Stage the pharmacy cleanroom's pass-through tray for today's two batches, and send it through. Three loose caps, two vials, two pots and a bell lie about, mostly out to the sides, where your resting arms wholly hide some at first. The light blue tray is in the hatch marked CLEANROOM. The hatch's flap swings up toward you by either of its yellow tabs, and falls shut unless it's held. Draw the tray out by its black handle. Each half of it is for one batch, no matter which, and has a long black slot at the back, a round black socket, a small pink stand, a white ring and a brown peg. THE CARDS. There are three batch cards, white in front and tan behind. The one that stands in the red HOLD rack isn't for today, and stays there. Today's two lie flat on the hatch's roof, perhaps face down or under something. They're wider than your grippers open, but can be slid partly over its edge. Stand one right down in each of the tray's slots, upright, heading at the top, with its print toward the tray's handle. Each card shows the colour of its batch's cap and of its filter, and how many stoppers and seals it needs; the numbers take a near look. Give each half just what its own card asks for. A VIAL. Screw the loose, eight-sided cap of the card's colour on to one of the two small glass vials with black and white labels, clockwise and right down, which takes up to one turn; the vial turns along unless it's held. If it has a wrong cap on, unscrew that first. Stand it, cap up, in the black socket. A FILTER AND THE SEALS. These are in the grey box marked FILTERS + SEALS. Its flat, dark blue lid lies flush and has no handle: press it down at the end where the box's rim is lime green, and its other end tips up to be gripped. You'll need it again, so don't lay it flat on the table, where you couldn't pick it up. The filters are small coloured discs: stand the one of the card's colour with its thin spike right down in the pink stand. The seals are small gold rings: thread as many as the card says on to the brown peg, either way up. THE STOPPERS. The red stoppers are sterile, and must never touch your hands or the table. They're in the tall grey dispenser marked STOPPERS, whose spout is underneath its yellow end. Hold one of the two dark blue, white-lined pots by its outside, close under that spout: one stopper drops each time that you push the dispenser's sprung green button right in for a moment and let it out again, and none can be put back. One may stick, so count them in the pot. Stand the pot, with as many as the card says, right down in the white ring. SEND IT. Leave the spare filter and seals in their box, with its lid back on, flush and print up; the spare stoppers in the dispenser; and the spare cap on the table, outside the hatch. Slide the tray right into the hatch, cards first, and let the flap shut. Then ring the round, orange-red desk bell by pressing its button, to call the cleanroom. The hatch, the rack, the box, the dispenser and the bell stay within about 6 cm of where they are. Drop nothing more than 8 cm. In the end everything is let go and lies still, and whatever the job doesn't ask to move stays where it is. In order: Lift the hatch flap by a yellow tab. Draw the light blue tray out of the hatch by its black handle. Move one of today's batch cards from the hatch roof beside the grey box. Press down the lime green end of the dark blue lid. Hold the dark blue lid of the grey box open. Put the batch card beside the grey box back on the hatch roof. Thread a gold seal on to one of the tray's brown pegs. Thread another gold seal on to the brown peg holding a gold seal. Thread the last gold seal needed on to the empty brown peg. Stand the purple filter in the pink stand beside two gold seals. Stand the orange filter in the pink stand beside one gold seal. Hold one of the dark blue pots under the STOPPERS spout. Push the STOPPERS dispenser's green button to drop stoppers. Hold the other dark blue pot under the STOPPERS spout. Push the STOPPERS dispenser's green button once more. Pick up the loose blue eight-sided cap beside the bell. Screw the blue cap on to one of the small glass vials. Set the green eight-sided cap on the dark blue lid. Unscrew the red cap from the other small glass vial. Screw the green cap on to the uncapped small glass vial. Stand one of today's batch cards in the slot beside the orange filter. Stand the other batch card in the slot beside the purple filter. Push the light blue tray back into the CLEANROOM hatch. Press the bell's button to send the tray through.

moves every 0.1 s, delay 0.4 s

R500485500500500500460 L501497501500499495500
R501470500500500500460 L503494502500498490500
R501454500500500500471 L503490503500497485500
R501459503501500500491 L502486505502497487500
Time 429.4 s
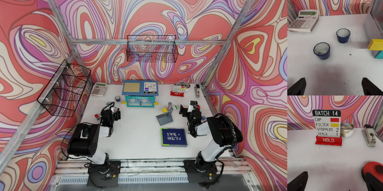C550 R589697387505525597600502494089 L439704380489544589599509507089

R501464503499500500495 L502482507503497485500
R501472501495500499500 L504483507502497484500
R502464500495500499500 L505483507502496482500
R502465501 L504483507502497486500
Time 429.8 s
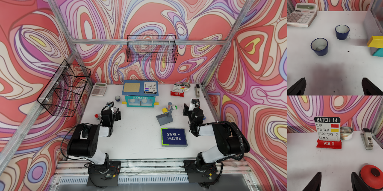C550 R589685387505522597600503494042 L440705379492547588600501509089

R501464500 L504484507502497485500
R502468499497501499500 L504485507502497484500
R501459499 L505483508502496482500
R501461500 L504483508503497486500
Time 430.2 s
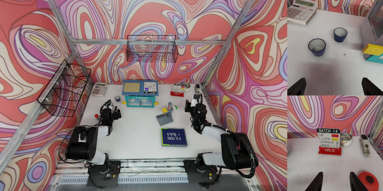C550 R589674387505524597600502495041 L442703380497549587598486512089

R494461497499500500500 L505482508503497485500
R488465494 L505483508503496484500
R483459492 L506482509503496482500
R488464493 L504482508504497486500
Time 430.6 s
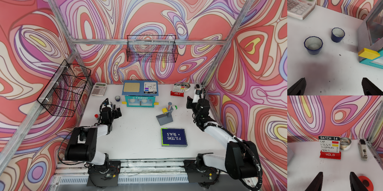C550 R589665387505525597600502495041 L444702381501550586595474514089

R483473489500502501500 L505482508504497485500
R476484486 L505483508503496484500
R465484484 L507482510503496482500
R479480488501503501500 L505482509504497486500
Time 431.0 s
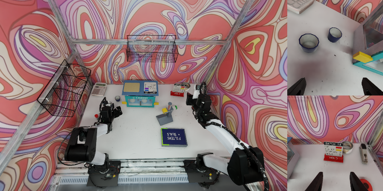C550 R584655386502527596600501497041 L445701382505551586590461518089

R483479489503505502500 L506483509503497485500
R481482488503506502500 L508485509503497484500
R469484484503505503500 L510485510503497482500
R477483488503505503500 L508486509503498486500
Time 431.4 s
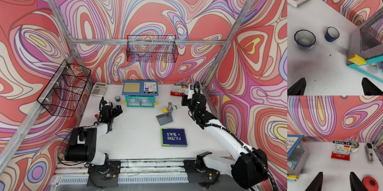C550 R571655382498531595600500502041 L447699383509550586583449521089

R481484491503507503500 L509487510503498486500
R479487491502507503500 L510487512503497484500
R469490488501506502500 L511488513503497482500
R478490491501505502500 L509487512504497486500
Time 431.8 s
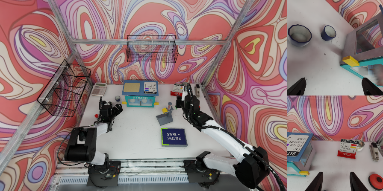C550 R561653377498531595600500502041 L449699383514549586573437525089

R480490491502507502500 L510486512505498485500
R478490490502507502500 L512484513505498484500
R468489487502506502500 L513485514505497482500
R478490490501505502500 L511485512505498486500
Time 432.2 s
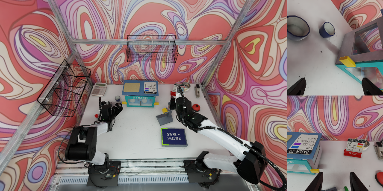C550 R550652374497531595600499503041 L451699384517549585564429529089

R481490491501507503500 L510484513505498485500
R478490490501507502500 L510483513505497484500
R468491487501506502500 L512484513505497482500
R477493489501505501500 L510485512505498486500
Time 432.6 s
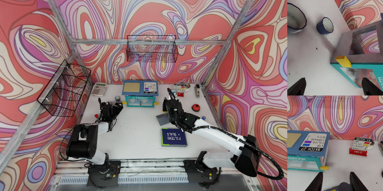C550 R539652370498531595600500502041 L454699385521547586551420531089

R481494489501506501500 L510485512505498485500
R479493489501506501500 L510485512505498484500
R469491487501506501500 L512486513505498482500
R477493489501505501500 L510486511505498486500
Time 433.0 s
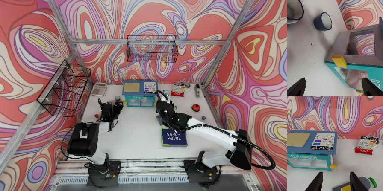C550 R529651367498532595600501502041 L456699386524544586540414533089

R480495489501505500500 L510487511505498487500
R480495488501506500500 L509487512505498487500
R470493486501505500500 L509490512505498485500
R477494488501504500500 L507490511505499489500
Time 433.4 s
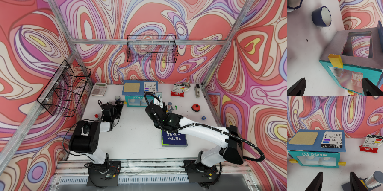C550 R518651363498532595600502502041 L458699387527542587527410535089

R481501489501505499500 L506492511505499492500
R481504489501506498500 L506494512506500495500
R471505487501505498500 L505499513505500497500
R474518486501504498500 L503499515505500498500
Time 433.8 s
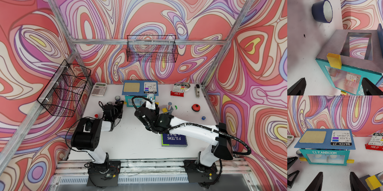C550 R507650360497533594600504502041 L460700389529539587516408536089

R484529489501504498500 L502494517506500498500
R492536494502505497500 L500491519507500499500
R498540497502505498500 L500489516507500499500
R500545498503504498500 L501489512506500499500
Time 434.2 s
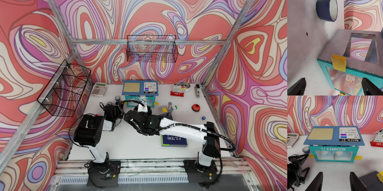C550 R496653356497534594600504501041 L461704390530539587513408537089

R502546499503503499500 L502488508506501499500
R501529500504503500500 L502488508505500499500
R500527501504503501500 L502489507505500499500
R500529502504503502500 L502490507505500499500
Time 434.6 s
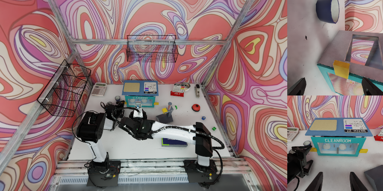C550 R494667355500536593600502500041 L461704393530538588513407535089

R502540503503503500500 L500491506504500499500
R503533503503503499500 L500494504
R502533503503503500500 L500496502
R501532502503503501500
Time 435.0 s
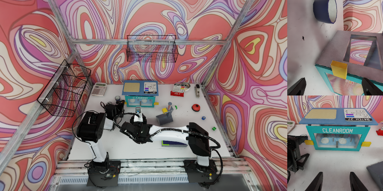C550 R494677355499536593600502500041 L461703393530535589512406533089

R501537502502503500500
R502533501502503499500
R503529501502503499500
R504523501502502500500
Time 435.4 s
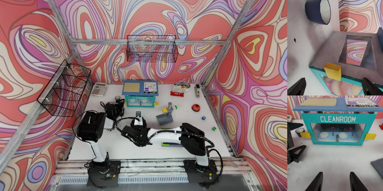C550 R493689355500536593600502500041 L461701395530533589512406531089

R504521502502502501500
R504521501502502499500
R503519501
R503516501
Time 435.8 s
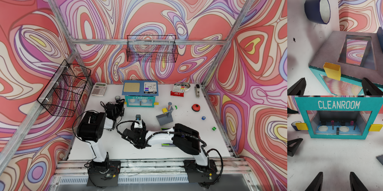C550 R493698355500536593600502499041 L461701394531533589512406531089

R505514501501502498500
R505514500501502498500
R506514500501502498500
R506516500501502497500
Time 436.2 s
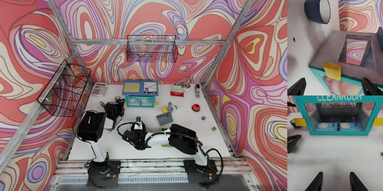C550 R493704355500536593600503499041 L461701394531533589512406531089

R506513500501502497500
R506510500501502497500
R506507500501502498500
R506506500501502498500
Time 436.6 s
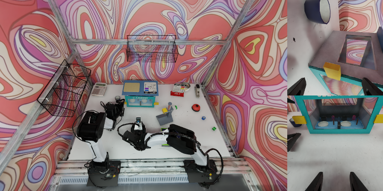C550 R492706355499535593600504499041 L461701394531533589512406531089

R506505500501502497500
R505503500501502498500
R504500500
R504499500
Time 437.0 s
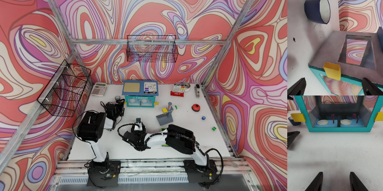C550 R493708355500536593600504499041 L461701394531533589512406531089

R503499500
R502500500
hold
hold
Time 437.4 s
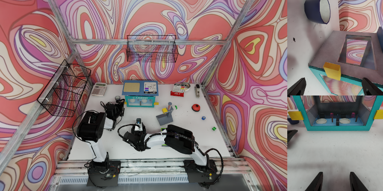C550 R493708355501535594600503498041 L461701394531533589512406531089

hold
hold
hold
L501503506500500500460
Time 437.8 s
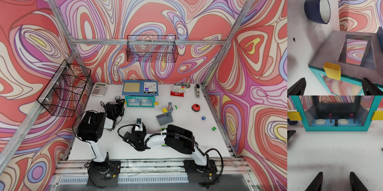C550 R494708355502535594600502497041 L461701394531533589512406531089

L501504511500500500460
L501507515500500500468
L500509515499500500488
L500510515499500500494
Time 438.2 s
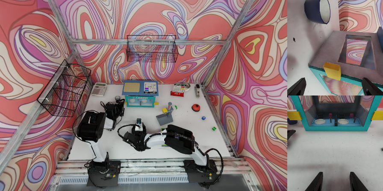C550 R494708355502535594600502497041 L461701395531533589512405530059

L501507516
L501508516
L500507516
L500506511
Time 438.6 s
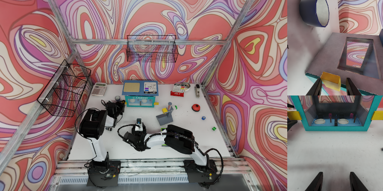C550 R494709355502535594600502497041 L462703400531533589512406531038

L500505505
L499504501500500500483
L499504500500500500483
L500500501501500500491
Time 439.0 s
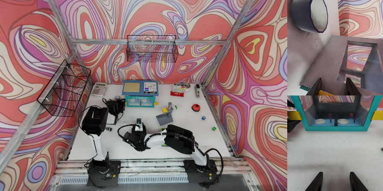C550 R494709355502535594600502497041 L462704405531533589512406531038

L500499501502501500493
L500499501502501500493
L500499501502501501493
L501497489
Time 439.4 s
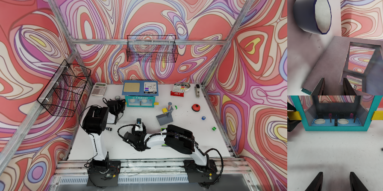C550 R494709355502535594600502497041 L462706405531534589511406532028

L502495477
L502492466
L500488458501502503504
L500483459502503505500
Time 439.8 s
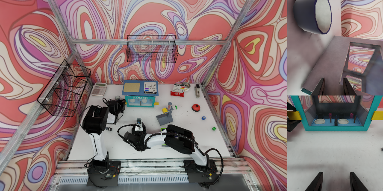C550 R494709355502535594600502497041 L462706405531534589511406532028

L500480461502503506500
L501476464502504506500
L501473465503504506500
L502469469503504507500
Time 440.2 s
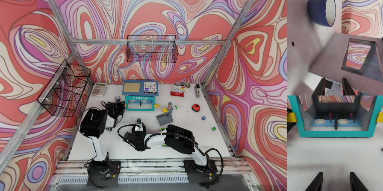C550 R494709355502535594600502497041 L462703396530533589506406533026

L503467472503504507500
L501465478503504507514
L501463481503503506500
L501464487501502504496
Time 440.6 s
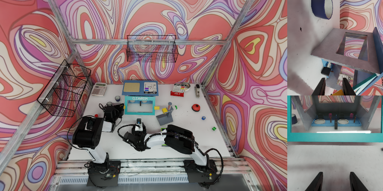C550 R494709355502535594600502497041 L461696387530534589505406534026

L501466491499501503487
L500463499499501502493
L499456504
L499464504
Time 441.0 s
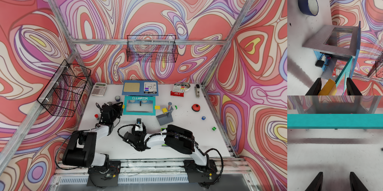C550 R494709355502535594600502497041 L461685381531532590510405530034

L500474502503500501500
L500484499503500501500
L500489498
L500487498503500501500
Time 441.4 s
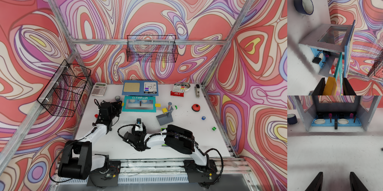C550 R494709355502535594600502497041 L461676382531535588511406533027

L500487499504500501500
L499487499504500500500
L499490500
L500493501
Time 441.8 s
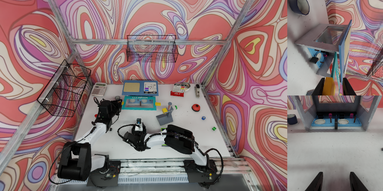C550 R494708355502535594600502497041 L461676382531536588511407534027

L501495501
L500497501
L500497501
L500498501
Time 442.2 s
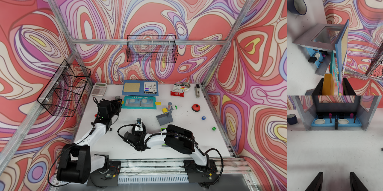C550 R494708355502535594600502497041 L461673381531534589512406532027

L500498501
hold
L500498501
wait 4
R496504514500498500500
R493508528501496500500
R490512539500495499500
R494512545500495499500
R494509545500495499500
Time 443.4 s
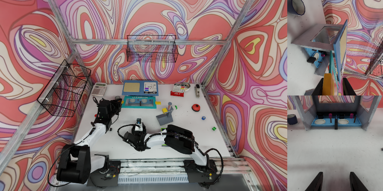C550 R493709356501534594600502498041 L461673381531533589512406531027

R494504541500496500500
R493501542500496500500
R494500543500496500500
R495500542499496500500
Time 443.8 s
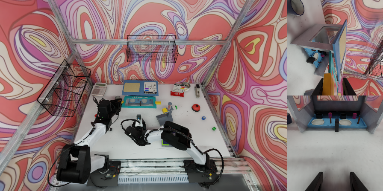C550 R494714370502535594600499498041 L461672382531533589512406531027

R498500543500497500500
R498499540500498501500
R498498536
R497498528500498501500
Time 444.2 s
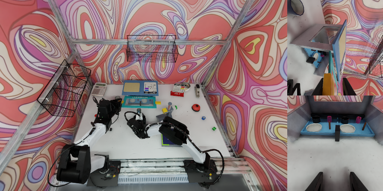C550 R495715383502535594600499498041 L461672382531533589512406531027

R496498523
R495499519
R496500517
R499500515
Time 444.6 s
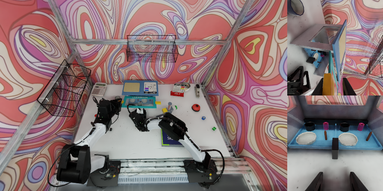C550 R496715395503535594600499497041 L461672382531533589512406531027

R499500513500498500500
R499500512
R498499511500499501500
R499499511
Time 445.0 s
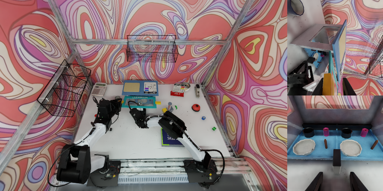C550 R495715400502534594600500497041 L461672382531533589512406531027

R499498511
R500499508
R500499506
R499498504
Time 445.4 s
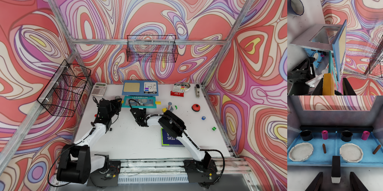C550 R495715404503534594600501497041 L461672382531533589512405531027

R499498503
R499498503
R499497503
R499497503
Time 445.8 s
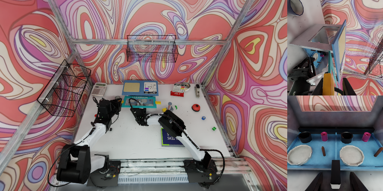C550 R496715405503534594600501497041 L461672382531532589511405530027

R499497502
R499497502
R500497502
R500496502
R500496501
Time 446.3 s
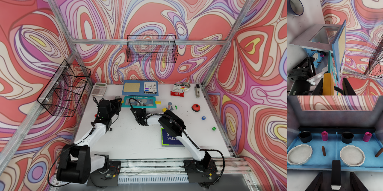C550 R495715405502535594600500498041 L461672382531532589511405530027

R500497501
R500497501
R500497501
R500497501
R500497501
R500497501
R500497501
R500497501
R500497501
R500497501
R500497501
R500497501
R500497501
R500497501501501501460
R500497501501501501460
R500497501501501501483
R500497501501501501490
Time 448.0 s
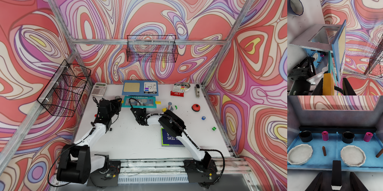C550 R495715405501535594600500498041 L461672382531532589511405530027

R499497501501501501489
R500497501501501501489
R500497501
R500497501
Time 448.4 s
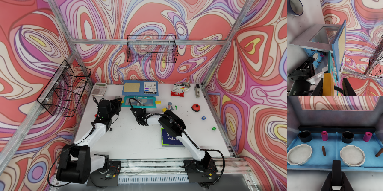C550 R495715405502535594600500498012 L461672382531532589511405530027

R500497501
R500497501
R500497501
R500497500
R500497500
R500497500
R499497488501501502490
R499497475502502503490
R501498462502503503490
R503500451501503502490
R504503443
R505505443498502498490
R506505448497501498490
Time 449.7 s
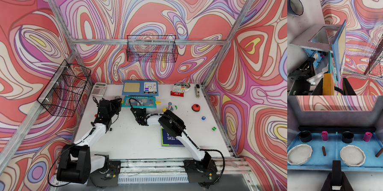C550 R496715403503533594600503496012 L461672382531532589511405530027

R507507448497501497490
R510509446496501495490
R512511448496501494490
R513512446496501493490
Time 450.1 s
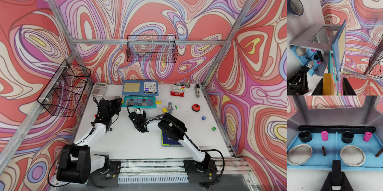C550 R494714389503532595600506495012 L461672382531532589511405530027

R515513445496501492490
R516514447495501491490
R519515445495501491490
R521516444495501490490
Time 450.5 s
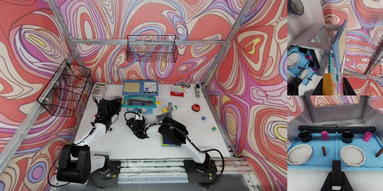C550 R493713376503532595600508494012 L461672382531533589512405531027

R523516446496500489490
R525517445496500488490
R528517445496501488490
R530516449496501488490
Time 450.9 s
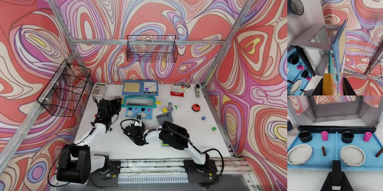C550 R492713363503533594599509493012 L461672382531533589512405531027

R529515448497501488490
R527513449497501488490
R526511451497501489490
R522512457497499489490
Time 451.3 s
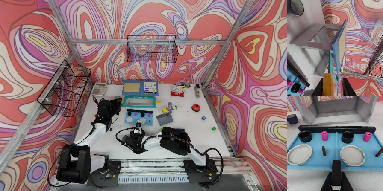C550 R492714348503533594599508494012 L461672382531533589512405531027

R522514466498499486490
R521516474499498484490
R520517478499498484490
R520519480500497482490
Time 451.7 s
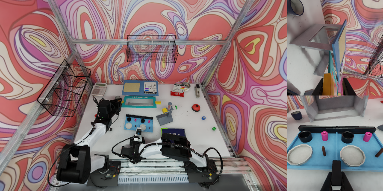C550 R491712336501535594599513494012 L461672382531533589512405531027

R521520482500497482490
R520519483500497482490
R519519484500497483490
R518519483500497483490
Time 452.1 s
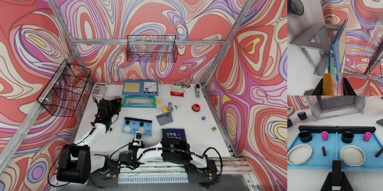C550 R489711330499535594599516495012 L461672382531533589512405531027

R519519484500497483490
R520519487500498482490
R522519490500498482490
R523519491500498482539
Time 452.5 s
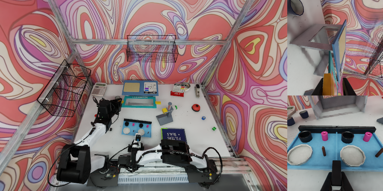C550 R488711328498535594599517496012 L461672382531533589512405531027

R523519492500498482539
R523519492500498482528
R523519493500498482500
R522516496500499483500
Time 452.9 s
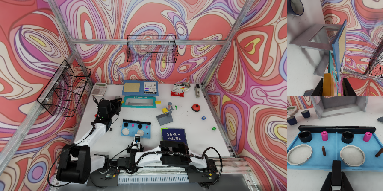C550 R487711327498534594598517496022 L461672382531533589512405531027

R518509499500500487500
R511503501500500492500
R507500500500500495500
R504500500499500497500
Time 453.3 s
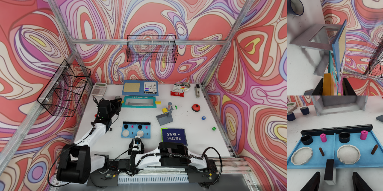C550 R491715324499535594600509498050 L461672382531533589512405531027

R502499500
hold
hold
hold
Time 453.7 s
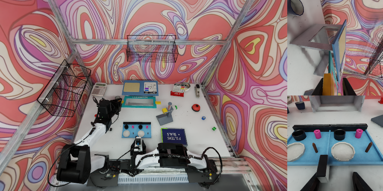C550 R493716324501534594600502498050 L461672382531533589512405531027

hold
R499488496 L501504499503500500500
R499477492 L503507499507501500500
R498466489 L502518500508501500500
R495457486500500504500 L501522503507500500500
R497452487500500505500 L500523507507500500500
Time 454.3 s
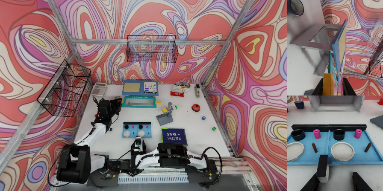C550 R494716324502534594600500498050 L461672382531533589512405531027

R502453488500501505500 L499521510507500500500
R514461494492500506500 L500520514506500500495
R521469499485500508500 L500520516505500500495
R530478502478499510500 L501519520505501500500
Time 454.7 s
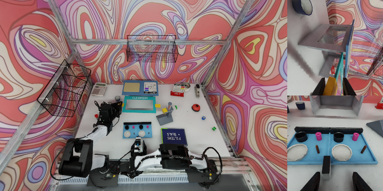C550 R494707320502535594600498499050 L461685381531533589512406531027

R528486503475498512500 L500522523503500501500
R528495505474497512485 L500523528501500502500
R525499504473496511485 L500524531499500503505
R523499502473495512492 L500520532499500504500
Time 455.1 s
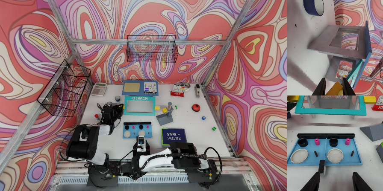C550 R502698319500544590600502499050 L461694385532532589510405530027

R521497501473495512500 L500515531499500505500
R522496500473494513500 L500510525500500505500
R522496500473493512500 L500506522501500505500
R523496499473493512500 L499504519501501505500
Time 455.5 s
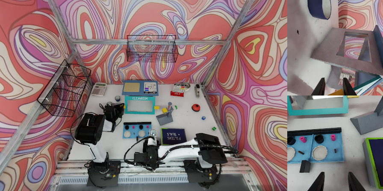C550 R516696321496565576600509497036 L462702393532532589507405531028

R522496499473492512500 L499504519501500505500
R523496497473491511500 L499503520501500505500
R525496496473490511500 L499502521501500505500
R525496495473489511500 L499501517501500505514
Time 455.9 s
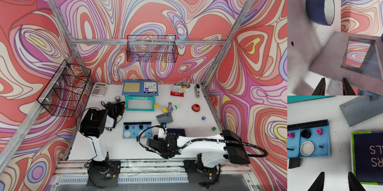C550 R530695323487583554598519493036 L462705399533532589507405532027

R525496494473488511500 L499500512501500505513
R524497493474487512500 L499498495500500504508
R523497493474487513500 L500499480498499503500
R521495494477487515500 L499502467495499503500
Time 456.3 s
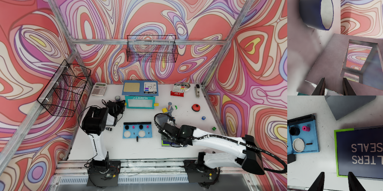C550 R541694325480592533596525487036 L462705404533531589508405531031

R519492496479487517500 L498500462493498503500
R513490499492489521500 L498495460490497504500
R508488502504492525500 L499497458486496504500
R505489502512495527500 L502489459483496505500
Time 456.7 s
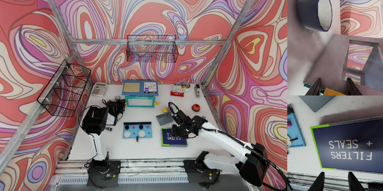C550 R555696325474596506594527480036 L462706400533533588510406532040

R505492504515497527500 L503486460480495506500
R500492508514496522500 L501495467481495505500
R497491511515496520500 L500494474480494505540
R497490513515496519500 L499490482481494505540
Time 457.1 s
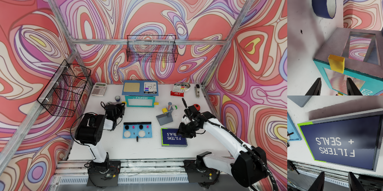C550 R563695323458591499589541478036 L463699389531539587512408537040

R500491512516498519500 L502477484483494505527
R499491512514498516500 L500477486487494505507
R501491512516498518500 L502480491485494505500
R504491513518499520500 L504484496481494506500
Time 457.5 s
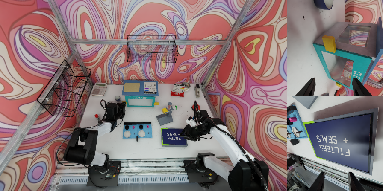C550 R566696323444583507580556479036 L466692382528550582515414548079

R505492512517500519500 L504487499482494505500
R505492511518499521500 L505498508477493507500
R507491511520499523500 L504516513470492509500
R508491511520501523500 L506517521474493508500
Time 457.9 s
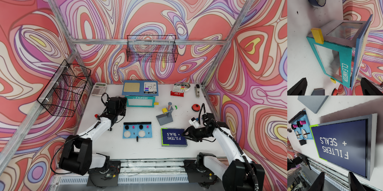C550 R570697324435574516571567480036 L470679383524556579516417554085

R505490509520500520500 L505512519481494506500
R502488508519500516500 L502505511487495505500
R502487509518501513500 L501501510491496504500
R501488508515501512500 L500501507493497503500
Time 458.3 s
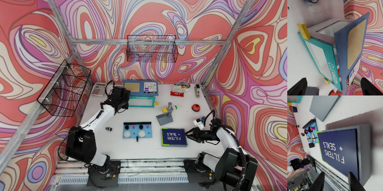C550 R575699326423558527556582484036 L476674394519570569517429568085

R499489507511501509500 L498509504493497503500
R498489507509501507500 L496514502492497504500
R498489506507502506500 L496516503492497504500
R499490506505503506500 L496514502493497503500
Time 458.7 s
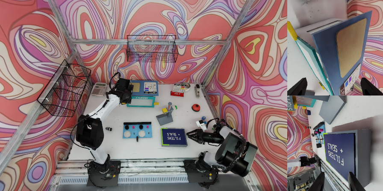C550 R577699326418548531548587492036 L478672400517573566517431571085

R499490506504503506500 L495512501494496503500
R499492505503503505500 L495511501494496503500
R499494504503502503500 L495510502494497503500
R500496503 L495510502495497503500
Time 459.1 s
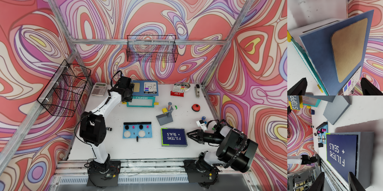C550 R576698327417544533546589497036 L479675403516575564517434573085

R500498502 L494510498495497503500
L494508496495497503500
L494507495495497503500
L494506495495497503500
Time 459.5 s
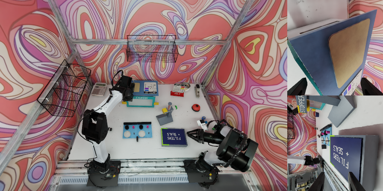C550 R576696328416540536543590499036 L480676405516576563517435574085

L494507495495497503500
L494507495496497503500
L495506496496498502500
L496505496497499502500
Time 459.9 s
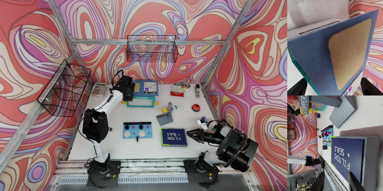C550 R576696328416540536542591499036 L480676406515576563517435574085

L498503498
hold
hold
hold
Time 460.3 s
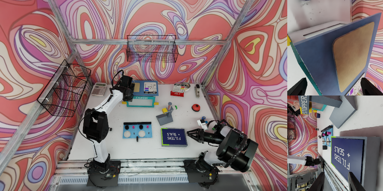C550 R576695328416540536543590499036 L478677405513578561517438576085

hold
L501503502502500499500
L502506504
L502511504
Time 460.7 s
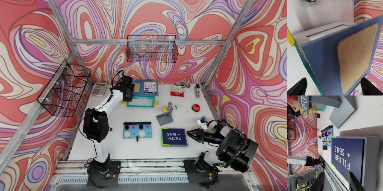C550 R576695328416540536542591499036 L478678404512579560517439577085

L501518503
L500525499
L499527497498500500500
L500519498
L500510500
L501507501
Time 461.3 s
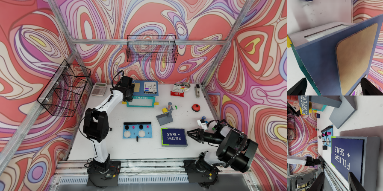C550 R576696328416540536543590499036 L478680405512578561517438576085

L500507501501500499500
L502507493
L503507485
L502508478
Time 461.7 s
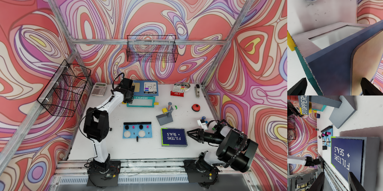C550 R576696328416540536543590499036 L478683405512579560517438577085

L500508471
L499508468496501501500
L498508467496501501500
L498508467496501501500
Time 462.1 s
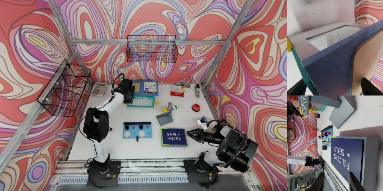C550 R576696328416540536543590499036 L478684404512576563516436575086

L498509466495501501500
L498509472495501501500
L497510477494501501500
L497507482495500501500
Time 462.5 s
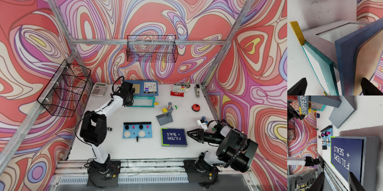C550 R576696328416540536543590499036 L479684397512576563516435575086

L497504483495500501500
L496502481493500502500
L495501479492501502500
L497489484495501501500
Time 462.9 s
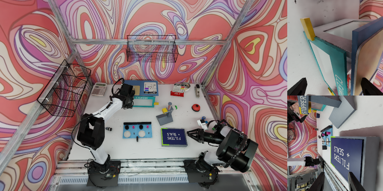C550 R576696328416540536543590499036 L479684395513577563516436575086

L499477489498501500500
L499478492
L500480494
L500487494
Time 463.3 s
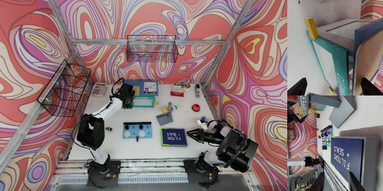C550 R576696328416540536543590499036 L478683393511579560517439578086

L500490493
L501488495
L501488496503501498500
L501489496503501498500
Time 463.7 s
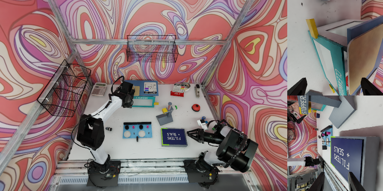C550 R576696328416540536543590499036 L478681392511580559517440578086

L501493497
L502500498
L502506499
L502507499
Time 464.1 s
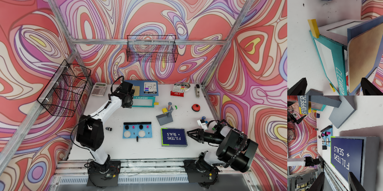C550 R576696328416540536543590499036 L478678392512579560517439577086

L501506499
L501504500
L501502501
L501501502
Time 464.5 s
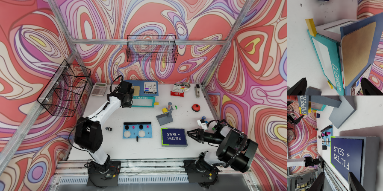C550 R576696328416540536543590499036 L478677391512578561517438577086

L501501502
hold
hold
hold
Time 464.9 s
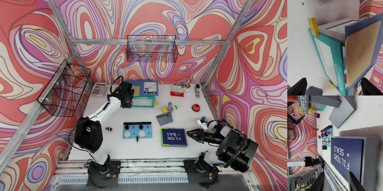C550 R576696328416540536543590499036 L478677391513579561517438577086

hold
hold
hold
hold
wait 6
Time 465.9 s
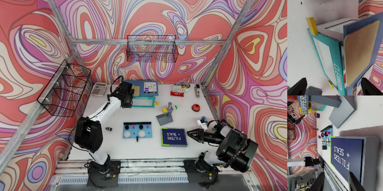C550 R576696328416540536543590499036 L478678391513578561517438577086

L499500507
L498501514
L498500520
L499495524
L498489527503499499500
L498487528504499499500
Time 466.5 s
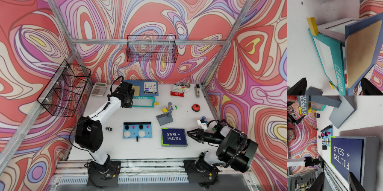C550 R576696328416540536543590499036 L478680392512580559517439578086

L499493520504499499500
L498500511
L497505506
L497509504
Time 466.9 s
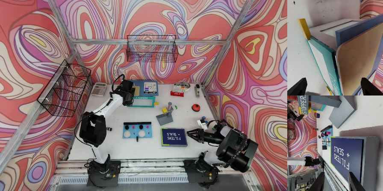C550 R576696328416540536543590499036 L479680399512579560517439577086

L496515501499500500500
L495517499
L495512500
L495507500
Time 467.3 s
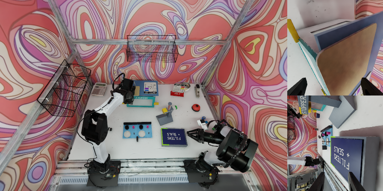C550 R576696328416540536543590499036 L480682401513578561517437576086

L494506498
L494506498
L495506490497499501500
L497506482497499501500
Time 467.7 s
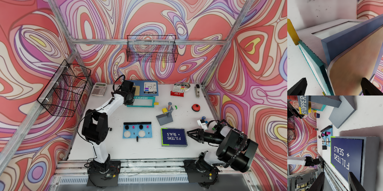C550 R576696328416540536543590499036 L480684402513577563517436575086

L498507475496500501500
L497507468495500502500
L496508472494499502500
L497509477493499503500
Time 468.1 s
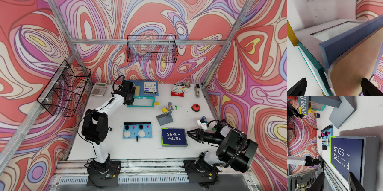C550 R576696328416540536543590499036 L479684402514576564516435574086

L497506483493499503500
L497502485493499502500
L496501482492499503500
L495500480491499503500
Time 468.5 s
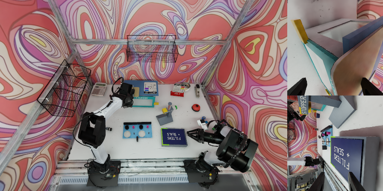C550 R576696328416540536543590499036 L479684398515576564517434574086

L496487484493499502500
L498476489496499501500
L499476492
L501478496
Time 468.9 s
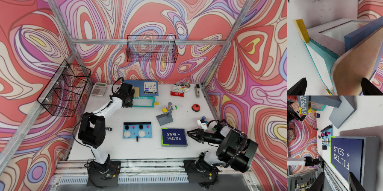C550 R576696328416540536543590499036 L479684397514576563517436575086

L501481497
L501482498
L502481500503499499500
L502480501504499499500
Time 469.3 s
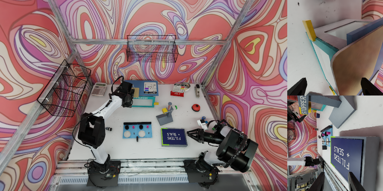C550 R576696328416540536543590499036 L478682394512580558518441578086

L502481501504498499500
L501485501503498499500
L499490500
L498495501
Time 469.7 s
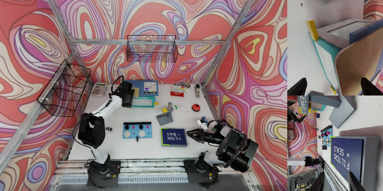C550 R576696328416540536543590499036 L478681394512581558519441579086

L498500500
hold
hold
hold
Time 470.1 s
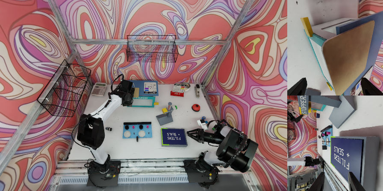C550 R576696328416540536543590499036 L479677394513579560517439577086

hold
L501492506509500498500
L503484511517500496500
L503479511524500494500
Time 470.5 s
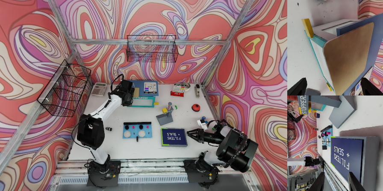C550 R576696328416540536543590499036 L478677394512579560517439577086

L504476511528500494500
L504475511531501494500
L504474512533501494500
L503473511534501494500
L503471509535501493500
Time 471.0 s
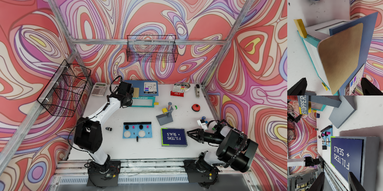C550 R576696328416540536543590499036 L478674394515566574513425565086

L502469507536501493500
L502467505537501493500
L501479502538501494500
L501488500537501494500
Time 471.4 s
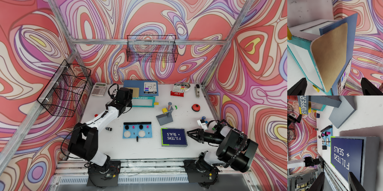C550 R576696328416540536543590499036 L478672395518547586508412547086

L501494500530501496500
L501498503522501498500
L500492503517500498500
L499493503513500499500
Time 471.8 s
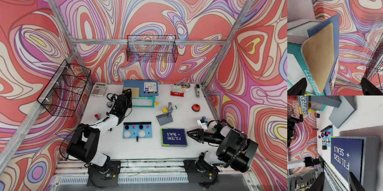C550 R576696328416540536543590499036 L477671395520520596502402520086

L498503501508500501500
L499510500504501502500
L500514499502501502500
L500515499501501503500
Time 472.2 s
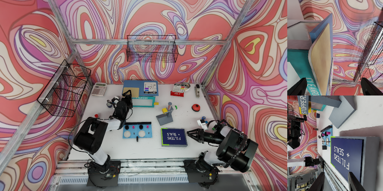C550 R576696328416540536543590499036 L478672396520505598499400506086

L500516499501501503500
L500516499500501503500
L500514499501501503460
L500512498501501503460
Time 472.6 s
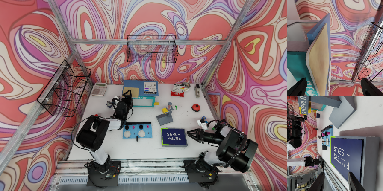C550 R576696328416540536543590499036 L478673397520504598499400504086

L500510498501501502460
L499509497501501502479
L499509497501501502489
L500509497
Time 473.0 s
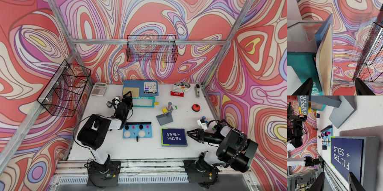C550 R576696328416540536543590499036 L478675397519504598499400504047

L500507498
L500503499
hold
L501498500
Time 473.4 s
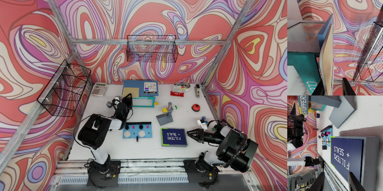C550 R576696328416540536543590499036 L478677396519505598500400505026

hold
hold
hold
hold
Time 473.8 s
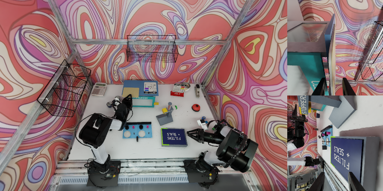C550 R576696328416540536543590499036 L478677396519503598501400503026

L500501500499500500474
L500501500499500500474
L500501500499500500491
hold
hold
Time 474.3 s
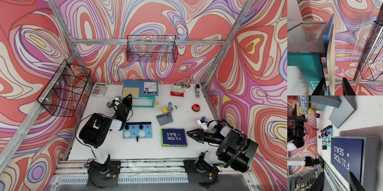C550 R576696328416540536543590499036 L478677396520503598501400503006

hold
L500485500
L500469500
L500454500
L500442501
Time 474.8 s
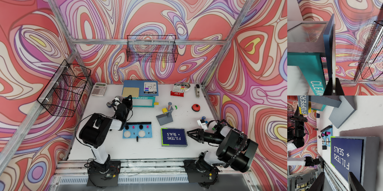C550 R576696328416540536543590499036 L478677396520503598501400503002

L500440501
L500446500
L500467500503500523498
L500483499507500545498
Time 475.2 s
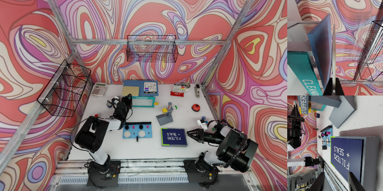C550 R576696328416540536543590499036 L478665396520503598501400503003

L499495499510500563498
L499494499513500572498
L500489499516501576498
L500486499518502578498
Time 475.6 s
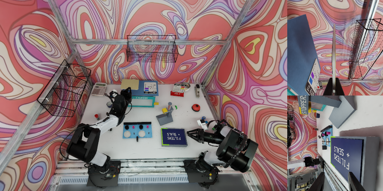C550 R576696328416540536543590499036 L478655397520503598515401500003

L500484499519502579498
L500484499519502580498
L500484499520502580498
L500484499520502580498
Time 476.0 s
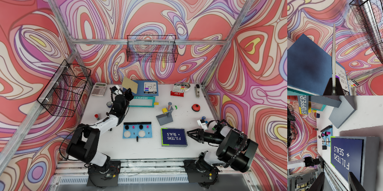C550 R576696328416540536543590499036 L478658397520507598581443487003

L500484499520502580498
L500484499520502579498
L500484499520502579498
L500484499520502579498
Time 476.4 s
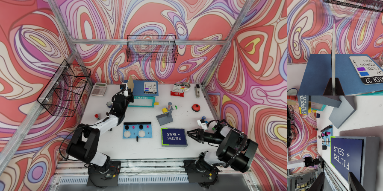C550 R576696328416540536543590499036 L477658397520506598597508479003

L500484499520502579498
L500484499520502578498
L500484499515501556498
L500484499511500534498
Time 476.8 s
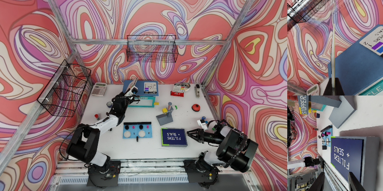C550 R576696328416540536543590499036 L477658397521506598561577482003

L499484499508500516498
L500484499506500506498
L500484499505500501498
L500484499504500499498
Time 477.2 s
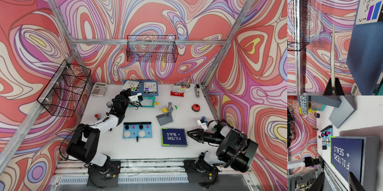C550 R576696328416540536543590499036 L477658397521507597504600492003

L500485499504500498498
L500485499504500497498
L500486500504500497498
L500488500503500498498
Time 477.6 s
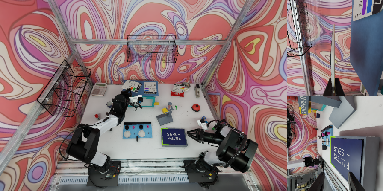C550 R576696328416540536543590499036 L477658397521507597496600494003

L500491500502500498498
L500495500
hold
hold
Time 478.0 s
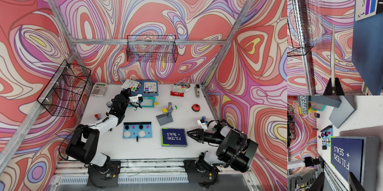C550 R576696328416540536543590499036 L477655397521504598497600496003

L500502500
L500502500
hold
L500502500
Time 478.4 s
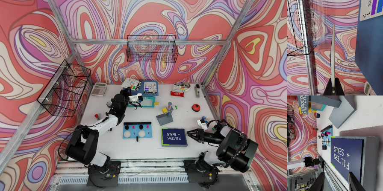C550 R576696328416540536543590499036 L477654396521503598498600498003

L500502500
hold
hold
hold
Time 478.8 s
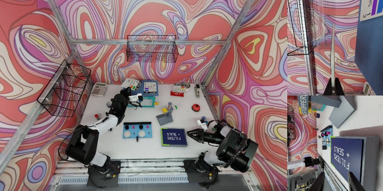C550 R576696328416540536543590499036 L477654396521503598498600497002

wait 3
L496514501500504500498
L493526501500507500498
L490540501500510501498
L492551501498513502498
L499540500497512502498
L502530498499512501498
L503522497501511501498
L501528497500510501498
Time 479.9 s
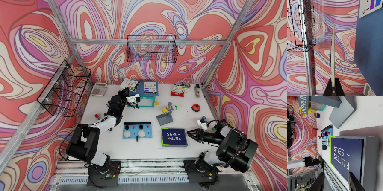C550 R576696328416540536543590499036 L472661398526502597499600498003

L499532497498508501498
L501528497498507501498
L502523496499505501498
L502522497498504501498
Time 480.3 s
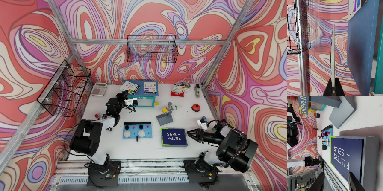C550 R576696328416540536543590499036 L471666398535501594499600500003

L501522497497503501498
L500524497497502501498
L500526497496501501498
L500527497496501502498
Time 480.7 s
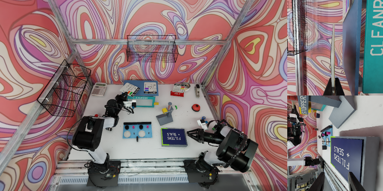C550 R576696328416540536543590499036 L471670398539499592499600501002

L500524497496500502498
L500520497496500501498
L499519497496500501498
L500519497496500502498
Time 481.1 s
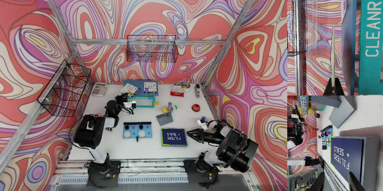C550 R576696328416540536543590499036 L471672398540499591499600501002

L500520497495500502498
L500521497495500502498
L500518498495500502498
L500511499497501501498
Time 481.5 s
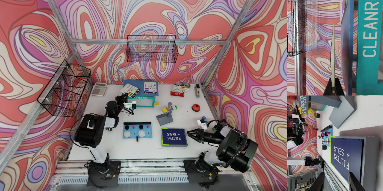C550 R576696328416540536543590499036 L471672398540498591500600502002

L500504499
L500503500
L500502500
hold
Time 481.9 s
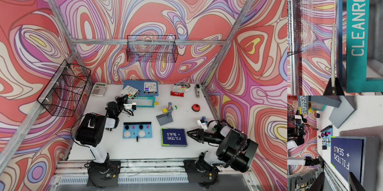C550 R576696328416540536543590499036 L471677397541502591499600498002

hold
hold
L499501500500499500526
L499501500500499500526
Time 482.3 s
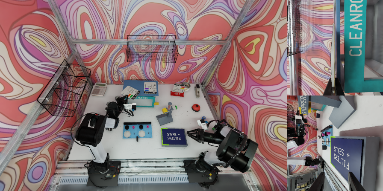C550 R576696328416540536543590499036 L471677397541502591498600498002

L500501500500500500518
hold
hold
hold
L495499489
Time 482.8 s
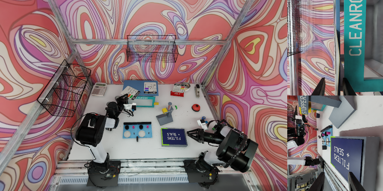C550 R576696328416540536543590499036 L471677397541502591498600498027

L491498479
L495495470498497498500
L504482469498494496500
L515479472495489492500
L521487474489485489500
L519499477483480488500
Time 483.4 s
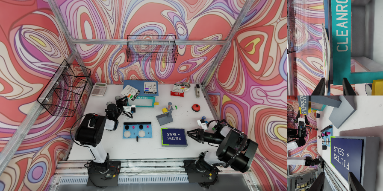C550 R576696328416540536543590499036 L468682392540508591497600492027

L512507478479476487500
L508509479478473487472
L507504481480472487472
L508500481481471487491
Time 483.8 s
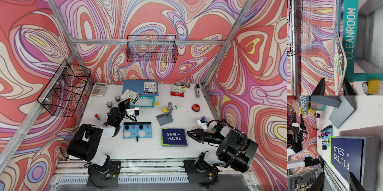C550 R576696328416540536543590499036 L478675382536509593505599488027

L508501477481471485500
L507514474478472487500
L506522472476473489500
L506525472476473491498
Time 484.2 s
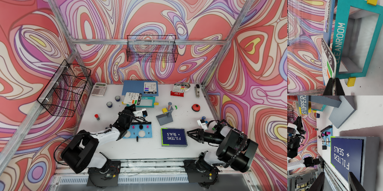C550 R576696328416540536543590499036 L487675375520523595518595473003

L507519473478472491498
L507515473480472491498
L506514472481473491498
L504515470482473492498
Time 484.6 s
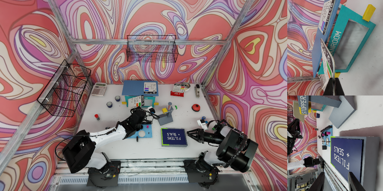C550 R576696328416540536543590499036 L497679367504544590539582458003

L504515469482474493498
L506514469482474493498
L508513468481475493498
L509513467480476493498
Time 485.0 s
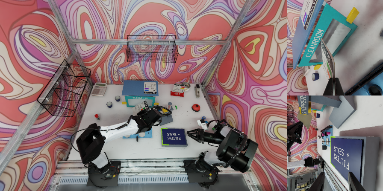C550 R576696328416540536543590499036 L505682361494560580555569453003

L509513466480477493498
L510513465479478493498
L511513464479478494498
L512512464479478494498
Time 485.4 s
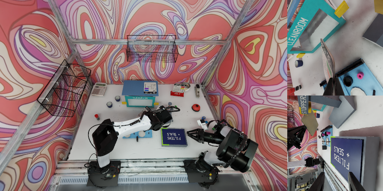C550 R576696328416540536543590499036 L515687354485575564574552457003

L512512463479479494498
L513512462478478494498
L518517458475478492498
L517516459476479493498
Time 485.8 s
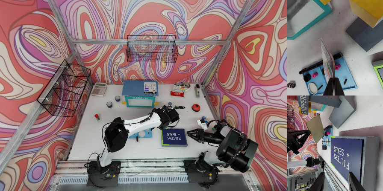C550 R576696328416540536543590499036 L523690348483586548586537465002

L519515458476479492498
L513514462479484495498
L509512467481486498500
L504507471483487499500
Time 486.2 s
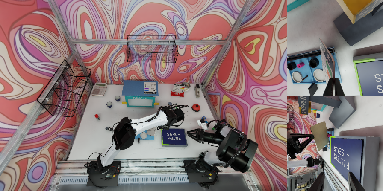C550 R576696328416540536543590499036 L529692343485593533594524475002

L504503475485488499500
L499502479488491501500
L495505482491493503500
L492507485493495505500
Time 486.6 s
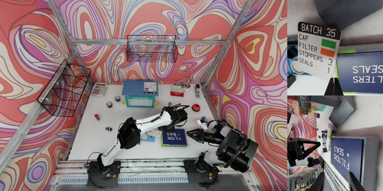C550 R576696328416540536543590499036 L538698335494599512599508487000

L491509488495497505500
L491511489495498506500
L491513489495498506500
L491512489496498506500
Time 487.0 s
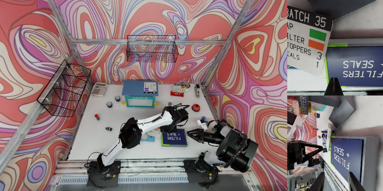C550 R576696328416540536543590499036 L541699332497600506600503493000

L490512489496498506500
L489509490496499506500
L490506490497499506500
L489504491497499506500
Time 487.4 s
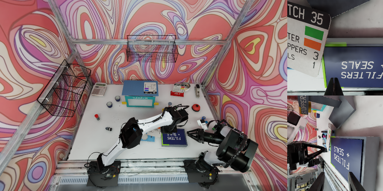C550 R576696328416540536543590499036 L541701332498600504600502495000

L488504491497499507500
L487504490497499507500
L487504490497500507500
L487504491497500507500
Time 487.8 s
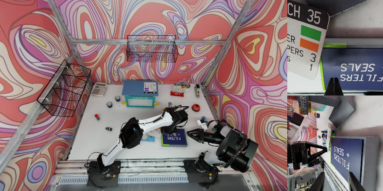C550 R576696328416540536543590499036 L542702332499600504600502495000

L489502493497500506500
L492501496498500504500
L495500498
L499499500
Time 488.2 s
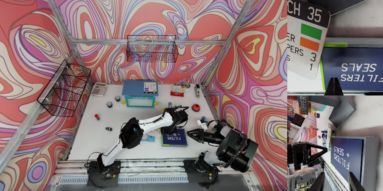C550 R576696328416540536543590499036 L540703330495600502600505495000

L500499500
hold
hold
hold
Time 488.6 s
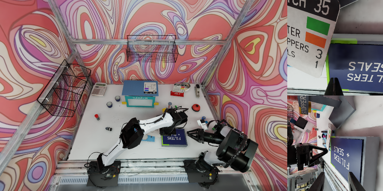C550 R576696328416540536543590499036 L538704329492600501600508495000

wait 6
L501498501
L501498501
L501498501
L501498501
L501502501
L501506501
L500510502
L499512503500499500500
L501508503
L502507502
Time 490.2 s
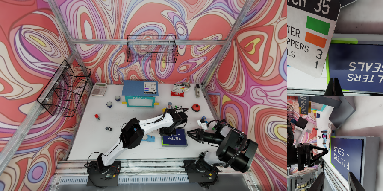C550 R576696328416540536543590499036 L538705329492600501600508495000

L502508502
L501510501
L500511501
L501511502
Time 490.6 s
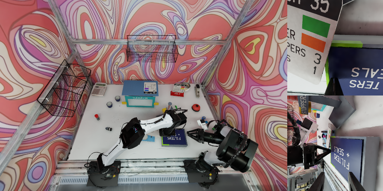C550 R576696328416540536543590499036 L538707329492600501600508495000

L501512501
L501509501
L500508501
L500506501
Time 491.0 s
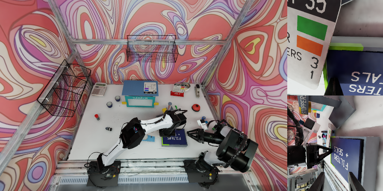C550 R576696328416540536543590499036 L538710329492600501600508495000

L500505501
L500504501
L500504501
L500504501
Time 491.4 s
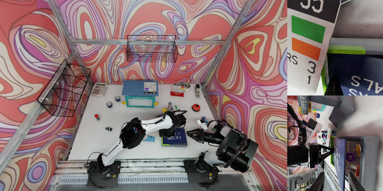C550 R576696328416540536543590499036 L538711329493600501600507495000

L500504501
L500504501
L500503501
hold
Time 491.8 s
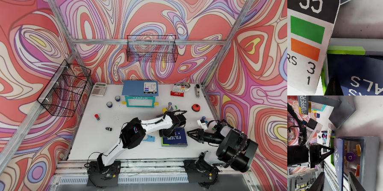C550 R576696328416540536543590499036 L539711329493600501600507495000

hold
hold
R499501502
R498502505500501501500
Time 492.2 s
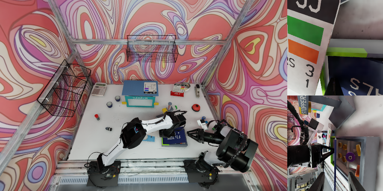C550 R576696328416540536543590499036 L539712329492600501600508495000

R497503508
R497503508500502501500
R495502507500503501500
R493502507501503502500
R493501506501503502500
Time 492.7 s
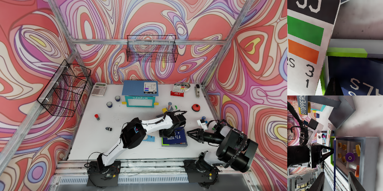C550 R576696329416541536544590498036 L538712329492600501600508495000

R493501507501503503500
R493501508501503502500
R493501507502502502500
R493501508502502502500
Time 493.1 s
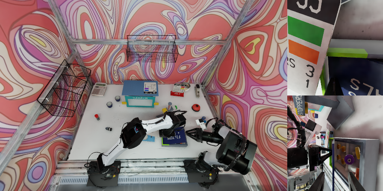C550 R574697330417542536544590498036 L538712329492600500600508496000

R493501509502502503500
R493500508502502503500
R493499508502502502500
R493499509503502502500
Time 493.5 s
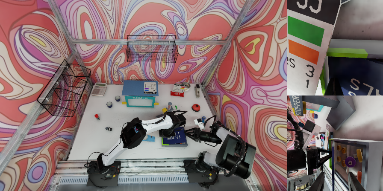C550 R572699331417542536544590497036 L538712329492600500600508496000

R493499508503501502500
R493500506503501503500
R493499504503500503500
R492499502503499502500
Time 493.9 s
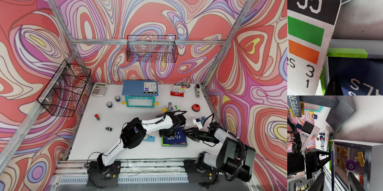C550 R570699332417543536544589497036 L538712329492600500600508496000

R492498501503499502500
R494498502503499502500
R496498502503500502500
R498497503503500502500
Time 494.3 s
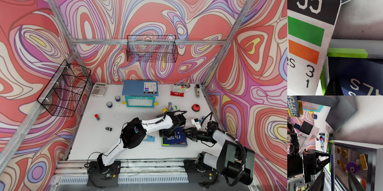C550 R568700332417542536544590496036 L538712329492600500600508496000

R498497503503500502500
R498497502503500502500
R498497502503500502500
R498497502503500502500
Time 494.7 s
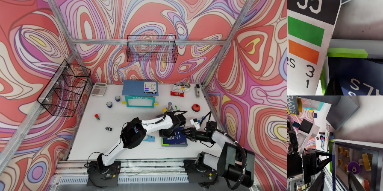C550 R567701332417542535544590496036 L538712329492600500600508496000

R499498502
hold
hold
hold
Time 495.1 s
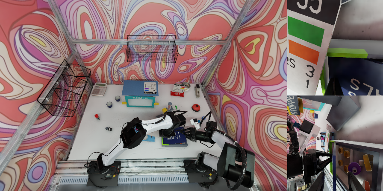C550 R567700332416541536543590497036 L538712329492600500600508496000

hold
R500501499499500500465
R500501499499500500465
R500501499499500500487
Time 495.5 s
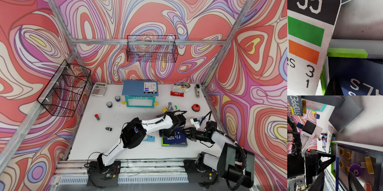C550 R566700333416539537542591499036 L538712329492600500600508496000

hold
hold
hold
hold
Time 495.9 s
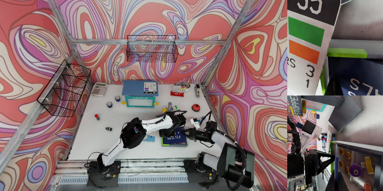C550 R567700333416539537542591499003 L539712329492600500600508496000

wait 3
L498485499
L497471498
R503498500 L489460493504505501500
R506497501 L478455486507510504500
R507496500 L470456482509513506500
R509495500 L463458482512518507500
R511494500 L458465485515521507500
R509484500 L451475489517522509500
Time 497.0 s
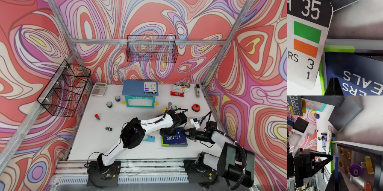C550 R567700332416539537541591499003 L539707330493600503600507495000

R507474500 L453479493519523507500
R506466500502499497498 L470483500520524506528
R506463499 L485486504520524504528
R513466500500506498498 L497489508520524504518
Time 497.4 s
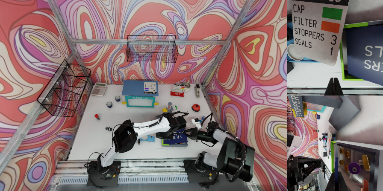C550 R569698332415538537540592497003 L527699323488598515597515479000

R518471501498511499498 L497492508520523505500
R526477503498517499498 L497491508521523505500
R530479506498520499498 L497488508521523505500
R533481508498523499498 L498486508521523504500
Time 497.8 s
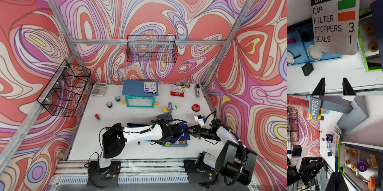C550 R572688334416538539541591500003 L520698321488594533589525461027

R534480509498524499498 L499486509521523504500
R535480510498524499498 L500486509521523504500
R538480512499525499498 L501486509521523504500
R539480514499525499498 L502485508522523504500
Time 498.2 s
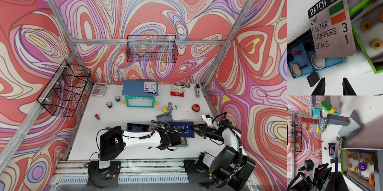C550 R581682335426538555540591491003 L520700321491587549577537448027

R539480515500526498498 L502485507522523503500
R538480518500526497498 L503484507522523503500
R538481522500527497498 L505484507522522502500
R533487533500525497498 L506483507521520502500
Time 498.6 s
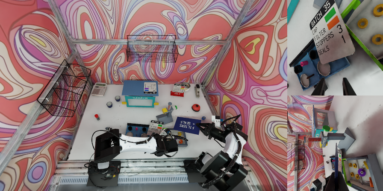C550 R590677337442538572535592479003 L518701322499578562561550439027

R529493543499523498498 L507483507520519501500
R524494546500520498498 L507482506517516500500
R529491550502518497498 L507481505516515499500
R531488552505516495498 L507481504516514499500
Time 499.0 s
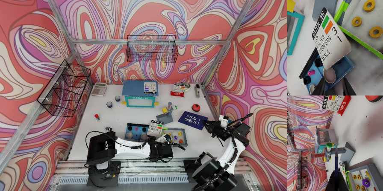C550 R598672342459538583530591473003 L517703322510568573543563435027

R529487551506513494498 L506482503515513499500
R526481544508510492498 L506482503513510498500
R523474531510509491498 L506482503515512498500
R521467522513508489498 L506482503517516498500
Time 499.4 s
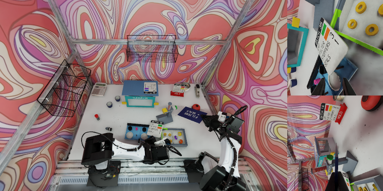C550 R599675354464542583524590464003 L518703323520560577530571437027

R517470516512507490498 L504483503519518500500
R515474513510506491498 L506481504520520499500
R513475512509505492498 L510477504520520498500
R513476511509505492498 L512476502520521497500
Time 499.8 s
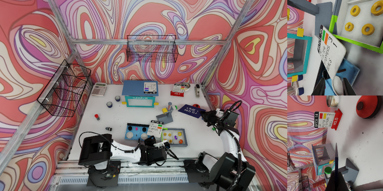C550 R602677362467544584521590461003 L517705323530553580516580442027

R511477510508504493498 L514479502518520495500
R508483507507502494498 L514483500516519495500
R504490504504501496498 L513490499511514494500
R502496502 L512491499508510493500
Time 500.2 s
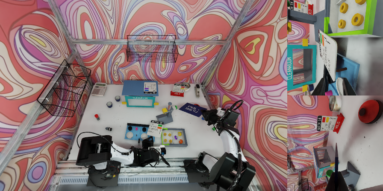C550 R604675363471542586523590463003 L516706324543542580500588453027

L512489499505506491500
L509490499503504492500
L506492499502502492500
L504495499502502493500
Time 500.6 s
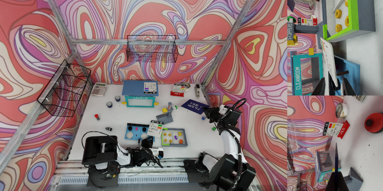C550 R606671365475539588526591467003 L517708324551537578492592461027

L503498499501502494500
L503495499501502494500
L504490499501501494500
R499502499 L503488499501501494500
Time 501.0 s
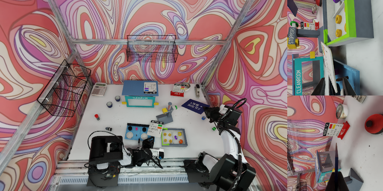C550 R606671365475539588526591467003 L518709324553534577494593463027

R499502499 L503489499501501494500
R499502499 L503489500501501494500
L503489499501501494500
R499502499 L502491499501501495500
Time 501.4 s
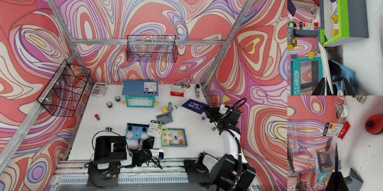C550 R606671365475539588527591467003 L518710324554534577494593463027

L501493499501501497500
L502494499
L502496500
L501496500
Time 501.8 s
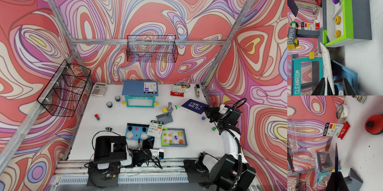C550 R606671365475539588527591468003 L519709324555532577496593464027

L501497500
hold
hold
hold
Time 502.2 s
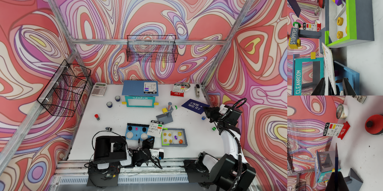C550 R606671365475539588527591468003 L519708324556531577498593464027

hold
hold
hold
L504502503500501500500
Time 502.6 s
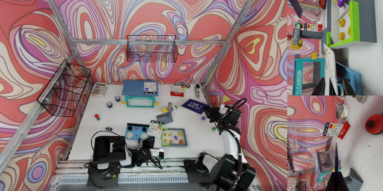C550 R606671365474539588527591468003 L519707324556531577498593464027

L509503507500502499500
L511504511
L513506513
L512503509
L512502507
L511501507
L510503508
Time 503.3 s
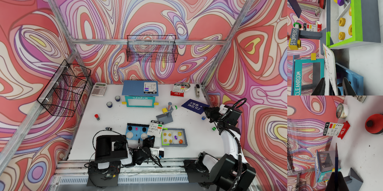C550 R606671365474539588527591467003 L520709327556531577498593464027

L509504509500500500500
L508504508
L508504509500499500500
L506504507
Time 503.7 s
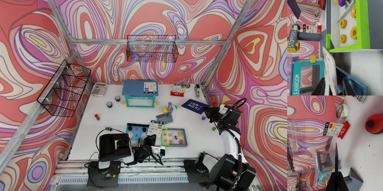C550 R606671365474539588527591467003 L522709329557531576498593464027

L505504504
L504504502
L503505502
L503505502
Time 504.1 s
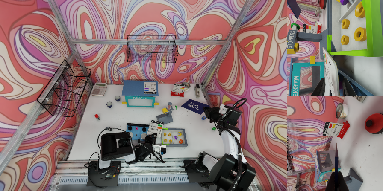C550 R606671365474539588527591467003 L524709331557530577499593464027

L503505502
L503502502
L502500501
L502499501
L501500500
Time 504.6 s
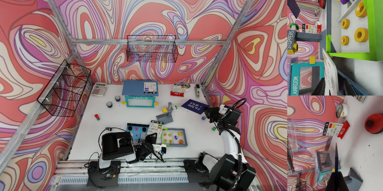C550 R606671365474539588527591467003 L524710331556531577498593464027

hold
L500493500500500500482
L500488501500500500482
L500484501500500500487
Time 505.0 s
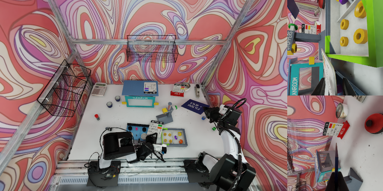C550 R606671365474539588527591467003 L525710332556531577498593464027

L500483501500500500495
L500490500
L498501499499500505500
L497504498499500505500
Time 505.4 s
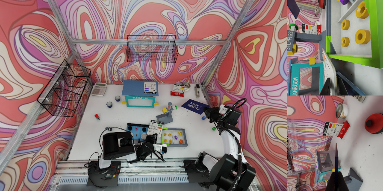C550 R606671365474539588527591467003 L525708332557530577500593464007

L497504499499500505500
L497497497499500504500
L497490495499501504500
L497483495499501503500
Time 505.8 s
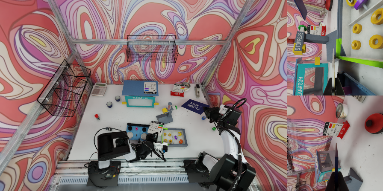C550 R606671365474539588527591467003 L526704332557528577502594465003

L497478496
L498485497
L499494497
L499501497499500503500
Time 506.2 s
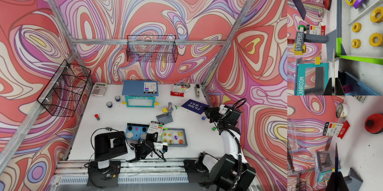C550 R606671365474539588527591467003 L525702332557529577500594465003

L499501497
L500499498
L501496498
L501495499
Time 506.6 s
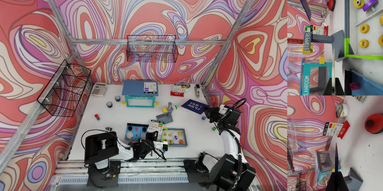C550 R606671365474539588527591467003 L525699332557530577499593464003

L501495499
L500496500
hold
hold
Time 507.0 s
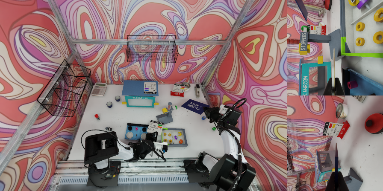C550 R606671365474539588527591467003 L525699331556531576497593464003

hold
hold
hold
hold
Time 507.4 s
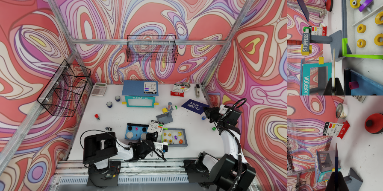C550 R606671365474539588527591467003 L525698331557531576498593464003

hold
L500489500
L500478500
L487469513502498500500
L475469525504496502500
L466481531505496506500
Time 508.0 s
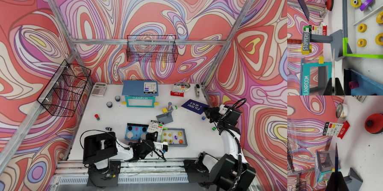C550 R606671365474539588527591467003 L525697331556531577498593464003

L466492530504497509500
L469500524504500510500
L480508513502503510500
L480506513502503509500
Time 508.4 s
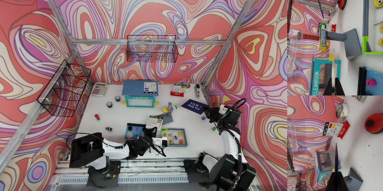C550 R606671365474539588527591467003 L518682340552523582507595469003

L479502516503503508500
L473497522504501507500
L480500515503502506500
L483501513503503507500
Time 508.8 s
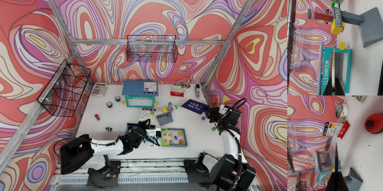C550 R606671365474539588527591467003 L510679347548522585505596473003

L482501515503503507500
L475498522504502507500
L482500515503503506500
L485498514503504505500
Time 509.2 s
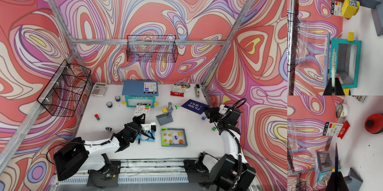C550 R606671365474539588527591467003 L503675354544518588505597477003

L485495516503504505500
L479490522504502505500
L485490517504502504500
L489486518506504503500
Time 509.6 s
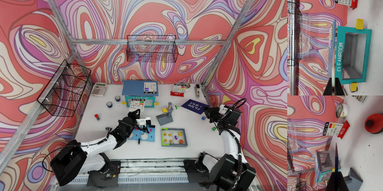C550 R606671365474539588527591467003 L494672362539516590504598481003

L488484521506504503500
L482482528508502503500
L489485522507502502500
L497492525507503503500
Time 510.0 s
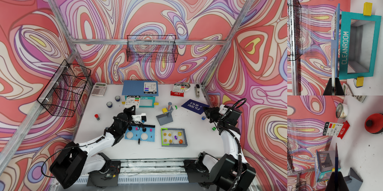C550 R606671365474539588527591467003 L486670368536515592502599483003

L500496532508503503500
L497494541509501502500
L500498541511500502500
L508498534512501501500
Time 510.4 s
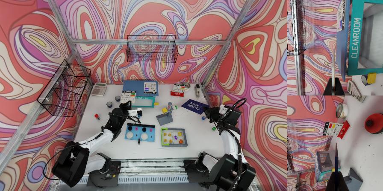C550 R606671365474539588527591467003 L479667376532512594501599487003

L513500529511502501500
L511499523511502501500
L508493515510502500500
L505496510509502500500
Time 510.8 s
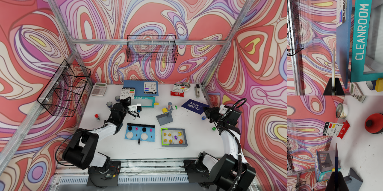C550 R606671365474539588527591467003 L478671389529510595499599490003

L503500506507502500500
L503504506505502501500
L503504505504502501500
L502503503504502501500
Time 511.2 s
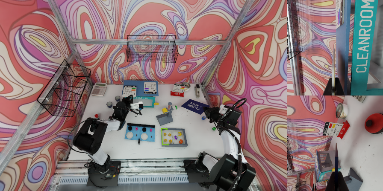C550 R606671365474539588527591467003 L480673394529506596499600494003

L502505503504502501500
L502508502503502501500
L502511502503502502500
L501510501502502502500
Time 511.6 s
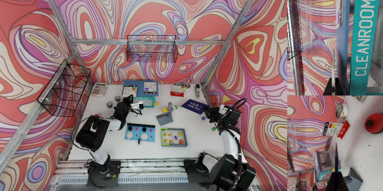C550 R606671365474539588527591467003 L480674395529504596500600496003

L501507500502502502500
L501505499502502502500
L501505499502502502500
L501506499502502502500
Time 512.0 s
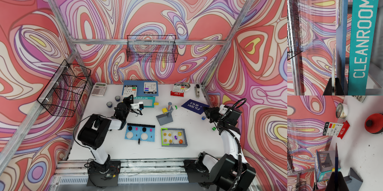C550 R606671365474539588527591467003 L481676396529503596500600497003

L501507499501502502500
L500507499
L500506498
L500504499
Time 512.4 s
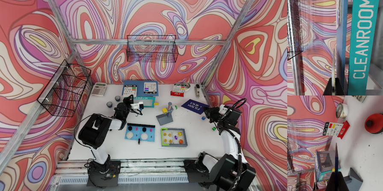C550 R606671365474539588527591467003 L481675396529501596500600498003

L501503499
L500502500
hold
hold
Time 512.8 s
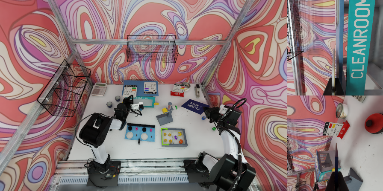C550 R606671365474539588527591467003 L480676396530501595499600499003

hold
hold
hold
L500501500500500500524
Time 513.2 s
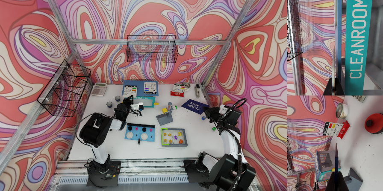C550 R606671365474539588527591467003 L480677396530501595499600499003

L500501500500500500524
L500501500500500500514
hold
hold
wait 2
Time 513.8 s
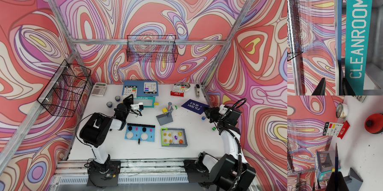C550 R606671365474539588527591467003 L480677396530501595499600499026

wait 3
L498499488
L496499476
L499499467497500500500
L503488464497499499500
L516488467492498500500
L523501469484496501500
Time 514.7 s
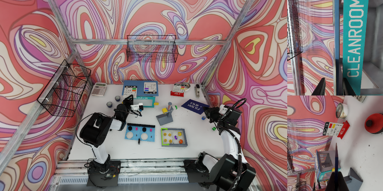C550 R606671365474539588527591467003 L479681393530505595497600496027

L518512478482495502500
L515522479477493503500
L516521480476491504500
L513512483480491502500
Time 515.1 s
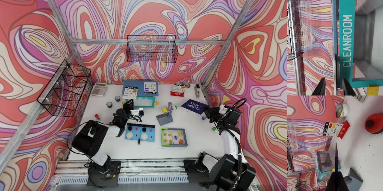C550 R606671365474539588527591467003 L485676382533508594497600493027

L517510479480492502506
L515513476478491503506
L511511479481491503500
L514510475480492503500
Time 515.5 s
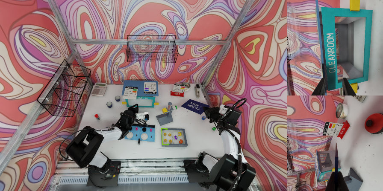C550 R606671365474539588527591467003 L493682374531528591493596473027

L513513473478491504500
L510511477481491504500
L513515473479492506500
L512521470476491508500
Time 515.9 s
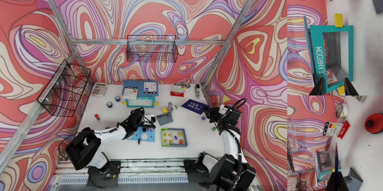C550 R606671365474539588527591467003 L501686367528545585492589455032

L508518474479492507500
L511516471479492507500
L510517467478492507500
L509515471480493507500
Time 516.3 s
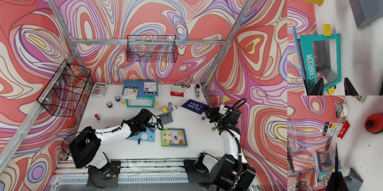C550 R606671365474539588527591467003 L509689361524561576492579439032

L512515467479495506500
L512516464476494507500
L510513469479495507500
L513513465478495507500
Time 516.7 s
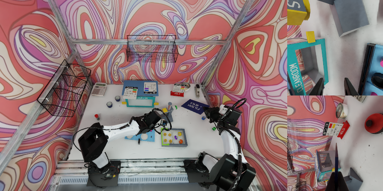C550 R606671365474539588527591467003 L517692354519574564493566426032

L511514461476495508500
L508511466479496508500
L510512463478496508500
L509513461476496509500
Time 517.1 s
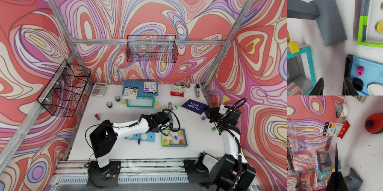C550 R606671365474539588527591467003 L524696347515585550494552415032

L507510465479496508500
L506510464479497509500
L501508465480497509500
L503506467481497509500
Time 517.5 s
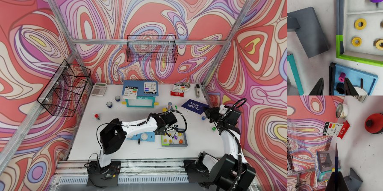C550 R606671365474539588527591467003 L533700339512593533495534406032

L500505469483498509500
L496506473486498509500
L493506477488499509500
L491506480490499508500
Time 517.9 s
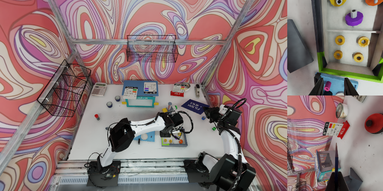C550 R606671365474539588527591467003 L540703333510598518497518402032

L491505482492499508500
L491504483493499508500
L493504484493499507500
L493504484493500507500
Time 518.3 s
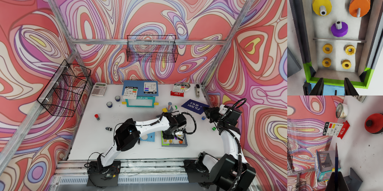C550 R606671365474539588527591467003 L542706329508599508498509400032

L491502486494500507500
L489500487495500507500
L488498488496500507500
L488497489497500507500
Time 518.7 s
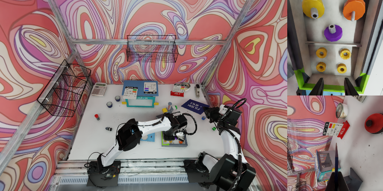C550 R606671365474539588527591467003 L544708327507600504499504400032

L488497489497500507500
L488497489497500507500
L488498491497500507500
L488500493498500506500
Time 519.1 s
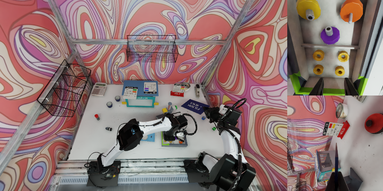C550 R606671365474539588527591467003 L544708326507600503499503400032

L490501496498500505500
L493502497499500503500
L496501499
hold
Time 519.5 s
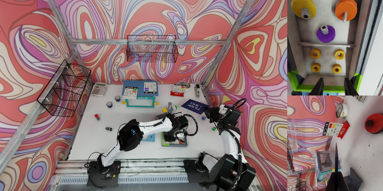C550 R606671365474539588527591467003 L543707325504600502499502400032

hold
hold
L500504500
L500507500
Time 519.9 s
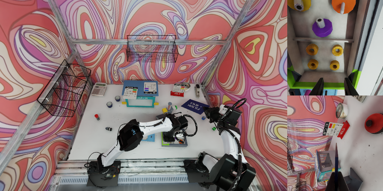C550 R606671365474539588527591467003 L542707324502600501499501400032

L499508500
L499510500
L501511501
L502510501
L502511501
L502511501
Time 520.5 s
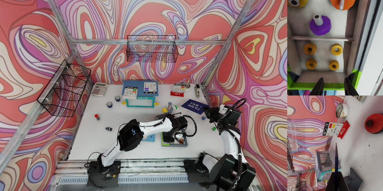C550 R606671365474539588527591467003 L540709324500600500499500400032

L502511501
L502512501
L502512501
L502512501
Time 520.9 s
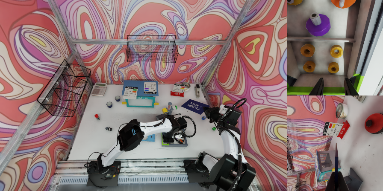C550 R606671365474539588527591467003 L540711324501600500499500400032

L502512501
L502512501
L501511501500500500500
L502509501
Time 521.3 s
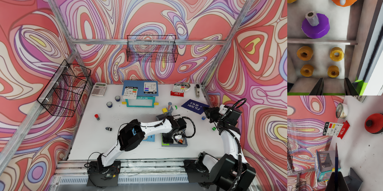C550 R606671365474539588527591467003 L540714324501600500499500400032

L502507501
L502504501
L502502501
L502502501
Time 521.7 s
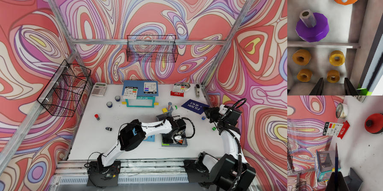C550 R606671365474539588527591467003 L540716324500600500499500400032

L502502501
L502502501
L501502500
L500502500
L499502500
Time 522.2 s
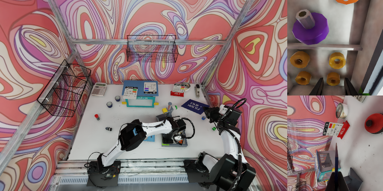C550 R606671365474539588527591467003 L541716324501600500499500400032

hold
hold
hold
hold
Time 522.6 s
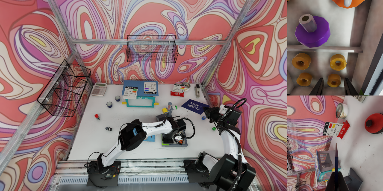C550 R606671365474539588527591467003 L541717324501600500499500400032

L499500500500500500476
L499500500500500500476
L500500500500500500489
L500500500500500500490
L500500500500500500490
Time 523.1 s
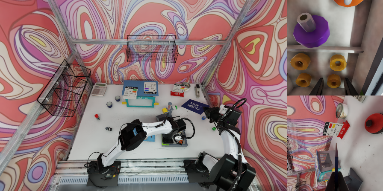C550 R606671365474539588527591467003 L541717324501600500499500400020

L500500500500500500490
L500495500
L501491501
L502484501
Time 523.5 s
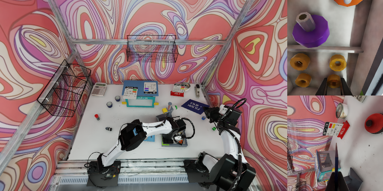C550 R606671365474539588527591467003 L541717324501600500499500400019

L504477502
L506471503
L505469502
L501466502
L496464502
L480472503
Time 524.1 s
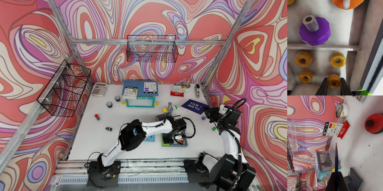C550 R606671365474539588527591467003 L542713324501600500499500400019

L465480504
L454484506
L456479511501500497490
L462477513503501494490
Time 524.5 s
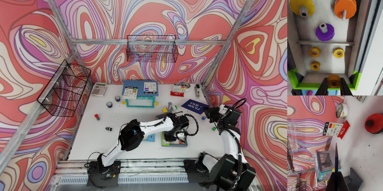C550 R606671365474539588527591467003 L543706325502600500499501400019

L463482512503502494490
L476485509503503494490
L477486509504503494490
L474486510504503494490
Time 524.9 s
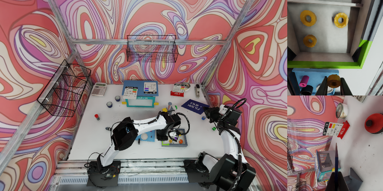C550 R606671365474539588527591467003 L524706326496600497502497400019

L464487510504503495490
L474485511504502495490
L475486511504503495490
L472488510504503495490
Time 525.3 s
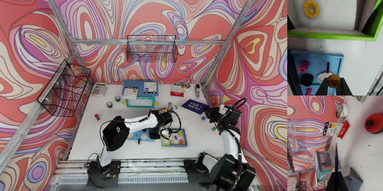C550 R606671365474539588527591467003 L515706327497600497501497400019

L463490509503503496490
L471488510503502497490
L478490510504503496490
L482494507504504497490
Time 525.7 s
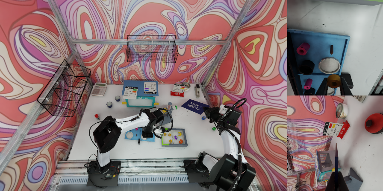C550 R606671365474539588527591467003 L505706329498600497501497400019

L480496505503504497490
L482494507504503497490
L487492508504503497490
L492492507504503497490
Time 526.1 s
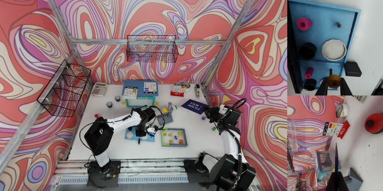C550 R606671365474539588527591467003 L493706331498600497502497400019

L497494506504503497490
L499497505504502497490
L500499504504502497490
L500499505504501497490
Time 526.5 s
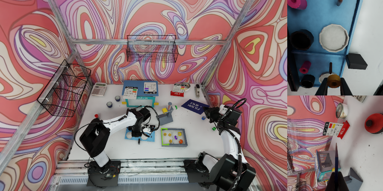C550 R606671365474539588527591467003 L489707332499600497501497400019

L500499506504501497490
L501496506504501498490
L501494506503501498490
L501493505503501498490
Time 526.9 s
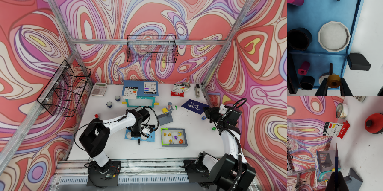C550 R606671365474539588527591467003 L488709332499600497500497400019

L501493505503501498490
L501493505503501498490
L500493505503501498490
L500493504503501499490
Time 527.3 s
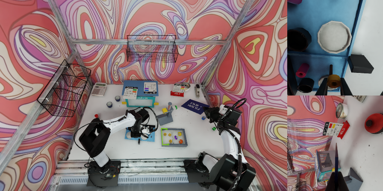C550 R606671365474539588527591467003 L488710332499600498500498400019

L501494503
L501495502
L501497501
L501498501
hold
L501499501
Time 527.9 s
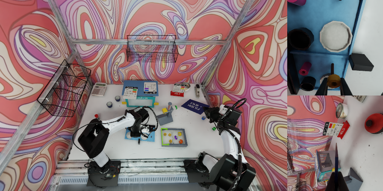C550 R606671365474539588527591467003 L488709332501600499499499400019

L502499501
L502499501
L501499501
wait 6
L501502500
L501504501
L500506501
L500508501
L500511500
L499514498
L497516497
L496519495497500502490
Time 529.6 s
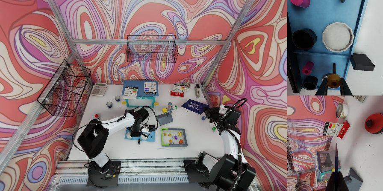C550 R606671365474539588527591467003 L489708333502600501499501400019

L495520495496500502490
L495520494496500503490
L495521494496500503490
L494522494496500503490
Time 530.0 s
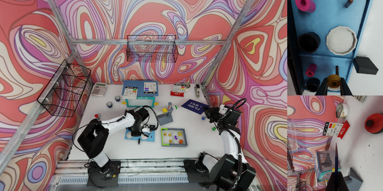C550 R606671365474539588527591467003 L490709334503600503499503400019

L494523494496500503490
L500500500500500500490
hold
hold
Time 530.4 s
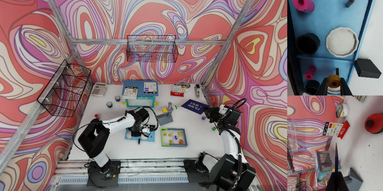C550 R606671365474539588527591467003 L490710335504600503499503400019

hold
L499496499499500501490
L499490498498500501490
L496486495497500502490
L493484491496500503490
L491493490495500503490
L492501492496500503490
L494506494497500502490
L495509495497500502490
L495512495497500502490
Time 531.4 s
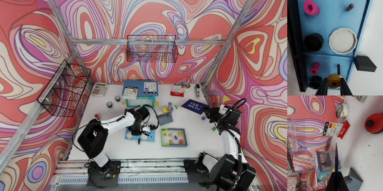C550 R606671365474539588527591467003 L490705335503600503499503400019

L495513495497500502490
L494513494497500502490
L494512495497500502490
L495511495497500502490
L495510496497500502490
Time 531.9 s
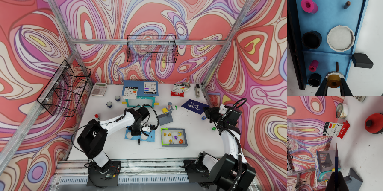C550 R606671365474539588527591467003 L490706334503600502499502400019

L495510495497500502490
L495509496497500502490
L497507497
L499504498
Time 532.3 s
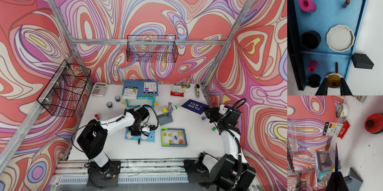C550 R606671365474539588527591467003 L490706334503600502499502400019

L500502498
hold
hold
hold
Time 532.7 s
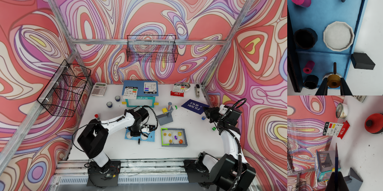C550 R606671365474539588527591467003 L488708333501600500499500400019

L501502498
L502503497
L502506497
L502507498
L502508499
L503508500
L503506501
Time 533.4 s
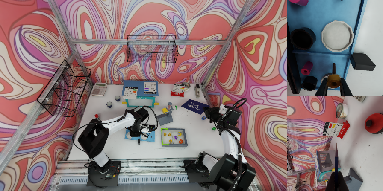C550 R606671365474539588527591467003 L488709333501600499499499400019

L503507501
L502508500
L502507500
L502507500
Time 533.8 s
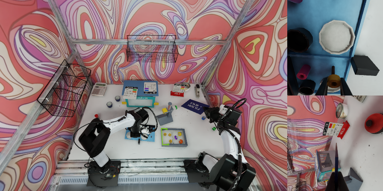C550 R606671365474539588527591467003 L488712333500600499499499400019

L502507500
L502507500
L502505500
L502502500
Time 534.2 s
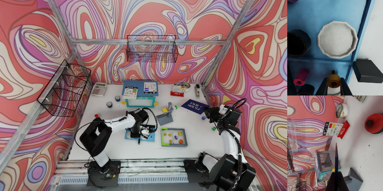C550 R606671365474539588527591467003 L488714333500600499499499400019

hold
hold
L502499500
L502499500
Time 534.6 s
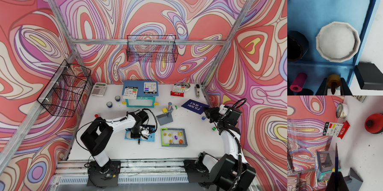C550 R606671365474539588527591467003 L488716333500600499499499400019

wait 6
L501499500500500500514
L501499500500500500510
L501499500500500500507
hold
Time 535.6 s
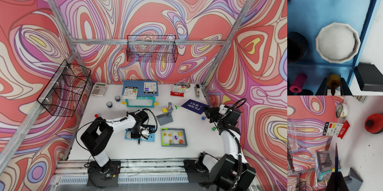C550 R606671365474539588527591467003 L488716333501600499499499400019

hold
L501499502
L501499502
L501488502
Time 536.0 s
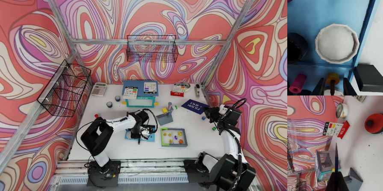C550 R606671365474539588527591467003 L488716332501600499499499400029

L500476502
L514469501
L526467498
L537475496
L538489495
L534500494497498504500
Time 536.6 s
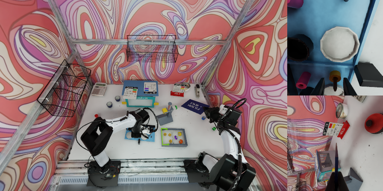C550 R606671365474539588527591467003 L490712334501600500499500400029

L522502495497497504500
L525499497498497502500
L529497498499498502500
L537498499
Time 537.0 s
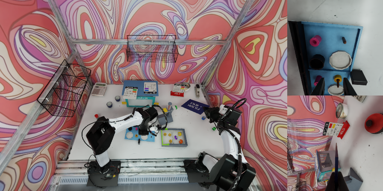C550 R606671365474539588527591467003 L507706334503600501497501400029

L528500497
L526501497
L527500498498498502500
L536499500
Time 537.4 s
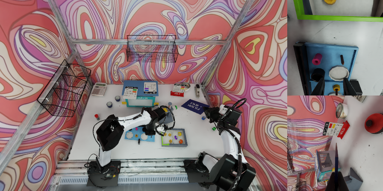C550 R606671365474539588527591467003 L517705334503600501497501400029

L527500498
L526500495498499503500
L524500495498499504500
L527500498499499503500
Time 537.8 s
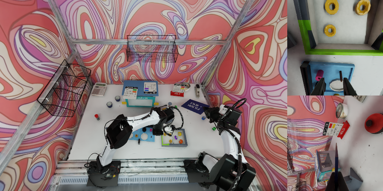C550 R606671365474539588527591467003 L531705335504600501498501400029

L523501497499499503500
L510501496498499504500
L506504497498499504500
L504506498498499504500
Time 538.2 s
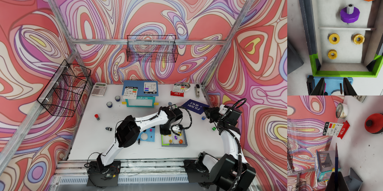C550 R606671365474539588527591467003 L541704335505600501497502400029

L506507498499499503500
L506507497
L504506497
L504505498
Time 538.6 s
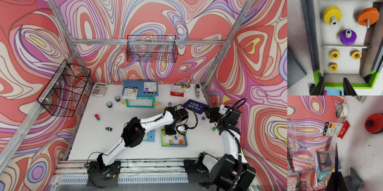C550 R606671365474539588527591467003 L546705334504600501498501400029

L505505499
L505506499
L502505498
L498504498
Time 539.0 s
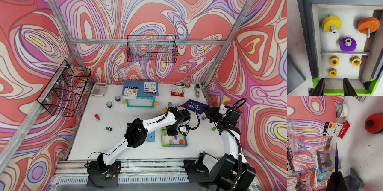C550 R606671365474539588527591467003 L550706334504600501498501400029

L496502498
L497502499
L497502499
L498502499
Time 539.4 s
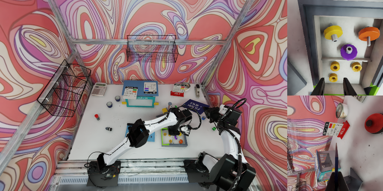C550 R606671365474539588527591467003 L552707334504600501498501400029

L498502499
L499502500
hold
hold
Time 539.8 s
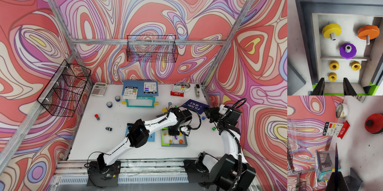C550 R606671365474539588527591467003 L551707334503600500499500400029

hold
hold
hold
hold
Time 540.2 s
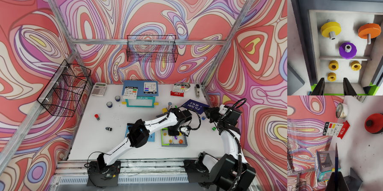C550 R606671365474539588527591467003 L551708334501600500499500400029

hold
L500503500
L500506500
L500507500
L499509499
L500510500
L500509500
L500510500
L500510500
L501508501
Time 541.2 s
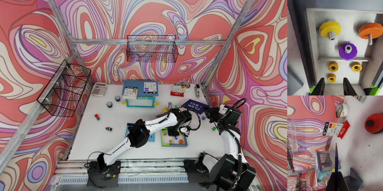C550 R606671365474539588527591467003 L550710333501600499499499400029

L501507501
L502507501
L501508500
L500508500
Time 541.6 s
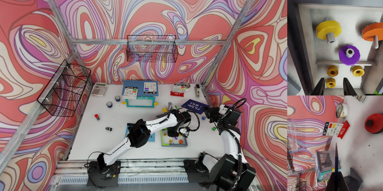C550 R606671365474539588527591467003 L550713333500600499499499400029

L501509500
L500508500
L501505500
L501503501
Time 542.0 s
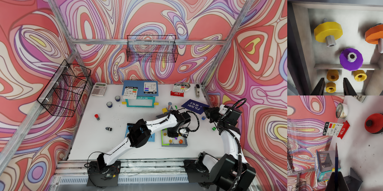C550 R606671365474539588527591467003 L551715333501600499499499400029

L500502500
L499502500
L499502500
hold
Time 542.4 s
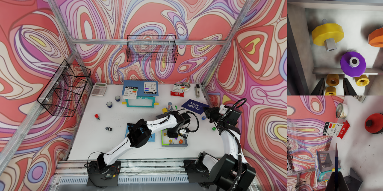C550 R606671365474539588527591467003 L551716333501600499499499400029

L500498501
L501497501
L500497500
L500497500
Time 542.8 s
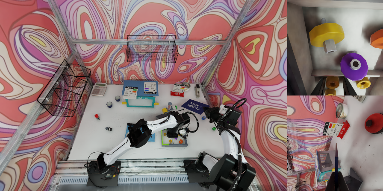C550 R606671365474539588527591467003 L550717333500600499499499400029

L500497500
L500497501
L500497500
L500497500
L500497500
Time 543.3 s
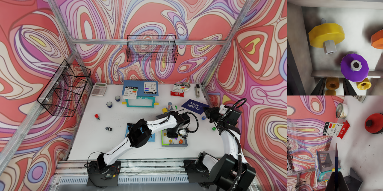C550 R606671365474539588527591467003 L550717333501600499499499400029

L500497500
L500497500
L500497500
L500497500
L500497500
L500498500
L500497500
L500498500
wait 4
L500500500500500500480
L500500500500500500480
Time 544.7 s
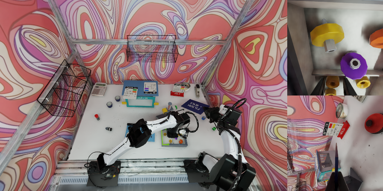C550 R606671365474539588527591467003 L550717333501600500499500400029

L500500500500500500490
L500500500500500500491
L500500500500500500491
L501496500
L501491500
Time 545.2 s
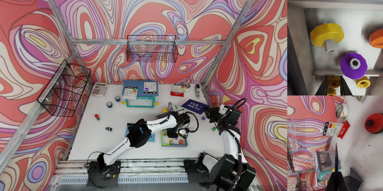C550 R606671365474539588527591467003 L550717333501600500499500400019

L502484500
L503478499
L503476498
L501476497
L499473496500500499490
L497472497501499498490
L481482497
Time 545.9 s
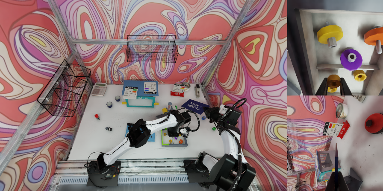C550 R606671365474539588527591467003 L552711334503600500499500400019

L468486499
L461492501
L465496506502499497490
L468501511502500496490
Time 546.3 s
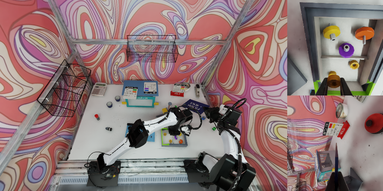C550 R606671365474539588527591467003 L551703333505600501498501400019

L466505509502501497490
L466505508501502498490
L465504507502502498490
L465503506502503498490
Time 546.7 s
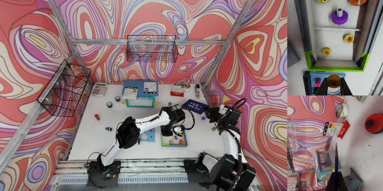C550 R606671365474539588527591467003 L533701331502600499501499400019

L463504506501503499490
L463504506501503499490
L463505506
L461506505
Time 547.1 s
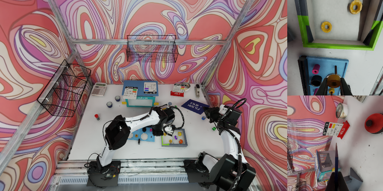C550 R606671365474539588527591467003 L520701331502600499501499400019

L461505504501503500490
L463505505501503501490
L475505505500503501490
L479508504500503501490
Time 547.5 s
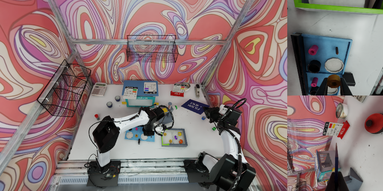C550 R606671365474539588527591467003 L506701331502600499501499400019

L482510504500503501490
L480511502500503501490
L483509504
L487508504
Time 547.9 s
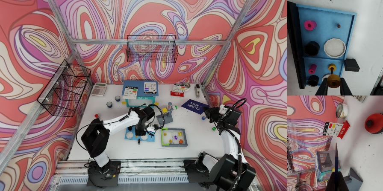C550 R606671365474539588527591467003 L496701332503600500501500400019

L492507504
L497509504
L499511504
L499514504
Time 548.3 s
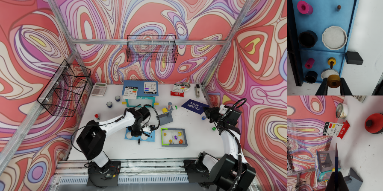C550 R606671365474539588527591467003 L489703332502600500501500400019

L499515503
L499515503
L499512504
L499510504
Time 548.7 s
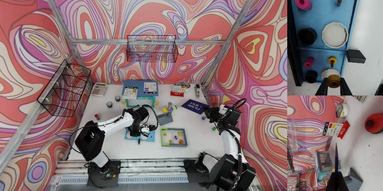C550 R606671365474539588527591467003 L489704332503600500499500400019

L499509504
L499509503498501503490
L499509502498501503490
L499509502498501503490
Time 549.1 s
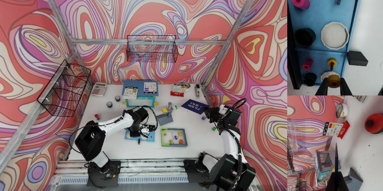C550 R606671365474539588527591467003 L489706332504600501499501400019

L500506502
L500502502
hold
hold
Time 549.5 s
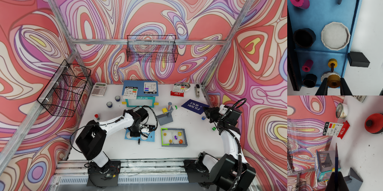C550 R606671365474539588527591467003 L488707332502600499499499400019

hold
hold
hold
L501499501
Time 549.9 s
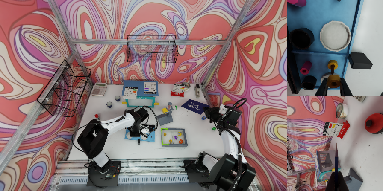C550 R606671365474539588527591467003 L488708332501600499498499400019

L501498501
hold
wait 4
L500502500
L500503500
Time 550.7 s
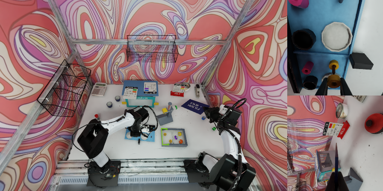C550 R606671365474539588527591467003 L489708333502600499498499400019

L500504500
L499505500
L499507499
L499509499
L499511498
L497514497
L496513496
L496513495
L497513496
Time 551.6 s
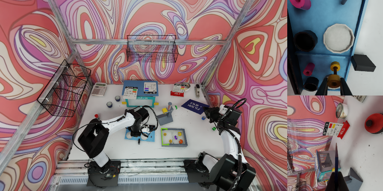C550 R606671365474539588527591467003 L489709334502600500498500400019

L497512496
L498511498
L499509498
L499506498
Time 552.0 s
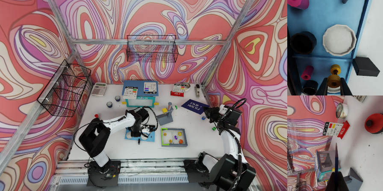C550 R606671365474539588527591467003 L489711333502600500498500400019

L498506498
L498506497
L498505497
L498502498
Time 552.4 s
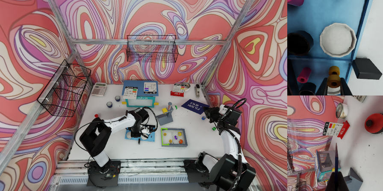C550 R606671365474539588527591467003 L489712333501600499498499400019

L499501498
hold
L499500498
hold
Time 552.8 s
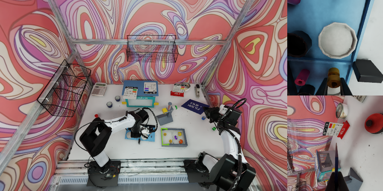C550 R606671365474539588527591467003 L489714333502600500498500400019

hold
L499500499500500500514
L499500499500500500510
L500500499500500500507
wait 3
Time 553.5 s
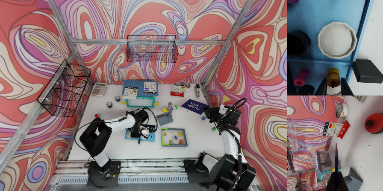C550 R606671365474539588527591467003 L488714333501600499498499400030

hold
L501487501
L500475501
L515471499
L530469497
L530476495
L533487492
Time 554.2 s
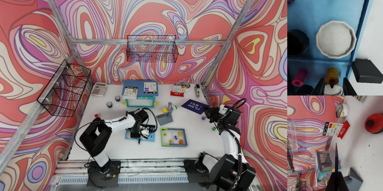C550 R606671365474539588527591467003 L488713332500600498498498400029

L532497491497497502500
L539500492498496502500
L532499494499496501500
L533497494499496500500
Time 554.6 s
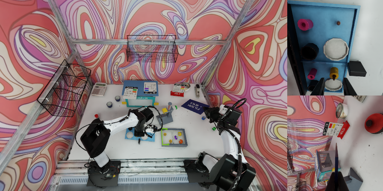C550 R606671365474539588527591467003 L498705332503600502495502400029

L535497494499496500500
L542497494499496500500
L534498494499497500500
L532498493499496500500
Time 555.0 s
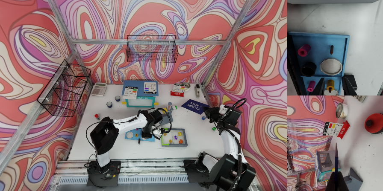C550 R606671365474539588527591467003 L510705329502600501495501400029

L533497493499496501500
L541497493499496501500
L533499493499497501500
L532499492499497501500
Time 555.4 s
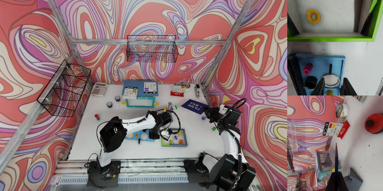C550 R606671365474539588527591467003 L522705327502600501495501400029

L528499492498497502500
L533498493499497501500
L529500493499497501500
L517500492498497502500
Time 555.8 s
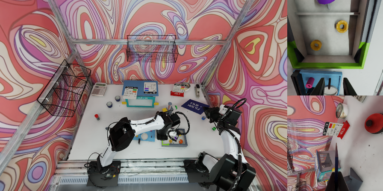C550 R606671365474539588527591467003 L533705325503600501495501400029

L512503493498497502500
L510504495498497502500
L512505496499498502500
L512506496
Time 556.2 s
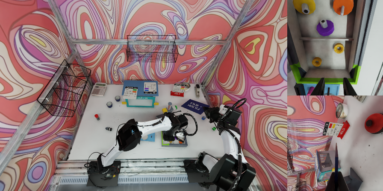C550 R606671365474539588527591467003 L543705324504600502496502400029

L510505495
L509504496
L509503497
L510504497
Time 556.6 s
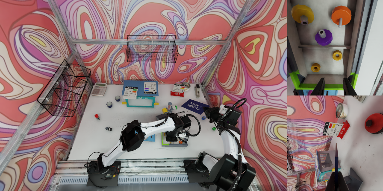C550 R606671365474539588527591467003 L547706324502600501497501400029

L507504496
L504503496
L502502497
L502501498
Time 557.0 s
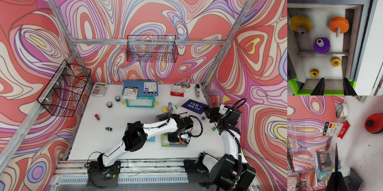C550 R606671365474539588527591467003 L549707323502600501497501400029

L502501498
L502501498
hold
hold
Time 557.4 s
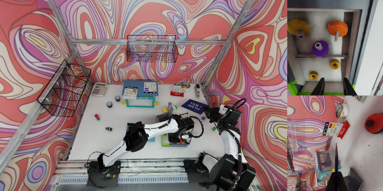C550 R606671365474539588527591467003 L550707323502600501497501400029

hold
hold
hold
L500502501
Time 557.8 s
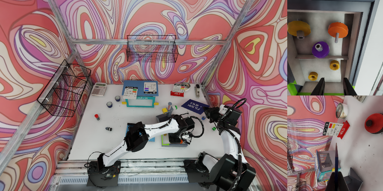C550 R606671365474539588527591467003 L550708322501600501498501400029

L500505501
L500507501
L500510500
L498513500
L498513500
L499513500
L500513500
L500513500
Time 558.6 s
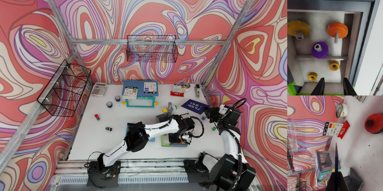C550 R606671365474539588527591467003 L550709322501600501498501400029

L499514500
L500514500
L500513500
L499514500
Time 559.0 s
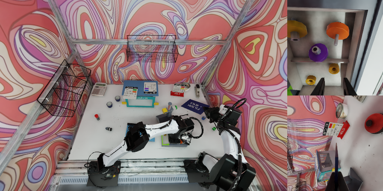C550 R606671365474539588527591467003 L550711322501600501498501400029

L499515500
L499514499
L499511500
L499508500
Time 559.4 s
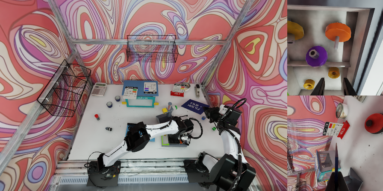C550 R606671365474539588527591467003 L550713322501600501498501400029

L499507499
L498506499
L498506499
L498505499
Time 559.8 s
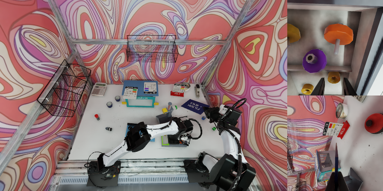C550 R606671365474539588527591467003 L550715322501600501498501400029

L500502500
hold
hold
hold
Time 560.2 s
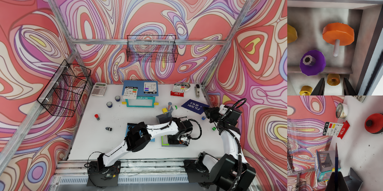C550 R606671365474539588527591467003 L550716322500600501498501400029

L499500500499500499480
L500500500499500499480
L500495500500500499490
L500490500500500499491
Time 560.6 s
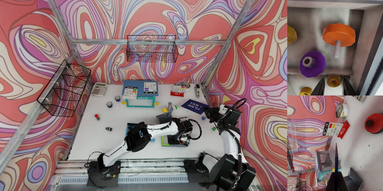C550 R606671365474539588527591467003 L550717322501600501498501400029

L500483502500500499491
L500477504
L502469505
L503465505
L501463502
L497463501
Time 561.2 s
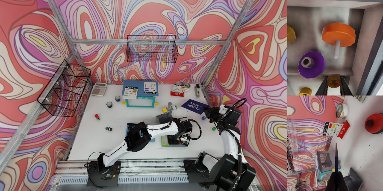C550 R606671365474539588527591467003 L550715322501600501498501400019

L480472503499500502490
L464481506499500503490
L461486506
L464478512
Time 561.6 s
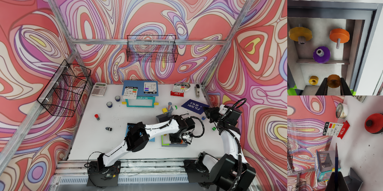C550 R606671365474539588527591467003 L552706323504600502498502400019

L469474515503501493490
L468477514503501492490
L466480515503501493490
L469483516504502493490
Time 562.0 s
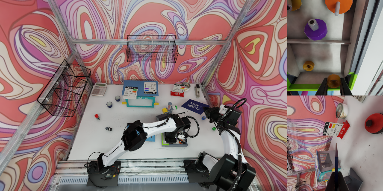C550 R606671365474539588527591467003 L539707324495600498500498400019

L471485514504502494490
L481485512504503494490
L486488511504503494490
L488490510504503494490
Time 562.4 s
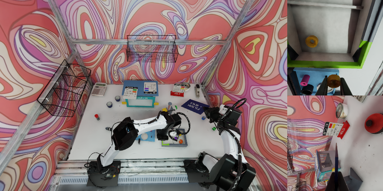C550 R606671365474539588527591467003 L527706326496600498501498400019

L487492509503502495490
L488490510503502496490
L492489509503502495490
L496491508504502495490
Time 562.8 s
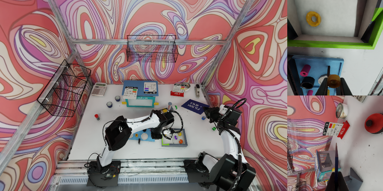C550 R606671365474539588527591467003 L520707328497600498500498400019

L499493506503501495490
L501494506503501496490
L502495506503501496490
L502494506503501496490
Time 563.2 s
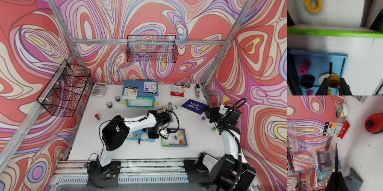C550 R606671365474539588527591467003 L516708329497600498500498400019

L501493505503501497490
L500491505503501497490
L500491505502501497490
L500491505502501497490
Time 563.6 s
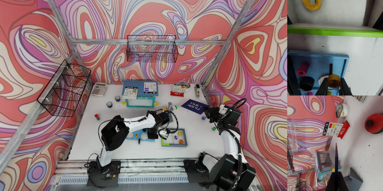C550 R606671365474539588527591467003 L516710329498600499500499400019

L500491505502501497490
L500491504502501498490
L500491503
L500494502
L500496501
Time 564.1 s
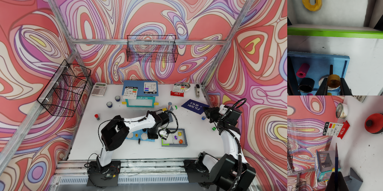C550 R606671365474539588527591467003 L516710329499600499500499400019

hold
hold
hold
L502500501
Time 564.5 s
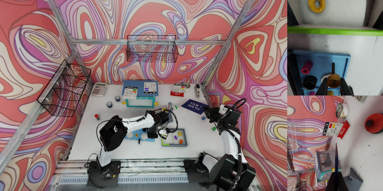C550 R606671365474539588527591467003 L516708330501600500499500400019

L501501501
L501503501
L501504501
L501506501
L500509501
L500512500
L499515500
L498515499
L499516499
L499518499
L498518499
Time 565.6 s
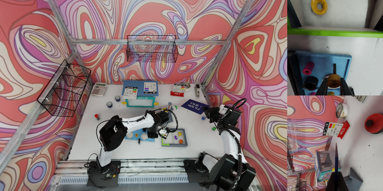C550 R606671365474539588527591467003 L516709331502600501499501400019

L497520498
L498521498
L498522499
L499519499
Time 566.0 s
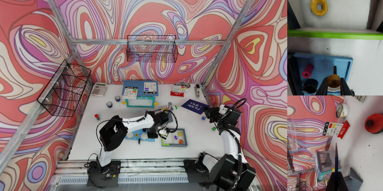C550 R606671365474539588527591467003 L517710331503600501499501400019

L499518499
L499517499
L499517499
L499517499
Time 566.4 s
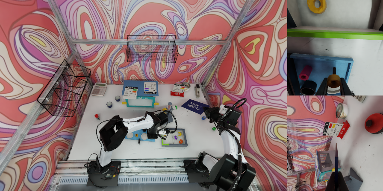C550 R606671365474539588527591467003 L516711330503600501499501400019

L499517499
L498514499
L498508499
L499502499
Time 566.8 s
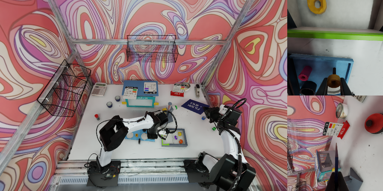C550 R606671365474539588527591467003 L516712331503600501499501400019

hold
hold
hold
hold
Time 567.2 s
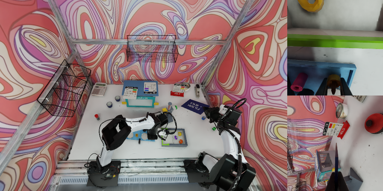C550 R606671365474539588527591467003 L516716331501600500499500400019

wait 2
L499500499500500500514
L500500499500500500510
L500490499500500500507
L500479499
L511471499500500498500
L525465499501500495500
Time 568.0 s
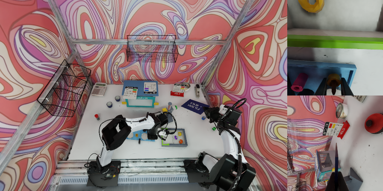C550 R606671365474539588527591467003 L516716331501600500499500400030

L538470498502499493500
L543480495501498494500
L543492492499497496500
L543496493498495496500
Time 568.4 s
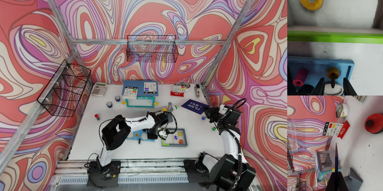C550 R606671365474539588527591467003 L518711331501600500499500400029

L544494494498495494500
L545491494498495493500
L546490494498495493511
L542491494498495494511
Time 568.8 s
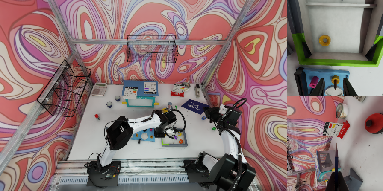C550 R606671365474539588527591467003 L531707330506600502498502400029

L536493494498495495506
L529494494498496496500
L521494494498497496500
L518496495498497497500
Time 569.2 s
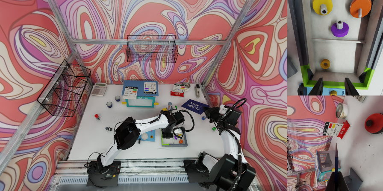C550 R606671365474539588527591467003 L545706330512599502501502400039

L516498495499497497500
L517499496499498497500
L516500495499498497500
L516498496499498496500
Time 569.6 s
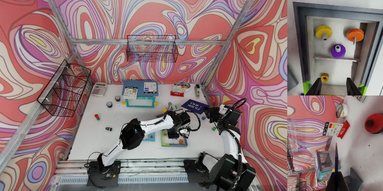C550 R606671365474539588527591467003 L552706329515599502504501400039

L516498497499498496500
L516497497499498496500
L515497497499499496500
L511496496499499497500
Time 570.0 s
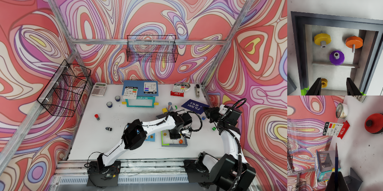C550 R606671365474539588527591467003 L555707329515599502504501400039

L509495496499499497500
L508494496500499497500
L508494496500499497500
L508495496500499497500
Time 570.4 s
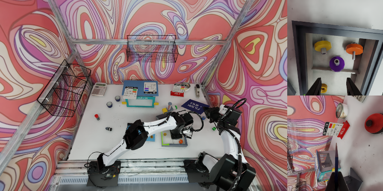C550 R606671365474539588527591467003 L557708329516599502505501400039

L508495497500499497500
L506496499
L504497501
L502499501
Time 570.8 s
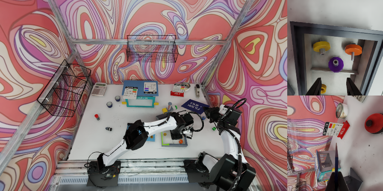C550 R606671365474539588527591467003 L558708328516599502505501400039

L502499502
hold
hold
hold
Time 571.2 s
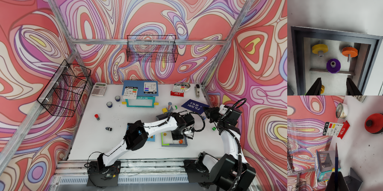C550 R606671365474539588527591467003 L559707328518598502506500400039

hold
hold
L499504501
L500507502499499500500
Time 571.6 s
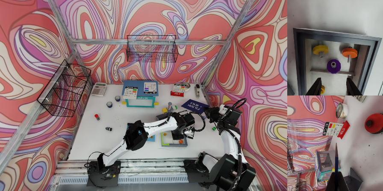C550 R606671365474539588527591467003 L559707328519598502506501400039

L499508502
L499511501
L498513501
L497513500498499502500
L496515500498498502500
L495516500498498502500
L495514500498498502500
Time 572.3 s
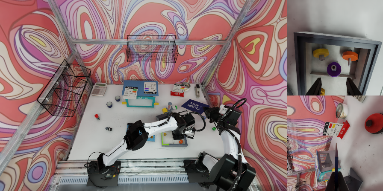C550 R606671365474539588527591467003 L561708328520598502506501400039

L495515500498498502500
L495515501498498502500
L495515501498498502500
L495516501498498502500
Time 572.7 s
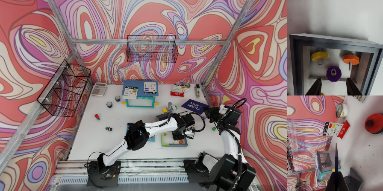C550 R606671365474539588527591467003 L561710328520598501507500400039

L494516501498498502500
L494515501498498502500
L494512501498498502500
L494510501498498502500
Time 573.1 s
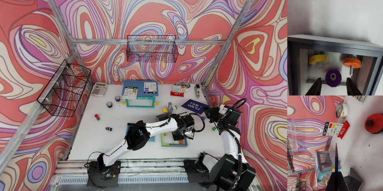C550 R606671365474539588527591467003 L562713328521598500508499400039

L493509500498498502500
L493508500498499503500
L493508500499499503500
L493507501499499503500
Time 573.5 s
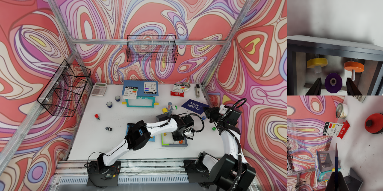C550 R606671365474539588527591467003 L562714328521598500509498400039

L493505500
L494504500
L495503499
L497501499
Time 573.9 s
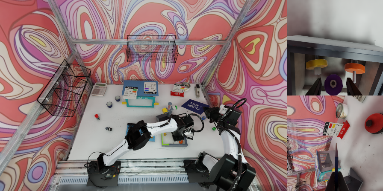C550 R606671365474539588527591467003 L562715328521598500509498400039

hold
hold
hold
hold
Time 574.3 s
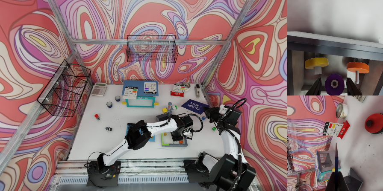C550 R606671365474539588527591467003 L561716328519598499510497401039

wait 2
L500499500500500500476
L501499500500500500476
L501499500500500499488
L501499501500500499489
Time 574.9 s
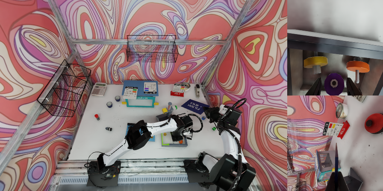C550 R606671365474539588527591467003 L560716328518598499510497401039

L501499501500500499489
L502499501500500499489
L501494501
L501490501
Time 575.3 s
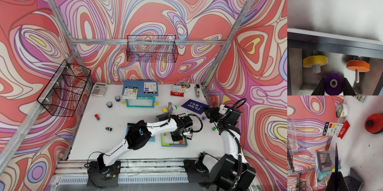C550 R606671365474539588527591467003 L560716328518598499510497401027

L500483501
L500477500
L500469501
L501465502
L500458501
L499453501
L484459504503498493490
L469470508504496489490
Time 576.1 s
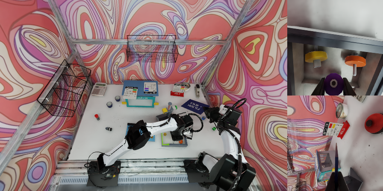C550 R606671365474539588527591467003 L559713328517599498510496401027

L461478509505494487490
L473471518509493479490
L485469522512494473490
L484472520512494473490
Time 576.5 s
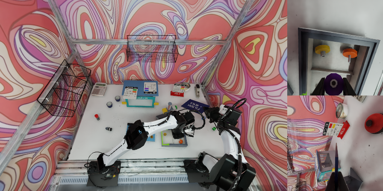C550 R606671365474539588527591467003 L553707327516599498512496401027

L483474521511494473490
L483475522512494473490
L483475521512495474490
L482475521512495474490
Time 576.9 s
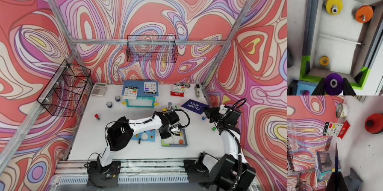C550 R606671365474539588527591467003 L536705330527596504520499402027

L482475521513496474490
L481477521513496475490
L480478521514497475490
L480478521514497475490
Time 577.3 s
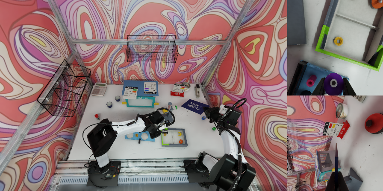C550 R606671365474539588527591467003 L523705334542590513530500405027

L479479521515498476490
L479478521516498476490
L479478521517499476490
L480477520517500477490
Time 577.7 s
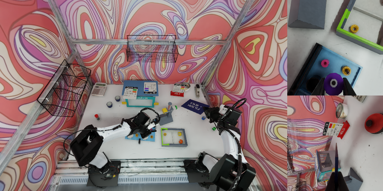C550 R606671365474539588527591467003 L509706338554581523540499408027

L492475516515502482490
L496475515516503483490
L497477514516504485490
L493482512514503486490
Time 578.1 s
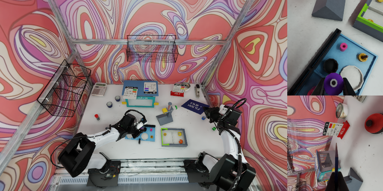C550 R606671365474539588527591467003 L496708341563570533549497413027

L494482512514503488490
L499480511514503489490
L503481509513504491490
L506485508511505494490
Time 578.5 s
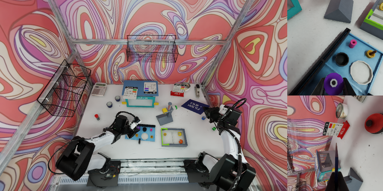C550 R606671365474539588527591467003 L490709344569561538552495415027

L507489508510505495490
L506493507509504496490
L505495506509504497490
L505494506509503497490
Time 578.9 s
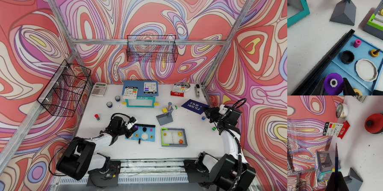C550 R606671365474539588527591467003 L488708345572555542553495415027

L506491507509503497490
L505490507509503497490
L504490506508503498490
L504490505507503498490
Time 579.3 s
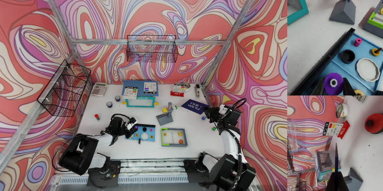C550 R606671365474539588527591467003 L488710345573554541552495415027

L504490505507503498490
L504490505507503498490
L504491504506502498490
L503493503504502499490
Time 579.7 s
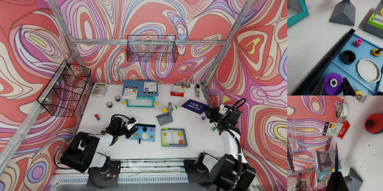C550 R606671365474539588527591467003 L489710346574553542551496414027

L502495502503501499490
L501497501
L501498501
hold
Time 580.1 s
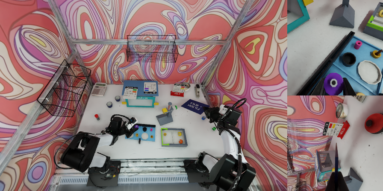C550 R606671365474539588527591467003 L489709347575550543550499413027

hold
hold
hold
L501502499
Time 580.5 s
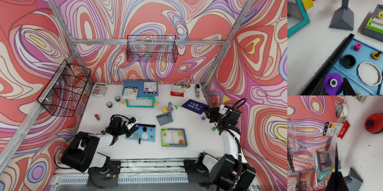C550 R606671365474539588527591467003 L490708347576549543549501413027

L502504498
L501505498
L501506499
L501505500
L501504501
L500504501
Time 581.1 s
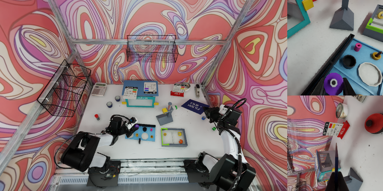C550 R606671365474539588527591467003 L490709347576549543549501413027

L500504501
L500506501
L500508501
L500506501
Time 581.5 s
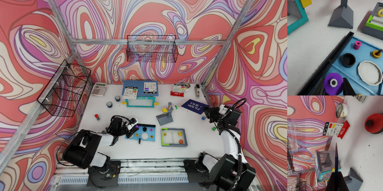C550 R606671365474539588527591467003 L490710346576549543549501413027

L499507500
L499508500
L500507501
L500505501
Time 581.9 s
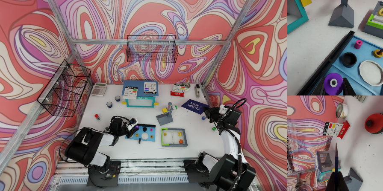C550 R606671365474539588527591467003 L490712346576548543549501413027

hold
hold
hold
hold
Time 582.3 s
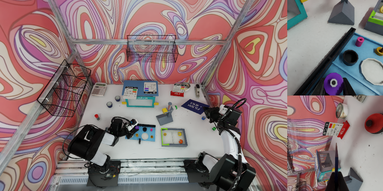C550 R606671365474539588527591467003 L490714346576549543549501413027

hold
L499501500499500501514
L499501500499500501510
L499501500499500501507
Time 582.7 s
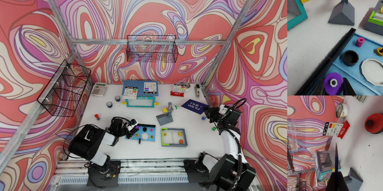C550 R606671365474539588527591467003 L490713346576548543549501413027

hold
hold
hold
hold
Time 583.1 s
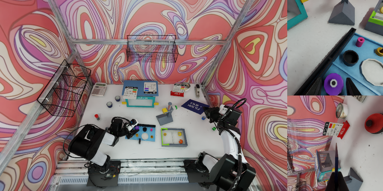C550 R606671365474539588527591467003 L490714346576549543549501413037

L493490498
L486481495
L496475489501503501500
L510477482499508502500
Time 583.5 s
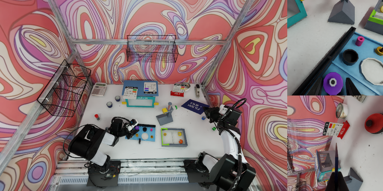C550 R606671365474539588527591467003 L490714346576549543549500413037

L529490478496513503500
L537497481496514505500
L540501485497512506500
L528502493498507505500
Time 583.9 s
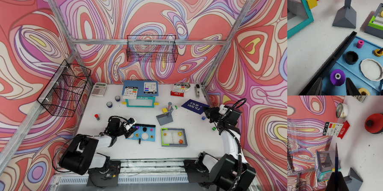C550 R606671365474539588527591467003 L488706345576548544549503413037

L528501496499506504500
L531500496499506504500
L540498495499509504500
L531496496499507502500
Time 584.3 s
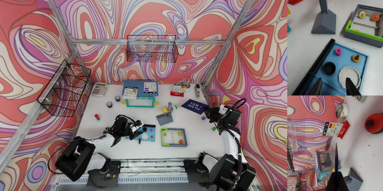C550 R606671365474539588527591467003 L501704338580553529533502406037

L530497497499506503500
L532500494499507504500
L540500492499509504500
L531500495499507503500
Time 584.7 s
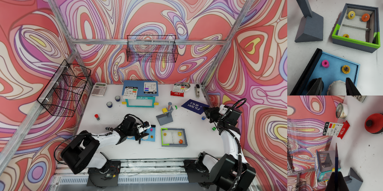C550 R606671365474539588527591467003 L512704335580556520523503403037

L530501495499506503500
L533503494499508504500
L541503492499510504500
L532502493500508503500
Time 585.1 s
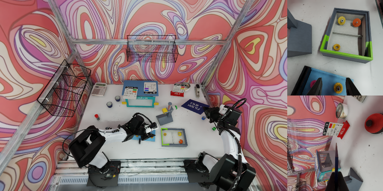C550 R606671365474539588527591467003 L523703332580559512513503401037

L530503493500508504500
L532505492500509505500
L541505491500511505500
L531505491501509504500
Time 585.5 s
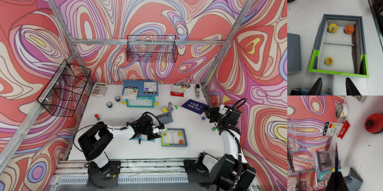C550 R606671365474539588527591467003 L534703330578562504504502400037

L529506491500510504500
L528508491500510505500
L533507491500511504500
L530507489499510504500
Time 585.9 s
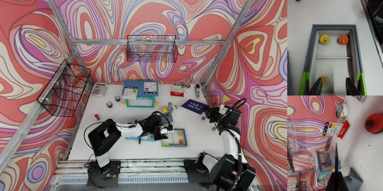C550 R606671365474539588527591467003 L546703327576565497494502400037

L518507490499508503500
L514508492499506502500
L512510492499506502500
L514510493499506501500
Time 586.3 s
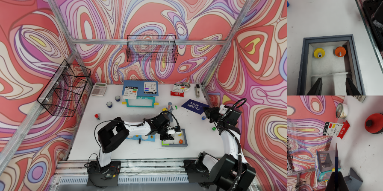C550 R606671365474539588527591467003 L555704325573568491486502401037

L514509493499506501500
L512508493498505500500
L512506494498505500500
L512506493498505500500
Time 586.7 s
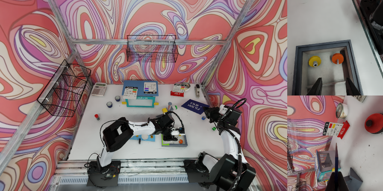C550 R606671365474539588527591467003 L559705324571570488482502402037

L512506493499505500500
L509506493499505500500
L506506494499504500500
L505505496498503500500
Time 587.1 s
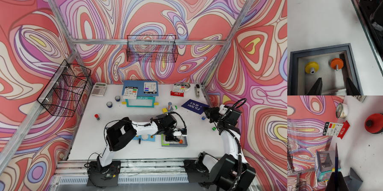C550 R606671365474539588527591467003 L562707324570570487480502402037

L504504496498503499500
L504504496498503499500
L504504496499503499500
L504503497
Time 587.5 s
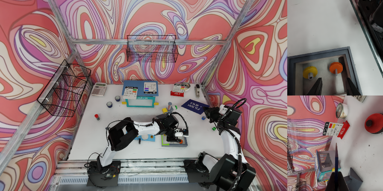C550 R606671365474539588527591467003 L563707323569571486478501402037

L503500498
L503498499
L502497499
L502498500
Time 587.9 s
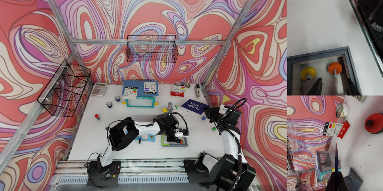C550 R606671365474539588527591467003 L564709322568571484477500403037

hold
hold
hold
hold
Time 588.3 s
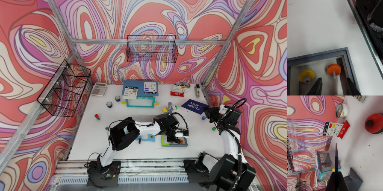C550 R606671365474539588527591467003 L564708322569570483476500403037

L502502501
L503505500
L503506500
L504508499
L504508500
L504506501
L504506501
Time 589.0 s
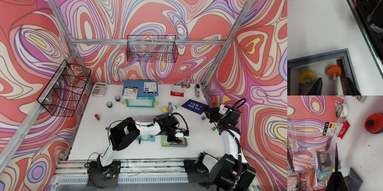C550 R606671365474539588527591467003 L565709322569570483475501403037

L505506501
L505506501
L505507500
L504509500500498500500
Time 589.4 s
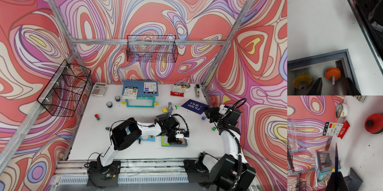C550 R606671365474539588527591467003 L566711321569570482475501403037

L503508500
L503509499
L503510499500497501500
L502511499499497502500
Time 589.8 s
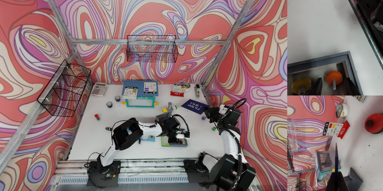C550 R606671365474539588527591467003 L567713321570570482474502403037

L501509499499497502500
L499508498499498502500
L499506498499498502500
L498506498499498503500
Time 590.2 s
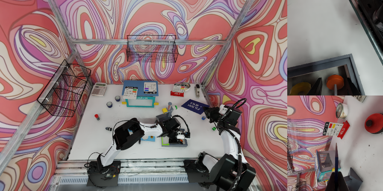C550 R606671365474539588527591467003 L569714321571569483475503403037

L498506498499498503500
L498506498499498503500
L498506498499498503500
L498506498
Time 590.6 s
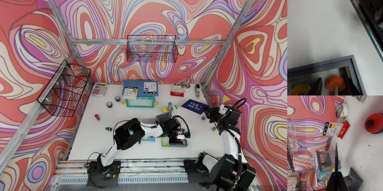C550 R606671365474539588527591467003 L569714322571569484475503403037

L498505497
L498505497
L498504496
L498504496
L498504496
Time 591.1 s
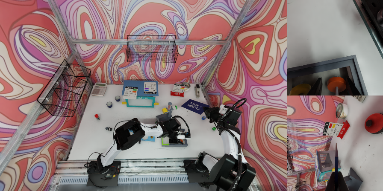C550 R606671365474539588527591467003 L569715322571569485477503403037

L498503496
L498503496
L498503496
L498503496
L498503496
L498503497499501501479
L498503497499501501479
L498496503499500500489
L496491505499499499490
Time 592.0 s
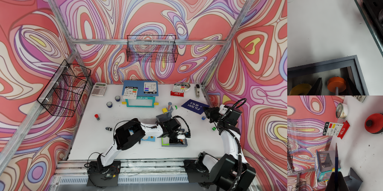C550 R606671365474539588527591467003 L569715322571569486477503403037

R496500490499492501498 L495484505499499499490
R492501479498485501498 L494478506
R485503470498477501498 L493470506
R476503467498472501498 L493463507
R464509467498468502498 L494453507
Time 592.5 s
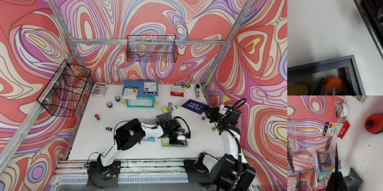C550 R605671364473540588527591467003 L569716321570570485477502403027

R456514466497466503498 L498444508501500496490
R457514468498468504498 L491435509502500494490
R462511470498470505498 L484429510503500492490
R470504476499477505498 L483435511504500492490
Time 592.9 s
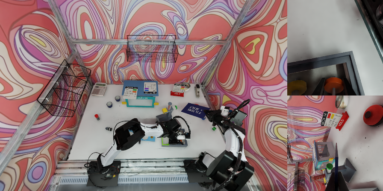C550 R602674356454543578536589472003 L566714320565574483477498403027

R472501477500478505498 L477439510504500492490
R471501477500479505498 L470448513504499494490
R471501478499479506498 L466454514504499495490
R470502477498480507498 L466450514505499494490
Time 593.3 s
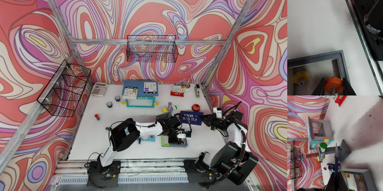C550 R594679349436546562542588479003 L563701318566573481476497403027

R470501476498480507498 L466447513505500493490
R472501477497482507498 L467449512505500493490
R469504473497488506498 L476460511505500494490
R467506471496493506498 L485472510505500495490
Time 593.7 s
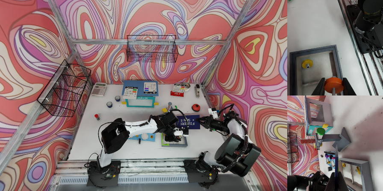C550 R589681345427546550546588487003 L556693319565573481477496403027

R466508469495497506498 L492482509504500495490
R471507474495499506498 L494483510505500495490
R478505482495500506498 L496482511505500494490
R484507487494501507498 L496482511505499493490
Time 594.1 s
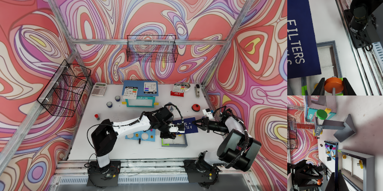C550 R581684340420545539547588495003 L549684319566573481477496403027

R487508490494501507498 L497482510505499494490
R489509491494501507498 L500484507504500494490
R489507491495501507498 L504488505503500495490
R490506491495501507498 L504495504502500497490
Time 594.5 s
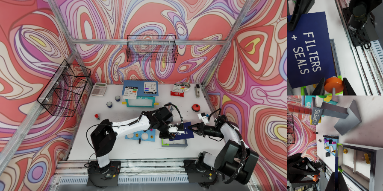C550 R575687334419546538548588497003 L547684320566573481476496403027

R490505491495501507498 L503498503
R489505491495500507498 L502499502
R489504491495500507498
R490501492495500507498
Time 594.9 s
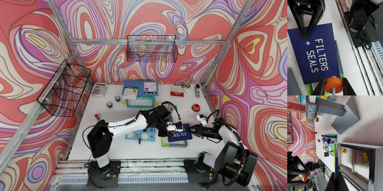C550 R574691333420546538548588496003 L547681322569570484476501403027

R492499492495500507498
R492499492495500507498
R492499491494500507498
R492499491494500507498
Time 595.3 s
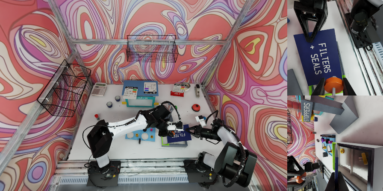C550 R573692333420545538548588496003 L547680322570570484476501403027

R493499492495500506498
R494498494495500506498
R496498496497500504498
R497498498498500503498
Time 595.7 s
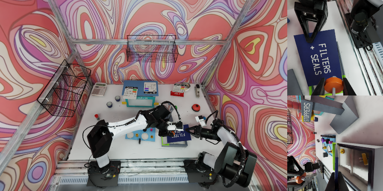C550 R573692333419545538547588495003 L547680322570570484476501403027

R499499499
hold
hold
hold
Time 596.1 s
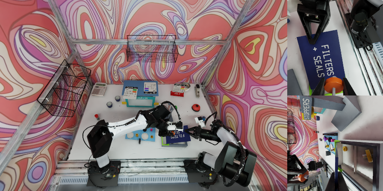C550 R571692331417542536542590492003 L547680322570570484476501403027

hold
R500503500
R499506500
R499508500
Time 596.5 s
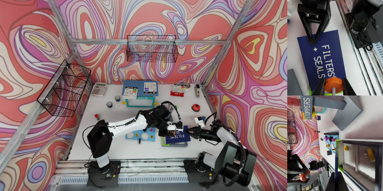C550 R571692331417542536541591491003 L547680322570570484476501403027

R499508502
R500508503
R500508503503501499498
R500508504503501499498
R500508504503501499498
R501505505503501499498
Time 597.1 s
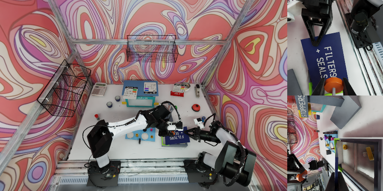C550 R570694330416542535541591490003 L547680322570570484476501403027

R502503505503501498498
R502503506503500497498
R502502507503500497498
R502502508503500497498
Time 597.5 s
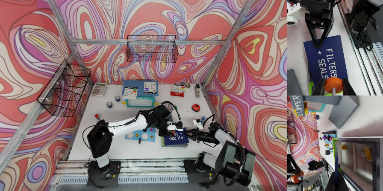C550 R569697330416540536539591490003 L547680322570570484476501403027

R502503509503500497498
R502503510502500497498
R502503510502500497498
R503502508502500497498
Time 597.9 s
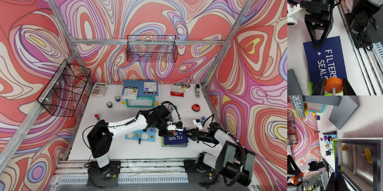C550 R569697330416540537539592490003 L547680322570570484476501403027

R504502507503500496498
R502503506503500496498
R500504505503500496498
R498506504503500496498
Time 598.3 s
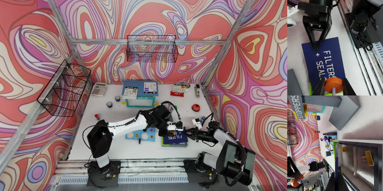C550 R569697332416540536539592490003 L547680322570570484476501403027

R497507503504501496498
R497507503504501495498
R498508503503501495498
R500500500500500500498
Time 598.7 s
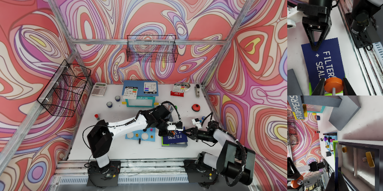C550 R568697332415539536538592489003 L547680322570570484476502403027

R500500500
hold
hold
hold
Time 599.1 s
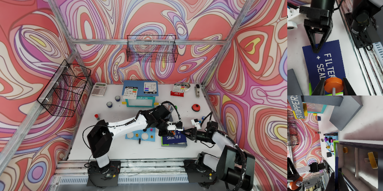C550 R566698332416538538537592490003 L547680322570570484476502403027

hold
R502498502502500497498
R505498504503500496498
R507498505503500495498
R509498507504500494498
R510499508504500494498
R512500510505500493498
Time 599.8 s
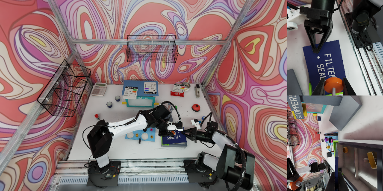C550 R566698331415538537537592489003 L547680322570570484476502403027

R511501509504501493498
R509501508503501493498
R505503506503501494498
R503504505503501494498
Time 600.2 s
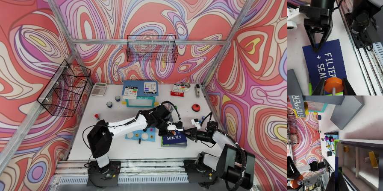C550 R567697332415538536537592491003 L547680322570570484476502403027

R503504505503501494498
R501506503502501494498
R500509502501501495498
R499510501501501495498
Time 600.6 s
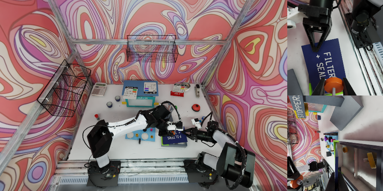C550 R567697332415539537539592492003 L547680322570570484477502403027

R499511502501502495498
R500510502502501495498
R501510503502500495498
R500500500500500500498
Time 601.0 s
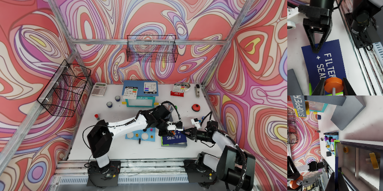C550 R566697331415539537539592492003 L547680322570570484477502403027

hold
R501500500
hold
R503500502
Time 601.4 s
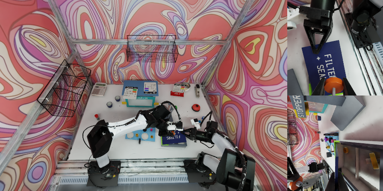C550 R566697332416538538538592492003 L547680322570570484477502403027

R505500503501501498498
R506500505
R507499506502501496498
R508500507502501496498
R510500508502501495498
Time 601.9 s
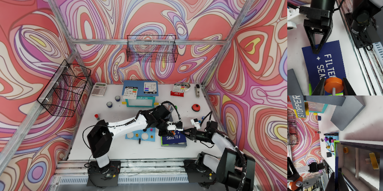C550 R566697331415538537538592491003 L547680322570570484477502403027

R511500510503501495498
R512500511503501494498
R510500510504501494498
R509501509503501494498
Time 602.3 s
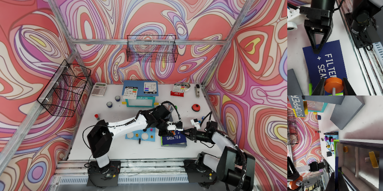C550 R566697331415538536537592490003 L547680322570570484477502403027

R506503506503501494498
R503504505503501494498
R503504505503501494498
R502506504503501495498
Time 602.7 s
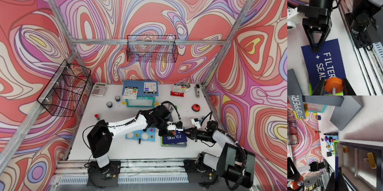C550 R567697332415539536538592491003 L547680322570570484477502403027

R500509502501502495498
R498510501501502496498
R498510501502502495498
R500509503502501495498
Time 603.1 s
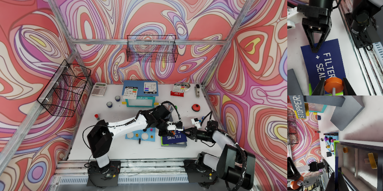C550 R566697332415539536538592492003 L547680322570570484477502403027

R501509503502500495498
R500500500500500500498
hold
hold
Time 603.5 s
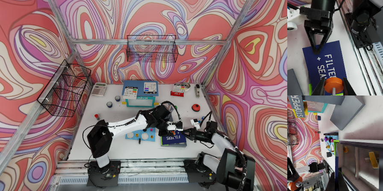C550 R565697332416538538538592491003 L547680322570570484477502403027

hold
R502500503
R505500504501501498498
R506500506
R507500507502500497498
R508500508503500496498
R509499509504500495498
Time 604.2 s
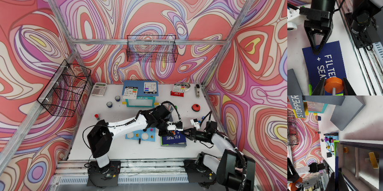C550 R565697332416538538538592490003 L547680322570570484477502403027

R510499511505501494498
R511499512505501494498
R511500511504502494498
R510500510504502494498
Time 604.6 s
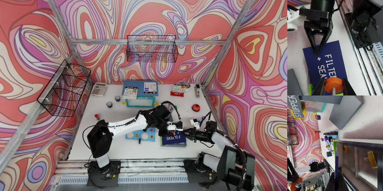C550 R566698331415539536537592489003 L547680322570570484477502403027

R506501507504501495498
R503503506503501495498
R503503505503501495498
R501505504503501495498
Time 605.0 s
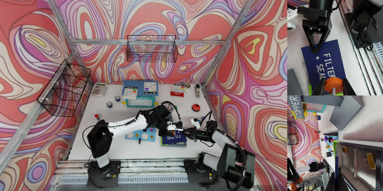C550 R566698332415539536538592490003 L547680322570570484477502403027

R500507502502501495498
R498509500501501495498
R499510501502502495498
R499510501502501495498
R500509502502501495498
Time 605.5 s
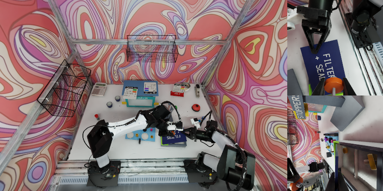C550 R565697332415538536538592491003 L547680322570570484477502403027

R500500500500500500498
hold
hold
hold
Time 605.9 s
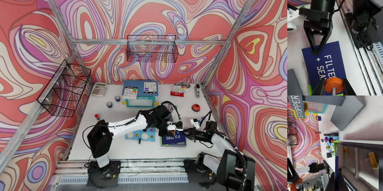C550 R565697332416538538538592491003 L547680322570570484477502403027

R503499501501501498498
R506499500501502497498
R508499501501503497498
R510498501501503496498
R512497503503504494498
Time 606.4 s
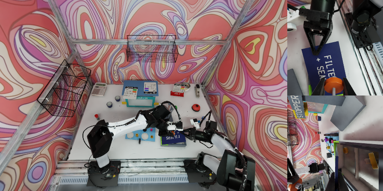C550 R565697332416538538538592491003 L547680322570570484477502403027

R511496505504503494498
R508498507504502494498
R506501509503501494498
R506502511502501494498
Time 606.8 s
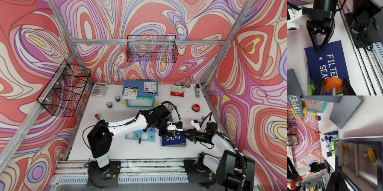C550 R566697330416539539537592489003 L547680322570570484477502403027

R506503513502502495498
R506502512502502495498
R507501512503502495498
R505502510503502495498
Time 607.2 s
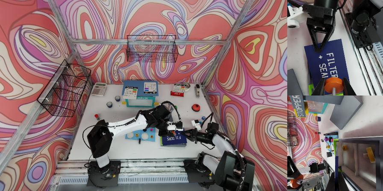C550 R566697330417539539538592489003 L547680322570570484477502403027

R504503509503502495498
R502505508504501495498
R501506507504501495498
R502507506503502496498
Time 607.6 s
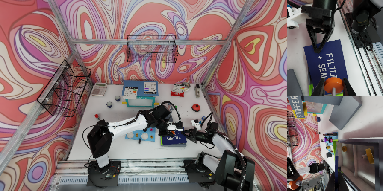C550 R566697331417539539538592489003 L547680322570570484477502403027

R503506506503502495498
R505506506502502495498
R505505506503502495498
R505506506503502495498
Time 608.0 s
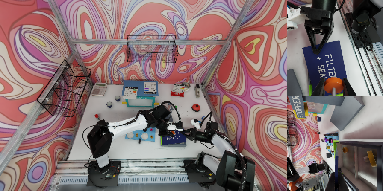C550 R565697331416538539538592491003 L547680322570570484477502403027

R505506506503502495498
R505505506503502495498
R505505505503501494498
R505504505503501494498
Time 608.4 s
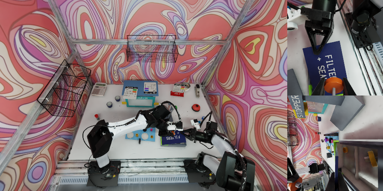C550 R565697331416538539537592490003 L547680322570570484477502403027

R504505504502501495498
R504504503502500495499
R503504502502500496499
R503504502501500496499
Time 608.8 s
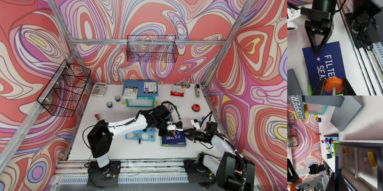C550 R565697332417538540537592491003 L547680322570570484477502403027

R503504502501500496499
R506502501501501495499
R508499501501501495499
R509496500500501495499
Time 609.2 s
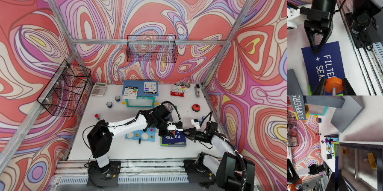C550 R565697332417538540538592492003 L547680322570570484477502403027

R510494500500501495499
R507496500499501496499
R501494498
R500495499496501503498
R500496499495502503498
R500496500494502503498
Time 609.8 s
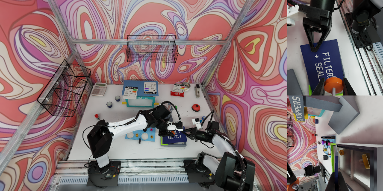C550 R568697333419542542544589495003 L547680322570570484477502403027

R500496499494502503498
R500496499494502503498
R500496499494502503498
R500496499494502503498
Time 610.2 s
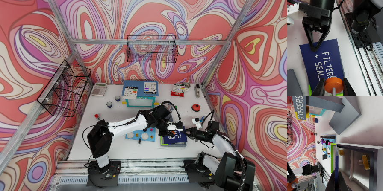C550 R568697333419542542545589497003 L547680322570570484477502403027

R500496499494502504498
R499497499495502504498
R499497499497501503498
R499498499498501503498
R499497499
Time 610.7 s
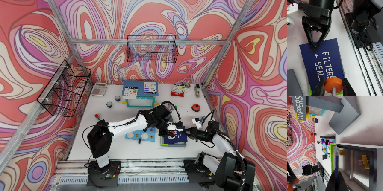C550 R568697333420543541545589495003 L547680322570570484477502403027

R499498499
R499498499
R499499499
R499499499
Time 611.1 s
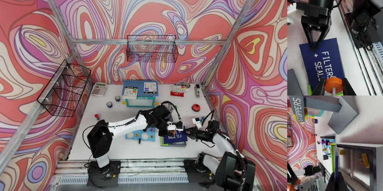C550 R568697333420543541544589492003 L547680322570570484477502403027

R499499499
R498499499
R498499499
R498499499
R498499499
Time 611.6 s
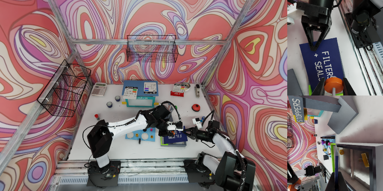C550 R568697333420543541544589490003 L547680322570570484477502403027

R498499499
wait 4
R497502499502499501498
R495504499503498502499
R493505499504498501498
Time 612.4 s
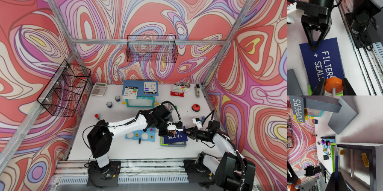C550 R568697333420543541544589491003 L547680322570570484477502403027

R492505500504498501498
R492505500503498500498
R492505501
R495504501
R497503500
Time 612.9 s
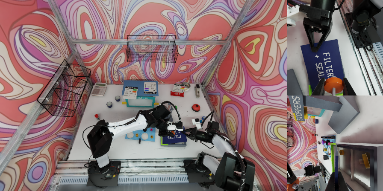C550 R567698332419541542543590494003 L547680322570570484477502403027

R499502500
hold
hold
R499501500501499500518
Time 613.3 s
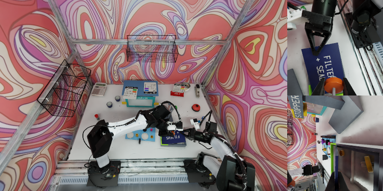C550 R565699333419541542543590496003 L547680322570570484477502403027

R499501500501500500518
R499500500500500500514
hold
R500497501
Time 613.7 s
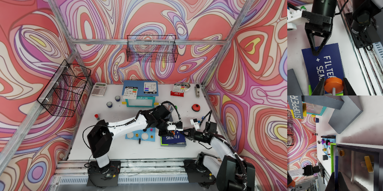C550 R565699333419541542543590496007 L547680322570570484477502403027

R500497501
R508494498
R516490494
R521485492
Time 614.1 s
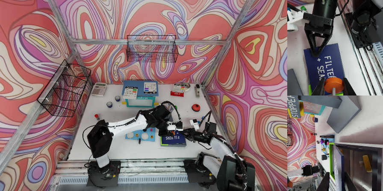C550 R565700332419541541543590495020 L547680322570570484477502403027

R520482489501498502500
R506477497502495503500
R494473508502495504500
R481481510502495504500
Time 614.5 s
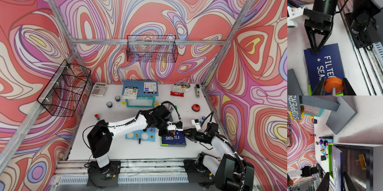C550 R570699333422543544546589494020 L547680322570570484477502403027

R476493508501498505500
R486508505500502505500
R497518504498504505500
R505516506498504505500
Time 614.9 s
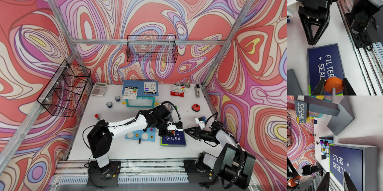C550 R571695334420544541547588498020 L547680322570570484477502403027

R506514506500502503500
R504512503502501503500
R502509501503500502500
R502506500503500502500
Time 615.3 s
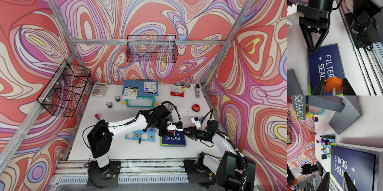C550 R568699334419543541546589496020 L547680322570570484477502403027

R501505500503499503500
R500506500503499503500
R499507499502499503500
R499506499502500503500
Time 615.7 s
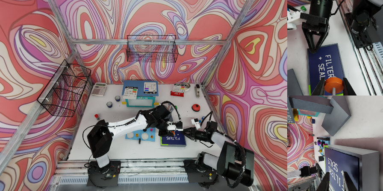C550 R569704335420543541545589494020 L547680322570570484477502403027

R499503499502500503500
R500503498
R500503498
R500503497
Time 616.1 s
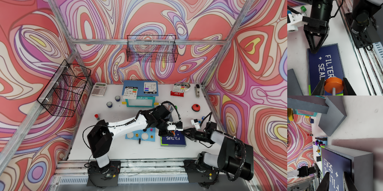C550 R569706335419542541544589495020 L547680322570570484477502403027

R500503497
R500503497
R500503497
R500503497
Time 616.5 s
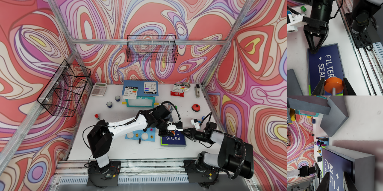C550 R569706336419541541544590497020 L547680322570570484477502403027

R500503497
R500503498
R500503498
R500502498
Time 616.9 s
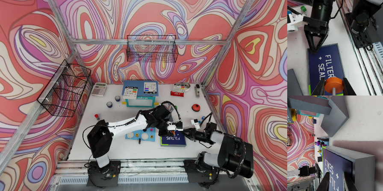C550 R569706336418540542543590498020 L547680322570570484477502403027

R500502498
R500502499
R501502499
R500502499
R500502499
R502492498 L491497501503500494490
R504481497 L482494503506500487490
R505471496 L474489503509500481490
R503461499 L475476504513502475490
R489457500508494505500 L482466504516503471490
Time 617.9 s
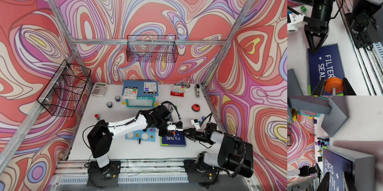C550 R569706335418539542542591497020 L547681322570570485477502403027

R475456497512488510500 L484465504517504470490
R477465499511489510500 L492472502513504477490
R472461501514488514500 L491473501513505477490
R468456503517488516500 L489473501514505476490
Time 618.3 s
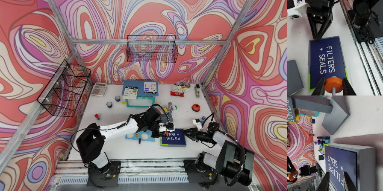C550 R571700333420544541546589494020 L536682324579561491481510402027

R470458504517489515500 L487478499512504480490
R469457502517488516500 L486475499514504479490
R467457502516487518500 L486471499515504477490
R470460501514488516500 L486476498513504480490
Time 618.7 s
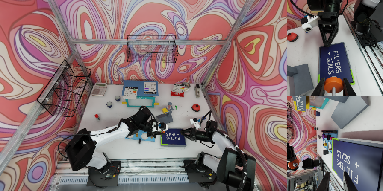C550 R563695330414539533542591504020 L531679325589545496484522404027

R469455500516486517500 L484475498514504479490
R467450501518485517500 L483472497515504477490
R471455498517485515500 L485476496513504481490
R469452497519484515500 L483474496513504480490
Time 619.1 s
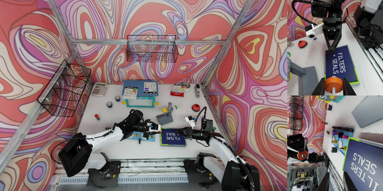C550 R553690329408528527533593517020 L526677327595531499489531406027

R468449496521484515500 L482471496514504478490
R472456494519485513500 L482477495512503481490
R474456494520487513500 L490482493509503487490
R477456495521489513500 L497484492507503491490
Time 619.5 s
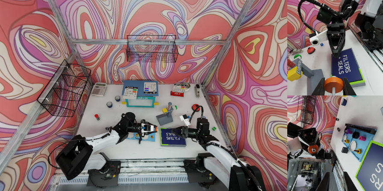C550 R545684330403516520521594527020 L521674328599516501494541409027

R477458494521489512500 L498489494505502494490
R481461494520490511500 L498495495503502497490
R484463496518493510500 L498499495
R485466497516495508500 L498501496
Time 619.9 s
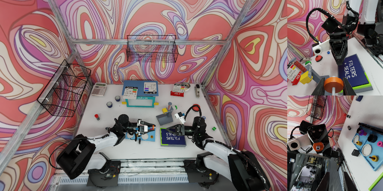C550 R536679329401507508509593535020 L517669328600502501500549413027

R486468498515496507500 L498502497
R487470500514497506500 L499501498
R488472501512497506500
R488473501512497506500
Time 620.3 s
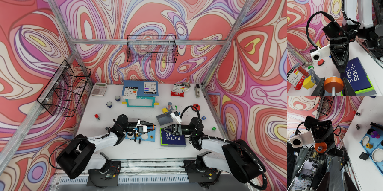C550 R531676327400502502503592540020 L517668327600500499499551414027

R489474500511497506500
R491473500512497506500
R494473500512497506500
R496474500512497506500
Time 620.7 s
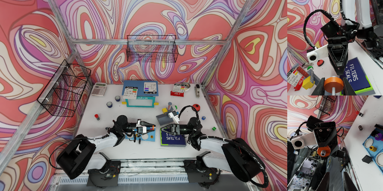C550 R528675327400501502502591542020 L517668327600499499499551414027

R496475499511497506500
R496475498511496506500
R496475498511496506500
R497477498510497505500
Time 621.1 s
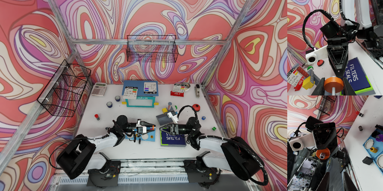C550 R527675327400501502502591542020 L517668327600499499499551414027

R498484497507497504500
R500491496505498503500
R500494496503498502500
R500497498
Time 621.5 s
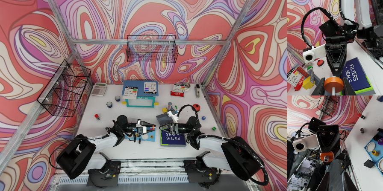C550 R526670328400498501499588548020 L517668327600499499499551414027

hold
hold
hold
hold
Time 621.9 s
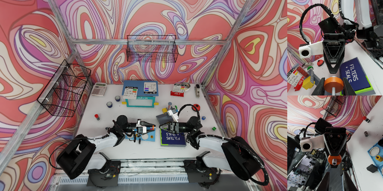C550 R526668327400496499496586551020 L517668327600499499499551414027

R498503502498501498500
R496506502497501496500
R496506502497501496500
R496502503499502497500
R497500505501503498500
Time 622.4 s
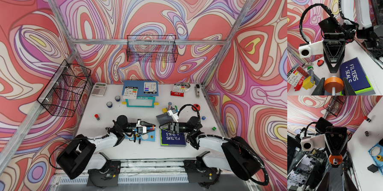C550 R526668327400496498496586551020 L517668327600499499499551414027

R496497505502503499500
R497497505502503499500
R496499505501503499500
R494500505501503499500
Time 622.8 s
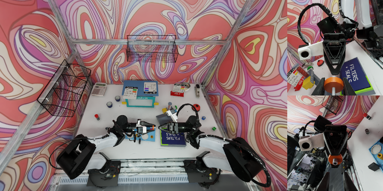C550 R525668327400498497497587550020 L517668327600499499499551414027

R493501504500503499500
R492502505500503499500
R492503506500503499500
R492504506500503499500
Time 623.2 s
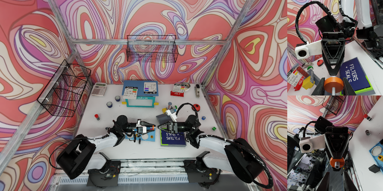C550 R523667327400498498497586551020 L517668327600499499499551414027

R492503505
R492503504500502499500
R492501504
R495502505
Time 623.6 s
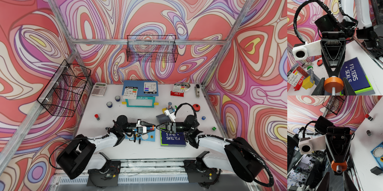C550 R521667326400498497497586551020 L517668327600499499499551414027

R497502505
R499503506
R499503505
R499503505
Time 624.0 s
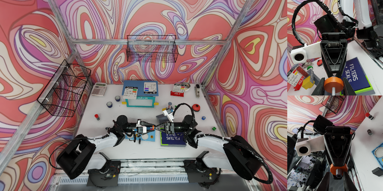C550 R518667326400498496497586550020 L517668327600499499499551414027

R499503505
R499502504
R500501503
hold
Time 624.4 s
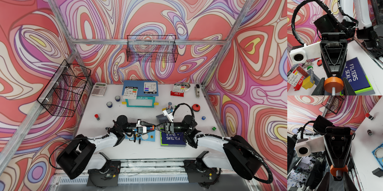C550 R518667326400498497497586550020 L517668327600499499499551414027

hold
hold
R500500500500499500480
R500500500500499500480
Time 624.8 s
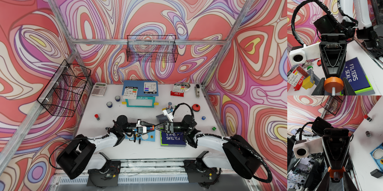C550 R518667327400499499498586551020 L517668327600499499499551414027

R500500500500500500493
R500500500500499500494
R500500500500500500493
hold
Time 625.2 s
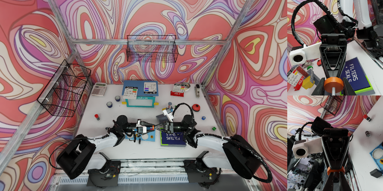C550 R518668327400499499499586551008 L517668327600500499499551414027

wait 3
R501500501 L500500500500500500514
R502500502 L500500500500500500512
R513501502 L488500500500500500509
R524501501 L477500500
R525505502500500494493 L467504507497496501500
R519511497500499488493 L464509512494493501500
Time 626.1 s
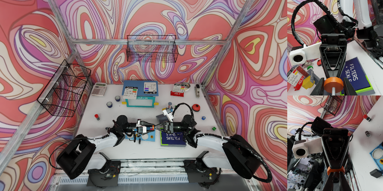C550 R518668327400499499499586551008 L517668327600500499499551414039

R510514493498497488493 L475511509493495501500
R502518497497497485493 L476514512490493502500
R499524499496498481493 L475514516490490502500
R498522499496499482493 L475513518490489502500
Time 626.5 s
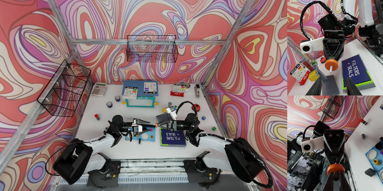C550 R524667330400502502503585553008 L508668330600499505505551414039

R498524500497500480493 L473515520489488502500
R498528499496500478493 L472517521488487502500
R499527500496500479493 L474516519489488501500
R500527501497501479493 L473517519488488501527
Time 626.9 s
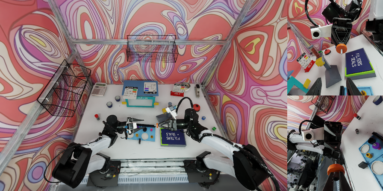C550 R524668332401516501514583554008 L499671336599501517515545412039

R500528500497501478493 L472517521488487501527
R500525499497501480493 L474517520488488501514
R500523500498501479493 L473519521487487501500
R501523501498501478493 L471520524487486501500
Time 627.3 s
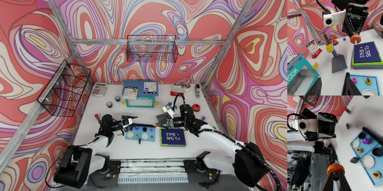C550 R522674334406535501530579553008 L490675344594505533529536411058

R501520501498501480493 L473518524488486501500
R502521501498501479493 L472516526489486502500
R503522501498501478493 L470514529489485502500
R503520500498501480493 L471511529491486502500
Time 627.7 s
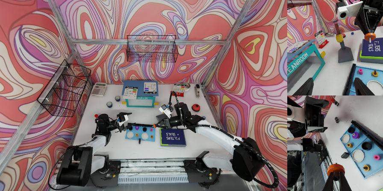C550 R521678335414551501543574552008 L482679350590509543539529413065

R503520501498501480493 L470513529491485502500
R504521501498502478493 L469515529490484503500
R503519501498501480493 L471513527492485503500
R503519500499501479493 L468513529491484503500
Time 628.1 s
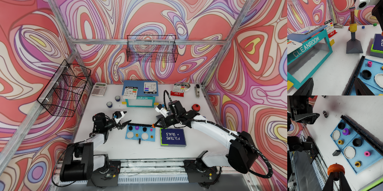C550 R519682337425566501556564552008 L473684357582516555552519417065

R505520500498502478493 L466514530491484503500
R505518500498501480493 L469513528491485502500
R506519501498502479493 L468513528491484502500
R507519500498502478493 L466514529491483502500
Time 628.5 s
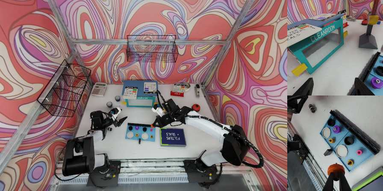C550 R518686339439580501568551552008 L464688365571524566565512425065

R506517499498502479493 L468513527491484502500
R507518499498502478493 L465513528491483502500
R509519499498503477493 L464514529490483502500
R509517499497504479493 L467513527491484502500
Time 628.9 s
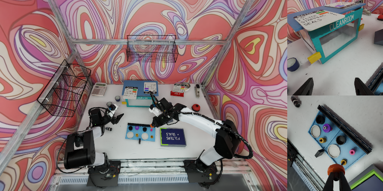C550 R517690341453588502576540552008 L456692372562531573574508433065

R510518498497504478493 L465514528490483502500
R511517498497504476493 L464515528490482502500
R511516497498503478493 L466513526491483501500
R512517495497503480493 L466514525491483501500
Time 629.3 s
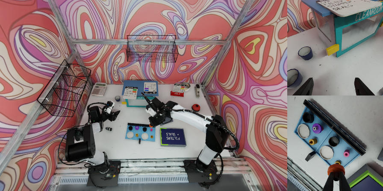C550 R515694344471596502582524553008 L446696381548540578584504446065

R515516494497503482493 L468513522491485501500
R514514495497504485493 L469512521492486501500
R512513494498503487493 L472510518493487502500
R512509493498503489493 L481508512495491501500
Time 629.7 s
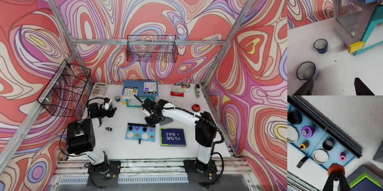C550 R514698345486599502585511552008 L438700388535547581591502459065

R511509492498502491493 L486508511496493501500
R511510493497502493493 L488508511497494501500
R511511493497502494493 L489509512497494501500
R510513493497502494493 L491507512498495501500
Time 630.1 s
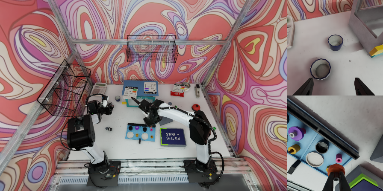C550 R514701346493600503586504551008 L432702393527552581595501468065

R511514492497502494493 L492506512498496500500
R511515492497502494493 L492505512499496500500
R512517492497502494493 L492505513499496501500
R512516491496502494493 L494505511499497501500
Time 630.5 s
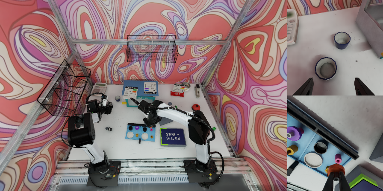C550 R514701346494600503586503551008 L429705395522555580596500473065

R512515491496502494493 L494502509
R512513491497502494493 L496500507
R512512491496502494493 L497499506
R512512491496502494493 L497500506
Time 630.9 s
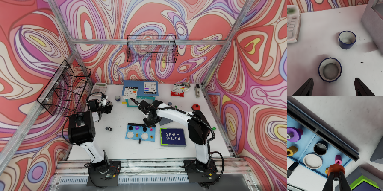C550 R514702346494600503586503551008 L428707396520557580597500475065

R512511491496502494493 L497500506
R511510492497502494493 L498500505
R509507494498502495493 L499500503
R506503496499501497493
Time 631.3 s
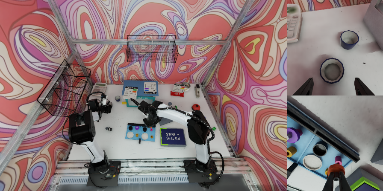C550 R514703346494600503586503551008 L427707397520557580597500476065

R503500497
R501500498
hold
hold
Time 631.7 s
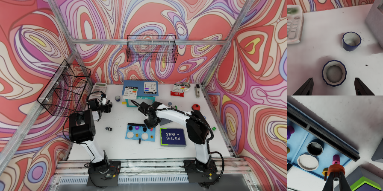C550 R517706344499600501587501549008 L427707398519557580597501477065

hold
hold
R500500500
R500501499
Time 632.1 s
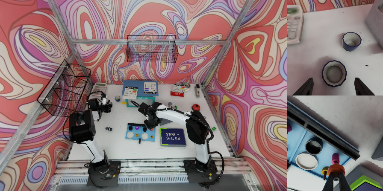C550 R517706344499600500587500550008 L427707398519557580597501477065

R500502498
R500502498
R499502500
R498502501
R498503501
R498504500
R498507500
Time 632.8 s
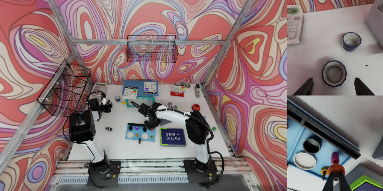C550 R518707343501600500587500550008 L427707398519557580597501477065

R500500500500500500493
hold
hold
hold
R498496501
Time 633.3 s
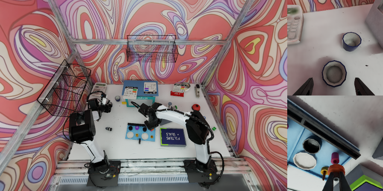C550 R518707343500600500587500550008 L427707398519557580597501477065

R498492501
R497487501501500502493
R496482502
R494486504501500503493
R493490504502500504493
R494494503502500503493
R495498503501500503493
R495501503501500503493
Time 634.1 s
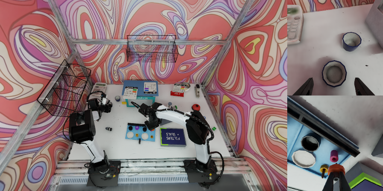C550 R518705343501600499587499550008 L427707398519557580597501477065

R495502503501500503493
R495502502
R496500502
R495499502
R496499502
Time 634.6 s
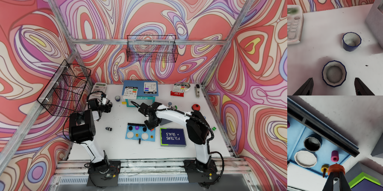C550 R518706343501600500587499550008 L427707398519557580597501477065

R496499502
R496499502
R497499501
hold
hold
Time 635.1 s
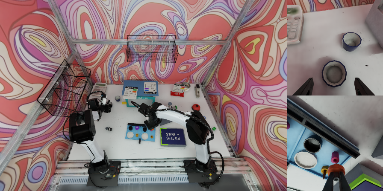C550 R517706343500600500587500550008 L427707398519557580597501477065

hold
hold
R500501499
R499502499
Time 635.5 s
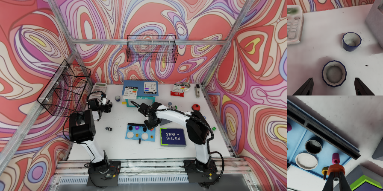C550 R517706344499600501587500550008 L427707398519557580597501477065

R500503499
R500504499
R501505498
R500505499
R501508499
R500510499
R501509499
R500510499
R500511499
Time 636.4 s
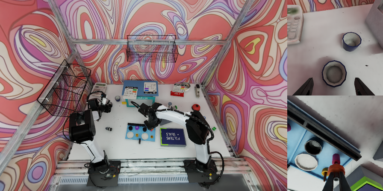C550 R517707344499600501587501550008 L427707398519557580597501477065

R501510498
R501509498
R501506499
R501505499
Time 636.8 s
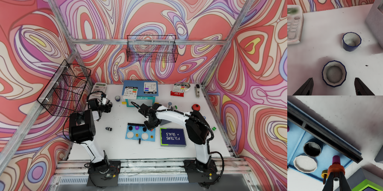C550 R517708344498600501587501550008 L427707398519557580597501477065

R501505498
R501505498
R501505498
R501504498
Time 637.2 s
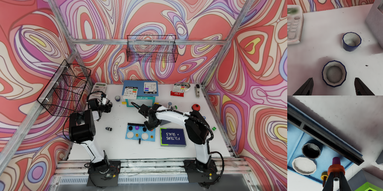C550 R517709344498600501587501550008 L427707398519557580597501477065

R500502499
hold
hold
R500501499500500500514 L501502502
R500501499500500500510 L501505503
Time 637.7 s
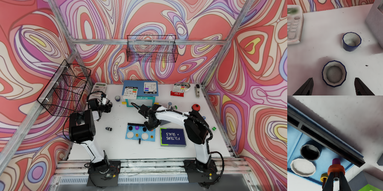C550 R517710344499600501587501550008 L427707398519557580597501477065

R500501499500500500508 L501506504
L500505505
L500503507
L499500508
L499501508
L499502508
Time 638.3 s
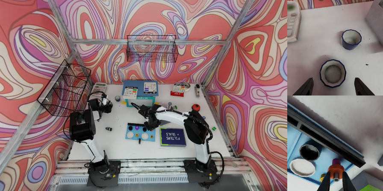C550 R517711343499600501587501550018 L427710398520558579597500476065

L499501508
L499502508
L498501508
L497501508502498501500
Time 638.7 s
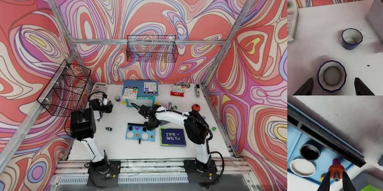C550 R517711343499600501587501550018 L428712400520558579597499475065

L497502508
L498502508
L498502507502498501500
L498500505
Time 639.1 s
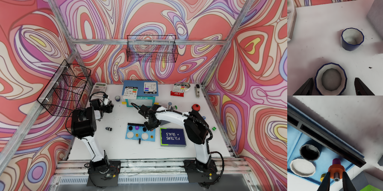C550 R517711343499600501587501550018 L429714401521558579597499475065

L497498505503499501500
L496497504503499501500
L496497504
L497497503
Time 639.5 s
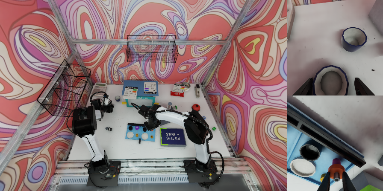C550 R517711343499600501587501550018 L429715402520559578597499476065

L497497503
L497498503
L498499502
hold
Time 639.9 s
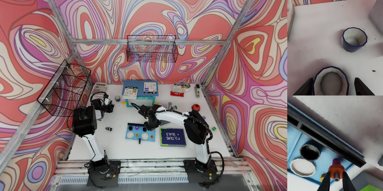C550 R517711343499600501587501550018 L429715402520558579597499476065

hold
hold
hold
L500500499500499500470
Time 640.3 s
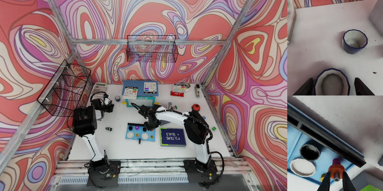C550 R517711343499600501587501550018 L429715403520557580597500476065

L500500499500500500470
L500500499500500500485
L500500499499500500488
L501500499500500500488
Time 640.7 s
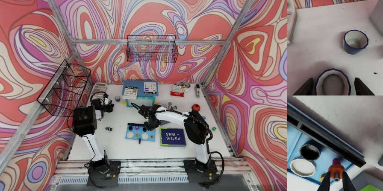C550 R517711343499600501587501550018 L428714403519557580597500476051

L500500499500500500488
R500488500 L501489498
R501477500 L502477498
R507470498502498503500 L513473489500504499490
R512464497504496506500 L524470482501507499490
R519462495506494508500 L535472476502511499490
R516471496505494507500 L531486477500510498490
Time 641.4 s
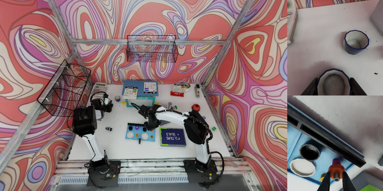C550 R517710343500600500587500550018 L428714403519557580597500477049

R517475497505492508500 L532493474499511498490
R520479497505491509500 L533493472499511498490
R525476494507489510500 L540489467500513498490
R516476498507491510500 L534486475501512499490
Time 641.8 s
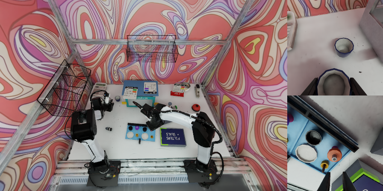C550 R521700340494600504584503554018 L436705399525554580596500470049

R513474499508490511483 L533486475502512499490
R514476499508490511483 L534489473501512499490
R521477495508489512496 L539490466500514499490
R515478497507491510500 L532491473500512499490
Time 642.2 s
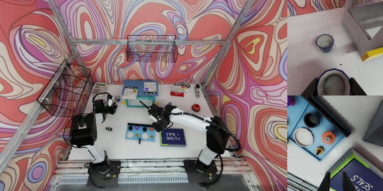C550 R529696336488599506580506560018 L444703392532554578593499463049

R513478501508490511500 L533491475501512499490
R513481503507489511500 L535494474500512499490
R520482502508488511500 L541495470500514498490
R513483502507489510500 L533495475500511498490
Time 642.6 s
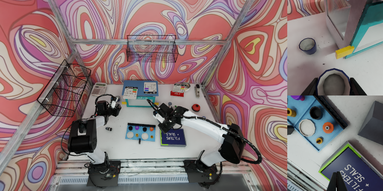C550 R535690334478597511574510566000 L454699386540552576589499454049

R510483505508488511500 L533495478500511498490
R511487509508487511500 L536497479500511498490
R516488512509486512500 L542497477500512498490
R509488510508488510500 L533498480500510498490
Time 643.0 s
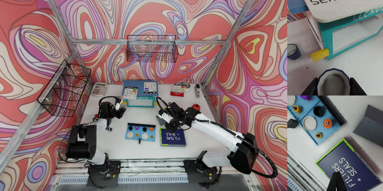C550 R542686334468594514568512572000 L464697380548550572583500444049

R506488515509486511500 L531497485501508498490
R506491520510485512500 L533496488502508498490
R512493525510485514500 L541496488502509498490
R506494520509487511500 L532497490502508498490
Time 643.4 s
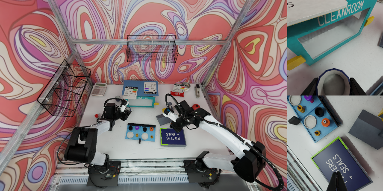C550 R548684336460590516562514577000 L476697374557550565575499434049

R505496521509485511500 L530499493502507498490
R507497525510484512500 L532499495502507498490
R514498532510485514500 L540497495503508498490
R509495526510487512500 L534494497503507498490
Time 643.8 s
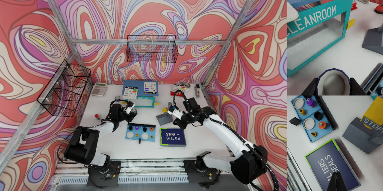C550 R554683342450585517553515584000 L489696370565548559568498426049

R508490526512485513500 L532490500504506497490
R510485530514485514500 L535490500505507497490
R516487536514485515500 L541492498504508497490
R511489526511488512500 L534493497504507498490
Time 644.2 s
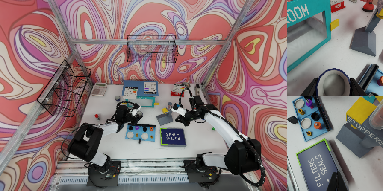C550 R559687348443581514546517587000 L499698367570548552561497421049

R509490522511486512500 L533492498504507497490
R510488523511486513500 L535491498504507497490
R514490529511486514500 L541491497504509497490
R512491522508489512500 L534492496503507497490
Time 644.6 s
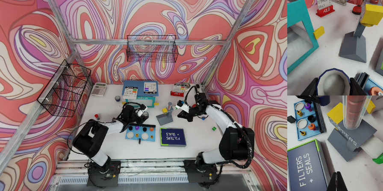C550 R565687358434573515536513592000 L510698365575546546553498415049

R506491519508489513500 L530492500503506498490
R501489517508489514500 L526493502503504498490
R501490520507490514500 L526494504503503498490
R502492518506491513500 L523495502502503498490
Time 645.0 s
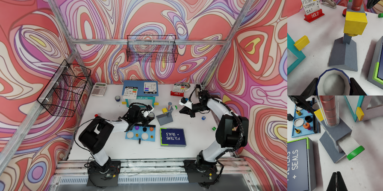C550 R570688367427567513524508597000 L521697363580544540546499411049

R501491512504493511500 L517495502502502498490
R496489505503495509500 L510495503
R492489501502497508500 L505494503
R490490500501498508500 L504495503
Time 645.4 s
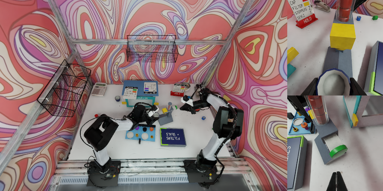C550 R571688374420560509513503599000 L529697363582543537542499409049

R489491501500498508500 L504495502
R487492501500498507500 L504495502
R486493502500498507500 L504495502
R490494502500499507500 L503495502
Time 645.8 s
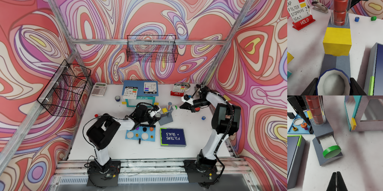C550 R571688375418556508510500600000 L530697363582543537541500409049

R493494503500500506500 L502497502
R496495502499500506500
R496495501499500505500
R496496501498500505500
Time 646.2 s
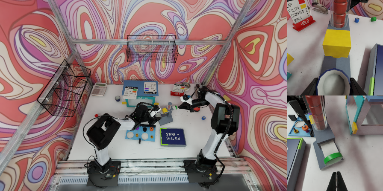C550 R568687375416555506507499600000 L531696363583542538541500409049

R497495501499500505500
R497496501499500504500
R498495500499500503500
R499495500
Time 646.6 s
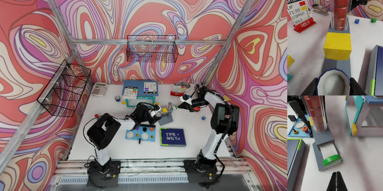C550 R568687375416554507507498600000 L531695364583541538541500409049

R500497500
hold
hold
hold
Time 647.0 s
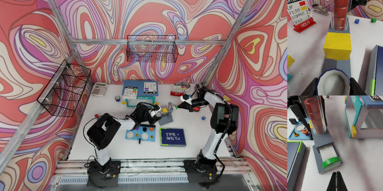C550 R567686376414551506507499600000 L531695364583541538541500409049

hold
hold
L507500504499500501490
L514501507
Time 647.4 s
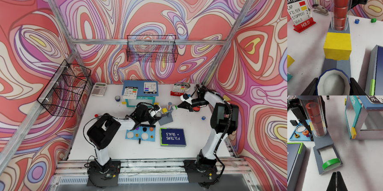C550 R567686376414550506507500600000 L531695364583541538541500409049

L519502509
L517506506497499502490
L512507505496499502490
L509507504496499502490
L506507503497499502490
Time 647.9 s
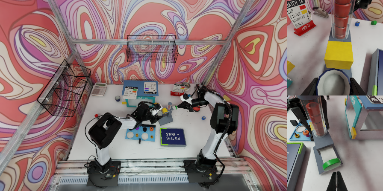C550 R567686376414550506507500600000 L536694366584539538541501409049

L505506502497500502490
L505506501498500502490
L506506501498500502490
L506506501498500502490
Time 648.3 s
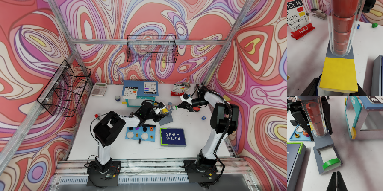C550 R567686376414550506507500600000 L541694368584539538541500409049

L503506500498500502490
L500507500497500502490
L498508499497500503490
L498508499497499503490
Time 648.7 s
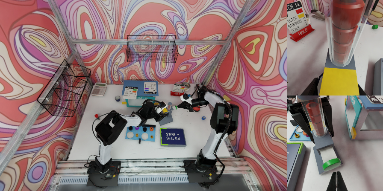C550 R567686376414550506507500600000 L543693369584539537540501408049

L497507499497499502490
L497507499498500502490
L498506499
L498505499
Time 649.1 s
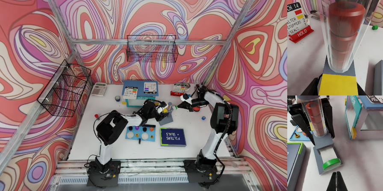C550 R567686376414550506507500600000 L544693369584539537540500408049

L498504499
L499502500
hold
hold
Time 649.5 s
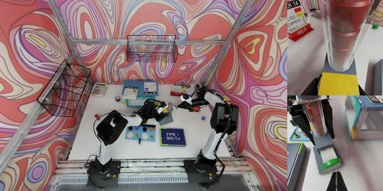C550 R567686376414550506507500600000 L544695369584541537540499409049

R491500496 L498501502
R482500493 L497501503501499501490
R473501489 L497501503
R469496487 L498500502
R479490492 L498500502
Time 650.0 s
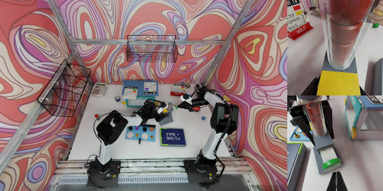C550 R567686376414550506507500600000 L544695369584541537540499409049

R487490496 L498500501
R493490498 L498499501
R494491497 L498499501
R494491495 L499499501
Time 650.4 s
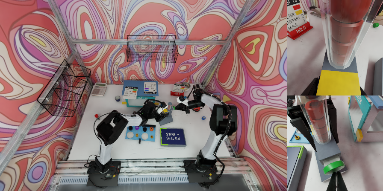C550 R559688373415552505506501600000 L544695369583541537540499409049

R494491495 L499499501
R504491498 L502499495
R514493502500500502500 L504499489
R523495506 L504500489
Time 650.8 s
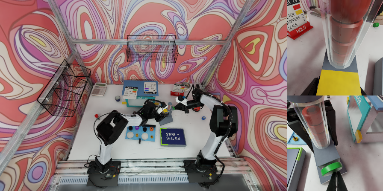C550 R559688374415552506508501600000 L544695369583541537540500409049

R528497509 L503499490
R520501506 L502497493
R510504500497499502500 L501495495
R504503498498499502500 L501495495
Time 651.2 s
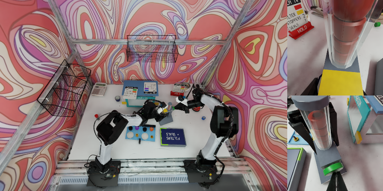C550 R561686374415552508508498600000 L543696369582542538542501409049

R503503500 L501495495
R494503498 L501495496
R484503495 L502492497
R476503492 L502491499
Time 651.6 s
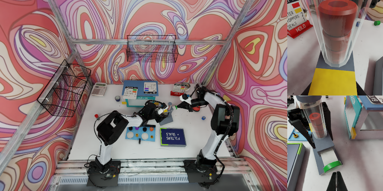C550 R566685375415552507508499600000 L544697368582543538541501409049

R473498492 L501490500
R482494497 L501491501
R491494501 L500495501
R494495502
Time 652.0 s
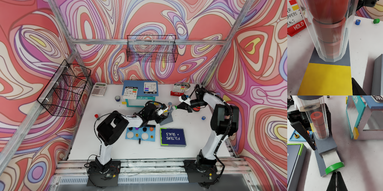C550 R561688373415552505507501600000 L544697366582543537541500409049

R495496500
R495496499
R495496499
R505496502 L494502503
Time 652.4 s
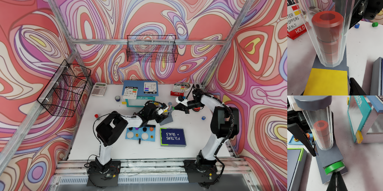C550 R559687373415552507509500600000 L544695367583541538541501409049

R515496505 L489502505
R523496508 L491501504
R528498510 L493499503
R522502506497500502500 L498497501
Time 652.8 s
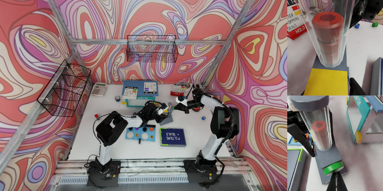C550 R559687373415552508509500600000 L544695367583542538541500409049

R512503501497499502500 L500497499
R506504499497499502500 L500497499
R506504502 L500498499
R497505500 L500498499
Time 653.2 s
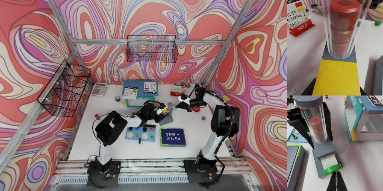C550 R565685376415552509509498600000 L542696368582542539543500410049

R488505497499500500500
R480505494
R474503491
R482498495
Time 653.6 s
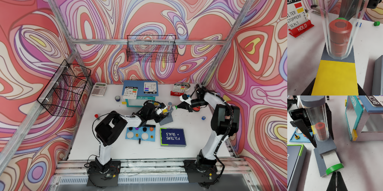C550 R565685375414550507508499600000 L542696367583542538542500409049

R492497499
R495497500
R496498499
R496498498
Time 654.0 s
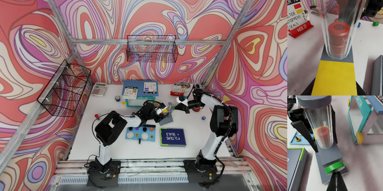C550 R559687373414551506507500600000 L542695367583542537541500409049

R496498497
R504498500
R511498502
R515498504
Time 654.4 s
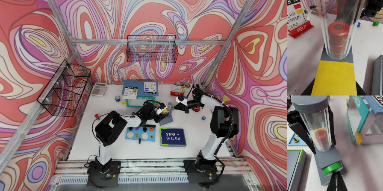C550 R559687373414551507509500600000 L542695367583542537541500409049

R516498505
R517502505
R516505505497501501500
R516505504497501501500
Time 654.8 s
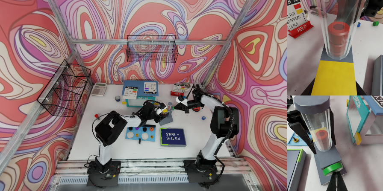C550 R559685373414551507507498600000 L542695367583542537541500409049

R516505504496501501500
R517505504496501501500
R517505505496501500500
R515505504497501500500
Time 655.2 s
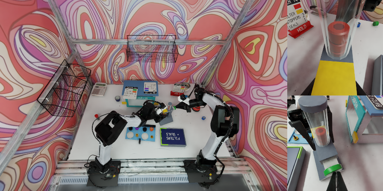C550 R563685375414551508507497600000 L542695367583542537541500409049

R512505503
R510505502
R510505503
R510505503497502500500
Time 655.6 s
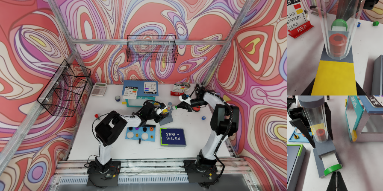C550 R565685375414551507507498600000 L542695367583542537541500409049

R510505503497502500500
R509505503
R507504503
R503502502
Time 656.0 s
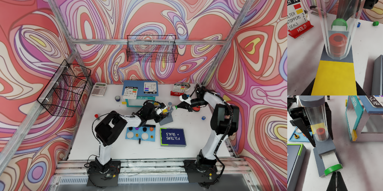C550 R565685375414551506506498600000 L542695367583542537541500409049

hold
hold
hold
L490500496
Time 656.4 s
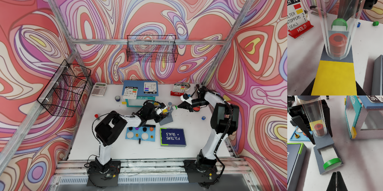C550 R567686375414550506508501600000 L542695367583541537541500409049

L480500491
L472501485499499500490
L471499483500498500490
L475501476500495500490
L476505471499492501490
L476508470498488503490
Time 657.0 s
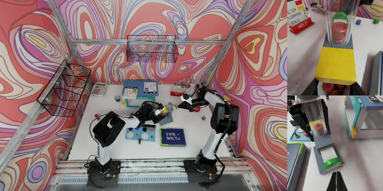C550 R567686375414550506508501600000 L535697365581544538543499410049

L477509470497486503490
L475509473497484503490
L472511475496482503490
L470513476496481504490
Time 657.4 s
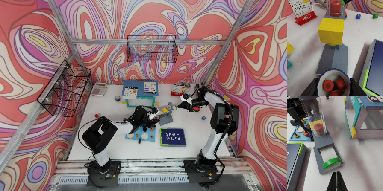C550 R567686376414550507508501600000 L525698356578546543548500412049

L469515475495481505490
L469517476494481506490
L475518484494484506490
L477521488495486506490
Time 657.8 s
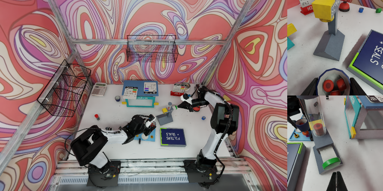C550 R567686376414550507508500600000 L517699343570548552560500420049

L479524490495487507490
L479524489495489507490
L483520490496490506490
L484517493496491505490
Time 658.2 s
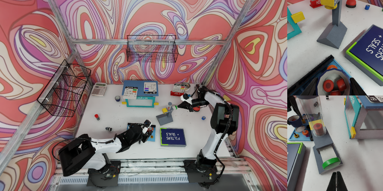C550 R567686376414550507508500600000 L511701337563551559569499428049

L488515495497493504490
L490516498497494504490
L493517499498496504490
L495518499498497504490
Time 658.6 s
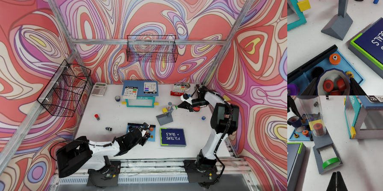C550 R567686376414550507508500600000 L507703334558553562573499432049

L496520499498498504490
L497519499499498503490
L498514500499498502490
L499510500
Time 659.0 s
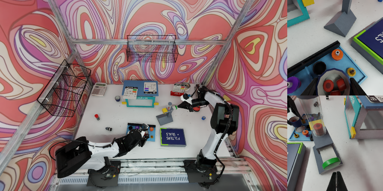C550 R567686376414550507508500600000 L505706333556555563575499434049

L500507501
L499507500499498502490
L499509500499498503490
L499509500499498503490
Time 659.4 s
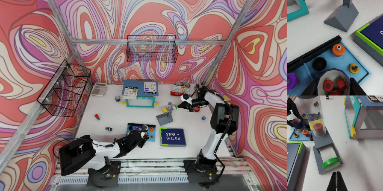C550 R567686376414551507508500600000 L505708333555555563575499434049

L499508500499498503490
L499503501
hold
hold
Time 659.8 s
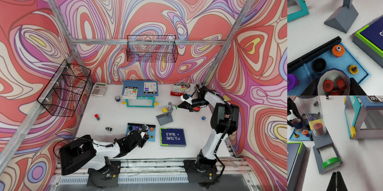C550 R567686376414551507508500600000 L505710333554556563576500435049

hold
hold
hold
hold
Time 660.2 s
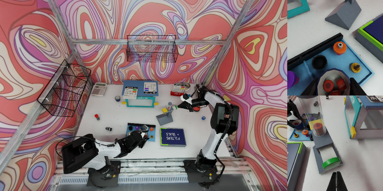C550 R567686376414551507508500600000 L504710333552557563577501436049

hold
hold
hold
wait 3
L500502499
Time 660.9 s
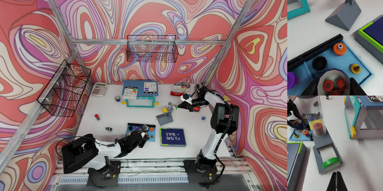C550 R567686376414551507508500600000 L505710333553556564577500436049

L500503499
L501504499
L501504500
L501502500
L501500501
L500501501
L500501501
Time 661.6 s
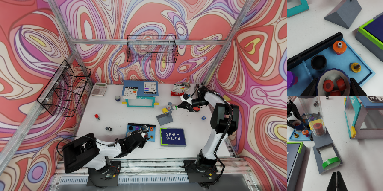C550 R567686376414551507508500600000 L505712333552558563576501435049

L500502500
L499502500
L499503500
L499504500
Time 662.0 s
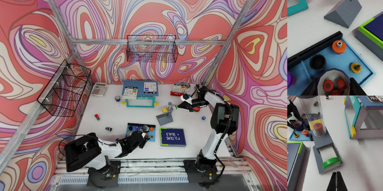C550 R567686376414551507508500600000 L505712333552558563576501435049

L499503500
L498502500
L497502499
L497502499
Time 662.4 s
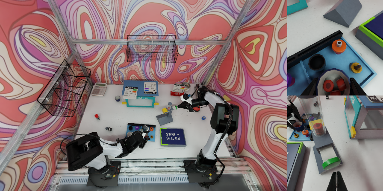C550 R567686376414551507508500600000 L505713333552558563576501435049

L497502499
L497502499
L497502499
L497502499
L498502499
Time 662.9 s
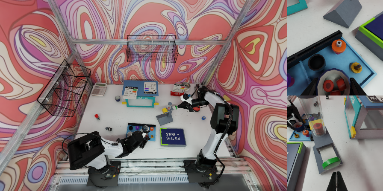C550 R567686376414551507508500600000 L506713333552557563576501436049

L498502499
L498503499
L498503499
L499502498
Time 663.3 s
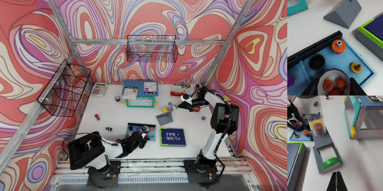C550 R567686376414551507508500600000 L505713333553556563576501436049

L499502499
L499502499
L499502499
L499502499
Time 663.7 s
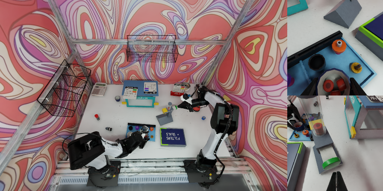C550 R567686376414551507508500600000 L505713333553556563577500436049

L499502499
L499502500
L499502499
L499502500
L499502499
L499502499
L499502499
L499502500
L499502500499500501514
L499502499500500501512
L499501499500500500509
L502497501
L501497501
L501497501
L497488496
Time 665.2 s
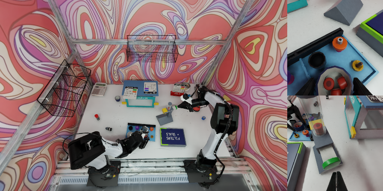C550 R567686376414551507508500600000 L505714333552558563577501436061

L493479491
L488471488
L485469489
L474483501499499503500
L465495513498499506500
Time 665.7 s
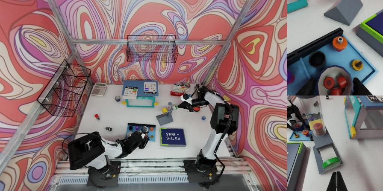C550 R567686376414551507508500600000 L504713331553557563576500435061

L460502522498501506500
L474504512498504505500
L481503509499509504500
L483499511500511502500
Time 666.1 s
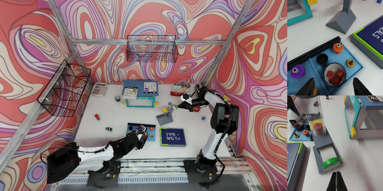C550 R567686376414551507508500600000 L496703334552554566579498439061

L474497520502509501500
L485495513503510500500
L490494511503512500505
L488494514503513500505
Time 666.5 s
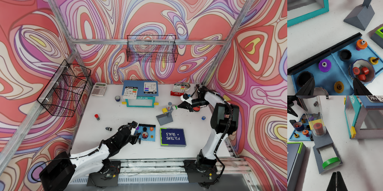C550 R567686376414551507508500600000 L486705339548558565581499441061

L478493522503510500500
L488487518505510499500
L493480521507512498500
L490479525508512498500
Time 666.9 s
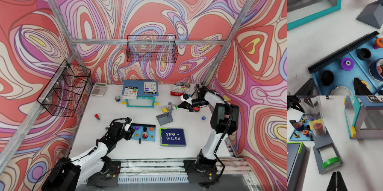C550 R567686376414551507508500600000 L476707345548560564581499441065

L479482532507510498500
L487483524507509498500
L491483525507511499500
L490483528507511499500
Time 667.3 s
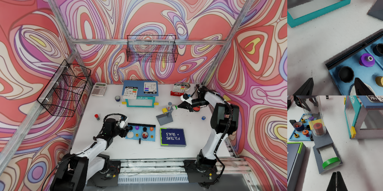C550 R567686376414551507508500600000 L466708353548561563580498440065

L482484536506509499500
L487484528507508499500
L492485528506509499500
L493486531506509498500
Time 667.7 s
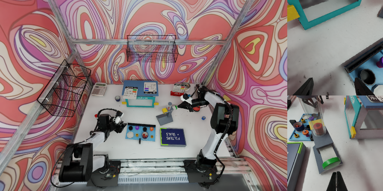C550 R567686376414551507508500600000 L459708361550561562579498438065

L487487540505507498500
L491487531505506499500
L493486531505507499500
L494487533504507498500
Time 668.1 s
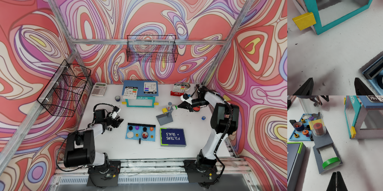C550 R567686376414551507508500600000 L454707370551560561577498437065

L490489542504506498500
L493490531504505498500
L494489529504506498500
L494489532503506498500
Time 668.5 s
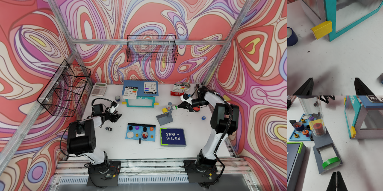C550 R567686376414551507508500600000 L450707381552560561576499435065

L490489542503506498500
L493489531503505498500
L493490528503505498500
L494491527502505498500
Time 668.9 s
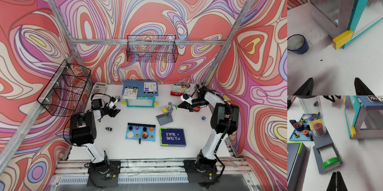C550 R567686376414551507508500600000 L447707390553559561575500434065

L492491533503505498500
L493491529502505498500
L497491517502505498500
L500493513502505497500
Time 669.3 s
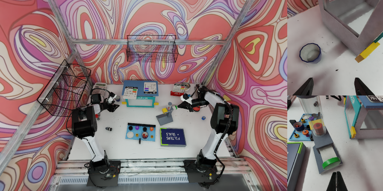C550 R567686376414551507508500600000 L443706403553559561575501434065

L502494512502505497500
L502495514502505497500
L503494513503505498500
L504493512503505498500
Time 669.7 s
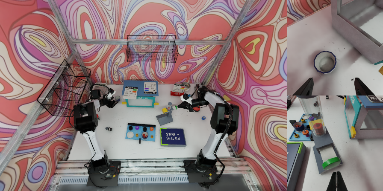C550 R567686376414551507508500600000 L441707409553559560575501433065

L505493511503505498500
L505493512503505498500
L505493511503505498500
L505492509503504498500
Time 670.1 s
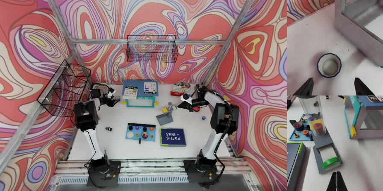C550 R567686376414551507508500600000 L440708413554559560574500433065

L505491506503504498500
L505490504503504498500
L505490504503504498500
L505490504503504498500
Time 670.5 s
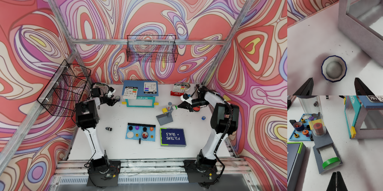C550 R567686376414551507508500600000 L439709415554559560574500433065

L505490504503504498500
L504492503503504498500
L504495501502503498500
L503499500
hold
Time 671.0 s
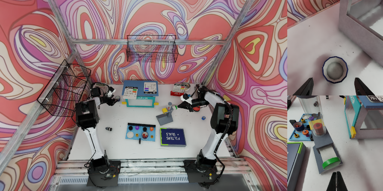C550 R567686376414551507508500600000 L439708416555558560574501432065

hold
hold
hold
hold
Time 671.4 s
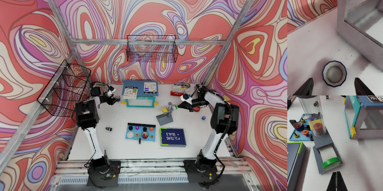C550 R567686376414551507508500600000 L441707416557556559572500430065

L500502502
L502504503
L502505503
L503506504
L503506506
L502504506
L502504507
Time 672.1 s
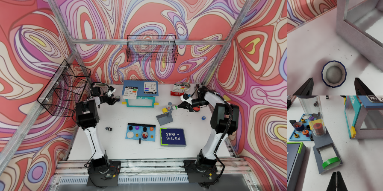C550 R567686376414551507508500600000 L441708416558557559572500430065

L502504508
L501504508
L501505508
L501505508
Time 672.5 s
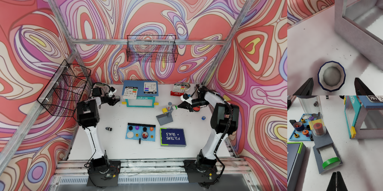C550 R567686376414551507508500600000 L442710416558557558571499429065

L500504508
L501504508
L501505509
L500504508501497501500
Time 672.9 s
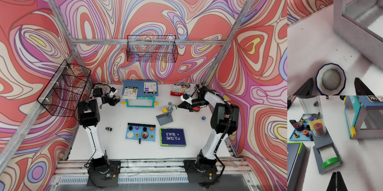C550 R567686376414551507508500600000 L443712417559557558570499429065

L498503507501497501500
L497500506501497502500
L496499506501497502500
L496499506501497502500
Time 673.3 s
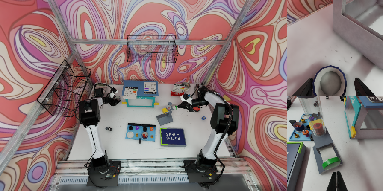C550 R567686376414551507508500600000 L445714418559556557570499429065

L496501505500497502500
L497501504500497501500
L498501503
L499501502
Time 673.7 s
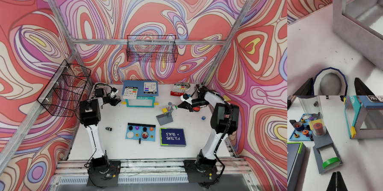C550 R567686376414551507508500600000 L445714419559556558570500429065

hold
hold
hold
hold
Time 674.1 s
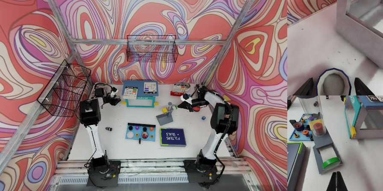C550 R567686376414551507508500600000 L444714420557557559572501430065

hold
L500501498500501500471
L500500498500501500471
L500500498500501500484
L500501498500500500487
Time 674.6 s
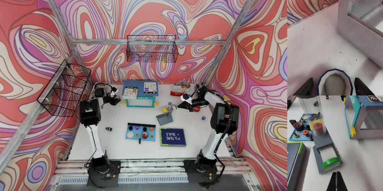C550 R567686376414551507508500600000 L444714420557557560572501431058

L500501499500500500487
L500501499500500500487
L498489496
L496478494
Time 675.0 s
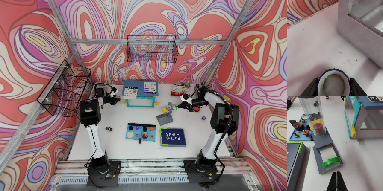C550 R567686376414551507508500600000 L444714420557557559572500431049

L497473480500501500490
L499469466500503499490
L498465460502504499490
L498464459504505498490
L500467458505506498490
L502472453504506498490
L503476465504506498490
L507476466504506498490
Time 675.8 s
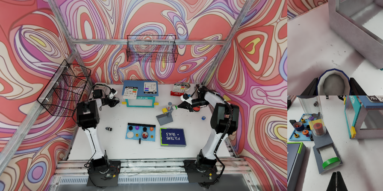C550 R567686376414551507508500600000 L443709410558558558571499430049

L511476464504507497490
L515476454503507497490
L511477465504506497490
L519478471504506497490
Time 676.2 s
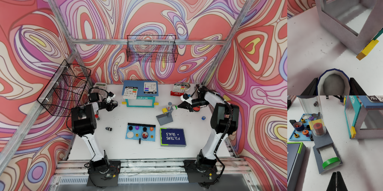C550 R567686376414551507508500600000 L442705399560557557569499428049

L528482473504507496490
L537484468503508496490
L532482476504507496490
L533480483505505496490
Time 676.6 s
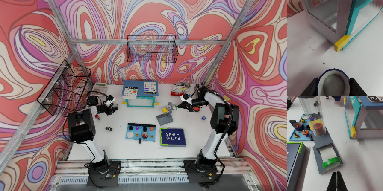C550 R567686376414551507508500600000 L446702387563555555566499425049

L536481487505504496490
L542484484504504496490
L532484489503503497490
L528485492504501498490
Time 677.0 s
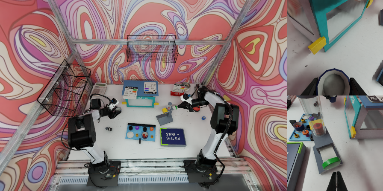C550 R567686376414551507508500600000 L455700379567554551561499421049

L529486493504500498490
L537488489503500498490
L530488493503500498490
L527486497504499498490
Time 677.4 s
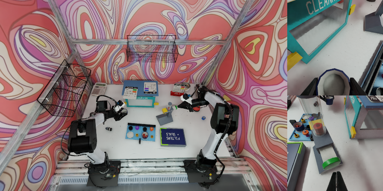C550 R567686376414551507508500600000 L467698374572551547556498417049

L528487498505498498490
L536487495505499498490
L529487496504500498490
L528486500505499498490
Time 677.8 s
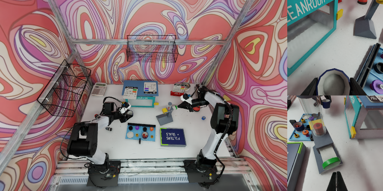C550 R567686376414551507508500600000 L479698370575550544552497415049

L529486501505498498490
L537487499505499497490
L530489499504499497490
L528492502504498497490
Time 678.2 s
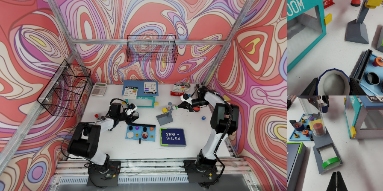C550 R567686376414551507508500600000 L489698367577549541549497413049

L530494503503498497490
L537494502503499497490
L531491503504499497490
L532485507505498496490
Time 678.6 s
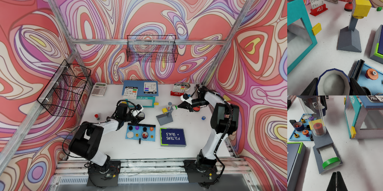C550 R567686376414551507508500600000 L501696364579547539545498411049

L534482509506498496490
L536482509506498496490
L534483507506499496490
L527484509505498495490
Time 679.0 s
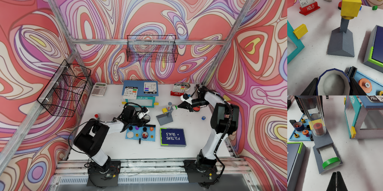C550 R567686376414551507508500600000 L513699360580548536542497409049

L522484512505497496490
L519484513505497496490
L517483512505497496490
L515483511505497496490
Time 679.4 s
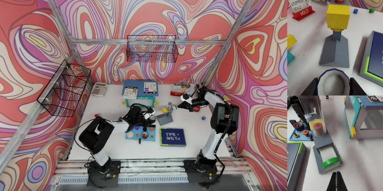C550 R567686376414551507508500600000 L522699359582547534540498408049

L513484510505497496490
L513484510505498496490
L513484510504498496490
L513484510504498496490
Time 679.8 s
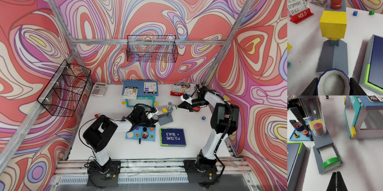C550 R567686376414551507508500600000 L526699360582546535540498408049

L510484509504498496490
L507484508504498496490
L505485509504498496490
L505485509504498496490
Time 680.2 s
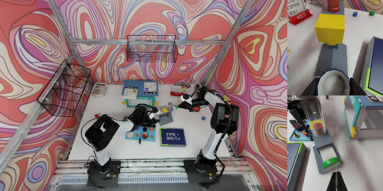C550 R567686376414551507508500600000 L529699360582546535540499408049

L505485509504498496490
L505484508504498496490
L504486507504498497490
L503490505503499498490
L502494502
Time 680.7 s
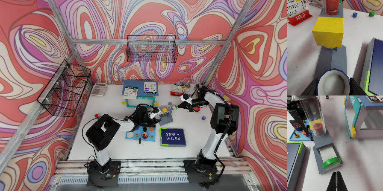C550 R567686376414551507508500600000 L530698361582545536540499409049

L501497501
hold
hold
hold
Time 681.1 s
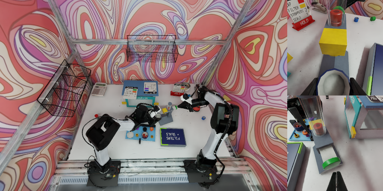C550 R567686376414551507508500600000 L531696362583542538542500409049

L507500503500499500490
L514500507499499500490
L519502509
L518506509497499501490
L514508507497499502490
L510508505497499502490
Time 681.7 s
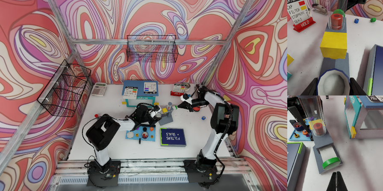C550 R567686376414551507508500600000 L533694363583540538542501409049

L507508504498500502490
L506507503498500502490
L506507503
L507506503
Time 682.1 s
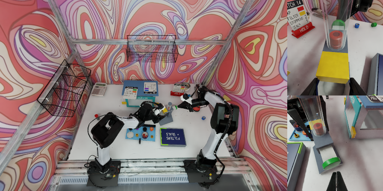C550 R567686376414551507508500600000 L540693366584540538541500409049

L508506503
L504506502
L501509500497500502490
L498512498497500503490
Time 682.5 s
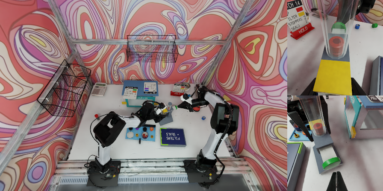C550 R567686376414551507508500600000 L542693367583540539542501409049

L497513498497500503490
L497513498497500503490
L497513498497500503490
L497512498497500503490
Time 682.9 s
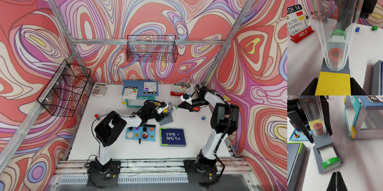C550 R567686376414551507508500600000 L544692368584538539541501409049

L497510499497500502490
L498506499
L499504499
L499502499
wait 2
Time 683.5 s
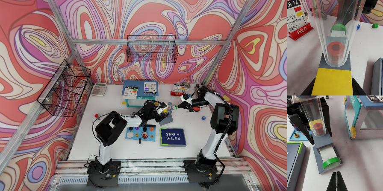C550 R567686376414551507508500600000 L543694367583541538541500409049

hold
R490500496
R479500492500499500500
R472499490
R468495492503499500500
R479493498504500500500
R488494501503501501500
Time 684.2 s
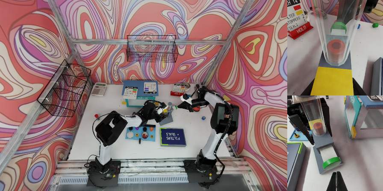C550 R564688374414551505508503600000 L543695367583541538541500409049

R494494503
R493495501
R493495500
R493494500502499501500
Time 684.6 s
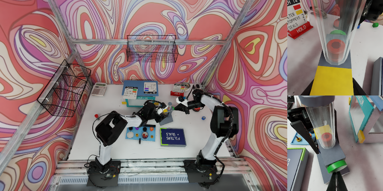C550 R559687372415552506508501600000 L543695367583542537541499409049

R502494502
R509495505
R514495506
R515496506
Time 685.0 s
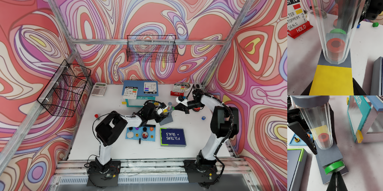C550 R559687373415552507509501600000 L543695367583542537541499409049

R514501505
R513504504497500502500
R512504503497500502500
R512504503497500502500
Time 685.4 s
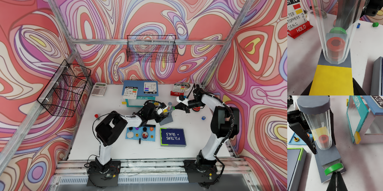C550 R562685374415552508508498600000 L543695367583542537541499409049

R512504504497500502500
R512504504497500502500
R511504503497500502500
R508503503497500502500
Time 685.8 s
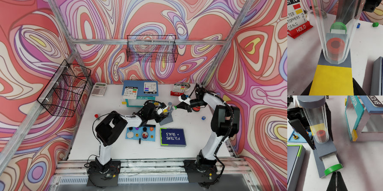C550 R564685375415552508508497600000 L543695367583542537541499409049

R508503504
R508503505
R508504504
R508504505
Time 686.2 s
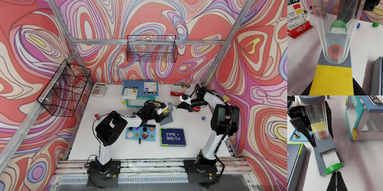C550 R565685374414551506507499600000 L543695367583542537541499409049

R507503504
R503501502
hold
hold
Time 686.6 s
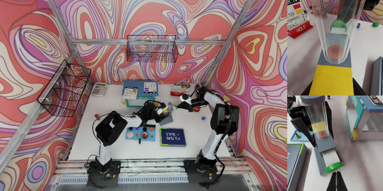C550 R567686375414551506507500600000 L543695367583542537541499409049

hold
hold
R512502502500500497500 L488500496
R523504504500501494500 L477500493
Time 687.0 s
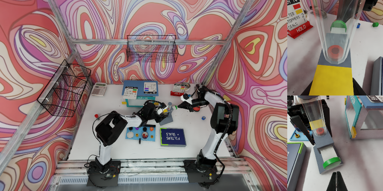C550 R567686375414550506507501600000 L543695367583542537541499409049

R535510502499501487500 L466499486501499500490
R541517495497501480500 L462486486503499499490
R531518491496499481500 L475477491506500497490
R527519490496499481500 L477478491506501497490
R526518491496499481500 L473486488505500499490
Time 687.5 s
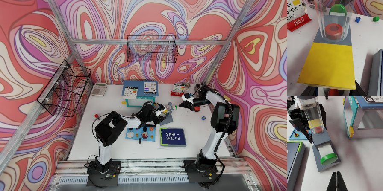C550 R572685378415552509510499600000 L536702364580547536543496410049

R530518491496500480500 L464494482503499501490
R527514493497500482500 L472492486503500500490
R528513493497500482540 L473491487503500500490
R529512493498499481540 L470495486502500501490
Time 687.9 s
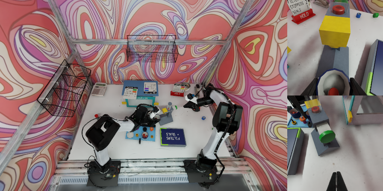C550 R581689376424565508510500599000 L524700358579547539545497411049

R532512492498500479534 L463500481501499503490
R528510493498500482510 L471499484
R529510493498500481505 L472500483501500503490
R531509494499500480500 L469503482500501503490
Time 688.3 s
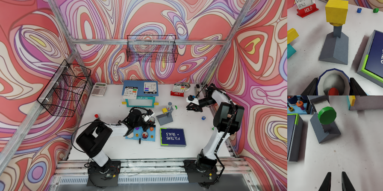C550 R587692375432573507511501599040 L516700355578548541547498412049

R535509494499500479500 L462506478499500504490
R531506496500500481500 L470505482499501504490
R532506497501500480500 L471506481499501504490
R533506497501500479500 L469508479498501504490
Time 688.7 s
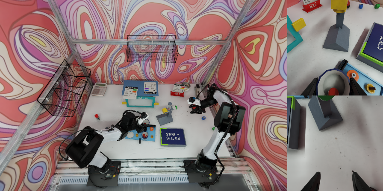C550 R594696373442581504512504599049 L505700350576549543550499414049

R536506497501500478500 L462511475497500505490
R532504497501501480500 L471509478497502504490
R535505496501501479500 L472513477496503505490
R539506496501501477500 L471518474495503505490
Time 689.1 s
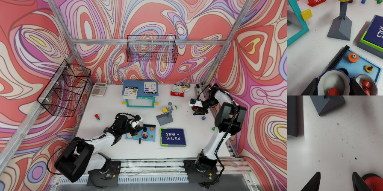C550 R600699372452588502512505599049 L494701345573551546553501415049

R539506495501501477500 L469520473495502505490
R541507493500501476500 L482520477496504503490
R539507493500501476500 L494520483496505502490
R537505494500501477500 L501519487496506501490
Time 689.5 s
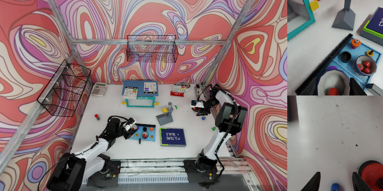C550 R608702372465594501513504599049 L483703341569553549557502418049

R534503495500501479500 L502514492498504500490
R529502496501501482500 L502504497501503499490
R525503496501501485500 L502499500502503499490
R521504495501501487500 L502497500502503499490
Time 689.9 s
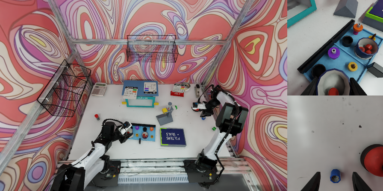C550 R616705370480598499514504599049 L477709336567558546556500417049

R519503497501501488500 L502497500502503499490
R518503497501500488500 L502497500501503499490
R518502497501500488500 L502497499
R517503497501500489500 L502498499
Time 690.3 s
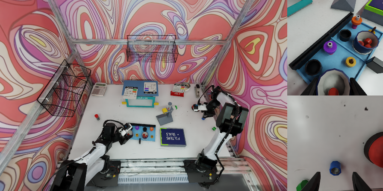C550 R621707370489599498515503599049 L477711336568558545556500417049

R515501497501500490500 L502498500
R514499497501500491500 L501498500
R512498497501500492500
R511497497501500492500 L500498501
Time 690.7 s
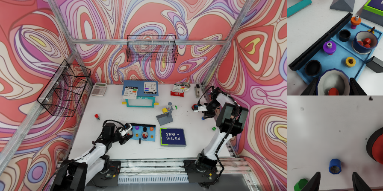C550 R623709369493600498515503599049 L478711335569557545554500416049

R511497496501500493500 L500498502
R510497496501500493500 L500498502
R509496497501500494500 L500499501
R507495500501500495500
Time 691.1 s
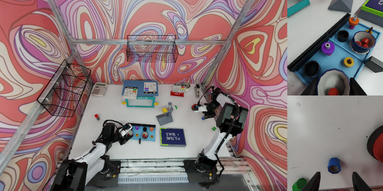C550 R624710369495600499515502599049 L478710335569557544553500415049

R504496501501500497500
R502499500
hold
hold
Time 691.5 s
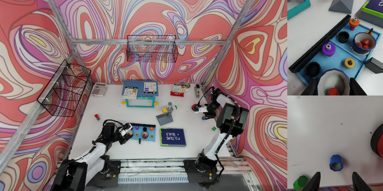C550 R626709369499600499515501599049 L478710336570557544553500415049

hold
hold
L500501500
L501502500
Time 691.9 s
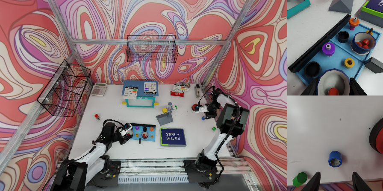C550 R627709369501600499515500599049 L478710336569557544553500415049

L501504500
L501504500
L500504501
L500503501
L500504501
L500505500
L500506499
L500506498
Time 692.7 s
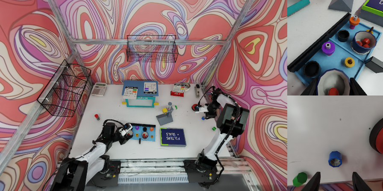C550 R627709369501600499515501599049 L478711336569557544553500415049

L500508498
L499510498
L499509498
L499508497
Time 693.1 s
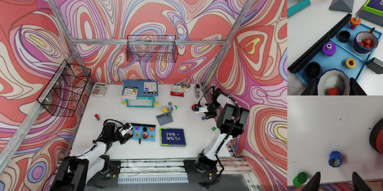C550 R627709369501600499515501599049 L478711336569557544553500415049

L499508495
L498508495
L498508495
L498508495
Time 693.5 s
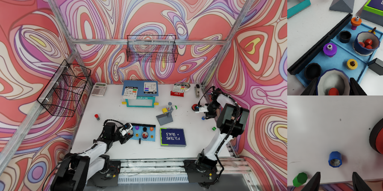C550 R627709369501600499515500599049 L478711337570556545553501415049

L498508495
L498507495
L498507495497499501490
L498507495497499502490
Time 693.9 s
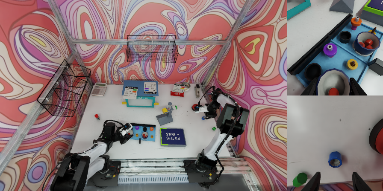C550 R627709369501600499515500599049 L478712337570555545553502415049

L498507495497499502490
L498507495496500502490
L498507495496500502490
L499503497496500502490
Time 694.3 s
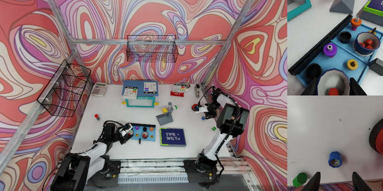C550 R627709369501600499515500599049 L479712337570554546553502416049

L499499498496500502490
L499495498496500502490
L499491499497500501490
L499486499
L498481501500499500490
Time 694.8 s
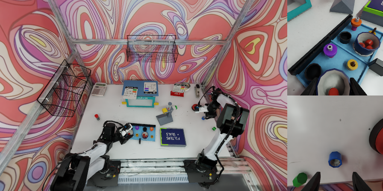C550 R627709369501600499515500599049 L479711337570555546554502416049

L499483505
L500488507503500500490
L501492508503500500490
L502493509504500499490
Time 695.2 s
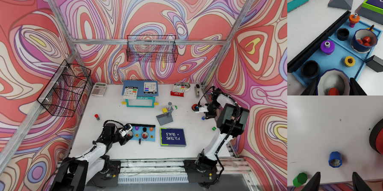C550 R627709369501600499515501599049 L478711334569559543554498416049

L502494510505500499490
L501495510505500499490
L501494509506500499490
L500494507505500499490
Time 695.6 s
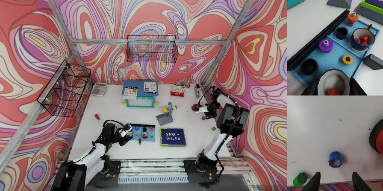C550 R627709369501600499515501599049 L478712334568560542554497416049

L500494506504500499490
L500493506504500499490
L501492506504500499490
L501492506504500499490
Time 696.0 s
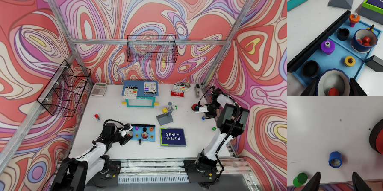C550 R627709369501600499515501599049 L478712334569559543554498416049

L501492506504500499490
L501492506504500499490
L501493505503500499490
L501494505503500499490
L501495504
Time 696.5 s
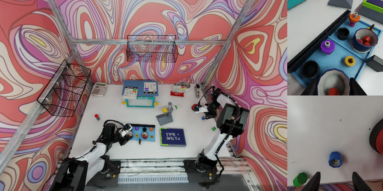C550 R627709369501600499515501599049 L478712334569559543554498416049

L501496503
L501497502
hold
hold
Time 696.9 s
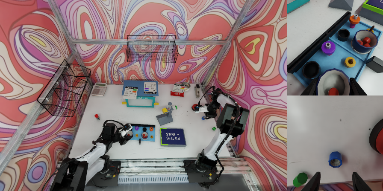C550 R627709369501600499515501599049 L478711335569558544554499416049

hold
L500499499
L500500498
L499501497
L499503495
L499505495
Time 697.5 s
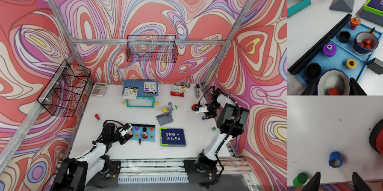C550 R627709369501600499515501599049 L478711336569557545554500416049

L500507494
L500509494
L500509494
L500510493
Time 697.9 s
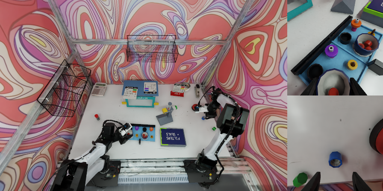C550 R627709369501600499515501599049 L478710336569556546555502416049

L500510493
L500512493
L500515492497501501490
L500514491497501501490
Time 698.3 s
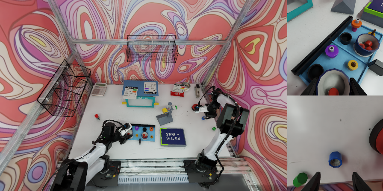C550 R627709369501600499515501599049 L478710337569556546555502416049

L500512491497501501490
L500510492
L500510492
L500511492497501501490
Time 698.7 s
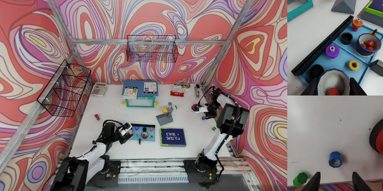C550 R627709369501600499515501599049 L478711337569556546555501416049

L499511492497501501490
L499510493
L499508493
L500507493497501501490
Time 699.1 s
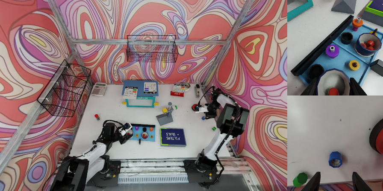C550 R627709369501600499515501599049 L478711337569556546555502416049

L499507494497500501490
L499507494496500501490
L499507494496500501490
L499503496496500501490
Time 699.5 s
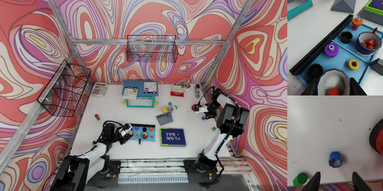C550 R627709369501600499515501599049 L478711337569555547555502416049

L499499498496500501490
L500495497496501501490
L501490497496501501490
L501486496
L501482496
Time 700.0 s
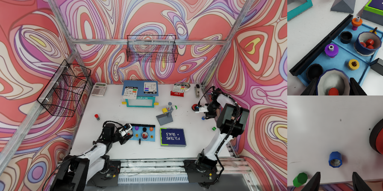C550 R627709369501600499515501599049 L478711336569555547554503416049

L502484501
L502489506503500499490
L502491509504500499490
L502492511505499499490
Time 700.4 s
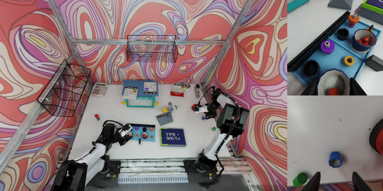C550 R627709369501600499515501599049 L477711333569559542554498416049

L502494511506499499490
L502495510505499499490
L501494510505499499490
L501493509505499499490
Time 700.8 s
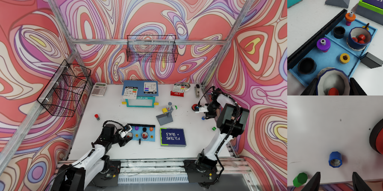C550 R627709369501600499515501599049 L477711332569560541553497415049

L500493508504499499490
L500493507504499499490
L500495506503499499490
L500495505
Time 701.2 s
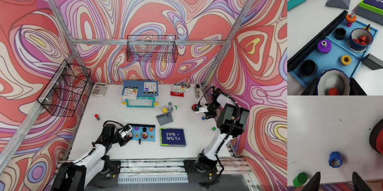C550 R627709369501600499515501599049 L478711333569559542553498415049

L500496505
L500496504
L501496504
L501496503
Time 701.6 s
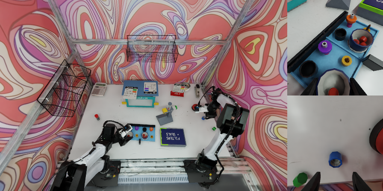C550 R627709369501600499515501599049 L478711333569558542553499415049

L500496503
L500497502
L500497502
L500497502
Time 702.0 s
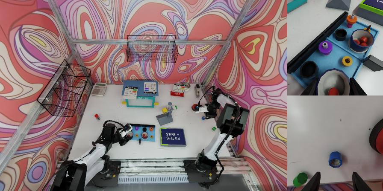C550 R627709369501600499515501599049 L478711334570558543553499415049

L500498502
L500498502
L500498502
L500498501
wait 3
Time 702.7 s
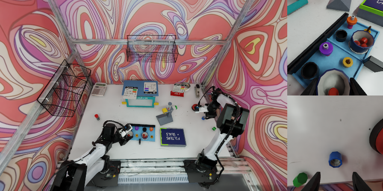C550 R627709369501600499515501599049 L478711334570557543553500415049

hold
hold
L498501501
L497502502
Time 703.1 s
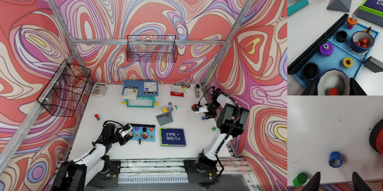C550 R627709369501600499515501599049 L478711334570557544553500415049

L498503501
L500503499
L502502499
L502502499
L503503498
L502504497
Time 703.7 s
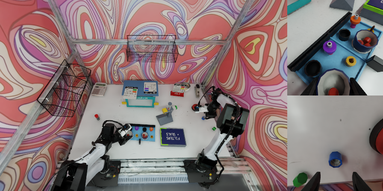C550 R627709369501600499515501599049 L477711335568558545555499417049

L502506497
L502508496
L502508495
L502508493
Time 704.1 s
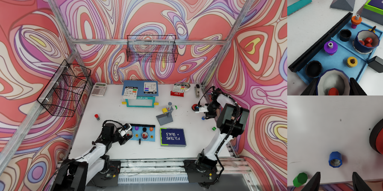C550 R627709369501600499515501599049 L477711335569557545555500417049

L501508492
L501508492
L501508492
L501508492
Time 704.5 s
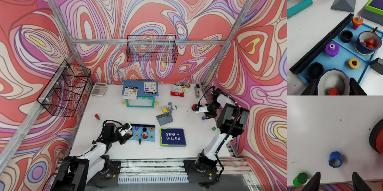C550 R627709369501600499515501599049 L477711337569556546555501417049

L501508492
L500508492497501501490
L500508492496500501490
L500507493496500501490
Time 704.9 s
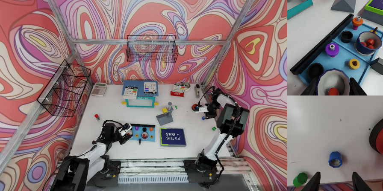C550 R627709369501600499515501599049 L477711337569555546554502416049

L499507493495499501490
L498507494495499501490
L498507494495499501490
L499507494496499501490
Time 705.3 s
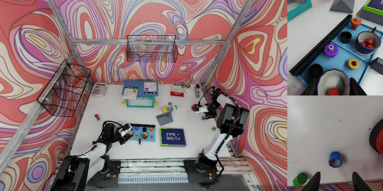C550 R627709369501600499515501599049 L478711336570555546554503416049

L499507495496499501490
L499507495496499501490
L498507496496499501490
L498506496496499501490
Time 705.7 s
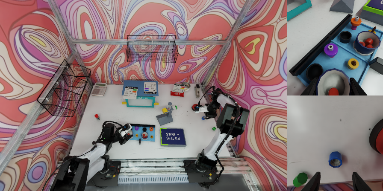C550 R627709369501600499515501599049 L478711336570555546554503416049

L499502498496499501490
L500498499496500501490
L501494499496500501490
L501490499497500501490
L501486499
L501477503
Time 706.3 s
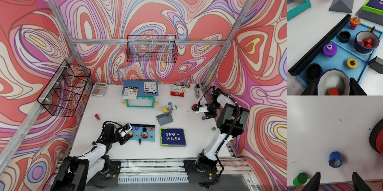C550 R627709369501600499515501599049 L478711335570555545553502415049

L502480508504499499490
L503483513506499499490
L503484517508499498490
L503484519510499498490
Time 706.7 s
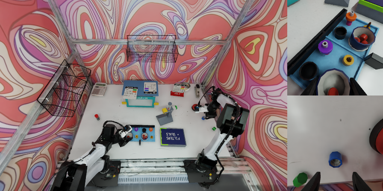C550 R627709369501600499515501599049 L477713331569561540553496415049

L503487519510499498490
L503489519510499498490
L502489518509499498490
L502488516509499498490
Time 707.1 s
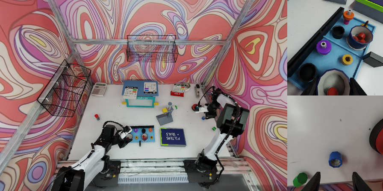C550 R627709369501600499515501599049 L477713330569561539553494415049

L501488515508498499490
L501488515508498499490
L501488515508498499490
L501488514508498499490
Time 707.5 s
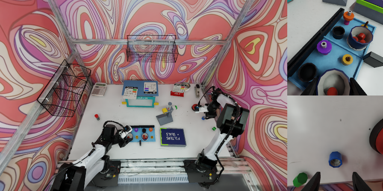C550 R627709369501600499515501599049 L478713331570560539552495415049

L501489514508499499490
L501490512507499499490
L501491509506500499490
L501492507505500499490
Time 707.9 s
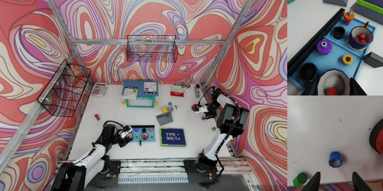C550 R627709369501600499515501599049 L478713331569560540553495415049

L501493505504501499490
L502494503503501499490
L502495502
L502495501
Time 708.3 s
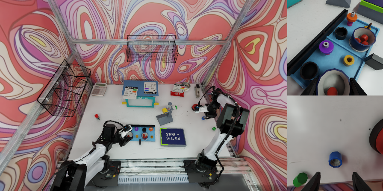C550 R627709369501600499515501599049 L478712333569559542554498416049

L501496501
L501497500
hold
L501499499
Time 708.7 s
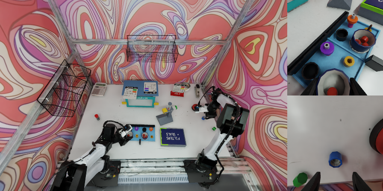C550 R627709369501600499515501599049 L478711334569558544554499416049

L501499499
hold
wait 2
L501501498
L500501498
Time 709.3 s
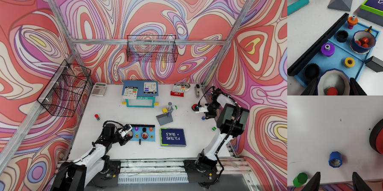C550 R627709369501600499515501599049 L478711334569557544554500416049

hold
hold
hold
hold
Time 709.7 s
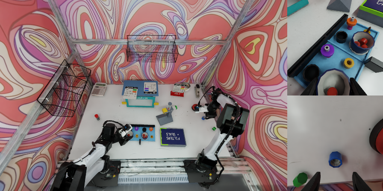C550 R627709369501600499515501599049 L478711334570557543553499415049

hold
L499501501
L498502501
L498503501
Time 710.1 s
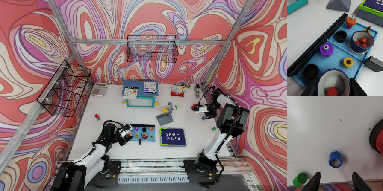C550 R627709369501600499515501599049 L478711334570557543553499415049

L498504501
L499504500
L499504501
L499504501
L499505501
L499506500
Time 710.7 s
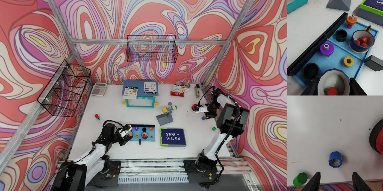C550 R627709369501600499515501599049 L478711333570558542553499415049

L499508500
L499508499
L498508498
L498508496
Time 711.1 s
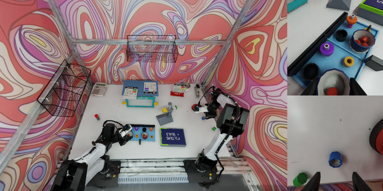C550 R627709369501600499515501599049 L478711334570557543553499415049

L498508496
L498508496
L498508496
L498508496
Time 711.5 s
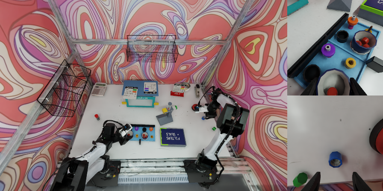C550 R627709369501600499515501599049 L478711335570557543553500415049

L498508496498498501490
L497507496497498501490
L497507496496498502490
L497507496496498502490
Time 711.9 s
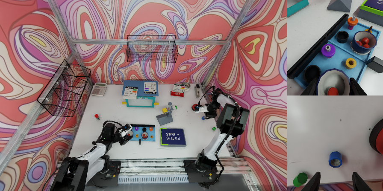C550 R627709369501600499515501599049 L478711335571555544552501415049

L497507496496498502490
L499503497496499502490
L500499498496499502490
L500495498496499502490
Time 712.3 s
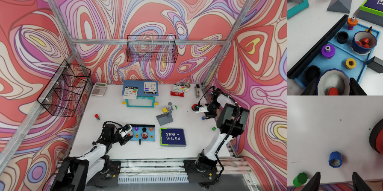C550 R627709369501600499515501599049 L478711335571555545552502415049

L500491500496499501490
L499486500
L499482500
L500483503
L502488506503500499490
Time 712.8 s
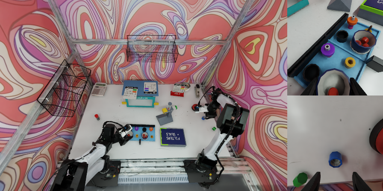C550 R627709369501600499515501599049 L478711334569557544553500415049

L502490509504500499490
L503492511505500498490
L503494511506500498490
L503493512507500498490
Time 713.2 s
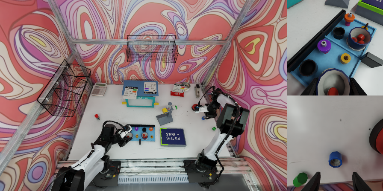C550 R627709369501600499515501599049 L477711331569560541553496415049

L503492510507500498490
L503492508505500498490
L502492507504500499490
L502493506504500499490
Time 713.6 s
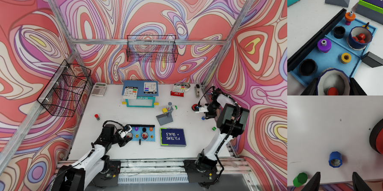C550 R627709369501600499515501599049 L477712332569560541553497416049

L502493507504500499490
L502494507504500499490
L501494506503500499490
L501494505503500499490
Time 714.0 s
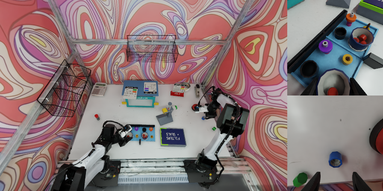C550 R627709369501600499515501599049 L477712332569559542554498416049

L501494504
L502495503
L501495503
L501496502
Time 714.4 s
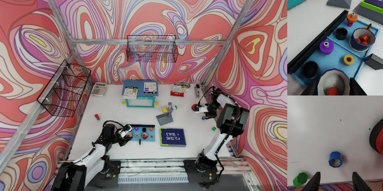C550 R627709369501600499515501599049 L477712333569559542554498416049

L501496502
L501497501
L501498501
L501498501
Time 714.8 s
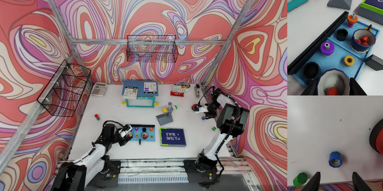C550 R627709369501600499515501599049 L477711333569558543554499416049

L501498500
hold
hold
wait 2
L500501500
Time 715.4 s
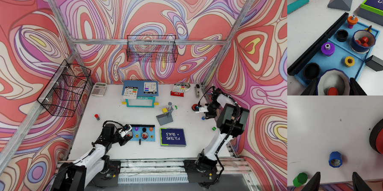C550 R627709369501600499515501599049 L478711334569558544554500416049

L499502499
L499503499
L500503499
L500504499
L500505498
L500505498
L500506497
L500508497
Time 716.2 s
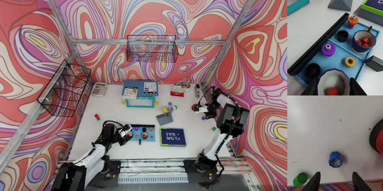C550 R627709369501600499515501599049 L477711334569558544554500416049

L500511496
L499511495
L499509494
L499508493
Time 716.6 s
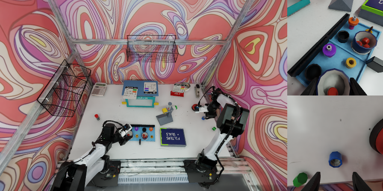C550 R627709369501600499515501599049 L478711335569557545554500416049

L499508493
L499508493
L499508493
L499508494
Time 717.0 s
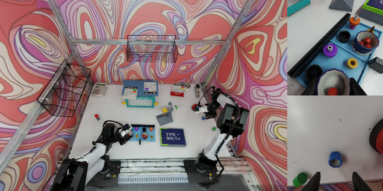C550 R627709369501600499515501599049 L478711335569557545554500416049

L499507494
L499507494497501501490
L499507494497501501490
L499507494496500501490
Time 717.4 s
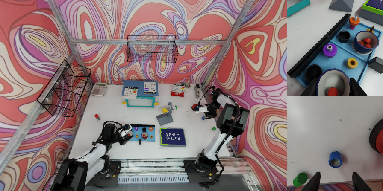C550 R627709369501600499515501599049 L478711335570556545554501416049

L499507495496500501490
L499507495496500501490
L499506495496500501490
L499505496
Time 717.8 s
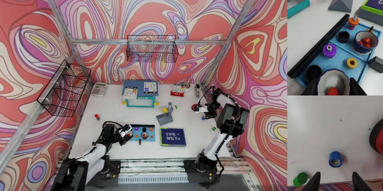C550 R627709369501600499515501599049 L478711335570555545553502415049

L499504496
L499505496497500501490
L499504496
L499499498497500501490
L500493500497500501490
L499488497496499501490
L498482496497499501490
L498486499
L500488507
L501489512505499500490
L501490515507499499490
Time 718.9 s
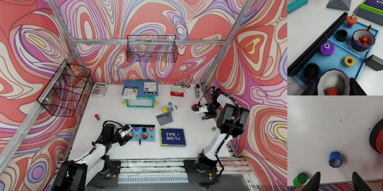C550 R627709369501600499515501599049 L477712331569559540553496415049

L501492515507499499490
L501493514507499500490
L500493513507498500490
L499493511506498500490
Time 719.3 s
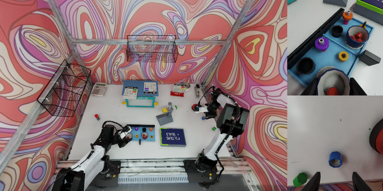C550 R627709369501600499515501599049 L477711330570560539553495415049

L499493511506498500490
L499493511506498501490
L499493511506498501490
L499493510505498501490
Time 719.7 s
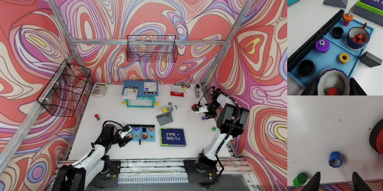C550 R627709369501600499515501599049 L478712331570559540552495415049

L499493510505498500490
L500494508504499500490
L500495506503499500490
L501496504
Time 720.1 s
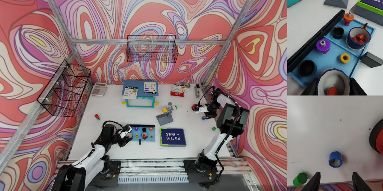C550 R627709369501600499515501599049 L477712332570559541553497415049

L500496504
L500496503
L500496503
L501496502
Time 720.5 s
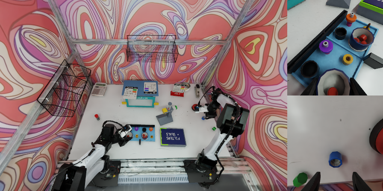C550 R627709369501600499515501599049 L477712333569559542554498416049

L501496502
L501497502
L501497501
L502497501
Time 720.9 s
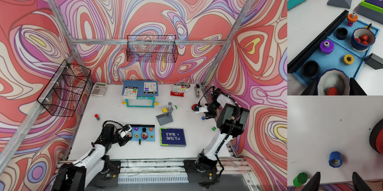C550 R627709369501600499515501599049 L477712333568559543554498416049

L502497501
L501497501
hold
hold
hold
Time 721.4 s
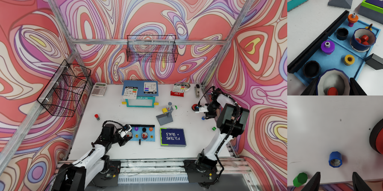C550 R627709369501600499515501599049 L477711333568559543554499416049

hold
L500501499
L500502498
L501503498
L501504497
L501504498
L500505498
L500506497
L500507497
L501509496
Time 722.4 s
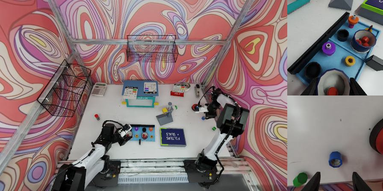C550 R627709369501600499515501599049 L477711334568558544554500416049

L501511496
L500511495
L500510494
L500508494
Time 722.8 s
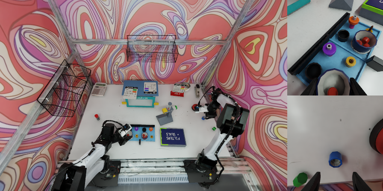C550 R627709369501600499515501599049 L477711334568558544555500416049

L500508494
L499509493
L500509493
L500508493
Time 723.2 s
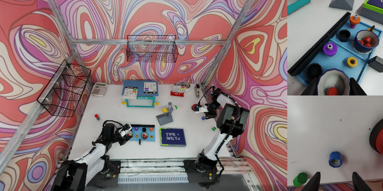C550 R627709369501600499515501599049 L477711335568558545555500416049

L499508493497501500490
L499508494497501500490
L499507494496501500490
L499506495497501501490
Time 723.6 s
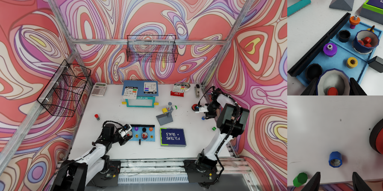C550 R627709369501600499515501599049 L477711335569557545554501416049

L499505496
L499504496
L499504496
L499505496
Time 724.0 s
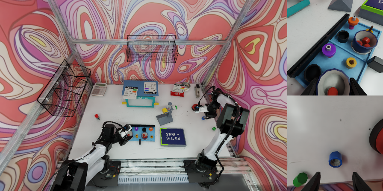C550 R627709369501600499515501599049 L478711334570556545553501416049

L499504496
L499504496
L500500497
L501496498
L500493498
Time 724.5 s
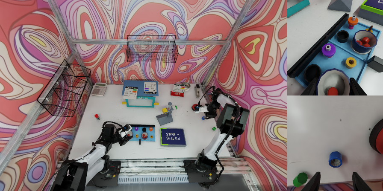C550 R627709369501600499515501599049 L478711334570556545553502415049

L499491499
L499486500
L498480504
L499483507504498500490
L500487511506498499490
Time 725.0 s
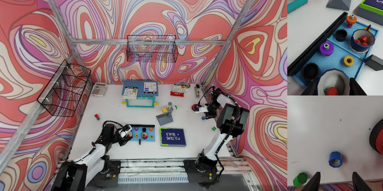C550 R627709369501600499515501599049 L477712332570559541553497415049

L501488515508499499490
L501491516508499499490
L502491516509499499490
L502492516509499499490
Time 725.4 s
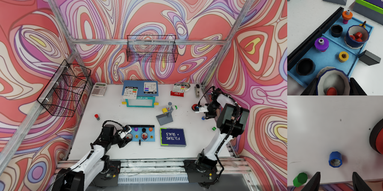C550 R627709369501600499515501599049 L477712329569562538553493415049

L501492514509499499490
L500492513509499499490
L500492512508499499490
L500492511508499500490
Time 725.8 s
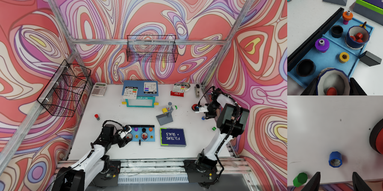C550 R627709369501600499515501599049 L477712330569561538553494415049

L500492511508499500490
L500492511508499500490
L500492511507498500490
L500493510506499500490
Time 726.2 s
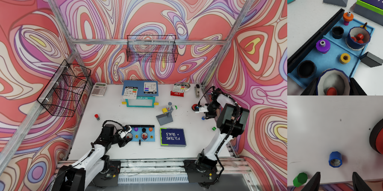C550 R627709369501600499515501599049 L477712331570560539552494415049

L500493509506499500490
L500493508504499500490
L501494505503499500490
L501495504
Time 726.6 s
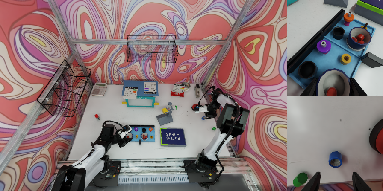C550 R627709369501600499515501599049 L477712331569560541553496415049

L500495504
L501496503
L501496502
L501496501
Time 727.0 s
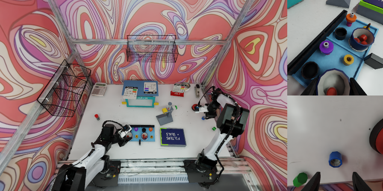C550 R627709369501600499515501599049 L477711333568559542554498416049

L501497501
L501497501
L501498500
L501498500
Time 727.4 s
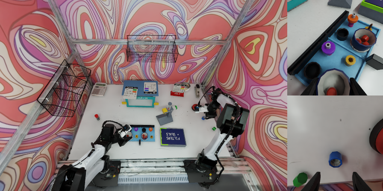C550 R627709369501600499515501599049 L477711333568559543554499416049

L501498500
L501498500
hold
hold
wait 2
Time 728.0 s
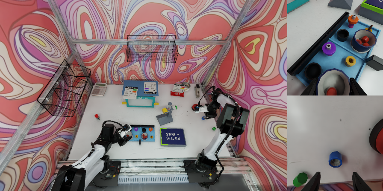C550 R627709369501600499515501599049 L477710333568559544555499416049

L503500496
L504499494500502499490
L504499494
L501502496
L500504496
L500505496
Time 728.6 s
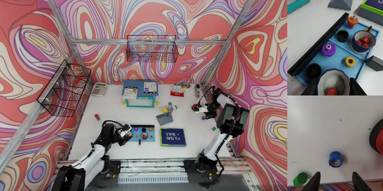C550 R627709369501600499515501599049 L477710333569558544554499416049

L500505496
L500505497
L500505497
L500505497
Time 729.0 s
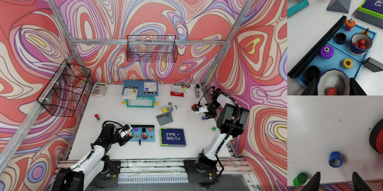C550 R627709369501600499515501599049 L478709333569557544553500415049

L500504497
L500503497
L499503497
L499503498
L499502499
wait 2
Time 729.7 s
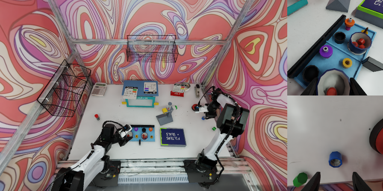C550 R627709369501600499515501599049 L478710332569558543553499415049

hold
L499501501
L498502502500499500490
L498503501
L498503502
L499501503
L500500504
L499501504
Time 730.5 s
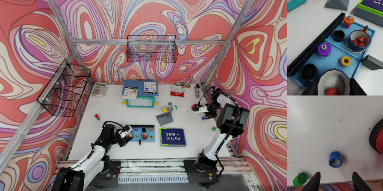C550 R627709369501600499515501599049 L478711331569559542553497415049

L499502504
L499502503
L499501503
L499503503
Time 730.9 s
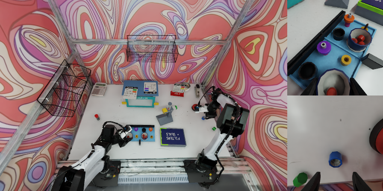C550 R627709369501600499515501599049 L478712331569559542553498415049

L499505503
L499505503
L498504502
L497504501
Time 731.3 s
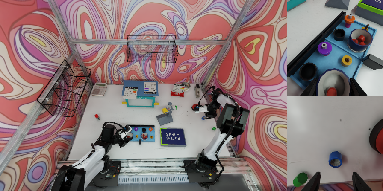C550 R627709369501600499515501599049 L478712332570558543553498415049

L497505500
L496506500499498502490
L497505500
L497504500
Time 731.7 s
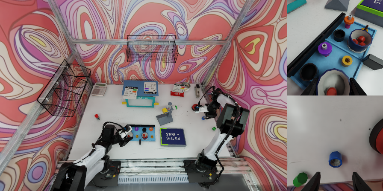C550 R627709369501600499515501599049 L478712332571556543552499415049

L497504500
L498502500
hold
hold
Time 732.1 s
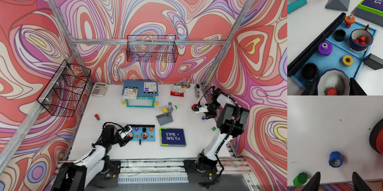C550 R627709369501600499515501599049 L478712332570556544553499415049

hold
R499502502500497500500 L499501500499500501514
R497505503501493500500 L499501500499500501512
R497505503501493500500 L500500500500500501509
R497507503501494500500 L501496503
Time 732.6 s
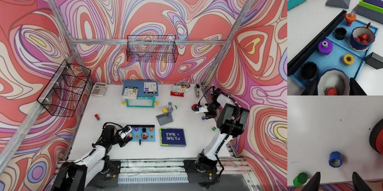C550 R627709369501600499515501599049 L478713332570557543553499415049

R497510501500495500500 L502493504503501499500
R497512501500496500500 L503493504503501499500
R497514501500496500500 L503493504503501499500
R497512501 L503494504503501499500
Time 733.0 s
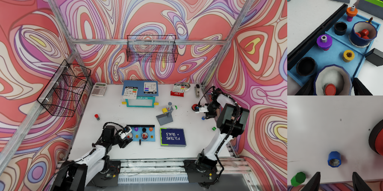C550 R627709369501600500512500599049 L477715331568560542554497416061

R497513501 L502494504503501499500
R497514501 L502495504
R497514500 L502495503
R497516500 L502496502
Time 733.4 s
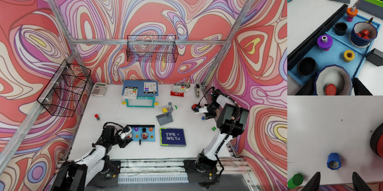C550 R627711369501600501509499600049 L477715331568560542554497416061

R497517500 L501498501
R497516500
R496518499497499501500
R496518497497499501500
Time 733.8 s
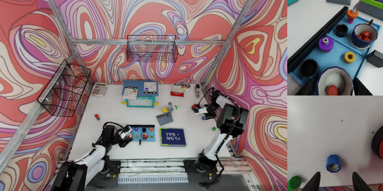C550 R627712369502600502509498600049 L477714332568559543554499416061

R496518497497499502500
R496515497497499501500
R496513498
R496511498
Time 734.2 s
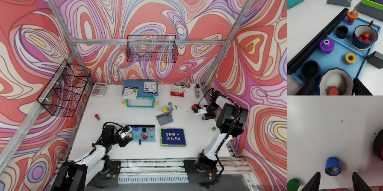C550 R627715369502600502509498600049 L477713332568558544554499416061

R496511498
R496510498
R496510498
R497509498
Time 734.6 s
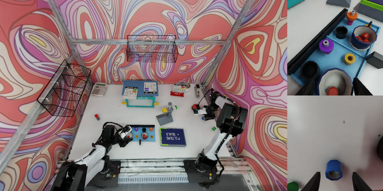C550 R627715369501600501509499600049 L477713332569558543554499416061

R498506499
R499503500
hold
hold
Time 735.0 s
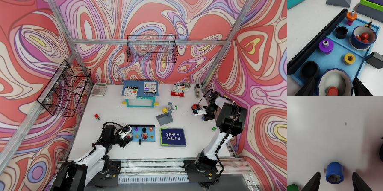C550 R626717369501600500508500600049 L477713332569558543554499416061

hold
hold
R500500500500500500464 L494491496
R500500500500500500464 L489482492
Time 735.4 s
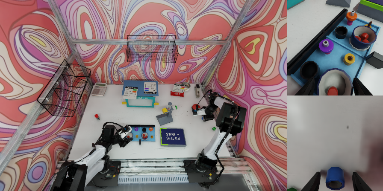C550 R626718369501600499508501600049 L477713332569558543554499416061

R499488499500500500481 L486472490
R498476499500500500490 L488471485496501500500
R484472494501499506490 L498481484490505496500
R472468493503498511490 L508489484487508491500
R463468492505497515490 L513495487486510488500
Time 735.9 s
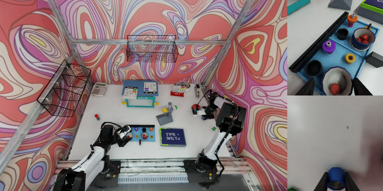C550 R626718369501600499508501600025 L475707333569555548555504417061

R456470489505497518490 L518490492488510486500
R451475485504497521490 L521482497492510484500
R450478484503497521490 L523477501494510484500
R449477485504497522490 L524475503495509483488
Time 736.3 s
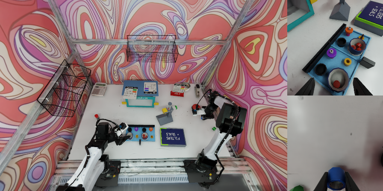C550 R620713367494600499506501600025 L475701331574554541551496414061

R449475487505497522490 L524474505494509482488
R450475487505498522490 L523473505494508482494
R449474487505498522490 L523473506494508482500
R448474487505498523490 L523472505495509482500
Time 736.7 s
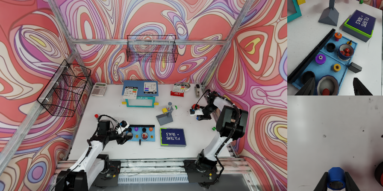C550 R607710363477597501502500600025 L480698331583547529542481411055

R449474488504499523490 L522473505495509482500
R449474488504499523490 L522472506494509482500
R449473488504499524490 L522471506494509482500
R450473488504499524490 L521471506495509482500
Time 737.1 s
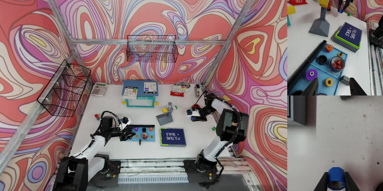C550 R593706359460592503498496600025 L487693333592535519531469410049

R450472491505500524490 L521470507495508482500
R450472492506500524490 L521471506495508482500
R451471493506500524490 L520473504495508483500
R452470494506500524490 L520477501497506487500
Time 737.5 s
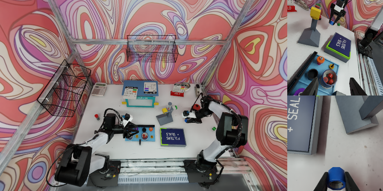C550 R579702354444583502495495600025 L493688335597520509517458411049

R452469495506500525490 L521479499499504490500
R452470494506500525490 L522480499501502493500
R452469494506500526490 L514486502500499495500
R452467495506500526490 L507490507500496497500
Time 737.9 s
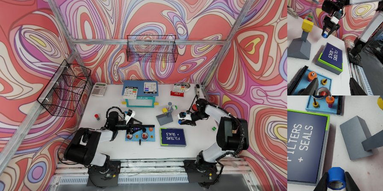C550 R565698350430572502494491599025 L500683337600506501503450414049

R453466497506499526490 L502494509500495499500
R453464498506499526490 L501497508499495499500
R453463498506499527490 L500498508499495500500
R454462498507498527490 L500498508499496500500
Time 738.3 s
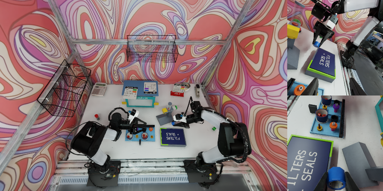C550 R551695345418558502494487599025 L506679334600500494495451413049

R454460498507498527490 L500499507499496500500
R455457499508498527490 L501499504
R458455500509497526490 L500500502
R469458503509498522490
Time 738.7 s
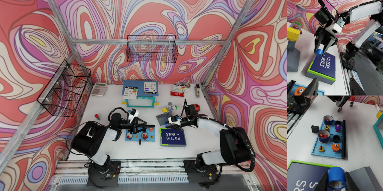C550 R536693340408540501495486599025 L506678336600500496497452413049

R474460504509498520490
R478463502509499518490
R479467499509499516490
R483471500508500514490
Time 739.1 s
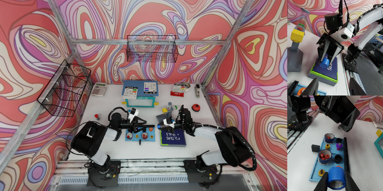C550 R525689338403525500496484599025 L506678337600499499499451413049

R486472502509501512490
R489474503508501511490
R490476503507501510490
R491478502507501510490
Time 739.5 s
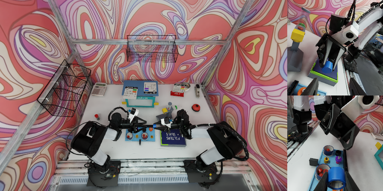C550 R518685337401514498496482598025 L506678337600500499499451413049

R491479502507501509490
R492479501507501509490
R495480502506501508490
R497482503506501507490
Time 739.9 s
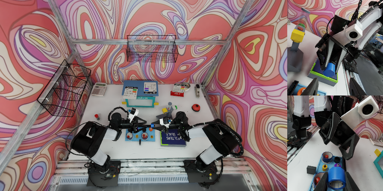C550 R514683337400508498497480598025 L506678337600500499499451413049

R499483504506501506490
R499483503506501505490
R499484503505501505490
R499484503505501505490
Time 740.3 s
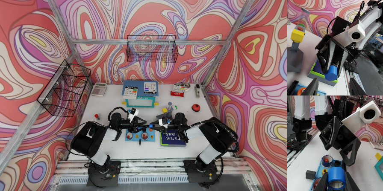C550 R513682336400505498497479598025 L506678337600500499499451413049

R500485503505501504490
R500488502504501503490
R500491502503500503490
R500491502503500502490
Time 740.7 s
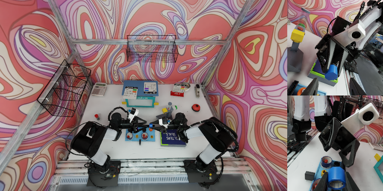C550 R513681336400504498498478597025 L506678337600500499499451413049

R500493501
R500496501
R500498501
hold
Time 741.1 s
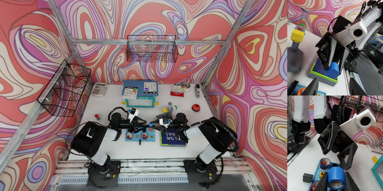C550 R513679337400502499498475597025 L506678337600500499499451413049

hold
hold
R500502499
R500502499
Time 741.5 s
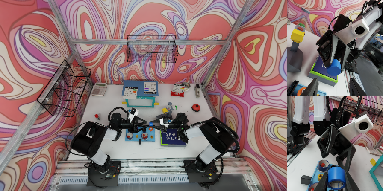C550 R512678337400501499499474596025 L506678337600500499499451413049

hold
hold
hold
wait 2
L503498501502499499500
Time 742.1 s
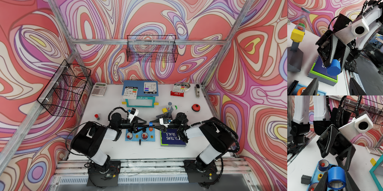C550 R512678337400501499499474597025 L506678337600500499499451413049

L505496503504498497500
L505496503504497497500
L506500504502497497500
L506504504500496498500
L506507505499496499500
L507504505499497499500
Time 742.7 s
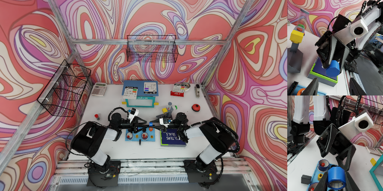C550 R512678337400501499499474596025 L507677336600498499498453412049

L508502505
L508501505
L509500506
L510500507
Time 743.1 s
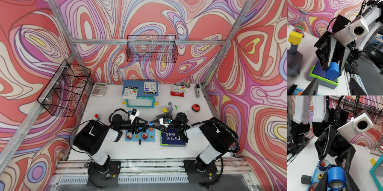C550 R512678337400501499499474596025 L509678336600497500499453412049

L510500508
L510499508
L511498508501498499500
L511498507
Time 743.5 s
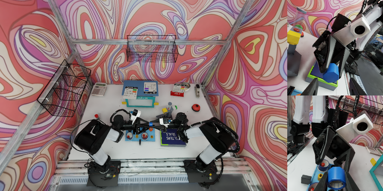C550 R512678337400501499499474596025 L511679335600497500498452412049

L508499508
L505500509
L504500509
L503500509
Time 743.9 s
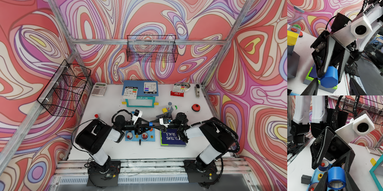C550 R512678337400501499499474596025 L513679334600497499498453412049

L503500509
L503501507
L502501504
hold
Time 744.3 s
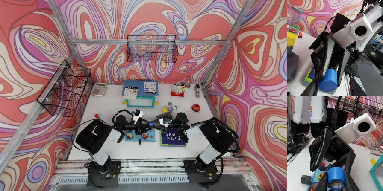C550 R512678337400501499499474596025 L514678335600497500498453412049

hold
hold
hold
L500499499501501500464
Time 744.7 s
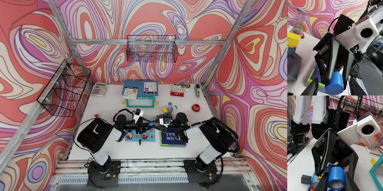C550 R512678337400501499499474596025 L514679337600497501500452412049

L500499500501501500464
L500499500501501500472
L500499500501501500472
L500499500501501500472
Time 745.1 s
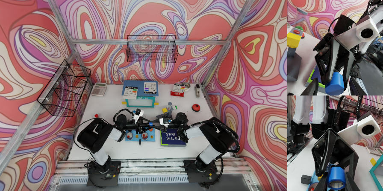C550 R512678337400501499499474596025 L514679337600497501500453412041

hold
hold
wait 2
L500500499500500500514
L500500499500500500509
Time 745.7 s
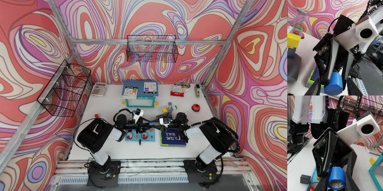C550 R513678337400501500499473596025 L514679337600497501500453412041

L500500499500500500508
hold
hold
hold
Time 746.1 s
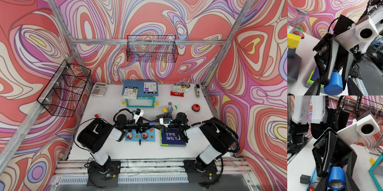C550 R513678337400501499499474596025 L514678337600497501499453411052

L499501499
L499501499476501500500
L499501499453502499500
L499501499434502499500
L499501499424503499500
L499501499442502499500
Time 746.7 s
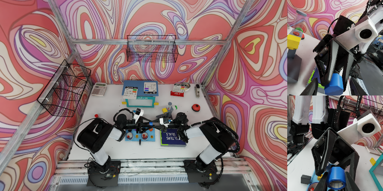C550 R513678337400501499499474597025 L514678337600497501499451413050

L500501498463501500500
L500501498480501500463
L499501499489500500463
L499501499493500500481
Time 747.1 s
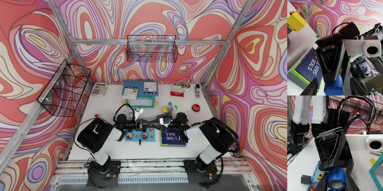C550 R513678337400501499499474597025 L514678337600497501498410457050

L499501499495500500489
L499501498495500500489
L499501499496500500489
L499501498496500500490
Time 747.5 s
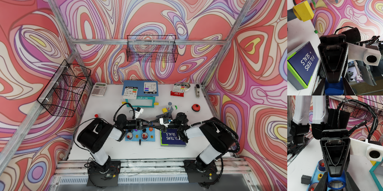C550 R513678337400501499499475597025 L514678337600497501498405468025

L499501499497500500490
L500501499497500500490
hold
hold
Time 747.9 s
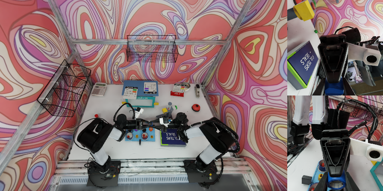C550 R512678337400501499499476597025 L514678337600497501498405470025

R500500501502501500519
R500500501502501500519
R500500501500500500513
R500500500497500500500 L500500501504500500490
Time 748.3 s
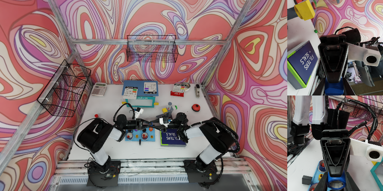C550 R512678337400501499499476597025 L514678337600497502498404471025

R500500500496500500500 L500500501505500500490
R500500500496500500500 L500499501505500500490
R500501500496500500500 L489499502503499500490
R500501500497500500500 L477498504501499500490
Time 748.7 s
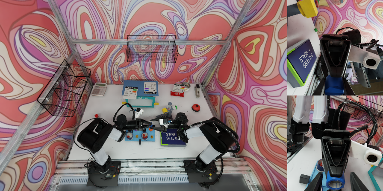C550 R512678337400501499499470595042 L514678337600497502498403477025

L472491508493495500490
L474482510486493500490
L479476510480493499490
L479480513474492500490
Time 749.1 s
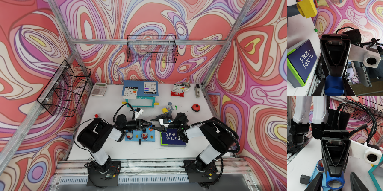C550 R512678337400501499499473596042 L510679338600498503499403476025

L479486516469491501490
L480486518467491501490
L481483519468491501490
L480483520467490500490
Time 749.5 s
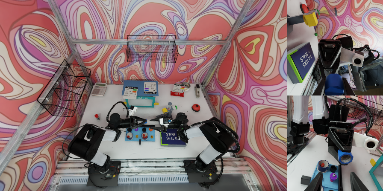C550 R512678337400501499499473596042 L504672341599497511499401485025

R486506501 L482487517469491501490
R472511502 L484491514472492500490
R460513504 L486493513474493500490
R467503508503502502500 L489495510480494500490
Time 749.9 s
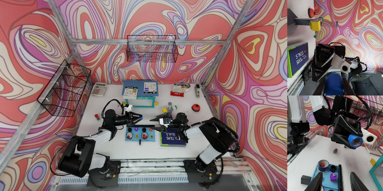C550 R512678337400501499499474596042 L497665346598502521500401511025

R467499511504504503500 L489491510481494500490
R464500511504504503500 L488488510482493500490
R456504510503504502500 L486484512481492500490
R467501509502504501500 L489487509485493500490
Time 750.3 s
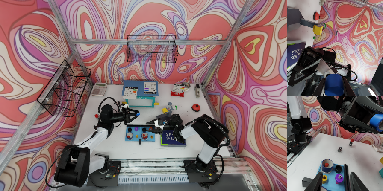C550 R503685335400504495495478597042 L493663350596508527499405532025

R468501511500507496500 L487488510483493500490
R466504512497509491500 L485488510480492500490
R464507511496509489500 L484486511481492500490
R462512510494510486500 L484484511480491500490
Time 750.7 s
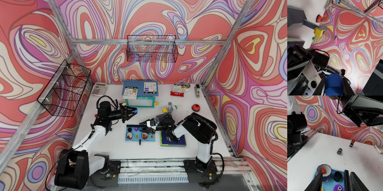C550 R492688336400504496495477597042 L490659353594512531497411545025

R462517511493512483500 L484487510477491500490
R466516511494511484500 L485489509478492500490
R464520511493512482500 L483490511476491500490
R464524512491513480500 L482493511474490499490
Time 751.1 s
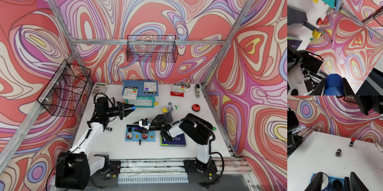C550 R482690338401511502499481598042 L486655356592517535494418557025

R470521510492511482500 L485495509476491499490
R469520508492511483500 L485494507477492499490
R469521508491511482500 L485493507476492499490
R466520508491510483500 L484492508477492500490
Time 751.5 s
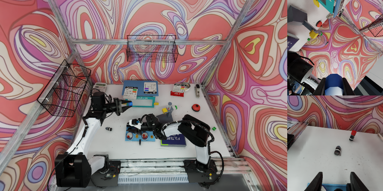C550 R470694340404527510507487599042 L481649361589524538490428569025

R466518506491510483500 L484492507476491500490
R471517505492510484500 L486494505476492499490
R474516505492510485500 L486496504477492499490
R481513503494508487500 L489499501480493499490
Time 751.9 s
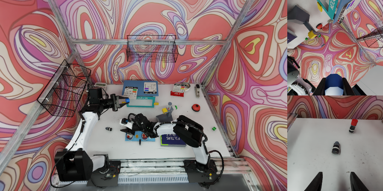C550 R459699342410542515513493599042 L477645365586531540484440579025

R486512503495506489500 L492502498485495499490
R490510503496505491500 L496503496488496499490
R490508502497504494500 L497502497491497499490
R491505501498503495500 L497501499493498499490
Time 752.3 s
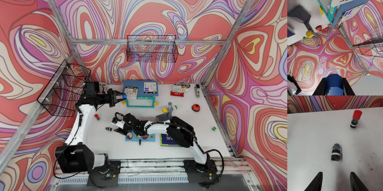C550 R449704343418554518520498598042 L473642368584537540480453586025

R490502500499502497500 L498500499494498499490
R489499500499502498500 L498499499495498499490
R488497500499502498500 L498499499496498499490
R488497501 L498499500497499499490
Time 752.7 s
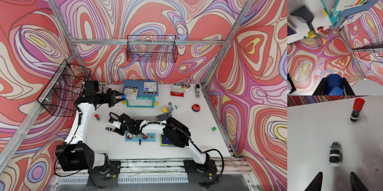C550 R447708344424561519524500597042 L472643367583540539478458588025

R491496500
R494496499
R495494499
R495493499
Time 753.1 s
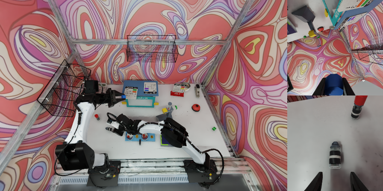C550 R444710344426564520526501597042 L472643367583541539477461589025

R494492499
R495493499
R496495500
hold
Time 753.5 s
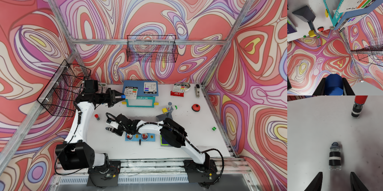C550 R444710344426565520527501596042 L472643367583541539476462590025

hold
hold
hold
hold
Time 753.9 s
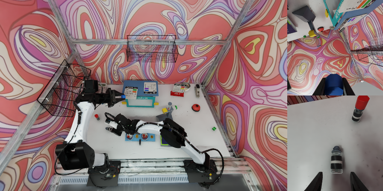C550 R442709344426564520526501597042 L472643367583541539476462590025

hold
R499502501
R497505501
R497506501
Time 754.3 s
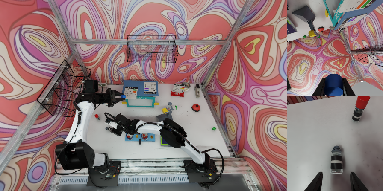C550 R443709344426564520526501597042 L472643367583541539476462590025

R496506502
R495505502
R494502502
R494502502
R494503502
R494503502
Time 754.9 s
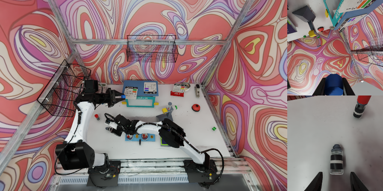C550 R442712344427565519526501597042 L472643367583541539476462590025

R494503502
R493503502
R493501502
R493501502501500502500
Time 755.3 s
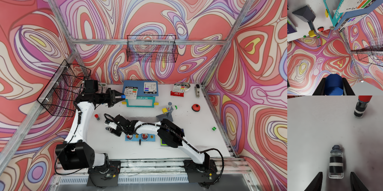C550 R441714345427565519526501597042 L472643367583541539476462590025

R493502502
R493501502
R495500501
R496498500
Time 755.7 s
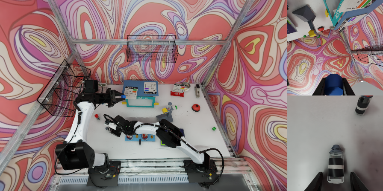C550 R440717345427566519526501596042 L472643367583541539477462590025

R496496500
R496496500
R497497500
R497497500
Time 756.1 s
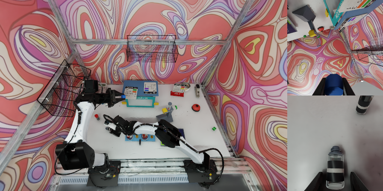C550 R439718346427566519526501596042 L472643367583541539477462590025

R498498499
R498499499
hold
hold
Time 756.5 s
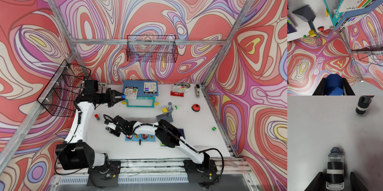C550 R439717346427565519526501597042 L472643367583541539477462590024

hold
hold
R501501501500500499470
R501501501500500499470
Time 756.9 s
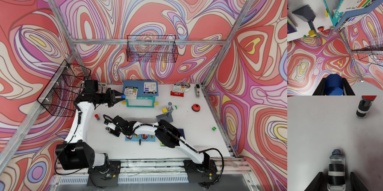C550 R438717345426564520526501597042 L472643367583541539477462590024

R501501500500500499484
R501500501500500499490
R501500501500500499490
R501500500500500499490
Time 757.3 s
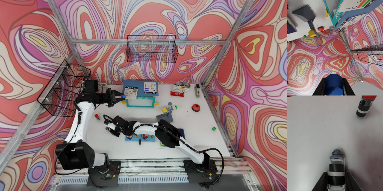C550 R438717345426564520526501597024 L472643367583541539477462590024

R502485500
R503470500
R503470500
R513461501501498505490
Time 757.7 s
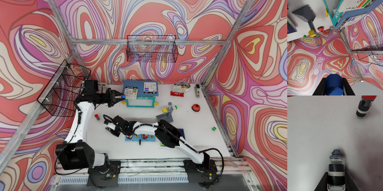C550 R438717346426564520526500597024 L472643367583541539477462590024

R523451501502496511490
R523449502503496513490
R525444504504494519490
R526445504506493524490
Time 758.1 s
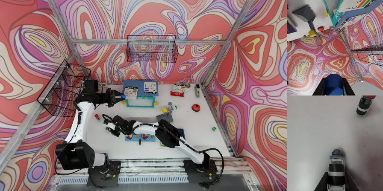C550 R440717344428567518526501597024 L472643367583541539477462590024

R530452499505491523490
R530450498506490525490
R529445498507489527490
R529445496508489527490
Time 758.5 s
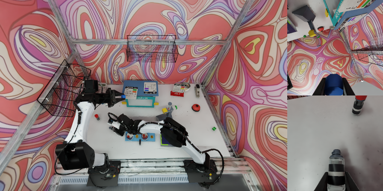C550 R450711344423562517524503597024 L472643367583541539477462590024

R530444496508489528490
R532444494509488529490
R532448493509488527490
R535448492509488527490 L498509493494499500490
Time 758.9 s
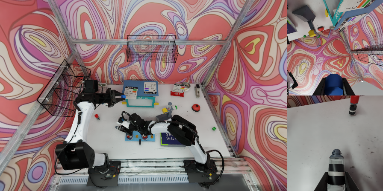C550 R462707344414549513518506598024 L472643367583541539477462590024

R536447491509488527490 L496517487488499500490
R536449490508489526490 L495522483484499500490
R524455490507491520490 L494531477478499500490
R513461490506493515490 L494538472474499500490
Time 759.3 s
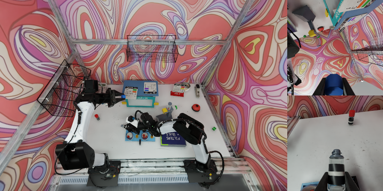C550 R474700344405530507509505599024 L471643367583541539476463590024

R506467490506494511490 L493543468470499500490
R506474492504496508490 L493544465468499500490
R506479492503497505490 L493543464468499500490
R506482493502497504490 L493543463467499500490
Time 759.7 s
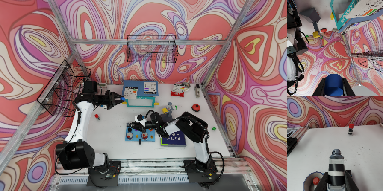C550 R480695344401516503504503600024 L470648363582545534475475594024

R504485495502498504490 L492543462467499501490
R503491498502499502490 L492542461467499501490
R502500499 L493540461467499501490
R502503501 L495535462469500501490
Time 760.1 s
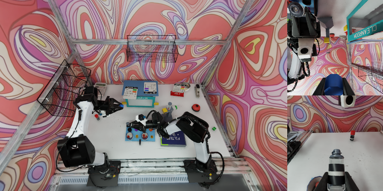C550 R480690342401512500501501600024 L467659356583551522473501596024

R501502502 L497528467474501501490
R500502502 L503522472479501502490
R500502501 L508518476484501502490
L510516479486501501490
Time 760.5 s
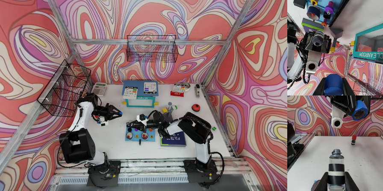C550 R481688341400509499499499600024 L464670349583555511471525592024

L508512482489501501490
L507509486491500502490
L508508487492500502490
L509508487492500502490
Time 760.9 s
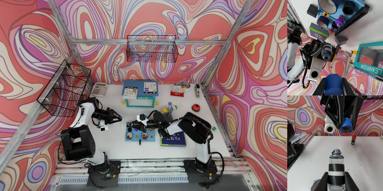C550 R481688341400509499499499600024 L466676345583556503472536589024

L509507487493500502490
L508506488493500502490
L506505488493500501490
L504503488493499501490
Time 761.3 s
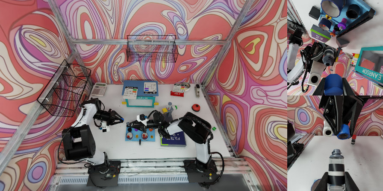C550 R481688341400510499499500600024 L467678345583556502473537589024

L503502487493499501490
L503502487493499501490
L503501486493500501490
L502501486493500501490
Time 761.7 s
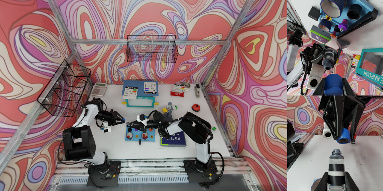C550 R481688341400510499499500600024 L469679345583556502473537589024

L502500488494500501490
L501501490495500501490
L500501493496500501490
L499502496
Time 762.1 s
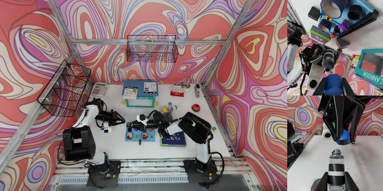C550 R481688341400510499499500600024 L469679344583556502472538588024

L499501498
hold
hold
hold
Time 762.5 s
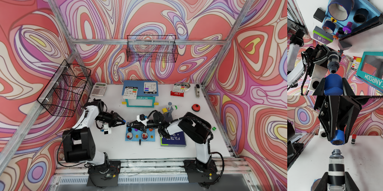C550 R481688341400510499499500600024 L470679342582557499472542586024

hold
L502502502
L504503504
L505504503
L506504502
L504504503
L502501504
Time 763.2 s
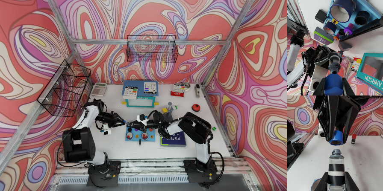C550 R481688341400510499499500600024 L470680341582557498472543586024

L501499506503500500490
L501499505503500500490
L501499505503500500490
L500499505503500500490
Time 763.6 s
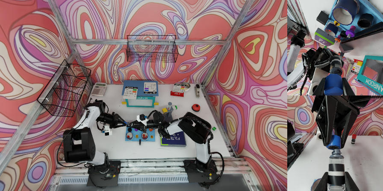C550 R481688341400510499499500600024 L471681341582557497472544585024

L500499504503500500490
L500498503
L500498502
L500498501
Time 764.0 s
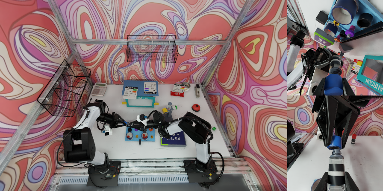C550 R481688341400510499499500600024 L471681341582558498472544585024

L500498501
hold
hold
hold
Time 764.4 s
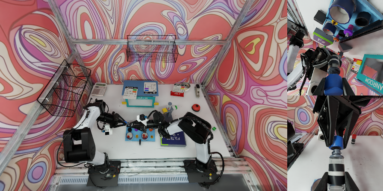C550 R481688341400510499499500600024 L471681342582558499472542586024

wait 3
L502500502
L503502504501499500490
L505504503
L506505503
L507507499
L507509495498500499490
L507509494497501499490
R500498501 L506508493496501499490
R500497500 L505507493496501499490
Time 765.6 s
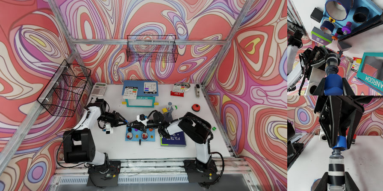C550 R481688341400510500500500600024 L473681343581558501471539587024

R499497500 L505507492495501499490
R499497500 L505507492495501499490
R499497500 L505507492496501499490
R499496500 L504506492496501499490
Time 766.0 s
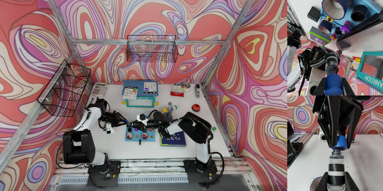C550 R482689342401511500500500600024 L473681344581558502470538588024

R499495500 L504505492496501499490
R499495500 L504505492496501499490
R499495500 L504505492496501499490
R499495500 L502503492496501499490
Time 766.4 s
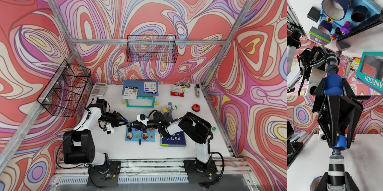C550 R482689342401511500500501600024 L473682344581558502470538587024

R499495500 L499502493496501499490
R499495500 L497501493496501499490
R499495500 L495499493496501499490
R499496500 L492497495497501499490
R499497500 L494497496497500499490
L494498499
R500503500 L497501499
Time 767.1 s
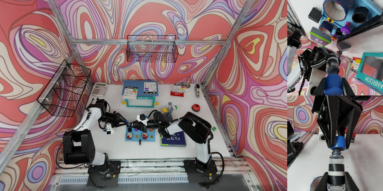C550 R482689342401511500500500600024 L473682343581558501471539587024

R500504501 L497501500
R500504500 L497501501
R500504500 L497501501
R500504500 L498501501
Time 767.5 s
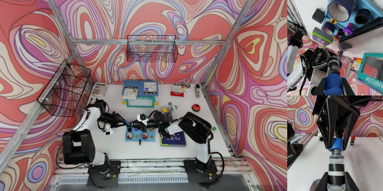C550 R481687342400508500500498600024 L472681342581558500471540587024

R500504500
R500504500
R500503500
hold
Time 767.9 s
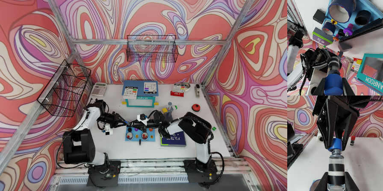C550 R481687342400509500500498600024 L472681342582558499471542586024

hold
hold
hold
R498500499
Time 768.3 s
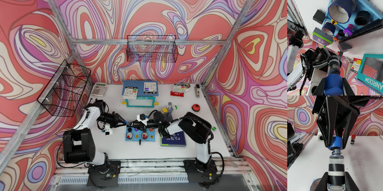C550 R481688342400510500500499600024 L471681342582558499471542586024

R497500498
R496500497
R496500498
R497501499
R497501500499500500490
R496500500
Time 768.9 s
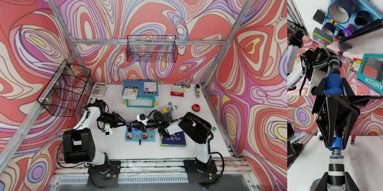C550 R481688341400510500500499600024 L471681342582558499471542586024

R495499500
R495497500
R495496500
R496496499
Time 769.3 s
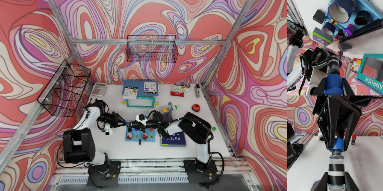C550 R480687341400510499499499600024 L472681342582558499471542586024

R497497499
R497497499
R497497499
R497497499
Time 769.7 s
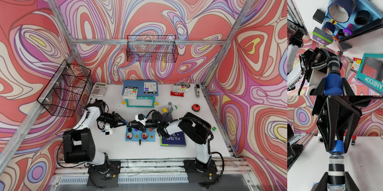C550 R479687341401510500500500600024 L471681342582557500471542586024

R498497499
R498497499
R498497499
R498497499
R499497499
R499497499
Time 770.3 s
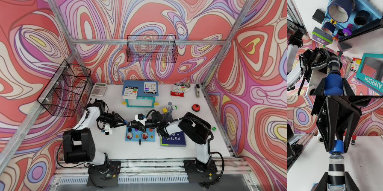C550 R479687341401510500500500600024 L471681342582557500471542586024

R499497499
R499497499
R499497499
R499497499
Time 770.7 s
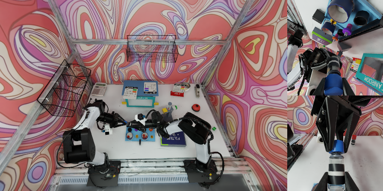C550 R479687341401511500500501600024 L471681342582558500471542586024

R499497499
R499497499 L500500500519514500490
R499497499 L500500500538526500490
R499497499 L500500500553537501490
R499497500 L500499499561543501490
R500497500 L500499499566546501490
R500498500 L501499499568547501490
R500498500 L501500499569548501490
L501500499569548501490
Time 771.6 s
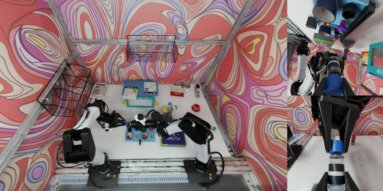C550 R478687341401511501501501600024 L471681342581558500496505600024

L501500499570549501490
L501500499571549501490
L501500499571550501490
L501500499572550501490
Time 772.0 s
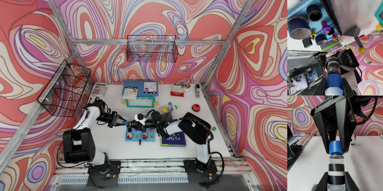C550 R478687341401510501501501600024 L471681342582558501537447576024

L501500500572550501490
L500500500572549501490
L500501500572549501490
R502502500 L500501500572549501490
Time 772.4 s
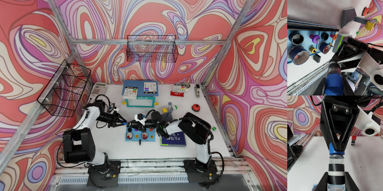C550 R478686341400510500500500600024 L471681342582557501557418498024

R502502501 L499501500572549502490
R502502500 L499502500572549502490
R501502500 L499502500572549502490
R501502500 L499502500572549502490
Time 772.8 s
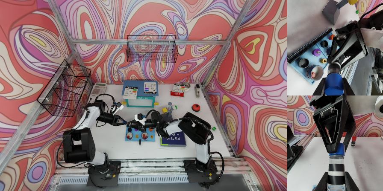C550 R478686341400510500500500600024 L471681341583556501543438434024

R501502500 L499502500553536502490
R501502500 L499502500534524501490
R501502501 L499502501520514501490
R501502501 L499502501513509501490
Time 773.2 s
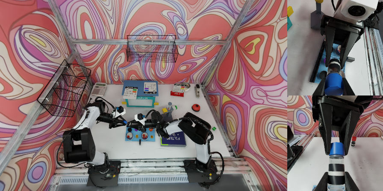C550 R478686341400509500500500600024 L471681342583556500504495400024

R501502501 L499503501510506501490
R501502501 L500500500500500500490
R501502501 L500500500500500500490
R501502501
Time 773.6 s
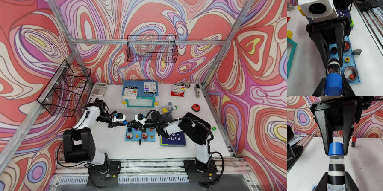C550 R478686341400509499499499600024 L471681341583555499487518403025

R501502501
R501502500499500500522
R501502500499500500522
R511503501499500499515
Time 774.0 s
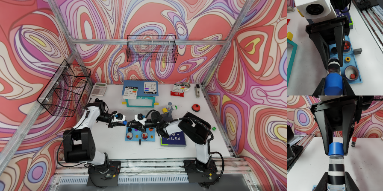C550 R478686341400509499499499600024 L471681341583555499486519403025

R520507503499500497500
R527508501499500496500
R530506503500500497500
R535508499498501492500
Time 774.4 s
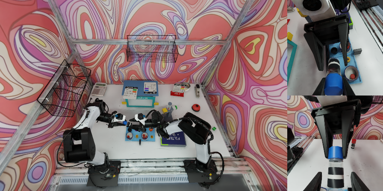C550 R478684341400506500499499600044 L471681341583555499486519403025

R541510496495502487500
R541512495494503484500
R543518496492503480500 L501503501501499506490
R545528495489504477500 L502505501501499511490
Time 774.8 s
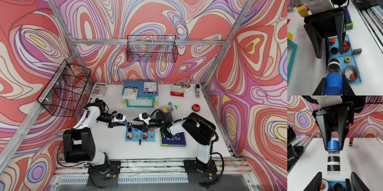C550 R487683342400508502502500600044 L471681341583555499486519403025

R545536493487504475500 L503507501501498515490
R547538491485503474500 L501506502502497517490
R548538490484503474500 L499507504503495519490
R548538489484503475500 L497508505502494519490
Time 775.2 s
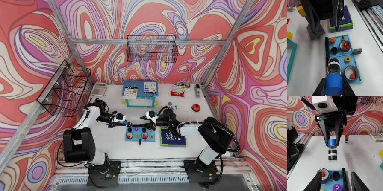C550 R499678342402516509509500600044 L472682341582558498485518403025

R549535487484503475500 L496509506503494519490
R550533486484503475500 L496509507503494520490
R548529487485503476500 L496507507504494519490
R548524488485504477500 L496506508504494519490
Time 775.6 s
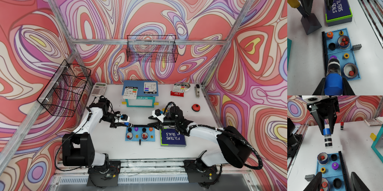C550 R515680342407535515518506598044 L474684341570571499482516403025

R550523486485504477500 L495504510505493520490
R549522485485503478500 L495502512506493519490
R550522484485503478500 L495501513507493519490
R551522483484502478500 L495501514508493519490
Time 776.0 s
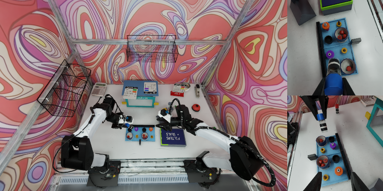C550 R526683342415549517526511596044 L475687339558581498481512403025

R549520483484502479500 L495501514507493519490
R549520483484502479500 L495501514507493519490
R549520482483502479500 L495503515507492520490
R547521482483502481500 L495504513506493519490
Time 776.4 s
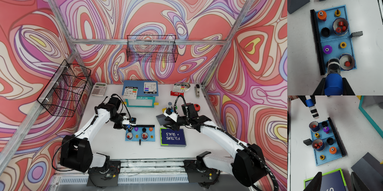C550 R543685343428566520537513592044 L475689339541591500480509402025

R548522482482502481500 L494505512506493518490
R548523483481502481500 L493505512506493517490
R545521483481501482500 L493504512506493516490
R545520483481501482500 L494506511505494511490
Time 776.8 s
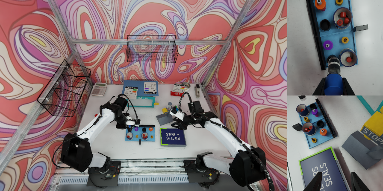C550 R557687344441578521547512588044 L476691340525597504480509402025

R546519483481501482500 L495508511505495507490
R544517482481502483500 L496509511505496504490
R545517482481502483500 L497510510505497503490
R546517481481502484500 L497510508504497503490
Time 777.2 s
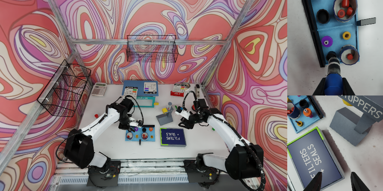C550 R569691345455587518554511583044 L476694340513599505482507402025

R544516481481502485500 L497508507504498503490
R544516482480502485500 L498507507504498502490
R543515482480502484500 L497508507504498502490
R542515481480502485500 L497508506504498502490
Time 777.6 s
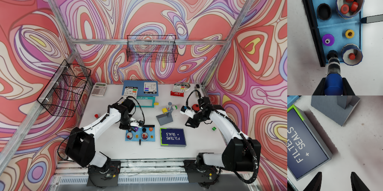C550 R585694347473595515563506577044 L475696341510599506483508402025

R543515480480503485500 L498508507504498502490
R544514480479503486500 L498507507504498502490
R542513481480503487500 L498507507504498502490
R542513481479503486500 L498506506503498502490
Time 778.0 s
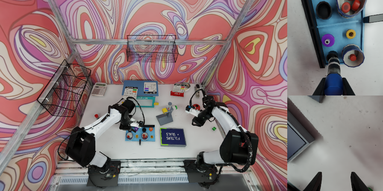C550 R597697349488599510569501572044 L475698341510599507484508402025

R542513481479503486500 L498504506503499502490
R540513482480503487500 L498503506503499502490
R541513482480504487500 L498502506504499502490
R538511482481504488500 L498502506504499502490
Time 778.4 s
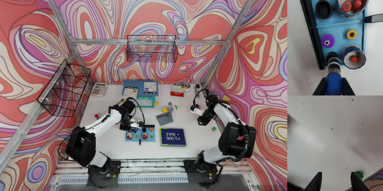C550 R612700350506600501575495566044 L475699342510599507484509402025

R535510483482503489500 L498502505503499502490
R529509482482502492500 L498501504
R517508480484501496500 L499500502
R513510480484501497500
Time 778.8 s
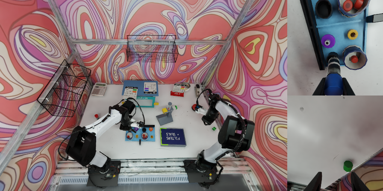C550 R623702351518598494578489561044 L475700342510599508484510402025

R509511479485500499500
R509513479484500499500
R508513479485500500500
R507512479485500500500
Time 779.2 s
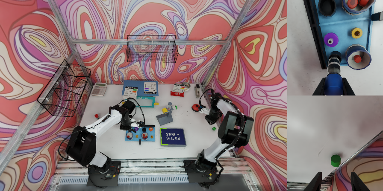C550 R631703352527596490579484559044 L475700343508599510484512402025

R507512479485500501500
R506512479485500501500
R506512479485500501500
R503509479486499502500
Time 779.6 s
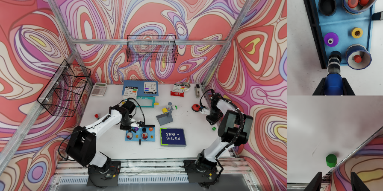C550 R635705352531594488580482558044 L475700343508599510485511402025

R500508479486499502500
R498507479486499503500
R497507478486499504500
R497507478486499504500
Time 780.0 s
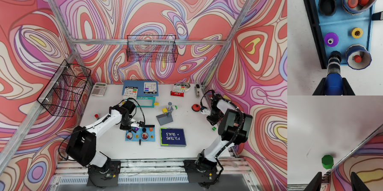C550 R637707352533593486580480557044 L475700343508599510485511402025

R497507478486499504500
R496506478486499504500
R495503480488498504500
R495500484491498503500
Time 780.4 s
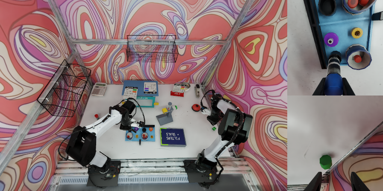C550 R638707352533593485580480557044 L475700343508599510485511402025

R496499488494499502500
R497499492496499502500
R498500495
R499500498
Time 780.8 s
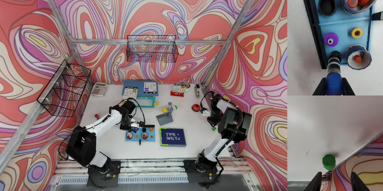C550 R637709348531592478580487558044 L475700343508599510485511402025

hold
hold
hold
L500502500
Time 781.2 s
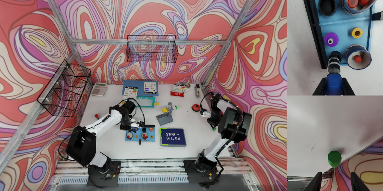C550 R637708346530592475580490559044 L475700343508599510485511402025

L500503500
L500504499
L501503500
L501502501
L502501502
L501501502
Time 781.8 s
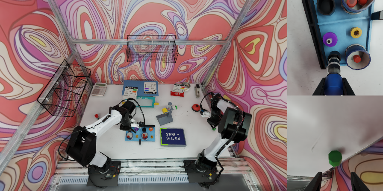C550 R637708346530592475580490560044 L474701342508599509484510402025

L501501503
L502502503
L502504504
L503506504
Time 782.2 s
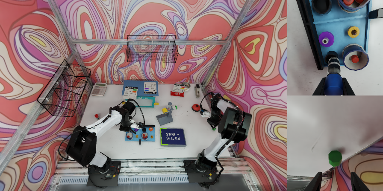C550 R637708346530592475580490560044 L474702342507599508484509402025

L503507505
L503507505
L503507505
L503507505
L503507505
L503507505
L503507505
L503507505
L503507505
L502503503
L501499501
L501498502
L502497503
L503498505
L504497507501500499490
L504497507
L504497507
L504497507
L504497507
L504497507
L503498505
L502498504
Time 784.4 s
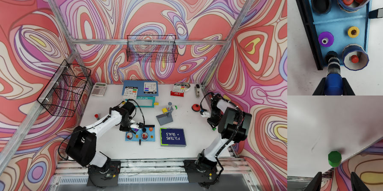C550 R637709347530592476580490559044 L474702342507599508484509402025

L502498503
L501498502
hold
hold
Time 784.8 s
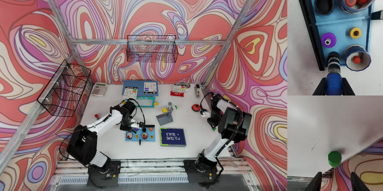C550 R637709347530592476580490559044 L475701343507599509484510402025

hold
hold
L499502500
L498503501499499500490
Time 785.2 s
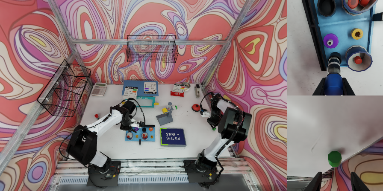C550 R637709347530592476580490559044 L475701343508599510484511402025

L498505500
L499506499497500501490
L498507499497500502490
L498508500497500502490
L499507500497500502490
L499509500497499502490
L498509500497499502490
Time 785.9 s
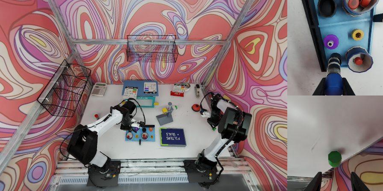C550 R637709347530592476580490559044 L475702343508599508484510402025

L498509500
L498509499
L498509499
L498509499
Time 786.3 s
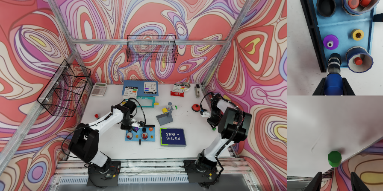C550 R637709347530592476580490559044 L476702344507599507484508402025

L498509499
L498509500
L498509499
L497506498
L496504497499499500490
L495502497
L495502496
L495503495
L497505496498500501490
L499506496
L500509497496500502490
L500511499496500503490
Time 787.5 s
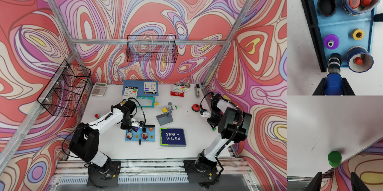C550 R637709346530592476580490559044 L475702344507599507485508401025

L500511499496500503490
L499511498497500502490
L499511498
L499511498
L499511498
L499511498
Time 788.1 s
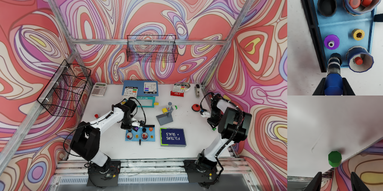C550 R637709346530592476580490559044 L476702344506600505485506401025

L499511498
L499511498
L499511498
L496506495500500500490
L493501493503499498490
L494502493503499498490
L495503493
L496503495
L497503496
L496502495
L496502495
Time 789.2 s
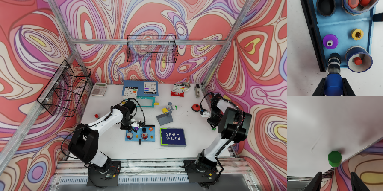C550 R637709346530592476580490559044 L475702343508599508485509402025

L496502495
L496502495
L497502496
L498501497
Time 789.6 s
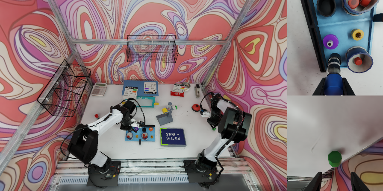C550 R637709346530592476580490559044 L475702343509599508485510402025

L499501497
L499501497
L499501497
L499501497
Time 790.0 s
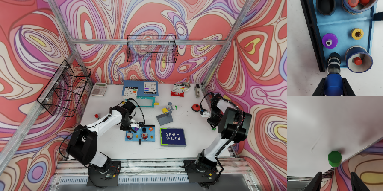C550 R637709346530592476580490559044 L475702343509599509485510402025

L499501498
L499501498
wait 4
R501503501 L500501500
R502505502501499499500 L501501501499500500490
R503507503 L501502502
R503509502 L501503502498500501490
R504509503 L502504503497500502490
R504509502 L502504503497500502490
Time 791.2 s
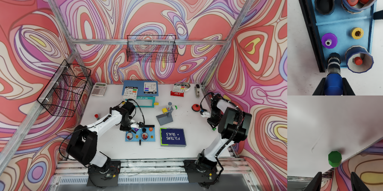C550 R637709346530592476580490559044 L474703342509599508485510402025

R504510501500498499500 L502504504497500502490
R504511501 L503501505498500501490
R504511500 L503500506
R505511501 L504501506498500501490
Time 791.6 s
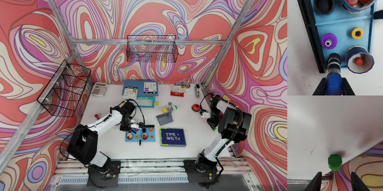C550 R637711346531592477580489559044 L474704342507600506485507401025

R505512501 L504501507
R504512501 L504501507498500501490
R503512499498498500500 L504500507
R503514497497498500500 L503499506
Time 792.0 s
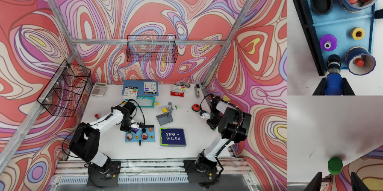C550 R637713346531592478579488560044 L474705342506600504485505401025

R502514496497498501500 L503498506
R502512497497499500500 L503498506
R502509499 L503498506
R502508500 L503499506
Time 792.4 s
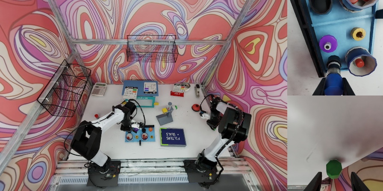C550 R638714346531593478579488561044 L474706342505600502485503401025

R502508500 L503499505
R502508500 L503499505
R502506499 L502499504
R502502500 L502499504
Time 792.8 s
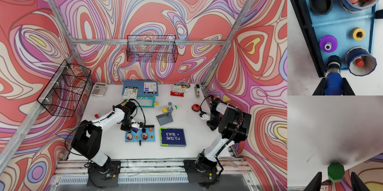C550 R638715345531592478578488561044 L475705342505600501485501401025

L501499503
L501499503
L501500502
L501500502
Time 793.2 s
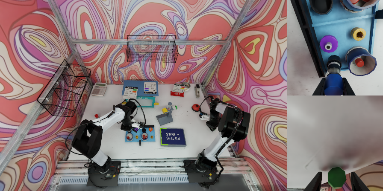C550 R638717345531592476578490562044 L475705343505600500485501401025

hold
hold
hold
hold
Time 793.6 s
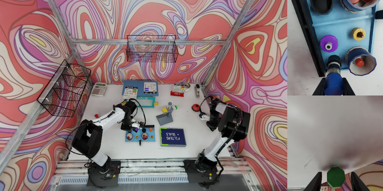C550 R638717345531592476578489562044 L475705343505600501485502401025

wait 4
R500500501500500500469 L500500500500500500516
R500500500500500500469 L500500500500500500516
R498488500500500500483 L499489499500500500512
R496476501500499500489 L498478497
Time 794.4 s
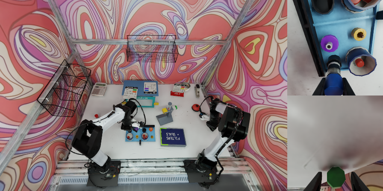C550 R638717345531592476578489562044 L475705343505600502485502401025

R483474496503496507489 L492472497499496502500
R470474492507492514489 L484472496498492502500
R457478486509489520490 L472481497498485503500
R448485482509487524490 L464488499499479504500
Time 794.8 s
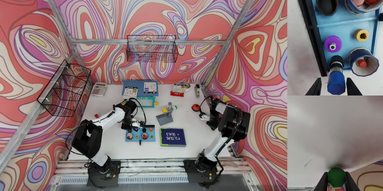C550 R638716345531592475578490562025 L476703345507600504485505401039

R458493486506490519490 L472493497499483504500
R456495487506490520490 L471495499500481505500
R453494488507489522490 L469496500500479505500
R460495490506490518490 L472496500500482505500
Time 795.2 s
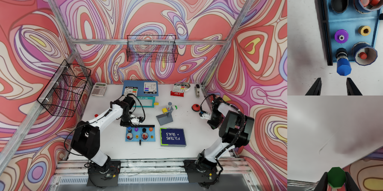C550 R630708342520597486574495567025 L471697348506600505499506400039

R456492489508489520490 L470496501501481505508
R452492489509488522490 L469496501501479505508
R458494489507490519490 L474496500501483504505
R455491489507490520490 L470496501501480505500
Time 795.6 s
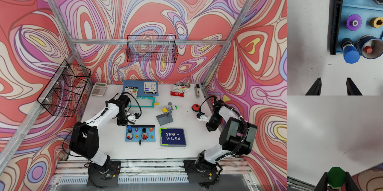C550 R621707339506600492568502573025 L464697351503600507517506402041

R451491488508488523490 L469496502501479505500
R458493489506490519490 L474496500501483505500
R454492487507489521490 L471496502501481505500
R450490487508489523490 L470496504501479505500
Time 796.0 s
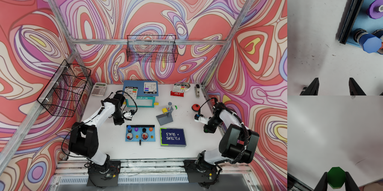C550 R613705337493600499562505578025 L458697353500600507531507405048

R457492488507491520490 L474496503501482504500
R453490487508490522490 L471497505501480505500
R449489487509489524490 L470500505500479505500
R456491488507490520490 L475500504500483505500
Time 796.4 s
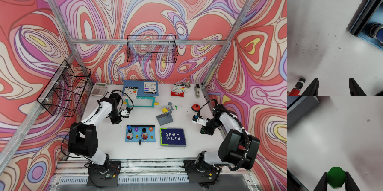C550 R603704334478597503554509584025 L450696355497600509548509413048

R453490488507490522490 L471500505500480505500
R450489489508489524490 L470499506500478506500
R457491489507491521490 L475499504500482505500
R454490490508491523490 L471500504500480505500
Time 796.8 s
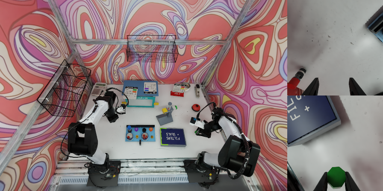C550 R592702330461592508543511590025 L442695358493599509565512425048

R451489491509490525490 L470500504500479505500
R458490492507492521490 L474500503500482505500
R456489494509492523490 L472500504500480506500
R452488496511491525490 L470500504500478506500
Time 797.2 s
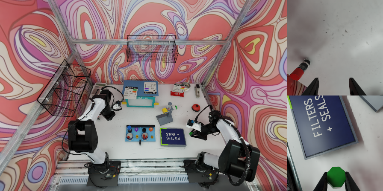C550 R583701328449585508534511593025 L436695360490599509576514436048

R459490496509493522490 L475499503500482505500
R457489497509492523490 L471500503500480505500
R454487499511492525490 L470499503500478505500
R460488498509494522490 L475499503499482505500
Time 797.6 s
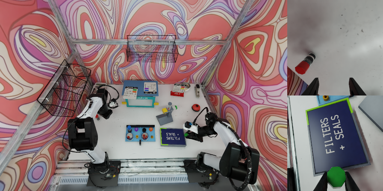C550 R570701325433574506521511597025 L428695364486599509587516454048

R462489498508494524490 L472500502499480505500
R464489501508495524490 L474500499498481505500
R466491499507494523490 L475500498498482505500
R474495500505496519490 L476504497498484505500
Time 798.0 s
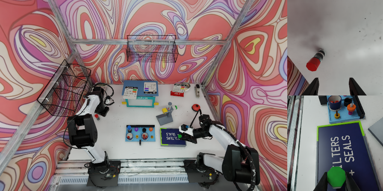C550 R560702323423564504511507599025 L421695367483598508594519470048

R481497503504498515490 L480508495497487504500
R485498501503499512490 L482510495497488504500
R487497499502498510490 L485508497498491504500
R490496499501499509490 L489504497499494504500
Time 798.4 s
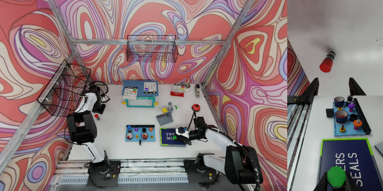C550 R553703323415553504506502600025 L415695370480598507597520485048

R491497498501498508490 L492500498499496504500
R492499496500498508490 L493500496498497504500
R492500495500498508490 L493500496498497504500
R492501494500498508490 L493500495498497504500
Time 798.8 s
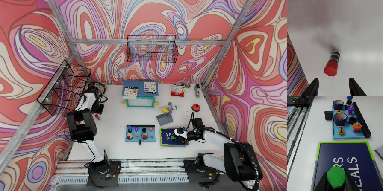C550 R551705324414550505506500600025 L413698370480598504598520492048

R492498494500498508490 L493500495498497504500
R493498494499498506490 L494500496498498503500
R494498494498498505490 L496501496498499502500
R495498493498498504490 L498501496
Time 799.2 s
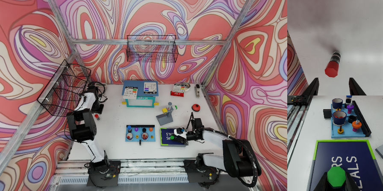C550 R551707325413549506506499600025 L412698370479598504598521494048

R495498493498498504490 L499500497
R496498493499499504490 L501500498
R496498493498499504490 L501500498
R497498495498499503490
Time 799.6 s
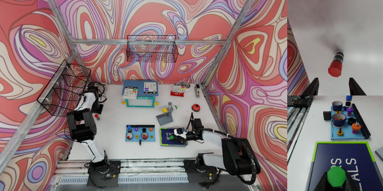C550 R550707325412547506506499600025 L411698369476597503597524495048

R498498497
R499498498
R499498498
R499498499
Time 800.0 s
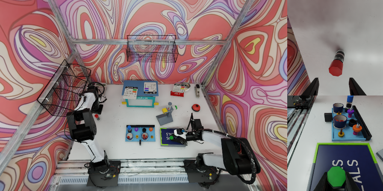C550 R549707324411545505505499600025 L411698369476597502597524495048

R499498499
R500498500
R500498500
R500498501
R500498502
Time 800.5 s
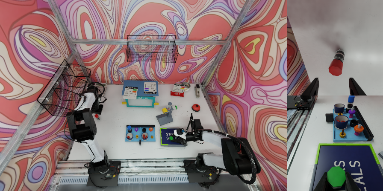C550 R549707323411545504505500600025 L411698369476597502597524495048

R500498502
R500498502
R500499502
R500499502
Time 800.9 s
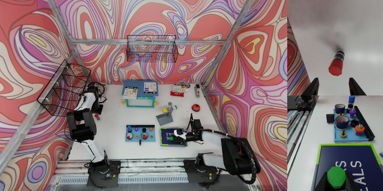C550 R549707323410544504505501600025 L411698369476597502597524495048

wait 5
R500499501501500500518 L500503500
R500499501501500500518 L500506500
R500500501501500500513 L499507500
L499510500
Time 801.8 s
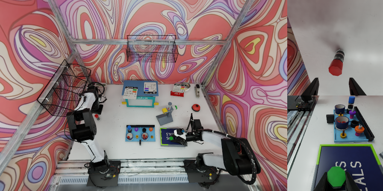C550 R549707323410544504505501600025 L411698369476597502597524495048

L499513499
L499514498
L499515499
L498516499
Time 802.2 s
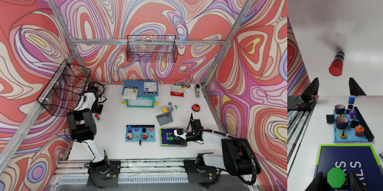C550 R549707323410544504505501600042 L410698369476597503597524495048

L499515499
L499516499
L499516500
L499515499
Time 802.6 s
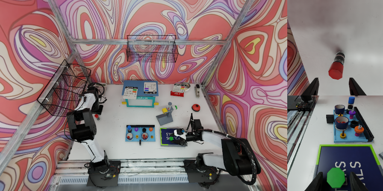C550 R549707323410544504505500600042 L410700369476597503597524496048

L499515499
L499515499
L499515499
L499513498
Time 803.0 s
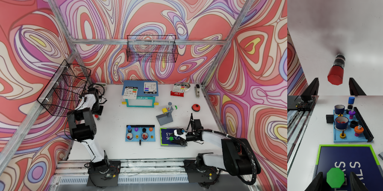C550 R549707323410544504505500600042 L410703369476597503597524496048

L500510498
L500508498
L500508498
L501508497
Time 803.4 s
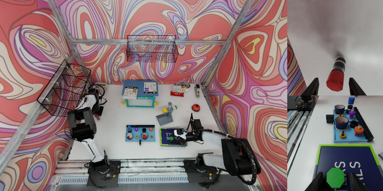C550 R549707323410544504505500600042 L409705369476597503597524496048

L501507498
L500505499
hold
hold
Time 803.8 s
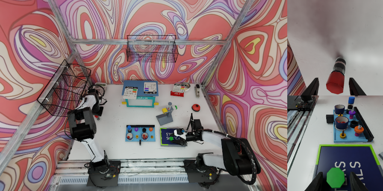C550 R549707323410544504505500600042 L409706369476597503597524495048

hold
hold
hold
R508491500 L501500499499499501465
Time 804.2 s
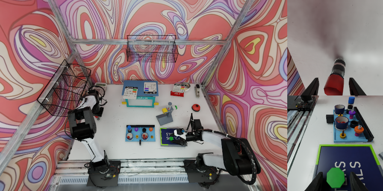C550 R549707323410544504505500600042 L409707369476597503597524495048

R516483499499501500500 L501500499499499501465
R517476500496502500500 L502488499499500501482
R512473496493500501500 L504477499499500501485
R502477490486500503500 L514472496504505497485
R495481489480501504500 L523470494510510493485
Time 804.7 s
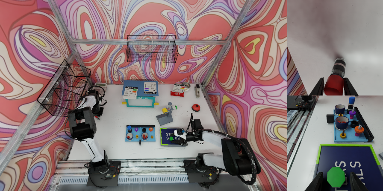C550 R552705325411545506506499600042 L409707369476597503597524495028

R491484491476503505500 L534471491514516490490
R489484495474504505500 L540472491517519488490
R488483498473505505500 L542475496519520487490
R488483500472505505500 L542478498519521486490
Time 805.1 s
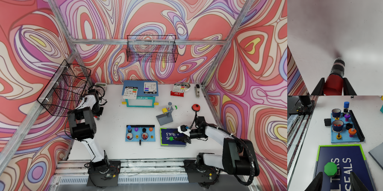C550 R554699325410544504507506600042 L411704367479598503598521493028

R488482500472506505500 L543478498519521486490
R488483501472506505500 L543477499520521486490
R487482501473506504500 L544476499521522486490
R487482502473506504500 L545475499521522485490
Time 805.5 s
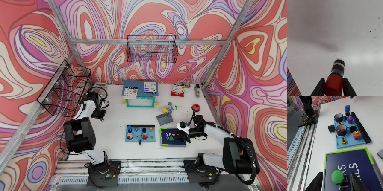C550 R550695324408539497510530595042 L423699360495598519597509477028

R487481504474506505500 L545475499521522485490
R488481505475506505500 L546475498521522485490
R488480505476506505500 L546474497522522485490
R487479506477506505500 L546473496522522485490
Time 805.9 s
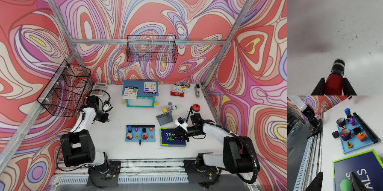C550 R547692324407535492512551585042 L433696356511595530593501462028

R487479506477506505500 L546472496522522484490
R487478506478505505500 L547472496522523484490
R487480506477505505500 L547472496522523484490
R487481505477505505500 L548471495523523484490
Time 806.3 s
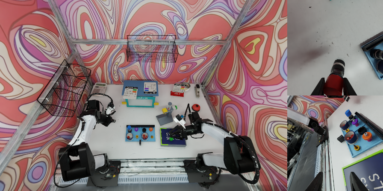C550 R543688324405529490514572568042 L445692352530587540584496446028

R488481504477505505500 L547470494523523483490
R488481503477505505500 L547469493523523483490
R488481504477505505500 L546468492523522482490
R487480505478505505500 L546467491523522482490
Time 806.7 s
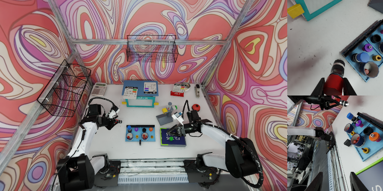C550 R539683326403522489514585550042 L457689348550575543571493430028

R487479506479506505500 L546466490524522482490
R487477507480506505500 L545465491524522482490
R487476508481506505500 L545464490523522481490
R487475510482507505500 L544463490523521481490
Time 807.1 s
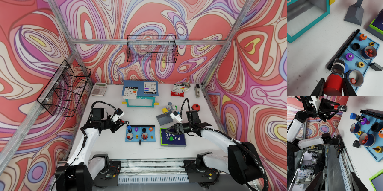C550 R536680326402516489512596526042 L469686344568561542556495417028

R488476510482508505500 L543462488523521481490
R488478511481509505500 L542461488524521481490
R488479513481510504500 L541459488524521480490
R487478513481510505500 L541459487524521480490
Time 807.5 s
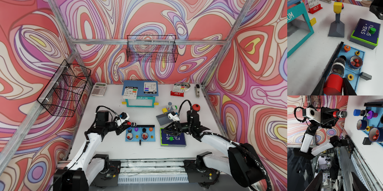C550 R532676326401509489509600502042 L481683340583544535538501408028

R491480513488510504500 L529465491519515484490
R492482512489510504500 L526465491519514485490
R493483512490510504500 L524465491519513486490
R492484510491509504500 L524468490517514486490
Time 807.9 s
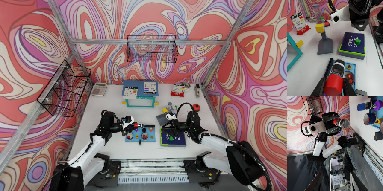C550 R529672326401504490506598479042 L493679336594527523521510403028

R495486510495508504500 L518472491514511489490
R497489510499508504500 L514473492514509489490
R499491510501507503500 L512474491514508490490
R499492509503507503500 L513477490512508491490
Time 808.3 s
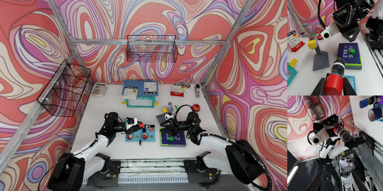C550 R526669327400502493504593464042 L501676334598515513510518402028

R499492508504506503500 L511478491511508492490
R499492508505506503500 L510478492511507492490
R499493507504505502500 L510479492510507492490
R499495505503504501500 L510480492510507492490
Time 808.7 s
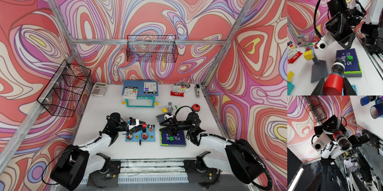C550 R526668327400501494503591459042 L505673333599509508506524403028

R500497503502502501500 L509480493510506493490
R500497501 L505481494509505494490
R500498499 L503481495508503495490
L502483496507503495490
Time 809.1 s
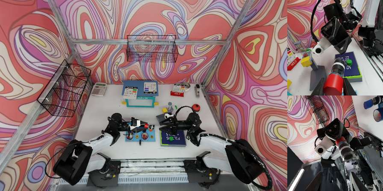C550 R526667329400499499500592461042 L508672331600504503502527404028

L502484496506503496490
L502484496506503496490
L502485496505502496490
L502486497505502496490
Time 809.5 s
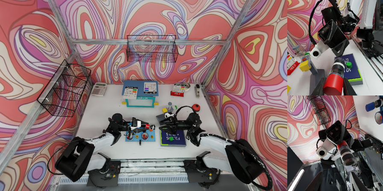C550 R526666330400498500499593463042 L509671331600503501501530405028

L501488498504501497490
L501491500503501498490
L501494500
L501495501
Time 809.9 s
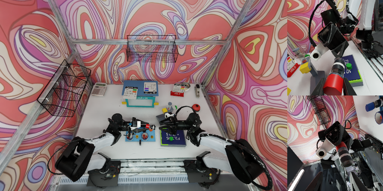C550 R526666330400499500499593463042 L509669330600500500499532405028

L500497501
hold
hold
hold
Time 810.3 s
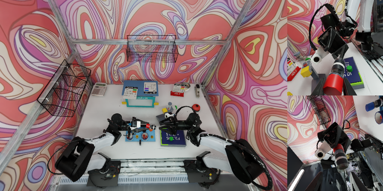C550 R526666330400498500499593463042 L509668330600499499499534406028

hold
hold
R499500500499503501500 L500500501500496499490
R499500499499505502500 L500499501500492498490
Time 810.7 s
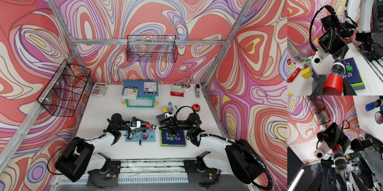C550 R526666329400498500499593463042 L509667330600499499499535406028

R498500499498507503500 L500498501500490496490
R498498501498509503500 L499501502498487496490
R498496504499508503500 L498505504497489497490
R500495506500506502500 L498504505498491498490
R500496508501505502500 L497504506499494499490
R501498506501504501500 L498505504499495500490
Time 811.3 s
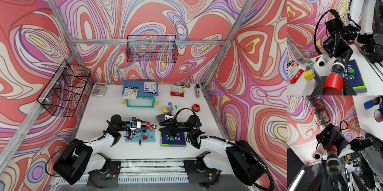C550 R525667327400497503496592460042 L510665329600495504506536407028

R500498505501503501500 L498506502498496500490
R500499504 L498507502498497500490
R500499504 L498506501
R500499503 L499504500
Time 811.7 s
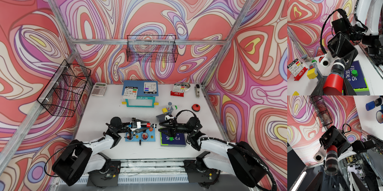C550 R525667328400496506494592461042 L510665330599494508510535407028

L500503501
L500503501
L500503500
L500502500
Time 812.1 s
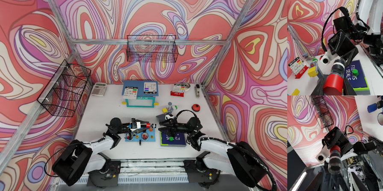C550 R525666328400495508493592462042 L509666330599494510512535407028

hold
hold
hold
R497499501
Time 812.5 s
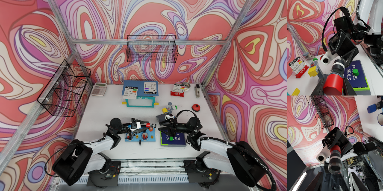C550 R525666328400496508493592461042 L509666330599494511512534407028

R494498501500501500500
R493497502
R491495502
R491495503
R491494503
R490494503
R490494503
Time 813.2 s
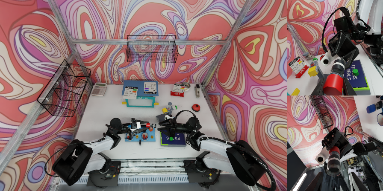C550 R523667328400496508493592461042 L509666330599494511512534407028

R490495503
R490494502
R490494501
R490494500502499501500
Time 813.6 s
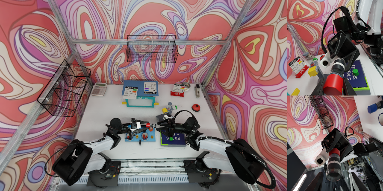C550 R521667329400496509493591460042 L509666330599494511512534407028

R493495501
R495494502503500501500
R497491502504500502500
R497490501504500502500
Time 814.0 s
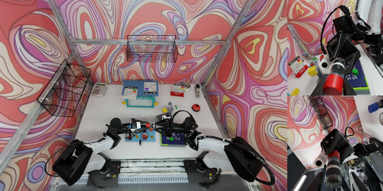C550 R518667328400497508494591459042 L509666330599494511512534407028

R497491501504499502500
R497491501504499502500
R498492500503499502500
R499496499
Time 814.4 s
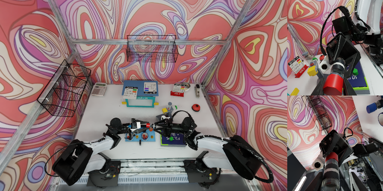C550 R518668329400497509494591458042 L509666330599494510512534407028

R500498498
hold
hold
hold
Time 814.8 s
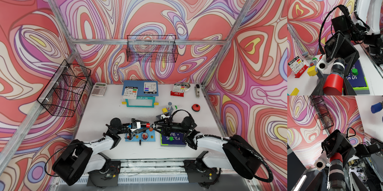C550 R517666329400495508493592461042 L509666330599494510512534407028

R500500499
R500500498
R499501498
R499501498
R500501499500500500471
R501501500500500500471
R501501500500500500484
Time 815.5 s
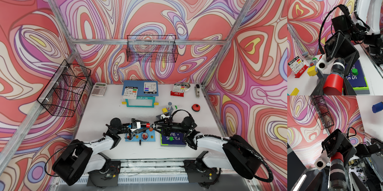C550 R517666329400495508493592461042 L509666330599494510512534407028

R501501500500500500489
R501501500500501500489
R501501500500501500489
hold
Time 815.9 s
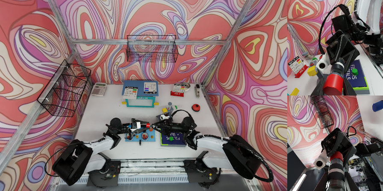C550 R517666328400495507493592461024 L509666330599494510512534407028

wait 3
R501501500523501498490 L499500501
R501501500545503497490 L499500502500499500490
R501501500564504496490
R501501500574504495490 L499500501
R500501500579504495490
R500500500582504495490
R500500500583505495490 L498500501
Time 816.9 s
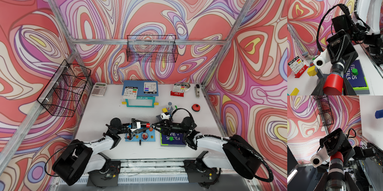C550 R517666328400495507495600492024 L509666330599494510512534407028

R500500500583505495490 L498500501
R500500500583504495490 L498501501
R500500499584504495490
R500500499584504495490 L498501500
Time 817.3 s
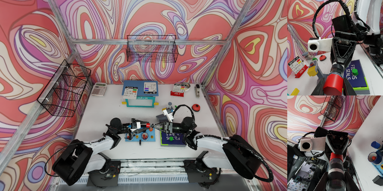C550 R517666328400496506501577563024 L509666330599494510512534407028

R500500499584504495490
R500500499583503495490
R500500498583503494490
R500500498583503494490 L498502500
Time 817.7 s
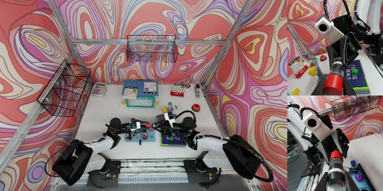C550 R517667329400497507507508599024 L509666330599494510512534407028

R500500499583503494490 L499502500
R500501498582503494490 L499502500
R500501498582503494490 L499501499
R500501498582503494490 L498501500
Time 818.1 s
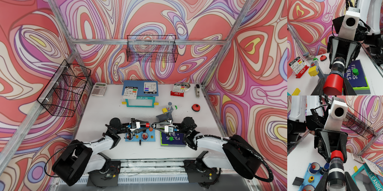C550 R517667329400498509508425566024 L509666330599494510512535407028

R500501498582503494490
R500501498558501495490 L497501500
R500502498535500497490 L496501500
R500502498516499498490 L496501499
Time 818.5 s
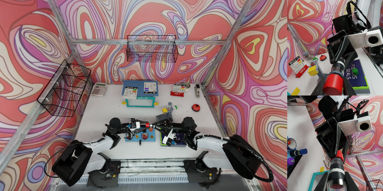C550 R517666330401497510503400500024 L508666330599494511512534407028

R500502498507499499490 L498501498
R500502498 L500500497
R500502498 L500500497
R500502498 L501500497
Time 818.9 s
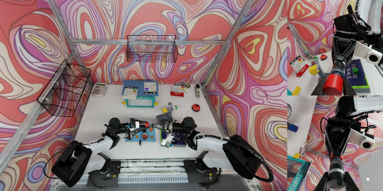C550 R517666330401496511498412453024 L507666331599494512513534407028

R500502498498499499490 L501500497
R500502499 L501500498
R500502499 L500500498
R500502499
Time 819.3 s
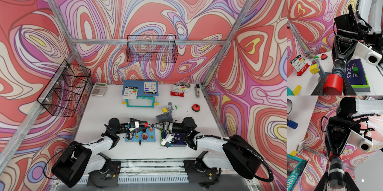C550 R517666330401496510498414450024 L507666331599494512513534407028

hold
hold
hold
hold
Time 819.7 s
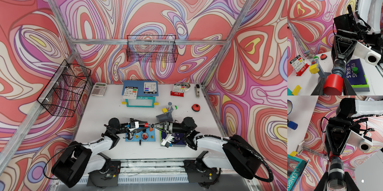C550 R517666329401496510498413450024 L507667330599494511513533407028

hold
hold
hold
hold
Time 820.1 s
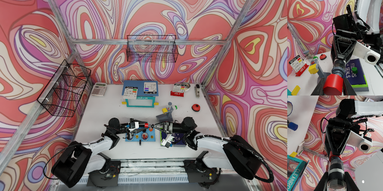C550 R517666329400497509498413451024 L507667330599494511512533407028

R511500502 L493501500501499503490
R522501502 L485504499500499505490
R529496513498504500490 L489510496499498510490
R529492521497506499490 L498519492497498515490
R525489526496507499490 L506527490494498519490
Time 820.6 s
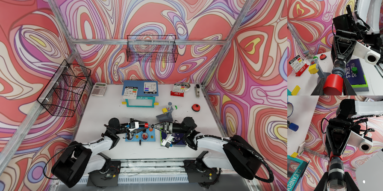C550 R517666329400497509498413451024 L507667330599494511512533406028

R524487530495507499490 L509528494494496521490
R523482533496507499490 L508526498495494522490
R523481533496507499490 L506526500496493522490
R523481533496507499490 L505526499496493522490
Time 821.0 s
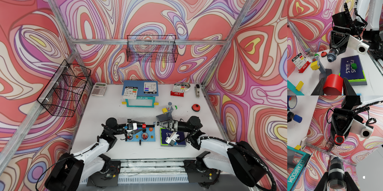C550 R527664335402497517494412453024 L504668327599503512510535407028

R523482533495508499490 L504525499497493522490
R523483533495508499490 L504522498498493521490
R524484534494508500490 L503519499499493521490
R524486535494509500490 L503518499499493520490
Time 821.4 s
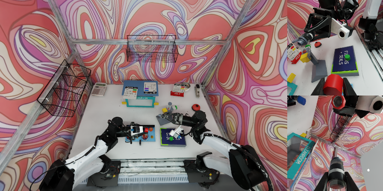C550 R536659345404498527489411456024 L507674324597522514507532406028

R524487536493509500490 L502517500500493520490
R524486536494509499490 L502519500499492521490
R525485537494509499490 L502519500499492521490
R525486536494509499490 L502517501499492520490
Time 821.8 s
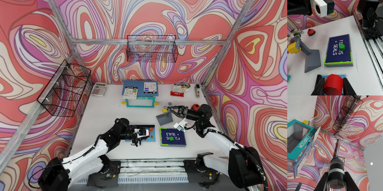C550 R544653356407499537485409460024 L510680321590540516503530405028

R526487536494509499490 L502516501499492520490
R526487537494510500490 L502516500499492520490
R527487537495510500490 L502514500499492519490
R527487538495510499490 L502515500499492519490
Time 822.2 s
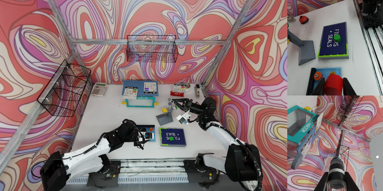C550 R552648366412501547481408466024 L512686318580557518500529404028

R528486539495511499490 L501515500499492520490
R528486539495512499490 L502514499499492519490
R520492527496509499490 L502517497498491522490
R513499517497506499490 L502519495498491524490
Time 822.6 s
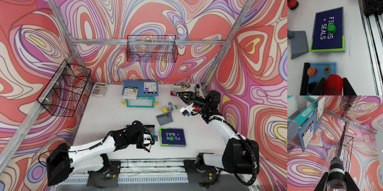C550 R559643376416503554479406472024 L514692316567571520499528404028

R507503509498503499490 L502522493498491527490
R506502508 L500523493498490529490
R505501508 L498523493498490530490
R505500508 L496523493498490530490
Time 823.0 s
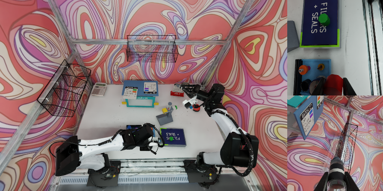C550 R565639384421505561477405477024 L517697313551584520497524403028

R504499506 L492524492499490531490
R503498504 L490523492499491531490
R502498501 L486516495500493524490
R501499501 L484514498501495518490
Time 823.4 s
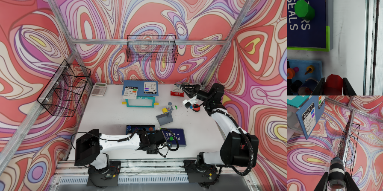C550 R566640385421506561476405479024 L522704310527594519497520402028

L482511499501496513490
L487512500501498510490
L490510500502499508490
L491509501502499507490
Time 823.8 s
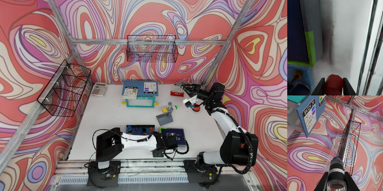C550 R567640386422506562475406478024 L523711307506598517499517402028

L492509501502499506490
L491512502502500507490
L490514502502500507490
L489515502502500507490
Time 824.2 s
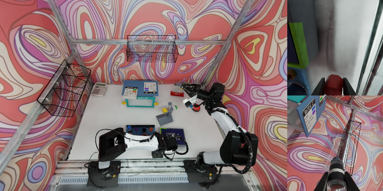C550 R567640386422506562475406478024 L522713306503598517500517401028

L488513501502500507490
L488510501502500507490
L488507501502500507490
L488507501502500507490
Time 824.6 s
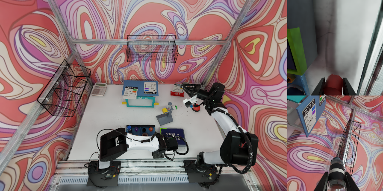C550 R567640386422506562475406478024 L523716307503598517500517401028

L487507501502500507490
L488506501501500507490
L490503500501500506490
L493501500500500504490
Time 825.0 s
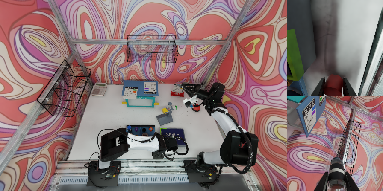C550 R567640386422506562475406478024 L523716307503598518500518402027

L495500500
L496500500
L496500500
L497500500
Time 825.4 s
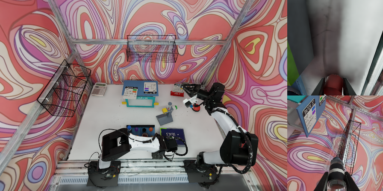C550 R567640386422506562475406478024 L522718307499598519499519402027

hold
hold
hold
hold
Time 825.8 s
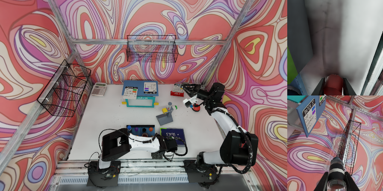C550 R567640386422506562475406478024 L521718307498598519499519402027

L502500500500500499518
L502500500500500499518
L501500499500500499514
L501502496
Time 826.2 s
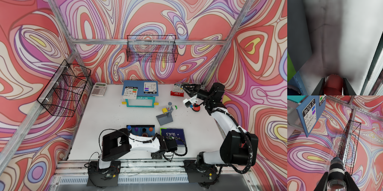C550 R567640386422506562475406478024 L520718307497598519499519402029

L501502496
L501502496
L501490497
L500479497
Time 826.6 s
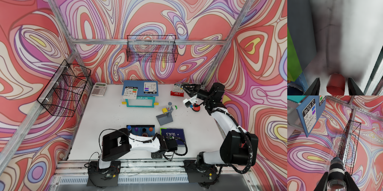C550 R567640386422506562475406478024 L520717307496598520499520402044

L503470500498497498500
L509461506499495497500
L520460513499488494500
L525465517498481494500
L526473520497476495500
L525482519495474497500
L523485517494474498505
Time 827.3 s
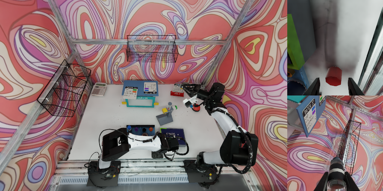C550 R567640386422506562475406478024 L523711307496599517502517401044

L524482517494473497505
L525480517495473497500
L523481516495474497500
L514485511496480499500
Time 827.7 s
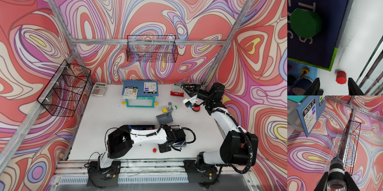C550 R567640386422506562475406478024 L533705313498599512526512404046

L509487509496482499500
L507488508497484500500
L510487509498485499500
L510488509498487499500
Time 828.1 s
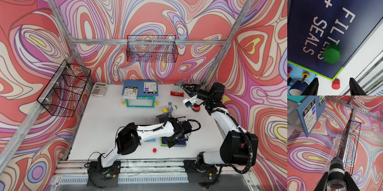C550 R567640386422506562475406478024 L543701319500600506550505414049

L504490507499490499500
L502494506499492500500
L502496506499493500500
L506498508500493499500
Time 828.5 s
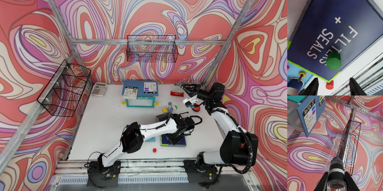C550 R567640386422506562475406478024 L547699320500600503560502420049

L506499508500493498500
L505498508500493498500
L504496507501495498500
L504494507501496498500
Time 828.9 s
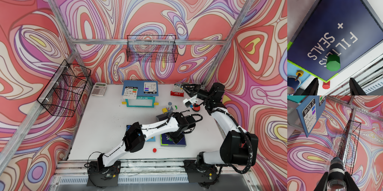C550 R567640386422506562475406478024 L549699321500600501565501424049

L502494506501498499500
L502493505
L501494505
L500494505
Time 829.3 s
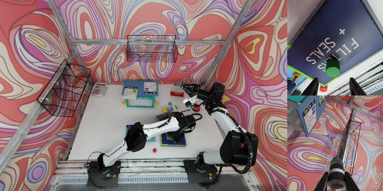C550 R567640386422506562475406478024 L549701322500600500569500427049

L500495505
L500496504
L500497503
L500498501
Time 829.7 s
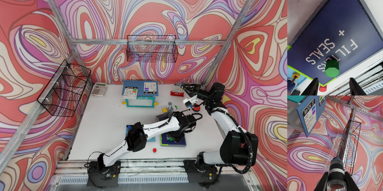C550 R567640386422506562475406478024 L550700322500600500569500428049

hold
hold
hold
L501503501501500499500
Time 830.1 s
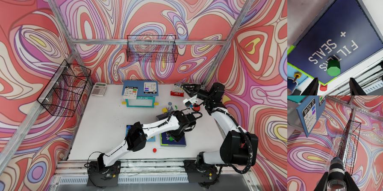C550 R567640386422506562475406478024 L550699323501600500570499428049

L503505502
L504507502502500498500
L504508502
L502510501
L503505501
L504501501501500497500
L505500501501500496500
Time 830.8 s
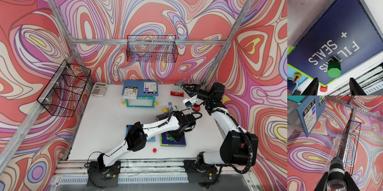C550 R567640386422506562475406478024 L550701323500600500570500428049

L503500500501500497500
L502502499
L503501500501500497500
L503500500501500497500
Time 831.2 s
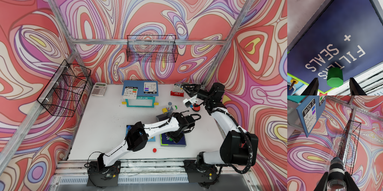C550 R567640386422506562475406478024 L550705323499600500570501429049

L502500499
L500501499501500498500
L499500498
L500498498
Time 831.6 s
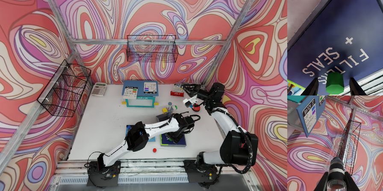C550 R567640386422506562475406478024 L550708323499600500570501429049

L500498498
L500498498
L499498499
L499498498
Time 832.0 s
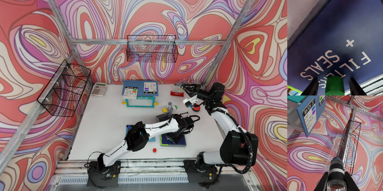C550 R567640386422506562475406478024 L550709323500600500570500429049

L499498499
hold
hold
hold
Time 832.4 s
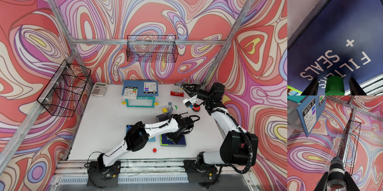C550 R567640386422506562475406478024 L550709323500600500570500429049

hold
hold
hold
L500499498
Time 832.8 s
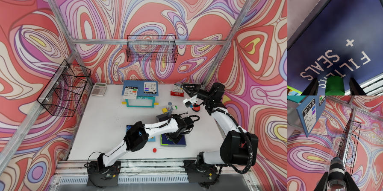C550 R567640386422506562475406478024 L550709323501600501571500429049

L500499497
L500499497500501500464
L500499498500501500464
L500499498500501500481
L500499498500501500489
L500499498500501500489
L500499498500501500489
L500488498
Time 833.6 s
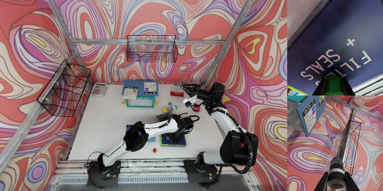C550 R567640386422506562475406478024 L549709323501600501571500429025

L499476498
L493466501499500493490
L489460505498499484490
L483458506497499478490
L489456510496500471490
L497457513497500467490
L500461511497502466490
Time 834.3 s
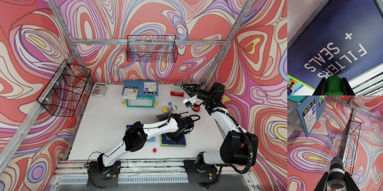C550 R567640386422506562475406478024 L546703322502600501570499429025

L501463508497503467490
L502461508497504466490
L502458508498504465490
L501456508498504465490
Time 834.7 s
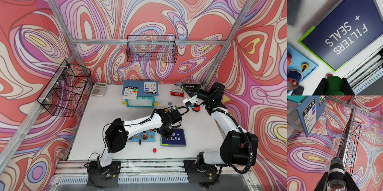C550 R567640386422506562475406478024 L535691324524597498572481433025

L501454508499505465490
L500452508499505465490
R492503487503497501490 L502456507500506468490
R484506474505493502490 L503459505500506471490
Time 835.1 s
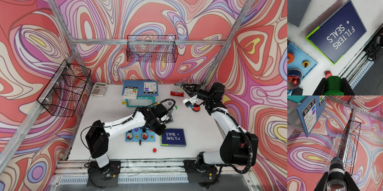C550 R567640386422506562475406478024 L528682326549587495566460436025

R476510462507490502490 L504462504501507473490
R477506465507490502490 L506468503502506478490
R475501462509489502490 L504468503502506478490
R475502460510489502490 L502465504502506477490
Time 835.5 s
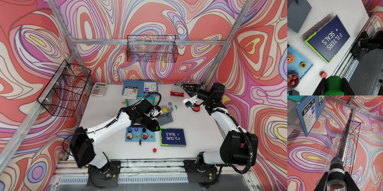C550 R567641385422505562476406477024 L523673328569572494555443439025

R473507454510488502490 L498463505502505475490
R478504463508489502490 L501467505502505479490
R479503464509490502490 L501465503502505479490
R478504462509490502490 L500464503502505478490
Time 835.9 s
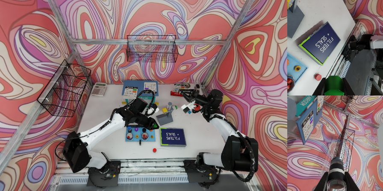C550 R560643375417499556480407469024 L521668329579561492545434440025

R474509455510488502490 L495463504502504476490
R480506464508490501490 L498466503503505480490
R481505465508490502490 L498464503503505479490
R480506462509490502490 L497463503503506478490
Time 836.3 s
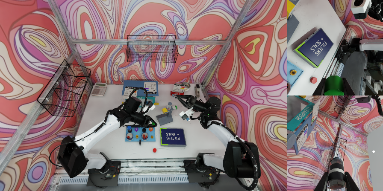C550 R553645363412493546486410458024 L518662330588547492535426442025

R476510454509489502490 L492462503502505477490
R482508464507491502490 L495465502504505480490
R483506465508492502490 L500469500505506485490
R482508465508492502490 L503476499506506489490
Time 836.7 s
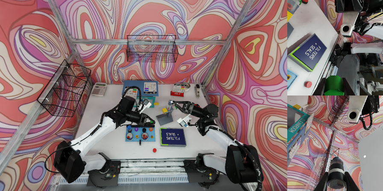C550 R547647355408488538491414451024 L515657331593536493526422444025

R479511461508491502490 L503481500505505492490
R485508469507494502490 L502484500505505493490
R486505477507497503490 L502485500505504494490
R487504482506499502490 L501487501505504495490
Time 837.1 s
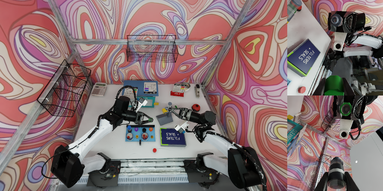C550 R540649343405484526498418443024 L514653332596525493517418445025

R486505485504499502490 L501490502504502496490
R489505488503500502490 L501493502503501497490
R491507492 L502496502
R492507496 L501498502
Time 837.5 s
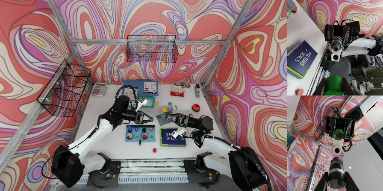C550 R534650334403481516505422438024 L514650331597522490512419443025

R492506500 L501500502
R492506502 L501501502
R491506503
R490505504
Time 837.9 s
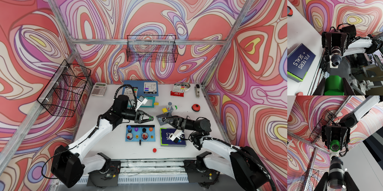C550 R531649331403479513508424435024 L514648331598519490509420440025

R492505504
R495503504
R497503504
R498502504
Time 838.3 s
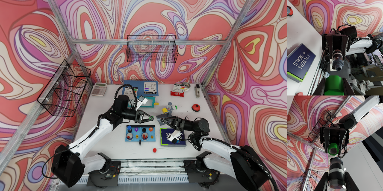C550 R529650330403479513508424435024 L514649332598519489509420441025

R498502503
R497502502
R498501502
R499501501
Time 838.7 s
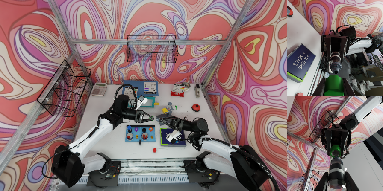C550 R528650331403479514507424436024 L514648332598519490509420441025

hold
hold
hold
hold
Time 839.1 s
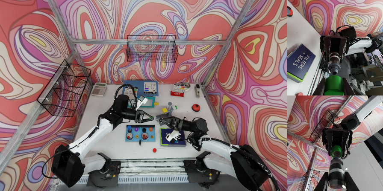C550 R527651331403480515506423436024 L514648332598519490509420441025

R497499501
R494499502500501500490
R494499502
R494498501501500500490
R494497501
R494497500
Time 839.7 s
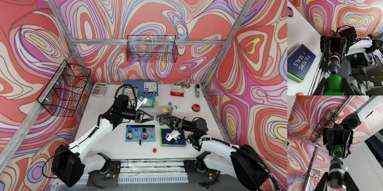C550 R526651331403480516506424436024 L514649332598519490510420441025

R496498499
hold
hold
hold
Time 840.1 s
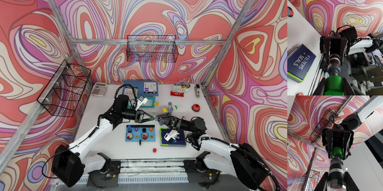C550 R524650331403480515506424435024 L514649332598519490510420441025

hold
hold
R499499500
R498498501500499500490
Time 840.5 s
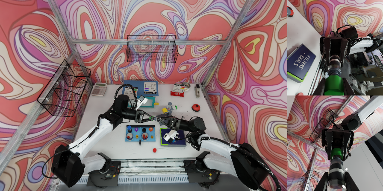C550 R524650332403480516505424435024 L514649332598519490510420441025

R496498501
R495499502
R495500501498499500490
R495499502497499500490
R495499502496499501490
R493499502494499501490
R494498501495499501490
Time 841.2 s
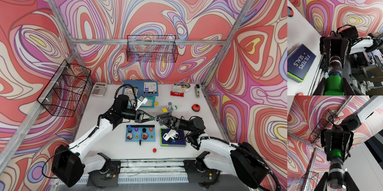C550 R523649332403480514506424435024 L514649332598519490510420441025

R496498500497499501490 L501500498
R496498499 L502500497
R496498499 L502500497
R496498499 L502500497
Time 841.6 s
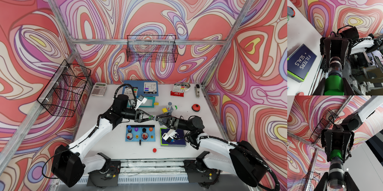C550 R522650332403480516506422438024 L513649333598520491511420441025

R497498498 L502500496
R497497498 L502500496
R497497498 L502500496
R497498498476493503490 L502499496521506498490
R497498498454488506490 L502499496542510496490
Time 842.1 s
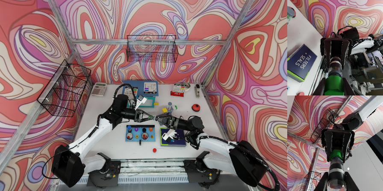C550 R522650333403480516506422438024 L513649333598520492511420442025

R497497498436484509490 L502500496559513495490
R498498498427482510490 L502500497568514493490
R498498498423481511490 L502501497572515493490
R498498498420480511490 L501501497574515493490
R499498498419480511490 L501501497576516492490
R499497498419480511490 L501501498576516492490
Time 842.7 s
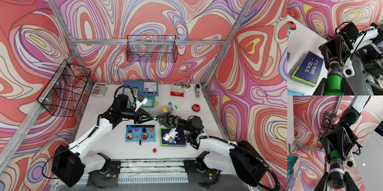C550 R521650333403481516516403482024 L513649333598519491502451413025

R499497498418480511490 L501501498576516492490
R499498498418480511490 L501501498576516492490
R500498499418480511490 L501502499577515492490
R500497499418480511490 L500501499576515492490
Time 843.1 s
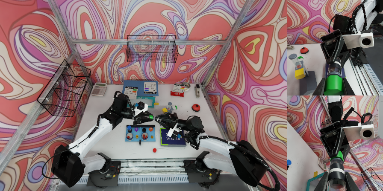C550 R521650332403481515524426563024 L514649333598519490485527405025

R501497499418481511490 L500501499576515492490
R501497500418481511490 L500502499575515492490
R501498501417481511490 L500502499556511494490
R500500500500500500490 L500500500500500500490
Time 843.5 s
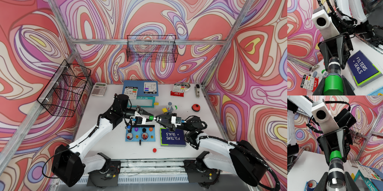C550 R521650332403481513516485598024 L514649333598519489478579442025

R500500500500500500490 L500500500500500500490
R500500500505501499490
hold
hold
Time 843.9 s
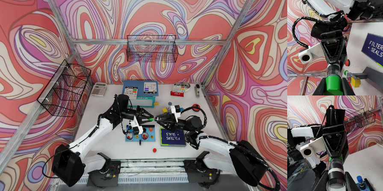C550 R520650331403480511502543590025 L514649332597519487479597486025

R500500500500500500521
R500500500500500500521
R509502500500500500515
R518504499
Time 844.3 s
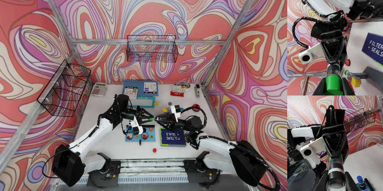C550 R520650331403481511503539592024 L514649332597519487479597485025

R525506497
R529509493
R518500501494497497486 L496502492499498506490
R509489512489495495486 L492503485498496512490
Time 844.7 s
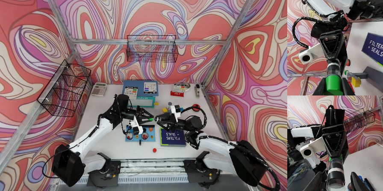C550 R522650331403480512504538592044 L514649332597519487479597485025

R501484517487495494493 L489503481499495513490
R499482524483496493500 L487507480499495516490
R498489528478496492500 L486516484498494518490
R498495527478496492500 L488520489497494518490
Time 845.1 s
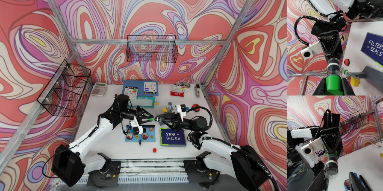C550 R529646335403481514506541591031 L513649331596524489474595483025

R498498531476496491500 L488524492497493519490
R497499533475496490500 L488523495498493520490
R498500529478497492500 L490517496499494517490
R499502531477497492500 L490519500500494518490
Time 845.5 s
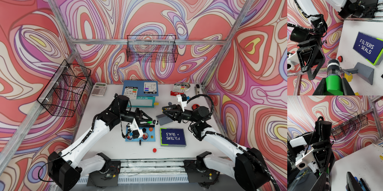C550 R528637343402486515506549587031 L511650328593537493463591481025

R499507533476496491500 L490526503499493520490
R500508531478497492500 L492525504498494518490
R500510532478497493500 L492528507498494518490
R500514532478496493500 L491529509498493519490
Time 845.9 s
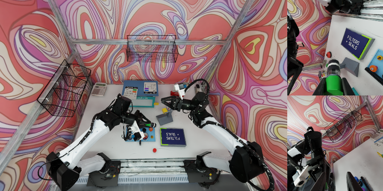C550 R527632353401495515509563578031 L509655327586552498449583477025

R499513530481496493500 L492526509499494517490
R500515532481496493500 L492526509499494517490
R500515532480496493500 L492526510499493518490
R501514530482496494500 L493524509499494517490
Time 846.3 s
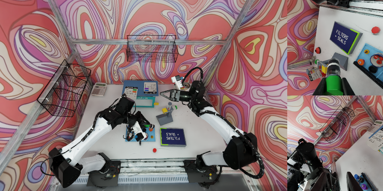C550 R526631368401505516514577562031 L507663329573568503435571472025

R503515517486496496500 L492528511498493519490
R504515501490496498500 L490532512498491521490
R503510494494496500500 L489535514498490524490
R503506495497496501500 L488537514498490525490
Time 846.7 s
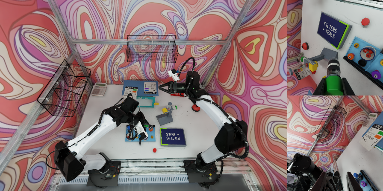C550 R525631379402513515519584552031 L506670332562578505427561469025

R503504496498496501500 L487536515498489526490
R503504496498496501500 L486536514498489526490
R502504497498497501500 L486535512498489525490
R501504498 L485532510499490523490
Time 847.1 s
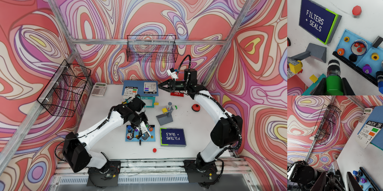C550 R526634380402516513520587545031 L505681337541591508417541462025

R500504499 L486523506499492517490
R500504500 L487518503499495511490
R500505501 L489516500499497506490
R500505502 L490515499499498504490
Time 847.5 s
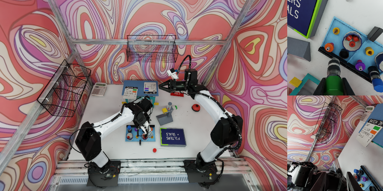C550 R526634379402515511518587545031 L504690341521597509414523455025

R500504502 L492519497499498504490
R500502502 L492520495498499504490
L492519495498499504490
L493519496498499504490
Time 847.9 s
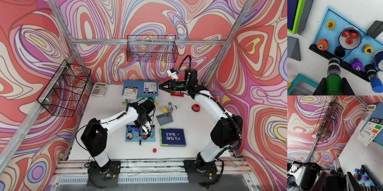C550 R526635379402515510518588544031 L503694343515598511414518452025

L493519495498499504490
L493520495498499503490
L492517495497499503490
L492513495497499503490
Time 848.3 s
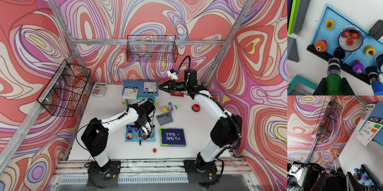C550 R526635379402515510518588544031 L503696343514598512414518452025

L493510494498499503490
L493510494497500503490
L493510493497500503490
L492510493497500504490
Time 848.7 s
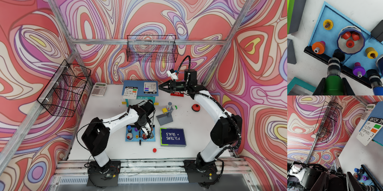C550 R526635379402515510518588544031 L503699343514598512414518452025

L493509494497500503490
L495506496498500503490
L496503497
L497501498
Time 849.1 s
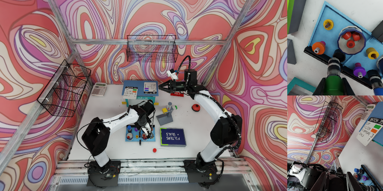C550 R526635379402515510518588545031 L503700343513598511414517452025

L497500498
L498500499
hold
hold
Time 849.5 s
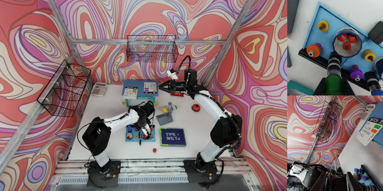C550 R526635379402515510518588545031 L502701342512599510414515451025

hold
hold
hold
L503501500
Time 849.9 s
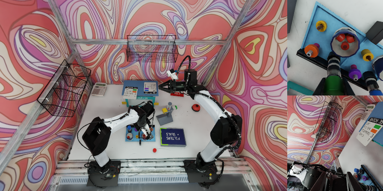C550 R526635379402515510518588545031 L501701342511599509414514451025

L505502500
L504502500
L504501501500500500490
L503501501
L503501501
L503501501
L502502500
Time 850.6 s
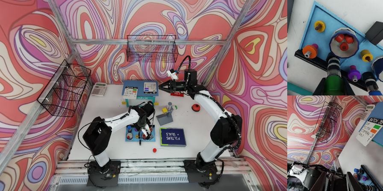C550 R526635379402515510518588544031 L501702342510599509414513451025

L502502499
L501503499499500500490
L501503499
L501504499
L501504499
L501504499
L501504499
L501504499
L500502498
L500500498
L500500498
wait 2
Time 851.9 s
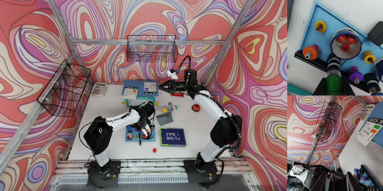C550 R526635379402515510518588544031 L502703342510599509414513451025

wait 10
L500500500499500501490
L500502502498500502490
L500503502497500503490
L501504503496499503490
L502504504496499504490
L502504505496499504490
L502504505496499503490
L502504505496499503490
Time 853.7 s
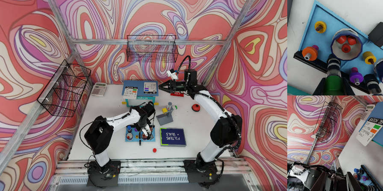C550 R526635379402515510518588544031 L502704342509599507414511451025

L502502505498499502490
L502500504
L501499504
L501499504
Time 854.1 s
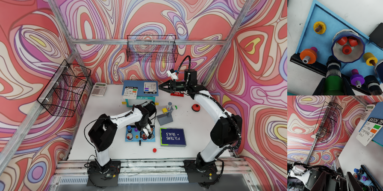C550 R526635379402515510518588544031 L502706342505600503413506450025

L501499504
L501499504
L501500503
L501500503
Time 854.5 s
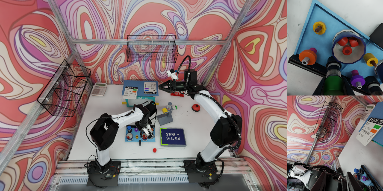C550 R526635379402515510518588544031 L502706342504600502414505450025

L501500503
L501500503
L501500503
L501500503
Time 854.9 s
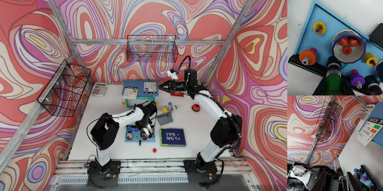C550 R526635379402515510518588544031 L502706343503600501414504450025

L501499503
L501499503
L501499502
L501499502
L501499502
L501500502
hold
L501500501500500500516
L500499501500500500516
L500500500500500500512
L498501498
L498502497
L498502497
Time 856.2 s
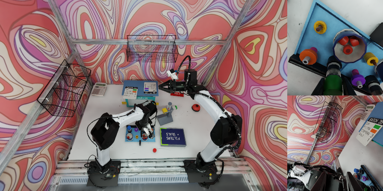C550 R526635379402515510518588544031 L503706344505600502414505450039

L497491497
L496479497499500502500
L499470507505498498500
L503465517511495493500
L497469520516492490500
L492470523521489488500
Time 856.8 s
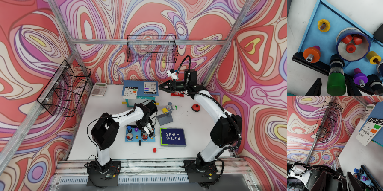C550 R526635379402515510518588544031 L503704344504600502414505449039

L488475523523488487500
L487478525524487487500
L490479528525486486486
L491478531526486485486
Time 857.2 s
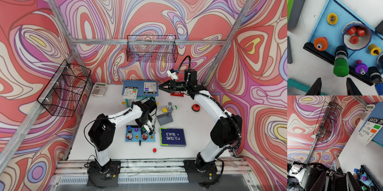C550 R526635379402515510518588544031 L502696348512598514418518445039

L492475532526486484492
L492473532527486484500
L492470533528485483500
L491469532528485483500
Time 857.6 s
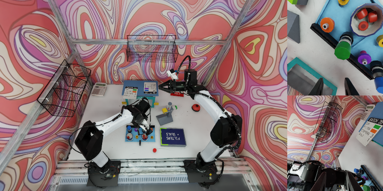C550 R526635379402515510518588544031 L497694352519592533428537441026

L491467533529485482500
L490465534530485482500
L490463533530485482500
L490460533531485481500
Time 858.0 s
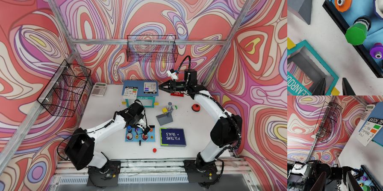C550 R526635379402515510518588544031 L493692357524583551439554442026

L489457532532484480500
L488455531532484479500
L486453529533484479500
L485450528534484478500
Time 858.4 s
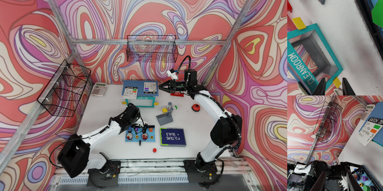C550 R526635379402515510518588544031 L488689364525565571454573449026

L484449526534484478500
L483448525534484478500
L482451524533484478500
L480454521533484478500
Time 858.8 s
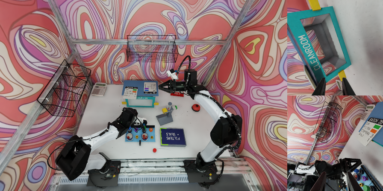C550 R526635379402515510518588544031 L484687369523548584468586460026

L482463518528486481500
L484470514524489483500
L487473510520491486500
L489474509517493488500
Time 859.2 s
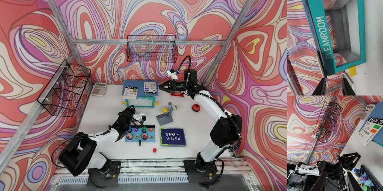C550 R526635379402515510518588544031 L480682375517526595484596477026

L491474509514494490500
L491476509512495491500
L493477509510495492500
L494478510510495492500
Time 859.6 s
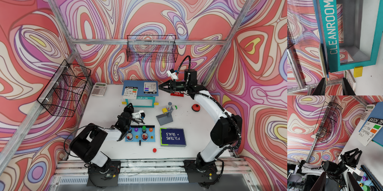C550 R526635379402515510518588544031 L478683380511514598492599487026

L496477511510496493500
L495477511510496493500
L496475508510497493500
L497474505510497493500
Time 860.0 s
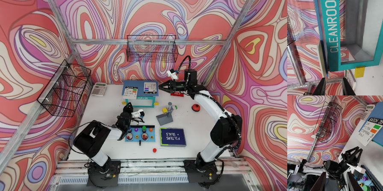C550 R526635379402515510518588544031 L476684381509512599493599489026

L499474504510498493500
L499475503510498493500
L499475503509498493500
L499478503508498494500
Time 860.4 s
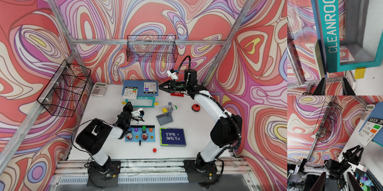C550 R526635379402515510518588544031 L475684383507511599494599489026

L498483502506498495500
L499488500505499497500
L499493500503499498500
L500497499
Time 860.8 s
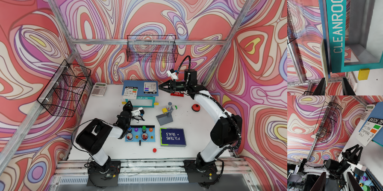C550 R526635379402515510518588544031 L476681384507507600497600493026

hold
hold
L501502500
L500502500
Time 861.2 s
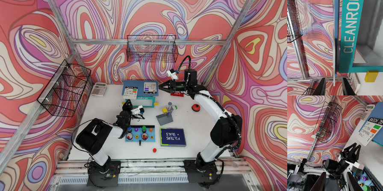C550 R526635379402515510518588544031 L475677384505502600500600498026

L500502500
L501502500
L501502499
L501502500
L500502500
L500502500
hold
L501502500
L501502500
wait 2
L501503504
L502503509499501501500
L502503513
L501502515
L500501515
L501502513499501501500
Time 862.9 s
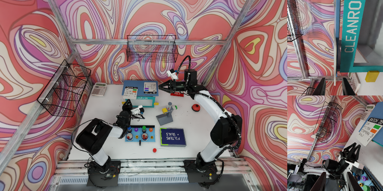C550 R526635379402515510518588544031 L475678385505502600500600498026

L502502511
L501502510
L500502511
L499502511
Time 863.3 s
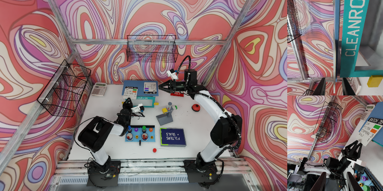C550 R526635379402515510518588544031 L475678389504502600500600498026

L500501509
L501502505
L501502503
L501502503
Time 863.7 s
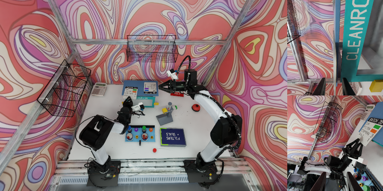C550 R526635379402515510518588544031 L475678392504503600500600497026

L501502503
L500502503
L500501502
hold
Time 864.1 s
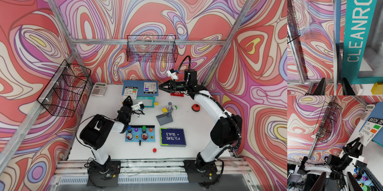C550 R526635379402515510518588544031 L475678393505503600500600497026

hold
hold
hold
hold
L500500500500500500479
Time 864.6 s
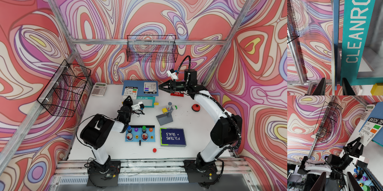C550 R526635379402515510518588544031 L475678393505503600500600497026

L500500500500500500479
L500500500500500500492
hold
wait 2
L501492494
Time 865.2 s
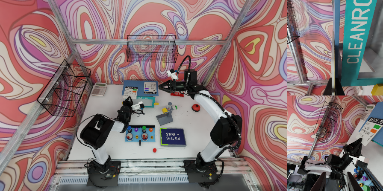C550 R526635379402515510518588544031 L475678393505503600500600497003

L502483488
L502475483500501500500
L502469479501502500500
L504472477503508499500
L505481477504514499500
L509488476505519499500
L513486476507523499500
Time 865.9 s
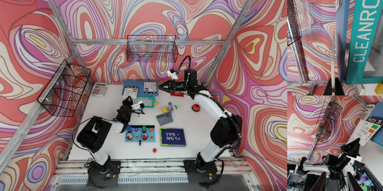C550 R526635379402515510518588544031 L476671391507502600500600498003

L516479475510525498500
L519471474513526496500
L520468473514526495500
L520467471514527494500
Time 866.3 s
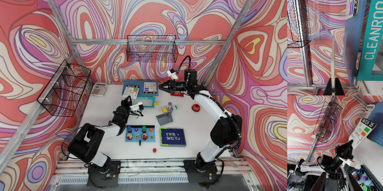C550 R526635379402515510518588544031 L477668385520500598501600500003

R490506504492497499500 L519467470514527494500
R481512509485495499500 L518468469513527493500
R482513509485495499500 L515474474511520494500
R479518507481494499500 L514477475510519495500
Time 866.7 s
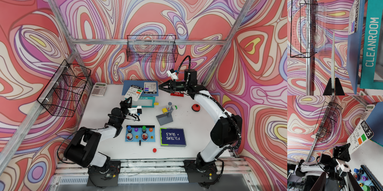C550 R526635379402515510518588544031 L481663381542492590504600507003

R480517503480494499500 L512479476509518495500
R479512504482493499500 L509480477508516496500
R484509501486494499500 L507485481506512496500
R485508498489495500500 L505490486504508497500
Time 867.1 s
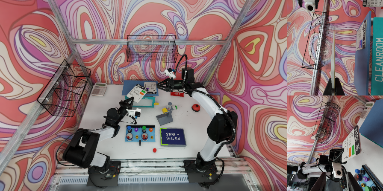C550 R523638384402517507519592535031 L486657376560482578511598514003

R486507495492496500500 L502493490502505497500
R485505495494497500500 L500495493501503498500
R484506497495497500500 L499497494
R485506500496498500500 L499497495
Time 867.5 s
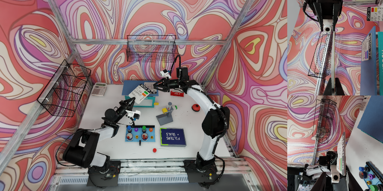C550 R518641386402519501518595524031 L488653372569476568516597518003

R485506502497498500500 L498497496
R486505503 L498497496
R488503503 L498498497
R491502502 L499498498
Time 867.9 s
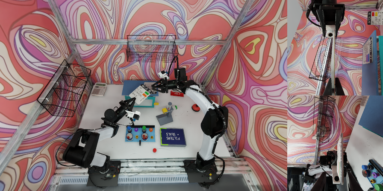C550 R516642385402519499518596520031 L488652371570476567517597518003

R493501503
R494501503
R494501503
R494502503
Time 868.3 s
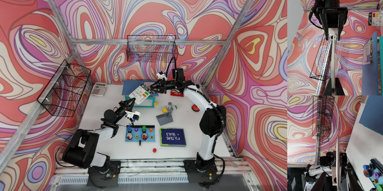C550 R513643385402519497518597518031 L488652370570474566518597518003

R495503502
R497502501
hold
hold
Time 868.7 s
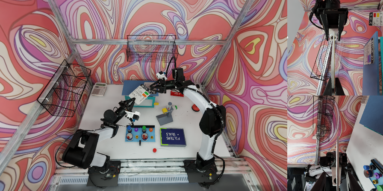C550 R513642385402518497518597519031 L488652370570474566518597518003

hold
hold
hold
R497499501500501501500
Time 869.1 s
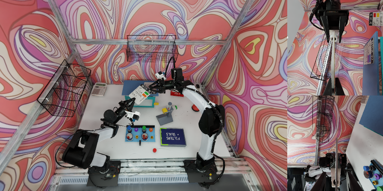C550 R512643385402519497518597519031 L488652370570474566518597518003

R494499502501502502500
R494499501
R495504498
R496508496
R497509496498501500500
R496506495
R494503495
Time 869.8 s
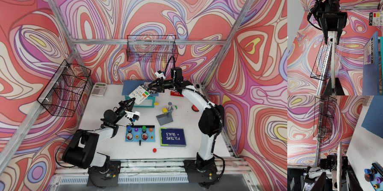C550 R510642386401517499516597521031 L488652370570474566518597518003

R495502496
R494503496
R494504497
R494505497
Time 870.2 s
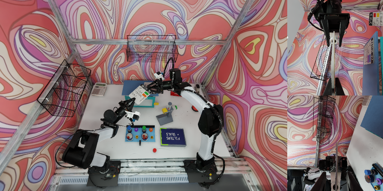C550 R508643386401517499516597520031 L488652370570474566518597518003

R494507497
R493508497498500499500
R494509497
R496509498
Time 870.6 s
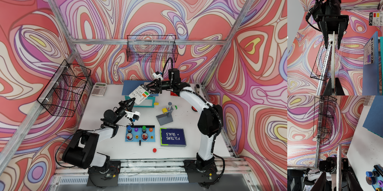C550 R506643385401516499516597520031 L488652370570474566518597518003

R498509499
R500509500
R500509500
R500509500
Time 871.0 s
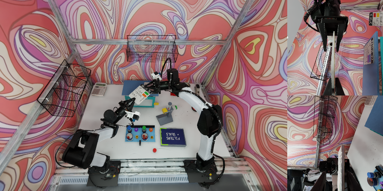C550 R504643384401516498516597520031 L488652370570474566518597518003

R500509500
R500509500
R500507500
R500504500
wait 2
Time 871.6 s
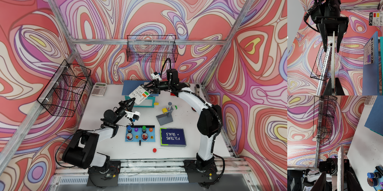C550 R504644385401517499516597519031 L488652370570474566518597518003

hold
R500499499500500500470
R500499499500500500470
R500499499500500500489
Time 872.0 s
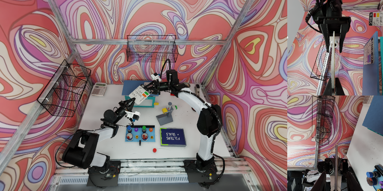C550 R504645385401517499517597518031 L488652370570474566518597518003

hold
hold
hold
hold
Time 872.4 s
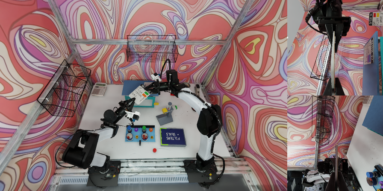C550 R504645385401517499517597518003 L488652370570474566518597518003

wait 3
L500500500500500500528
L500500500500500500528
L500500500500500500516
hold
R502499500
R502499500
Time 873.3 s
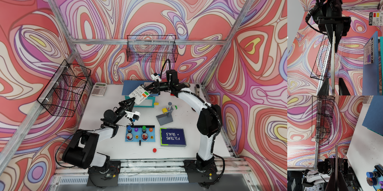C550 R503645384402517499517597518003 L488652370570474566518597518030

L493503492
L485506485
R501498500 L479507478
R501498500 L480503474502502499500
R511499495508499497499 L489497480489509484540
R522500491515498494499 L498493487475515469540
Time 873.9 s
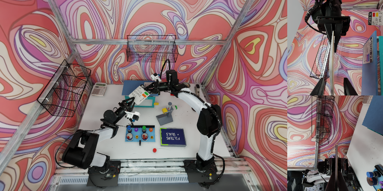C550 R503645384402517499517597518003 L485654369569476568517597517030

R527498485522498492499 L503491493464519457535
R530494484526498491499 L503492495457521451516
R532495480528497490499 L503493495453522448508
R533499477527495488499 L503494495452523447500
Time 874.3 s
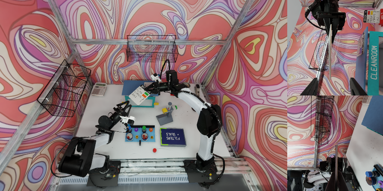C550 R506647383402521498520595523003 L479657364568477569531595502074

R524509476526493487499 L503495496451523447500
R514516475524492486499 L503495496450523446500
R502523474524491486499 L502495496450523446500
R496527474524490486499 L502495496450523446500
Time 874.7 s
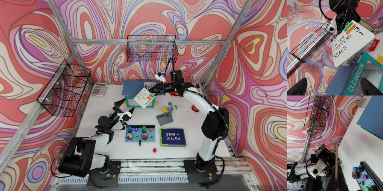C550 R514645378404529501526585545003 L479656363568476569563568462085

R492525474524488486499 L502495496450523447500
R493520478524488486499 L502495496450522447500
R494518481524487487499 L502495497451522447500
R495519480523487487499 L502495497451522447500
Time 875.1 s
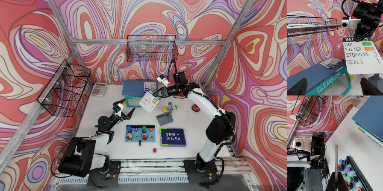C550 R517650371409541502533569564003 L480656363568475569572503430085

R494521477523487486499 L501496500458512460500
R494523476522487486499 L499497503466503474500
R495520478522485487499 L496498507472495486500
R496517482521484487499 L495501512474491493500
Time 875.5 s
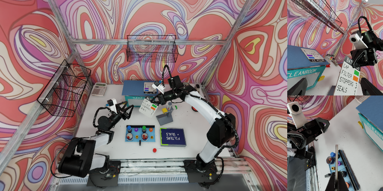C550 R513657365415553501531549582003 L480656363568476569543437435085

R497516485520484487499 L494507518473488496500
R496517484519483486499 L492511519472487498500
R496518482518482486499 L491512518472487499500
R496519482518482486499 L491511517472486500500
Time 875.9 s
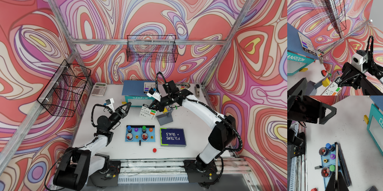C550 R510665357424565500521525595003 L479654363563485576527413460085

R498522489513488490499 L491509514473487500500
R500525495508493494499 L491508512474487500500
R502528500504497496499 L490508511475486500500
R500524503503499499499 L491507510475486500500
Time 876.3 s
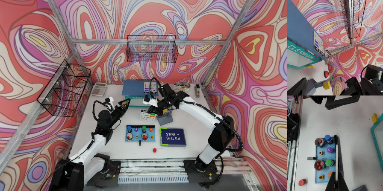C550 R509669352432573499507508599003 L477656367554503584530406484085

R497520504503499501499 L491508511475487500500
R496519504503500501499 L491510511475487500500
R496512504 L493510506481490500500
R496506504 L494509505481490500500
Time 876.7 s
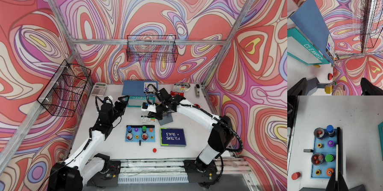C550 R510679349437578498501503600003 L474656371541526587530406514085

R495501504 L494508505480490500500
R496500502 L494503508480489500500
R497501501 L493502507482490499500
R498501501 L493505504483490500500
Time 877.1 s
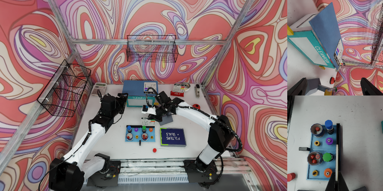C550 R509682350437577500501501600003 L472659374532544584528411536085

R498502500 L494506502487493500500
R498502500 L495505502487493500500
R498502500 L495504503485492500500
R499502500 L495501505485492500500
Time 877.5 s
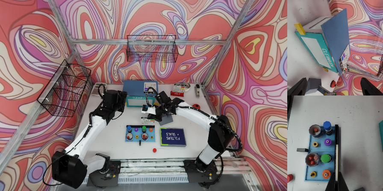C550 R509682350436577501501500600003 L470659376525556579524418552085

R500502500 L496501504490494500500
R500502500 L496503499493496500500
R500502500 L497503498496497501500
R500502500 L498500500498498501500
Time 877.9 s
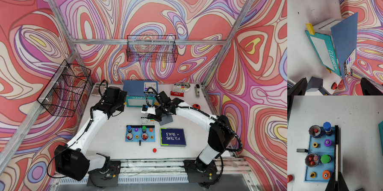C550 R509682350436577501501500600003 L470660378520566572520425563085

L499498502
L499497503
L500497503
L500498502
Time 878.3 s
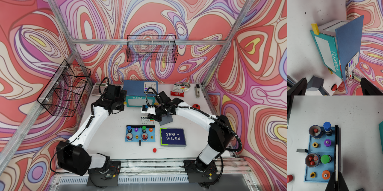C550 R509683350436577500501500600003 L469661377518570569519429568085

hold
hold
hold
R500503500
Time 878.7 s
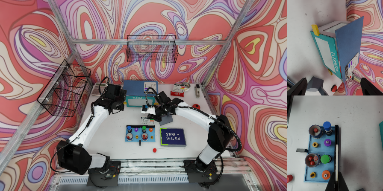C550 R509683350436577500501501600003 L469661378517571569519429568085

R500506500
R500506500
R500509499
R500510499
R500509500
R500506500
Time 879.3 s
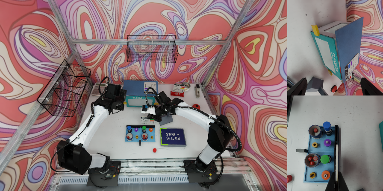C550 R509683350436577500501500600003 L468661378517571569519429568085

R499503501
R500503500
R500503500
R500503499
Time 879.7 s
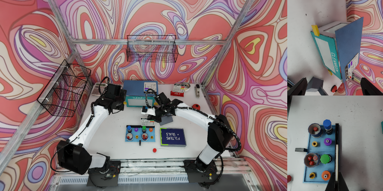C550 R509685350436577500501501600003 L468661378517571569519429568085

R500502500
R500501500
hold
hold
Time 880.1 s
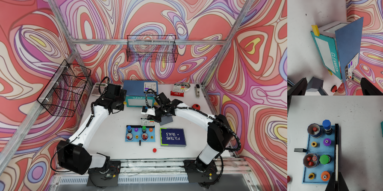C550 R509686350436577500501500600003 L468661378517571569519429568085

hold
R500502500
R500504500
R500505500500499500499
R500505500
R500506500
R500507500
R500507500
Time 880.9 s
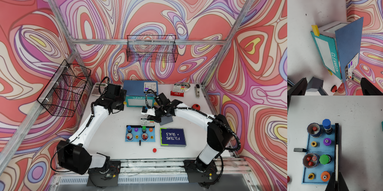C550 R509687350436577500501501600003 L468661378517571569519429568085

R500507500
R500507500
R500506500
R500504500
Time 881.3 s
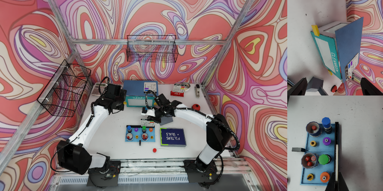C550 R509689350436577500501500600003 L468661378517571569519429568085

hold
hold
hold
hold
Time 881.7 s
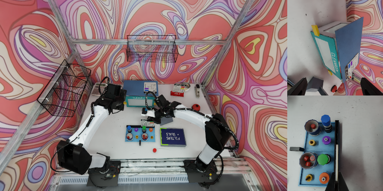C550 R509691350437577500501500600003 L468661378517571569519429568085

R500499500500500501533
R500499499500500501533
R500499499500500501521
hold
R500497500
R500497500
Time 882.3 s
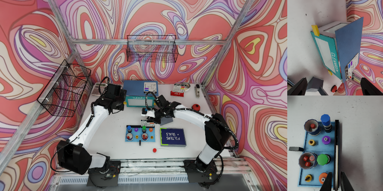C550 R509692350436577500501500600034 L468661378517571569519429568085

R500497500
R500497499
R500497499
R500497499
R500498499
R500498499
R500498500
R500497500
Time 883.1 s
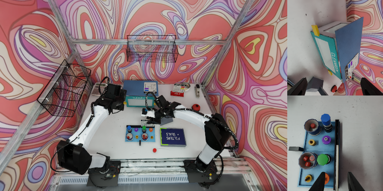C550 R508692350436577500500501600034 L468661378517571569519429568085

R500497500
R500497500
R500497501
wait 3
R505489501
R511479502
R515470501
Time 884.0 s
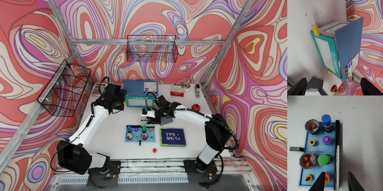C550 R509691350436577500500500600034 L468661378517571569519429568085

R516463503
R513465497500502500500
R510470490500503499500
R506482486500510501500 L498499502500497499500
R501490488502517503500 L495499503500494499500
R497500489502521503500 L508502508499495499500
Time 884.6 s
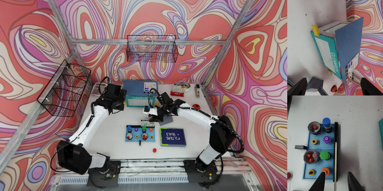C550 R512681351435576502501498600034 L468661378517571569519429568085

R494505495503522503500 L522506513498496500500
R492504503504523503500 L534509516497498500500
R492504506505524504500 L538512517497498500500
R491503506506525505500 L534511518497496501500
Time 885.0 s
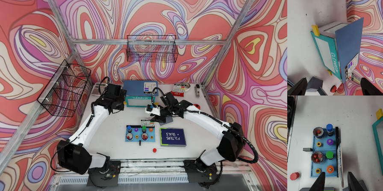C550 R513676343432573510511497599034 L469661379516571569517430569085

R492502506506524506500 L530509517498496501500
R492502507507525506500 L530508517497496501500
R492501508507526507500 L531511516496496501500
R492501508507525507500 L529511515495496502500
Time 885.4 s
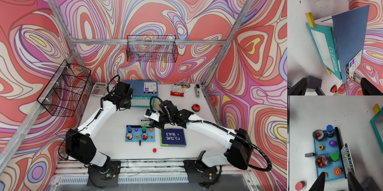C550 R511678339433572521526495597034 L482665384517574565519433572085

R493501507508525508500 L529516512494496503500
R493501507508526508500 L528518511493496504500
R494500507508526508500 L526518509493496504500
R494499508508525509500 L526515512495497503500
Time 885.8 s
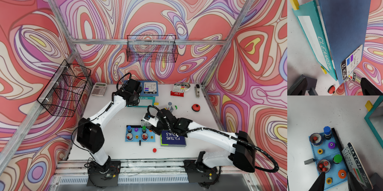C550 R509682335436569534541493591034 L495667391518575564519433572085

R495501509508525509500 L526511513497497502500
R496506508507525508500 L527509517499498501500
R497507509506522506500 L520508513
R496509506507525506500 L509520509497497503500
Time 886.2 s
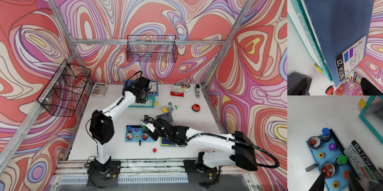C550 R506683332440564548556491583034 L507670396518577561520436574085

R495511503508528508500 L499531507495496505500
R494514498509531508500 L494528504495496505500
R495513498509534510500 L494520502496497504500
R496508500510536511500 L495508500498497502500
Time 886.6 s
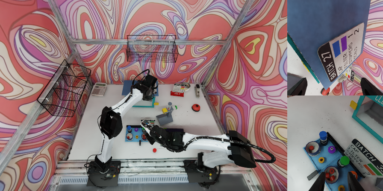C550 R504686330445559559568490573034 L517671402520575563519434573085

R494501500512536513500 L495502499
R496501499513536513500 L495502499
R500505497513536511500 L495502499
R504507496513535508500 L496502499
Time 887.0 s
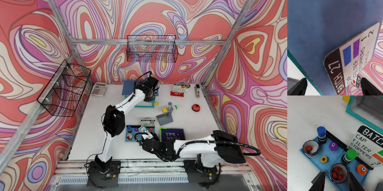C550 R500694325458556572582489556034 L517678403517578560521438575085

R507507495514534506500 L496502498
R512508496515531504500 L497502498
R516509497515526502500 L498502498
R520506500515519499500 L499502499
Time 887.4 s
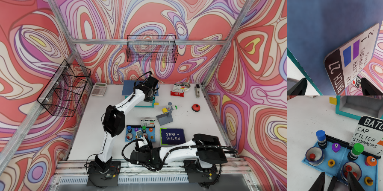C550 R494697321475549584596498529034 L517678403516578560520438576085

R519503503514511496500
R515500505513505495500
R509501505512502495500
R505503505512500495500
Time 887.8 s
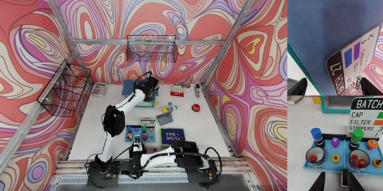C550 R492703317496545589600505502034 L516678403515579560519438576085

R503505504511499494500
R502505504511498493500
R502505504511498493500
R502503504511498494500
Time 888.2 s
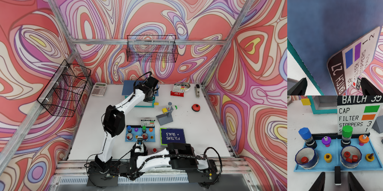C550 R495705318501544590600506496034 L516678402515579560519438576085

R501501504511498494500
R501499504511497495500
R501498504511497494500
R501498504511497494500
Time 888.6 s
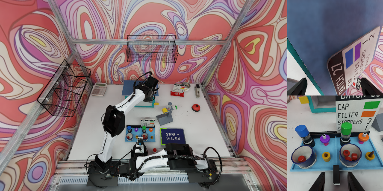C550 R495707318502543590600505495034 L516678402515579560519438576085

R503498504511497493500
R503498503510498493500
R503496503508498495500
R502494503506499497500
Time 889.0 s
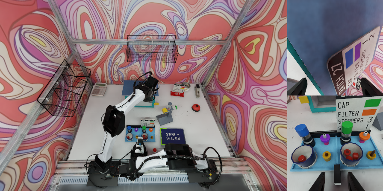C550 R495707318502543590600506495034 L516678402515579560519438576085

R500493502503499499500
R500495501
R500498501
hold
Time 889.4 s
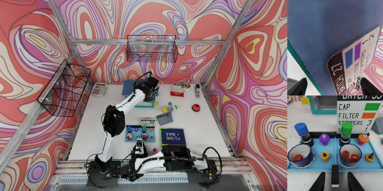C550 R496708318502536593600501498034 L516678403515579560519438576085

hold
hold
L501503502501501499500
L502507504502501499500
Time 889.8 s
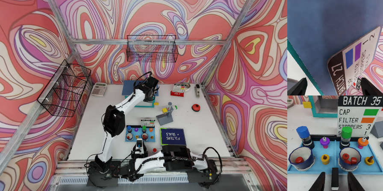C550 R496707319502534594600500498034 L516678403515579560519439576085

L502512503
L500518502
L497522499499501500500
L496521498499501501500
R499498499 L496514498
R499498499 L495511496
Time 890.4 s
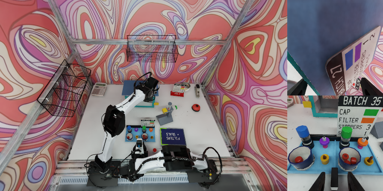C550 R496707319502534594600499498034 L516681403515578560519438576085

L495510496498500501500
L495509497
L496509489
L497509481
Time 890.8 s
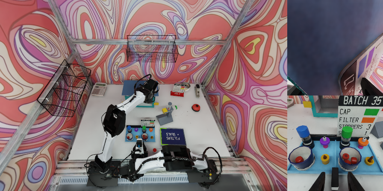C550 R496707319502534594600499498034 L517683404516577562519436575085

L496510475
L494510471497500502500
L494510467495500502500
L494510465495500502500
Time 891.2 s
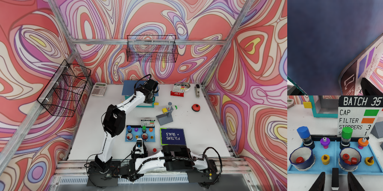C550 R496707319501534594600500498034 L517684404516576563518435574085

L493510464494500502500
L493511463494501503500
L492511469493501503500
L492512475493501503500
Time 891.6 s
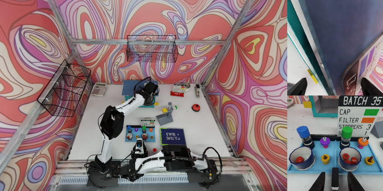C550 R496707318502535594600500498034 L517684399516575564518434573085

L492509481493500503500
L492505482493500503500
L490504480492500504500
L488503478491500505500
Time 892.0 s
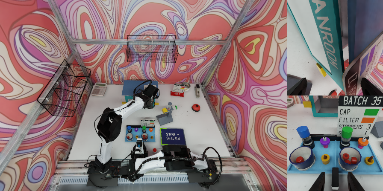C550 R495707318502535594600500498034 L517684394516575564518434573086

L491491482493501503500
L494479486495501501500
L496480488497500500500
L498482491
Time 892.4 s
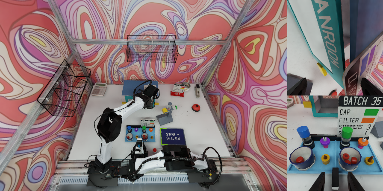C550 R496707318502535594600500498034 L516684393516576563519435574086

L498489491
L498490492
L499489493
L500488494
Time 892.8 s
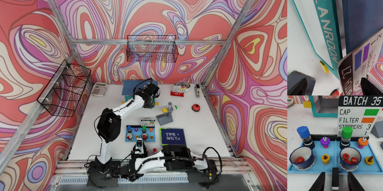C550 R495707318502535594600500498034 L515681391514579560520438576086

L500488494
L500489496
L500493497
hold
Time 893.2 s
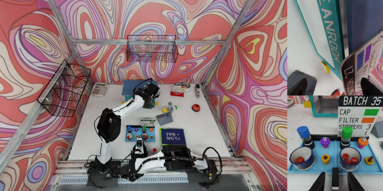C550 R495707318502535594600500498034 L515681391513579559520439577086

L500504499
L500505500
L500505500
L499505500
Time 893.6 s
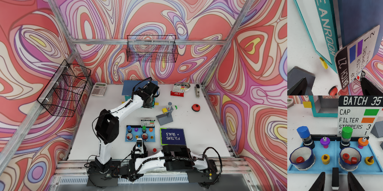C550 R495707318502535594600500498034 L515677390515578561519437576086

L499505500
L499505500
L499505500
L500503501
L500503501
L500502501
L500502501
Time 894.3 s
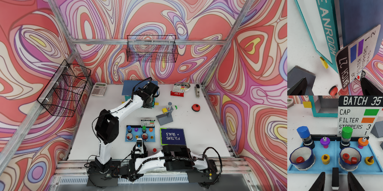C550 R495707318502535594600500498034 L515678389515578560519438576086

L500502501
L500502501
L500502501
hold
L502494506507498499500
L502486512515495497500
L502479515523492496500
L502467516529489494500
L502454516534488492500
L501446517537487490500
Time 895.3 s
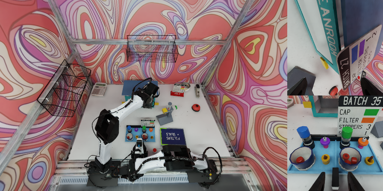C550 R495707318502535594600500498034 L515680390515577562519437575086

L498446516537486490500
L497449514537486491500
L495452511537486491500
L494452508537486491500
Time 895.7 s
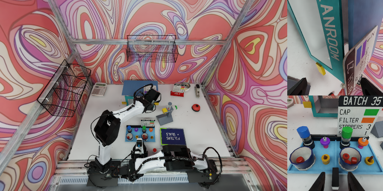C550 R495707318502535594600500498034 L516679391511560579512420559086

L495463505534488492500
L495473503530489493500
L496483502522491495500
L496493504515492497500
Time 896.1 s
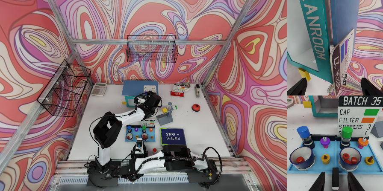C550 R495707318502535594600500498034 L517677393506538592506408538086

L495494506511494497500
L495495506508495497500
L495497504506496498500
L496500503504497500500
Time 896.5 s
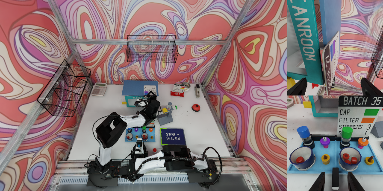C550 R495707318502535594600500498034 L516675393501518598501402518086

L497502503503498500500
L497505503502498501500
L497507503
L497507503
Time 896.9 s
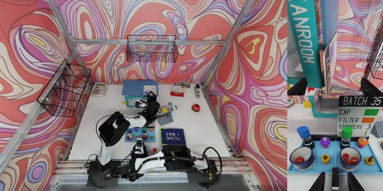C550 R495707318502535594600500498034 L516675394499513599499401513086

L496504503501498501460
L496500502501498500460
L496498502502498500460
L496498502502498500478
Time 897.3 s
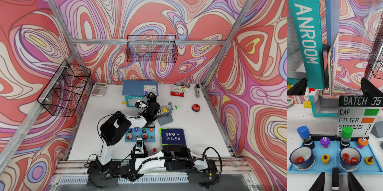C550 R495707318502535594600500498034 L517678394499514599500401514076

L496498502502498500487
L496499502
L497500502
L498501501
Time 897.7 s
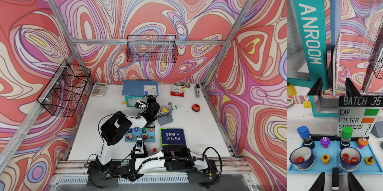C550 R495707318502535594600500498034 L517678394499513599500401513026

L499500501
hold
hold
hold
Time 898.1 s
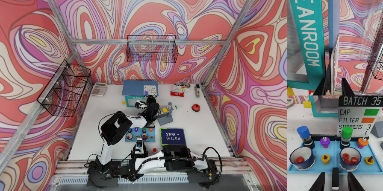C550 R495707318502535594600500498034 L516677395497512599500401512024

hold
L501499502500500500486
L501499504500500500486
L501499504500500500483
L501498503500500500489
L502498502
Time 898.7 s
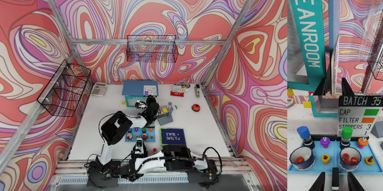C550 R495707318502535594600500498034 L516677395497512599500401512017

L502503501
L502504501497501502500
L502504501497501502498
L503494494497501502498
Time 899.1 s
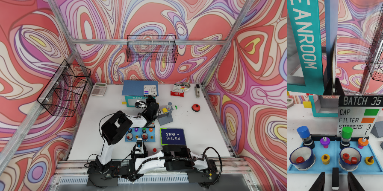C550 R495707318502535594600500498034 L515676395497510599498400510003

L503484487497501501498
L501477480498503503498
L497470476499504504498
L492469474500509508498
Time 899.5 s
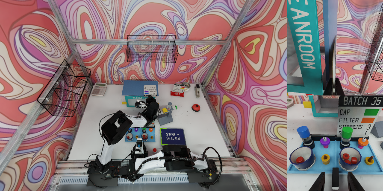C550 R495707318502535594600500498034 L515676396496510599499401510003

L488467474502513513498
L488467474503518516498
L491467474503520518498
L491469476504521518498
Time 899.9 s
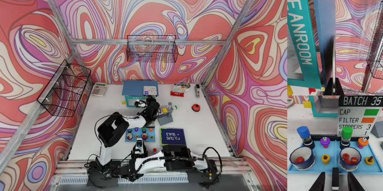C550 R495707318502535594600500498034 L514672391498514599505401514002

L492471475504522519498
L491476475504523520498
L491480475503523520498
L494484478503524520498
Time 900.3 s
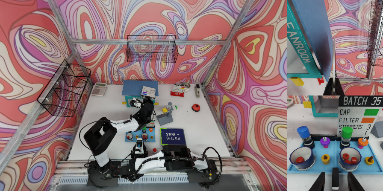C550 R495707318502535594600500498034 L508665383513516598527404512003

L497488480503524521498
L498491482503524521498
L499494481503525521498
L499494481503525521498
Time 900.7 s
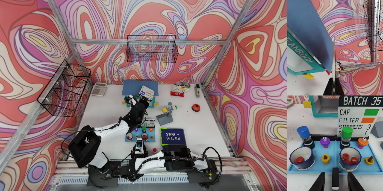C550 R495707318502535594600500498034 L503660378526519595544410505003

L498493480504525520498
L498492480504525520498
L498489481505526519498
L498486482505526519498
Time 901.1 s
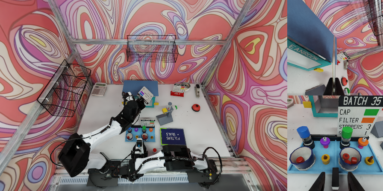C550 R495707318502535594600500498034 L500660375539527588562422496003

L499481483506526518498
L499479482507526518498
L499481481507526517498
L498484481507526518498
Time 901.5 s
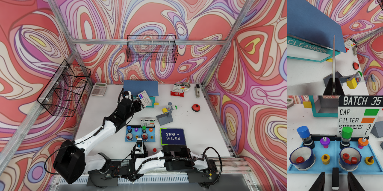C550 R495707318502535594600500498034 L495664371550541576577439483003

L497485481507526518498
L497486482507526518498
L497488483506526518498
L497493484505526518498
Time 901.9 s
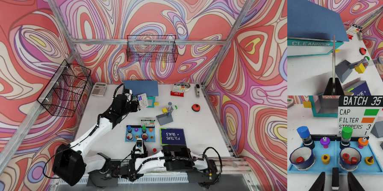C550 R495707318502535594600500498034 L492664368555551566582452468003

L496497484504525519498
L495500483504525519498
L495499483504525518498
L494499483504525518498
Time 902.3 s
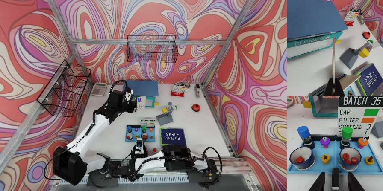C550 R495707318502535594600500498034 L488662365558560555581469450002

L494500484504525518498
L495501484503525518498
L495502484503524518498
L494503485503523519498
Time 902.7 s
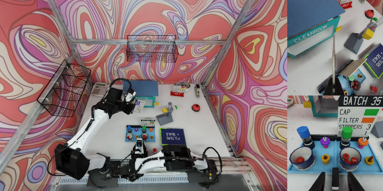C550 R495707318502535594600500498034 L485664361554573542572486432002

L492504486504523520498
L491505487504522520498
L491505487503522520498
L491505487503522520498
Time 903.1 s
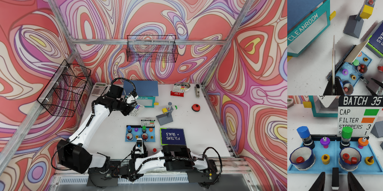C550 R495707318502535594600500498034 L482666357547583531557498418002

L491505488503522520498
L491505489503522520498
L491506490503522520498
L492508491502520519498
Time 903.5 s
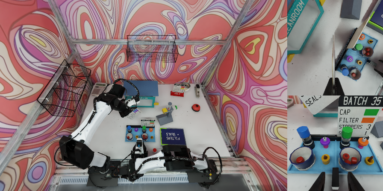C550 R495707318502535594600500498034 L479669354537590523540507409002

L494509491501519518498
L500513493498515514498
L504515496496511510498
L506513498496507506498
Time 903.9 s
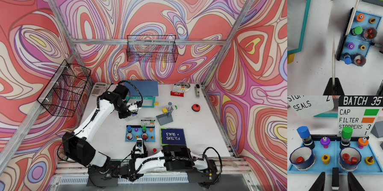C550 R495707318502535594600500498034 L476672351522596518518514403002

L507510500497505503498
L508506500498504502498
L509505499498503501498
L508502500
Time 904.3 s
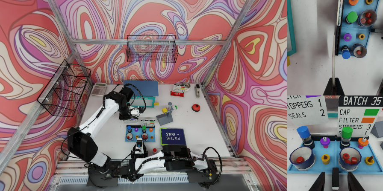C550 R495707318502535594600500498034 L477678350512599510504510401002

L508501500499502500498
L508501500499502500498
L509503500499502501498
L509504499498502501498
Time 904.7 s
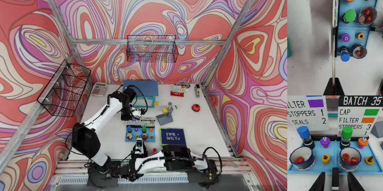C550 R495707318502535594600500498034 L478681349509599506501506400002

L507501499
L505498500
L504496499
L504496499
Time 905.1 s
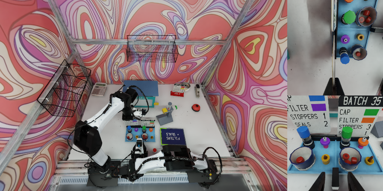C550 R495707318502535594600500498034 L479683350508600504499504400002

L503496499
L503496499
L503497499
L502498499
L501498499
hold
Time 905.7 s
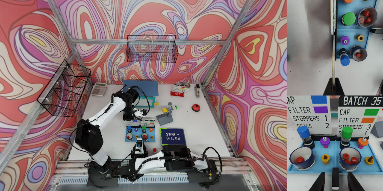C550 R495707318502535594600500498034 L480683350508600504499504400002

hold
hold
hold
L501500500
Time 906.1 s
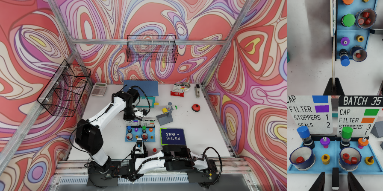C550 R495707318502535594600500498034 L481683350508600504498504400002

L503501500500501500498
L504502501
L504503501
L503505502499501500498
L503506502
L503506501
L503505501
L502505501
L502504501
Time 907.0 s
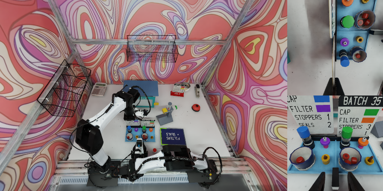C550 R495707318502535594600500498034 L481683350508600504497504400002

L502504501
L502504501
L502504501
L502503501
L502501501
hold
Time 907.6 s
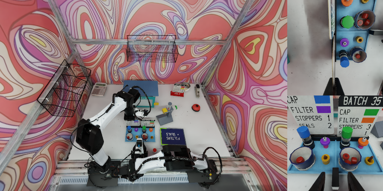C550 R495707318502535594600500498034 L482683350508600503497503400002

hold
hold
hold
hold
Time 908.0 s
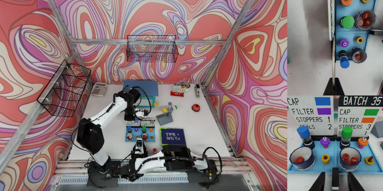C550 R495707318502535594600500498034 L482684350508600503497503400002

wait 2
L499501501499500501498
L498502503
L499503503
L498503502498499501498
L499502502
L499503502
L499502501
hold
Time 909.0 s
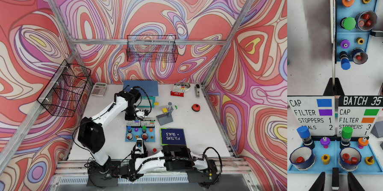C550 R495707318502535594600500498034 L483685351507600502497502400002

hold
hold
L499503501500500501498
L499505501
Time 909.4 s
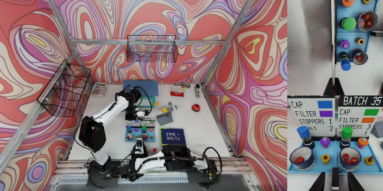C550 R495707318502535594600500498034 L483686351507600501497501400002

L500507500
L500509500500501501498
L500511500
L499512501
L498511501
L499511501
L499508501
L500506500
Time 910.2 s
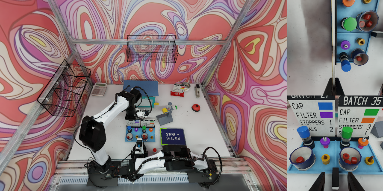C550 R495707318502535594600500498034 L483686351507600501497501400002

L499506500
L499506500
L499504500
hold
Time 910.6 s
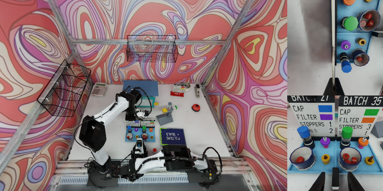C550 R495707318502535594600500498034 L483688351506600500497501400002

hold
hold
L499500500500501501538
L499500500500501501538
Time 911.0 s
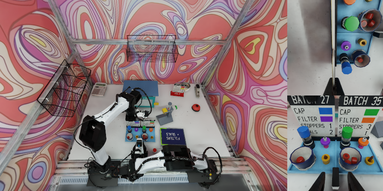C550 R495707318502535594600500498034 L483689351506600500497501400002

L499500500499500501524
L498500499
L498500498
L499498498
L499498499
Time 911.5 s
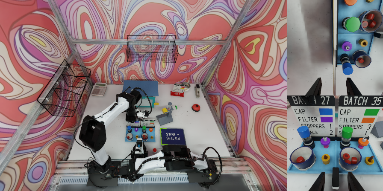C550 R495707318502535594600500498034 L483689352507600501497501400039

L499498500
L499498500
L500498500
L500498501
L500498501
hold
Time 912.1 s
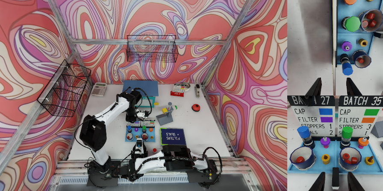C550 R495707318502535594600500498034 L483690351506600500497500400039

hold
hold
L496489500
L493477501
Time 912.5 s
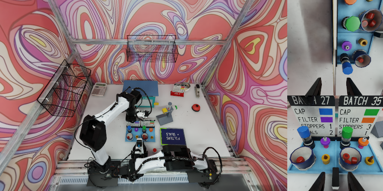C550 R495707318502535594600500498034 L483689351506600501497501400039

L490472503500497498500
L486474504499493496500
L484484504496487492500
L487489505495483487500
L490490507495480483500
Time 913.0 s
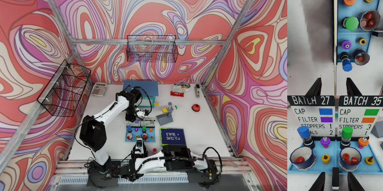C550 R495707318502535594600500498034 L483684353507600502497502400039

L493490509496479481500
L496489510497478480500
L497489511498478479500
L498489512498478479500
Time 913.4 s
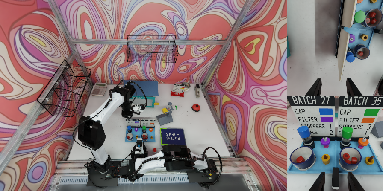C550 R495707318502535594600500498034 L476681356513599500512498401039

L498490513499477478500
L499493512499477478500
L499494513499477478500
L501494514500478478500
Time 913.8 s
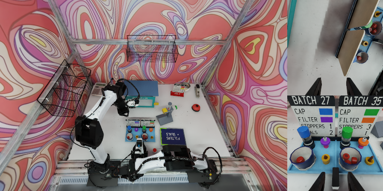C550 R495707318502535594600500498034 L471680360528596500534490406039

L502494515500478478500
L503494514500477478500
L503493515501477478500
L502493516501477478500
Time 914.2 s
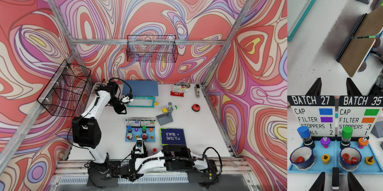C550 R495707318502535594600500498034 L468680364542591505553480418039

L502493517502477478500
L502494518502477478500
L502494518503477478500
R500500500500500501500 L502493520503477478500
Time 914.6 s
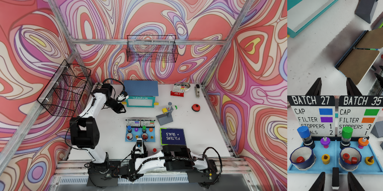C550 R495707318502535594600500498034 L466683367553584512567467433039

R499501500 L501493521504477478500
R499504502500501502500 L501493522504477479500
R500507503 L500493522505477479500
R500510503 L500491522505477479500
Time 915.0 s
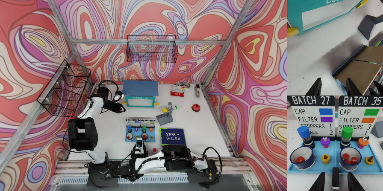C550 R495707318502535594600500498034 L464686370561575523575454453039

R500513502 L499489522506477479500
R502516503 L499488522506477479500
R503519503 L498487522507477479500
R504520504501500497500 L499486522507478480500
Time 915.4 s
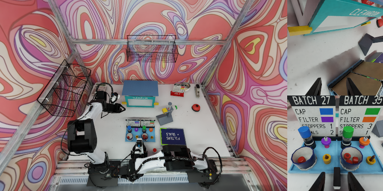C550 R495707318501535594600503498034 L463691374565567536576441474039

R503519504501500497500 L500485522507478480500
R503518504501500497500 L499484522508478481500
R502518504 L498486522508477482500
R504518504501501497500 L497487521507476482500
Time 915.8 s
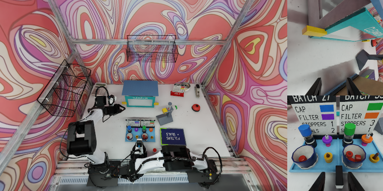C550 R494710318500535593600504498034 L463695377564559550570428495039

R505518504501501496500 L498488520507476482500
R505514504501501496500 L498490519506475482500
R504510504501500497500 L497493518505475482500
R504507503 L497493517505474482500
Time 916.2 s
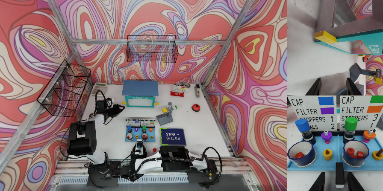C550 R494713319500536593600504498034 L462697380560550563556418511039

R504506503 L495491517506474482500
R504505503 L495490516506473482500
R503504503 L494488516507473482500
R503504503 L493487517508479486500
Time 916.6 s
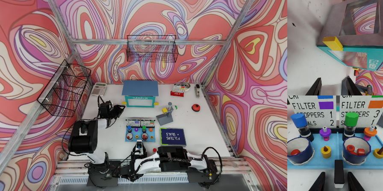C550 R494715319501535594600503498034 L463701383550545574540412526039

R502503502 L493485517509486490500
R502503501 L493485516509491493500
L496483515509494495500
L498482516510496497500
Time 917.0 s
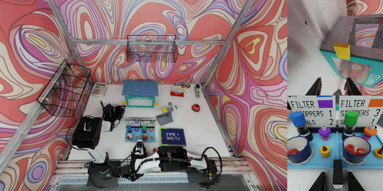C550 R495716320501535593600502498034 L464704386538541583519409536039

L499481517510497497500
L499481515510498498500
L499481512509498498500
L500481509509498498500
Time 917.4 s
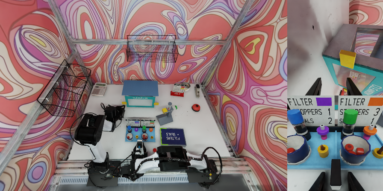C550 R496717320502535594600501498034 L462706388534541585515409538039

L500481508509499498500
L500481508509499498500
L500481507509499499500
L500482507508499499500
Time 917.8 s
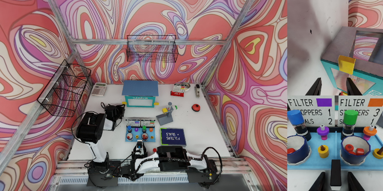C550 R495717320502535594600501498034 L462706390533540585513408538039

L500486505507500499500
L500489504505500499500
L501493502504500500500
L501497501
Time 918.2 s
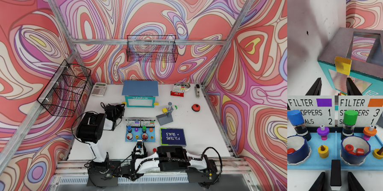C550 R495717320502535594600501498034 L462703391532536587512407534039

hold
hold
L500503499
L500503499
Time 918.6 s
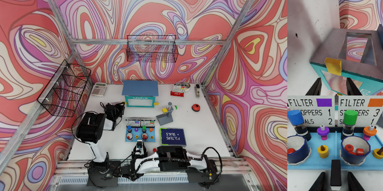C550 R495717320502535594600501498034 L462701392532532589512405530039

L500503499
L500502499
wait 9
L499504506
L497506513
L498507519
L499503522
L500501522
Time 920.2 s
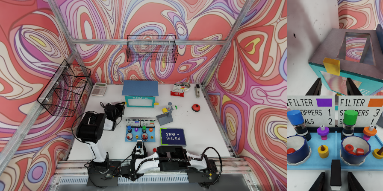C550 R495717320502535594600501498034 L462701393532532589512405530039

L499502522
L499503522
L499504521
L499502514
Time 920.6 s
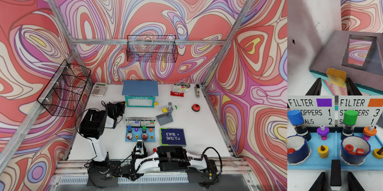C550 R495717320502535594600501498034 L463704398532533589512406531039

L499500508
R500500500500501500466 L500499503500501499481
R499499500500500500466 L500499502500501499481
R499499500500500500487 L500499502499501499490
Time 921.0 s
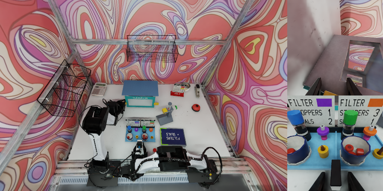C550 R495717320502535594600501498034 L462706405531533589512406530039

R499499500499501501489 L500501501499501500493
R499499500499501501489 L499501502499501500493
R499499499499501501489 L499501501499501500493
L500499489
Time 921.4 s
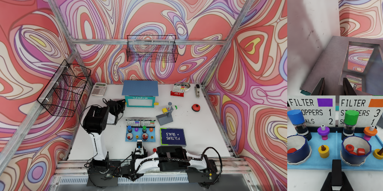C550 R496717320502534594600500498012 L462706405531532589512405530028

L501497477
L501493466
L501489459
L501484459501502503504
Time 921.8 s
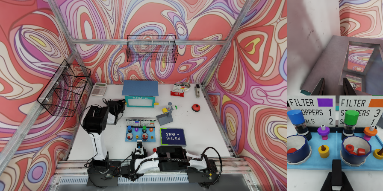C550 R495717320502534594600500498012 L462706405532532589512405530028

L501480461502503504500
L501476463502504505500
L501472464503504506500
L502468468504504507500
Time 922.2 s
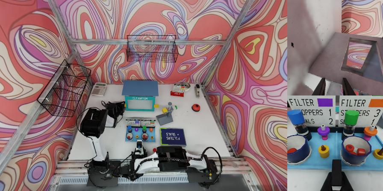C550 R495717320502535594600500497012 L462704396531534589507406533026

L502466471504505507500
R499496499501499500490 L502464477504504506514
R498493497502499500490 L502463481503504506500
R497491501 L502465486502503503496
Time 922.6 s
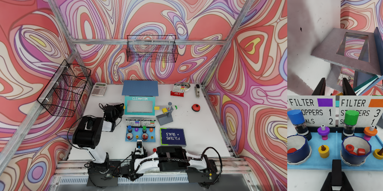C550 R495717320502535594600500497012 L461696387531534589505406534026

R496490504503500500490 L502469491501502502488
R495490506504500500490 L502469497502502501493
R495490505504499500490 L503472500504501500500
R496491506504499499490 L502472502505501500500
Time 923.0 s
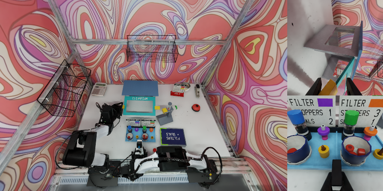C550 R495716320503535593600500497012 L461686380531535588511406533030

R498493508504499498490 L502470503506501499500
R497492508505499498490 L501468504506501499500
R496492508505499498490 L501465504508501499500
R495492508505498498490 L501464505509501499500
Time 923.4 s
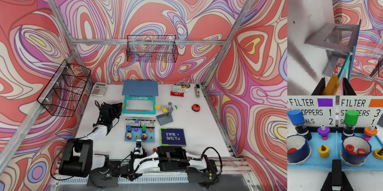C550 R494716320503536593600502496012 L461683380531539587512408537027

R494492508505498498490 L501462505510501499500
R494492508505498498490 L500461506510500499500
R495492507505498499490 L500462506510500499500
R496491506505498499490 L500464506511500499500
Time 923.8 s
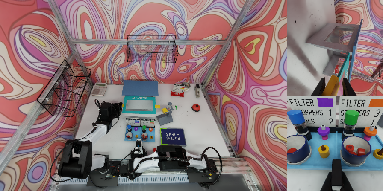C550 R494716320503536593600502496012 L461682380531541586513409539027

R496491505505498499490 L500467506511500499500
R496491505505499499490 L500469505510500499500
R497491505505499500490 L500469505510500499500
R497491505505499500490 L500469505510500499500
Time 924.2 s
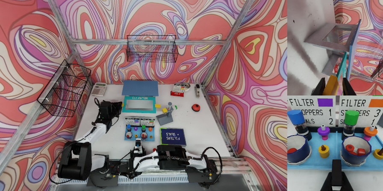C550 R493716321503536593600501496012 L461680380531541585513409539027

R498492504505499499490 L500472505510500499500
R498492503505499499490 L500480504508500499500
R499492502504499500490 L500489503505500500500
R499494502504499500490 L500496501
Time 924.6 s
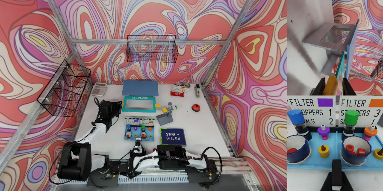C550 R493716322503536593600501496012 L461677380532539586513408537027

R499496501
R500497500
hold
hold
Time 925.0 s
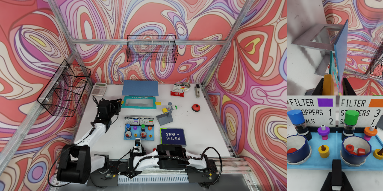C550 R493714322502533594600500497012 L461673381532534589512406531027

hold
hold
hold
R494501511499499501490
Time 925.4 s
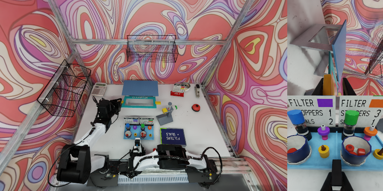C550 R492714323502532595600501498012 L461672382532533589512406530027

R487500523499497502490
R489499533499498502490
R491493538500498504490
R491488537499498504490
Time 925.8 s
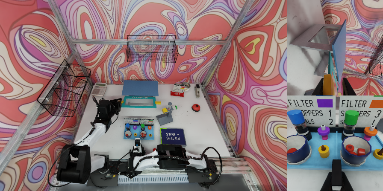C550 R492715324501532595600500498012 L461672382532533589512406530027

R491488535499497505490
R489489534499497505490
R489491534499497506490
R489493534498497506490
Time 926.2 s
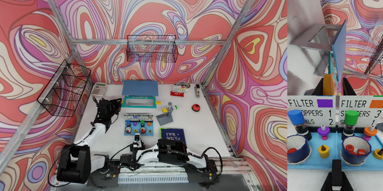C550 R493716334503531595600498498012 L461672382532533589512406530027

R490494531497497506490
R489495523497496506490
R487496518496495507490
R485497514496494508490
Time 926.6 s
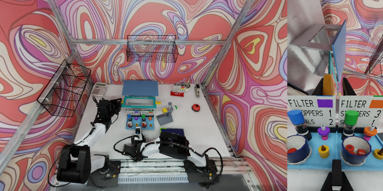C550 R495716346505529596600496496012 L461672382532533589512405530027

R485498513495494508490
R485498510496494509490
R486499508496494509490
R487500507496495509490
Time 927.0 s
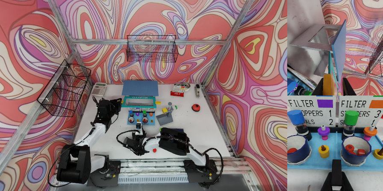C550 R496715353507528596600493494012 L461672382532533589512405530027

R487500508496495509490
R488501509496496509490
R488501510496496509490
R487502508496495509490
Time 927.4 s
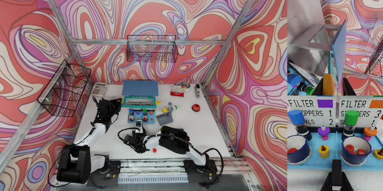C550 R496715356508528596600493494012 L461672382532533589512405530027

R486502505496495509490
R485502503496494509490
R484502501496494509490
R484502501496494510490
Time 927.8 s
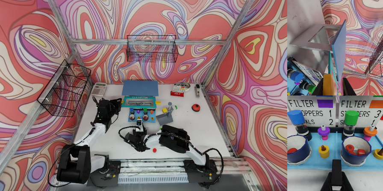C550 R498715358509528595599493493012 L461672382532533589512405530027

R485502501496494510490
R485502501496494510490
R486502501496495509490
R488500500497496507490
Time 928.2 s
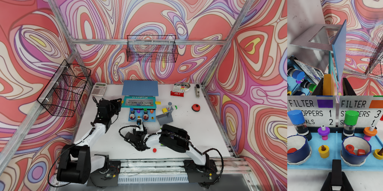C550 R497715359509529595599493493012 L461672381532533589512406530027

R490499500498497505490
R493498500499498504490
R496497500
R498496500
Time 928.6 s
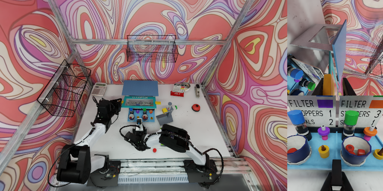C550 R495716359504532595600498496012 L461672381532533589512406530027

R499496500
R500496500
R500496500
R500496500
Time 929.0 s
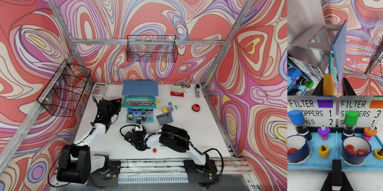C550 R494716359502533594600500498012 L461672381532533589512406531027

R500496500
R500496500
R500496500
R500496500
R500496501
R500497501
R500497501
R500497500
R500497500
R500497500
R501498501
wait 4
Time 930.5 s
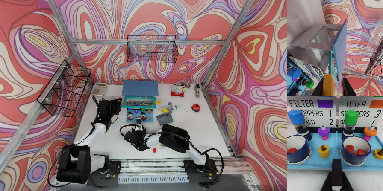C550 R494716359502533594600500498012 L461672381532533589512406531027

hold
hold
hold
R498499503
R497499507500499500490
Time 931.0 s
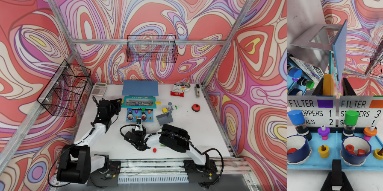C550 R494716359502532595600500498012 L461672381532533589512406531027

R496498509
R496499509
R497500509
R497501510
R497502511
R497503510
R496504506
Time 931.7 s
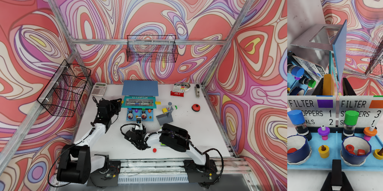C550 R494715361503531595600500497012 L461672381532533589512406531027

R494505503498498501490
R494506501498498501490
R494506501498498501490
R494506501497498501490
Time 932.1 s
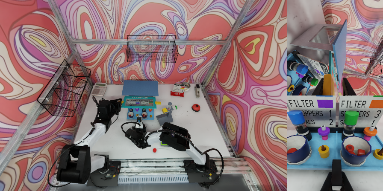C550 R495714363504530595600500496012 L461672381532533589512406531027

R494507501497498501490
R496508500497498500490
R499510500497498499490
R501510499
R502509499
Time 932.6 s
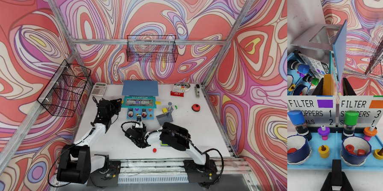C550 R494713364503530595600501497012 L461672381532533589512406531027

R502508499
R502507499
R502506499
R502505500
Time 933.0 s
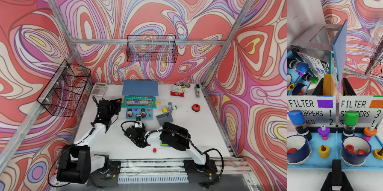C550 R493713364501532595600502498012 L461672381532533589512406531027

R502502500
hold
hold
hold
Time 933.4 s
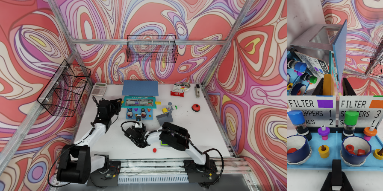C550 R493715364501533594600501498012 L461672381532533589512406531027

hold
R502500501501501501490
R502500502
R502500502501500500490
R502500505
R501500507
R500499507
R499500507
R498501507
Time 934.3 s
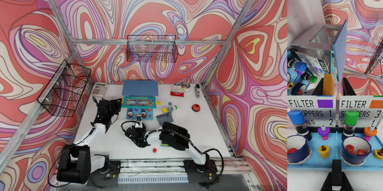C550 R494715364502533594600501498012 L461672381532533589512406531027

R497501506
R497500508
R497499509
R497498509
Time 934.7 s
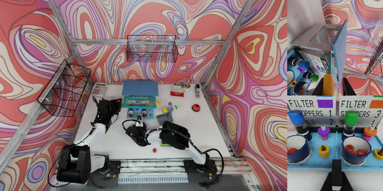C550 R495715367502532595600501497012 L461672381532533589512406531027

R498498510
R498497511
R498496511
R498496509
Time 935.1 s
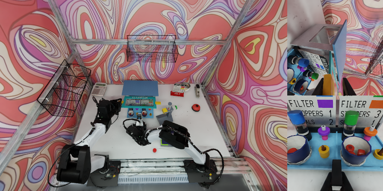C550 R495716368502533594600500498012 L461672381532533589512406531027

R498495506
R498495505
R497495505
R498495505
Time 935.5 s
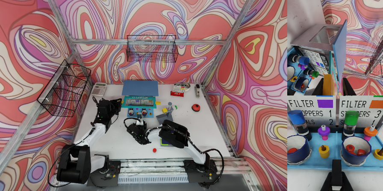C550 R495717370501534594600500499012 L461672381532533589512406531027

R497495504
R498495503
R498496501
R498497500
R498497499
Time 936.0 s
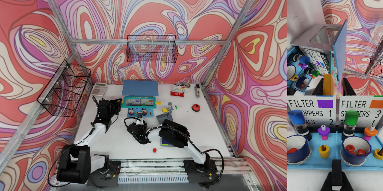C550 R495716371501533594600500499012 L461672381532533589512406531027

R499497499
R499498499
hold
hold
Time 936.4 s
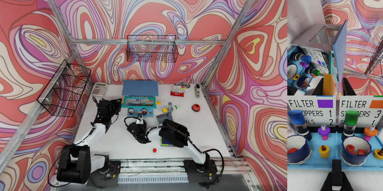C550 R495716371501533594600501499012 L461672381532533589512406531027

R499501506499500500490
R497503514498499499490
R497503521497499499490
R499506525497498498490
R500507528496497498490
R498509528496496498490
R498508530496496499490
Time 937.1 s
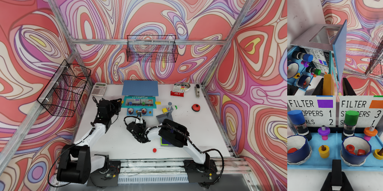C550 R494715375502532595600502497012 L461672381532533589512406531027

R498506531497497499490
R498505532497497500490
R498504532498497500490
R499504532498497500490
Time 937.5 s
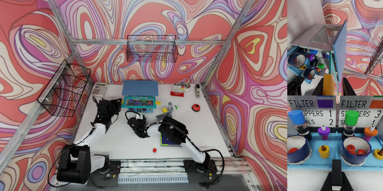C550 R495716384503533594600500496012 L461672381532533589512406531027

R500504529498497500490
R499503522498497500490
R499503519498497501490
R499503517498497501490
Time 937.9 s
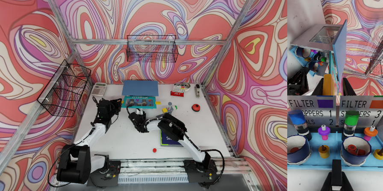C550 R495716395504533594600499496012 L461672381532533589512406531027

R499503514498497501490
R499503513497497500490
R499503512497497500490
R499503512498497500490
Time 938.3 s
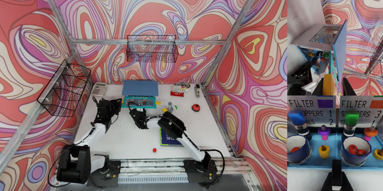C550 R495716400504533594600500496012 L461672381532533589512406531027

R499503512498498501490
R499503512498498501490
R499502512
R500502510498498501490
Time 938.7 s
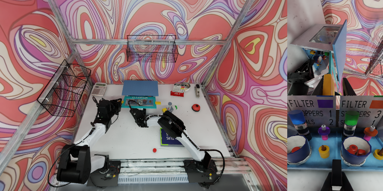C550 R495716403504533594600499496012 L461672381532533589512406531027

R500502507498498501490
R500502507498498501490
R500502507498498501490
R500502506498498501490
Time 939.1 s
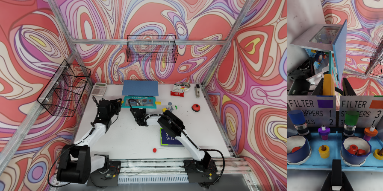C550 R495716405504533594600500496012 L461672381532533589512406531027

R500502506498498501490
R500502506498498501490
R500502506498498501490
R500503506498498501490
R500502506499498502490
R501502506
R501501505
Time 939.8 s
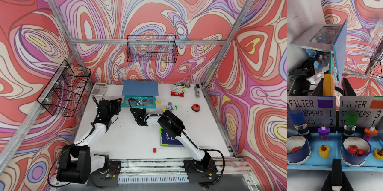C550 R495716405504533594600499496012 L461672381532533589512406531027

R501501504
R501501504500499501519
R501501504500499501519
R501501504499499501516
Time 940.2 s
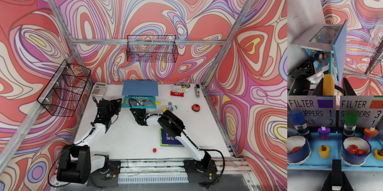C550 R495716405503534594600500497013 L461672381532533589512406531027

R498502500
R497502498
R497502498
R497501484500499501500
R497500470500501502500
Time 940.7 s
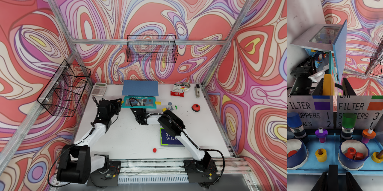C550 R496716407504534594600500496030 L461673381532533589512406531027

R499501457
R500500448
R499499441499501498500
R501499440498502497500
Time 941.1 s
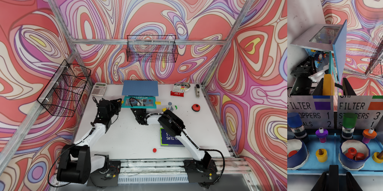C550 R497717406504533594600503495030 L461673381532533589512406531027

R505498452499503497500
R508498453498503496500
R511497451498503495500
R512498445497503494500
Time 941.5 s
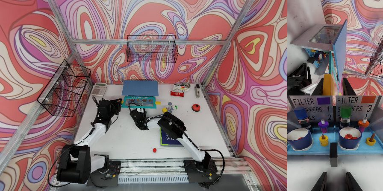C550 R495716391503533594600504496030 L461673381532533589512406531027

R511497441498502494500
R512498440498502493500
R516499442498502492500
R510496445499501493500
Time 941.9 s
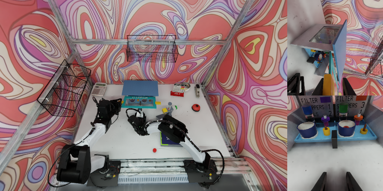C550 R495715382504534594600505494030 L461673381532533589512406531027

R505492448500499495500
R500489449501497496500
R504492460501497495500
R525493473501499492471 L501507499
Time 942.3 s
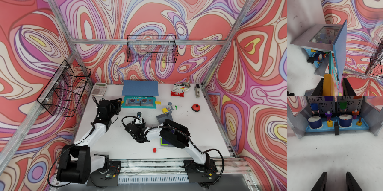C550 R492712365502535594600507496030 L461673381532533589512406531027

R545494483500501490471 L502514497500501500500
R558493487500502490489 L503520496
R547491490501502492500 L502517498
R545490490501501493500 L501518501
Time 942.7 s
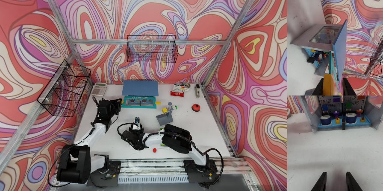C550 R488709356496534594599511500012 L461673381532533589512406531027

R546491489501500492500 L502518502
R554492487501500490500 L502521503
R543494489500500491500 L502515503
R542497488499499490500 L501514505
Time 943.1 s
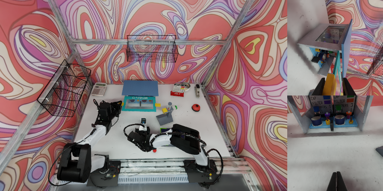C550 R501705354498535594600509499000 L461678380532534588512406532027

R545501486498499489500 L500513507
R554504484496498486500 L500517508
R546505486496498487500 L500512507503500499500
R545507485493497487500 L501511508503500499495
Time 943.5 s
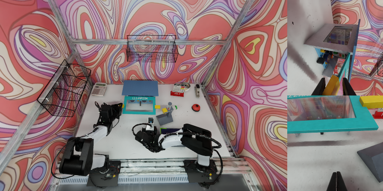C550 R514700352500534594600508498000 L461686380532535588512406533027

R548512483490497485500 L501511510503500499495
R555515480488496483500 L501514512
R548517481489497483500 L500514512
R547514481485494485500 L500515515
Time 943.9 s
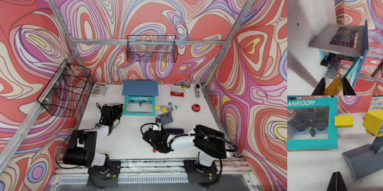C550 R524697351500535594600506497000 L461691382531535588512406533026

R548510481482492487500 L501518519501500503505
R549508481481492489500 L501519520501500503500
R547510488481492491500 L501519524500500504500
R546519495479491490500 L501518527500501504500
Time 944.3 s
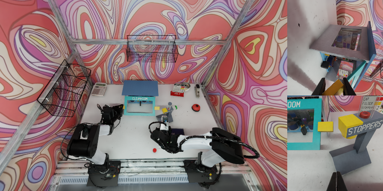C550 R537694348500543590600504498000 L461695384533532589509405531027

R544525497479491489500 L500517527499501505500
R539528499479491489500 L501513526500501506500
R533530501479491490500 L501510523501501506500
R533531505479493491500 L500508522502500506500
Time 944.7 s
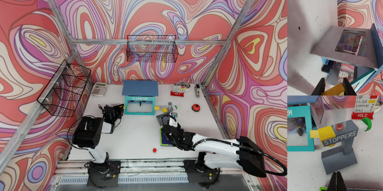C550 R549687350497550587599510498000 L461699389533531589507405531028

R523525501482493493500 L500506519502500506500
R519520503483493495500 L500504516502500506500
R520520506482493496500 L500504516502500506500
R527522510481496496500 L500504517502500506500
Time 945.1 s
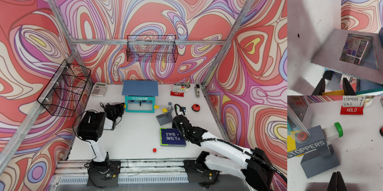C550 R564689356501562579600507494000 L462703395533533588507406532027

R520521504483495497500 L500503515502500506500
R517522502482494498500 L500503515501500506500
R520522503481494498500 L500503517501500505500
R526522508479497499500 L500503519501500505500
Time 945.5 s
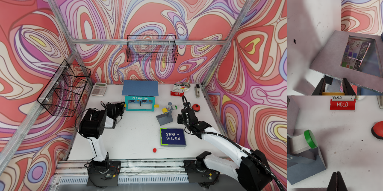C550 R576691364504570571599505489000 L462704398533532589507405532027

R519521502481496499500 L500503517501500505500
R516521500480495500500 L500503517501500506500
R518522500478495501500 L500503517501500506500
R525523504476497501500 L500503519501500506500
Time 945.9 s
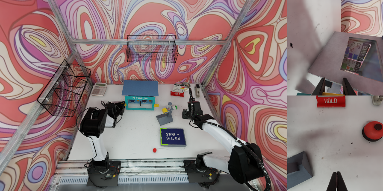C550 R587692371506578562599504485000 L462705400533532589507405532027

R515522497480496501500 L500503516502500506500
R512522494479496502500 L500502513502500506514
R514522494476496503500 L500502510501500506513
R520521501475497504500 L499503508501500505508
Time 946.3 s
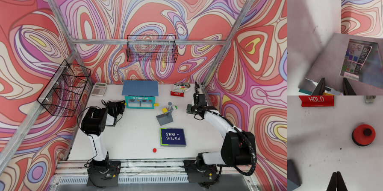C550 R596693377508584554598503482000 L462705402534532588507406532027

R521520504478498503500 L499508503499500503500
R515519503482498503500 L499508503499500503500
R510516506485497503500 L499507502
R504515502487497503500 L499506501
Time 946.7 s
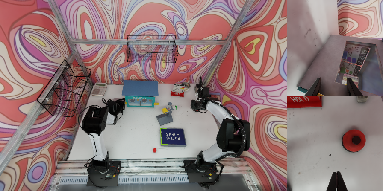C550 R606694385508590543598501479000 L462704405533531589509405529040

R505525502486498504500 L500502490
R505534500485498504500 L502498481
R503537498484498505500 L502497476
R497532490486497504500 L501489472
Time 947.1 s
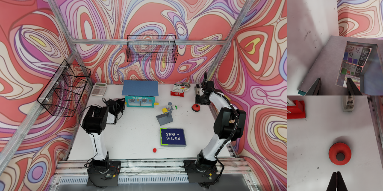C550 R615694394510592538597500476000 L462705405533531589512405529040

R489522484488496504500 L501484473
R485515482490496504500 L500485474
R484514482490496504500 L500488482
R484514483490496504500 L500490484
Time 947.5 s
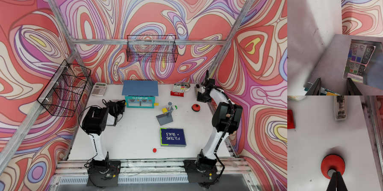C550 R621700399510594533596499474000 L462706400532534588513406531040

R485514483490496504500 L500491485
R487513484491497503500 L500491484
R490511488493498502500 L500491485
R492509491495498502500 L499493485
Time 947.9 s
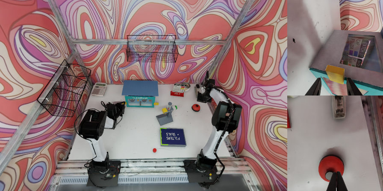C550 R621700399509594532597500474000 L462703395532533589513406531040

R494508494496498501500 L500494485
R497506496 L500495485
R499504497 L500495488
R500502499 L500497490
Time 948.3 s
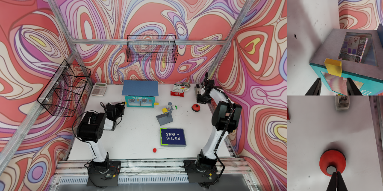C550 R619702396506596527597501476000 L462701392532532589513405530040

L500498492
L500498492
L500498492
L500498494
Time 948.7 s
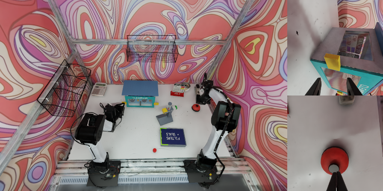C550 R618703395505597525597501477000 L462700390532532589513405529040

L500500497
L500502498
L500502499
hold
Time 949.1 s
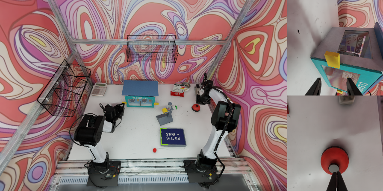C550 R618703395505597525597501477000 L462699389532532589512405529040

hold
hold
R499503500
R498506500
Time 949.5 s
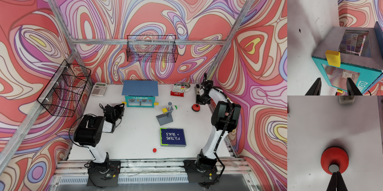C550 R618703395505597525597501477000 L462700388532533589513405530040

R496508500
R497504503
R499504504
R500504505503500500500
R500506504
R500506504
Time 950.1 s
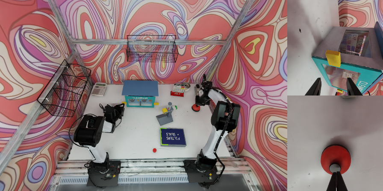C550 R617706393504597523598501478000 L462700388532533589512405530040

R500506504
R500506505
R500507504
R499508504
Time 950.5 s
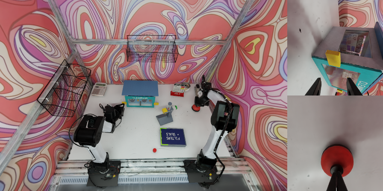C550 R616708393504597523598501478000 L462700388532533589512405530040

R499510502
R500500500
R500500500500500500500
hold
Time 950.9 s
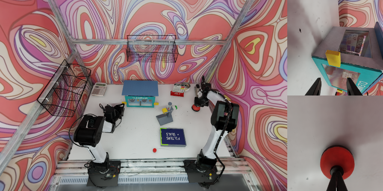C550 R617709394505597525598501478000 L462700388532533589512405530040

hold
R500503498
R499506497
R499506497
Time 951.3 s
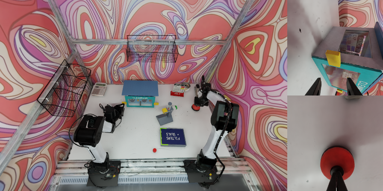C550 R617709395505596527598501478000 L462700388532533589512405530040

R499509496
R499511495
R499511495
R499511495
R499511495
R499511495
R499511494
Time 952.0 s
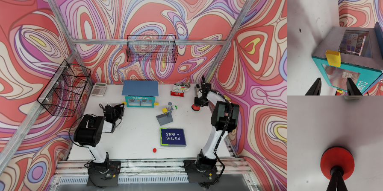C550 R617709395506596528598501478000 L462700388532533589512405530040

R499511494
R499511494497500501500
R499511494
R499511494497500501500
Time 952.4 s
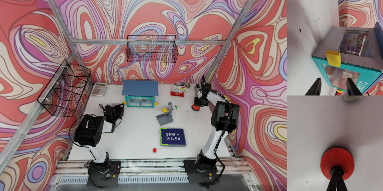C550 R617709395506596529598501478000 L462700388532533589512405530040

R499499495497500501500
R499487497
R498475492497500501540
R498463490498500500540
R495454478500500500525
R493445468
R494449474504500499500
R497463483504500499500
R499483493
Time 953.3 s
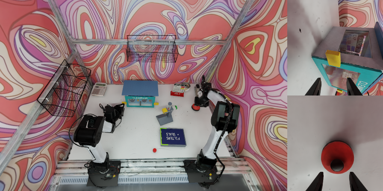C550 R615704390504597522598501478040 L462700388532533589512405530040

R499494495
R499494497
R500493498
R500492499
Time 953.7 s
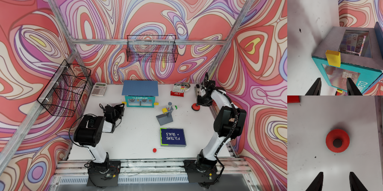C550 R614695386505597525598501479040 L462700388532533589512405530040

R500492500
R500492500
R500493501
R500495501
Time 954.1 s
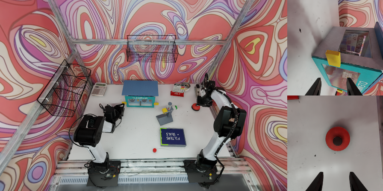C550 R614695385504597524598501479040 L462700388532533589512405530040

R500498501
hold
hold
hold
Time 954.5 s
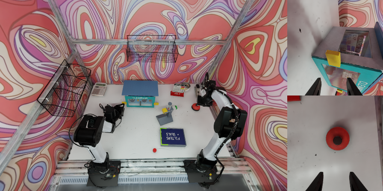C550 R614693385505596526598501479040 L462700388532533589512405530040

hold
hold
hold
hold
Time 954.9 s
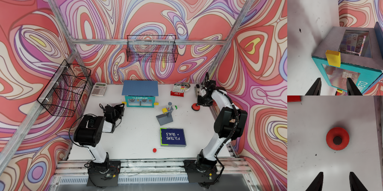C550 R614693385505596526598501479040 L462700388532533589512405530040

hold
hold
hold
hold
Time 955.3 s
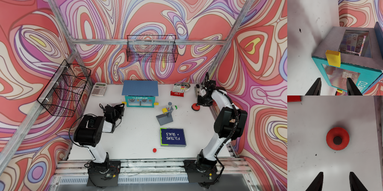C550 R614693385505596526598501479040 L462700388532533589512405530040

hold
hold
hold
hold
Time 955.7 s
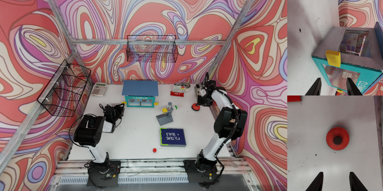C550 R614693385505596526598501479040 L462700388532533589512405530040

done
